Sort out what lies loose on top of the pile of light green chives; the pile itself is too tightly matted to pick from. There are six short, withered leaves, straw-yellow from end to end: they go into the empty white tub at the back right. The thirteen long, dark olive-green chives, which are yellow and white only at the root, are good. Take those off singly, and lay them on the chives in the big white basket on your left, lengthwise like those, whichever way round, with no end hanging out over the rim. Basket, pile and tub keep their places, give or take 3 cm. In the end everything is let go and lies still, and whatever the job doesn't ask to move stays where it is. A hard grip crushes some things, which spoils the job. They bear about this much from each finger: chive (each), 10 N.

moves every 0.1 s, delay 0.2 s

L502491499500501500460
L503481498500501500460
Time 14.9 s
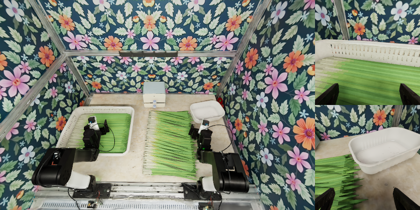C552 R570704367513538592598510482089 L400695372481521596598503519089

L507464496498506500460
L510451496496511499468
L520454492492517499477
L526469486487521500492
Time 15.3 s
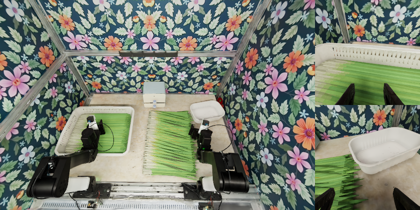C552 R570704367513538592598510482089 L401688371483520596598502517034

L537496479481525501500
L542511476479526502500
L532514481483519501500
L534510480486519502500
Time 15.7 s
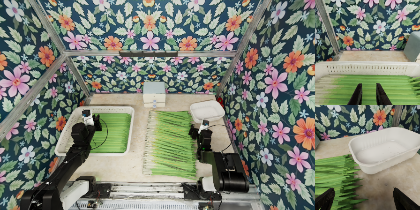C552 R570704367513538592598510482089 L407672367501524597600502499020

L538505479488521502500
L531498483493518502500
L533494482494519502500
L536495479493520503500
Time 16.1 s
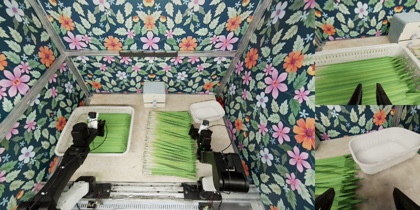C552 R570704367513538592598510482089 L417677361518538591598500480020

L531494483495517503500
L532492481495518503500
L534494479494520504500
L529493483496517503500
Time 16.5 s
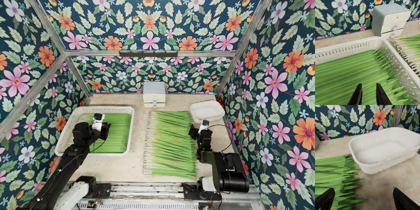C552 R570704367513538592598510482089 L426677356532545583593500464020

L532493481496518504500
L534495478495519504500
L529493482496517504500
L530493481496518504500
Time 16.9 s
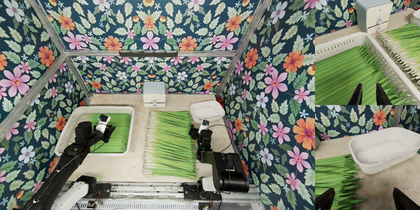C552 R570704367513538592598510482089 L435677350544551573586500449020

L532495479495519505500
L527495482496516504500
L530494481496517505500
L532495479496519505500
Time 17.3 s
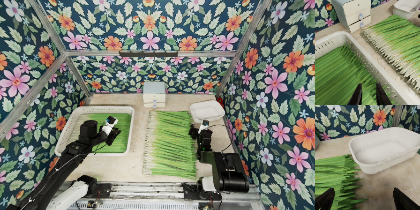C552 R570704367513538592598510482089 L445676345554557561575500434020

L526495483497516504500
L527496482497517505500
L530497479496518506500
L527495483498516505500
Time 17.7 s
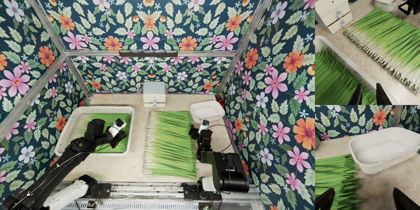C552 R570704367513538592598510482089 L454677339561563548563499422020

L528498482498517505500
L529502480498518506500
L525501484498515505500
L527503483498517506500
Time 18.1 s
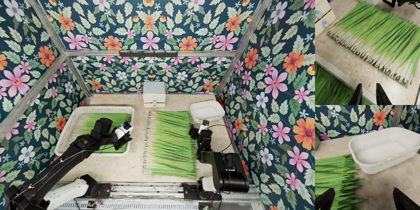C552 R570704367513538592598510482089 L463677334564568535549499413020

L527506482499518506500
L523503485500515505500
L525508483500517506500
L526511483500518506500
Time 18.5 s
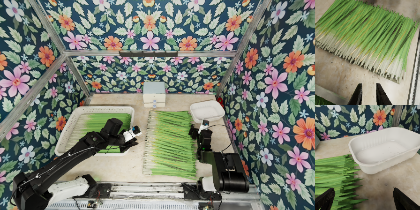C552 R570704367513538592598510482089 L472681328564574521533498406020

L522508488500515505500
L523513486500517506500
L524515486501519506500
L521510488501516504500
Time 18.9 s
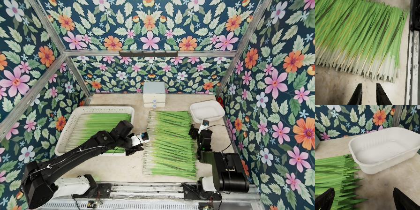C552 R570704367513538592598510482089 L479686323561579509517498402020

L522516487501518505500
L522517486501519505500
L520513488501516504500
L517516489501516504500
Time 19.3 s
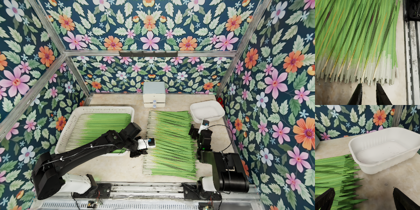C552 R570704367513538592598510482089 L486693319556583499502498400020

L514514492501515503500
L515515493501514503500
L512512493501512502500
L509509494501510501500
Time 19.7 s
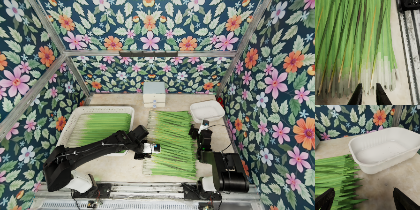C552 R570704367513538592598510482089 L490700316550586491487498401020

L508506497501508499500
L508506498501506499500
L508507498501506499500
L507507497500505499500
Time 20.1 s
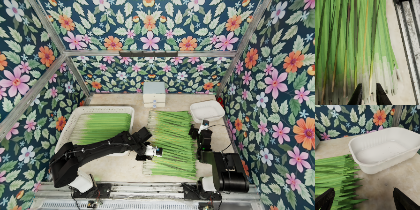C552 R570704367513538592598510482089 L491704315546588488479497402020

L506508497500505500500
L505509497500505500500
L504508496499504500500
L503505496499504500500
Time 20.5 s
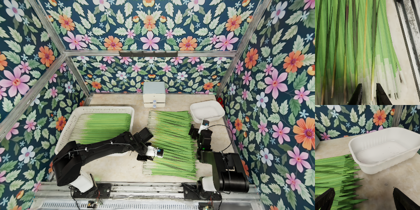C552 R570704367513538592598510482089 L493706315546588487477498403020

L502504496499503500500
L502503496
L502503496
L502503496
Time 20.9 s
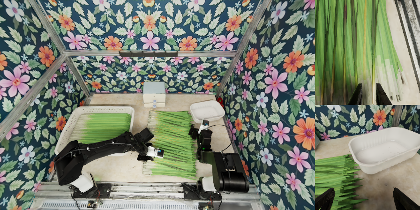C552 R570704367513538592598510482089 L493707315546588487475499403020

L502502496
L501500497
L501499498
L501499499
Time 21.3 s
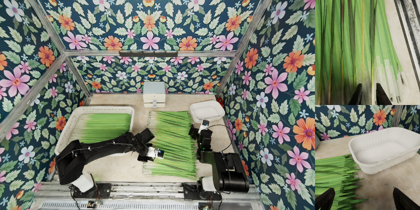C552 R570704367513538592598510482089 L493708314545588486474498404020

hold
hold
hold
L501499499
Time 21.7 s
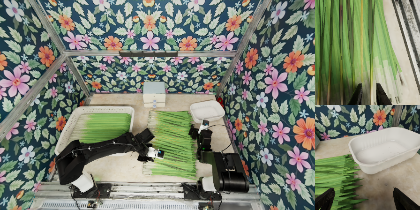C552 R570704367513538592598510482089 L494708314546588485473498404020

L502499497
L503500496
L503500496
L502501499
L501502501
L500505502
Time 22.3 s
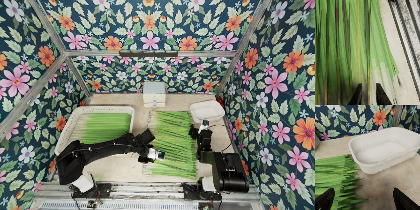C552 R570704367513538592598510482089 L494708312546588484471498404020

L499509502
L499510501
L497510500
L498509500
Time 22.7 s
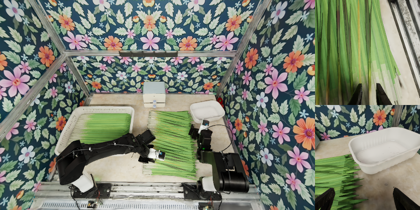C552 R570704367513538592598510482089 L495709312546587485471499404020

L498508501
L498509501
L497510500
L497510500
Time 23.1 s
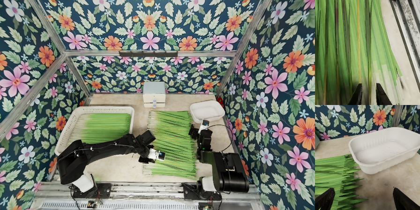C552 R570704367513538592598510482089 L495710312546587485471499404019

L497509500
L497509500
L497509500
L497509500
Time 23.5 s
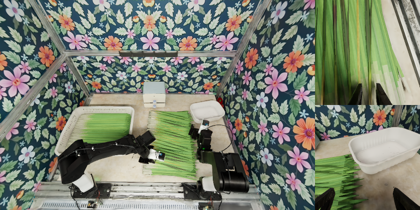C552 R570704367513538592598510482089 L495712312546587485471499404019

L497510500
L497510500
L497510500
L497509500
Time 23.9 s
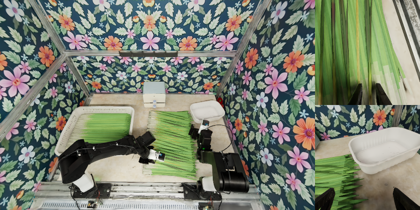C552 R570704367513538592598510482089 L495713312546587485471499404019

L497509500
L497509500
L497508500
L496508500499497502500
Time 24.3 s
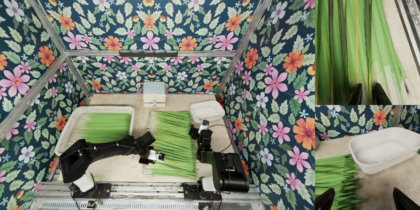C552 R570704367513538592598510482089 L495714312547587485471499404019

L500500500500500500500
hold
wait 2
L500501500500500500487
L500501500500500500487
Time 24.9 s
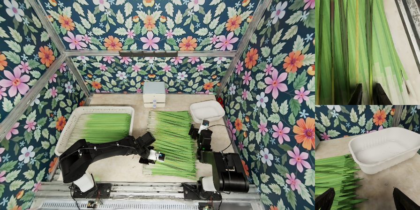C552 R570704367513538592598510482089 L496714313547587485471499404019

L500502500500500500495
L500502500
L500502500
L500502500
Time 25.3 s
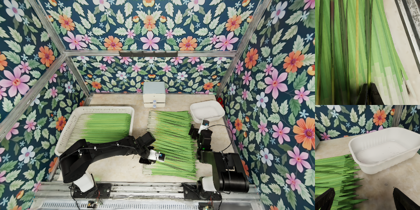C552 R570704367513538592598510482089 L496714313547587485471500404005

L500502500
L500502500
L500502500
L499502500
L499502500
L499502500
L498502500
L498502500
L498502500
L498502500
L498502500
L498493500
L498485500
L498469500500499501500
L498452501500498501500
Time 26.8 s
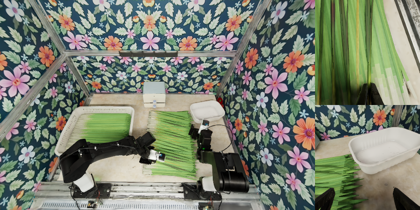C552 R570704367513538592598510482089 L496714313548587485470500404005

L494435507501496499500
L487424512502495498500
L473429517501494499500
L461438523500494501500
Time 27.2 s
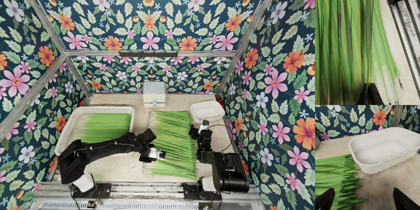C552 R570704367513538592598510482089 L496705313547587484471499404005

L456452522499495502500
L457459518498497501500
L471469506
L484475498
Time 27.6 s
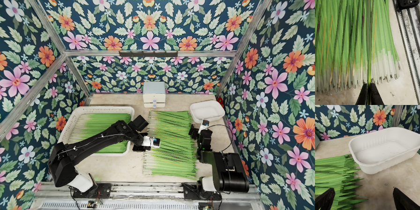C552 R570704367513538592598510482089 L487689323548587490479500402005

L494479493500503498500
L498480493501503497500
L500479496502502496500
L500480497502501496500
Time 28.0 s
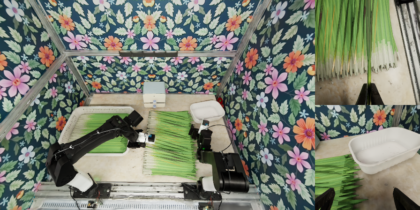C552 R570704367513538592598510482089 L481687325545588487480496402005

L501482498502500497500
L500487498
L500495499
hold
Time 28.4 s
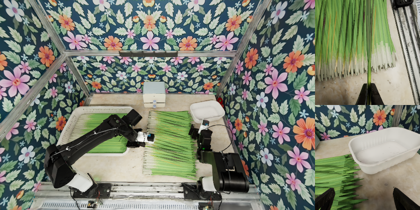C552 R570704367513538592598510482089 L481683325548587489479499402005

L500503500
L501502500
L501502500
L501502500
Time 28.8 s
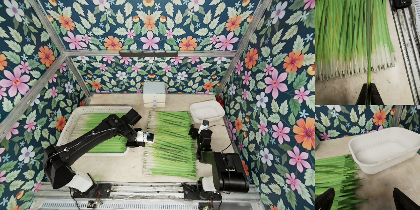C552 R570704367513538592598510482089 L481682324548587489479499402005

L500502501
L500502501
L500502501
L500502501
L500502501
L500502501
L500502501
L500502501
L500502501
L500502501
L500502501
R498490498500500500460 L490502504
R495481495500499500460 L481502508500499500500
R491472491498495500460 L468502511500498500500
R488469489495491500468 L459501511500498500500
R487476488492489500478 L459497507500499499500
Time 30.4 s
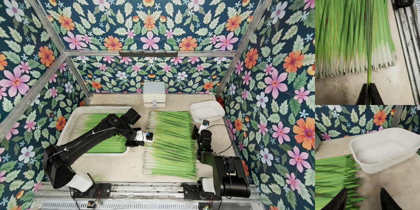C552 R569701366513537592598510482044 L479682327548587489481499402005

R483489485488486500494 L459494504501500498500
R482501481485485499500 L459494503500501498500
R481504479485483499500 L456496503500501499500
R484502484489486499500 L468496499
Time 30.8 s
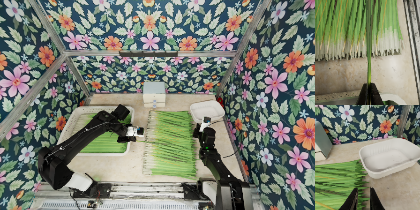C552 R566690363505538592599510491018 L466683333548587493488499401005

R483501484490485499500 L469496497499503499500
R481501483490484499500 L467496498499503498500
R480499480491483499500 L460496501499501498500
R484496485494486499500 L469495500
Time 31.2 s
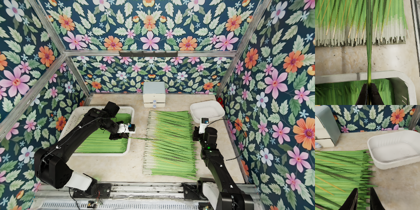C552 R561692358494549587600509502018 L455683337548588495491500400005

R483497484493486499500 L471495499500502498500
R481498483492485498500 L470495502500502498500
R479497480492483498500 L463495506501501498500
R483496484495486498500 L472495504
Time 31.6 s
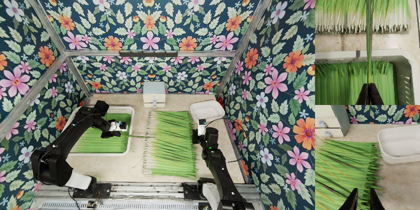C552 R557692354484556582599508514018 L443683340548587497495500400005

R482497483494485498500 L473496502502502498500
R480498482494484498500 L470495503503502498500
R478496480493482498500 L463495507504500498500
R481495483495485498500 L472495505503501498500
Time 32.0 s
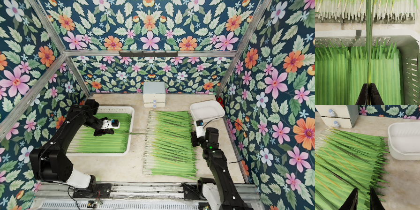C552 R554693349476562575597507525018 L432683344548588501498502400005

R480496482495485498500 L474496504504502498500
R479497480494484497500 L472496504504502498500
R477497478493482497500 L465495507505501497500
R482496482495485498500 L473496505504501497500
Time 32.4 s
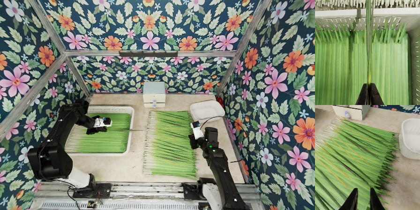C552 R549693345469567568593506536018 L421684349548587507501507400005

R482498481495485498500 L475496504504502497500
R481500479494484497500 L474495505504501497500
R478499477493482497500 L466494509504500498500
R482497482495486498500 L474495505502500498500
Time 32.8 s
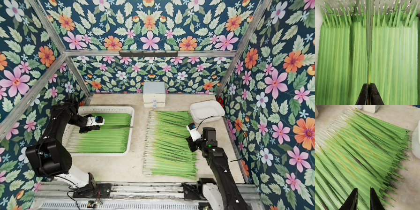C552 R545694340464572559588505548018 L410684352548587513504512401005

R482499481494486498500 L477501504501501497500
R481500479494485497500 L476506503499501497500
R479500477493483496500 L469510506499499497500
R485499482495487497500 L477507503499499497500
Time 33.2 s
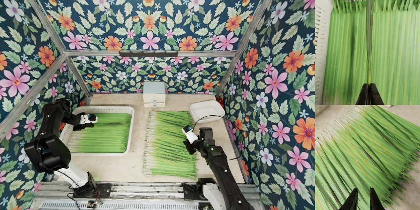C552 R540695335459576550581504559018 L399685357547587518507516402005

R485501480494486495500 L485515501495500497500
R483502476494484493500 L489523501491501497500
R483501478494485493500 L490523501491501497500
R483502475494484491500 L492529497488501497500
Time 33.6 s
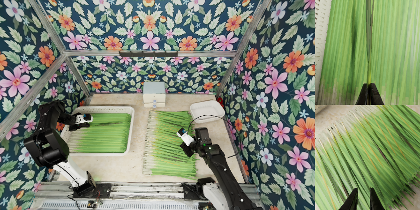C552 R534696330456580540571504570018 L390690359547586517511514402005

R482504472493482490500 L494528494487501498500
R478506468493479488500 L495518495490501499500
R479508468494479487500 L497509494493501500500
R488506478496486490500 L499500493496501500500
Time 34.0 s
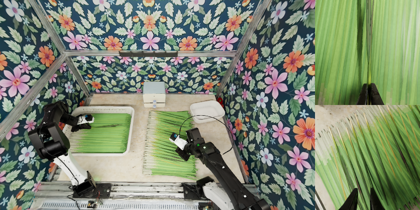C552 R526697323456586527556503583018 L388700361550586508511503401005

R493508482497488490500 L500496493
R495509486497489491500 L500496494
R492509485497488491500 L500496494
R495505489498491494500 L501496493
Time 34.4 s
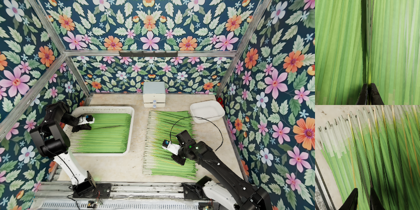C552 R521700316461591516541502591018 L388702361550586506511500401005

R498504493499494496500 L502497493
R499505495500495497500 L501498494
R499507495499495497500 L501499497
R499509494499495497500
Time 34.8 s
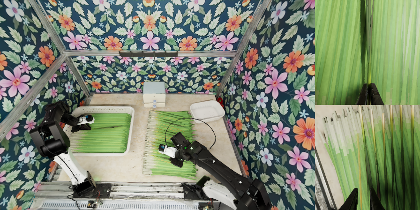C552 R519703313465593511533501595018 L388701360550586504510499401005

R501511494498496497500
R501512493498496497500
R501513492498496497500
R501510493498496497500
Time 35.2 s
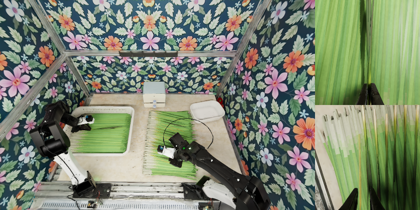C552 R518705313466594511529500596018 L388701359551586503510498401005

R502507494498497497500
R503504495498498498500
R503503494498499498500
R503503494498499498500
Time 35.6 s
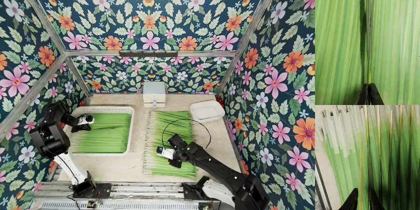C552 R517707313467594510527499596018 L388701359551586503510498401005

R503503494498499498500
R503503494
R504502495
R503502495
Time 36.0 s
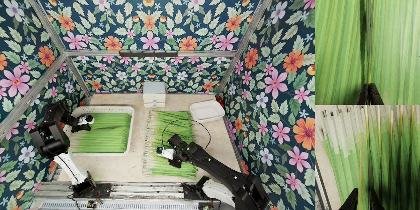C552 R517707312468594510527499596018 L388701359551586503510498401005

R502501497
R501501498
hold
hold
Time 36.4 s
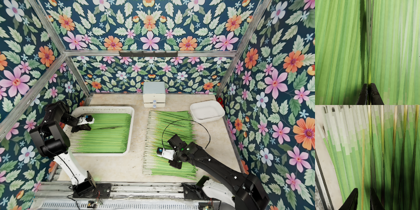C552 R518708311469595508527500596018 L388701359551586503510498401005

hold
hold
R503499500 L500500500500500500514
R505499499 L499500500500500500514
R505499499 L499500500500500500509
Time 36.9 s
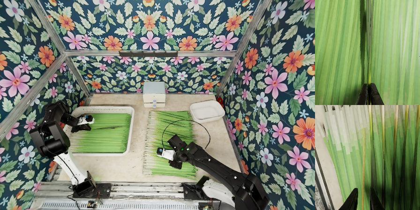C552 R518708311469595508526501596018 L388701359551586503510498401007

R506499499
R508500499
R507500499
R504500499
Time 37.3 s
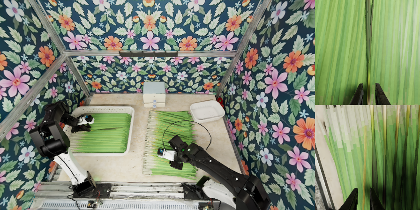C552 R519708310469595508526500597018 L388701359551586503510498401017

R501501500
R500504500
R500506501
R499505502
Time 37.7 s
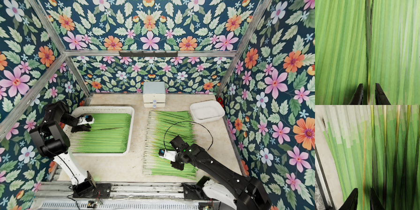C552 R521709310470595508526500597018 L388701359551586503510498401017

R498505504
R497506504
R497505504
R497504504
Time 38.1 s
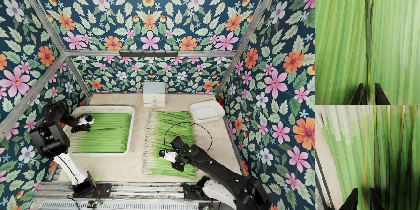C552 R522711309470595507526501597018 L388701359551586503510498401017

R497503504
R497504504
R497505503
R497505503
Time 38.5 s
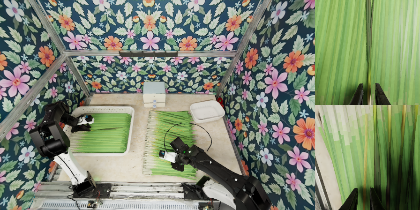C552 R521712309470595508526500597018 L388701359551586503510498401017

R497504504
R497504503
R497504503
R498505503
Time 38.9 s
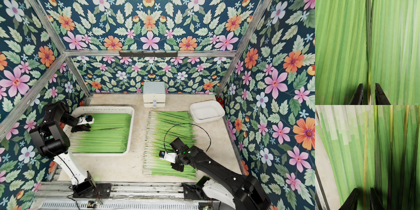C552 R521714309470595508526500597018 L388701359551586503510498401017

R497505503
R500500500500500500500
hold
R500499500
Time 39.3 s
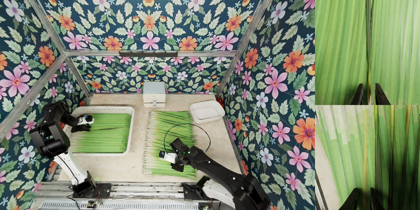C552 R521715309470595508526500597018 L388701359551586503510498401017

hold
R501500501500501500489
R501500501500500500489
hold
R500501501
hold
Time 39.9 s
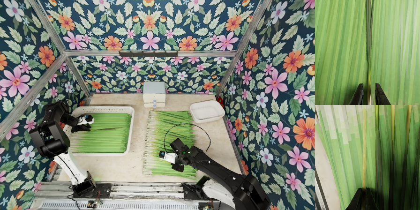C552 R522715309470595507526501597005 L388701359551586503510498401017

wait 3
R501491502 L500493500501500500500
R502482502 L500487500
R509466509502499500500 L500478500506500501500
R514451517504498500500 L502471499510500501500
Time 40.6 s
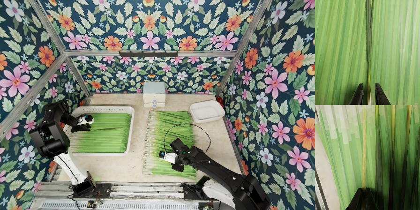C552 R522715309470595507525501597005 L388700360551586504510498401017

R523450524505497499500 L507463498509500501500
R530459523504494498500 L512455499506500500500
R523477509500493498500 L515462500502500498500
R510489497498492499500 L515473500499500497500
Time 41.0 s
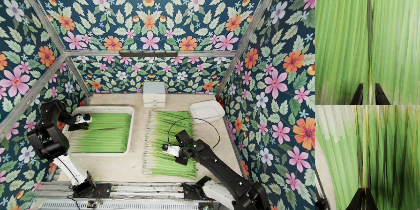C552 R527702317471595514528494596005 L387693360548587508510504401017

R498495491497493501500 L517483497496500496500
R496495494497495502500 L517487497494499496500
R495494497498497503500 L515489499494499496500
R494494498499498503500 L514493498493498496500
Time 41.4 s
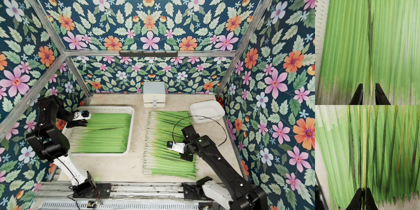C552 R533699319474596514524493597005 L388685360548587509509505401017

R495493499 L513498494492498495500
R496495500 L512500491491498495500
R498497500 L511500490492499495500
R499498500 L510500491492499495500
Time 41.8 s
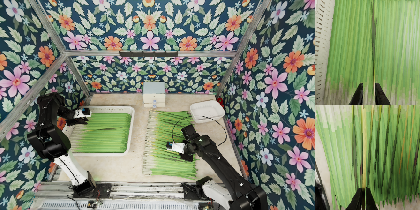C552 R532698318473595512522495597005 L389683362547588509509506401017

L510500491492499495500
L510500491492499495500
L510500491492499495500
L509499491493500496500
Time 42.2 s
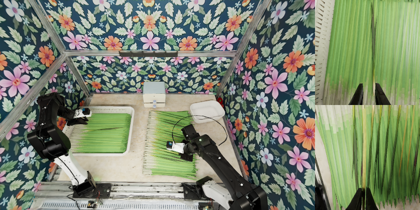C552 R532698318472595511522495597005 L390683362547588509510505401017

L508498490494500496500
L507497490494500496500
L506497490494500496500
L506497490494500496500
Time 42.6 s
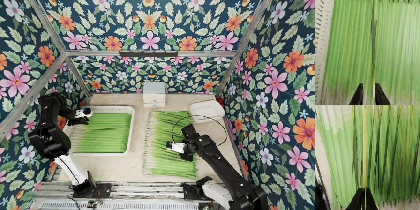C552 R531698318472595511522495597005 L391684362548588508510504401017

L505498489494500497500
L505498489494500497500
L505498489494500497500
L505498489494500497500
L505498489494500497500
L505498489494500497500
L505498489494500497500
L505498489494500497500
L505498489494500497500
L505498489494500497500
L505498489494500497500
L505498489494500497500
L505498489494500497500
R506500508 L514498486498500498500
R512500517501499499500 L523497483502501498500
R520500527 L534494481505502499500
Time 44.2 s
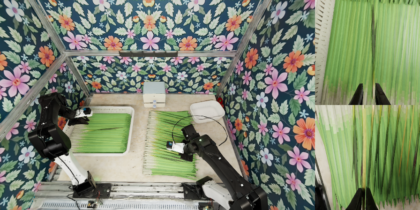C552 R531697318471595512522495597005 L391684362549587508511503401017

R524502532501496498500 L537486490512503502500
R522503530502493499500 L532485500516502504500
R521502530503491500500 L529490508515502505500
R521501532503491500500 L527495514513501505500
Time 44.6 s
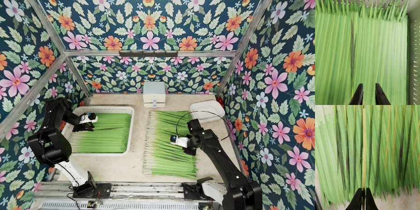C552 R538697327474596514526493596005 L404684350554584498508493401017

R522501535503492500500 L529497517512502505500
R515502525503492500500 L518498522513501505500
R516503524503492500500 L519496522515500505500
R518503526502492500500 L523496521515501504500
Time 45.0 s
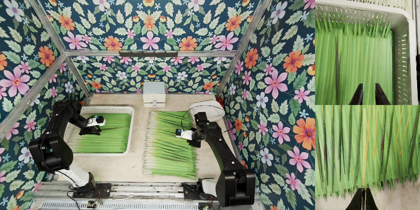C552 R546696338475596516522489597005 L416682343554584491503487401017

R523503534502494500500 L530496517515501503500
R517504525501494501500 L522496523517501503500
R517505524502494501500 L523496524518500502500
R518504525502494501500 L527497525519500502500
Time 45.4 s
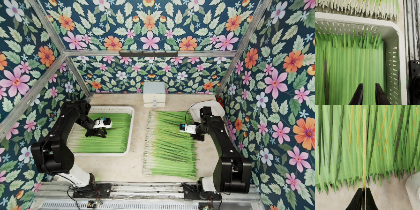C552 R553696348476595519519486597005 L426682338552584484500482402017

R523504532502494501500 L535497522519501501500
R517505524501495501500 L528496526520501500500
R517506524501494501500 L528495528521500499500
R518505525501494501500 L532496528521500498500
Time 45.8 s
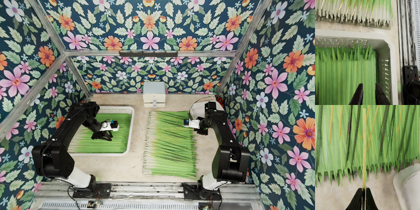C552 R560696357477595521516482597005 L435681333550585480497479402017

R524505532501495501500 L541495524521501498500
R518508521500496501500 L534494527521501497500
R517509519499495501500 L534493529521499496500
R518508520499495502500 L538494529521499495500
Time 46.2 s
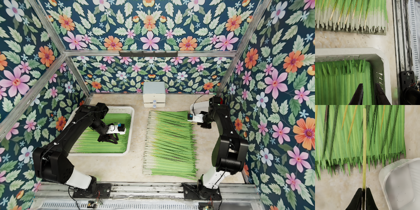C552 R567695368478594525513477597005 L444682329547585477494478403017

R524507530500495501500 L546493525521500495500
R518510520499496502500 L539492528522500494500
R517511517498495502500 L539493529522499493500
R517510519498495502500 L542495529522499493500
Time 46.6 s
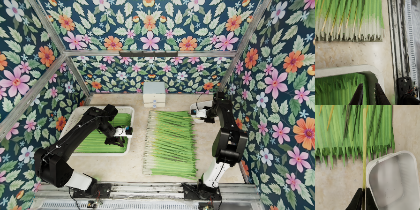C552 R574694377479594528510473596005 L454682325545586475491477403017

R523509528500495502500 L550497525521501493500
R518512518498496502500 L543495529521500492500
R517514516498496502500 L544499531521499491500
R518513518499496502500 L547504530520499491500
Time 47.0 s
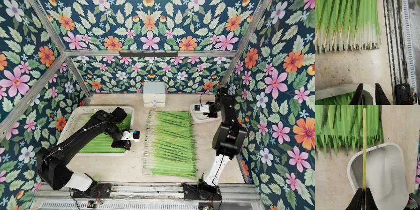C552 R581694387479593531507470595005 L463683320543586474488477403017

R523512527502496502500 L555507526520500491500
R519514518500496502500 L549504529520500490500
R518520516500496502500 L550507531520499489500
R518523518500496502500 L552510530519499488500
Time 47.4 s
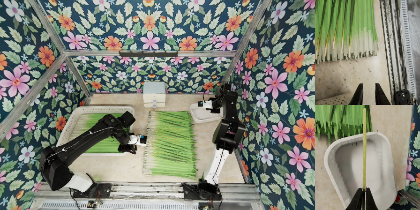C552 R588693397480591535505465593005 L471686316540587473486477404017

R522524526502496502500 L558515527519500487500
R517524518500497502500 L552509529518500486500
R511535508497497503500 L550510531519500485500
R505541501495496503500 L548510532519500484500
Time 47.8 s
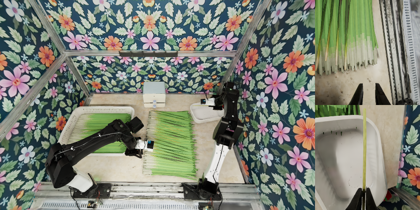C552 R595695405481590540502459591005 L478692312537588472484476404017

R505543502496496503500 L548513530518500485500
R506544503496497503500 L547511529518500485500
R505536502497498503500 L544503532518500484500
R504533499496498503500 L540500533519499484500
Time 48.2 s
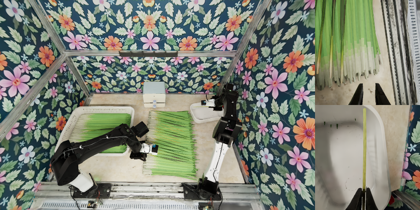C552 R596702407480590538500461592005 L483700311536589471483476404017

R503531498496498503500 L538499533518499484500
R503532497496498504500 L536501532518500484500
R503531497495499504500 L535500532517500484500
R503530497495499504500 L535499531517500484500
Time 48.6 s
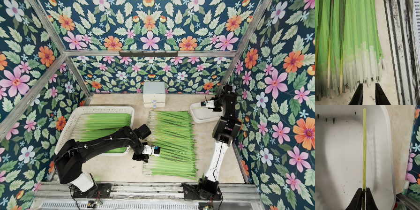C552 R597707409479590538500461592005 L485704311537589472482477404017

R503528497495499503500 L535498531517500484500
R502527496495499503500 L535498531517500484500
R502525495495499503500 L535498530517500485500
R502522494496499503500 L535495530517500485500
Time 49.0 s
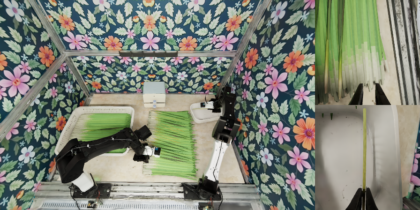C552 R598711410479591537500463593005 L486707311537589472482477404017

R501520494496499503500 L534492531517500485500
R501519493496499503500 L533491531517500485500
R501519493496499503500 L532490531516500485500
R501519493496499503500 L532490531516500485500
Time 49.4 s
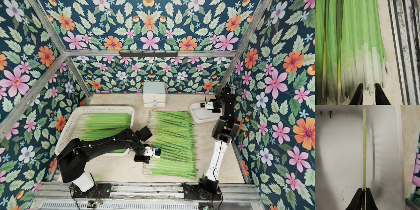C552 R598712410478591536500463593005 L486708311537589472482478404017

R501518494496499503500 L532490531516500485500
R500516494496499502500 L531490530516500485500
R499510495497499502500 L530489527515500485500
R498503497 L528489524513500486500
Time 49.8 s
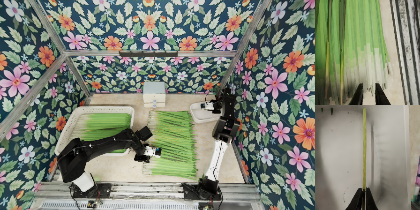C552 R599715409477591535500464593005 L487709312538589474482480404017

R498498499 L524490520510500488500
R499498499 L521491516508500489500
L517492513507500491500
R500498501 L514493510506500493500
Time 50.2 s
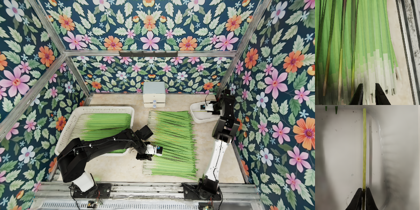C552 R598717408475591532500466594005 L490708315542588480481487403017

R500498501 L510494507504500494500
R500498501 L507496505503500496500
R501498501 L504497502
R501498501 L501498500
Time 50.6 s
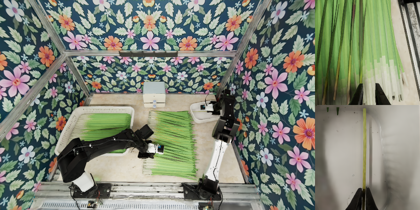C552 R598717408475591532500467594005 L494707318547587484481493402017

R501498501
R501498501
R501498501 L499500498
R501498501 L499499499
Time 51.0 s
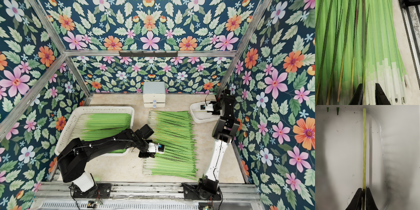C552 R598717408475591532500467594005 L495706318549586485480494402017

R501498501
R501498501
R501498501
R500498501
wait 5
L497502504501500501500
L495503508
L494504510502500502500
L495504509
L496506507502501502500
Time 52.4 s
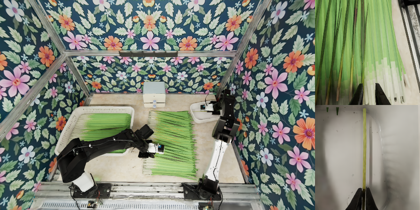C552 R598717408475591532500467594005 L494706319549586485480494402017

L498509505503501501500
L499512505503501501500
L498515505503500502500
L499513505503500501500
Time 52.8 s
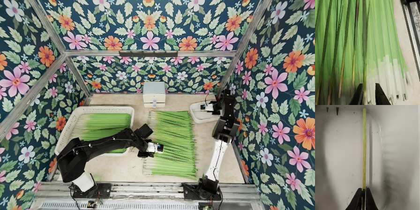C552 R598717408475591532500467594005 L493707319548587486480495402017

L501511505
L501509505
L502507505
L501507504
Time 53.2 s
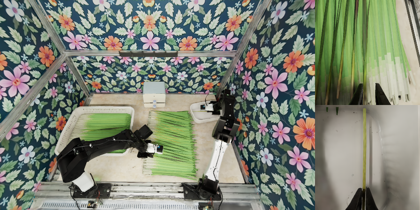C552 R598717408475591532500467594005 L492709320547587487480496402017

L501508504
L501508503
L500507502
L499505501
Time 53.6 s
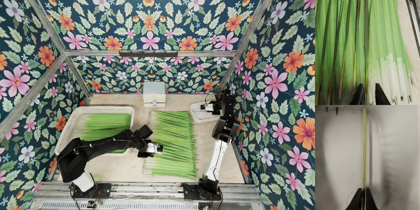C552 R598717408475591532500467594005 L493709320548587488480498402017

L499503500
hold
hold
R500500500500500500513 L500502502
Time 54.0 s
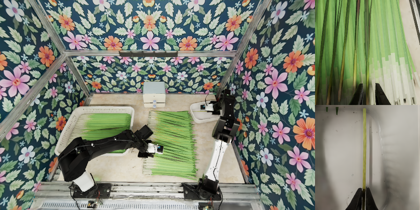C552 R598717408475591532500467594005 L493710321547587488480498402017

R500500500500500500513 L501503503
R500500500500500500507 L501504503
L501503503
L501502502
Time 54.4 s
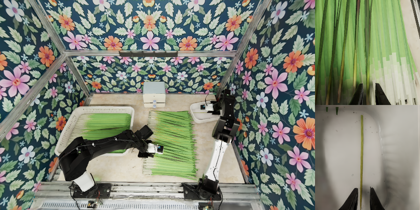C552 R598717408475591532500467594017 L493711321546588488480497402017

L501502502
L500504501
L500505500
L500506500
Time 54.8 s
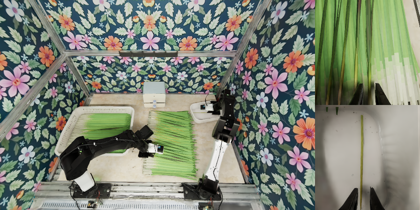C552 R598717408475591532500467594017 L493712321547588488480498402017

L500506500
L501504501
hold
hold
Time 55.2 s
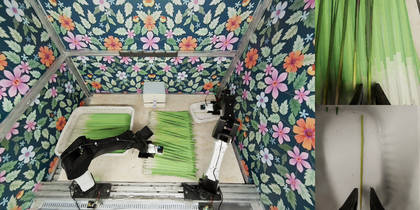C552 R598717408475591532500467594017 L493714321547588488480498402017

hold
hold
L499501500499500501489
L499501500499500501489
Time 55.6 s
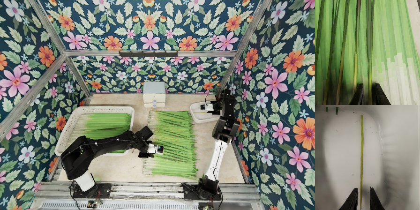C552 R598717408475591532500466594017 L493714321547587489480498402017

L499500499499500501495
L499500498
L499500498
L499500498
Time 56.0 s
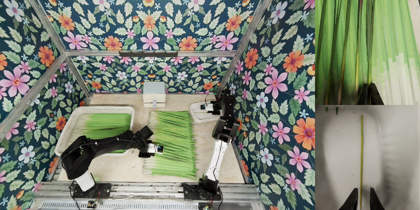C552 R598717408475591532500466594017 L493714322548587489480499402005

L499500498
L499500498
L499500498
L499500498
hold
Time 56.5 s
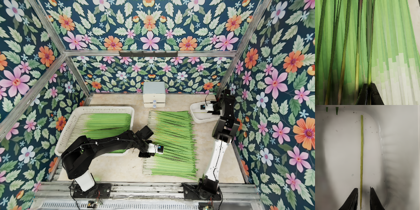C552 R598717408475591532500466594017 L493714322547587489480498402005

hold
R500495500 L500492499
R500490500501501499500 L500484500
R500482500 L500468501
R500476499503502499500 L502454503
R499464499504502499500 L497440508503498496500
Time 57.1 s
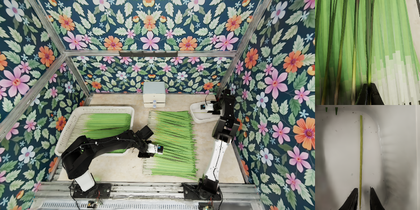C552 R598717408475591533499466594017 L492714321544589486480495402005

R498457497504503499500 L490431511504497496500
R496455492502503500500 L476433517503496496500
R493456487499504501500 L467439521503497497500
R492466485498503501500 L469458516502498498500
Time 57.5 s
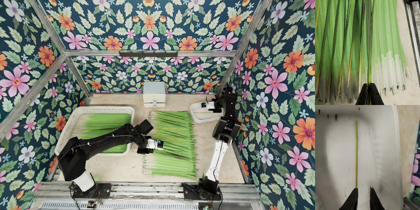C552 R598708408477590536499463593017 L491700324544589488482495402005

R492476486497503501500 L478471507
R493486487497503501500 L487479500501502497500
R494493489497503501500 L493479500502503495500
R495497489496502501500 L496478503503502494500
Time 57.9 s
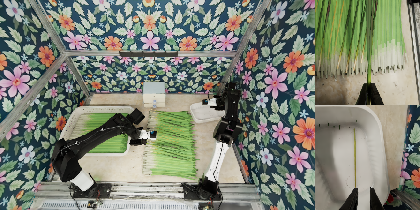C552 R597698406478590538501461592017 L482690330543590490488495401005

R496496492497502501500 L497476506504501493500
R496495493498502500500 L499476506504501493500
R495493492 L499476506504501493500
R496493493 L500478505505501493500
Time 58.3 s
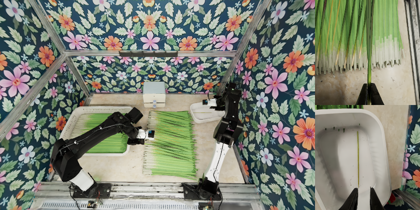C552 R596697404477590536502463593017 L479689331542590488487493401005

R497493497 L502481503504501493500
R498496499 L503482502504501493500
R498499499 L504482502504501493500
R498499499 L504482502505501493500
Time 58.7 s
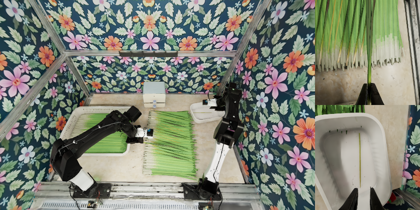C552 R595696402477590536502464593017 L478687331542590488487493401005

R498499499 L505482503505501493500
R498498499 L505484503505501494500
R499498499 L504489504504500495500
R500498499 L504495504502500497500
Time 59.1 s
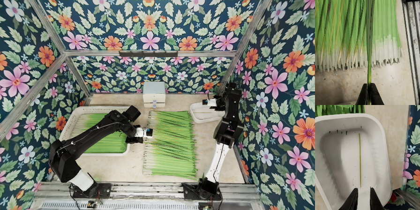C552 R595696402477591536503464593017 L478685331544589488486494401005

L502499503
L501501502
hold
hold
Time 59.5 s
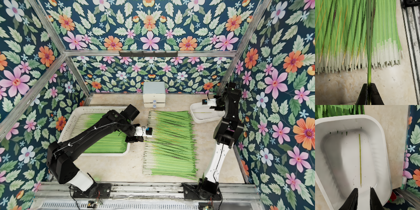C552 R595695402478591536503464593017 L479683332547588490486497401005

hold
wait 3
L491501503
L481502506500499501500
L468502509500498501500
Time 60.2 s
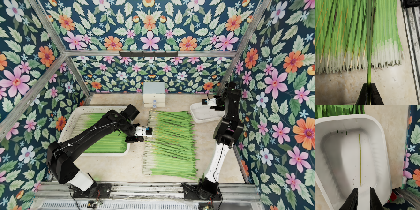C552 R595695402478591536503464593017 L479683332548587491486498401005

L460502507499498501500
L459502502
L458502498497500501500
L458503497497501501500
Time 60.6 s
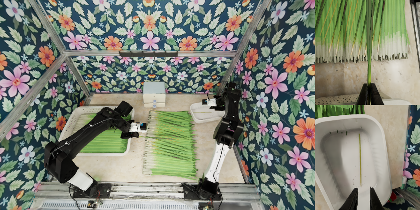C552 R595695402478591536503464593017 L470682339549587495491500400005

L456505497496500501500
L468505493496501501500
L469504492496502501500
L467504492496502501500
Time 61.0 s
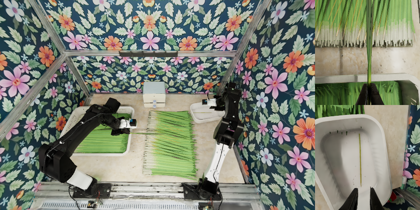C552 R595695402478591536503464593017 L456682344549587498495501400005

L460503495496501501500
L469503494496501501500
L471502495496501500500
L470502498497501500500
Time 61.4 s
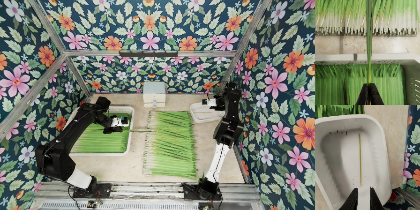C552 R595695402478591536503464593017 L445682347549587500498502400005

L463502502497500499500
L472504499497501500500
L473505498498502499500
L472504498500502499500
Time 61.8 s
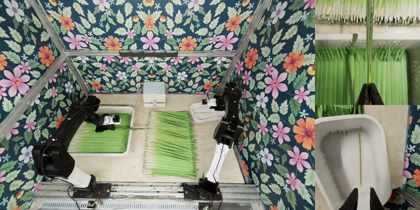C552 R595695402478591536503464593017 L433681350549587504501504400005

L464503501501500499500
L473503500
L475503500500501499500
L473504500500501499500
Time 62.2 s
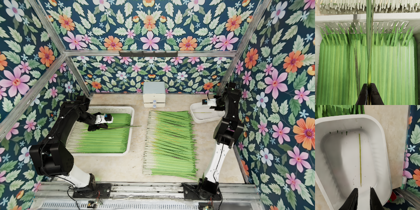C552 R595695402478591536503464593017 L422682353548587510503509400005

L466504502501500498500
L474504500
L477504500499501498500
L475504501499501497500
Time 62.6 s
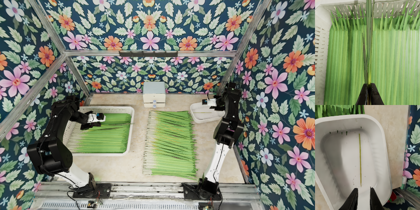C552 R595695402478591536503464593017 L410682357547587516506515401005

L469504503500500497500
L476505500498500497500
L480512499496500497500
L480518500494500496500
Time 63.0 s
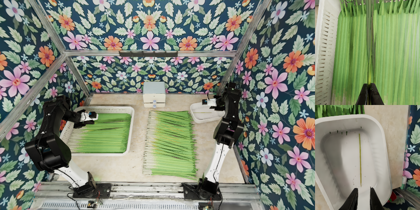C552 R595695402478591536503464593017 L399682360546586521508520402005

L475523502494499496500
L481520498494499496500
L491523496491500496500
L498523496489501497500
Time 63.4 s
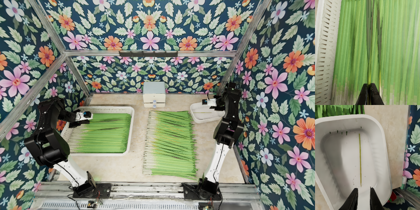C552 R595695402478591536503464593017 L389686363546586522510520402005

L498526496487500497500
L500527494486500497500
L501524491487500497500
L502520490488500498500
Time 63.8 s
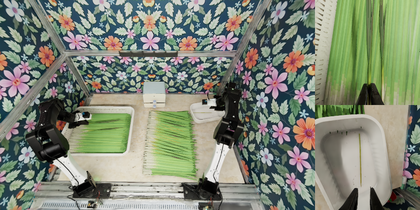C552 R595695402478591536503464593017 L386692365548586518511515402005

L503517489488500499500
L504516489488501499500
L504516490488501499500
L504516489488500498500
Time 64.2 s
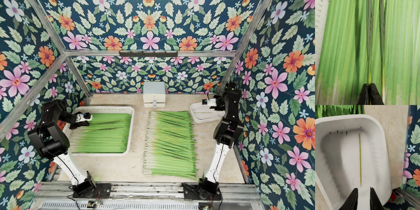C552 R595695402478591536503464593017 L385697365549586514511510401005

L505517487487500498500
L506513487488500498500
L506510487489500498500
L506507487490500498500
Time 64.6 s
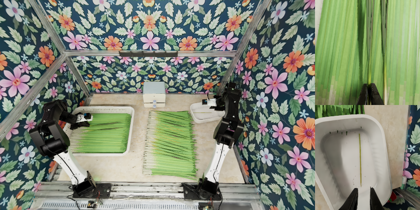C552 R595695402478591536503464593017 L384700366549587511510507401005

L507506487490500498500
L507507487490500498500
L507507487490500498500
L507506488491500498500
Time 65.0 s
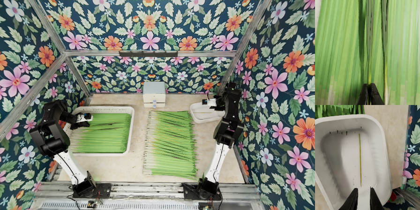C552 R595695402478591536503464593017 L384700366549587510510506401005

L505504491494500499500
L503501494497499499500
L501501497
L501501498
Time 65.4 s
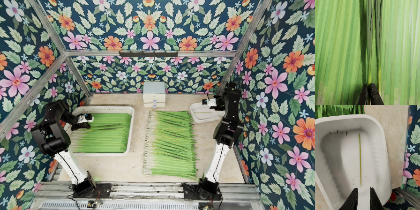C552 R595695402478591536503464593017 L386702363550587504510499400005

L501501498
hold
hold
hold
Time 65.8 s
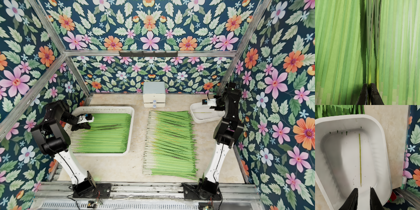C552 R595695402478591536503464593017 L386702362550586503511498401005

L500498501
L500498502
L500498502
L499498502
L499498502
L499498502
L500498502
L500498502
L500498502
L500498501
L500498501
L500498501500500500514
L500498501500500500514
L500498500500500500509
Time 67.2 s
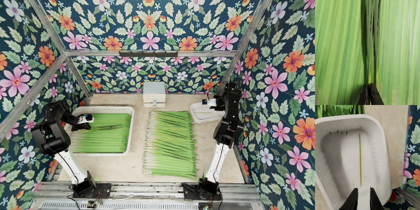C552 R595695402478591536503464593017 L386703362550586503511497401007

L500498500
L500498500
hold
L502489500503501501500
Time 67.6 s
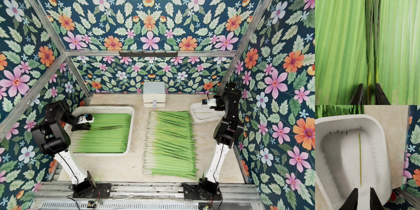C552 R595695402478591536503464593017 L386703362550586503511497401017

L505480499506501501500
L513467496511502501500
L521459493513503501500
L538461488509504499500
L549466487505506498500
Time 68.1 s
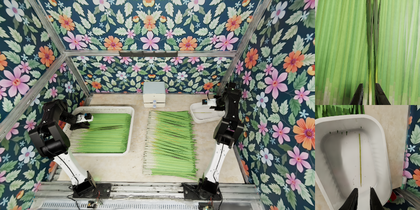C552 R595695402478591536503464593017 L387695362548587510510505401017

L553481485500505497500
L550493484496503496500
L544500484494501497500
L541503486493500498500
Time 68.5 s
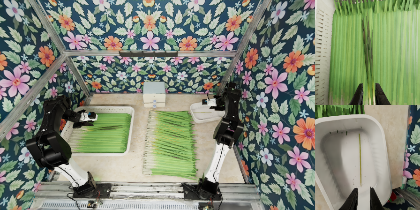C552 R595695402478591536503464593017 L402682358548587515502516401017

L541505488493500498500
L540506489494500499500
L540507490493500499500
L540507491493499500500
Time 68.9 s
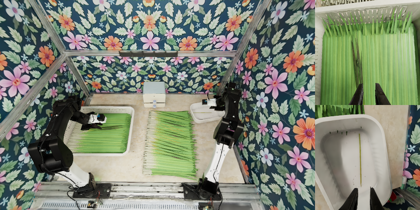C552 R595695402478591536503464593017 L416681353549587508498510401017

L539507491492499500500
L539507491493499501500
L539507491494499501500
L539507491495499501500
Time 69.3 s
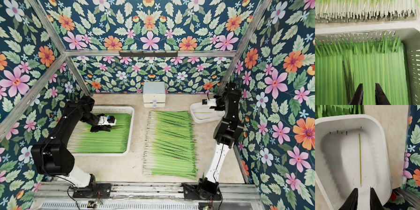C552 R595695402478591536503464593017 L431681348550587500494503400017

L539507492497499501500
L539508493498499501500
L538508494
L539508495500499502500
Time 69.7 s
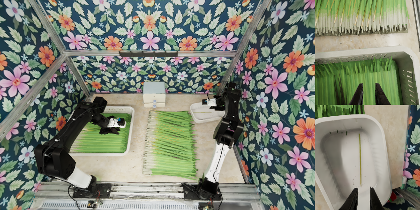C552 R595695402478591536503464593017 L445681343550586494490499401017

L539509496
L539510497501499502500
L538513498
L539515498502498502500
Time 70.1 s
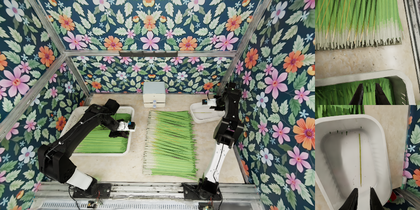C552 R595695402478591536503464593017 L459681337549586490486496401017

L539518499502498502500
L539522500502499502500
L539527502
L539532503501499502500
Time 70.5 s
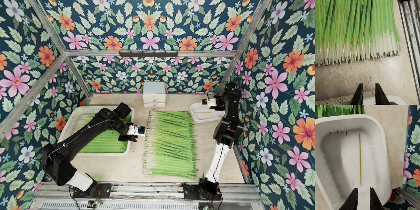C552 R595695402478591536503464593017 L471682332549586489483497402017

L539537503
L539538504502499502500
L538538504503499502500
L535540506503499501500
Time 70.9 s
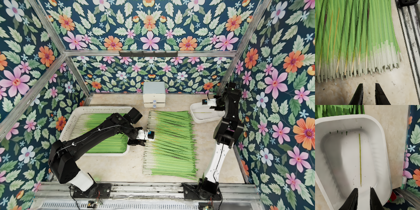C552 R595695402478591536503464593017 L483688328548587486480496402017

L529540507503499501500
L523538508503499501500
L520534508503499501500
L515527508504499500500
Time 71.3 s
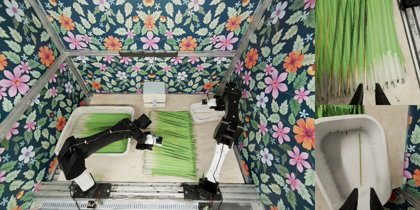C552 R595695402478591536503464593017 L492697326547587485477495403017

L511525508504499500500
L507525508503498501500
L507526508503499501500
L506527508502499502500
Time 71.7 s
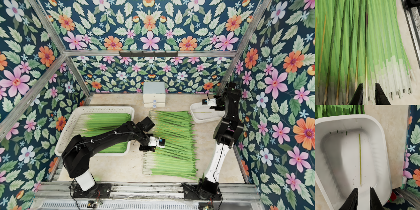C552 R595695402478591536503464593017 L495701326547587485477496403017

L505527507502499502500
L505526507502499502500
L505525506503499501500
L505523506503499501500
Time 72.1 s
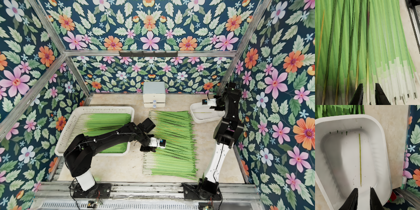C552 R595695402478591536503464593017 L496704326547587485477496403017

L504521506503499502500
L504518507502499502500
L503517507502499502500
L503516507
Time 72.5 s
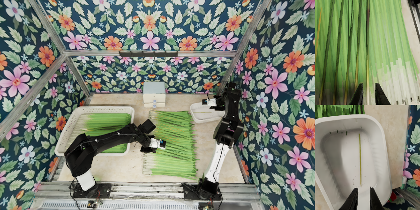C552 R595695402478591536503464593017 L497706326547587485477496403017

L503515507
L502513505
L501509503
L500504501
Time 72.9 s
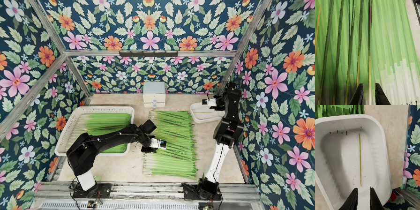C552 R595695402478591536503464593017 L497709327547587486477497403017

hold
hold
hold
hold
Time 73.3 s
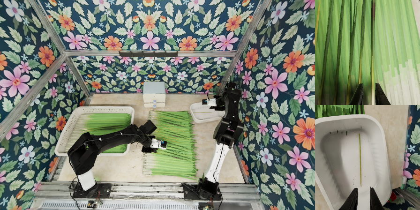C552 R595695402478591536503464593017 L498710328546588488478498403017

L500502497
L500503495
L501504496
L501503498
L501503501
L501504501
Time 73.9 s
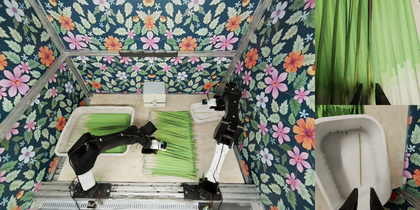C552 R595695402478591536503464593017 L497712326546588487477497403017

L500505500
L500506501
L501506501
L501506501
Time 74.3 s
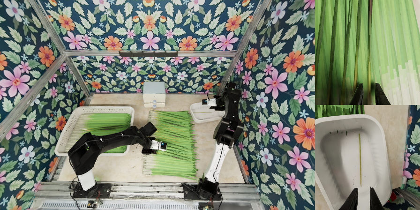C552 R595695402478591536503464593017 L497713326546588487478497403017

L501504501
L501502501
L500502500
L500502500
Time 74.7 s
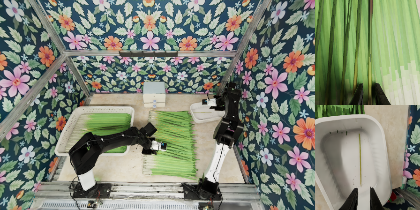C552 R595695402478591536503464593017 L498714326546588487478498403017

L499502500
L499502500
L499502500
L500502500
L499502500
L500502500500500500490
L500501500500500500490
L499501499499500500494
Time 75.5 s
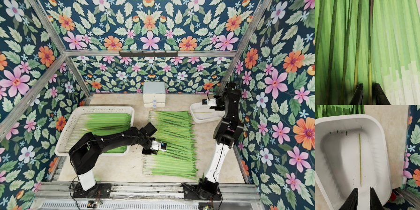C552 R595695402478591536503464593017 L498714326547588488478498403015

L498501498
L497501498
L497501497
L498501497
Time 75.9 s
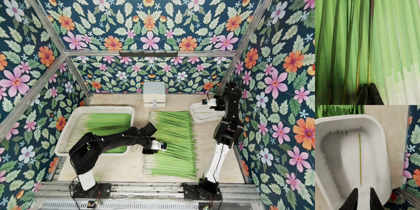C552 R595695402478591536503464593017 L498714327547587488478499403005

L498501497
L498501497
L498501497
L498501497
L498501497
L498501498
L499501498
hold
L500500498
hold
L499492499
L499485499
L499469500
L500454502501499500500
L497437510504498498500
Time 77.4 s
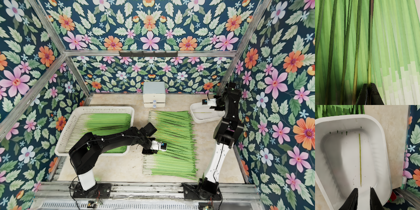C552 R595695402478591536503464593017 L497714325546588486477496403005

L495423517506497495500
L483422523507496494500
L473427528507496494500
L467441527506497496500
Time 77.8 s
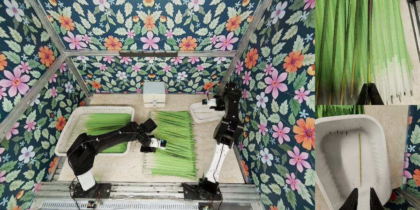C552 R595695402478591536503464593017 L495703326542589483480491402005

L467449524506499496500
L480461515506501496500
L492468508507503495500
L501473504508504494500
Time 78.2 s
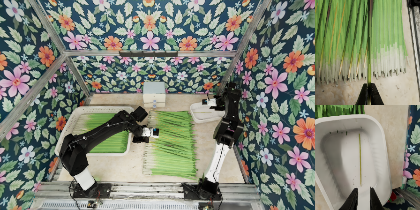C552 R595695402478591536503464593017 L484691334543589486487490401005

L505473505509503493500
L507473507510503493500
L507473508510502493500
L506476508509502493500
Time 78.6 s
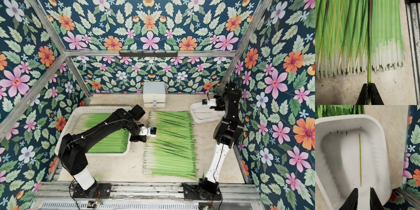C552 R595695402478591536503464593017 L482690334542589484486488402005

L505484506507501495500
L504494504504501498500
L503500504
L502502503
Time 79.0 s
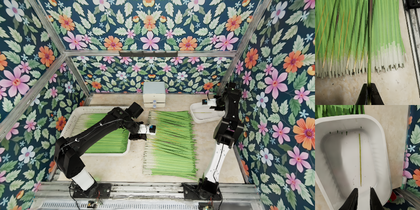C552 R595695402478591536503464593017 L483683335547588489484497401005

L502503503
L501504502
L500504501
L500504501
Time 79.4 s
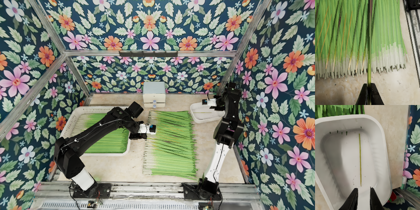C552 R595695402478591536503464593017 L483682336548587491484498401005

L500504501
L500504501
L499503501
L499502501
hold
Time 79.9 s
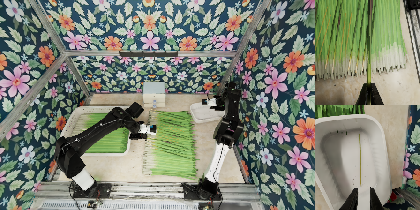C552 R595695402478591536503464593017 L484683336547587490483498401005

hold
L490500503500499500500
L482500505
L469500507500498500500
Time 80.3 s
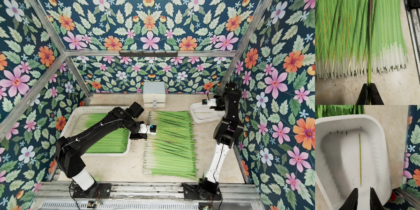C552 R595695402478591536503464593017 L483683336547588490483498401004

L457500508499497500500
L460499502
L460496499499499499500
L460495497498500498500
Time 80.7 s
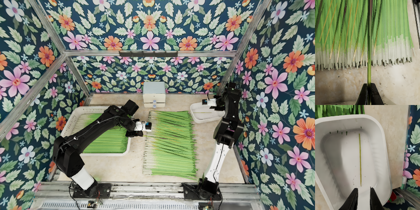C552 R595695402478591536503464593017 L475684342546588493488499401004

L457496496498500498500
L454496498497499498500
L456497496497500498500
L458497495497501497500
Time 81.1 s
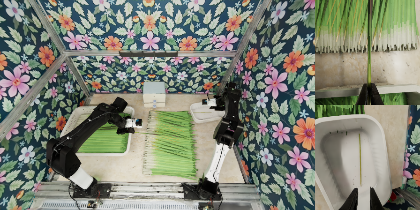C552 R595695402478591536503464593017 L462684346546589497492501400004

L458497494497501497500
L459496494497501497500
L460496494497501497500
L461496496498501496500
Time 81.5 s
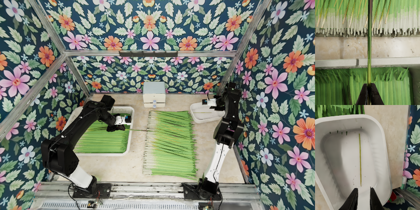C552 R595695402478591536503464593017 L447684351546589499496502400004

L462495498500501496500
L463497500500500496500
L464498500501500496500
L463498501503500496500
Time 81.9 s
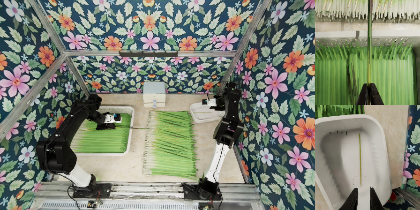C552 R595695402478591536503464593017 L433683353546589503499504400004

L464498501504500496500
L464497502504501496500
L465497503504501496500
L466497503504500495500
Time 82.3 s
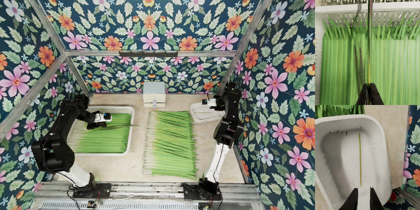C552 R595695402478591536503464593017 L418683357546588510503510401004

L466498502503500495500
L466499503502500495500
L467499503501500495500
L469507502500500494500
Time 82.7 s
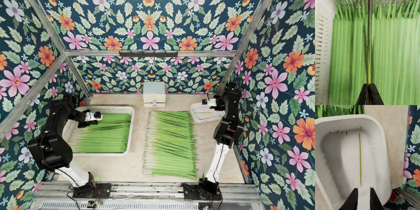C552 R595695402478591536503464593017 L404683361545588517505516402004

L472514500498499494500
L475519500497499494500
L484523499494499494500
L492522498492499494500
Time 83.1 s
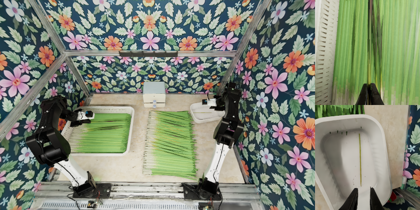C552 R595695402478591536503464593017 L391687364545587520508518402004

L497521497491500494500
L498517496492499495500
L499514494492499496500
L500512492492499497500
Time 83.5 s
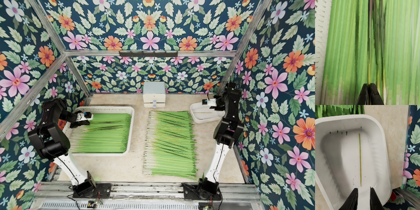C552 R595695402478591536503464593017 L387695366547587515508512401004

L500510492492499497500
L501510492492499497500
L502510491492499497500
L502509490492499497500
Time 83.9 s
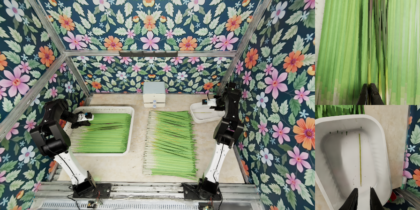C552 R595695402478591536503464593017 L386699367548587511508508401004

L503509490492499497500
L503506491493499497500
L504503491494499497500
L504501491494499497500
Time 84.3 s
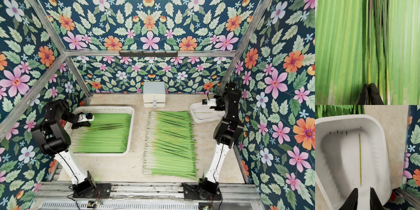C552 R595695402478591536503464593017 L385701367548587509508505400004

L504500491495499497500
L504500491495498497500
L504501490494498496500
L505501490494499496500
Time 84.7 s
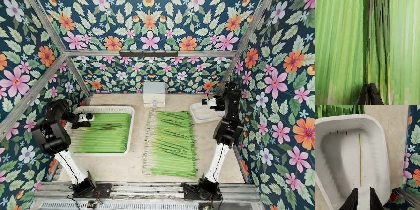C552 R595695402478591536503464593017 L385702367548588508508505400004

L504501492495499497500
L503500495497499498500
L501499498
hold
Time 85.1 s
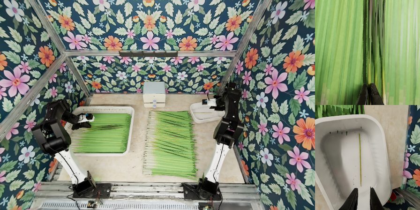C552 R595695402478591536503464593017 L386702365550587505508501400004

hold
hold
hold
L500499501501500500514
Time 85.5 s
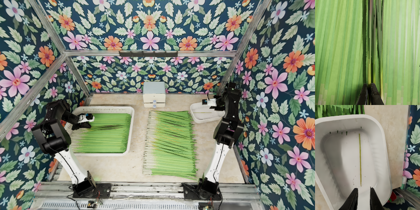C552 R595695402478591536503464593017 L386702364550587504509499400004

L500500501501500500514
L500500501501500500509
hold
hold
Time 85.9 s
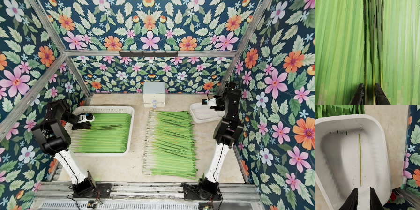C552 R595695402478591536503464593017 L386702364550587504509499400017

hold
L502490500504500500500
L505481499507500500500
L514467497511502501500
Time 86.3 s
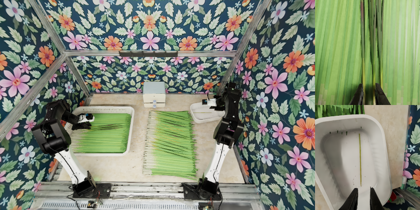C552 R595695402478591536503464593017 L386702364550587504509499400017

L522453495515503502500
L537449493514505502500
L550452491510506501500
L556468490505506499500
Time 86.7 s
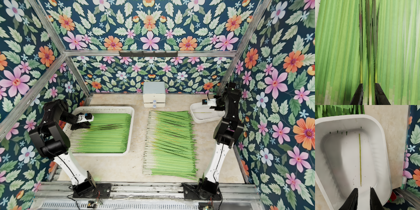C552 R595695402478591536503464593017 L389694362549586510509507401017

L553481488500504498500
L547490486498503498500
L544493488497502499500
L545493489498502500500
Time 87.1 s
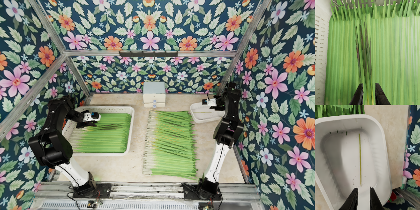C552 R595695402478591536503464593017 L406684359550586511501512401017

L545493490498502500500
L544495490498501501500
L543496491497501501500
L543496491497501501500
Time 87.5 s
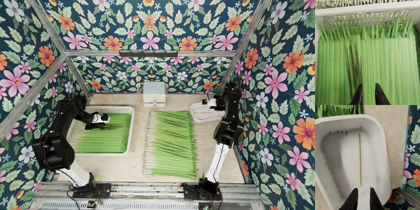C552 R595695402478591536503464593017 L420684354551586503496506400017

L542496492497501501500
L542497491498501502500
L541497491499501502500
L541496491
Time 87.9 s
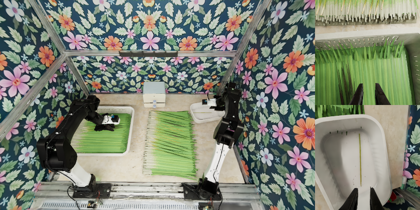C552 R595695402478591536503464593017 L435684350551586495491499400017

L541496492502500501500
L541496493503500501500
L541498494504501501500
L541499494505501501500
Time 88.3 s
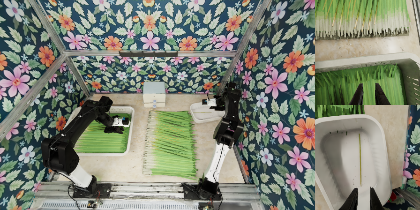C552 R595695402478591536503464593017 L449684345550586490487495401017

L541500495505501501500
L542502496505500501500
L542504497505500501500
L542508499505500501500
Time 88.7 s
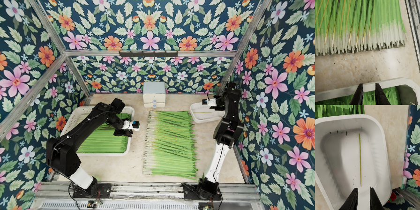C552 R595695402478591536503464593017 L463684340549586486483494402017

L542514500505500501500
L542519501504500501500
L543520501504501500500
L542523501505501500500
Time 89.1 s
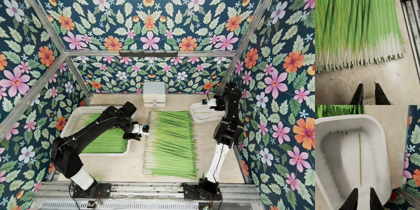C552 R595695402478591536503464593017 L476686336547587485479494402017

L542524502505501500500
L542525502505501499500
L538527503505501499500
L533527504506501498500
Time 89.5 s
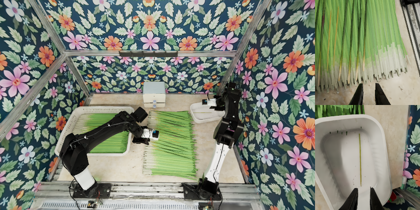C552 R595695402478591536503464593017 L488693332546587482476493403017

L528524505506501498500
L524521506506500498500
L519514508506500498500
L514513507506500498500
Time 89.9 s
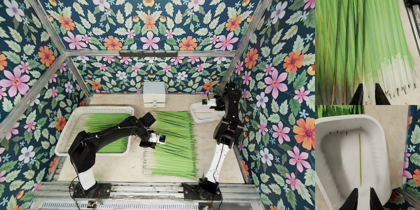C552 R595695402478591536503464593017 L496701330545587481474492404017

L511513507506500499500
L510515506505500499500
L510515506505500499500
L509514505505501499500
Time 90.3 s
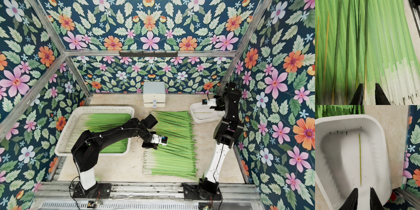C552 R595695402478591536503464593017 L499705330546587482474494404017

L509513505505501499500
L509512505505501499500
L508511505505501499500
L507508505505500499500
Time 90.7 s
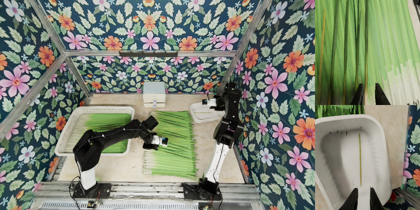C552 R595695402478591536503464593017 L499708330545587482473494404017

L507506505505500499500
L507504505505500499500
L507504505504501499500
L506504505504501500500
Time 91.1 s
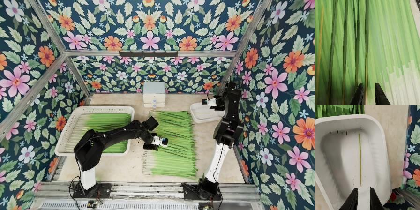C552 R595695402478591536503464593017 L500710330546587482473494404017

L505504504504500500500
L504502503503500500500
L503499503
hold
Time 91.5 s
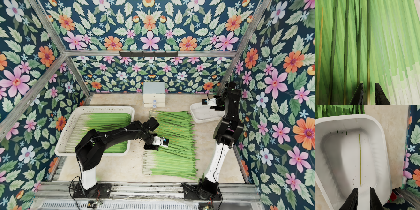C552 R595695402478591536503464593017 L501711331545588484473497404017

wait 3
L500501499
L500502499
L500504499
L500505498
L499507498
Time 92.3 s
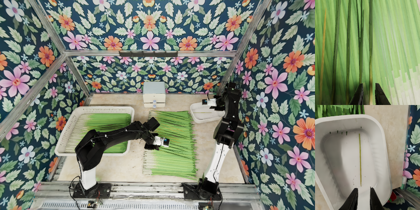C552 R595695402478591536503464593017 L502711331546588486473498404017

L499508498
L499508498
L499509498
L499509498
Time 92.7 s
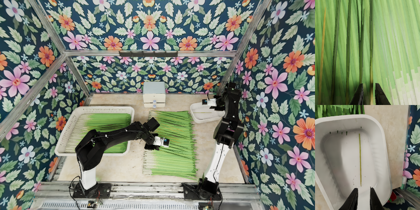C552 R595695402478591536503464593017 L502712331546588486473498404017

L499509498
L499507498
L500505498
L499505498
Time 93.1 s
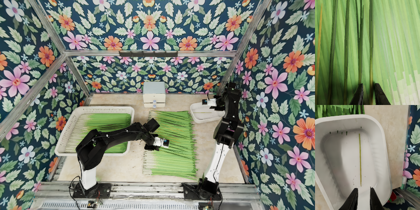C552 R595695402478591536503464593017 L502713331546588486473498404017

L499505498
L499505498
L499505498
L499505498
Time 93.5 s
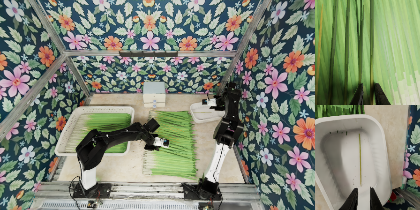C552 R595695402478591536503464593017 L502714331546587486473499404017

L499504498
L499504498
L499504498499500501490
L499503498499500501490
L498498498499500500495
L497498497
L497498497
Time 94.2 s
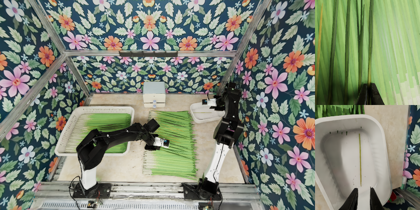C552 R595695402478591536503464593017 L502714332547587486473499404005

L497498497
L497498497
L497498497
L497498497
L497499497
L497499497
L497499497
L497499497
L498498497
L499498498
L499498498
L499498498
L499498498
L499498498
L499498499
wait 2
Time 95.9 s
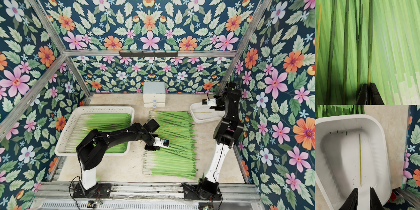C552 R595695402478591536503464593017 L502714331547587485473498404005

L500499502
L501499502
L501498502
L501499501
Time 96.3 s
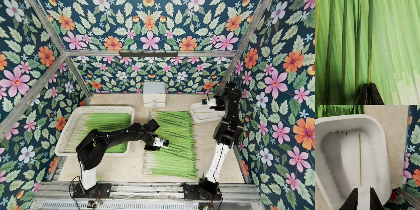C552 R595695402478591536503464593017 L501714331546587485473497404005

L501499502
L501499502
L501499502
L501499502
L501491502
L501483502
L501467502
L503452505
L500437511504498497500
L494431513504497497500
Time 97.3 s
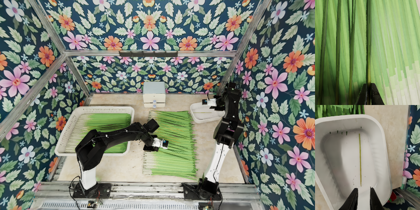C552 R595695402478591536503464593017 L500712329543588482473494404005

L479438518503496498500
L468446522502495500500
L462459523501496500500
L464465520501498500500
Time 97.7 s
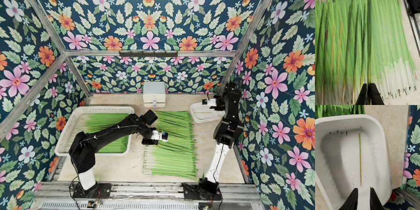C552 R595695402478591536503464593017 L497693333547587486477497403005

L478476511
L492482504501503498500
L502487500502504497500
L506488501502503496500
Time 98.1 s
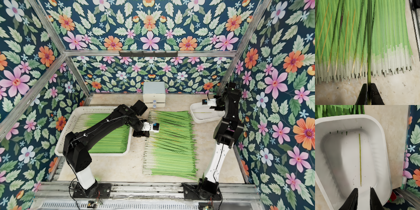C552 R595695402478591536503464593017 L486685340544589488483496402005

L507488503503503495500
L508488504503502495500
L507489504503502495500
L505493503502501497500
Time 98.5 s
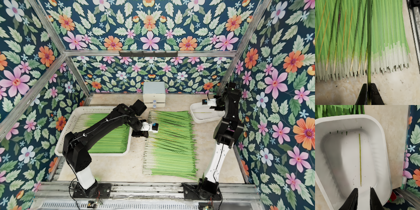C552 R595695402478591536503464593017 L485684339544589487482495402005

L503497502
L502498502
L502499502
L502499502
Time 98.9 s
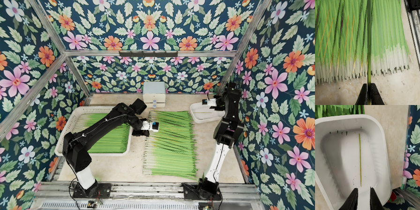C552 R595695402478591536503464593017 L486682340546588488480497402005

L501499502
hold
hold
hold
L491501502
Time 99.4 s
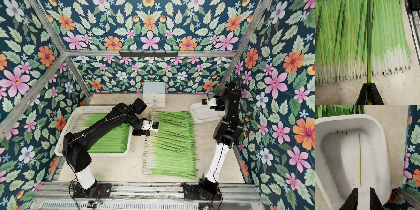C552 R595695402478591536503464593017 L487682340547587488480498402005

L482501505500499500500
L469501507500498500500
L456503508500497501500
L458505504499497501500
L458506502498498502500
L458507500496499502500
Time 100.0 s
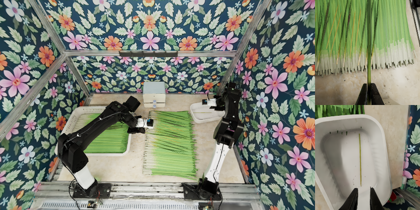C552 R595695402478591536503464593017 L478680344549587493484501401005

L454509501496499502500
L466509497495500502500
L466508495495500502500
L464507496495500501500
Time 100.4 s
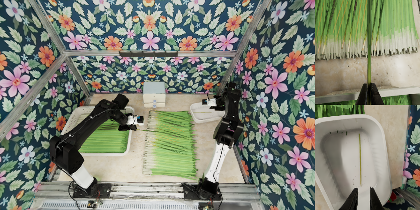C552 R595695402478591536503464593017 L466680349550587496488502401005

L457507498495499501500
L465508495495499501500
L467508493495500501500
L466507493495500501500
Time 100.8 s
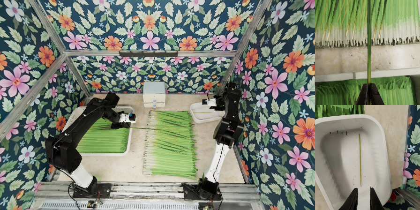C552 R595695402478591536503464593017 L455680353550587499491504400005

L459506496495499501500
L453507498496498501500
L455506498498499500500
L457506499499500500500
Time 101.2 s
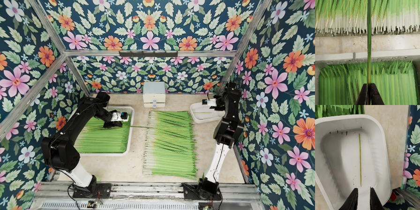C552 R595695402478591536503464593017 L443681355549587501494504400005

L457506499500500499500
L458506500501499499500
L458506501501499499500
L459507502502499499500
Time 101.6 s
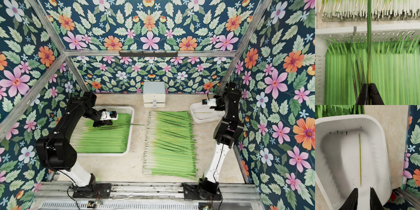C552 R595695402478591536503464593017 L428681358549587507498509400005

L460507503502500498500
L460509504501500498500
L474510501
L474510501497500497500
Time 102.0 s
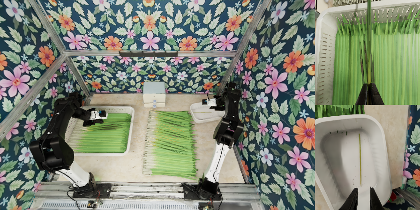C552 R595695402478591536503464593017 L413680361548586517502518402005

L472510501497500497500
L464510503497499497500
L461520502495497497500
L465528500493498496500
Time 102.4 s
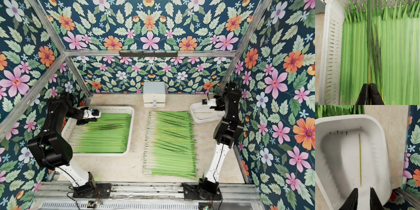C552 R595695402478591536503464593017 L402680365547586522503523403005

L470533499492498495500
L482526498493499496500
L490527497491500496500
L495527497489500496500
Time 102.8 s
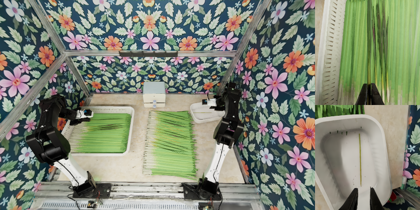C552 R595695402478591536503464593017 L390686367546586523507522403005

L495531497487500496500
L496533494485499496500
L498530491485499497500
L498525489486499498500
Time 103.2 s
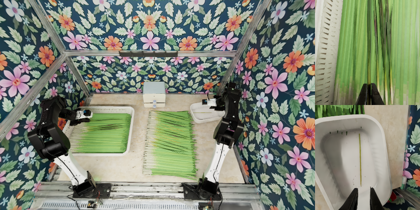C552 R595695402478591536503464593017 L387691369548585520508518402005

L499522488486499498500
L500522488486499498500
L501522487486499497500
L501522486485499497500
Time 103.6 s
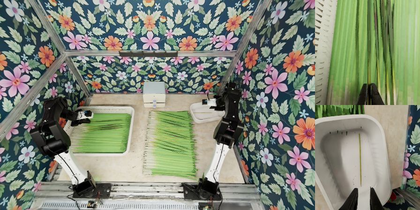C552 R595695402478591536503464593017 L386695370548586516508514401005

L501521486485499497500
L502518486487499498500
L502516485488499498500
L502513485488499498500
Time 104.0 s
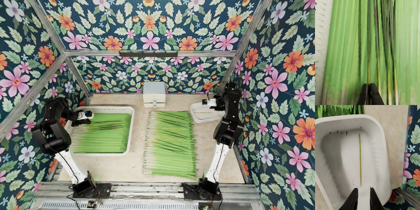C552 R595695402478591536503464593017 L385698370549586513508511401005

L503513485488499498500
L503513485488499497500
L503513485489499497500
L503512488490499498500
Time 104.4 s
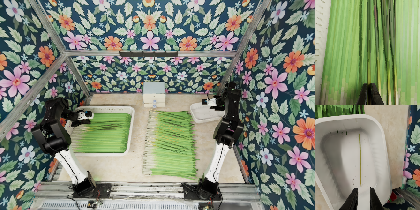C552 R595695402478591536503464593017 L385699370549587512508509401005

L502507491493499499500
L501503494496499499500
L501501497
L501501498
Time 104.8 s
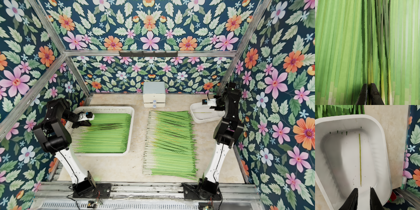C552 R595695402478591536503464593017 L386701367550587505508501400005

hold
hold
hold
L501501500500500500513
L501501501500500500513
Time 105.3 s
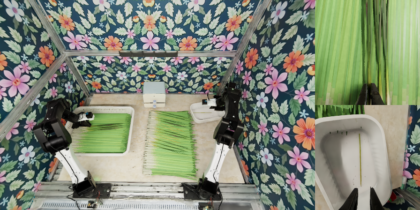C552 R595695402478591536503464593017 L386702367550586504509500400005

L500500501501500500509
hold
hold
L500499502
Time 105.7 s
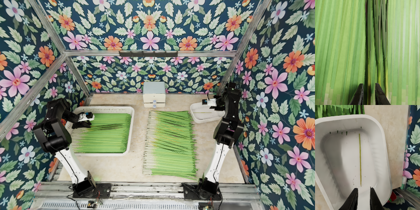C552 R595695402478591536503464593017 L386702366550586504509499400016

L502489501505500501500
L505480501508501501500
L514465499513502501500
L523448499518503502500
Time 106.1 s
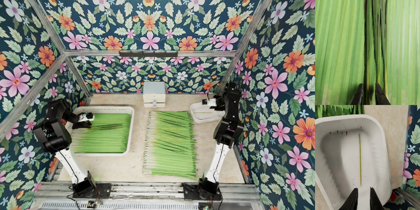C552 R595695402478591536503464593017 L386703366551586503509498400016

L534447497517504501500
L540453497513505500500
L542465496508504499500
L530479497504502498500
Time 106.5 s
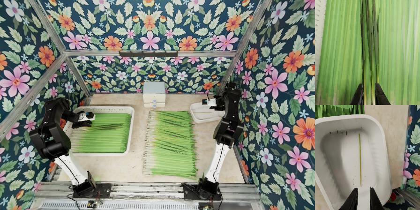C552 R595695402478591536503464593017 L393691363549587511505510401016

L531484494502501498500
L535485493501501498500
L542484491501501499500
L533484495503501499500
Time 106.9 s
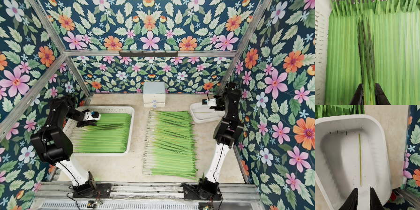C552 R595695402478591536503464593017 L404687361550586510500511401016

L532486496502500499500
L533489496501500499500
L540492494499501499500
L533491496
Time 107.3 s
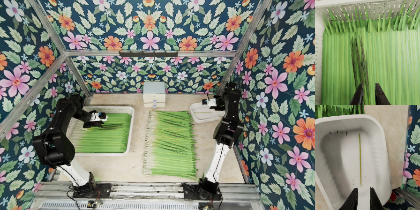C552 R595695402478591536503464593017 L415685358550586505497508400016

L531490496500500500500
L532490495500499500500
L539491493499500500500
L531491494
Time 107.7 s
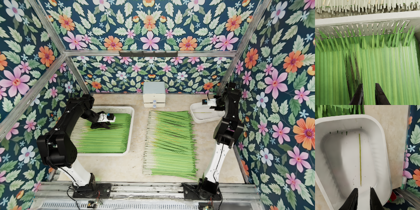C552 R595695402478591536503464593017 L427685355550586499493503400016

L530490496501500500500
L531491496501499500500
L538491494502500500500
L531491496
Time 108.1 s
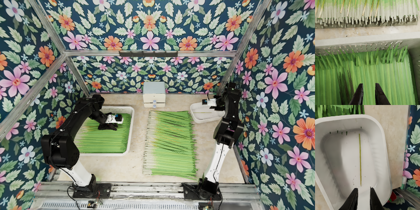C552 R595695402478591536503464593017 L438685352550586493490497401016

L530491497504500500500
L532491498504500500500
L538491496505501500500
L531491498505500500500
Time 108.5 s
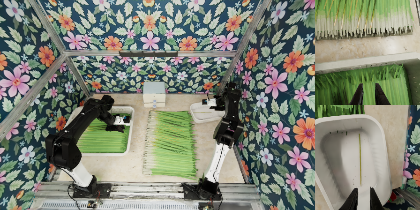C552 R595695402478591536503464593017 L449685349549587489487495401016

L530493500505499499500
L532495501506499499500
L539497499506500499500
L532497500505501499500
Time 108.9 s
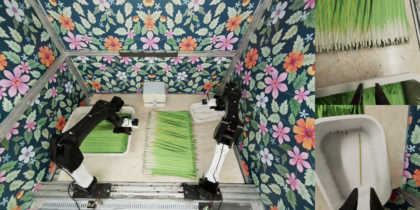C552 R595695402478591536503464593017 L460685345548587487484494402016

L531502502505500499500
L533508504504499499500
L540513503504500499500
L533511502504501499500
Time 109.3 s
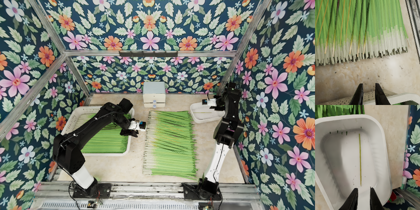C552 R595695402478591536503464593017 L471686341547587486480494402016

L531514504504500499500
L532516505505500498500
L537521504504501498500
L530517504504501498500
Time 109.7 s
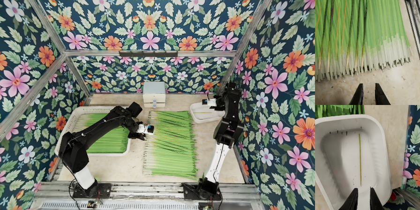C552 R595695402478591536503464593017 L481690338546587484477494403017

L528519505505500498500
L524519507505500497500
L524521508505500497500
L523520507505501497500
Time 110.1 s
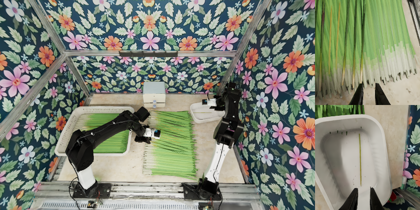C552 R595695402478591536503464593017 L489698336544588482475493403017

L518513508505500497500
L514509509505500497500
L512508510505500497500
L510510509505500497500
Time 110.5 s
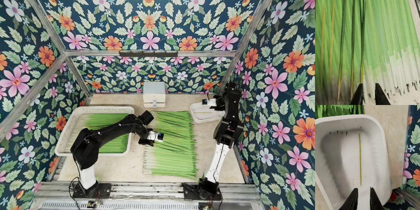C552 R595695402478591536503464593017 L493704335544588481474493404017

L509511507504500498500
L508509507504500498500
L509507508505500498500
L509508507505500498500
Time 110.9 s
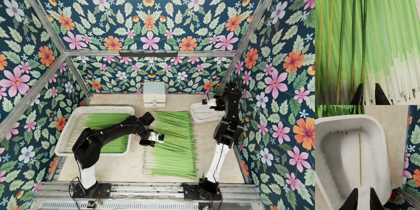C552 R595695402478591536503464593017 L494708335544588482473493404017

L508507507504500498500
L507505507504500498500
L507502508504500498500
L506500508504500497500
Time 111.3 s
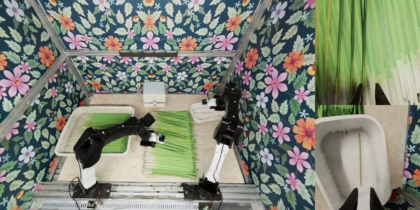C552 R595695402478591536503464593017 L495710335544588482473494404017

L506499507504500497500
L506499507504500498500
L505499506503500498500
L504499504
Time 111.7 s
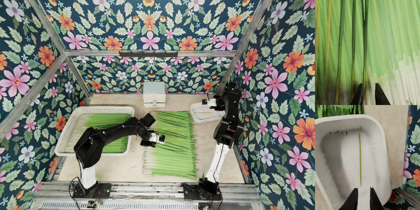C552 R595695402478591536503464593017 L495711336545588483473495404017

L503499503
L501499502
L501500501
hold
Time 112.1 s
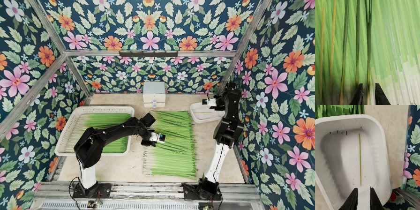C552 R595695402478591536503464593017 L496711337546587485473498404017

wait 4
L501500500
L502501501
L501503501
L501504501
L501504501
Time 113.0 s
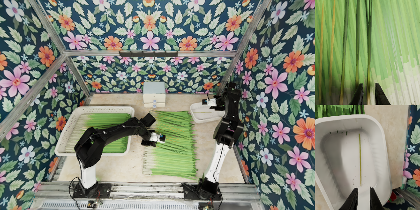C552 R595695402478591536503464593017 L496711337546587485473497404017

L500505500
L500506500
L499508499
L498510498
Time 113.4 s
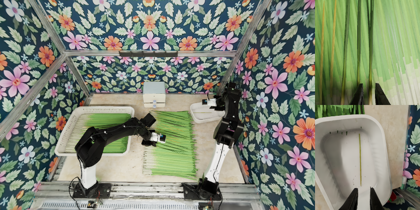C552 R595695402478591536503464593017 L497712338547587485473498404017

L497511497
L497510497
L498508497
L498506498
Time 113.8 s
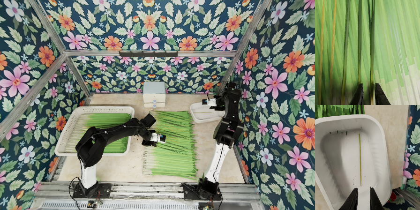C552 R595695402478591536503464593017 L497713338547587486473499404017

L497505497
L497505497
L497505497
L497504498
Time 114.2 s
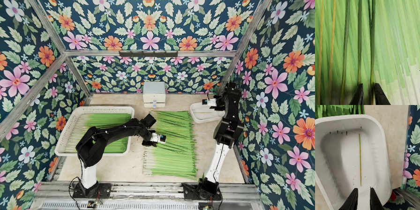C552 R595695402478591536503464593017 L497714338547587486473499404017

L498502499
hold
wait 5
L499501499500500501490
L499501499500500501490
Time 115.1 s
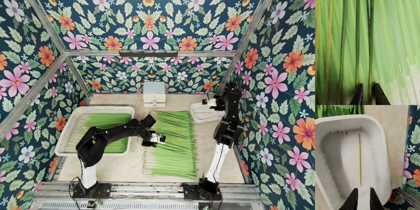C552 R595695402478591536503464593017 L497714337547587485473498404017

L499501499499500501494
L498501498
L498501498
L498500498
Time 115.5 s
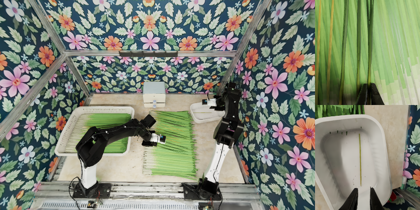C552 R595695402478591536503464593017 L497714338547587486473499404005

L499500498
hold
L499492499
L499484499
L499470500
L502455503501499499500
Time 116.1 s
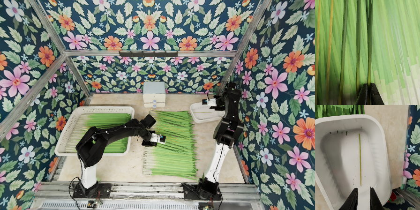C552 R595695402478591536503464593017 L497714337546587485473498404005

L498440508503497497500
L492430511504496496500
L479429514505496496500
L468430519505495496500
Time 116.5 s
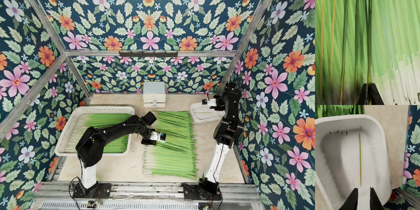C552 R595695402478591536503464593017 L496707337543588482473493404005

L463441520504496496500
L463451517504498497500
L477464508504501497500
L490472501504503496500
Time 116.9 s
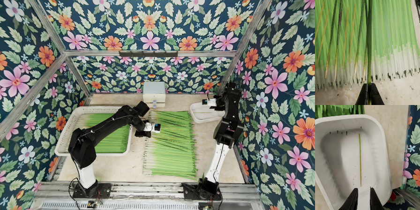C552 R595695402478591536503464593017 L487691344544589486481494402005

L499476499505503495500
L503476500506503494500
L504476502506502493500
L505476503507502493500
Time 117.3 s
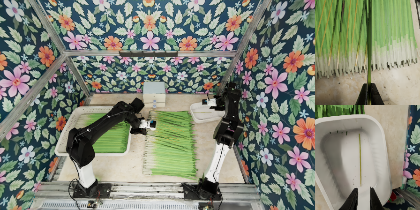C552 R595695402478591536503464593017 L481689345542589485482492402005

L505477503506502493500
L505484502504502495500
L503493501501501497500
L502501500
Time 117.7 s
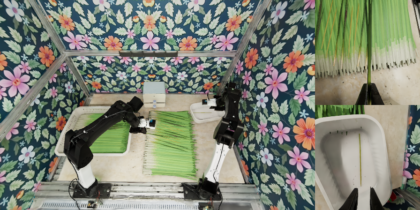C552 R595695402478591536503464593017 L482684345546588489480498402005

L500504499
L500504500
L500505500
L500504500
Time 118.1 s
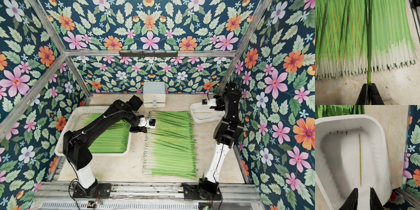C552 R595695402478591536503464593017 L483682345548587489479499402005

L500504500
L500504500
L500504500
L500504500
L499504500
L499504500
L500504500
L500504500
L500503500
L500502500
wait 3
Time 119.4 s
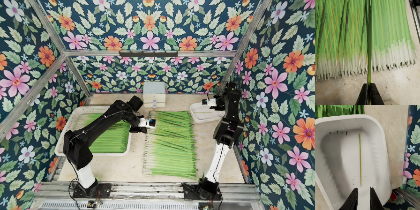C552 R595695402478591536503464593017 L482683345547587488479498402005

L490500503
L480500505501499500500
L467499508501497500500
L458495510502497499500
L459488508503498498500
L459484505504500497500
L460485502504500497500
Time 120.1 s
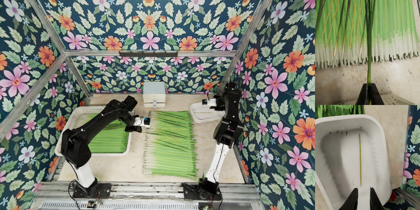C552 R595695402478591536503464593017 L473687349546588489485495401005

L457487501503500498500
L469488499503501499500
L469488499503501499500
L466489499502501498500
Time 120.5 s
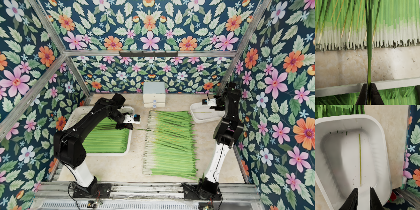C552 R595695402478591536503464593017 L459686353548588493490497401005

L459489500502500498500
L467489499
L469489497503501499500
L468489497504502499500
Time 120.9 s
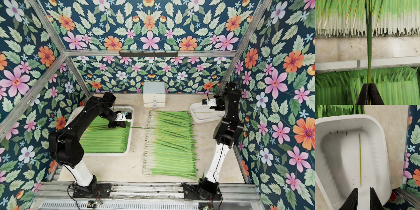C552 R595695402478591536503464593017 L447686357548587495493498400005

L461489499504501499500
L468489499504500499500
L470489499505501499500
L469489500507501499500
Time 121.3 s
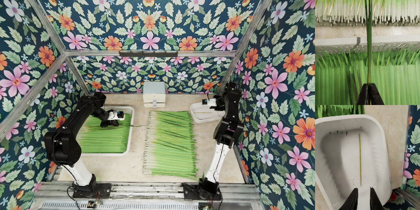C552 R595695402478591536503464593017 L436685359549587498496500400005

L462489502508500499500
L469489501507500499500
L471489501507501499500
L470489502507501499500
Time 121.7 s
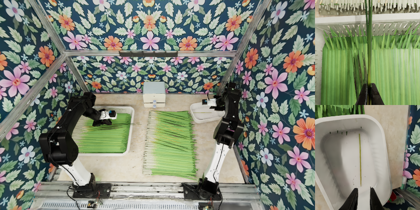C552 R595695402478591536503464593017 L424685361549587504499505400005

L464489504508501499500
L470490503507500499500
L471492504506501499500
L470494505504501499500
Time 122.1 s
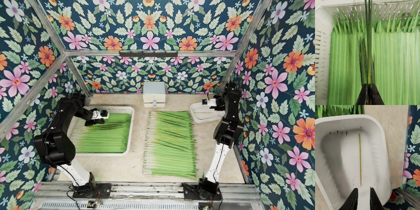C552 R595695402478591536503464593017 L413684363549587512502512401005

L464494508504500498500
L470494505503500499500
L473500502502500499500
L474505502501500498500
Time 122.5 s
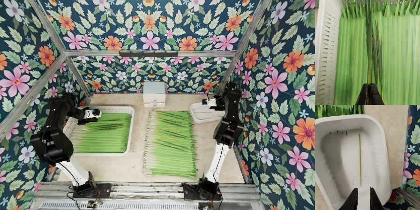C552 R595695402478591536503464593017 L401684366548586517505517402005

L469510505
L475507503
L484512501497500499500
L493513499495501499500
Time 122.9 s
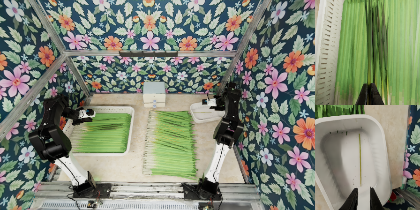C552 R595695402478591536503464593017 L391688368548585519507518402005

L494516500493501499500
L493517500493500499500
L495515498493501500500
L496510496493501501500
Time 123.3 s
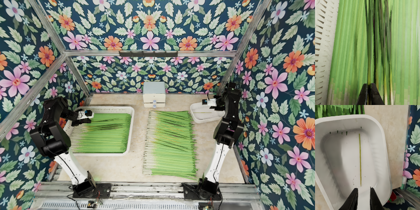C552 R595695402478591536503464593017 L388694369550585516508513401005

L496507496494501502500
L496506496494501502500
L497506495494501501500
L498506495494500501500
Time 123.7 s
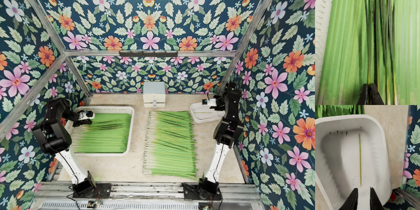C552 R595695402478591536503464593017 L387699370551585512508509401005

L498506495493500501500
L499503494494501501500
L499501495495501501500
L499498494495500501500
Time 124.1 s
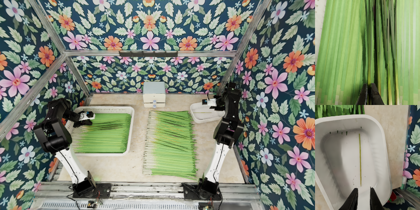C552 R595695402478591536503464593017 L387702370551586509508506401005

L500496494496500501500
L500496493496500501500
L500497493496500501500
L500497494496500501500
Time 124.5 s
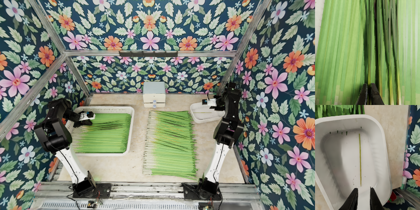C552 R595695402478591536503464593017 L386703370551586509508505400005

L500498496
L500499498
hold
hold
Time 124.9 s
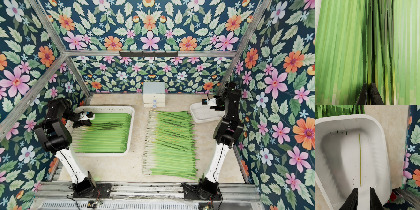C552 R595695402478591536503464593017 L386702369550587506508503400005

hold
hold
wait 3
L500500501501500500513
L500500501501500500513
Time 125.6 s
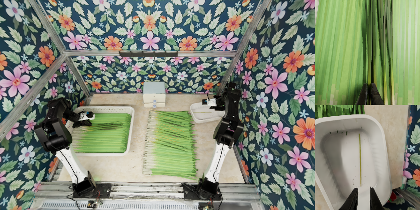C552 R595695402478591536503464593017 L386702368550587505508501400005

L500500501501500500510
hold
hold
hold
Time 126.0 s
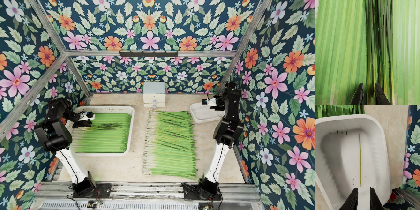C552 R595695402478591536503464593017 L386702368550587505508501400017

L503490500504500500500
L506481499507501500500
L516466496511502500500
L526450495515503501500
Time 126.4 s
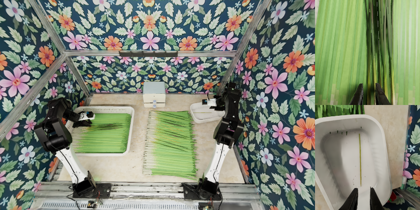C552 R595695402478591536503464593017 L386702369550587505508501400017

L536448494514504500500
L542454494511504499500
L543467493505503498500
L530481494502501497500
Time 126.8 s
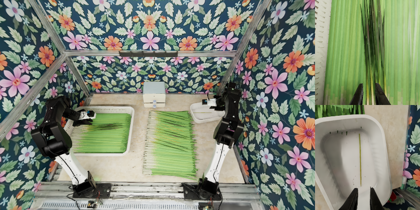C552 R595695402478591536503464593017 L393691367548587512504512401017

L531487492500501497500
L536488489499501498500
L543487487500501498500
L534485492
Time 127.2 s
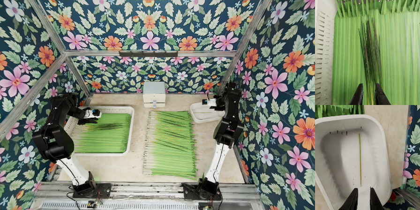C552 R595695402478591536503464593017 L404686365549586511500512401017

L531487493501500499500
L532491494499500499500
L540494492497501499500
L532494493
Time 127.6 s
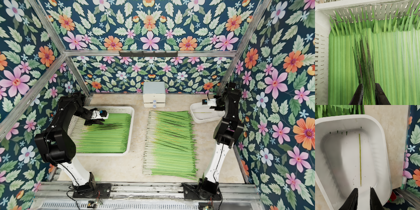C552 R595695402478591536503464593017 L416684362550586507496510401017

L530492493499499500500
L531492492499499500500
L538492491498500500500
L530493492
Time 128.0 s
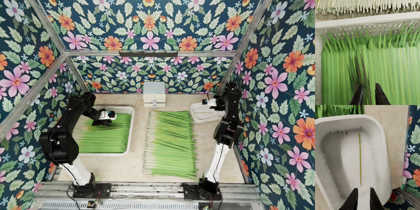C552 R595695402478591536503464593017 L427685360550586500493504400017

L529493493500499501500
L530493493500499501500
L537493492500500501500
L529493494
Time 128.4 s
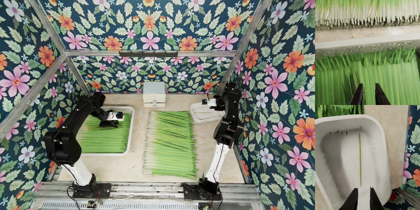C552 R595695402478591536503464593017 L439685357550586495490500401017

L527493496502499500500
L529493497503499500500
L537493495504500500500
L530493496504501500500
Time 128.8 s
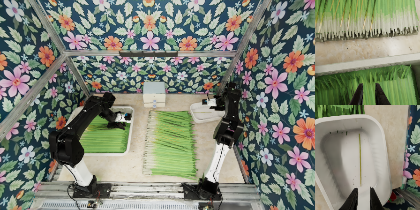C552 R595695402478591536503464593017 L450685354549587490487496401017

L529495498504500500500
L529498500504499500500
L537500499504500500500
L530500500504500499500
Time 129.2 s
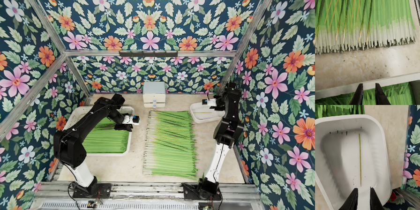C552 R595695402478591536503464593017 L461685350548587488483495402017

L530505502504499499500
L531510504503499499500
L537515503503500500500
L530514502
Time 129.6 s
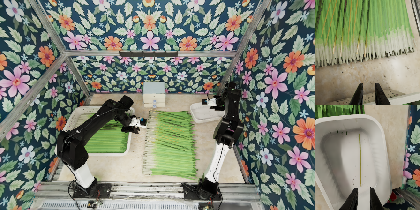C552 R595695402478591536503464593017 L472685347548587487480496402017

L528516503503500500500
L529518504503500499500
L534524503503501499500
L527521502
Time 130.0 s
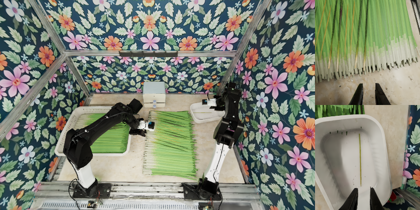C552 R595695402478591536503464593017 L482690344547587485478496403017

L523524503
L519523505504500499500
L519524506504500499500
L519524506503501499500
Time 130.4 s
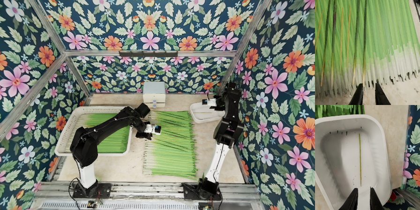C552 R595695402478591536503464593017 L490697342546587483475495403017

L515517505503500499500
L510514507504500498500
L506513507504499498500
L505513506504499499500
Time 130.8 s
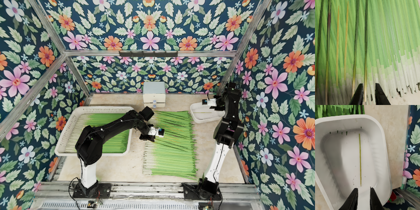C552 R595695402478591536503464593017 L494703342545587483474494404017

L505513506503500499500
L505512506503500499500
L504513506
L504513505
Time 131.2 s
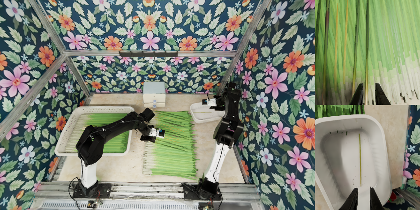C552 R595695402478591536503464593017 L495707342546587483474495404017

L504511504
L504508504
L503505504
L503503505
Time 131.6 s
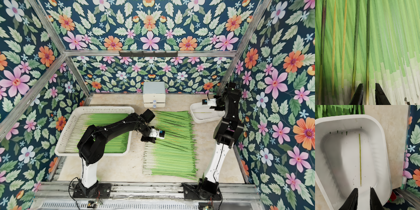C552 R595695402478591536503464593017 L496709342546587483474495404017

L502503505
L502503505
L501504504
L500503502
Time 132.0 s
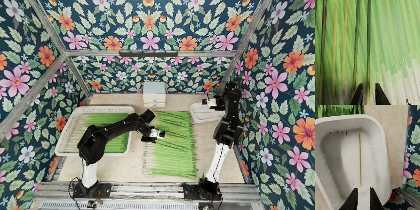C552 R595695402478591536503464593017 L496710342546587484474496404017

L500502501
hold
hold
hold
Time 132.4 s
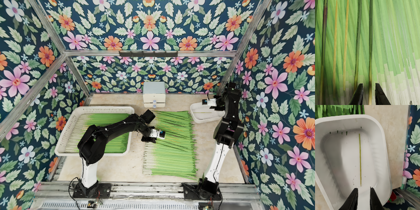C552 R595695402478591536503464593017 L496711343546587485474498404017

hold
L500501499
L500502499
L500504499
L500505499
L500505499
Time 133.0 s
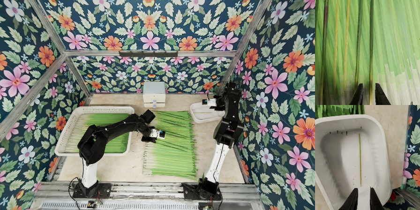C552 R595695402478591536503464593017 L496711343546587486474498403017

L500505499
L500506500
L500506500
L500507500
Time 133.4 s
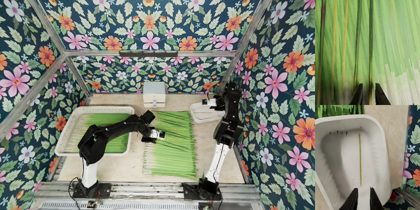C552 R595695402478591536503464593017 L496712343546587486474498403017

L500507500
L500505500
L500503500
hold
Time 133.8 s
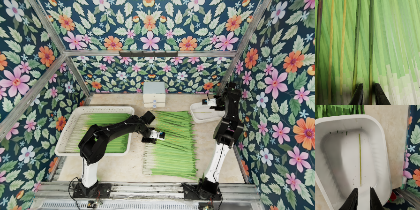C552 R595695402478591536503464593017 L496714343546587485474498403017

hold
L500501500500500500490
L500501500500500500489
L500501499500500500494
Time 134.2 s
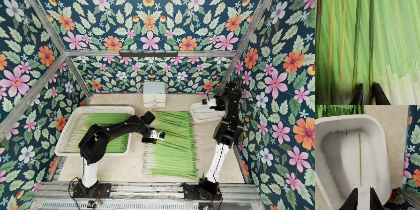C552 R595695402478591536503464593017 L496714343546587486474498403015

L499500499
hold
hold
hold
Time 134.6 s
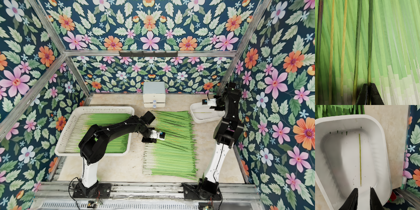C552 R595695402478591536503464593017 L497714343547587486474498403005

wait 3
L499493499
L499485499
L499470499
L500455500
L495438505502498499500
L490428508503497498500
L476427511503496498500
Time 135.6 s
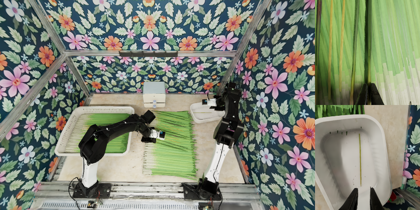C552 R595695402478591536503464593017 L496711343545588484474495404005

L465430514503495498500
L458442515502496499500
L459451513502498499500
L474464505
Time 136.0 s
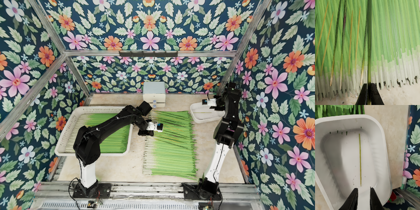C552 R595695402478591536503464593017 L490694347546588488479497402005

L486473498502502497500
L496477495502503497500
L499477496503503496500
L501477497504503495500
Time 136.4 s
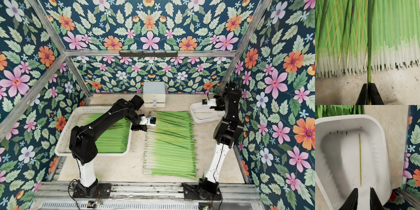C552 R595695402478591536503464593017 L482689351544589488483495402005

L501477499504502495500
L503478499504502495500
L503484500503501496500
L502493499
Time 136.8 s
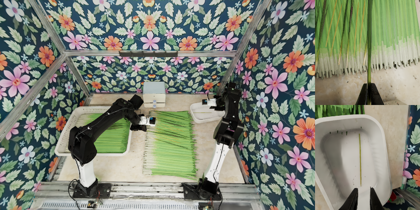C552 R595695402478591536503464593017 L482686350545588489481497402005

hold
L500504500
L500504500
L500504500
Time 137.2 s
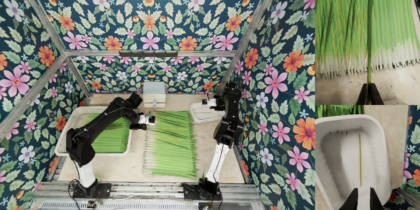C552 R595695402478591536503464593017 L482682350548587490480500402005

L500504500
L500504500
L500504500
L500504500
L500503501
L500503501
L500503501
L500502501
L500502501
L500502501
L500502501
hold
L490502503
L481502505
L467501507500498500500
L458498508501497500500
L459494504
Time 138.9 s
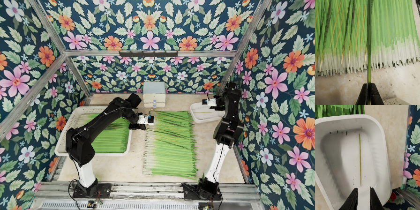C552 R595695402478591536503464593017 L479684351547587489481498402005

L459488503503499498500
L459485502503500497500
L456487501503500498500
L468489498
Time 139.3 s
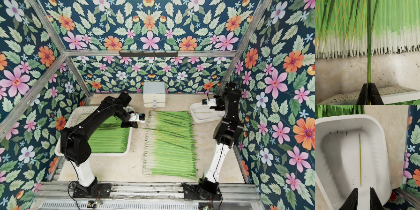C552 R595695402478591536503464593017 L466686356547588492487498401005

L469490496502501499500
L466490496501501499500
L460489497501500498500
L467489497
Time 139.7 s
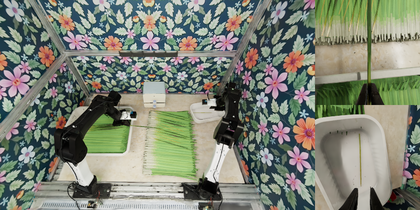C552 R595695402478591536503464593017 L454686359548588495490500401005

L468489496502500499500
L468489496503501499500
L462489498504500499500
L468489497503500499500
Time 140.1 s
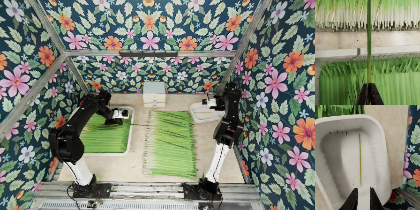C552 R595695402478591536503464593017 L443686361549587497493500400005

L469489497504500499500
L468489497506501498500
L463489499507500498500
L470490497505500499500
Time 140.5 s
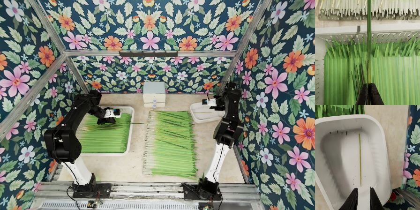C552 R595695402478591536503464593017 L431686364549587501496504400005

L471490497506501499500
L470490498506501499500
L464490500507500499500
L471491499505500499500
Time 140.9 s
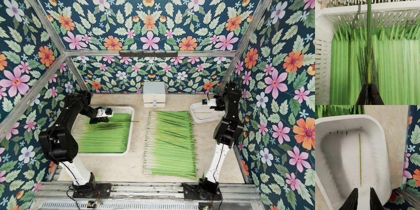C552 R595695402478591536503464593017 L419685366549587508499510400005

L472491501505500499500
L470492503505500499500
L464494505505500498500
L470496503503500498500
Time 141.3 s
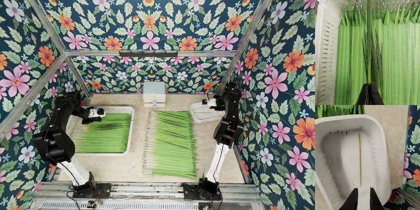C552 R595695402478591536503464593017 L408684367548586515502516401005

L473503502501500498500
L474508502500500498500
L469513503
L476509501
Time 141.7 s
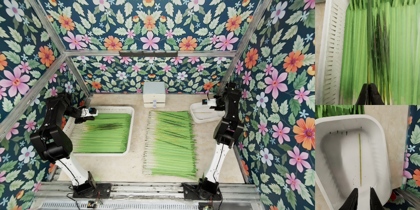C552 R595695402478591536503464593017 L397685370548585520505520402005

L484513500496500498500
L493515499494500498500
L495517499493500499500
L495518498492500499500
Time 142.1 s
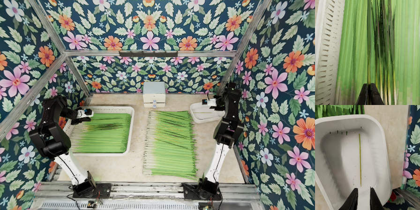C552 R595695402478591536503464593017 L388691371548585520508518402005

L496515497492500500500
L496512497493501500500
L496509496493501501500
L497507495493500501500
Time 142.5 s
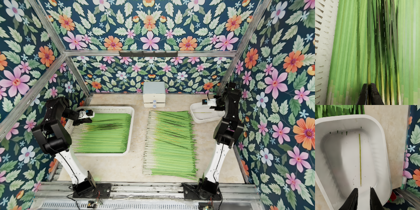C552 R595695402478591536503464593017 L387697372551585515508512401005

L498507494493500501500
L499507493493500500500
L499508493492501500500
L499505494493500500500
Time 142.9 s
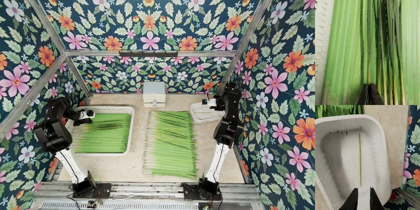C552 R595695402478591536503464593017 L386700372550585512508510401005

L499502493494500501500
L500499492495500501500
L500498492495500501500
L500497493495500500500
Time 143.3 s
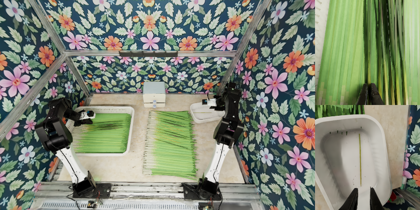C552 R595695402478591536503464593017 L386703373551586510508507401005

L500497493495500500500
L500498494496500500500
L501500495497500500500
L501501496
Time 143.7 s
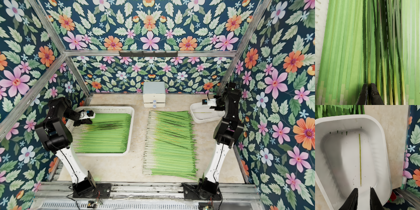C552 R595695402478591536503464593017 L386702372550586509508506400005

L501501498
hold
hold
hold
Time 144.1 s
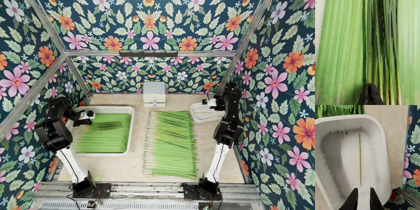C552 R595695402478591536503464593017 L386702371550586507508504400005

L500501500500500500514
L500501500500500500514
L500501500500500500509
hold
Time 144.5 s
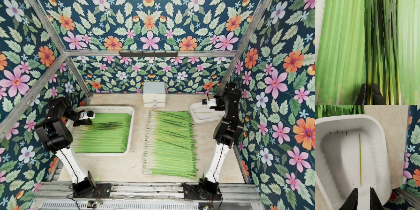C552 R595695402478591536503464593017 L386702371550586507508504400013

hold
hold
L503491499503501500500
L506481499506501500500
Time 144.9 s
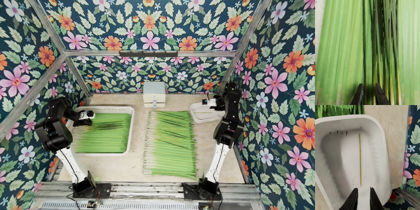C552 R595695402478591536503464593017 L386702371550586507508504400017

L517466497510502501500
L526449497515504501500
L537444498515505501500
L542449500513505500500
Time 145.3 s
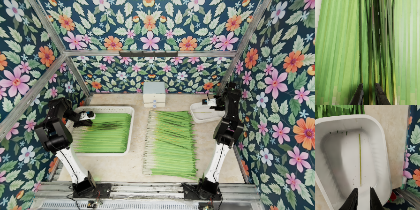C552 R595695402478591536503464593017 L388701369550586506507503400017

L545461497508504499500
L532476497504502498500
L533482495503501497500
L537483494502501498500
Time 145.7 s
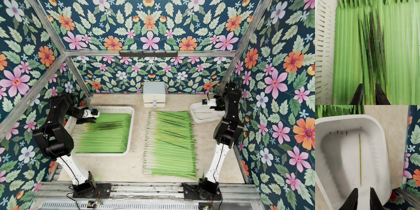C552 R595695402478591536503464593017 L400688368548587511500513401017

L544482493502502498500
L535480499505502499500
L533483499504501499500
L534486498502500499500
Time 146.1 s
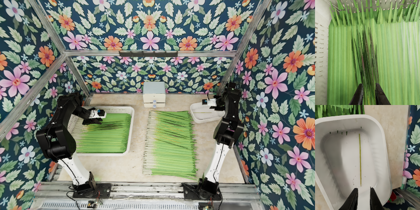C552 R595695402478591536503464593017 L412687365550587505496509400017

L541488497501501499500
L534487499
L533487498502501499500
L533487498502500500500
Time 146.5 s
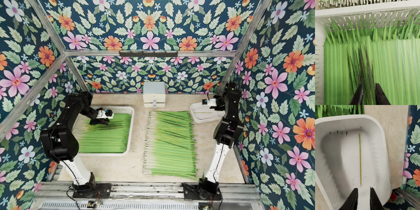C552 R595695402478591536503464593017 L423686363550587500493505400017

L540487497501501500500
L533487498
L532487499503501500500
L532487500503500500500
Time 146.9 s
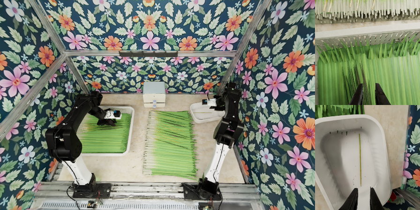C552 R595695402478591536503464593017 L435686360550587494489499401017

L539487500504501500500
L532487502505501499500
L532487503506501499500
L534487505506500499500
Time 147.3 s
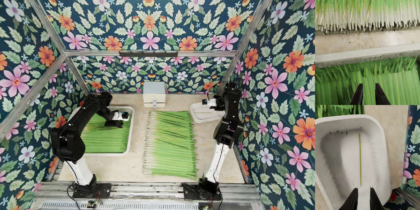C552 R595695402478591536503464593017 L446686357548587489486495401017

L541487504507501498500
L534487505507501498500
L534492506506501498500
L536494507506501498500
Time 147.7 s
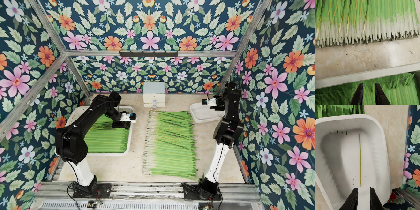C552 R595695402478591536503464593017 L457686354547587486483494402017

L543498507506501498500
L535498507506501498500
L534500508506501498500
L536502509506501497500
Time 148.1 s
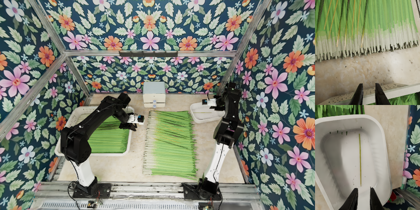C552 R595695402478591536503464593017 L468687351546587485479494402017

L542506508506501497500
L536503507506501497500
L535505508506501497500
L536507509507501496500
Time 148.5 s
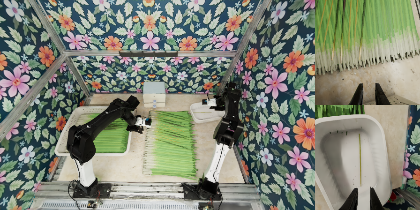C552 R595695402478591536503464593017 L478691349545588482477492403017

L541512509507502496500
L535508509507502496500
L532512509506502496500
L528512511506501495500
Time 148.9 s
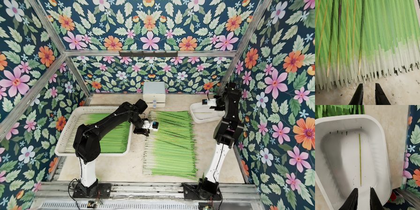C552 R595695402478591536503464593017 L487697347543588480474491404017

L528513512507501495500
L526513510506501496500
L521508508506502496500
L515508508505501496500
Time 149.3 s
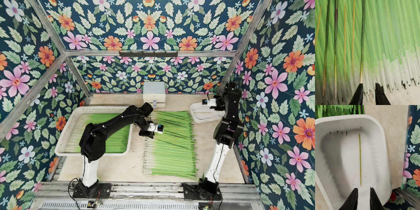C552 R595695402478591536503464593017 L493703347543588480472492404017

L511507510505500496500
L510508509505500497500
L510509508504501497500
L510508507504501497500
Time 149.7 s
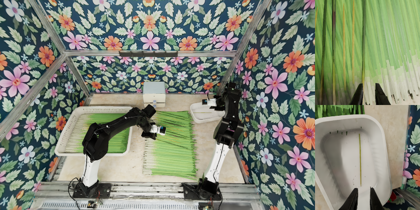C552 R595695402478591536503464593017 L496706347544588480471493405017

L509507506504501497500
L509507506504501497500
L509505506504501497500
L509503507504501497500
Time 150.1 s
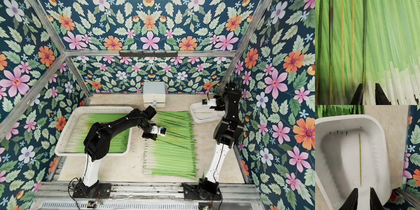C552 R595695402478591536503464593017 L497710347543588480471493405017

L508501507504501497500
L508499506504501497500
L508498506505501497500
L507498506504501497500
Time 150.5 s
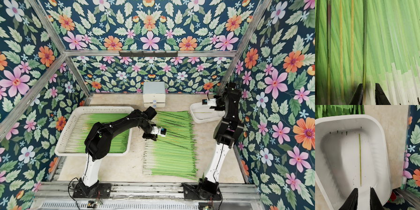C552 R595695402478591536503464593017 L497711347543588480471493405017

L507498506504501497500
L506498505504500497500
L504498504503500498500
L502498502
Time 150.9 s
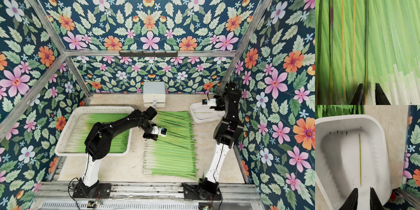C552 R595695402478591536503464593017 L498711347544588481470495405017

L501497502
L500497501
L500497501
L500497500
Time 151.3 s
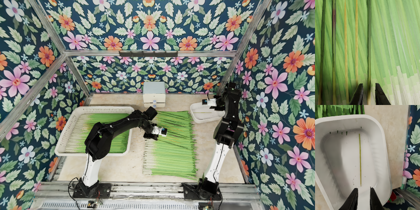C552 R595695402478591536503464593017 L499711348545587483470497405017

L500497500
L500497500
L500497500
L500497500
L500498500
L500498500
L500498500
L500498500
L500498500
L500498500
L500498500
L500498500
L500499500
L501501500
L501502500
L501503500
L501504500
L501506500
L500508500
L500510499
L500510499
L501511500
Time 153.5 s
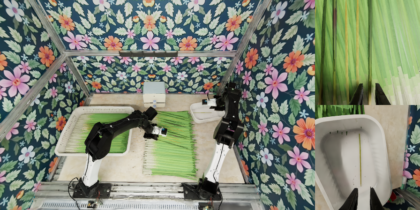C552 R595695402478591536503464593017 L499712348546587483470497405017

L501509500
L501508500
L500508499
L500507499
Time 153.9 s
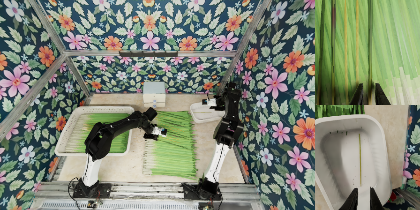C552 R595695402478591536503464593017 L499713348546587484470498405017

L500507499
L500508499
L500507499
L500506499
L500505499
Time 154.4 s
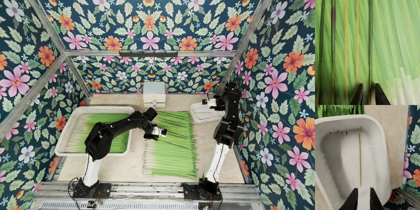C552 R595695402478591536503464593017 L499713348546587484470498405017

L500505500
L499505500
L499504500
L499504500
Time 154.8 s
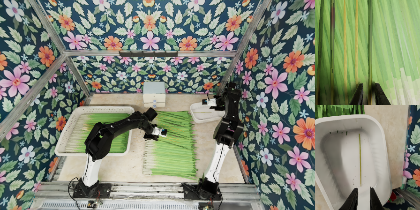C552 R595695402478591536503464593017 L500714348546587484470498405017

L499504500
L499503500
hold
hold
L500501500500500500490
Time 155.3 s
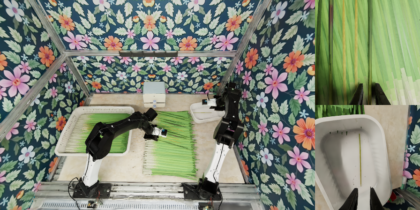C552 R595695402478591536503464593017 L499714348546587484470498405017

L500501500500500500490
L499500500499500500494
hold
hold
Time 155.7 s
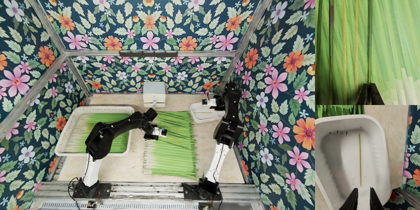C552 R595695402478591536503464593017 L500714348546587484470498405005

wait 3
L500492499
L500485499
L501470500
L501456501501499499500
L496443503502498498500
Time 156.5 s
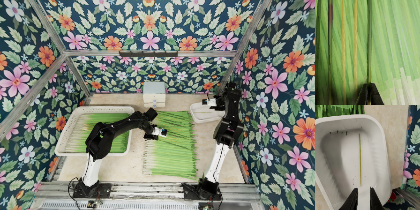C552 R595695402478591536503464593017 L499714348545588482470496405005

L488435504502497498500
L475432507502496498500
L464429511503495498500
L459436512503495497500
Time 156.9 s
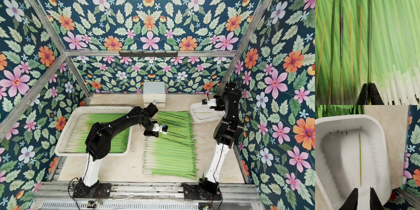C552 R595695402478591536503464593017 L499703349544588482471495404005

L459445509503497497500
L473461501503500498500
L487471496503502497500
L497476493503503497500
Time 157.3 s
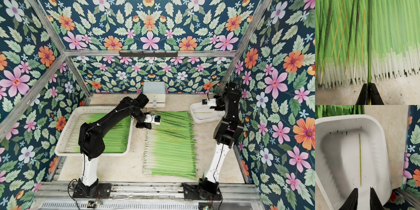C552 R595695402478591536503464593017 L487690356545588487479496402005

L500476494504503496500
L501476496505502495500
L502476497505502495500
L502478498505502495500
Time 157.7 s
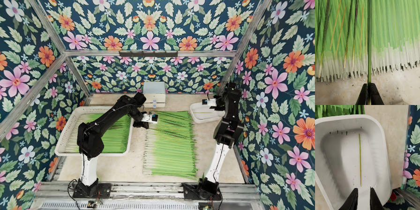C552 R595695402478591536503464593017 L484689356544589485479494402005

L502484498503501496500
L502493499
hold
L501503500
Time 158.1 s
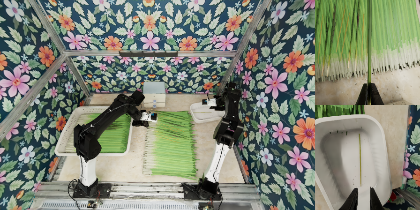C552 R595695402478591536503464593017 L485683355548587489478499403005

L501503500
L500503500
L500503500
L500503501
L500503500
L500503501
L500503501
L500503500
L500503500
L500503500
L500503500
L500502500
L500502500
L500502500
R494500496 L491502502
R489500491 L483502504
R480498485499501501500 L469502505500498501500
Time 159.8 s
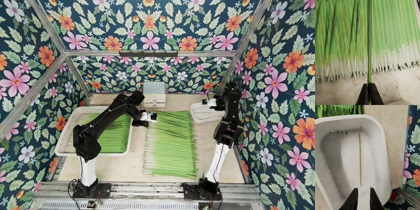C552 R595695402478591535503464593017 L485682355548587488478499403005

R475488484501502500500 L457502507500497501500
R478481490503502499500 L460497505502497500500
R477481489503503498500 L460488505504498498500
R477487486500504499500 L460484503505499498500
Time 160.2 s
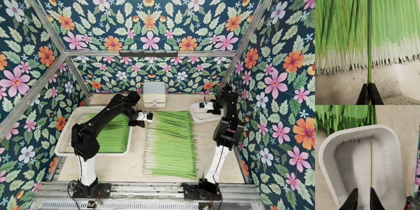C552 R588699396475592530504470595017 L477687357547588487481495402005

R475493480497505500500 L459485503505499498500
R473492480497505500500 L454489503504499499500
R473492479498506500500 L453491501503499499500
R473491479498506499500 L455491500503499499500
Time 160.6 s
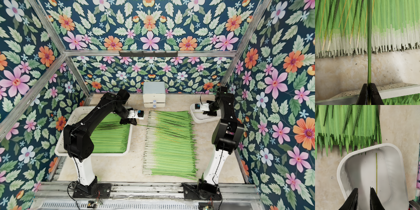C552 R580697390475593528505472596017 L464685360548587491485498401005

R473491479498506499500 L455491499503499499500
R473491480498506500500 L455490499504499499500
R474493479498506500500 L457490499504500499500
R474495478497506500500 L456490498505500499500
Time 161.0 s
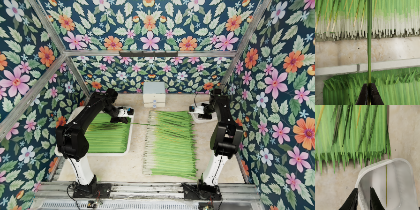C552 R569696383474594524508477597017 L449685364549587495490500401005

R473495478497506500500 L456491498506500499500
R473496479497506500500 L457491498506499499500
R473497478497506501500 L457490498507499499500
R473498478497507501500 L458490498508499499500
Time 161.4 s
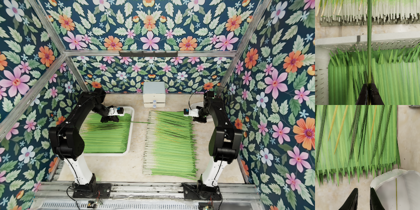C552 R560696375474594520511482598017 L435685366549587500494503400005

R474499478497507501500 L459491498508500499500
R473499479498507501500 L459491498508500499500
R473500479498507501500 L459491500509500499500
R474501479498506501500 L460491500509499500500
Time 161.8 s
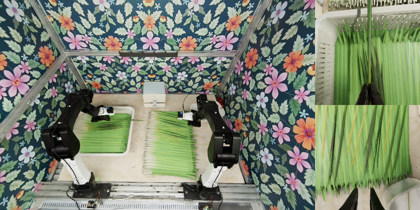C552 R550697367473595516515487598017 L420685369550587507498509400005

R474502480498507501500 L459492502508499500500
R473503480498507501500 L459493504507499500500
R474503480498507501500 L459494505506499500500
R473504480498507502500 L461505504
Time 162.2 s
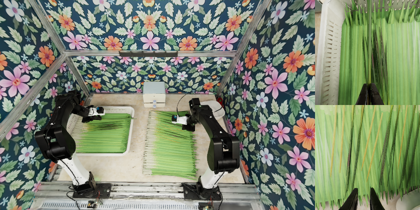C552 R540698360471595513518492598017 L406684370549586516502517401004

R473505480498507502500 L463515502500499499500
R474506482498507502500 L467519501
R477509485498507502500 L476523501495499498500
R482511489499507502500 L484522501494500499500
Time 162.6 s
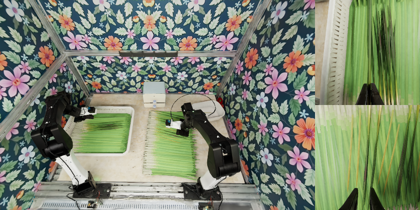C552 R530701352470595509521497598017 L393687373548585521505521402004

R486512492499507502500 L490520500493500499500
R488509495500506502500 L492517497493500500500
R491507499502504501500 L492513496493500501500
R494506501502503501500 L493511494493500501500
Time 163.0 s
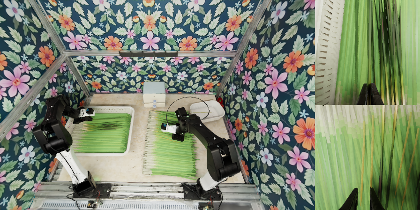C552 R524706347469595506525502597017 L389695374550585517507515401004

R497506501502502501500 L493510494493500501500
R498506502502502501500 L494510492493500501500
R498507501 L494510492493500501500
R497507501 L495510492493500501500
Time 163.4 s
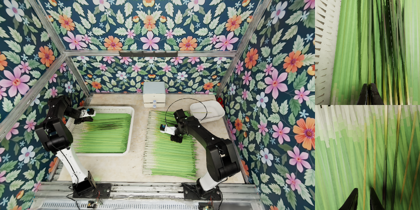C552 R523708346469595507527502596017 L388698375551585514507512401004

R497507500 L495510492493500501500
R497505500 L495507492494500502500
R498504501 L495503492495500502500
R498502501 L496501493496500502500
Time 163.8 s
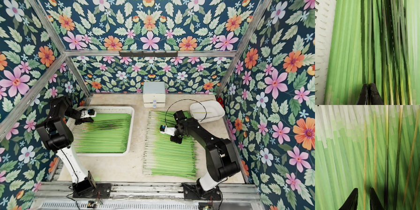C552 R522710346468595507528502596017 L388701375551585511507509401004

R499502500 L496500493496500501500
R499502500 L496500493496500501500
R499502499 L496500493496500501500
R499502500 L497501493496500501500
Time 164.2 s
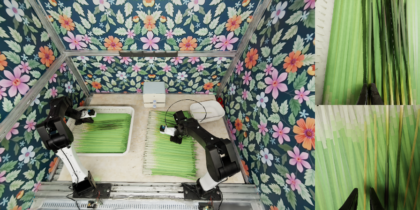C552 R522710346468595507528502596017 L387702375551585510506508401004

L497501494497500501500
L498501496
L499501498
L500500500
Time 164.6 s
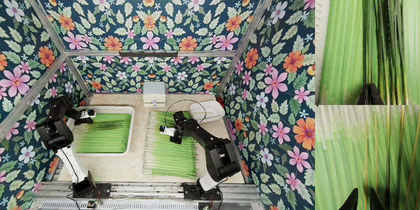C552 R522711346468594508528502596017 L387702373550586507506505400004

hold
hold
R503502500 L500500501500500500514
R505503500 L500500501500500500514
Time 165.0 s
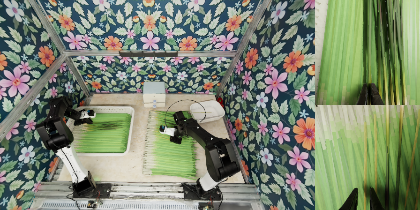C552 R522711346468594508528501596017 L386702373550587507506504400004

R505505500 L500500501500500500509
R504505501
R503505502
R502505502
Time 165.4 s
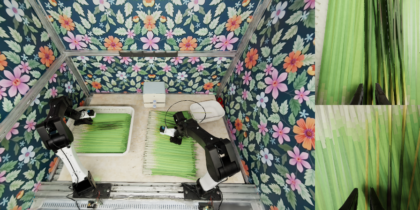C552 R522712345469595507528502596017 L386702373550587507506504400017

R502506502
R503507502
R502507502
R502508503
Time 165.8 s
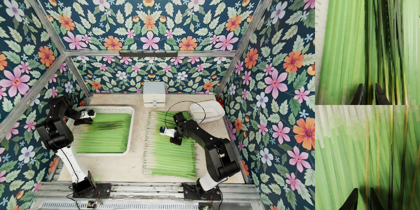C552 R522713345468595508528502596017 L386702373550587507506505400017

R502507503
R503505502
R503503502
R503503501
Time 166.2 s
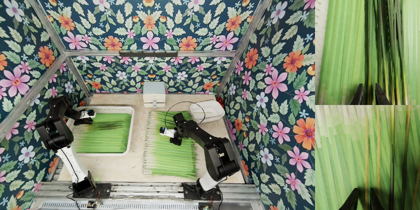C552 R522714345468595508528501596017 L386702373550587507506504400017

R503502501
R503502501
R502502501
R501502501
hold
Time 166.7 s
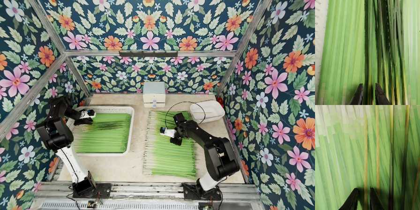C552 R523715345468595508529501596017 L386702373550587507506504400017

hold
R500501500500500500489
R500501500500500500489
hold
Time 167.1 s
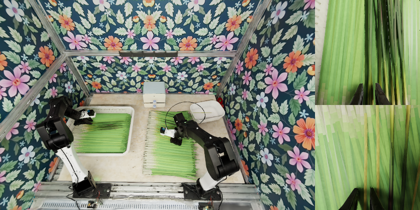C552 R523715346468594508528501596014 L386702373550587507506504400017

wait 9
R501491500 L501491500503500500500
R502482501 L501481500506500500500
R510466508501499499500 L505464500511501500500
R516450516503498499500 L509446500516501501500
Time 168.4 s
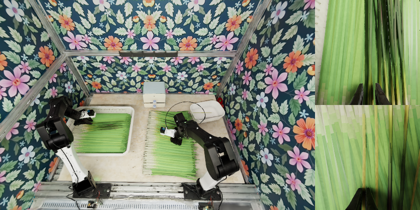C552 R523715346468594508528501596005 L386702373550587507506504400017

R525447527505497499500 L522438500517501501500
R531453528506495498500 L534438499516501500500
R523470514503495498500 L530458499511501498500
R511486502500495498500 L523479499505501496500
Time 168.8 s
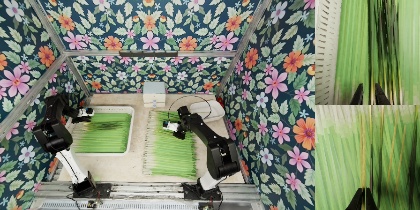C552 R528703353469595511528498596005 L388691373547587516505515401017

R502493495498496499500 L510493499502499496500
R499492497 L504496499501498497500
R498491500 L504496499501498497500
R498489503 L504496499501498497500
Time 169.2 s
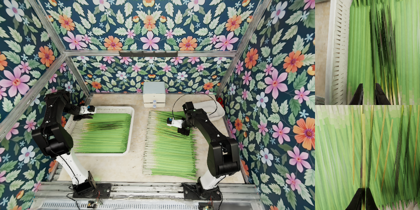C552 R533700354471595510526498597005 L394684373547586520502521402017

R497490503 L503496499502499497500
R498493502 L502495500
R498496500 L500494501503499500500
R498497499 L499493502503499501500
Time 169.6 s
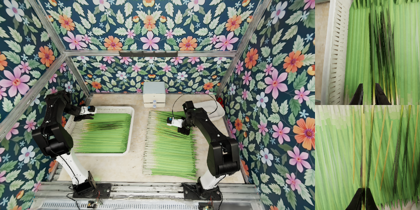C552 R533699355471595510525497597005 L395685373550585519504519402017

R498497500 L499494502
R499497501 L499497502
R499497501
R499497501
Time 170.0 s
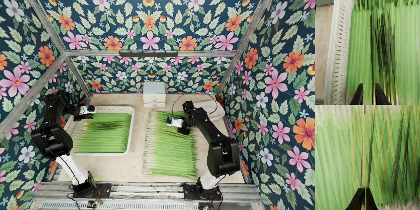C552 R533699355471595510524497597005 L395683373550584521505521402017

R500498500
R500498500
hold
hold
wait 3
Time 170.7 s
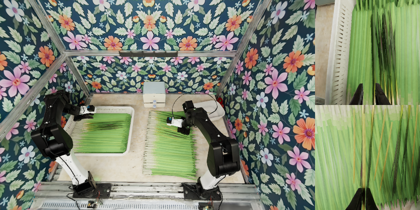C552 R533698355471595510524497597005 L395683373549584521505522403017

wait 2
R507500506501500500500
R514500512501499500500
R525500521503497499500
R532502527503496498500
R529508523501495497500
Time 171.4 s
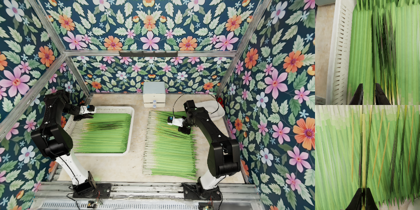C552 R535696357470595513524495597005 L395682373549584522505522403017

R529511521500494497500 L500502499
R530510521500493497500
R533508525501494497500
R535509526501494498500
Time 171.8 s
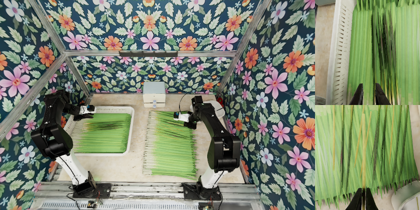C552 R545695365472594517522489597005 L395682373549584522505522403017

R534510525500493498500
R534511524500493498500
R534511524500493498500
R534512523500493498500
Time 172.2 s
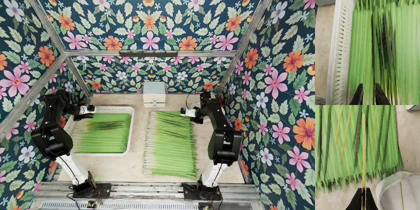C552 R557694375474594521519483597005 L395682373549584522505522403017

R534512524500493498500
R534513523499493499500
R533514523499494499500
R533515522499494499500
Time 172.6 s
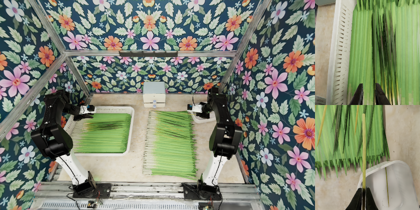C552 R569694385475594525514478597005 L395682373549584522505522403017

R533515521501494499500
R533515521502494499500
R533516521504494499500
R533521522504494498500
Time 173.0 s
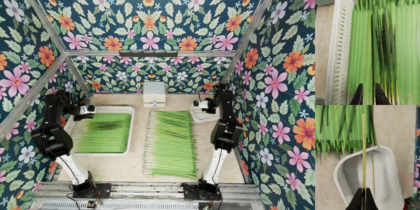C552 R580693394476592530509471595005 L395683373549584522505522403017

R532528523504495498500
R531531523503495498500
R523541518501496500500
R515545512498496501500
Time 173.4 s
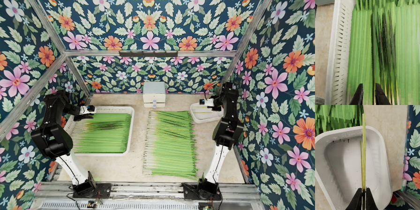C552 R591695402478590536504464593005 L395683373549584521505522403017

R509546506496496501500
R506543506496497501500
R505534505497498501500
R505529504
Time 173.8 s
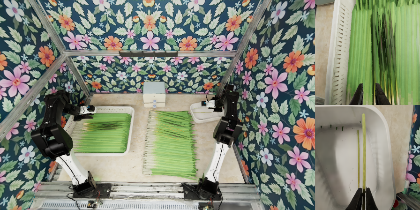C552 R596703405477590536501463593005 L395683373549584521505522403017

R505527503497499501500
R505528502496500501500
R504531500495500502500
R503532498494500502500
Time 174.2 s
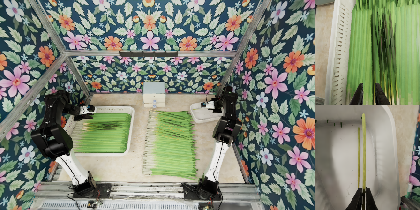C552 R596707407476590536499463593005 L395683373549584521505522403017

R504530497494500502500
R504529498494500502500
R503527496494500502500
R502525495494501502500
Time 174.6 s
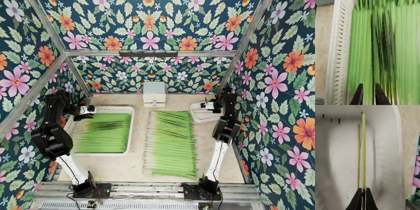C552 R597710408476591535499464593005 L395683373549584521505522403017

R502523494494501502500
R502522494495501502500
R502522494495500502500
R502522495495500501500
R501521495495501501500
R501515496496500501500
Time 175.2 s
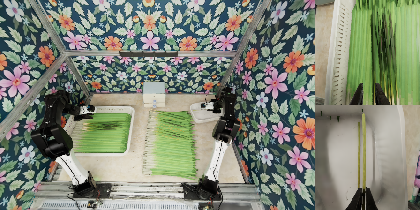C552 R597712408476591533499465594005 L395683373549584521505522403017

R500507497
R500501498
hold
R501498500
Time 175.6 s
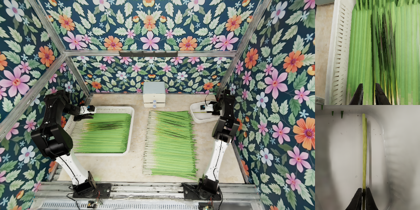C552 R597717407474592530500469595005 L395683373549584521505522403017

hold
R501498500
R501498501
R501498501
R501498501
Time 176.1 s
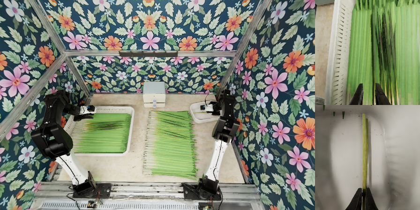C552 R597717406474592529499469595005 L395683373549584521505522403017

R501498501
R501498501
R501498501
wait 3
R501499500500501500513
R501500500500501500513
R500490499502501499507
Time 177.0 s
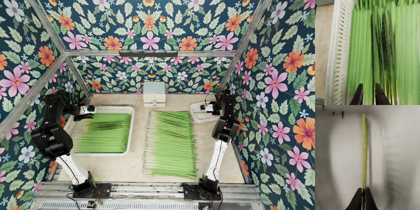C552 R597717406474592530499469595008 L395683373549584521505522403017

R499481498505501498500
R497463495508503498500
R496441496512504497500
R489425495510505498500
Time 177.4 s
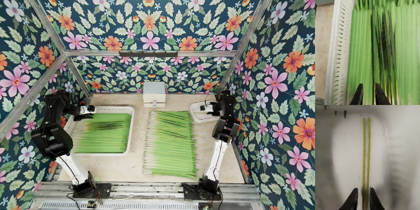C552 R597718405474592529500470595017 L395683373549584521505522403017

R481423490506506499500
R469448481499505502500
R460471473493505504500
R455486470489504505500
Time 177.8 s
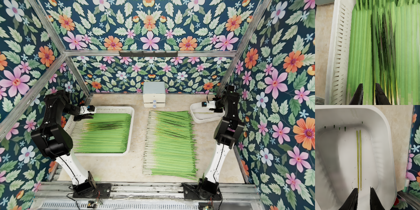C552 R595699403478590537502462592017 L395683373549584521505522403017

R455494469487504505500
R457495470487505504500
R459494469488506503500
R458491468490506503500
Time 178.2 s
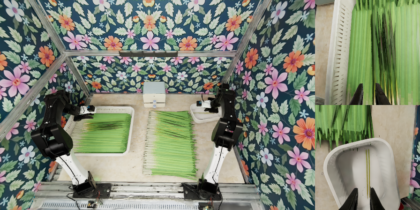C552 R582695395475592529505471596017 L395683373549584521505522403017

R458490468492506502500
R459490469494506502500
R460492471495506502500
R461494473497507502500
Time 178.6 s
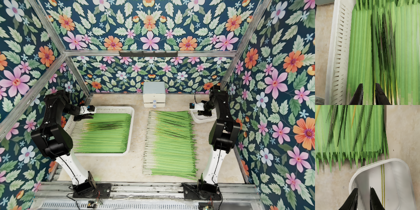C552 R570695386473594519508483598017 L395683373549584521505522403017

R462496475498507502500
R461497476498507502500
R461497477499507502500
R462498477499507502500
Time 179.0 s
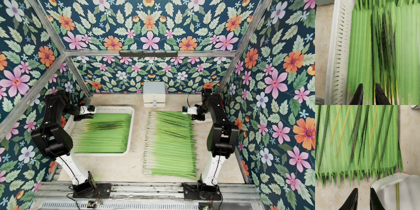C552 R557696377472595513511490599017 L395683373549584521505522403017

R462501476499507502500
R462502477499507502500
R463503477499507502500
R463504477499507502500
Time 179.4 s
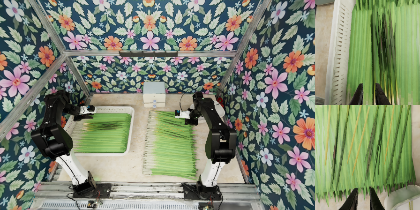C552 R545697369471595510515494599017 L395683373549584521505522403017

R463505477499508502500
R463505477499508503500
R467509480499508503500
R472511483500507503500
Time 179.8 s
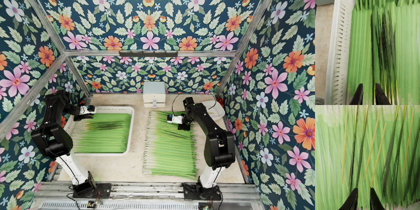C552 R533700360471595507518498598017 L395683373549584521505522403017

R477511487500507503500
R480509490501506502500
R485503495502505502500
R490503498503504502500
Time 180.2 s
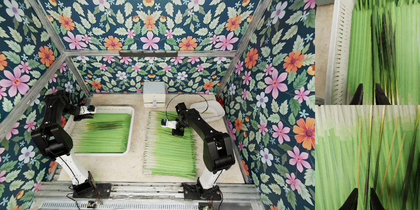C552 R524705354470595505522502598017 L395683373549584521505522403017

R493504499503503502500
R494506498502503502500
R494506497502502502500
R493506497502501502500
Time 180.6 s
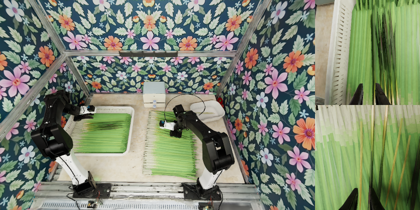C552 R522708353470595505524502597017 L395683373549584521505522403017

R493507497
R493507497
R494505497
R495504497
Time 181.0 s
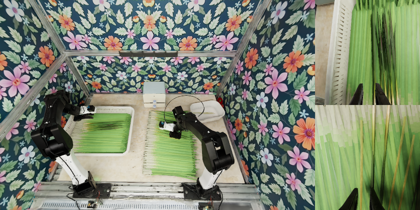C552 R521710353469595506525502597017 L395683373549584521505522403017

R495502497
R496501497
R496502496
R496502496
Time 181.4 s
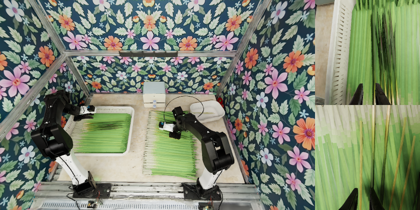C552 R521711353469595507525501597017 L395683373549584521505522403017

R497500497
R497498499
R499497500
R499497500
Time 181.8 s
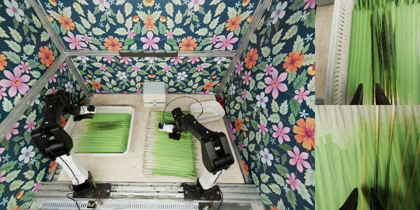C552 R520712352469595506525502597017 L395683373549584521505522403017

R499497500
hold
hold
hold
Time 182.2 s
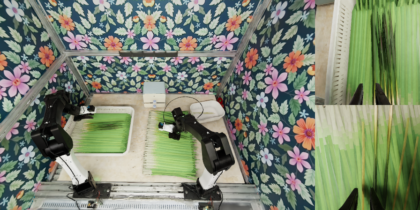C552 R520711352468595508526501597017 L395683373549584521505522403017

R502501499
R505502497
R505504497
R504505499
R502505501
R502505501
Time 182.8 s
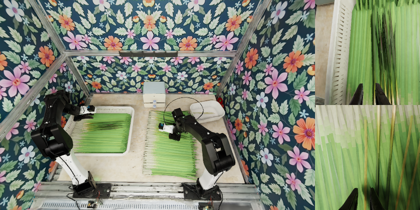C552 R521712351469595507526501597017 L395683373549584521505522403017

R502507501
R502508501
R502509501
R502510501
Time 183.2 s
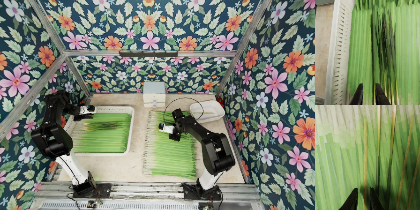C552 R521713351468595508526501597017 L395683373549584521505522403017

R502509500
R502508500
R502507500
R502507500
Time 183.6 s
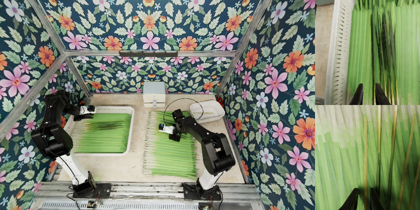C552 R521713351468594508526500597017 L395683373549584521505522403017

R503507500
R503507499
R502507499
R501505499
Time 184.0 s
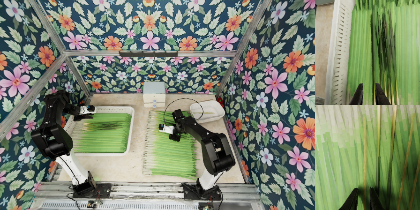C552 R521714351468594509526500597017 L395683373549584521505522403017

R500503499
hold
hold
hold
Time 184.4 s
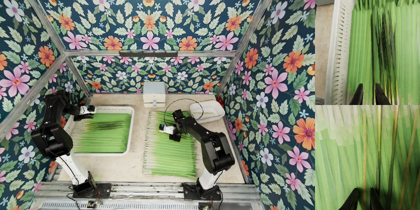C552 R521715351468594508525501597017 L395683373549584521505522403017

hold
hold
R500501499499501500489
R499501500499501500489
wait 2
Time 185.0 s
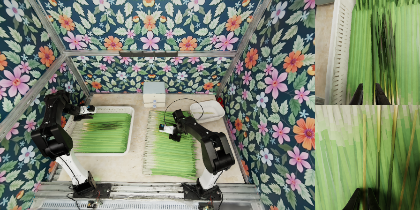C552 R521715351467594508525501597008 L395683373549584521505522403017

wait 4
R502491501
R502482502
R510466509501500498500
R517451516503499498500
R527449525505497498500
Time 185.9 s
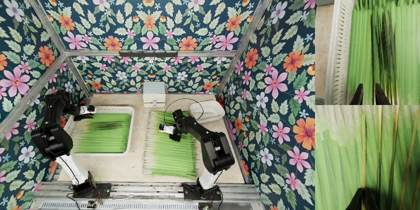C552 R521714351468594506525502597005 L395683373549584521505522403017

R534455525505496497500
R525473512502496497500
R513486501500496497500
R504493494499496498500
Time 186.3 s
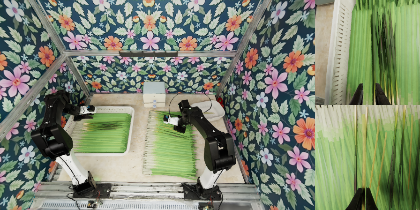C552 R529701361468594512526496597005 L395683373549584521505522403017

R501492496500497499500
R500490499
R500490500
R499490501
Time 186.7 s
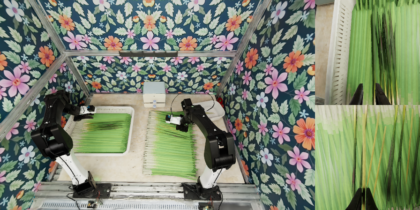C552 R531700360469595509523498597005 L395683373549584521505522403017

R499492501
R500493501
R500494500
R500495501
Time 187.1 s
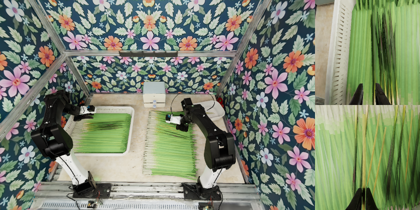C552 R531699360470595509522498597005 L395683373549584521505522403017

R500496500
R500496501
R500497501
hold
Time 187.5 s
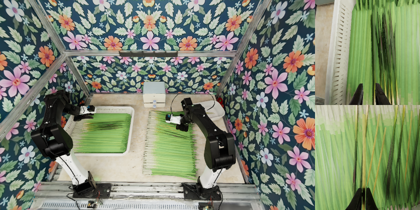C552 R531699360469595509522498597005 L395683373549584521505522403017

hold
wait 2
R508500506501500499500 L509500500
R515500511 L518500499500501500500
R526500518502498498500 L531499498499502500500
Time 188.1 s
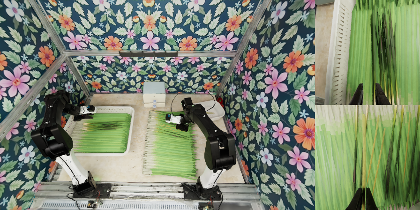C552 R531698360469595510522497597005 L395683373549584521505522403017

R535503522502497498500 L541496498499503500500
R533509519500497497500 L538494499
R533513517499496497500 L536495499500500501500
R533513517499495498500 L536497500499500501500
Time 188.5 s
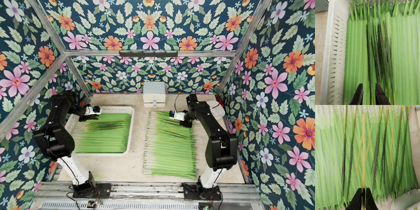C552 R538694367470594516521490597005 L405684372551584517501519402017

R537511520499495498500 L539498500498500501500
R539511522499495498500 L543498500498501501500
R538512521499494498500 L543498499498501501500
R536513519499494499500 L541497499499500501500
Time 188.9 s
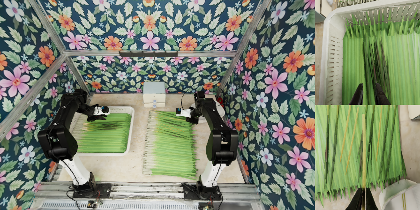C552 R550694374473594519519486597005 L418683370551585513497517401017

R536514518499494499500 L541497500499500501500
R536514519499494499500 L541497500499500501500
R535513519499494500500 L541497501499500501500
R535514519499494500500 L542497501499499501500
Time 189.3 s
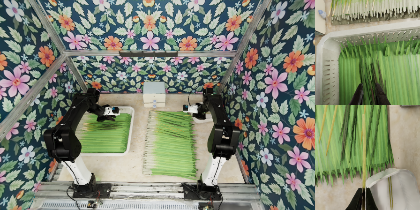C552 R562694382475594522514481597005 L433684369551586508493513401017

R535514518499494501500 L542497502499499501500
R534515517499495501500 L542497504499500501500
R534516517500495502500 L543497506499500501500
R534517517502495502500 L543501507499500501500
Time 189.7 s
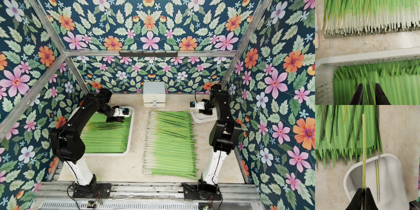C552 R575693391478594526509475596005 L447684365550586502489509401017

R533517518503495502500 L543506506497500501500
R532522518503495502500 L543510506497500501500
R530528519502495502500 L544511507498500501500
R529533518501495502500 L544512506498500501500
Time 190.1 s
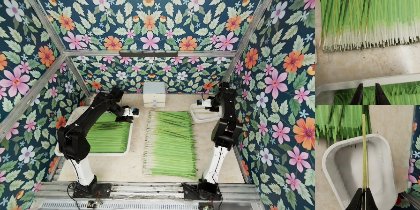C552 R587693398480593532505468595005 L462683364550587499485507401017

R521543512499495503500 L544515507498500501500
R513550506496496504500 L544518507498500500500
R507554502495496505500 L543520507499500500500
R504553502495497505500 L542523507499500501500
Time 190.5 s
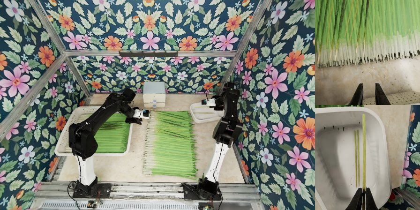C552 R596698404481591536501464593005 L475686363549587493481503402017

R503553500494498506500 L542525508499501500500
R503550499493499506500 L542526509500501500500
R502541498494500505500 L537530508499501500500
R502531497495500505500 L531529507
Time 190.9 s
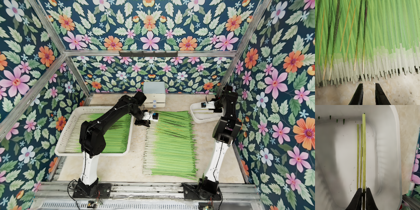C552 R597708405479592533498466594005 L488693362547587489478500402017

R502520498497501504500 L526527508500500500500
R502517498497501504500 L521523508
R502518497497501504500 L517517509502500499500
R502518497497501504500 L513516508
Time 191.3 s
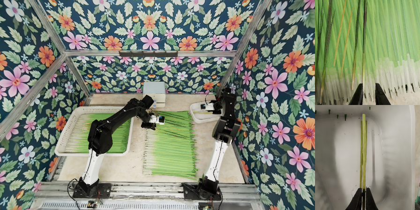C552 R598712405478593530498468595005 L496701361546587485476496403017

R500519496496501504500 L511515508
R500515496497500503500 L509518507501500500500
R498507498 L508521505
R498500499 L507523503
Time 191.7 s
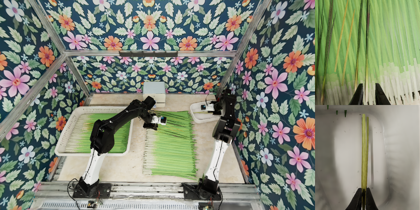C552 R598716405476593529499470595005 L499703362547587487476498403017

R499498499 L507522503
R499498499 L507521503
R499498499 L506519503
L505517503
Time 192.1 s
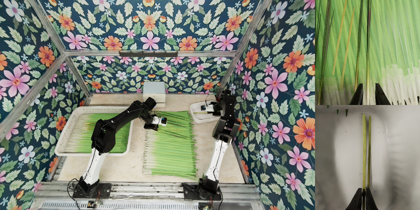C552 R598717405475593528500471596005 L499706363547587486476498403017

L505516502
L504515502
L504514502
L504514502
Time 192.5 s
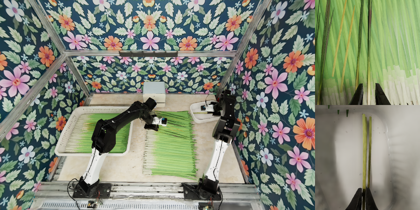C552 R598717405475593528500471596005 L500707363547587486476498403017

L503512501
L502507501
L501502501
hold
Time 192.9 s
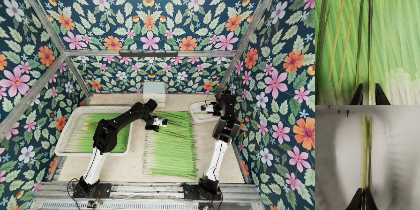C552 R598717405475593528500471596005 L501711363546587486476497403017

hold
hold
hold
R500499500500500500513 L500500500
R500499500500500500513 L501502500
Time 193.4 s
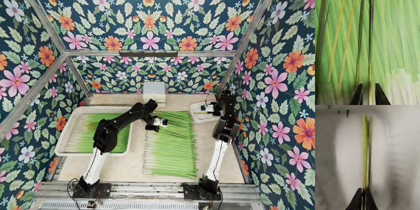C552 R598717405475593528500471596005 L501711363546588486476498403017

R500499500500500500507 L501504500
L501505500
L500506499
L500507499
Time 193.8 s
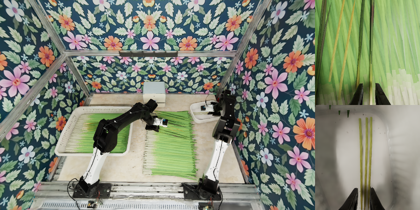C552 R598717404475593528500471596017 L501711363547587487476498403017

L499509498
L500509499
L500510498
L500509499
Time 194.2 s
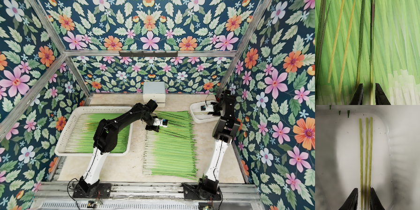C552 R598717404474593527500472596017 L501712363547587487476498403017

L500507499
L500504499
L500503500
L500503499
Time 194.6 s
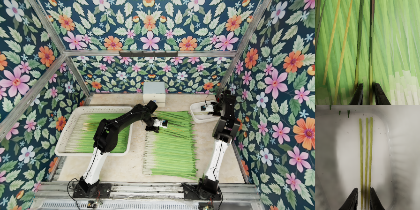C552 R598717404474593527500472596017 L501714363547587487476498403017

L500503499
L500503499
L500502499
L500502499
L500502499
L500502499
hold
L500502499
L500502499
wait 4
L500501499499501500490
L500501499499501500490
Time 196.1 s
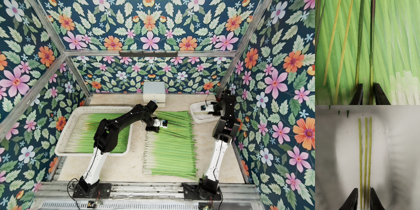C552 R598717405475593528500471596017 L501714363547587487476498403017

L499501498499501500494
L499500498
L499500497
L498500498
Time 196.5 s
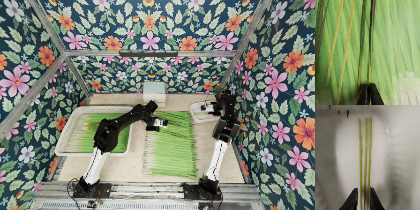C552 R598717405475593528500471596017 L502714364548587488476499403005

L499500497
L499500498
L499500497
L499501497
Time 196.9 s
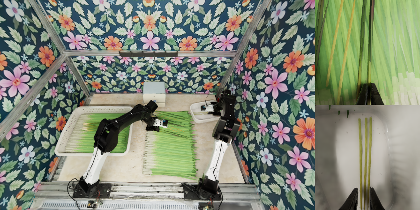C552 R598717405475593528500471596017 L502714364547587488476499403005

L499500498
L499500498
L499500498
hold
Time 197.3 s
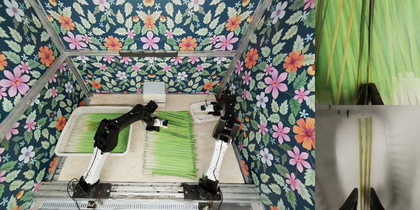C552 R598717405475593528500471596017 L502714364547587487475499403005

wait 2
R500495500 L499493499
R500491500501501500500 L499485500
R500484500502501500500 L499471500
R499479498502501500500 L501457504502499499500
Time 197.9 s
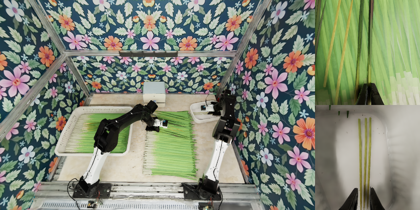C552 R598716405475593528499471596017 L501714363547587485475497403005

R499468497504502499500 L497440508505498497500
R499456497506503499500 L492430510506496496500
R496448493505503499500 L480431511506495497500
R493450488502503500500 L469430512507495497500
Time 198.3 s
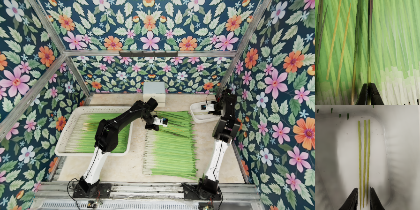C552 R598713405475592529499470595017 L500707362544588482475493403005

R492466486499503501500 L468438513508495496500
R492479487498503501500 L474445511509497495500
R493486489498503501500 L484452509510499494500
R494490490499503501500 L491457508511500494500
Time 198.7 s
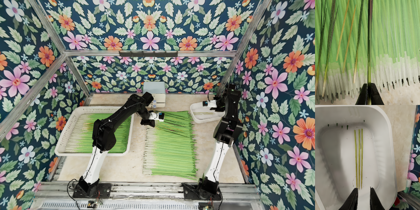C552 R597700403477591533500466594017 L492697364543588482480490403005

R496491491 L494459509511499494500
R496492493 L495458510511499493500
R497490496 L494457511512499493500
R497490496 L493456513512499493500
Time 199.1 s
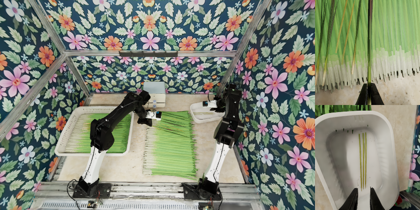C552 R596698400476592531502468595017 L489694363542589480480488403005

R497491497 L495458512512499493500
R498493499 L498460511512499493500
R499494500 L499464509512499493500
R499495500 L500465509512499493500
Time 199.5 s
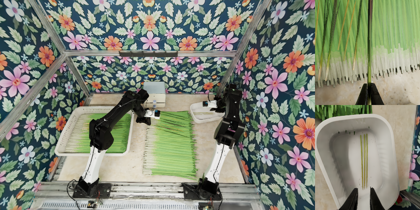C552 R595697398476592531502468595017 L487692364542589481480489403005

R498495500 L500465509512499493500
R499495500 L501466510512499493500
R499496501 L500470509510499494500
R499498501 L500479508507499495500
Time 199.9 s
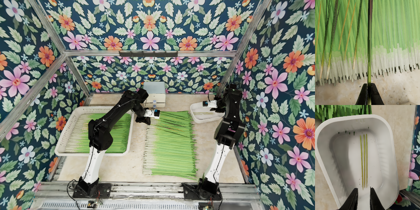C552 R595696398477592532503468595017 L487690364543588483480491402005

L501490506504500497500
R499502500 L502498504
L503500502
L502500501
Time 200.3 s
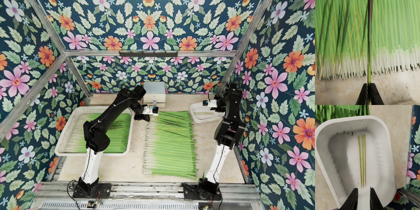C552 R595695399477591533503467594017 L486683366547587489481498402005

hold
hold
L501502500
L501503499
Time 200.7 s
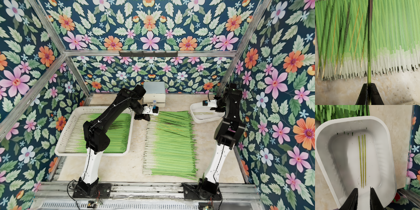C552 R595695399477591533503467594017 L487683366548587490481499402005

L501503499
L500503499
L500503499
L500503500
L500503499
L500503499
L500503500
L500503500
L500503500
L491503500
L482503501500499501500
L468502502500498501500
L457494504502496500500
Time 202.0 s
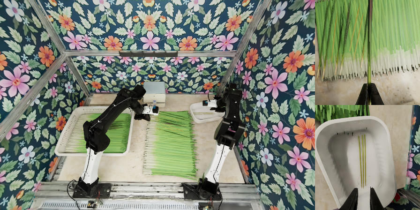C552 R595695399477591533503467594017 L486684366548587489480499402005

L462484504505497498500
L462479503507498497500
L463482502507499497500
L460487500505499498500
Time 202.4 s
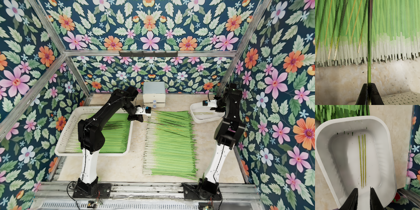C552 R595695399477592533503467594017 L474687368546588489486495401005

L456490502504499499500
L455490502504499499500
L457490499504499499500
L457489497505499499500
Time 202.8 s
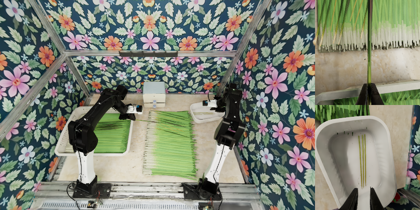C552 R595695399477592533503467594017 L461686370548588493489498401005

L457488496505499499500
L457488497505499499500
L457489497506499499500
L457491495505500499500
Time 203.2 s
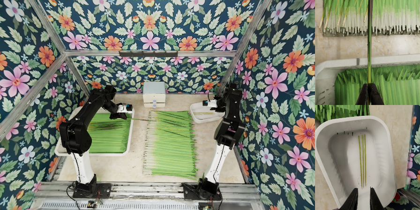C552 R595695399477592533503467594017 L447685372549587498493502400005

L458491494506500499500
L458490495507500499500
L458490494507500499500
L460490495507500499500
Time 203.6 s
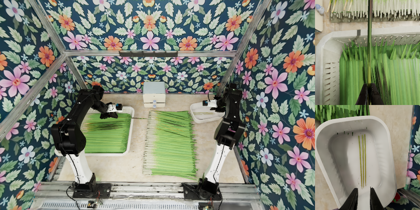C552 R595695399477592533503467594017 L432685373549587504496506400005

L460491495507500500500
L460491495507500500500
L460491494507500500500
L460492494506499499500
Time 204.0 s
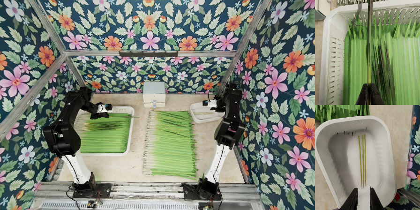C552 R595695399477592533503467594017 L417685374549586511499513401005

L460493495505499499500
L462493496504499499500
L463502497
L465512498500500499500
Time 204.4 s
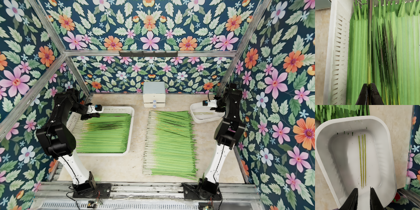C552 R595695399477592533503467594017 L403684375549585519503520402005

L468520497498499498500
L477525496495499498500
L485524497493500498500
L491523498493501499500
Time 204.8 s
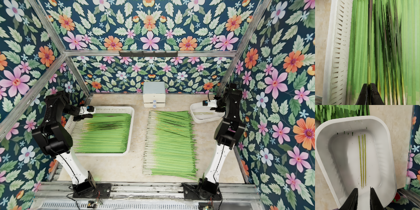C552 R595695399477592533503467594017 L390688375548585521506521402005

L493520498493500499500
L494516496493500500500
L494513496493500501500
L494511496494500501500
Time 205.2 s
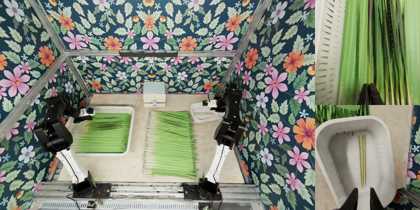C552 R595695399477592533503467594017 L388696376551585517506516401005

L495511494493500501500
L496511493492500501500
L495511493492500502500
L496511492492499501500
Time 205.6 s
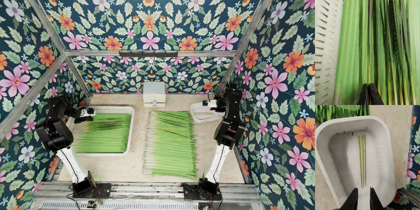C552 R595695399477592533503467594017 L387699377551585515506514401005

L498508490493499501500
L498505490493499501500
L498504491494500501500
L498504491494500501500
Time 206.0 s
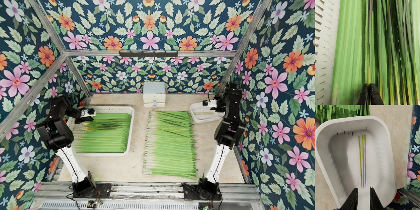C552 R595695399477592533503467594017 L387701377551585513505512401005

L499503491494500501500
L499503491494499501500
L499502492495499501500
L499501494496499500500
L500501496
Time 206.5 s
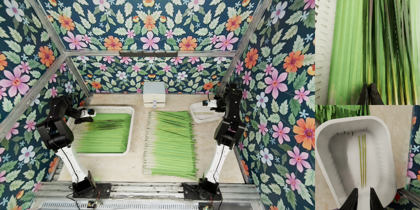C552 R595695399477592533503467594017 L386702376550586511505509401005

L500500498
hold
hold
hold
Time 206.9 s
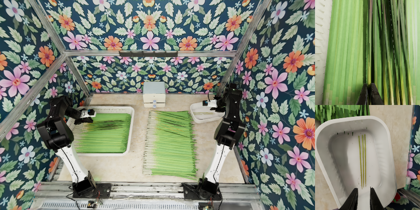C552 R595695399477592533503467594017 L386702375550586508505507400005

hold
L499500501501500500514
L499500501501500500514
L499500501501500500509
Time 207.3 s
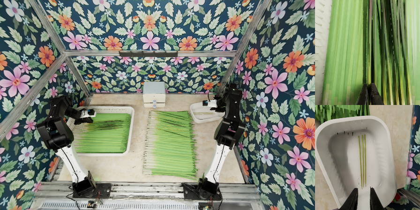C552 R595695399477592533503467594017 L386702375550586508506506400007

hold
hold
hold
L503491501503501500500
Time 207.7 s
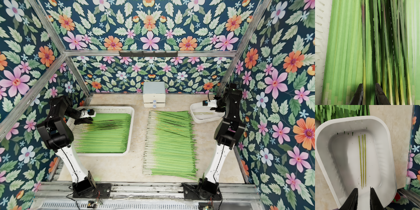C552 R595695399477592533503467594017 L386702374550586508506506400017

L505482501506501500500
L515468500510502501500
L525454500514504501500
L536449500514504501500
L545451502511505500500
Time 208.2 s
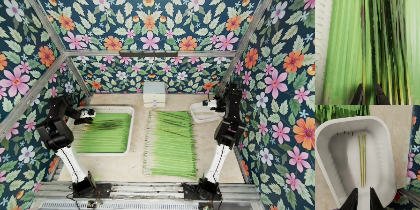C552 R595695399477592533503467594017 L387700374549586509506508400017

L548462501507504498500
L549475499502503497500
L548481497500502497500
L549483495500502497500
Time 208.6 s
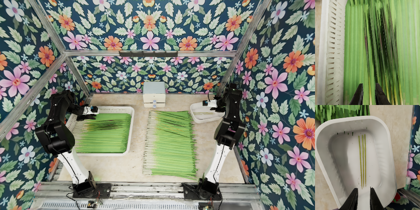C552 R595695399477592533503467594017 L398688375548587515499517401017

L550484495500502498500
L550486496500502498500
L549487498500502499500
L548489498499501499500
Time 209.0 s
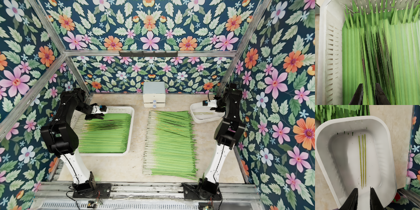C552 R595695399477592533503467594017 L413686373549586509495513401017

L547490498498501499500
L545490498498501500500
L545490500499501500500
L545491501499501500500
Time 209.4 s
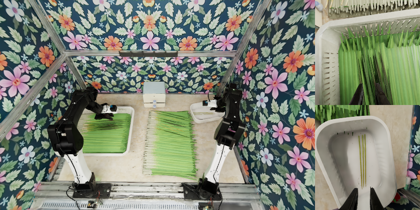C552 R595695399477592533503467594017 L428685372550586502491508401017

L545494501498501501500
L545498501498501501500
L545500501497501501500
L544500501497501501500
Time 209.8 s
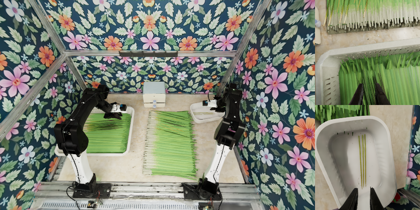C552 R595695399477592533503467594017 L443683371550586498487506401017

L544500502498501501500
L544501500498501501500
L544502498498501501500
L544504499499501501500
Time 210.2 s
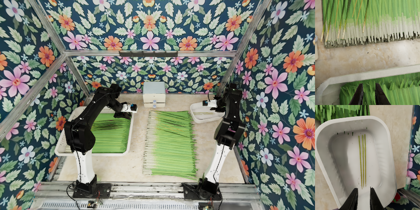C552 R595695399477592533503467594017 L458684371549587494484502401017

L544507499500502501500
L544509500
L544511502502502500500
L545513504504502499500
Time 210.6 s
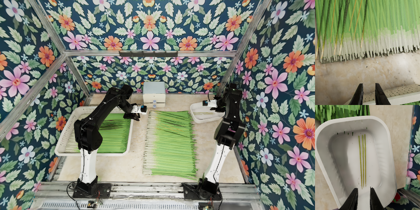C552 R595695399477592533503467594017 L471686369548587489480499402017

L545514506505502498500
L544516506506502498500
L544518507506502498500
L544518507506502498500
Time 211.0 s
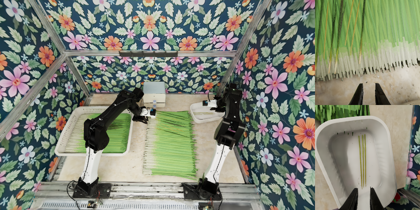C552 R595695399477592533503467594017 L484692367546587486476497403017

L540521508505502498500
L535521508504502498500
L528519507503501498500
L524515507503501498500
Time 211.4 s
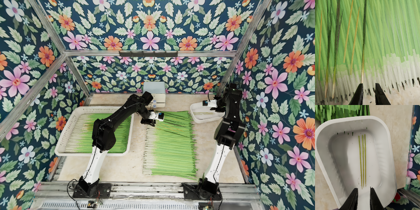C552 R595695399477592533503467594017 L496700367546588485473498404017

L518508506504501498500
L515506506504501498500
L513506505503501498500
L512507505503501498500
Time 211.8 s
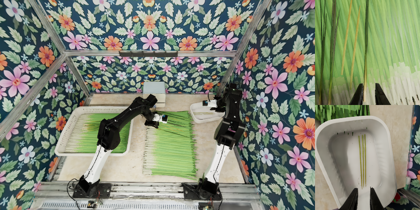C552 R595695399477592533503467594017 L500706367545588484472496404017

L512509504
L511508503502501498500
L511508502
L511511501501501499500
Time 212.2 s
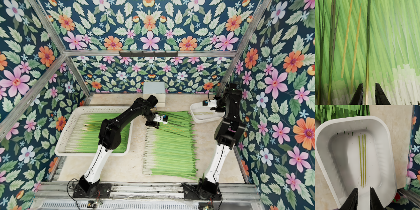C552 R595695399477592533503467594017 L501708368545588484472496404017

L510509501
L510505501
L510501502
L510499502502501498500
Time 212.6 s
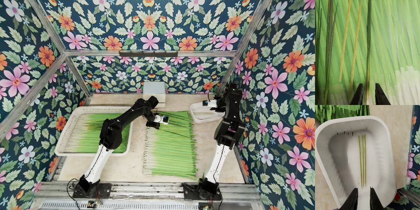C552 R595695399477592533503467594017 L502711368544588483472495404017

L510499502502501498500
L509499501
L507500499
L505499500
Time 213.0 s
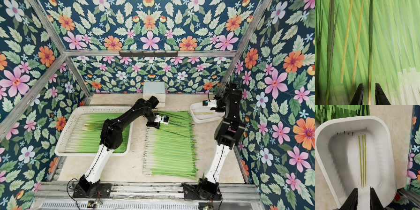C552 R595695399477592533503467594017 L503711368545588483472496404017

L503499502
hold
hold
hold
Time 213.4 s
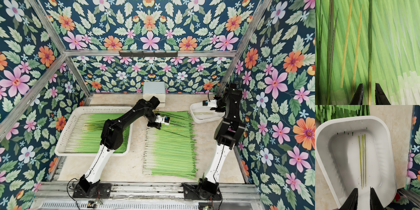C552 R595695399477592533503467594017 L504711368545588483471497404017

hold
L499502501
L499503501
L500505500
L499506499
L499508498
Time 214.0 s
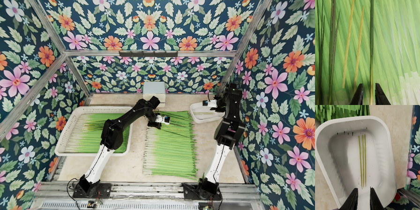C552 R595695399477592533503467594017 L505711368546587484471498404017

L498510497
L497511496
L497511497
L497510497
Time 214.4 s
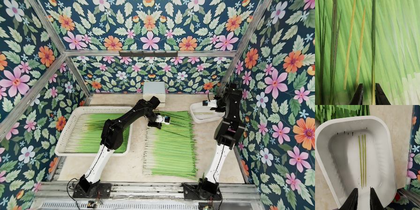C552 R595695399477592533503467594017 L505712369546587485471499404017

L498510497
L498509497
L498507497
L498506497
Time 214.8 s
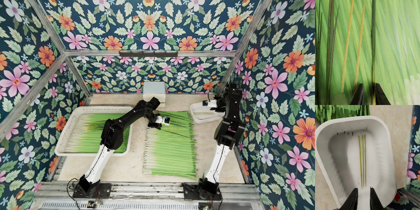C552 R595695399477592533503467594017 L505714369546587485471498404017

L497506497
L497506497
L497506497
L497505496
L497505497
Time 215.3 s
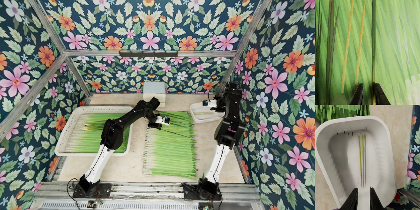C552 R595695399477592533503467594017 L505714369547587485471499404017

L497505497
L497505497
L497505497
L497504497499500502490
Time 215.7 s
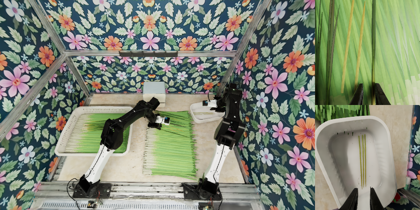C552 R595695399477592533503467594017 L505714369547587484471498404017

L497504497499500502490
L497504498500500502494
L496504500
L497504500
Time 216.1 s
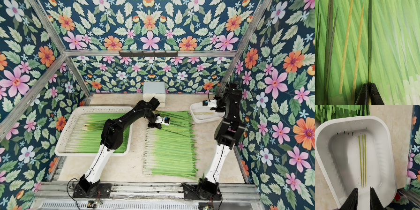C552 R595695399477592533503467594017 L505714368548586483471497404005

L497503500
L497504500
L497504500
L497504500
L497504500
L497504500
L497504500
L497496500
L497488500502500502500
L496474500505499501500
L496460500509499500500
L491442502511497499500
L486425502513496498500
L476420503512496497500
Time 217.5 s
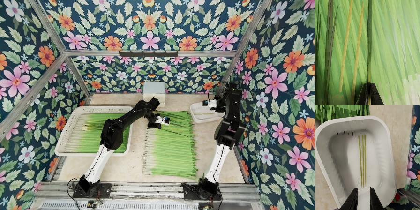C552 R595695399477592533503467594017 L504712368547587485472498404004

L466424503510496497500
L459438503506496499500
L454451504504496500500
L467466501503498501500
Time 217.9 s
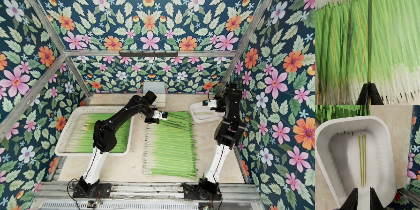C552 R595695399477592533503467594017 L500693369550586495475508403004

L482473497503500500500
L493477494504502499500
L497477494505503499500
L497477495505502499500
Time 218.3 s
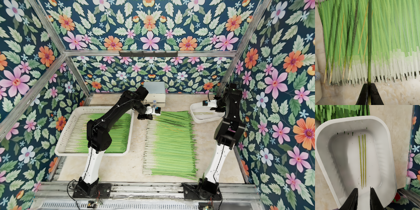C552 R595695399477592533503467594017 L490689372549587496480507402004

L497477495505502499500
L498478496505502499500
L499484498504501499500
L500493499
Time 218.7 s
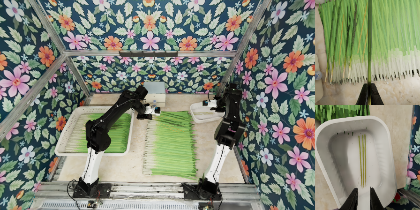C552 R595695399477592533503467594017 L490686371549587497479509403004

hold
L500503502
L500503501
L501503501
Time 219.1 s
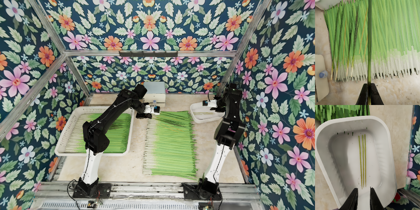C552 R595695399477592533503467594017 L489682370550587499478512403004

L501503501
L501503501
L501503501
L501503501
L501503501
L501503501
L501503501
L501503501
L500503501
L500502501
L500503500
L500503500
R494500497 L491503501
R489500495 L481503501
R481499491499501500500 L468502501499498500500
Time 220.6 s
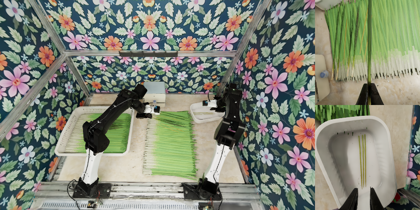C552 R595695399477592533503467594017 L490682371550587500478512403004

R476488492500503500500 L457495502
R479477495503504499500 L460484503503498497500
R478474495504505498500 L462477503505498496500
R477480491502506499500 L463478500504499495500
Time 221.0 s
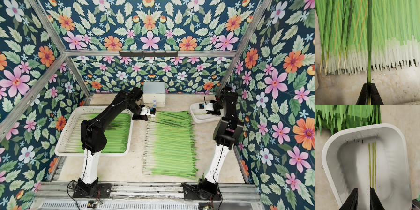C552 R588701395474593526503474596017 L480689371546589496481506402004

R474485489500507499500 L461484497502500496500
R472486490499507500500 L457486498502499496500
R471486490499508500500 L456487497501499497500
R472485489499508500500 L458487495501499497500
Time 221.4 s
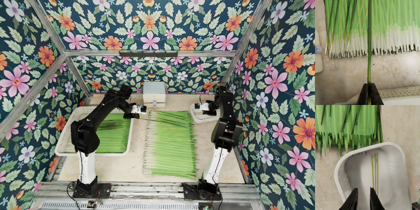C552 R580699392475593525505476597017 L467686373547588500485509401004

R472485487499508500500 L458485494501500496500
R472485487500508500500 L457487492501500496500
R473486488500509501500 L458487492500500496500
R472488488500509501500 L458487491500500497500
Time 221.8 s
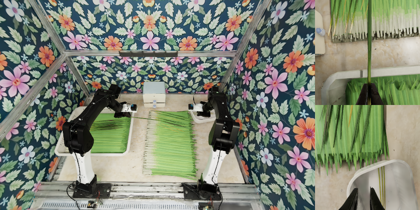C552 R569699388475594521509481598017 L452686376548588504489510401004

R472488489500509501500 L459487490501500497500
R472490488499509501500 L460487490501500497500
R472490489499509501500 L460487489502500496500
R472491488499509501500 L460487490503500496500
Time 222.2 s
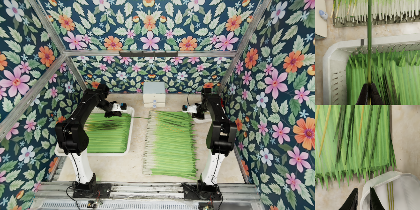C552 R559698383474595518514485598017 L437686377548588506493511401004

R472491488500509501500 L461488489504500496500
R472492487500509502500 L461488490505500497500
R472492489500509502500 L462487490506500497500
R473492490500509502500 L463487491506500496500
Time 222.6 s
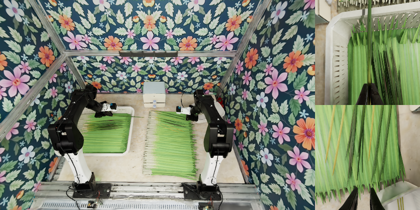C552 R549699379474595514519490598017 L422686378548587510497514401004

R472494490500509502500 L462487491506500496500
R471495488500509502500 L462488491505500496500
R472495489500509502500 L464489492504500496500
R472496490500509503500 L465496494502500496500
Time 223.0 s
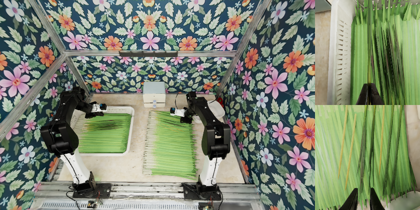C552 R539701375473596511524495597017 L407686378547586517500519402004

R473498491501509503500 L466505496500499496500
R474500491501509503500 L468514496498499496500
R477502493501509503500 L477521495495500495500
R482502497502508503500 L486522496494500495500
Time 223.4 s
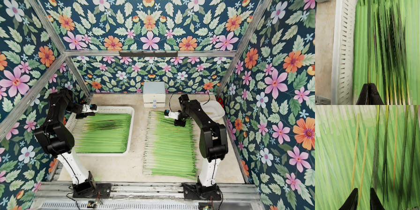C552 R529704370472596508529500596017 L394686378546586522503523403004

R487502499503507503500 L493520496493501496500
R489501500503506503500 L496517495493500496500
R492497502504505503500 L497509495495500497500
R494496503504504503500 L497507494495500498500
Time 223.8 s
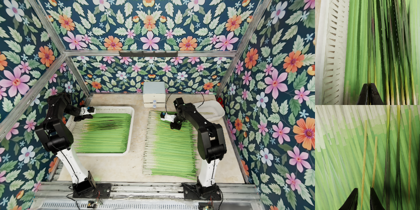C552 R524708367472596507533503594017 L388695378548586518504518402004

R496497503504503502500 L497507494495500498500
R496498502503503502500 L497509494494499498500
R496498502503502502500 L497510493494499498500
R496498502503502502500 L497509493494499498500
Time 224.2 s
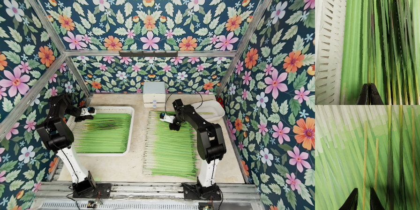C552 R523710367471595508536503593017 L388698379549586516504516401004

R496500501503502502500 L497508493494499499500
R496501501502502502500 L497509493493499499500
R496500501502502502500 L497507494494499499500
R497497502503502502500 L498503494495499498500
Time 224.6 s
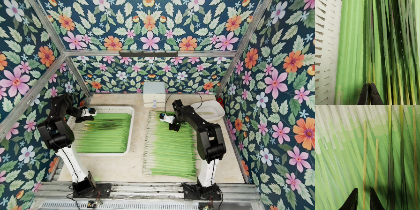C552 R522711367471595508536503593017 L387701378549586513504513401004

R497497501502501502500 L499500493496499498500
R497497501 L499499493496499499500
R497496501 L499500493496499498500
R497496501 L499500493496499498500
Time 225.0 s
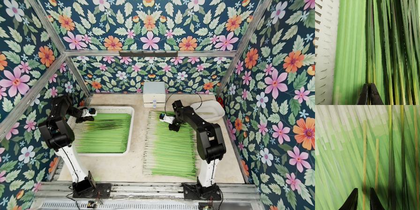C552 R522712367471595509537502593017 L387702379549586512504512401004

R497496500 L499500493496499498500
R498496500 L500500494497500499500
R498495500 L501500496
R498494500 L501499498
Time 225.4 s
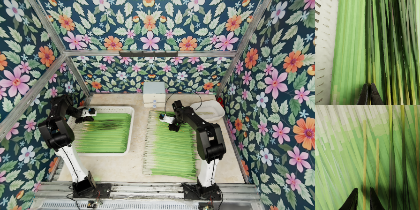C552 R522712367471595509537503593017 L387702378550586511505510401004

R499495500
R499497500
hold
hold
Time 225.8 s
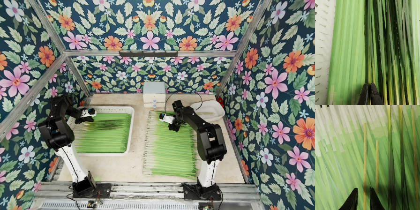C552 R521711367470595510537502593017 L387702377550586509505508400004

hold
R504503499 L500500501500500500514
R507504499 L500500501500500500514
R507503499 L500501501500500500510
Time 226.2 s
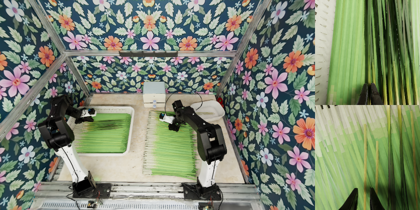C552 R521711367469595510537502593017 L387702377550586509505508400006

R505502501
R504502503
R504503503
R504504502
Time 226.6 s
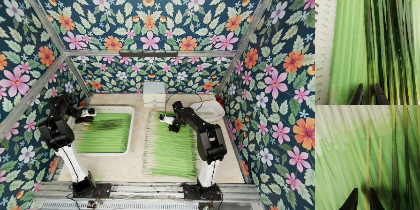C552 R522712366469595509537503593017 L387702377550586510505508400017

R504505502
R504506503
R504507503
R504507503
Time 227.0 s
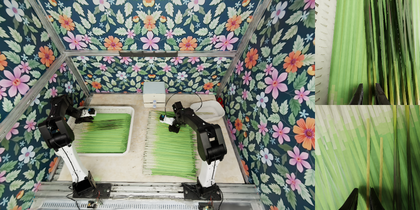C552 R522713366469595509537503593017 L387702377550586509505508400017

R504506503
R504505503
R504504503
R504504502
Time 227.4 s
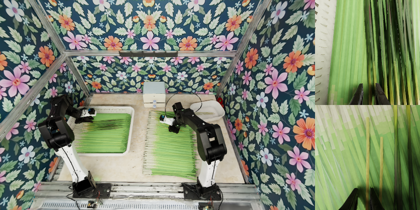C552 R522714366469594510537502593017 L387702377550586509505508400017

R504504502
R504504502
R502504501
R501504500
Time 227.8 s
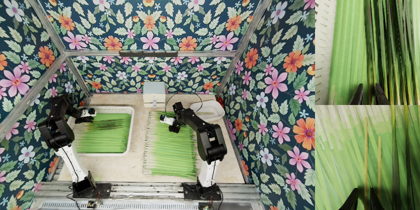C552 R522714366469594511538502593017 L387702377550586509505508400017

R500504500
R500504500
R500504500
R500502500
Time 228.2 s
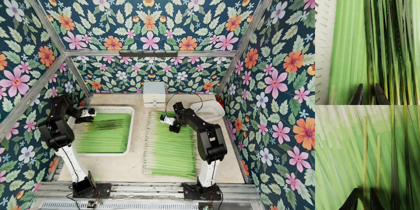C552 R523715366469594511537502593017 L387702377550586509505508400017

R500502500
R500502500
R500502500500500499489
R500502500500500499489
hold
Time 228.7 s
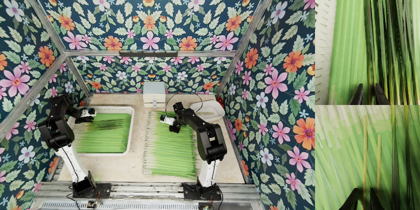C552 R523715367469594511537501593014 L387702377550586509505508400017

R501501499
R501501499
hold
hold
R502501499
R502501499
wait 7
R502491500 L500490500503500500500
R502481501 L500481500505500500500
R509466507500499499500 L505463500511501501500
R514451516502497500500 L509446500516501501500
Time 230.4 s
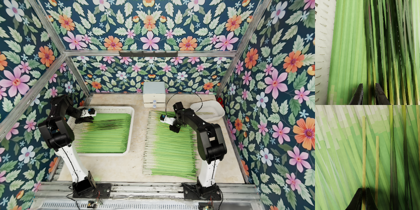C552 R523715367470595511537501593005 L387702377550586509505508400017

R523449526505495500500 L522436501517502501500
R530455527505494500500 L533435503516502500500
R521474514502494500500 L529453502511501499500
R509487503500494501500 L521472501506500497500
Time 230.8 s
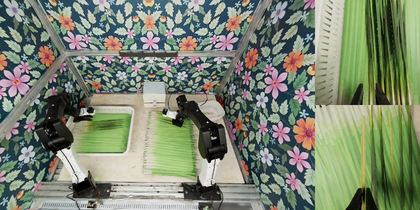C552 R529703374472595513537498593005 L388693376548586516504517401017

R499492496500495501500 L509485500503498497500
R494490499502496502500 L503488499502498498500
R493488502503497503500 L502487500503498498500
R493488504504497503500 L502487500503498498500
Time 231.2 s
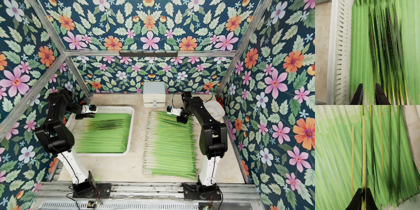C552 R535701375474596510535499594005 L395686377549585519501521402017

R493488504504498503500 L502487500503499498500
R494490503503499503500 L501488500503499499500
R495492502502499503500 L501490499
R496492502502499503500 L501492500
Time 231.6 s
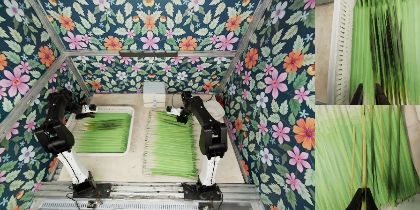C552 R534700375474596511533499594005 L395686377550584520502522402017

R497494501 L500496500
R499496500
R500496500
R500497500
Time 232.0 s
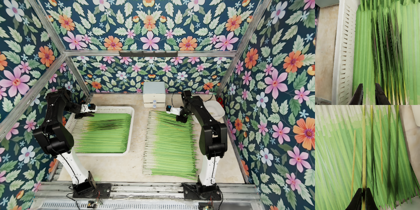C552 R533699376471595511532498595005 L395683377550584522503524403017

R501497500
R501497500 L499502501
L500502500
L500503500
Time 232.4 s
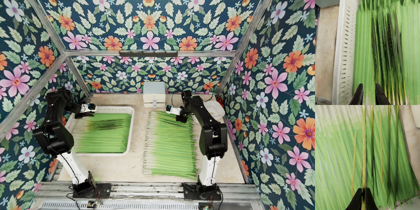C552 R533698376471595512532498595005 L395683377550584522503524403017

L500503500
L500503500
L500503500
L500503500
L500503500
L500503500
L500502500
R509501504500500499500 L500502500
R517501507501499499500 L500502500
R529501513502497498500 L500502500
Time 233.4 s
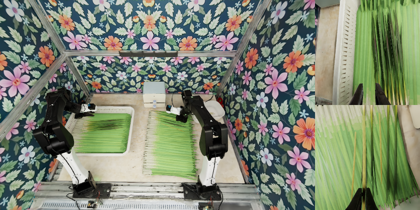C552 R533698376471595512532498595005 L395682377550584523503524403017

R539501517503495497500 L500502500
R535503516502494497500 L500502500
R535509514500493497500 L500502500
R535514512498492497500 L500502500
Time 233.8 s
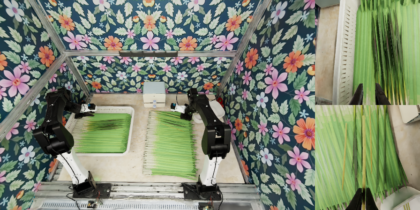C552 R542695380472594518530491595005 L395682377550584523503524403017

R537514513498492498500 L500502500
R541513514499492498500 L500502500
R541512514499491498500 L500502500
R539512513499491498500
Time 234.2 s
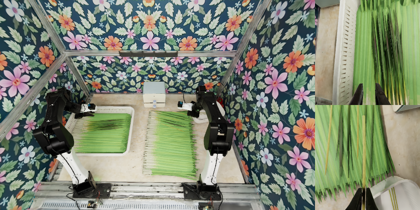C552 R554695386474594520525487596005 L395683377550584522503524403017

R538512513499491498500
R538513512499491499500
R538514511499491499500
R538515511501491499500
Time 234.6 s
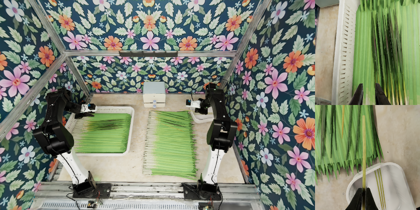C552 R568694392476594523519481596005 L395683377550584522503524403017

R538516510503491498500
R537515511505492498500
R537520514505492498500
R538525518505492498500
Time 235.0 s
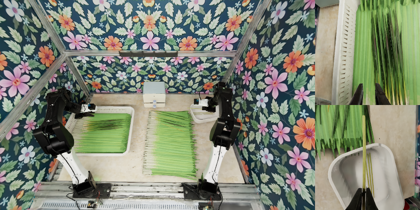C552 R582694396477593527511475596005 L395683377550584522503524403017

R536530518504492499500
R526540512500493500500
R515544507497494501500
R507543504496495501500
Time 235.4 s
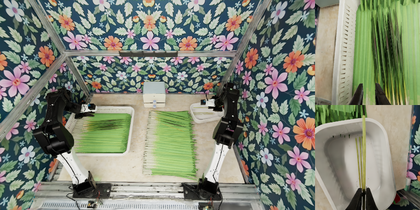C552 R594697401478592533505467594005 L395683377550584522503524403017

R505539504497496502500
R503531504497497502500
R502530501496498502500
R503531500494499502500
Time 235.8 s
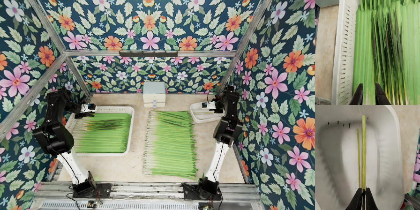C552 R597705403477592532500467595005 L395683377550584522503524403017

R503530499494500502500
R503529499494500502500
R502528496493501503500
R502527496494501503500
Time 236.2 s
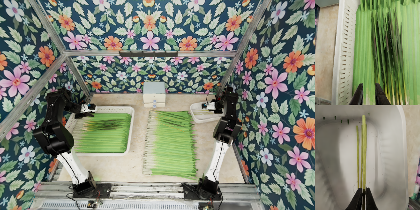C552 R598709404476592531498468595005 L395683377550584522503524403017

R502528495493501503500
R501526494493501503500
R502525494493501502500
R501522494494501502500
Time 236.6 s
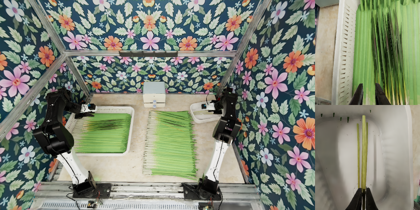C552 R598711404476592530498469595005 L395683377550584522503524403017

R501519494495501502500
R501519494495501502500
R501519494495501502500
R501518494495500502500
R501516495495500502500
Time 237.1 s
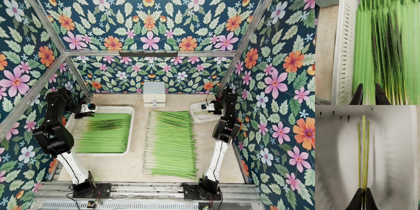C552 R598713404476593529499470595005 L395683377550584522503524403017

R500509496497500501500
hold
R500493501
R500493501
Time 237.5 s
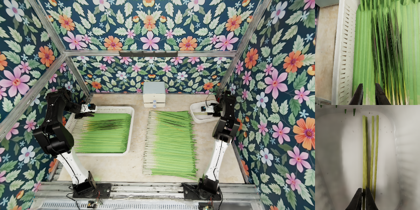C552 R598719402474593524500475597005 L395683377550584522503524403017

R500493501
R500493501
R500493501
R500493501
R500493501
R500493501
R500494501
R500494501
R500495501
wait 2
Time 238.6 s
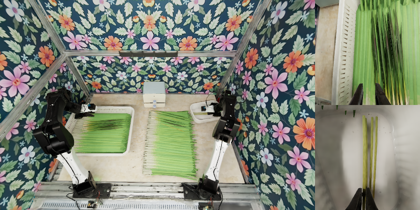C552 R598718403474593524500475597005 L395683377550584522503524403017

R500503500
R500503500
R500502500
R500502500499500500512
R499503500499500500513
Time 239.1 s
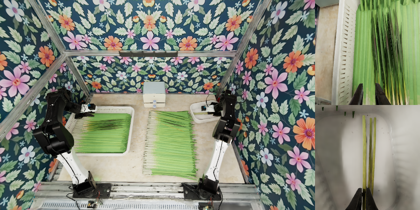C552 R598717403474593525500474597005 L395683377550584522503524403017

R500502500500500500508
R500503500
R500503500
R500503500
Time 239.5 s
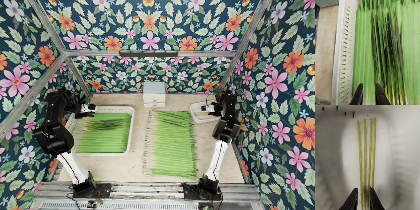C552 R598717403474593525500474597017 L395683377550584522503524403017

R499493499502501500500
R498482497504502499500
R497461496507504498500
R497440499512506497500
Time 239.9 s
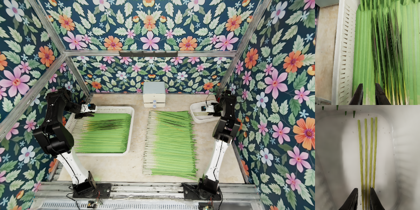C552 R598718402474593524500475597017 L395683377550584522503524403017

R486432496509508499500
R475435489504509501500
R464461484496509504500
R455486478489509506500
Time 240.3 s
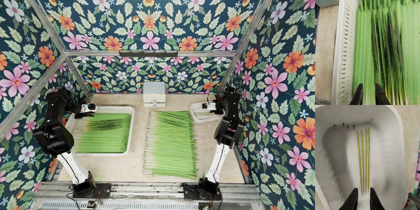C552 R596701400478592533503466594017 L395683377550584522503524403017

R454503476485509507500
R471507481488508504500
R474502482489509503500
R472497482489509502500
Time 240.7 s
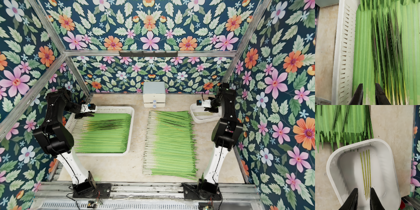C552 R582694395474592528508473596017 L395683377550584522503524403017

R465495479488510502500
R471495483491507502500
R470498481492508502500
R470500480493509501500
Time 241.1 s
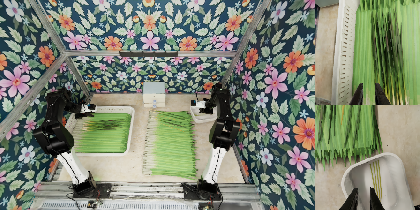C552 R572695391473594521514483598017 L395683377550584522503524403017

R465500479494510501500
R473497489497508500500
R472498491499508501500
R472502490498509501500
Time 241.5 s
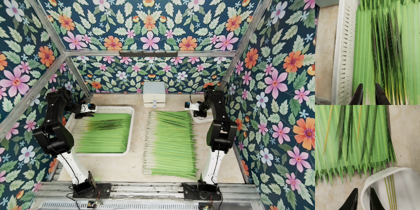C552 R561695384472595513518492598017 L395683377550584522503524403017

R467505485497510501500
R474502492499508501500
R473503492500508501500
R473506491499509501500
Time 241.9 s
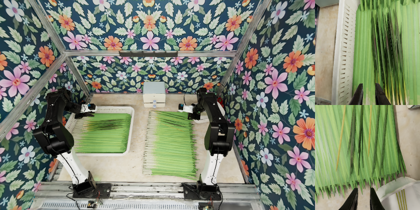C552 R551696379471595511523496597017 L395683377550584522503524403017

R468509487498510502500
R474505493499508501500
R477509495500508501500
R481512497501509501500
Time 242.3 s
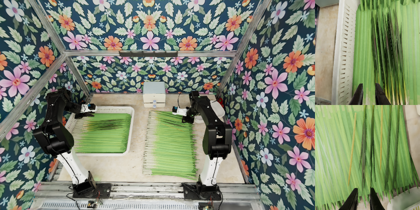C552 R541699373471595509527499596017 L395683377550584522503524403017

R482516495500509501500
R481514497500508501500
R487507502502506501500
R493506504502506501500
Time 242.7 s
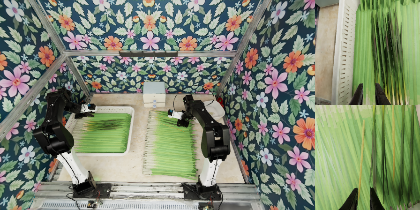C552 R534704370470595508532502595017 L395683377550584522503524403017

R497507505503505501500
R497508504502504500500
R497508503502503500500
R496507504502503500500
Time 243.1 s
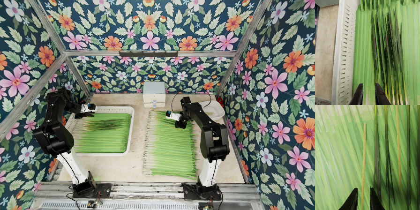C552 R532707369469595509536503593017 L395683377550584522503524403017

R497508503
R497509502
R497508502
R498506502
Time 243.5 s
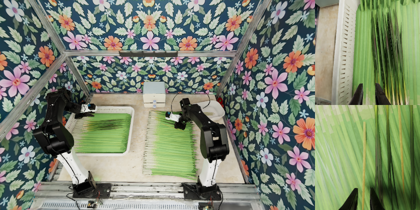C552 R531710369469595510537502593017 L395683377550584522503524403017

R498503503
R499502503
R499502502
R500502501
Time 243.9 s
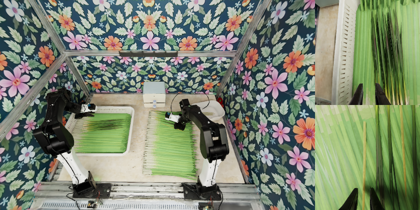C552 R531711369469595510537502593017 L395683377550584522503524403017

hold
hold
hold
hold
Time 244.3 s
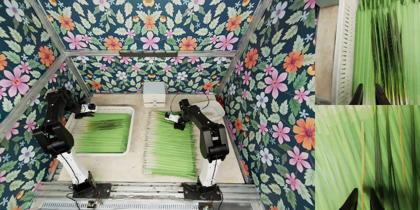C552 R530711370470595511538501592017 L395683377550584522503524403017

hold
R502502499
R504503498
R504504498
R503504499
R502503501
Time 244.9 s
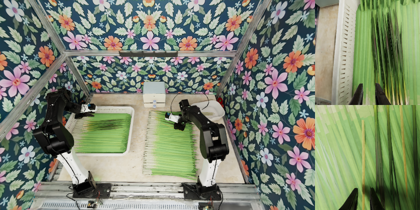C552 R531712369470595511538502592017 L395683377550584522503524403017

R502503502
R502503502
R501504502
R501506502
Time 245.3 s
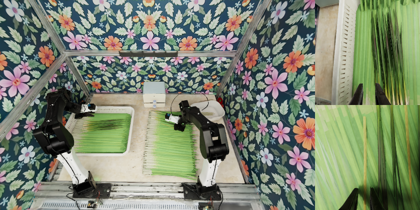C552 R531714369470595511538502592017 L395683377550584522503524403017

R502507502
R502506502
R502505501
R502504501
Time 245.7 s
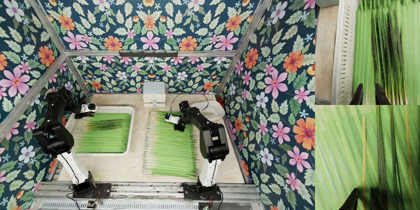C552 R531714369470595512538501592017 L395683377550584522503524403017

R502504500
R502504500
R502504500
R501503500
R501503500
R501503500
R501503500
R501503500
R501503500
R501503500
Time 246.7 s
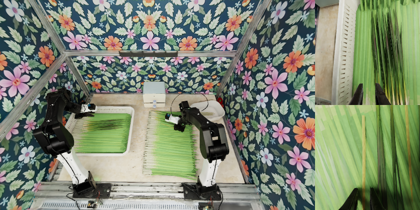C552 R531715369470595512538501592017 L395683377550584522503524403017

R501503500
R501503500
R501503500
R501502500499500500489
R501502500499500500489
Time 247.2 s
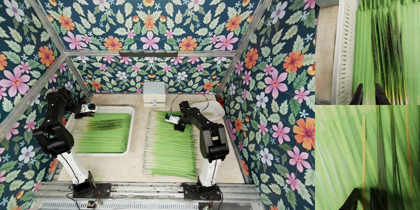C552 R531715369469594512538501593017 L395683377550584522503524403017

R500502499
R500502499
R500502499
R500502499
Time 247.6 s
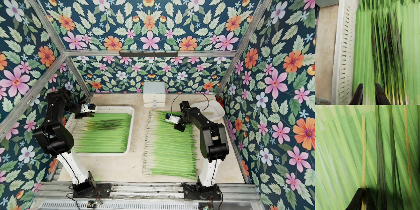C552 R531715369468594512538501593005 L395683377550584522503524403017

R500502499
R500502499
R500502499
R500502499
R500502499
R500502499
R501492500
R502483501
R509467507500499499500
R517452514502497498500
R525449523504495498500
R531455523504494498500
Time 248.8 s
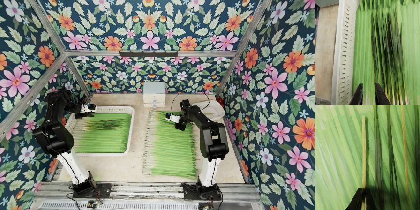C552 R533711371469595510538502593005 L395683377550584522503524403017

R522475509500494498500
R510488496498495499500
R499492490497496499500
R495490493499497500500
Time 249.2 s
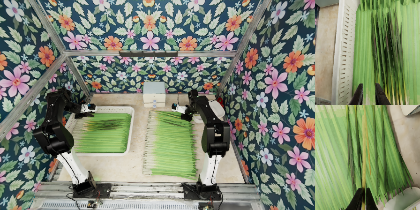C552 R542701380471595515536496593005 L395683377550584522503524403017

R495489496
R494488498
R495489500
R496490500
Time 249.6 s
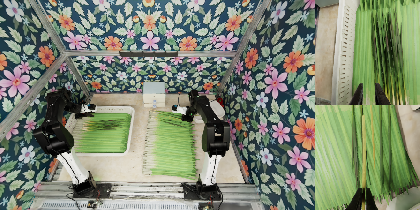C552 R543701378471595511534500594005 L395683377550584522503524403017

R499492501
R500493500
R500493501
R500494501
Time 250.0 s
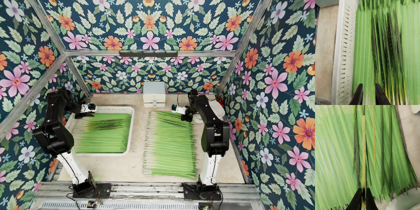C552 R542700378471595510533500594005 L395683377550584522503524403017

R500494501
R500495501
R500497501
hold
hold
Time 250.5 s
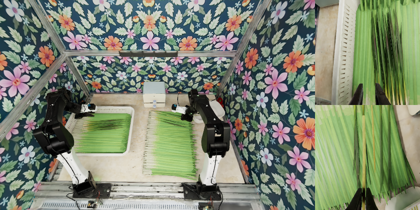C552 R542699378471595512533498594005 L395683377550584522503524403017

hold
R508500504501499500500 L509500501
R517500508502498499500 L518500502
R529500513503496499500 L530500503500502500500
R539503515502494498500 L540495505501503500500
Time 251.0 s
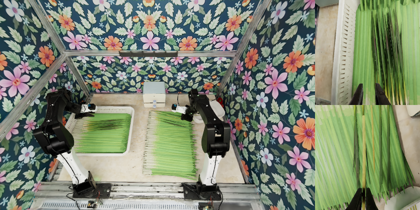C552 R542698379471595513532497595005 L396684377550584521503523403017

R536509513500493498500 L535490506503502501500
R534517511498492498500 L535486506504501501500
R534521509497491498500 L535485506504501501500
R537519511498490498500 L539486506504501500500
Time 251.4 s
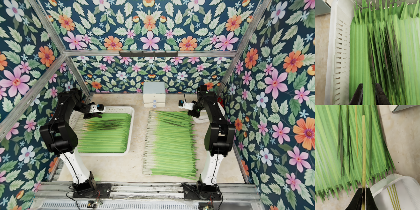C552 R554693385473594520529488595005 L409687378552584515498519402017

R541516513499490499500 L542488506503501500500
R540516513499490499500 L543488506503501500500
R538517512499490499500 L541487507504501500500
R537519510500490499500 L540487508504501500500
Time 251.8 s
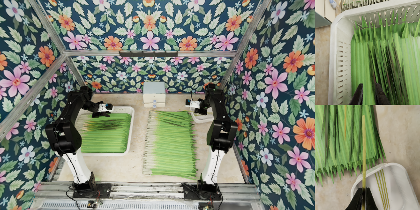C552 R567693390475594522522483596005 L422686379553584512494518402017

R537520510502490499500 L540487508504501500500
R538520511503490499500 L540487509504501500500
R537524513504490499500 L541488512504501499500
R536529514504490499500 L542489514504501499500
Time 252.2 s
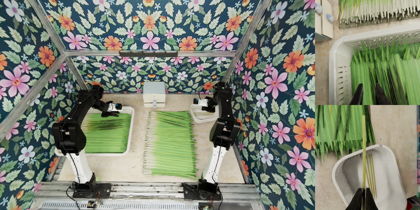C552 R581693395477594527514476596005 L436686379554584509489517402017

R534534513503490500500 L541494514503501499500
R526543511500491501500 L542498514502501499500
R517551509498492502500 L542498513502501499500
R509557505495493502500 L542497514502501499500
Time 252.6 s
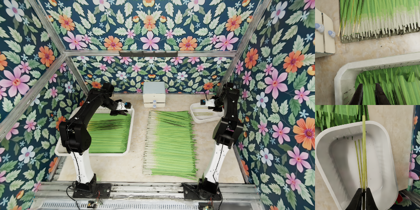C552 R593696400478592532506469595005 L451684380555583507485518403017

R504554504494495503500 L542498514503501499500
R503551502493497503500 L543501513503501499500
R503547501493498504500 L542504512503501499500
R502536500495499503500 L542507513504501498500
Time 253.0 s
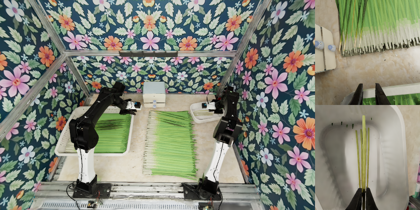C552 R597707401476593528500471596005 L465685381556583504481517403017

R501528498496500503500 L542509514506502498500
R501522496496500503500 L541510515507502497500
R500521496496500503500 L541512516507502497500
R500521495495500503500 L541515517507502497500
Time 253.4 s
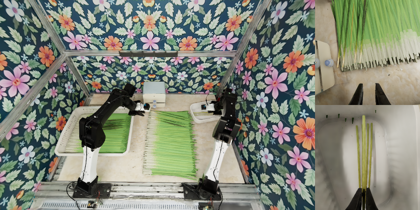C552 R597712403476593527499472596005 L478690382556583501477517404017

R500521495495501503500 L539516517507502497500
R500520495495501503500 L535519516505502497500
R500515496496501502500 L529518515504501497500
R499507497 L524515514504501497500
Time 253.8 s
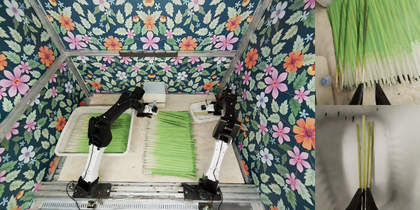C552 R598715402475593525499473596005 L490698383557582500472519406017

R498501498 L519511513503500497500
R498499499 L515504511504500497500
L512502510503500497500
L510502509502500498500
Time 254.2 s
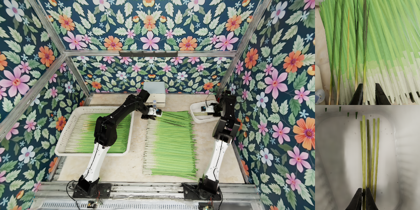C552 R598718402474594523499476597005 L496706384557582498471518406017

L510504509
L509506506
L507507503500501499500
L507506503
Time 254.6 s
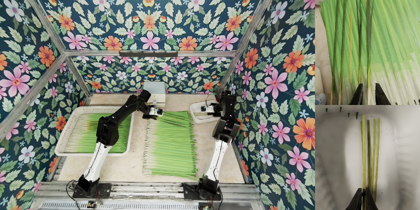C552 R598718402473594523499476597005 L497708386558582498471518406017

L507507504500501499500
L507504503
L507500503
L506497502
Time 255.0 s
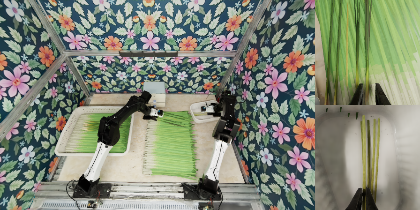C552 R598718402473594523499476597005 L498711386557582496470516406017

L506496502
L505496503
L505496503
L505496502
L504498501
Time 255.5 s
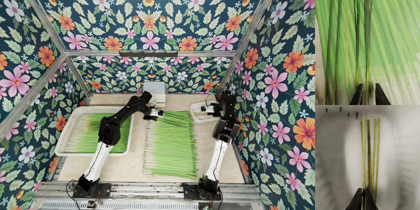C552 R598718401473594523500476597005 L498711386557582496470517406017

L503500501
L502500501
hold
R501498500
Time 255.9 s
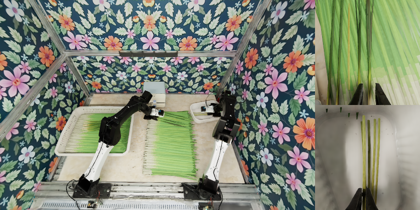C552 R598718401473594523500476597005 L499711386557582497470517406017

hold
hold
hold
hold
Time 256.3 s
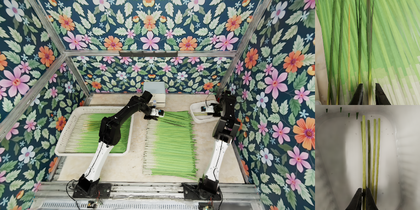C552 R598718401473594523500477597005 L500711386558582497470518406017

hold
hold
R500499500501499500512 L499502500
R500499500501499500512 L499503500
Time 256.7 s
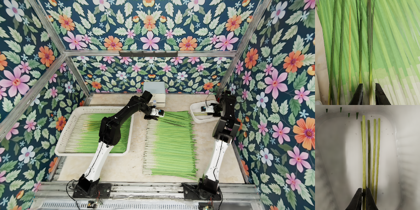C552 R598718401473594523500477597005 L500711387558581497470518406017

R500498501501499500508 L499505500
R500496502 L499506500
R500496503 L498507500
R500496502 L499506500
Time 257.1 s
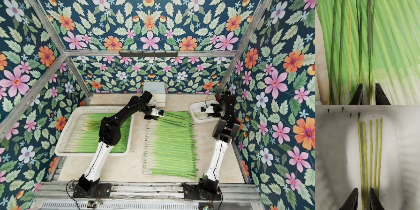C552 R597719401473594522500478597017 L500711387558581497470518406017

R500496502 L499506500
R501496502 L500505500
R501497502 L499505501
R501497502 L499505501
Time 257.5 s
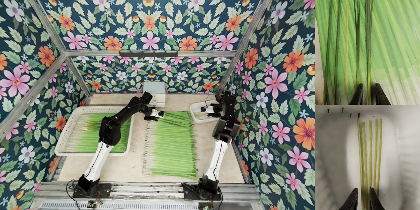C552 R597719401473594522500477597017 L500713386558582497470517406017

R501498501 L499504501
R501498501 L498504500
R501498501 L497504500
L497504500
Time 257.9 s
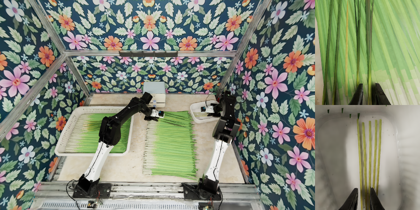C552 R597718401473594523499476597017 L500714387559581497470518406017

L496504499
L496504499
L497504499
L497504499
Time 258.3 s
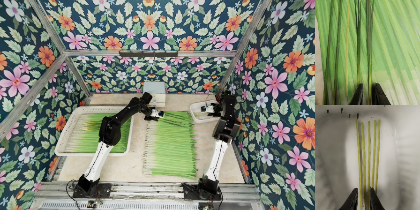C552 R597718401473594523499476597017 L500714387560580497470519407017

L497504499
L496504499499499502489
L497504500499499502489
L497503500500499502495
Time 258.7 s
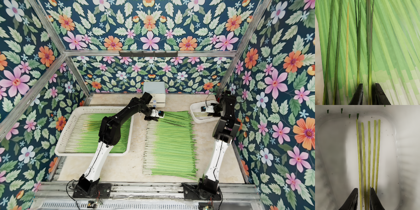C552 R597718401473594523499476597017 L500714387560580496470519407015

L497502501
L497502501
L497502501
L497502501
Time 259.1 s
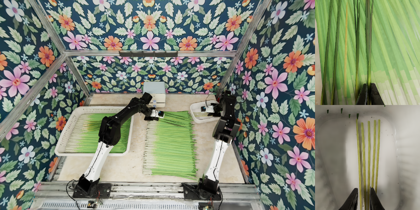C552 R597718401473593523499476597017 L500714386560580496470518406005

L497502501
L497502501
L497502501
L497502501
L497502501
R500496500 L497495501
R500491500 L497487501502499501500
R500484499501501500500 L497472501505498500500
R499483496501502500500 L497458501509498499500
R497478493501502500500 L491441501510496499500
R496468492502503500500 L490424502511496496500
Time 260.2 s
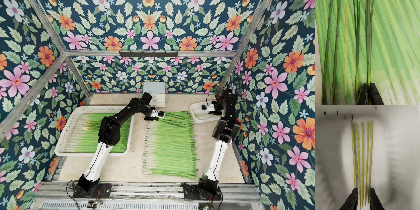C552 R598714403474593526499473596017 L500714386559581497470518406005

R494463489501503501500 L482418501509495495500
R491465484498503502500 L472422497506495496500
R490477483496503502500 L471440496503496497500
R492487485496503502500 L474458497501497498500
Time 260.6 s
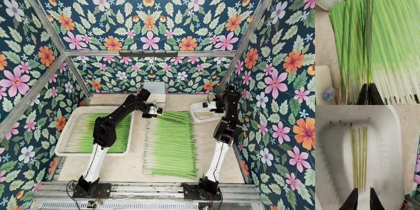C552 R597703402476592530499469595017 L496699386559581505473525407005

R493494488496503502500 L483471496
R493499489496502502500 L490476495500500498500
R493502491496502502500 L493473495502500497500
R493503491496502502500 L492470497503500496500
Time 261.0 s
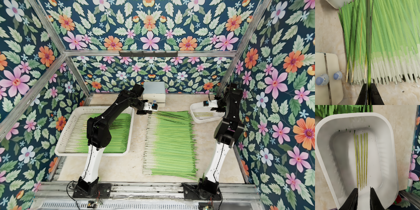C552 R596696399476592530500469595017 L489691386558581507477524406005

R494500492496502502500 L491468498504500496500
R494499492497502501500 L491467498504500496500
R494499494497502501500 L494470497503501496500
R495499495 L497472497503502496500
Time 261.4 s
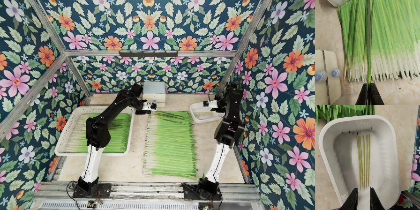C552 R595696397475593529501471596017 L487690385557582506478522405005

R496501496 L499473498504502496500
R496502497 L500472499505502495500
R496502497 L500473501505502495500
R496502497 L500473501505502495500
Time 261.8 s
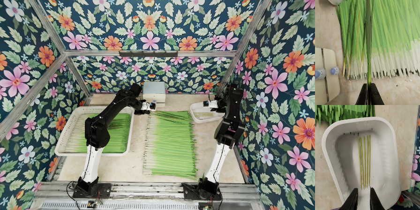C552 R595695396475593529502471596017 L485690384556582505479521404005

R497502497 L501474500505502495500
R498502497 L502478499504501496500
R498502498 L503486498502501497500
R499502499 L502496499
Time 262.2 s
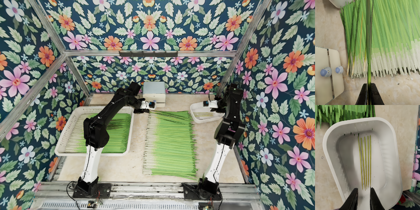C552 R595695396475593528503472596017 L485686385558581508478524405005

L502504499
L501507499
L500507500
L500507500
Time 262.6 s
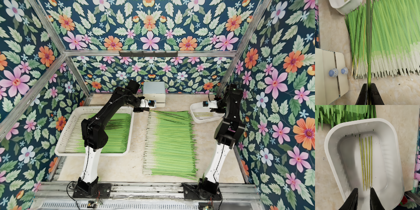C552 R594696395475593527504473596017 L485681385560579509478527406005

L500507500
L500506500
L500506500
L500506500
L500506500
L500506500
L500506500
L500506500
L500506500
L500505500
L500503500
L500501501
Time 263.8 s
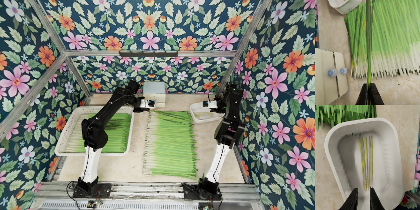C552 R594696395475593527504473596017 L485682385560579508478526406005

hold
hold
L501498501
L501497501
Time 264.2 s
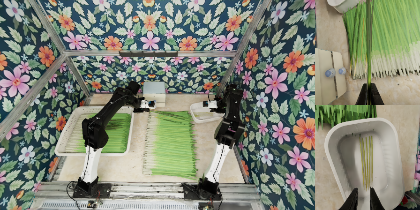C552 R594696395475593527504473596017 L485683385560580508478525406005

L500498501
L490498500
L480498499500499500500
L466498498499497500500
L456491497500496499500
L458480497503497498500
L460473495505498497500
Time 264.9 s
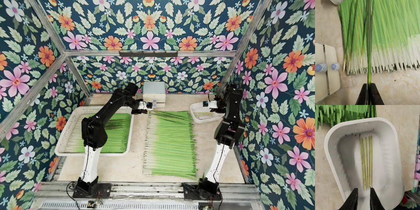C552 R594696395475593527504473596017 L479689384557582505480519404005

L461475493504498497500
L458481490502498497500
L469485491502499498500
L469486491501499498500
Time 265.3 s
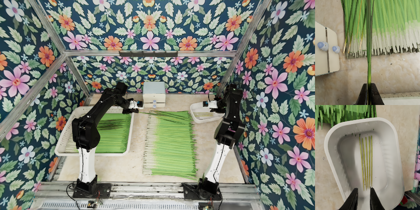C552 R594696395475593527504473596017 L465687385557582508486520403005

L467485490501499498500
L461485488501499498500
L468484489
L468483489501499498500
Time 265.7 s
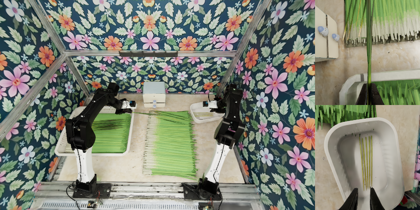C552 R594696395475593527504473596017 L453687385557582509489518402005

L468484488501499498500
L463486486500499498500
L470486487
L469485487501499498500
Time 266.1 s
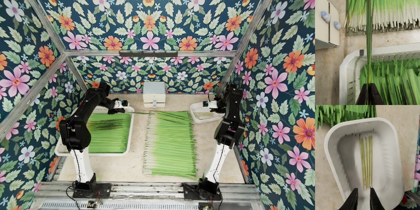C552 R594696395475593527504473596017 L442687385557582511493518402005

L469485486501499498500
L463485485501499498500
L471485487
L470485487503499498500
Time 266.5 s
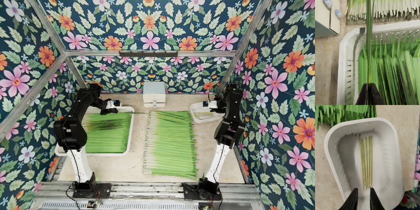C552 R594696395475593527504473596017 L430687384556582512497517401005

L470485488505499498500
L465485488506498498500
L472486488505499498500
L472486488505499499500
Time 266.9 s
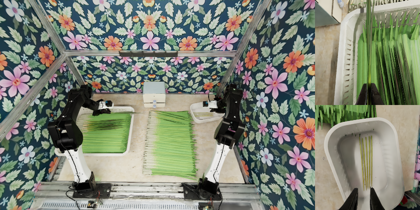C552 R594696395475593527504473596017 L418687383556581515500518402005

L472486488505499499500
L466486487505499498500
L473486488505499498500
L472492490503499498500
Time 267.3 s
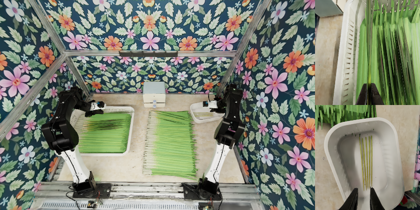C552 R594696395475593527504473596017 L406687383555581520504521402005

L473497492502499499500
L469502492501498498500
L477505493
L483515493496499497500
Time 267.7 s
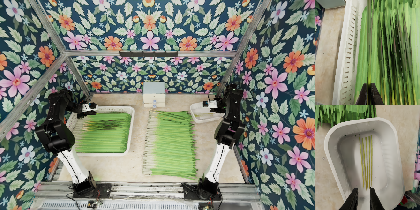C552 R594696395475593527504473596017 L395686381554580525507525403005

L491520495494500497500
L493522495493500497500
L494521495494500498500
L494511494496500499500
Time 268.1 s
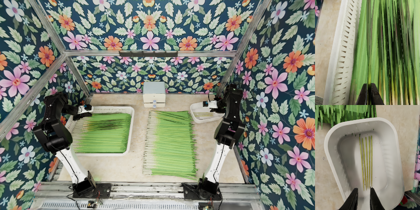C552 R594696395475593527504473596017 L388691380555580524510522403005

L495508494496500499500
L497510495495500500500
L497512495494500499500
L498512494494500500500
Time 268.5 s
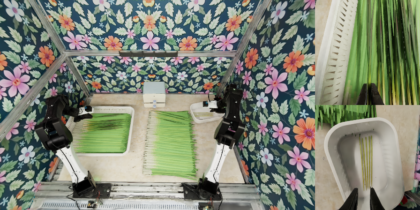C552 R594696395475593527504473596017 L386696380556580521511518402005

L498509494494500500500
L498508493494500500500
L498508494494500500500
L499508493494500500500
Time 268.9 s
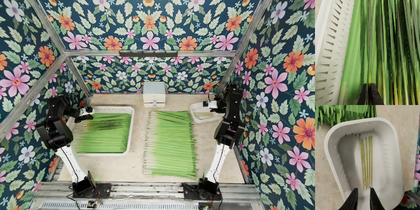C552 R594696395475593527504473596017 L386700380557580519511515402005

L499505492495500500500
L500501492496500500500
L500500493496500500500
L500500493496500500500
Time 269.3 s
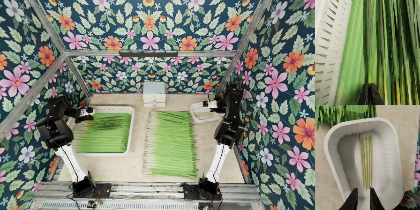C552 R594696395475593527504473596017 L385702381557581517511513401005

L500500493496500500500
L500500493497500500500
L500500495
L500500497
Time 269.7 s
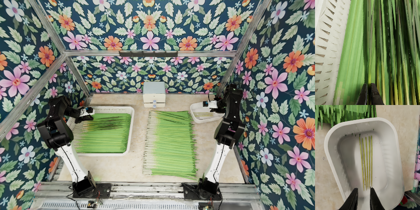C552 R594696395475593527504473596017 L386702380557581516511512401005

L500500498
hold
hold
hold
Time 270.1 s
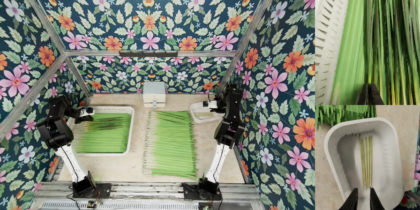C552 R594696395475593527504473596017 L386702379557581514511510401005

hold
hold
L500500499500500500513
L500500500500500500513
L503490500503500500509
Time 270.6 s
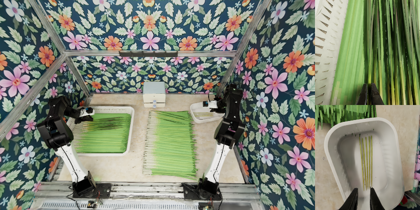C552 R594696395475593527504473596017 L385702379556581514511510401007

L506480501505501501500
L518464502509502501500
L529448505513504501500
L539446507513504501500
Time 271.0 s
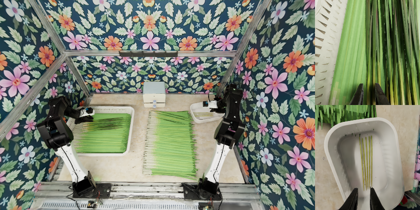C552 R594696395475593527504473596017 L386702378557581514511510401016

L547452509511505500500
L550463509507504498500
L535477508504501497500
L534484508502500497500
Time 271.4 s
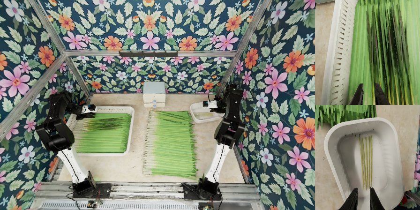C552 R594696395475593527504473596017 L396689379555582519504520402016

L538484509502501497500
L545483510503501498500
L538482509504501498500
L538483509504501498500
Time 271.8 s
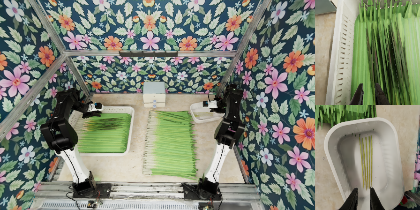C552 R594696395475593527504473596017 L406688380556581515501517401016

L538484510503500499500
L544486512502501499500
L536486511503501499500
L536486513504501499500
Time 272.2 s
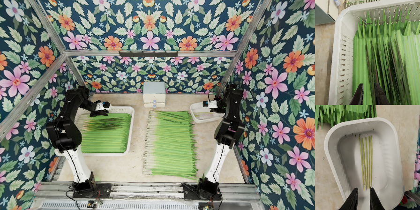C552 R594696395475593527504473596017 L418687381557581511497515401016

L536488514504500499500
L542490516504500499500
L535491515504501500500
L537493515504501500500
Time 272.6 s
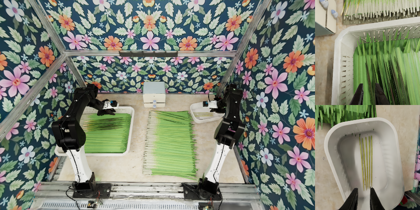C552 R594696395475593527504473596017 L430685381558581508494514401016

L537496517504500500500
L541499517504501500500
L534499516504500500500
L536498516505501499500
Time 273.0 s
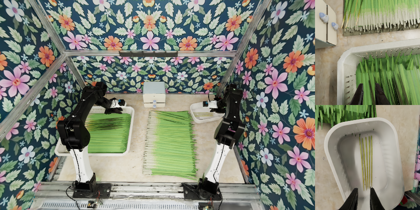C552 R594696395475593527504473596017 L442684382558581506490514401016

L538497517505500499500
L543497519506501499500
L536497517506501499500
L538499516506501499500
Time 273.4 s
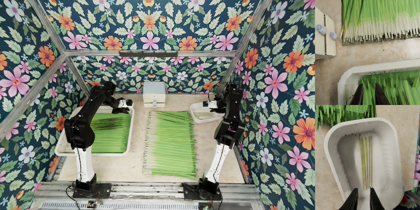C552 R594696395475593527504473596017 L453684383558581504487514402016

L539501517507500499500
L545502519508501498500
L537501517507501498500
L539503517508501498500
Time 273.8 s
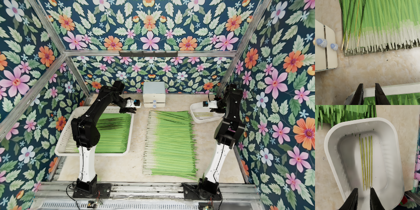C552 R594696395475593527504473596017 L464685385558582504483516403016

L539505518509501497500
L544508519510501497500
L537506518510501497500
L539509518509501497500
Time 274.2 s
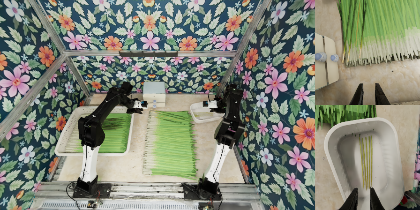C552 R594696395475593527504473596017 L475689385558581504480519404016

L540510519509501497500
L545514520509501496500
L536510518508501497500
L535512516507501497500
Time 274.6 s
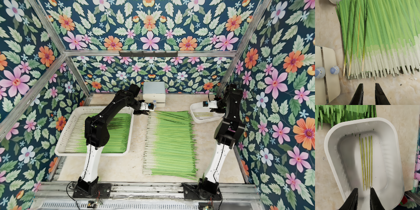C552 R594696395475593527504473596017 L485694387558581505477522405016

L531511517507501496500
L530513517507501496500
L528514515506500497500
L524507513505500497500
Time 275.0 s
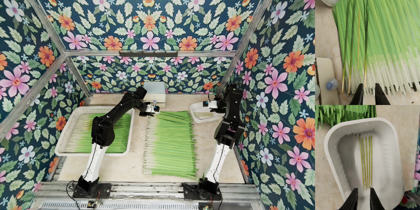C552 R594696395475593527504473596017 L493701388558581504474523406016

L520504512505500497500
L516502512504500496500
L514503511503500497500
L514505511503500497500
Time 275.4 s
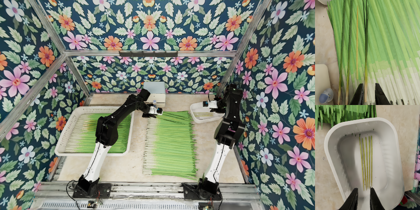C552 R594696395475593527504473596017 L497706389558581503472523407016

L513506509502500497500
L512506505
L513504506502500497500
L513503506502500497500
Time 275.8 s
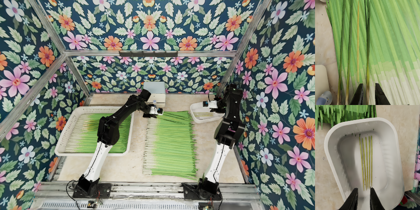C552 R594696395475593527504473596017 L498709390558581502472522407016

L513502506502500497500
L513500506502500497500
L513497505503500497500
L512495505503500497500
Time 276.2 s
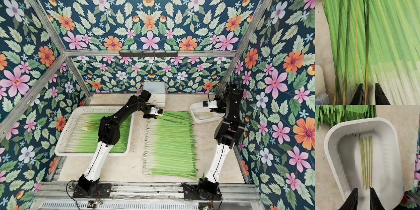C552 R594696395475593527504473596017 L498711390558582502472521406016

L512496504503500497500
L512496504503500497500
L511496504502500497500
L508497505502500497500
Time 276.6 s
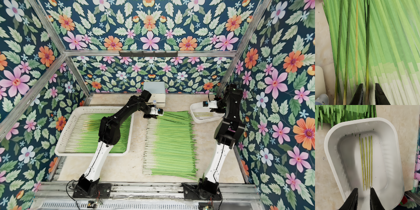C552 R594696395475593527504473596017 L499711390558582502472522406016

L504498504
L501500502
hold
hold
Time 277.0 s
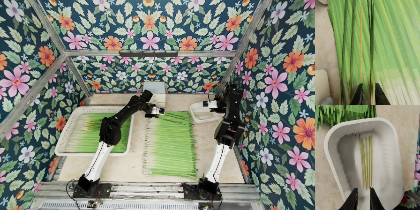C552 R594696395475593527504473596017 L501710391559580504473524407016

hold
L499501499
L499502499
L499502499
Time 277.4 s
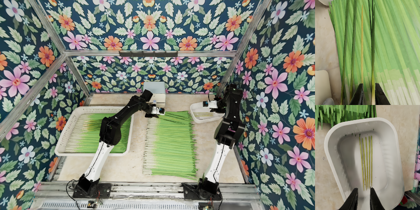C552 R594696395475593527504473596017 L501710392560580504473525407016

L500502499
L500502499
hold
hold
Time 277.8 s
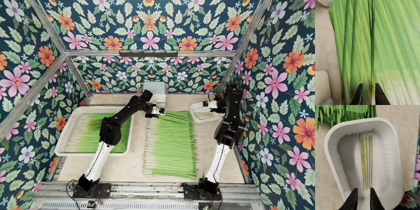C552 R594696395475593527504473596017 L502710391560580503473524407016

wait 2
L499501499
L499502499
L499504499
L499504500
L500503501
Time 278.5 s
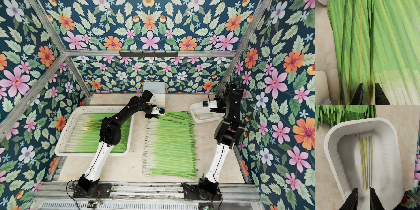C552 R594696395475593527504473596017 L501711391560580503473523407016

L501501501
L501502501
L501502501
L501502502
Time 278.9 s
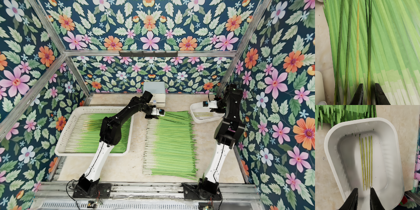C552 R594696395475593527504473596017 L501713391559580502473522407016

L500502502
L499502502
L498502501
L497502501502499502500
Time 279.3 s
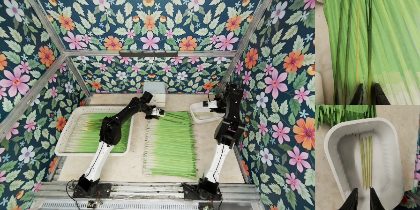C552 R594696395475593527504473596017 L502714391561579502473523407016

L497502501502499502500
L496502501502499503500
L497502501502499503500
L496502501502499503500
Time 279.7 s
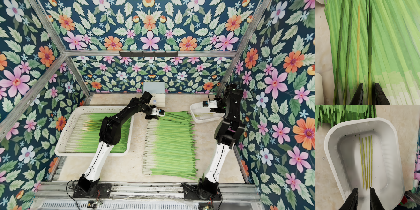C552 R594696395475593527504473596017 L502714391562579502473524407016

L496502501502499503500
L497502501501499503500
L497502501501499503500
L497502501501499503500
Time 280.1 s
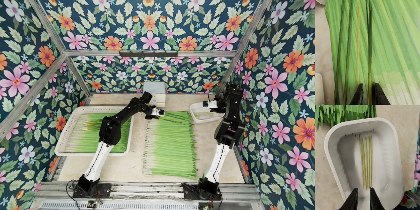C552 R594696395475593527504473596017 L502714391562578502473524407016

L497502501501499503490
L497502501501499503490
L497502501500499502495
L498501501
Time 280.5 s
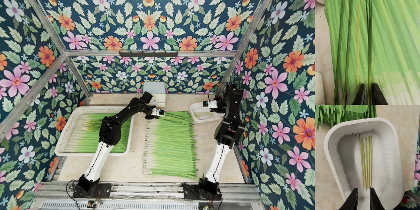C552 R594696395475593527504473596017 L502714391561579503473524407009

L498500501
L498500501
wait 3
L498501500
L498500501
L498501501
hold
L498500501
hold
L498500501
L498493500501500501500
L498485501502500500500
L498471501506499499500
L498457500509498498500
L493440499510497497500
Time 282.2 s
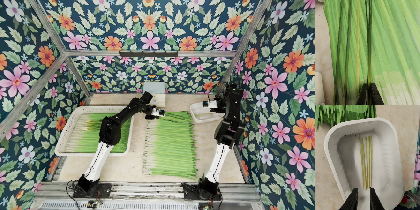C552 R594696395475593527504473596017 L501714391560580504473525407005

L492423502511497494500
L485417501509497492500
L475421496504497493500
L468434494500497494500
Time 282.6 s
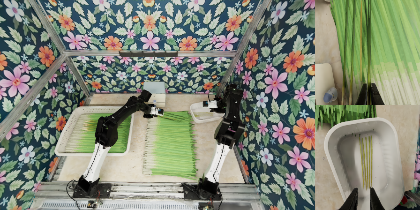C552 R594696395475593527504473596017 L498705390557582511474530408005

L464445493498497495500
L477458493498499495500
L492465492500501494500
L504469493502503493500
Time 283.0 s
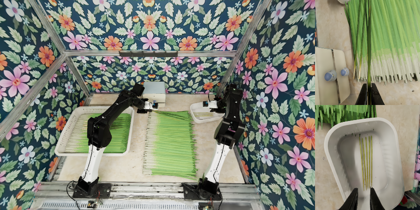C552 R594696395475593527504473596017 L487691390555582514480530407005

L507470494503504492500
L508470495504504492500
L508469496504504492500
L508471497504503492500
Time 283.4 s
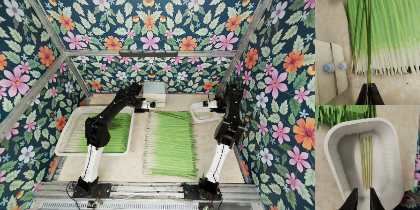C552 R594696395475593527504473596017 L484690390554583513481527406005

L507478498503503493500
L505488499501502495500
L503497501
L502503502
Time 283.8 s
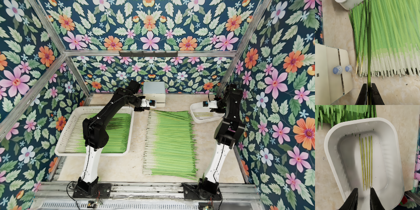C552 R594696395475593527504473596017 L486683389559579514481531407005

L501505502
L500506502
L500506502
L500506502
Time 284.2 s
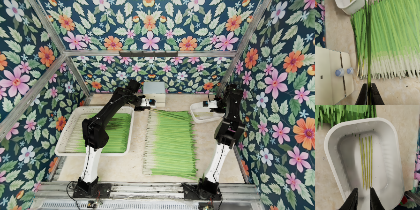C552 R594696395475593527504473596017 L487681388561578514480532407005

L500506502
L499506502
L500506502
L500506501
L500506501
L499506501
L499505501
L499504500
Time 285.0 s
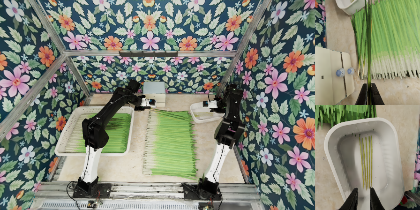C552 R594696395475593527504473596017 L487681389561578514480532407005

L500502500
hold
hold
R494500499 L489501499500499501500
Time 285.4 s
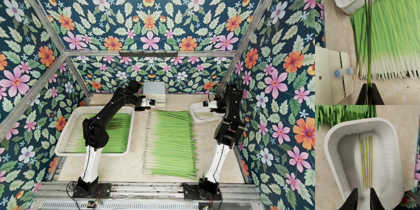C552 R594696395475593527504473596017 L487682389561578514480532407005

R488500499 L479501498499498501500
R480499498 L465500496498497501500
R476495501501502500500 L455490496500496500500
R477493502501503500500 L455477496503497498500
R478493503500505500500 L458471493504498497500
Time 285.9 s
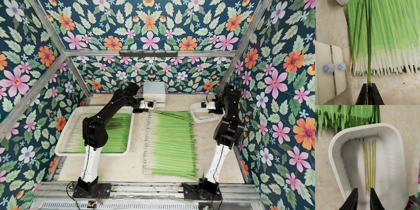C552 R590698394474593525502475597017 L481690388558581510482525405005

R477496501498505500500 L460472491503499497500
R474498499496506500500 L459479488501499497500
R481498499497505500500 L470484488
R480498499497506500500 L469486486499500498500
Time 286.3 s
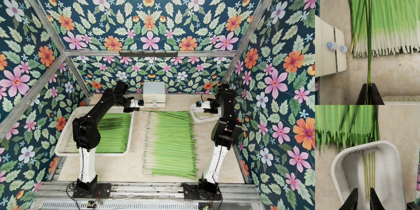C552 R581696394473593524503476597017 L466687389557581514487526404005

R479497498497506500500 L467485485499500498500
R475497497496507500500 L461484483498499498500
R480497499498506500500 L468482484
R478497499498506500500 L468482484499499498500
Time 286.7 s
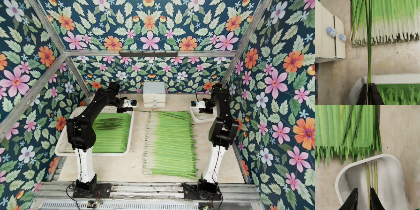C552 R574697393473594521506480598017 L455687389557581515490524404005

R478498498497506500500 L468484482498500497500
R475498498497506500500 L463485481497499497500
R480498499498505500500 L470485483498499497500
R479499498497506500500 L469485482498499498500
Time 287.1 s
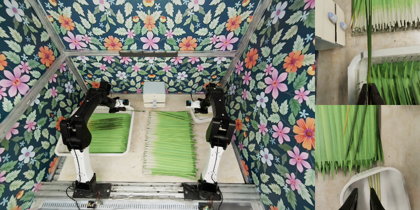C552 R565696393472594519509483598017 L443686389556581515493523403005

R478499499497507500500 L470485481498500498500
R475500498497507500500 L465484480498499497500
R479500499498506500500 L472484483499499497500
R479500499498506500500 L470483484501499497500
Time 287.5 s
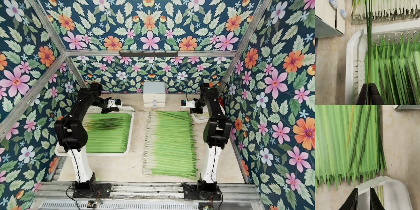C552 R557697392472595516511487598017 L430687388555582516497521402005

R479500500498506500500 L471483484502500497500
R475501499497507501500 L466483484503500497500
R479501499498505501500 L474483485503500498500
R478503499497506501500 L473483485503499498500
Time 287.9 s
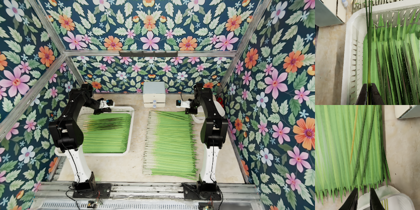C552 R549698391471595514514490599017 L418687387555581518501521402005

R478504499497506501500 L472484485504499498500
R474506500497507501500 L467484484504499497500
R478506500497505501500 L474484486503499497500
R478509500497506501500 L474489486501499497500
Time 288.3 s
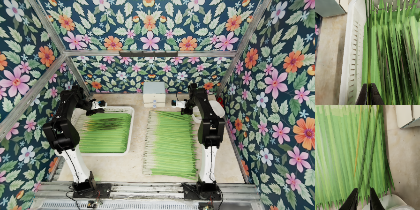C552 R541698390470595512517493598017 L406687385554581522504524403005

R479513500496506501500 L475493488500500497500
R475516500496507501500 L470499488499499496500
R480515501496505501500 L477502488498499496500
R483520501496505501500 L484514488494499495500
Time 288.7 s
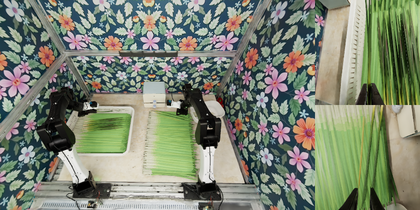C552 R533698390469595511520495598017 L395685384553581527506528404005

R488524503496505501500 L493519490493500495500
R489528502495505501500 L496522491492500495500
R489528502495505501500 L496521491492500496500
R490525502496503501500 L496513491494499497500
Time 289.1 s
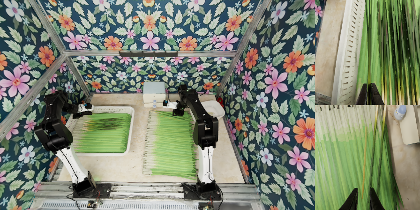C552 R528700389469594511522497597017 L387690383553581526509525404005

R493525502496503500500 L498511491494500497500
R496524503496503500500 L499510491494500498500
R496525503496502500500 L500512491493500498500
R497526502496502500500 L500511491493500498500
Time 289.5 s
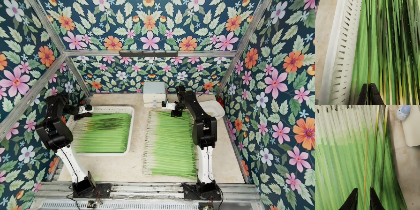C552 R526703389468594510524498597017 L386695383555581523510521403005

R497525501496502500500 L500510491493500498500
R497524500496502500500 L500509491493500499500
R496523501497502500500 L499508492493500499500
R496523501497501500500 L500506492494500499500
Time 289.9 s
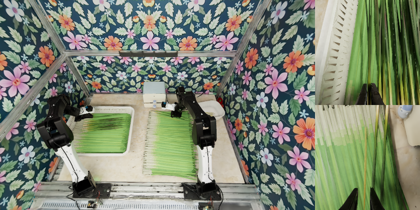C552 R525705389468594510525498597017 L385699383555581520510518402005

R496520501497501500500 L501503492495500499500
R497518502497501500500 L502500490495500499500
R498517501497501500500 L502499491495500499500
R498517501496501500500 L502499491495500498500
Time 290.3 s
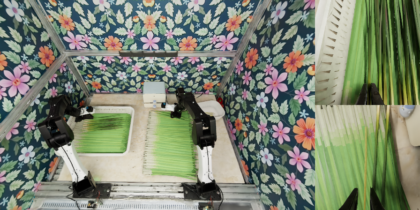C552 R525707389468594510525498597017 L385702383555581519510516402005

R498517501496501500500 L502499491496500498500
R498517501496501500500 L502499490496500498500
R498513501 L502498491496500499500
R498505502 L501499493497500499500
R498498503 L501499495
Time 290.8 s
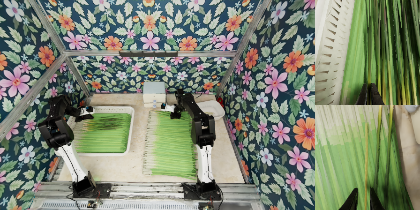C552 R525711389469595507526501597017 L385702382556581517510514402005

R498496503 L500499497
R498497502
R498498501
hold
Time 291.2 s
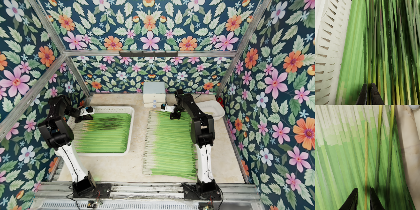C552 R525712389469595507526502597017 L385702381556581515510512401005

hold
hold
hold
L500498501
L500498501
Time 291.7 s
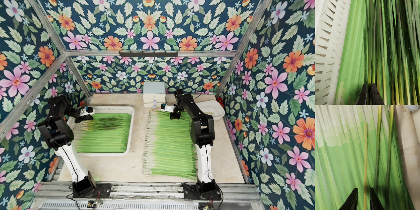C552 R524711389468595507526502597017 L385702380556581515510511401005

L500498501
R504501500 L500498501501500500513
R507502499 L500498501501500500513
R508502499 L500498501501500500509
R506504498 L500498501
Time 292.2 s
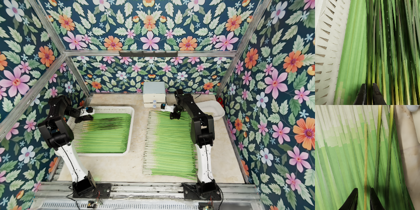C552 R524711389468595507526502597017 L385702380557581515510511401013

R506506497 L500498501
R506507497 L500498501
R506508496 L500498501
R506508497 L500498501
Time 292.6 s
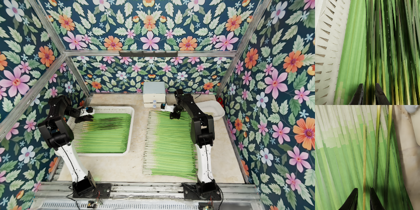C552 R524712390468594508526501597017 L385702380557581515510511401016

R506510496 L500498501
R506510496 L500498501
R506512496 L500498501
R506509496 L500498501
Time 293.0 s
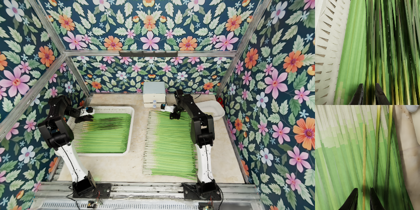C552 R524713390468594508526501597017 L385702380557581515510511401016

R506507497 L500498501
R506507497 L500498501
R506507496
R506507496
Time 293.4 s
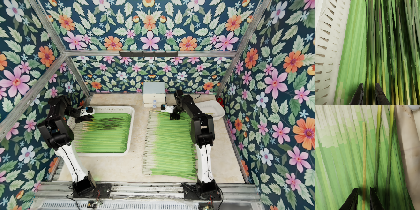C552 R524714390468594508526500597017 L385702380556581515510511401016

R507507495
R506505496
R504502498
R504502498
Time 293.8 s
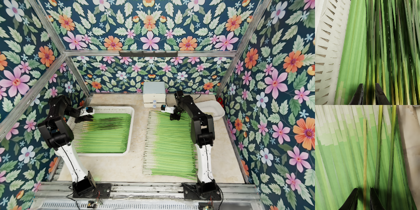C552 R525715389467594507526501597017 L385702380556581515510511401016

R504502498
R503502498
R503502498
R503502498
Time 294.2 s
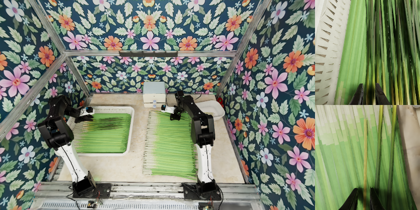C552 R525715389466594507525502597017 L385702380556581515510512401016

R503502498500501499489
R503501498500501499489
R502501497499501499495
R502501499
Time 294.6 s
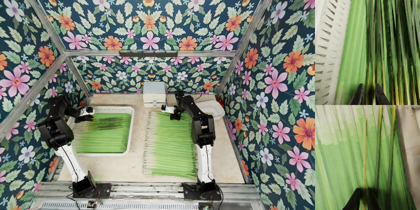C552 R525715389466594508525501597008 L385702380556581515510512401016

R502501500
R502501499
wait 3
R502492499 L500491500502500501500
R503483499 L500481500505500501500
R510468497500499498508 L504465500509500501500
R514453498503498499500 L508452500513501501500
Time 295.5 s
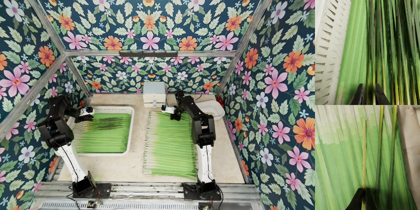C552 R525715389467594507526501597005 L385701380556581516510512401016

R521447499507496501500 L522452500510501501500
R525443498509494502500 L533459499506502500500
R516451499510494503500 L529479499
R503462503509494503500 L521496499497500497500
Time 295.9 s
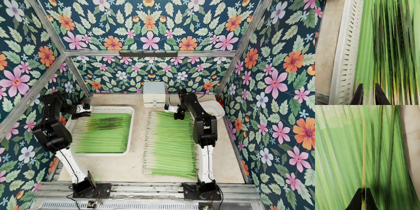C552 R533709386472596504527504596005 L387686381554580527509527404016

R492473505508495504500 L509507498495498497500
R488479506507495504500 L503509497494497497500
R487479508508496504500 L502510497494498497500
R487479508508496504500 L502509497495498498500
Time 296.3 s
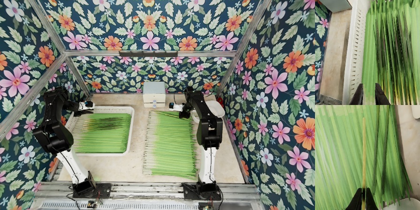C552 R539703385473596505526502597005 L393680382554579528506530405016

R488480508507497504500 L502509497495499498500
R491482507506498504500 L502509497496499498500
R494488505504499504500 L501507499497500499500
R496495502502499503500 L501506499
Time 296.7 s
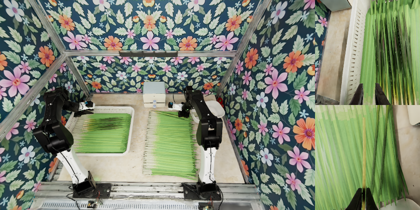C552 R537700386473596508523499597005 L394681381555579528508528404016

R498500501 L501504501
R499502501 L500504501
R500503501 L500503501
R501503500
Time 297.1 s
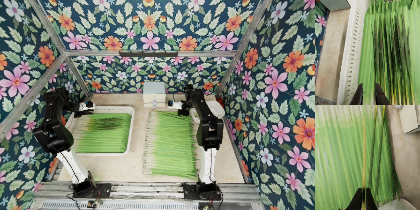C552 R536697387470595510522496597005 L394682381555579526508526404016

R501503500
R501503500
R501503499
R501503499
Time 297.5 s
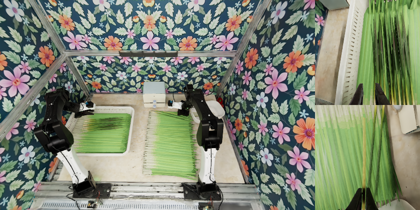C552 R536697387469595511522496597005 L394683381556579525508525404016

R501503499
R501503499
R501503499
R501503499
R500503499
R500503499
R500503499
R510502503500500499500
R519502506501499499500
R531501511503498498500
R541501515504497498500
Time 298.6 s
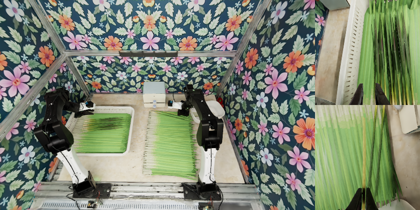C552 R536697387469595511521496598005 L394683381555579526508525404016

R539502515504496497500
R538504515504494497500
R538506513503493497500
R540505514503493497500
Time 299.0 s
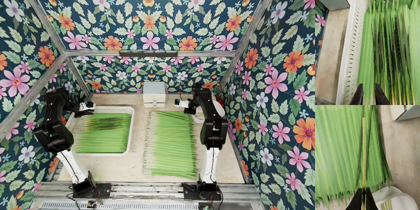C552 R549696391471594516521490597005 L394683381555579526508525404016

R530505510502494498500
R530505509503494498500
R531505509503494498500
R537504513505493498500
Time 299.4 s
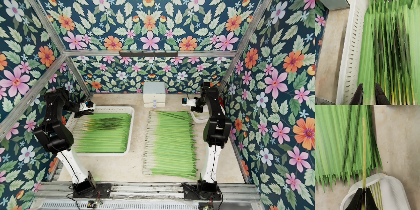C552 R561697395473594520516485597005 L394683381555579526508525404016

R529505511503495499500
R531506509505495498500
R531505510507494498500
R536504514510494498500
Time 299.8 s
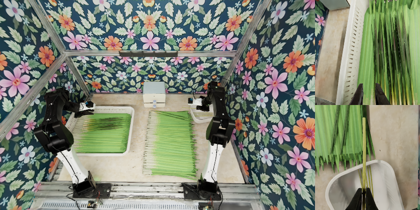C552 R572697399475594524512478597005 L394683381555579526508525404016

R528505513508495498500
R532510515508496498500
R532514518508495498500
R536517520509494497500
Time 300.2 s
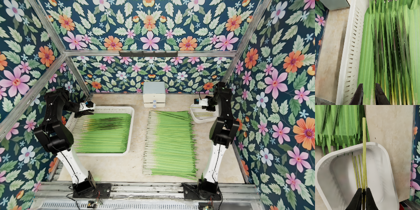C552 R582697401476592530508471595005 L394683381555579526508525404016

R531526517506495498500
R522531512502495499500
R512532510500495500500
R507529509500496500500
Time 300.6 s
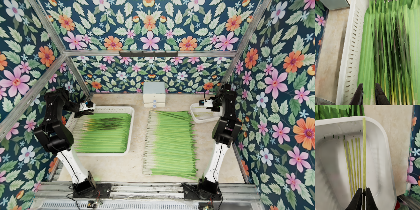C552 R593702404477591535504465594005 L394683381555579526508525404017

R504520507
R502516506500498501500
R502517504
R502520503497499501500
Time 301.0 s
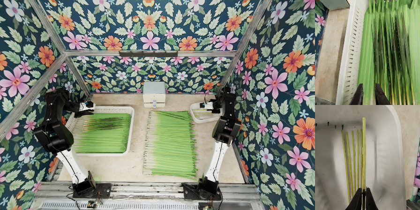C552 R595709406476591534500465594005 L394683381555579526508525404017

R502519502497500501500
R502517502
R502515501497500501500
R503516501497500501500
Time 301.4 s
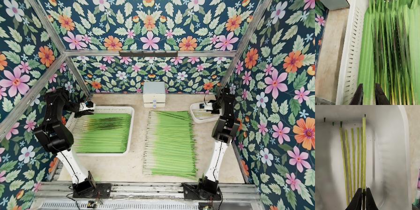C552 R595713407475591532500466594005 L394683381555579526508525404017

R502517501497500501500
R501514498497500501500
R501510498
R501508498
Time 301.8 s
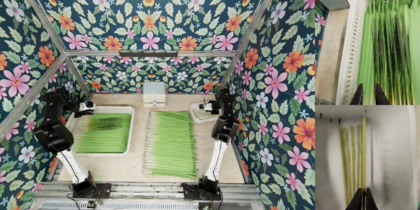C552 R595715407475592532499467594005 L394683381555579526508525404017

R501508498
R501508498
R501508498
R501508498
R501507499
R501505499
R501501499
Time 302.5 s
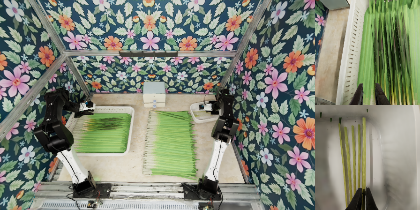C552 R595717407475592531499468595005 L394683381555579526508525404017

R502497500
R501496501
R501496501
R500496501
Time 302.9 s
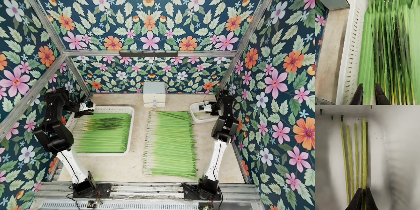C552 R595719407474592529500470595005 L394683381555579526508525404017

R500497501
R500497501
R500498501
hold
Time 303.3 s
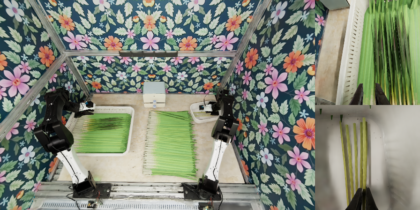C552 R596718407474592530500469595005 L394683381555579526508525404017

hold
hold
R500500500500500500514
R500500500500500500512
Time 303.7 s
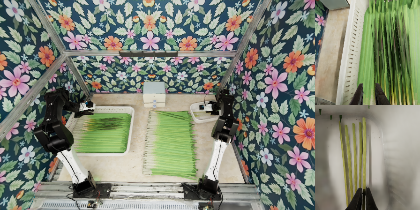C552 R596718407475592530500469595005 L394683381555579526508525404017

R500500500500500500507
hold
hold
hold
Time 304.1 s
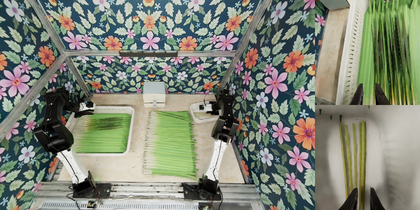C552 R596718407475592530500469595018 L394683381555579526508525404017

R499491498502500500500
R498481497504501500500
R496463495508502500500
R496441496513503499500
R487424500514504501500
R477419502511504503500
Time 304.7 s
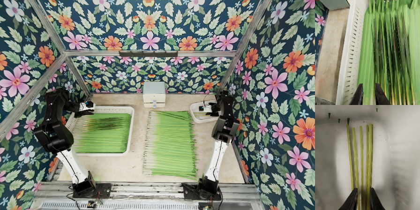C552 R594717404474592529500470595018 L394683381555579526508525404017

R463443502505504505500
R453468499499504507500
R445485497495503508500
R445490496494503509500
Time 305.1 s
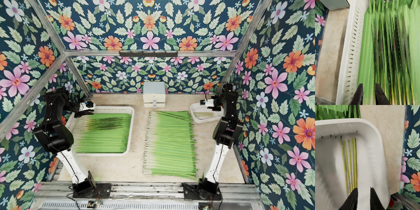C552 R590698405475588539503460592018 L394683381555579526508525404017

R449489495494505508500
R452489495494505508500
R452488495495506507500
R451488496495506507500
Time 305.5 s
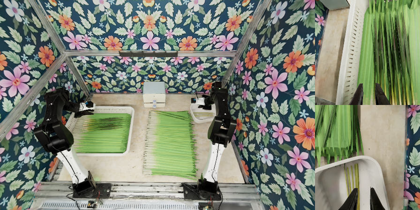C552 R573698405469589533505467594018 L394683381555579526508525404017

R451488496496506507500
R451489496496506507500
R451490496496506507500
R452489497496506507500
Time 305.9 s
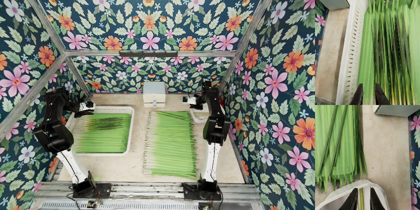C552 R558698405465590528509474596018 L394683381555579526508525404017

R451490498496506507500
R451492498496507507500
R452494499496507507500
R452497500497507507500
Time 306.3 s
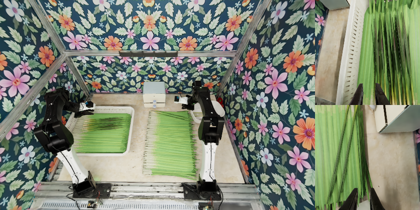C552 R543699404462589523513480597018 L394683381555579526508525404017

R452499501497507507500
R452501502497507507500
R451505501496507507500
R451508501495506507500
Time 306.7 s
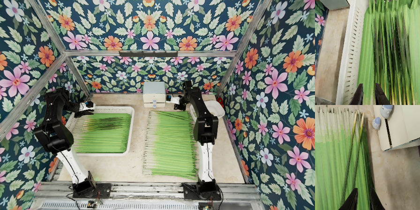C552 R529698402459589521517485597018 L394683381555579526508525404017

R451510502495506507500
R454513503496506506500
R460514503497506506500
R466513504498506505500
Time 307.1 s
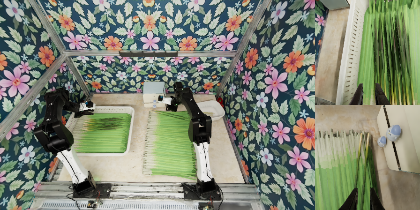C552 R514700401456588518521491597018 L394683381555579526508525404017

R472512505498506505500
R480511504498505504500
R485514504498504503500
R489514504499503503500
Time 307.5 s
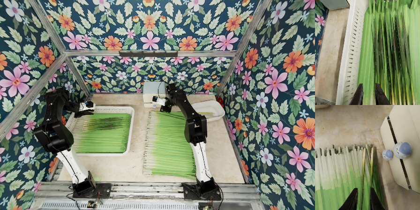C552 R505703401454587517525494597018 L394683381555579526508525404017

R489515503499502503500
R490517502
R489518500
R489518500
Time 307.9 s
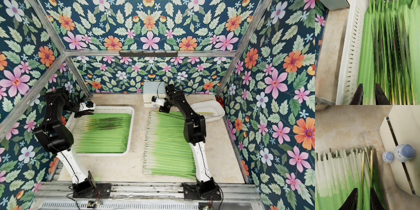C552 R504705402453586518527495596018 L394683381555579526508525404017

R489518499
R490515500
R491513500
R492510500
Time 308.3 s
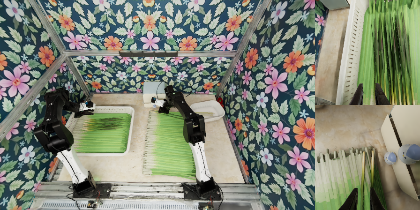C552 R503708402453586517527495596018 L394683381555579526508525404017

R493509500
R493509499
R493509499
R494508499
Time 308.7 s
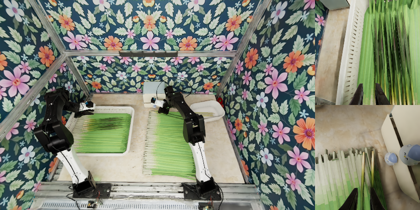C552 R502709402453586518527495596018 L394683381555579526508525404017

R496506499
R498502500
hold
hold
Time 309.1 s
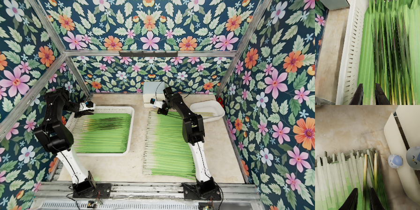C552 R501711401452586517528497596018 L394683381555579526508525404017

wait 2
R500500501
R499502502
R499503502
R500504502
R499503502
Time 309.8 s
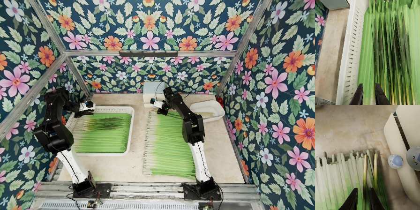C552 R500712402452586517528497596018 L394683381555579526508525404017

R499502502
R500504501
R500507500
R500509499
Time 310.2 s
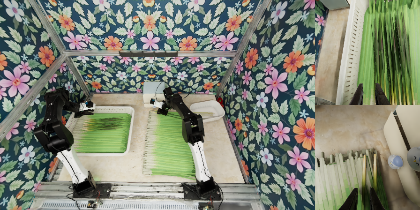C552 R500712402451586517528496596018 L394683381555579526508525404017

R500508500
R500505500
R500504500
R500503500
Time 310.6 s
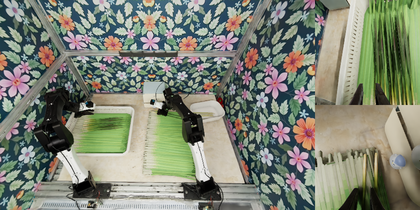C552 R500714402451586517528497596018 L394683381555579526508525404017

R500502500
R501503499
R501503499
R500503499
R501502499
R501502499
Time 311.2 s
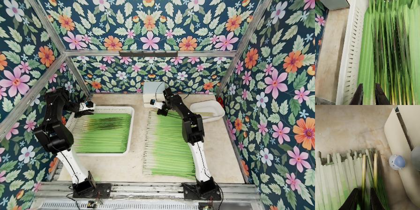C552 R500714402451585518528496596018 L394683381555579526508525404017

R501502499
R501502499
R501502499
R501502499
R501502499
R501502499
R501502499
R501502499
R501502499
R501502499
R501502499
R501502499
R501502499
R501502499499501499488
R501501499499501499488
hold
R502501503
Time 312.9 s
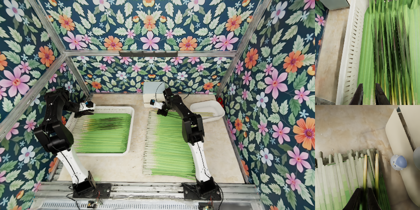C552 R500714402450585516527497596007 L394683381555579526508525404017

R502501503
R502501503
R502500503
R502500502
R501500502
R501500502
R501500502
R501500502
R501492500
R501484498
R501475485501500499500
R500465474500499500500
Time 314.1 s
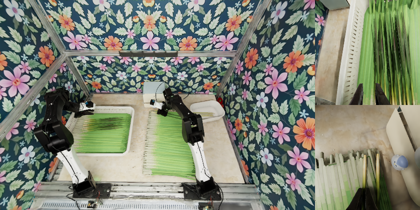C552 R500714401450585516528498596004 L394683381555579526508525404017

R501464469
R498463474
R496463483504499503500
R496462491505499504500
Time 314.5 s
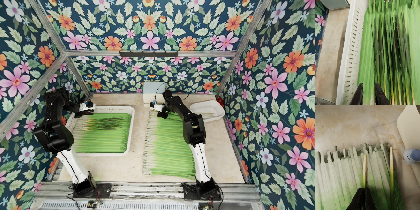C552 R501714394454588512528501596004 L394683381555579526508525404017

R496462495506499505500
R495462496507499506500
R495462494507499506500
R494461496507499506500
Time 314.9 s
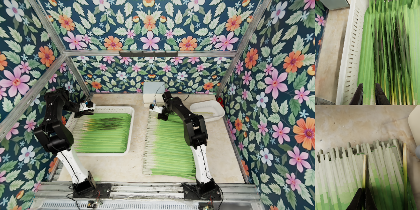C552 R501713389455589509527504596004 L394683381555579526508525404017

R492460500508499506500
R492462503508499506500
R493464504508499506500
R494465504508499506500
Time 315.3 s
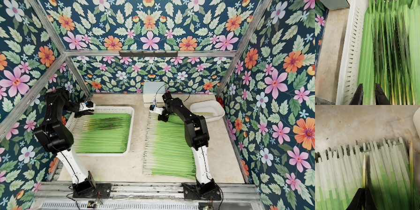C552 R501712386455589509527504596004 L394683381555579526508525404017

R495465504508499506500
R494464505508499506500
R494466505507499506500
R495475504505499505500
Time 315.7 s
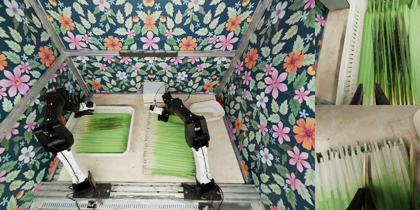C552 R501711386455589510527503596004 L394683381555579526508525404017

R496487502502499504500
R497496502
R498499502
R499499502
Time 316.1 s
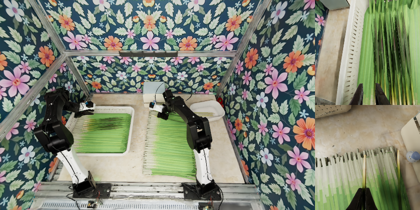C552 R500704387452586514527499596004 L394683381555579526508525404017

R500500502
R501502501
R501503501
R501504500
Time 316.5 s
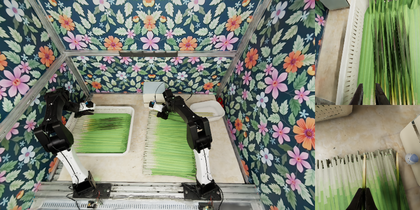C552 R499703387450586514526499596004 L394683381555579526508525404017

R501504500
R500504500
R500504500
R500503500
R501503500
R501503500
R500504499
R500504499
R500504499
R501504500
R501504491
R500504483
R500504468499499499500
R499494458
R496481467504499501500
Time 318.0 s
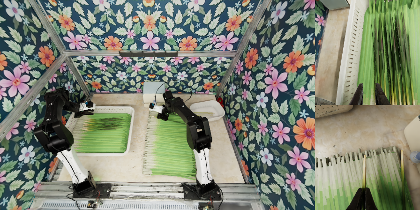C552 R500707384451587511526502597004 L394683381555579526508525404017

R495478470506499502500
R497486472505500502500
R500496465
R499495476
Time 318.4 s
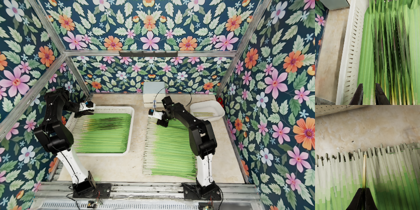C552 R499707372451587509523503597004 L394683381555579526508525404017

R499497485503501501500
R499500491504501501500
R501504489503501501500
R500503488503501501500
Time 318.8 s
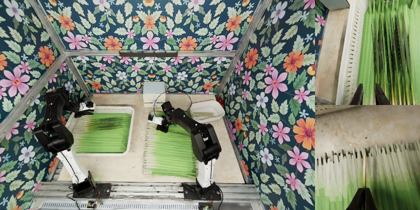C552 R499709364451587507522504597004 L394683381555579526508525404017

R499498492504501501500
R498495495505501501500
R499495497505501501500
R500497497504502501500
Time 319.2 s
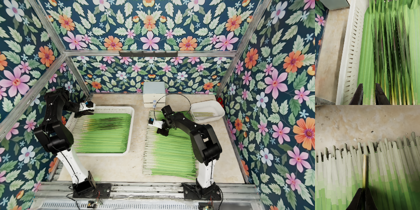C552 R499714360451587506522505597004 L394683381555579526508525404017

R501499497503502500500
R500500497503502500500
R501499496
R501499496
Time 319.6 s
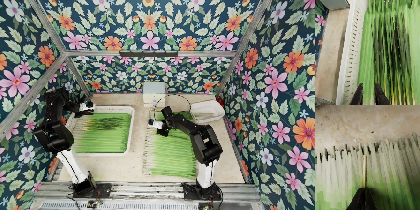C552 R499714360450586508522504597004 L394683381555579526508525404017

R501499496
R501499496
R501499496
R501499495
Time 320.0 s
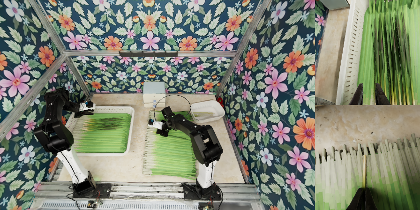C552 R498714360449586509523503597004 L394683381555579526508525404017

R502499496
R502499496
R502499497
R502499498
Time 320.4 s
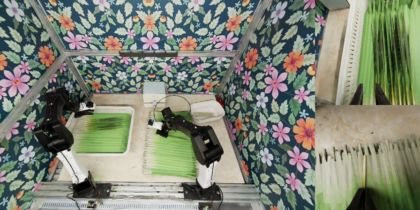C552 R498715360450586511523502597004 L394683381555579526508525404017

R502499499
R502499499
hold
R501499500500499500513
R500499500500499500513
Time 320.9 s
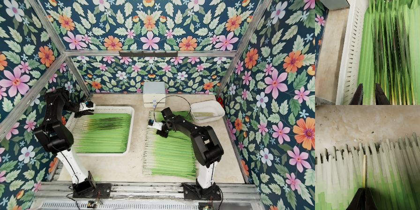C552 R499715359450586510524502597004 L394683381555579526508525404017

R500491501501500500508
R500482503
R500470513503500501500
R499460525505501501500
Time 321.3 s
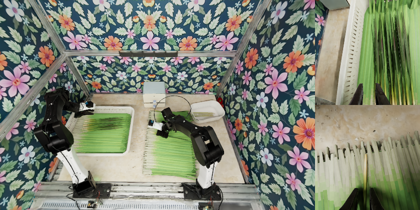C552 R499714358451587509524503597017 L394683381555579526508525404017

R499466539506501502500
R502480545505501501500
R505498545503501499500
R505512544
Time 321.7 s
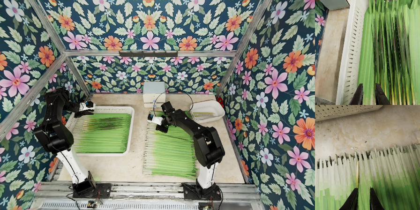C552 R498702365450585515525498597017 L394683381555579526508525404017

R505514543500500498500
R504509544
R504506546503500499500
R504506547503500499500
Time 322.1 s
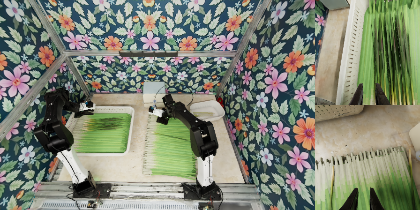C552 R499702379451585517527496596017 L394683381555579526508525404017

R504509545
R505513541502500498500
R506516535
R505517529
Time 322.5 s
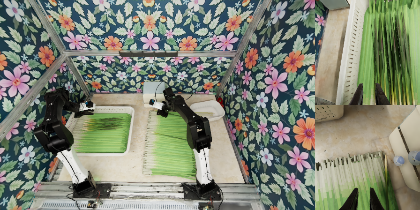C552 R500701394451584522528492596017 L394683381555579526508525404017

R504516526500499499500
R505515518
R505518512
R504520510
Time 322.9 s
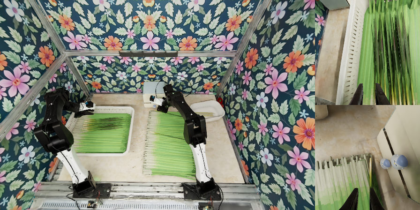C552 R500702403451584523529490595017 L394683381555579526508525404017

R502521511
R502522511
R502521512501500500500
R502519513
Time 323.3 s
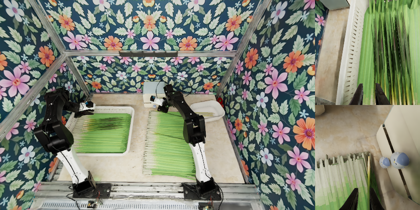C552 R501705403452585522529491595017 L394683381555579526508525404017

R502518514
R502518512
R503519510
R503517509
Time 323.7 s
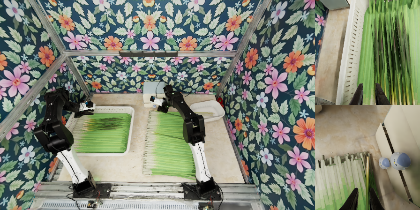C552 R501706404452585523529491595017 L394683381555579526508525404017

R503515509
R503515509
R503515508
R502513507
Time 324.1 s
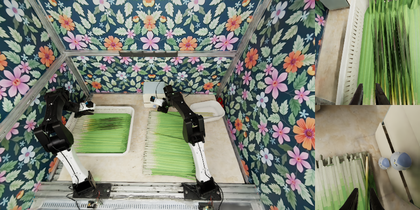C552 R501707405452585523529490595017 L394683381555579526508525404017

R501507505
R499499504
R498494503
R498494502
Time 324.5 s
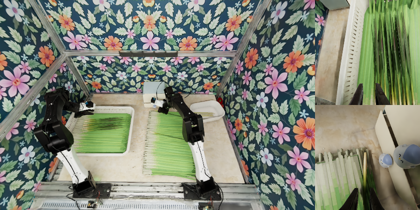C552 R502712406453585522529492595017 L394683381555579526508525404017

R499497500
hold
hold
hold
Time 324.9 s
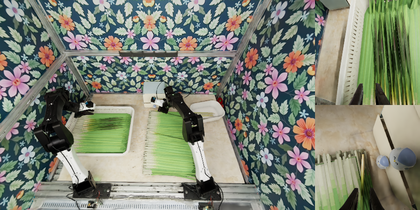C552 R502711407452585523529490595017 L394683381555579526508525404017

hold
R501500499
R502502499
R502503498
R502505498
R502506498
R502507497
R502507498
R502509497
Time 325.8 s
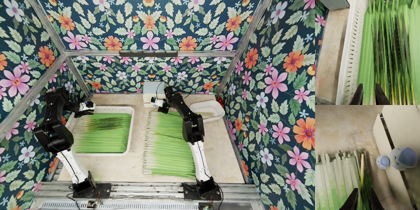C552 R502712407452585524529489595017 L394683381555579526508525404017

R502509497
R502510497
R502507497
R502505498
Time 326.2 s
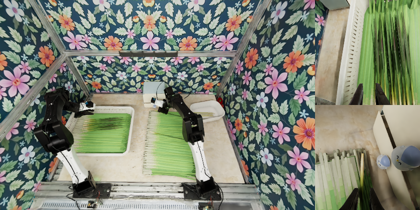C552 R502713407452585524529489595017 L394683381555579526508525404017

R502504497
R502505497
R502505497
R502504496
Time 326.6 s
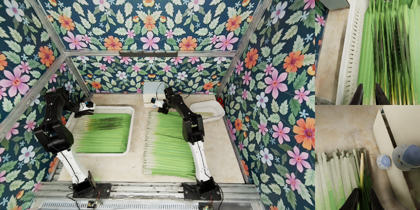C552 R502714407452584524529489595017 L394683381555579526508525404017

R502503497
R501503497
R501503497
R501503497
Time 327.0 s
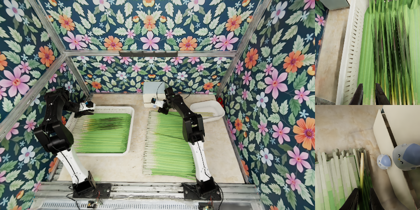C552 R502714407451584524529490595017 L394683381555579526508525404017

R501503497
R501503497
R502503497
R502503497
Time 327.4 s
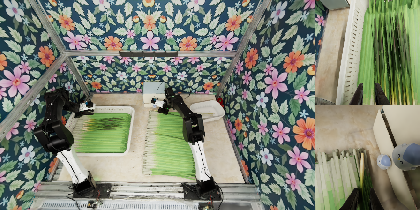C552 R502714407451584524529489595017 L394683381555579526508525404017

R502503498
R501502498
R502502499
R502502499
R502502499
R501502499
R501502498
R501502498
R501502498
R501502499
R501502499
R501501499499500499490
R501501498499500500490
hold
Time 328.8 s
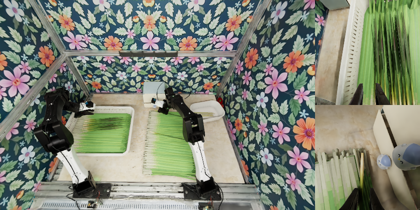C552 R502714407451584524528490595014 L394683381555579526508525404017

R501500503
R501500503
R502501503
R502500504
R501500503
R501500503
R502500503
R501500503
R501500503
R501493501
R501486500
R501476489
R500467478499499500500
R499465474
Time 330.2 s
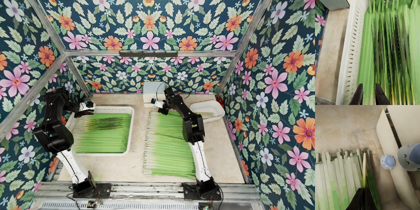C552 R502714406451584522528491596005 L394683381555579526508525404017

R494464481501498503500
R491465489504498506500
R488466495505498507500
R486467496505498507500
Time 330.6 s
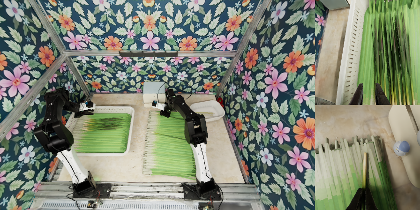C552 R506713397456588516529497596005 L394683381555579526508525404017

R485466498506498507500
R485465496506497508500
R484465496506497508500
R483465499506497508500
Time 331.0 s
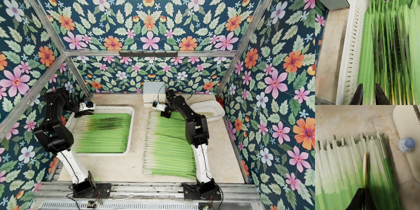C552 R506712394457589515529498596005 L394683381555579526508525404017

R482467502507497508500
R482469503507497508500
R482469503507497508500
R482468503507497508500
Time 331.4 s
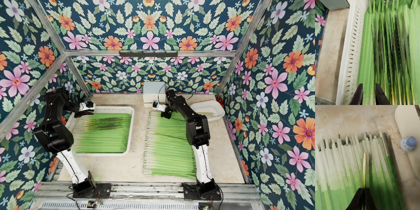C552 R507711393457589514528498596005 L394683381555579526508525404017

R482468504507497508500
R484470504506498508500
R488478505505498507500
R493488506503500504500
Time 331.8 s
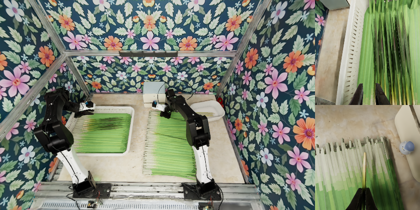C552 R505708392455588516527497596005 L394683381555579526508525404017

R497495505
R499499503
R500502502
R500502501
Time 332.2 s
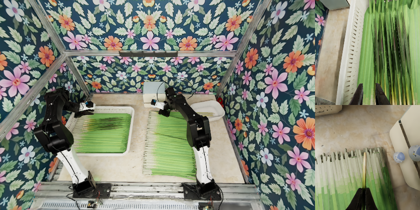C552 R502703394451585518526494596005 L394683381555579526508525404017

R500503501
R500503500
R501504499
R501505499
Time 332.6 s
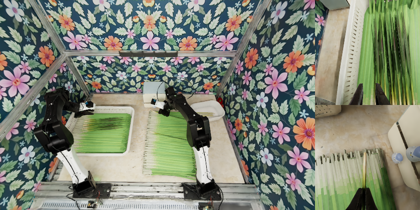C552 R502702394450585519527494596005 L394683381555579526508525404017

R501504499
R501504499
R501504499
R501504499
R501504499
R501504499
R501504499
R501504499
R501504491499499500500
R500505483
R500503469497498500500
R498491462499498502500
R497479474503499503500
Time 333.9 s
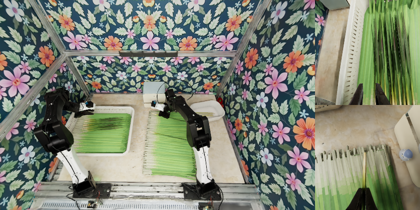C552 R503708390452586515526498596005 L394683381555579526508525404017

R496480474504499504500
R496487474503499504500
R498496468500499503500
R497501475500499503500
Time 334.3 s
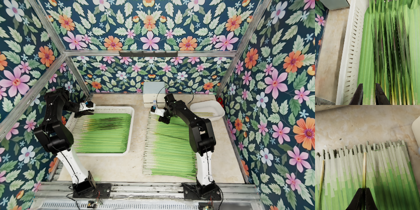C552 R502707379451587512524500597005 L394683381555579526508525404017

R496501484501499504500
R496501491502499504500
R496500493502499504500
R496496494502499504500
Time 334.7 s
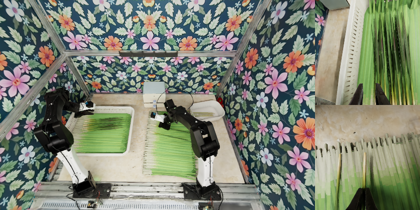C552 R503711370452587509523503597005 L394683381555579526508525404017

R495494496502500504500
R496493497502500504500
R496495497502500504500
R497497496502499504500
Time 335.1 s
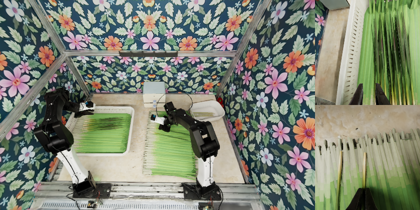C552 R502714368452587509523503597005 L394683381555579526508525404017

R497499495501499503500
R497499496501499503500
R497498496
R498498495
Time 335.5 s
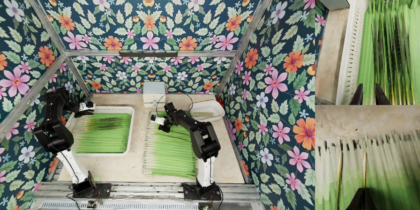C552 R502715368450586511523501597005 L394683381555579526508525404017

R498498495
R498498495
R498499495
R498499495
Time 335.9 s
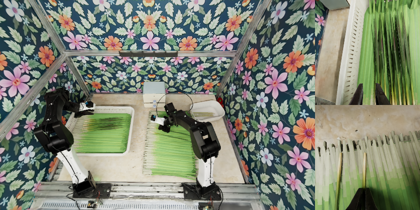C552 R502714369450586511523501597005 L394683381555579526508525404017

R499499495
R499499496
R500499497
R500499498
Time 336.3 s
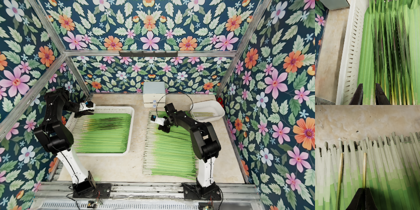C552 R502714368449585512523501597005 L394683381555579526508525404017

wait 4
R501498501
R501498501
R501499501
R501499502
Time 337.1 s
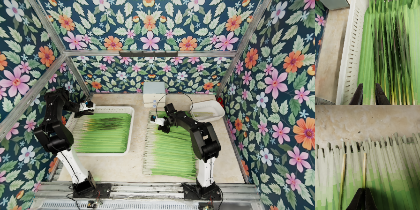C552 R501714367448585510522502597005 L394683381555579526508525404017

R500498502
R500499502
R500499502
R500499502
R500499502
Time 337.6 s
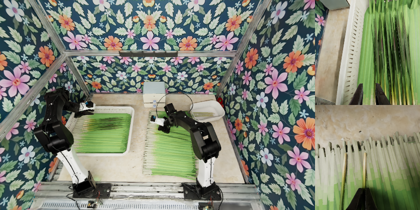C552 R501714367448585510522502597005 L394683381555579526508525404017

R500499502
R500499502500501500513
R500499502500500500513
R501490502500501500507 L509500498
R500481502 L519500497
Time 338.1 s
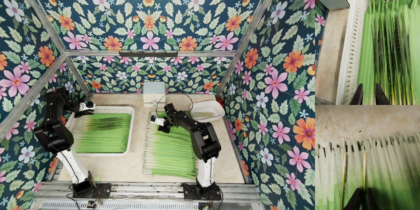C552 R501714367448585510523502597013 L394683381555579526508525404017

R504468503501502499500 L532500494499501500500
R507458504501504498500 L541494495499502501500
R509461503501504498500 L536491496
R521470502499505496500 L534493496500500502500
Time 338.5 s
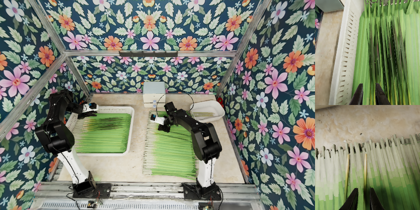C552 R501709367449585510523503597017 L400685379557579522506522403017

R532480502497507495500 L534496495499500503500
R541484503497508493500 L536498495498500503500
R546488504498507493500 L540497495498500503500
R546491504499506494500 L541497494498500503500
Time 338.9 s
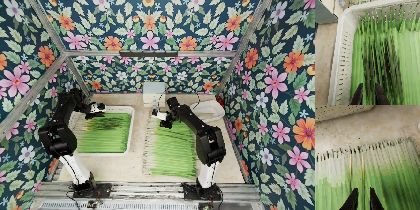C552 R506698368450586512528503596017 L414683376557580518502521402017

R547496504500505494500 L539497495498499503500
R547499504500504494500 L538496495498499503500
R547501503499504494500 L538497496498499503500
R547502502499503494500 L538498495498499502500
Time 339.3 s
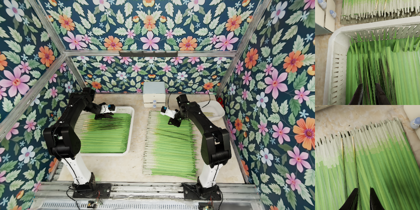C552 R520695369454588515538503593017 L429683374557582512497517402017

R547502502499503494500 L539498495498499502500
R547501502499503494500 L539497495498499502500
R546500503499503494500 L539496496499499503500
R546499504499503494500 L540496497499499503500
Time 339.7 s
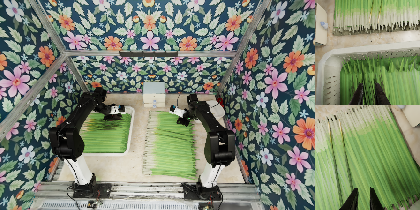C552 R535696370459590517544504590017 L443684370556583506492512401017

R546500504499503494500 L540496499500499503500
R546503503498503494500 L540496501500499502500
R547506502497503494500 L540501503500499502500
R547508502496503494500 L541507503498499502500
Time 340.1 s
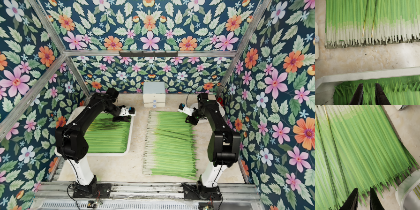C552 R549694372463591520551502586017 L457683366554584501488508401017

R546511503495502494500 L541512503497499503500
R543513502494502495500 L541516504498499503500
R540513501494501495500 L540518504498500503500
R537513500494501496500 L539519504
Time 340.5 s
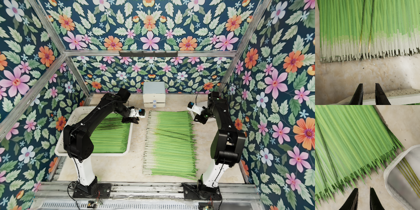C552 R563692373468592523556499583017 L471684363552585496484505401017

R525512499494500497500 L538522505499500502500
R514512498495499498500 L537525505499500502500
R506513497495498498500 L537527506500500502500
R504512497495498499500 L533531506500500502500
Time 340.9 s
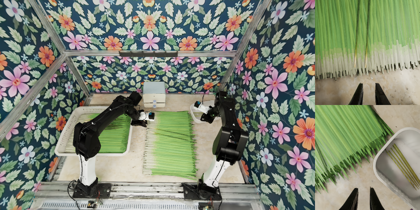C552 R573692374472593522559499580017 L483690360550586490480500402017

R504512498496498499500 L528530507
R504512498496498499500 L522527509501499501500
R503511499496498499500 L518523510502499500500
R502507499 L513516510
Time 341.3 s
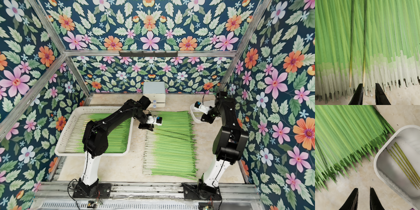C552 R574693373472594521559500581017 L493700359547587486477496403017

R502502500 L510515509
L508515508
L507517507502499500500
L505520505
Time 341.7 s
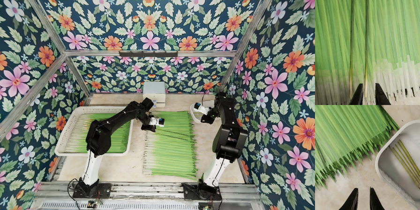C552 R574696373472594517557502582017 L496703359548587486477497403017

L504521505
L504522504500500502500
L504521503
L504519503
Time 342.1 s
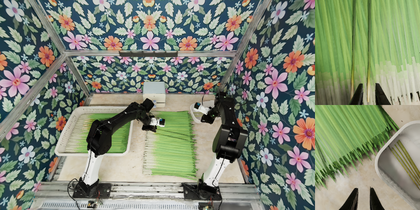C552 R574695373472594517557502582017 L497706360548587487477498403017

L503515503
L502513504
L501512503
L501512503
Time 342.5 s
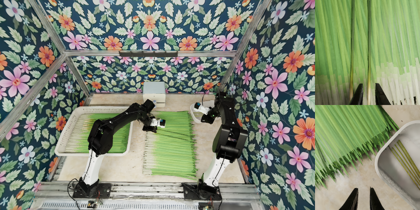C552 R574695373472594517557502582017 L497708360548587486477497403017

L501512503
L501512503
L501511502
L501508501
L501503501
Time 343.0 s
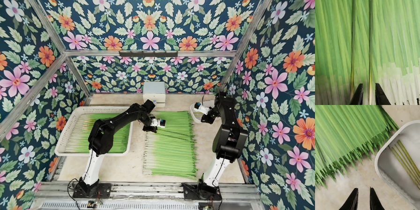C552 R574695373472594517557502582017 L497709360547587487477498403017

hold
hold
hold
hold
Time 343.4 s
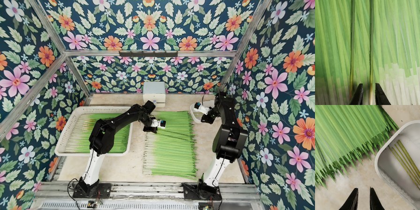C552 R574695373472594517557502582017 L498711361547588487477498403017

L501500500
L502502499
L501503499
L501505499
L500506499
L500505499
L500506499
L500508499
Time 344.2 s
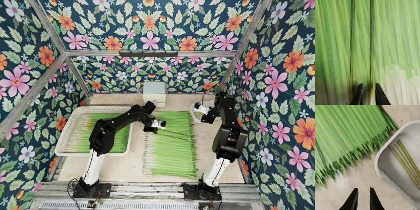C552 R574695373472594517557502582017 L498712360547587487477498403017

L500508499
L500508500
L500507500
L500505500
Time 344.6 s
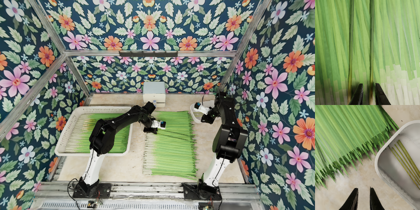C552 R574695373472594517557502582017 L498713360547587487477498403017

L500503499
L500502499
L500502499
L500502499
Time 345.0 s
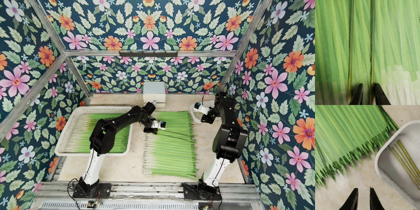C552 R574695373472594517557502582017 L498714361547587487477498403017

L500502499
L500502499
L500502499
L500502499
L500502499
L500502499
L500502499
L500502499
L500501499499500500489
L500501499499500500489
L499501498499500500495
L498501497
L499501497
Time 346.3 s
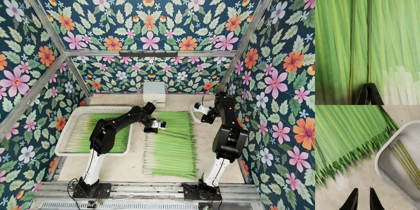C552 R574695373472594517557502582017 L498714361547587488477499403004

L498501497
L498501497
L498501497
L498501497
L498501497
L499501497
L498501497
L498493497
L499486497
L498471497
L499456499
L494440503501498499500
L488431506502497499500
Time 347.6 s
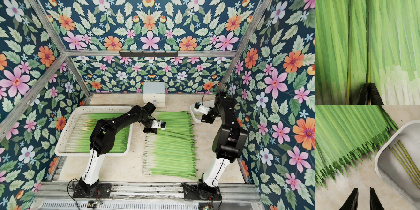C552 R574695373472594517557502582017 L498713360546588486477497403004

L473433507502496499500
L462432510502495499500
L454438512503495499500
L454439512504496498500
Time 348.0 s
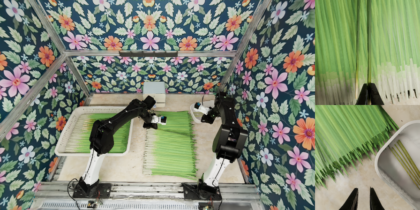C552 R574695373472594517557502582017 L497700362546588487479497402004

L469450504505499497500
L483459498505502497500
L492467494505503497500
L497469495505503497500
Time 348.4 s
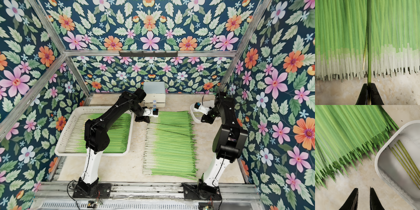C552 R574695373472594517557502582017 L485691368546588490486496401004

L498469497505502496500
L498469498506502496500
L499473499505501496500
L499479499504501497500
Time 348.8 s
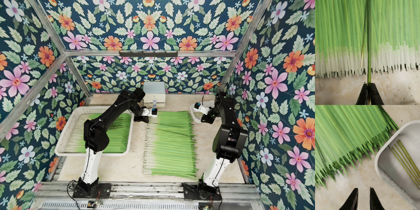C552 R574695373472594517557502582017 L484689367545588489484496401004

L500489500
hold
L501505499
L501505500
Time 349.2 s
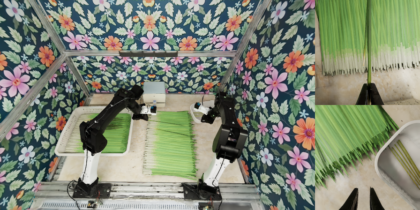C552 R574695373472594517557502582017 L484682366548588493483501402004

L501505500
L501505500
L501505500
L500505501
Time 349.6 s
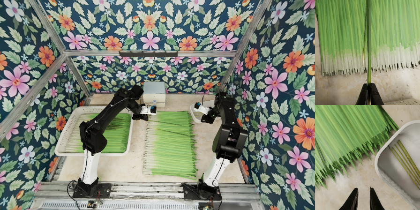C552 R574695373472594517557502582017 L484682366548587492482501402004

L500505501
L500505501
L500505500
L500505501
L501504501
L501502502
L501502502
L500502501
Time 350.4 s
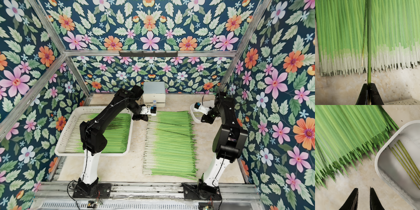C552 R574695373472594517557502582017 L484683366548587492482500402004

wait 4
L491501501
L482501503500499500500
L468499505501498500500
L458494508503497499500
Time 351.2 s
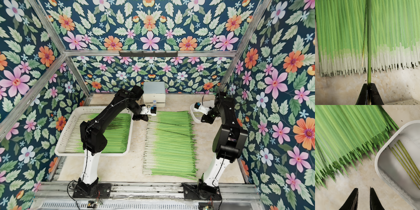C552 R574695373472594517557502582017 L483684366547588491483499402004

L463486506505498498500
L464477505508499497500
L464475504509500496500
L461478503508500497500
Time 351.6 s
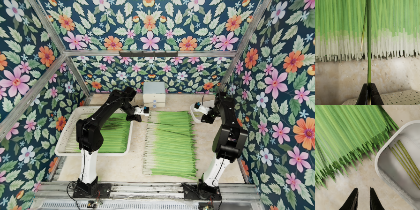C552 R574695373472594517557502582017 L471689369546588490488494401004

L456481504507500497500
L455483505507500498500
L457484502506500498500
L458483501507500498500
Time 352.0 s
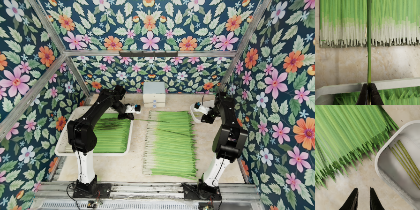C552 R574695373472594517557502582017 L458687371548588495491498400004

L458482499507500499500
L459482498507501499500
L458482498507501499500
L457484497508501499500
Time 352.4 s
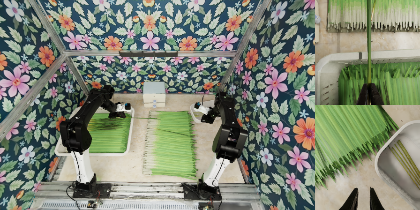C552 R574695373472594517557502582017 L444687375549587500495502400004

L458484496508500499500
L458484496509500499500
L459483498510500499500
L461483499510501500500
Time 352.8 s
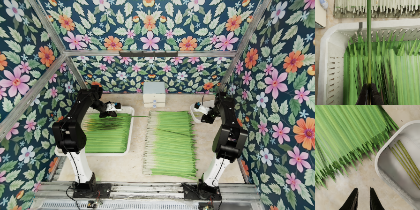C552 R574695373472594517557502582017 L429687377550587505498507400004

L460483500511501500500
L460484501511501500500
L461484502511500500500
L460485503510500500500
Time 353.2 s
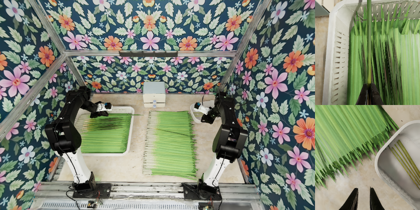C552 R574695373472594517557502582017 L415687378550586512502513401004

L460486505509500501500
L460487507508500501500
L462500504505500500500
L464510501
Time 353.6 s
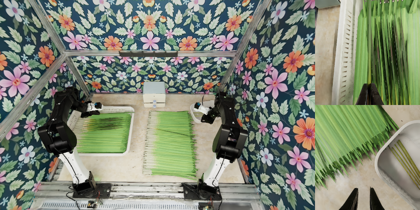C552 R574695373472594517557502582017 L401685381549585522505523403004

L467514500501500499500
L476518501498500499500
L485517500496501499500
L491515501496501499500
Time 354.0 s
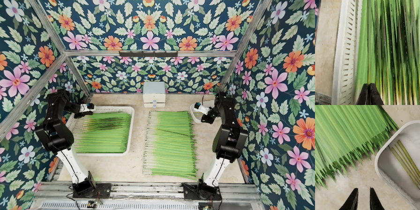C552 R574695373472594517557502582017 L388690382548584525507524403004

L493513499495501500500
L494510496495500500500
L495507496495500501500
L495505495495500501500
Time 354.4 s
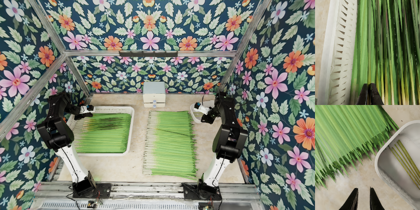C552 R574695373472594517557502582017 L385697384550584521507520402004

L495505494494500501500
L495505493494500501500
L496506492493500501500
L496506492493500502500
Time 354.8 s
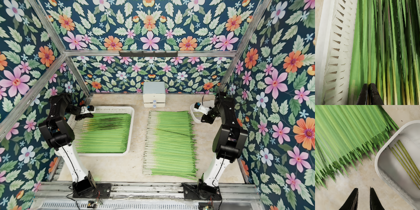C552 R574695373472594517557502582017 L385700384551584519508518402004

L496502493494500502500
L497499493495500502500
L497497493496500502500
L498496492496500501500
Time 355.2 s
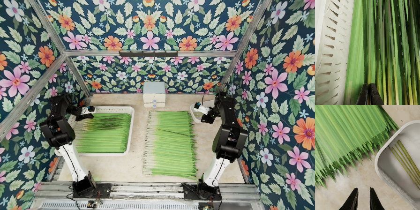C552 R574695373472594517557502582017 L384703384551585517508515401004

L498497492496500501500
L498497492496500501500
L498498493497500501500
L498499495
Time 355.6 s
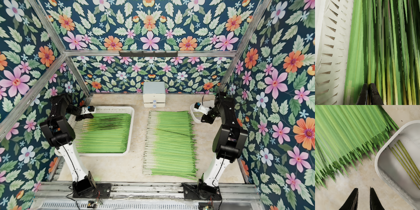C552 R574695373472594517557502582017 L384702384551585516508514401004

L499499497
L499499499
hold
hold
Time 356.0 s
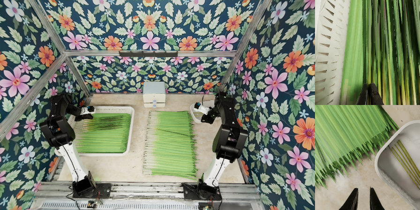C552 R574695373472594517557502582017 L384702382550586513508511401004

hold
L500499501501500500514
L500500501501500500514
L500500501501501500509
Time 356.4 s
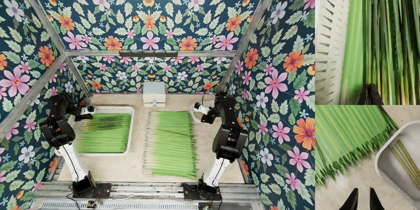C552 R574695373472594517557502582017 L384702382550586513508511401007

hold
hold
hold
L502491500503500500500
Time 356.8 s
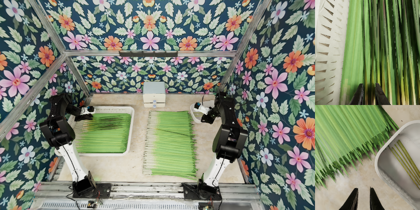C552 R574695373472594517557502582017 L384702382550586513507511401017

L505481500505500501500
L515467499509501501500
L525452498513502501500
L536448498512503501500
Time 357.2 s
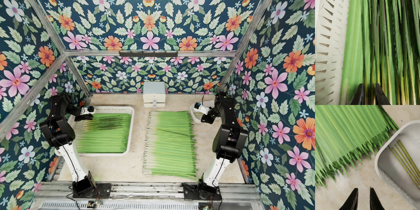C552 R574695373472594517557502582017 L384702382550586513507512401017

L544451500510504500500
L548463500505503498500
L549477497501502497500
L549484495498501497500
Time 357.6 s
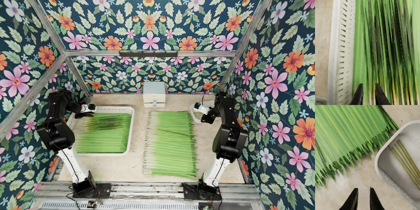C552 R574695373472594517557502582017 L392689381548586520502522402017

L549485494498500497500
L549485495499500498500
L548486495499499499500
L547488495499499499500
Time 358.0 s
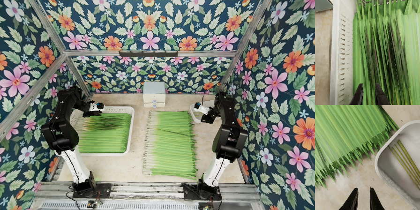C552 R574695373472594517557502582017 L407686380550586514497518402017

L546489496498499500500
L546491496497499500500
L544492496497499501500
L544491496498499501500
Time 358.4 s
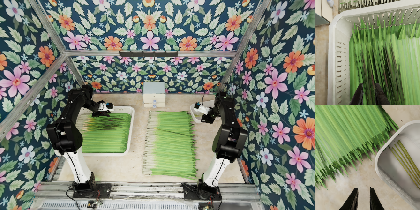C552 R574695373472594517557502582017 L423685378551585509494514401017

L544491497498499501500
L543491498499499501500
L544490499500499501500
L544492500501499501500
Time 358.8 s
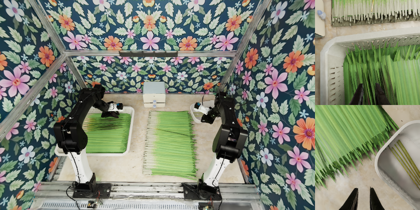C552 R574695373472594517557502582017 L437685375551586502490508401017

L544494501501499500500
L544497502501499500500
L545499503501499500500
L545502503501499501500
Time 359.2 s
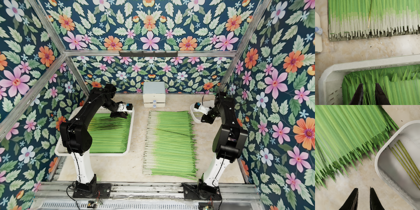C552 R574695373472594517557502582017 L451683373550586499487506401017

L546505503501499501500
L545507503501499500500
L545508503502499500500
L544511504502499500500
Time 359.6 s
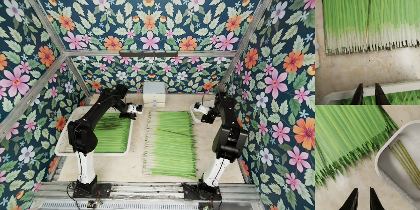C552 R574695373472594517557502582017 L466684371549587496484504401017

L545513504502499500500
L544515505502499499500
L543518506503500499500
L543520506503500499500
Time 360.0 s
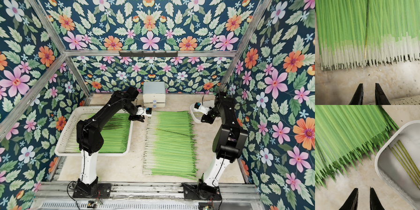C552 R574695373472594517557502582017 L479689369548587493481503402017

L542521506503500499500
L539523506503500499500
L533523506503499498500
L527520507504499498500
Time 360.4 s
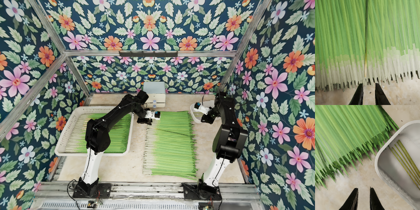C552 R574695373472594517557502582017 L490697367547588491478501403017

L522517507504499498500
L517514506503499499500
L513516504
L510517503
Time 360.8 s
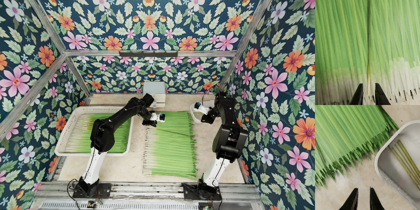C552 R574695373472594517557502582017 L497702368548587491477503403017

L509516502
L508515502
L509515502
L509514502
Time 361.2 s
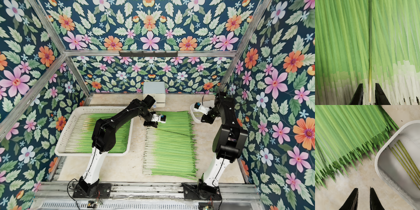C552 R574695373472594517557502582017 L498706368548587491477503403017

L508516501
L508514501
L507511501
L507508501
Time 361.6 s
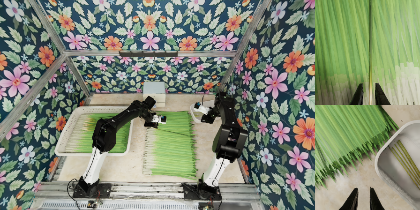C552 R574695373472594517557502582017 L499708368548587492477504403017

L506507501
L506506501
L506506500
L505506500
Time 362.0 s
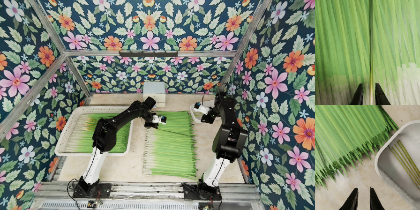C552 R574695373472594517557502582017 L499709369548587492477504403017

L503504500
L501502501
hold
hold
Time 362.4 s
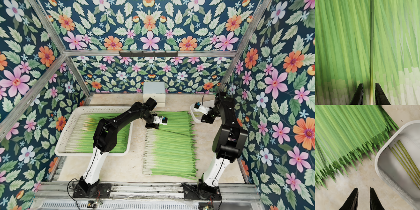C552 R574695373472594517557502582017 L501711368548587493477504403017

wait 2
L499501499
L499503498
L499504499
L500502500
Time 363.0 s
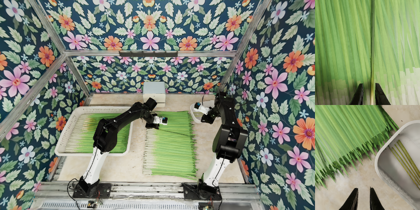C552 R574695373472594517557502582017 L501711368548588493478504403017

L501500501
L501501501
L501502501
L501501502
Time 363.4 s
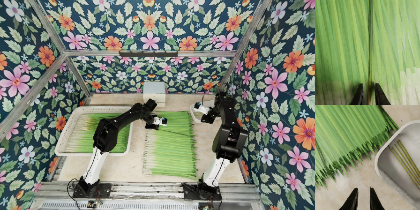C552 R574695373472594517557502582017 L500713368547588492478504403017

L501502502
L501503501
L501502501
L501502501
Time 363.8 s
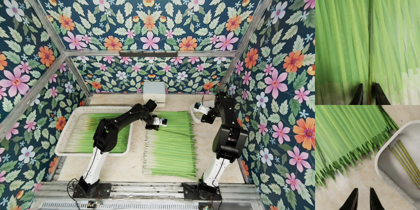C552 R574695373472594517557502582017 L500714368548588493478504403017

L501502501
L501502501
L501502501
L501502501
L501502501
L501502501
L501502501500501499490
L501502501500501499490
L500502501500501499495
L500501500
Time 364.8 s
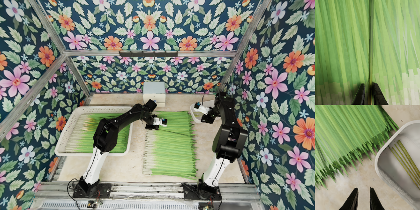C552 R574695373472594517557502582017 L501714368548587493478504403009

hold
hold
hold
hold
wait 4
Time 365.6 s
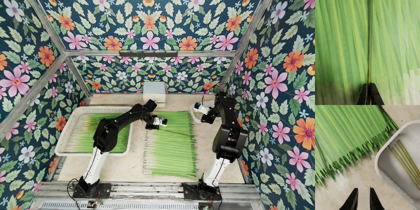C552 R574695373472594517557502582017 L501714368548587493477505403005

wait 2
L500493499
L500486499
L499471499
L498457500501499500500
L493441502502498500500
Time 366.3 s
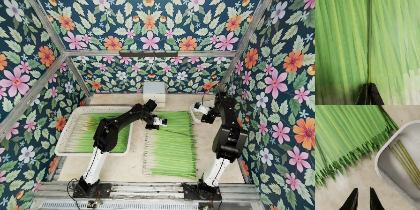C552 R574695373472594517557502582017 L501714368548587492477504403005

L487431502503497499500
L475430503503496500500
L462432505503495500500
L455435506504495499500
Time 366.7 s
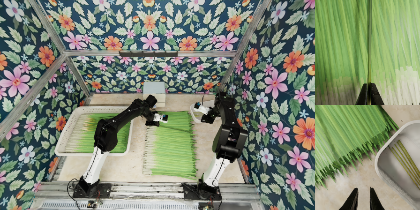C552 R574695373472594517557502582017 L501704369548587492477504403005

L455435506506496498500
L470445500506498498500
L485454496506500497500
L494464494505501498500
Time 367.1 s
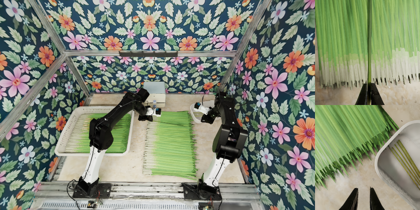C552 R574695373472594517557502582017 L489694373547588494483503401005

L498468493505501498500
L499468495505501497500
L499469496506501497500
L500470497506501497500
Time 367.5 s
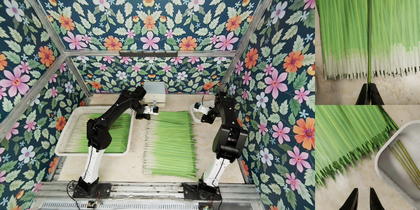C552 R574695373472594517557502582017 L486691373547588494483503401005

L500475498505500497500
L501485499503500498500
hold
L501507500
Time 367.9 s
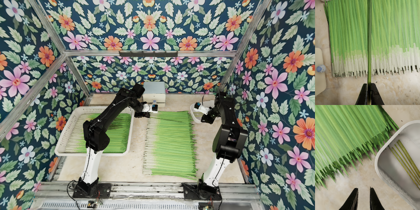C552 R574695373472594517557502582017 L486683373549587499483509402005

L500508500
L501508500
L500508501
L500508501
L500508501
L500507501
L500507501
L500506501
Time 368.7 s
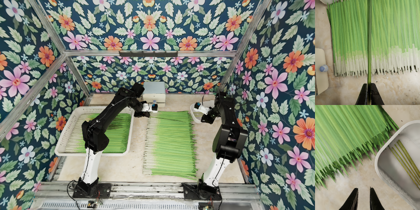C552 R574695373472594517557502582017 L486682372550587500483509402005

L500505501
L501503501
L501501502
hold
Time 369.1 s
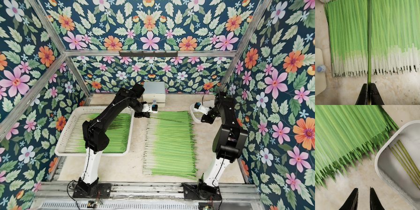C552 R574695373472594517557502582017 L486683372549587498483508402005

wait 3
L491498501
L482498502
L469498503501499500500
L457494505502497500500
L459485505505498499500
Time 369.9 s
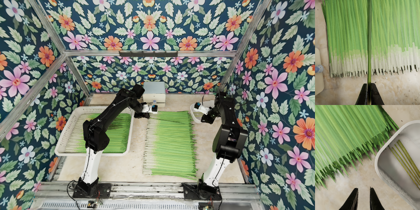C552 R574695373472594517557502582017 L484686372549587496483506402005

L460477504507499497500
L462475502508500497500
L460479500506500497500
L455483502506499498500
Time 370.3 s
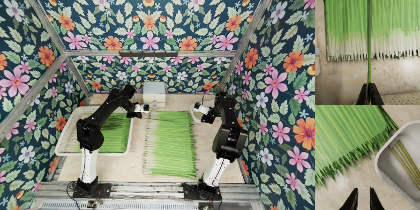C552 R574695373472594517557502582017 L471688375548588498487504401005

L454485501505499499500
L455485500505500499500
L456484499505500499500
L456484497504500499500
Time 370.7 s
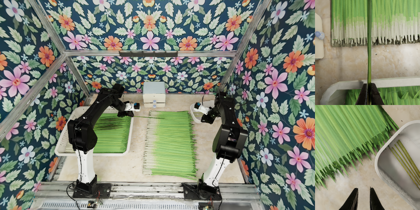C552 R574695373472594517557502582017 L457687378549587501491506401005

L457484495504500499500
L456485494504501499500
L456485492504501499500
L457485492504501499500
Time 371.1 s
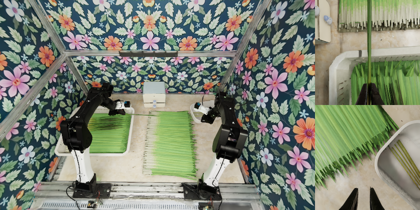C552 R574695373472594517557502582017 L443687381550587506495510401005

L457485492505500499500
L458485492506500500500
L459486492506500500500
L459485492507500500500
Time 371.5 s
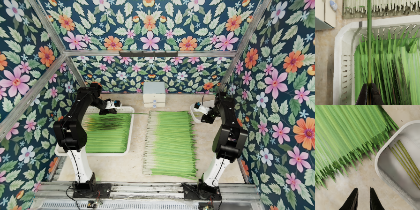C552 R574695373472594517557502582017 L428687383550586511497514401005

L459485493507501499500
L460486493507501499500
L460486494506500500500
L460487496506500500500
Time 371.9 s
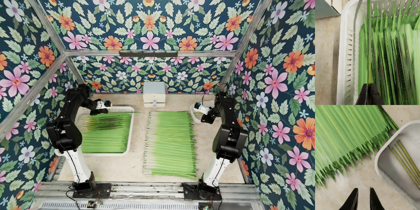C552 R574695373472594517557502582017 L413686384550585517501520402005

L461488498506500500500
L462500498504500499500
L463511497
L465515497500500498500
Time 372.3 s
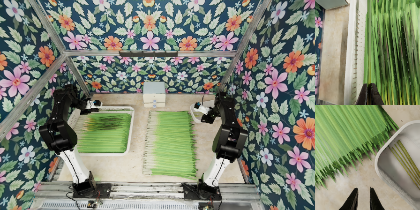C552 R574695373472594517557502582017 L399683385548584526503528404005

L474520497497500499500
L483520496495501499500
L490519497495501499500
L492517497495501499500
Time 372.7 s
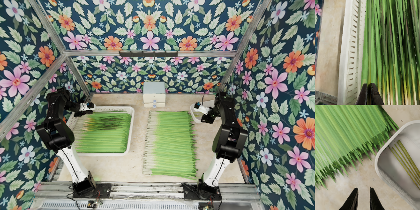C552 R574695373472594517557502582017 L387690386549583526506527404005

L495509495495500500500
L495507495495500500500
L495506494495500501500
L495508493494500501500
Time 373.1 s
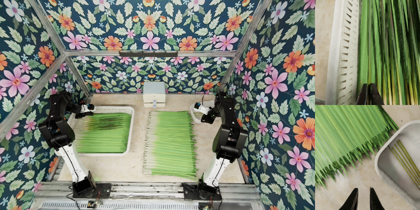C552 R574695373472594517557502582017 L386696387550583523505523403005

L496509491493500500500
L496509491493500501500
L496509491493500501500
L496508490493500501500
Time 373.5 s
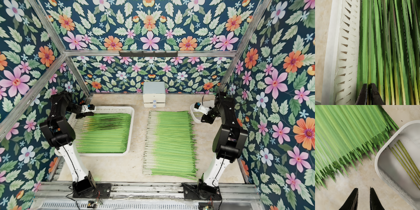C552 R574695373472594517557502582017 L386699387551584521505522403005

L496505491494500501500
L496503490495500501500
L497500490495500502500
L497499490495500502500
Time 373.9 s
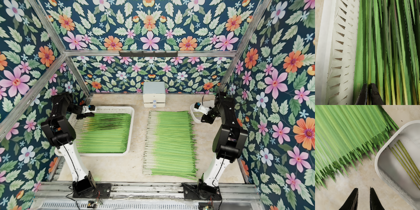C552 R574695373472594517557502582017 L385702387551584519505519402005

L497499490496500502500
L497499491496500501500
L498498492496500501500
L498498494
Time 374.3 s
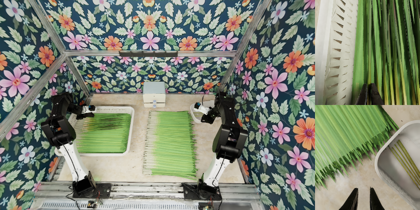C552 R574695373472594517557502582017 L385702387550584518505518402005

L498499496
L499501498
hold
hold
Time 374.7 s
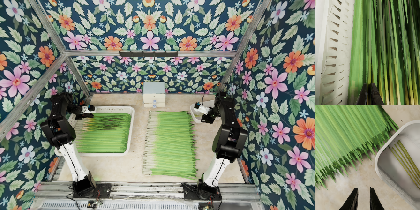C552 R574695373472594517557502582017 L384701385550585516505515401005

hold
hold
L500501501501500500513
L501500501501500500513
L500500501501500500509
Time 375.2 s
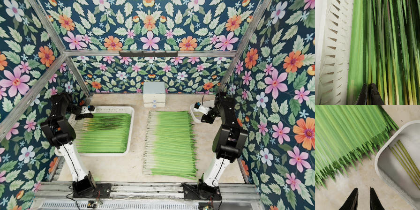C552 R574695373472594517557502582017 L384701385550585515505515401007

hold
hold
hold
L501491501503500500500
L501481500505500500500
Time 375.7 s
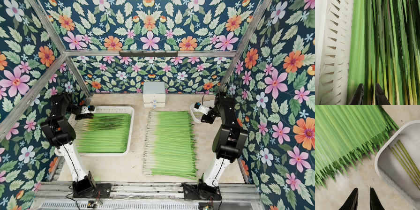C552 R574695373472594517557502582017 L384701385549586515505515401016

L506462500509501500500
L512445500513501500500
L524437500514501500500
L535438499513502500500
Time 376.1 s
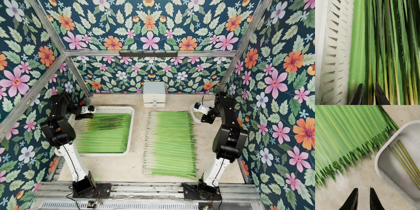C552 R574695373472594517557502582017 L384700385549585517504517402016

L531457498508501498500
L523476500504500497500
L511489501501499497500
L505493500501498497500
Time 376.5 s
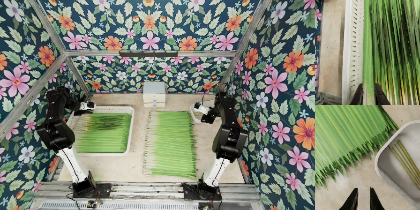C552 R574695373472594517557502582017 L391685385548584525501528404016

L504492500501498498500
L504492501501498498500
L504492501
L503492501
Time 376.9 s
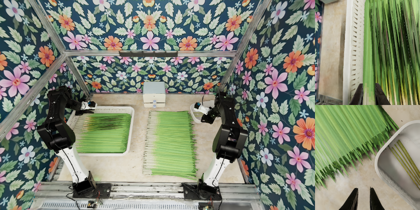C552 R574695373472594517557502582017 L392685385549584525502528404016

L503493500
L502493500
L501494500
L501497500
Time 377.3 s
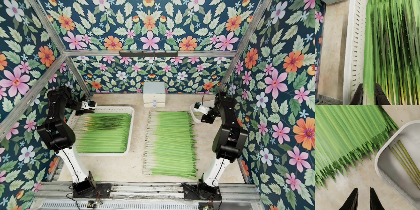C552 R574695373472594517557502582017 L393684385550583526504528404016

hold
hold
hold
hold
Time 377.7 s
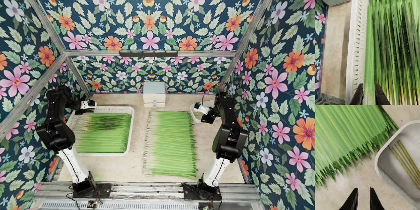C552 R574695373472594517557502582017 L393683385549583527504529404016

hold
hold
hold
hold
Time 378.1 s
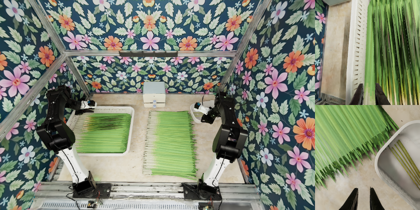C552 R574695373472594517557502582017 L393683385549583527504529404016

hold
hold
hold
hold
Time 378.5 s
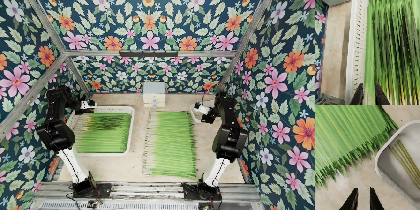C552 R574695373472594517557502582017 L393683385549583527504529404016

hold
hold
hold
hold
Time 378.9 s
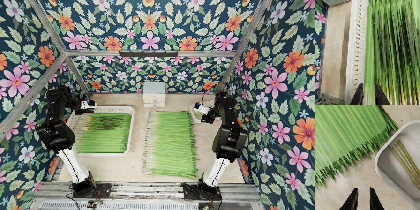C552 R574695373472594517557502582017 L393683385549583527504529404016

done
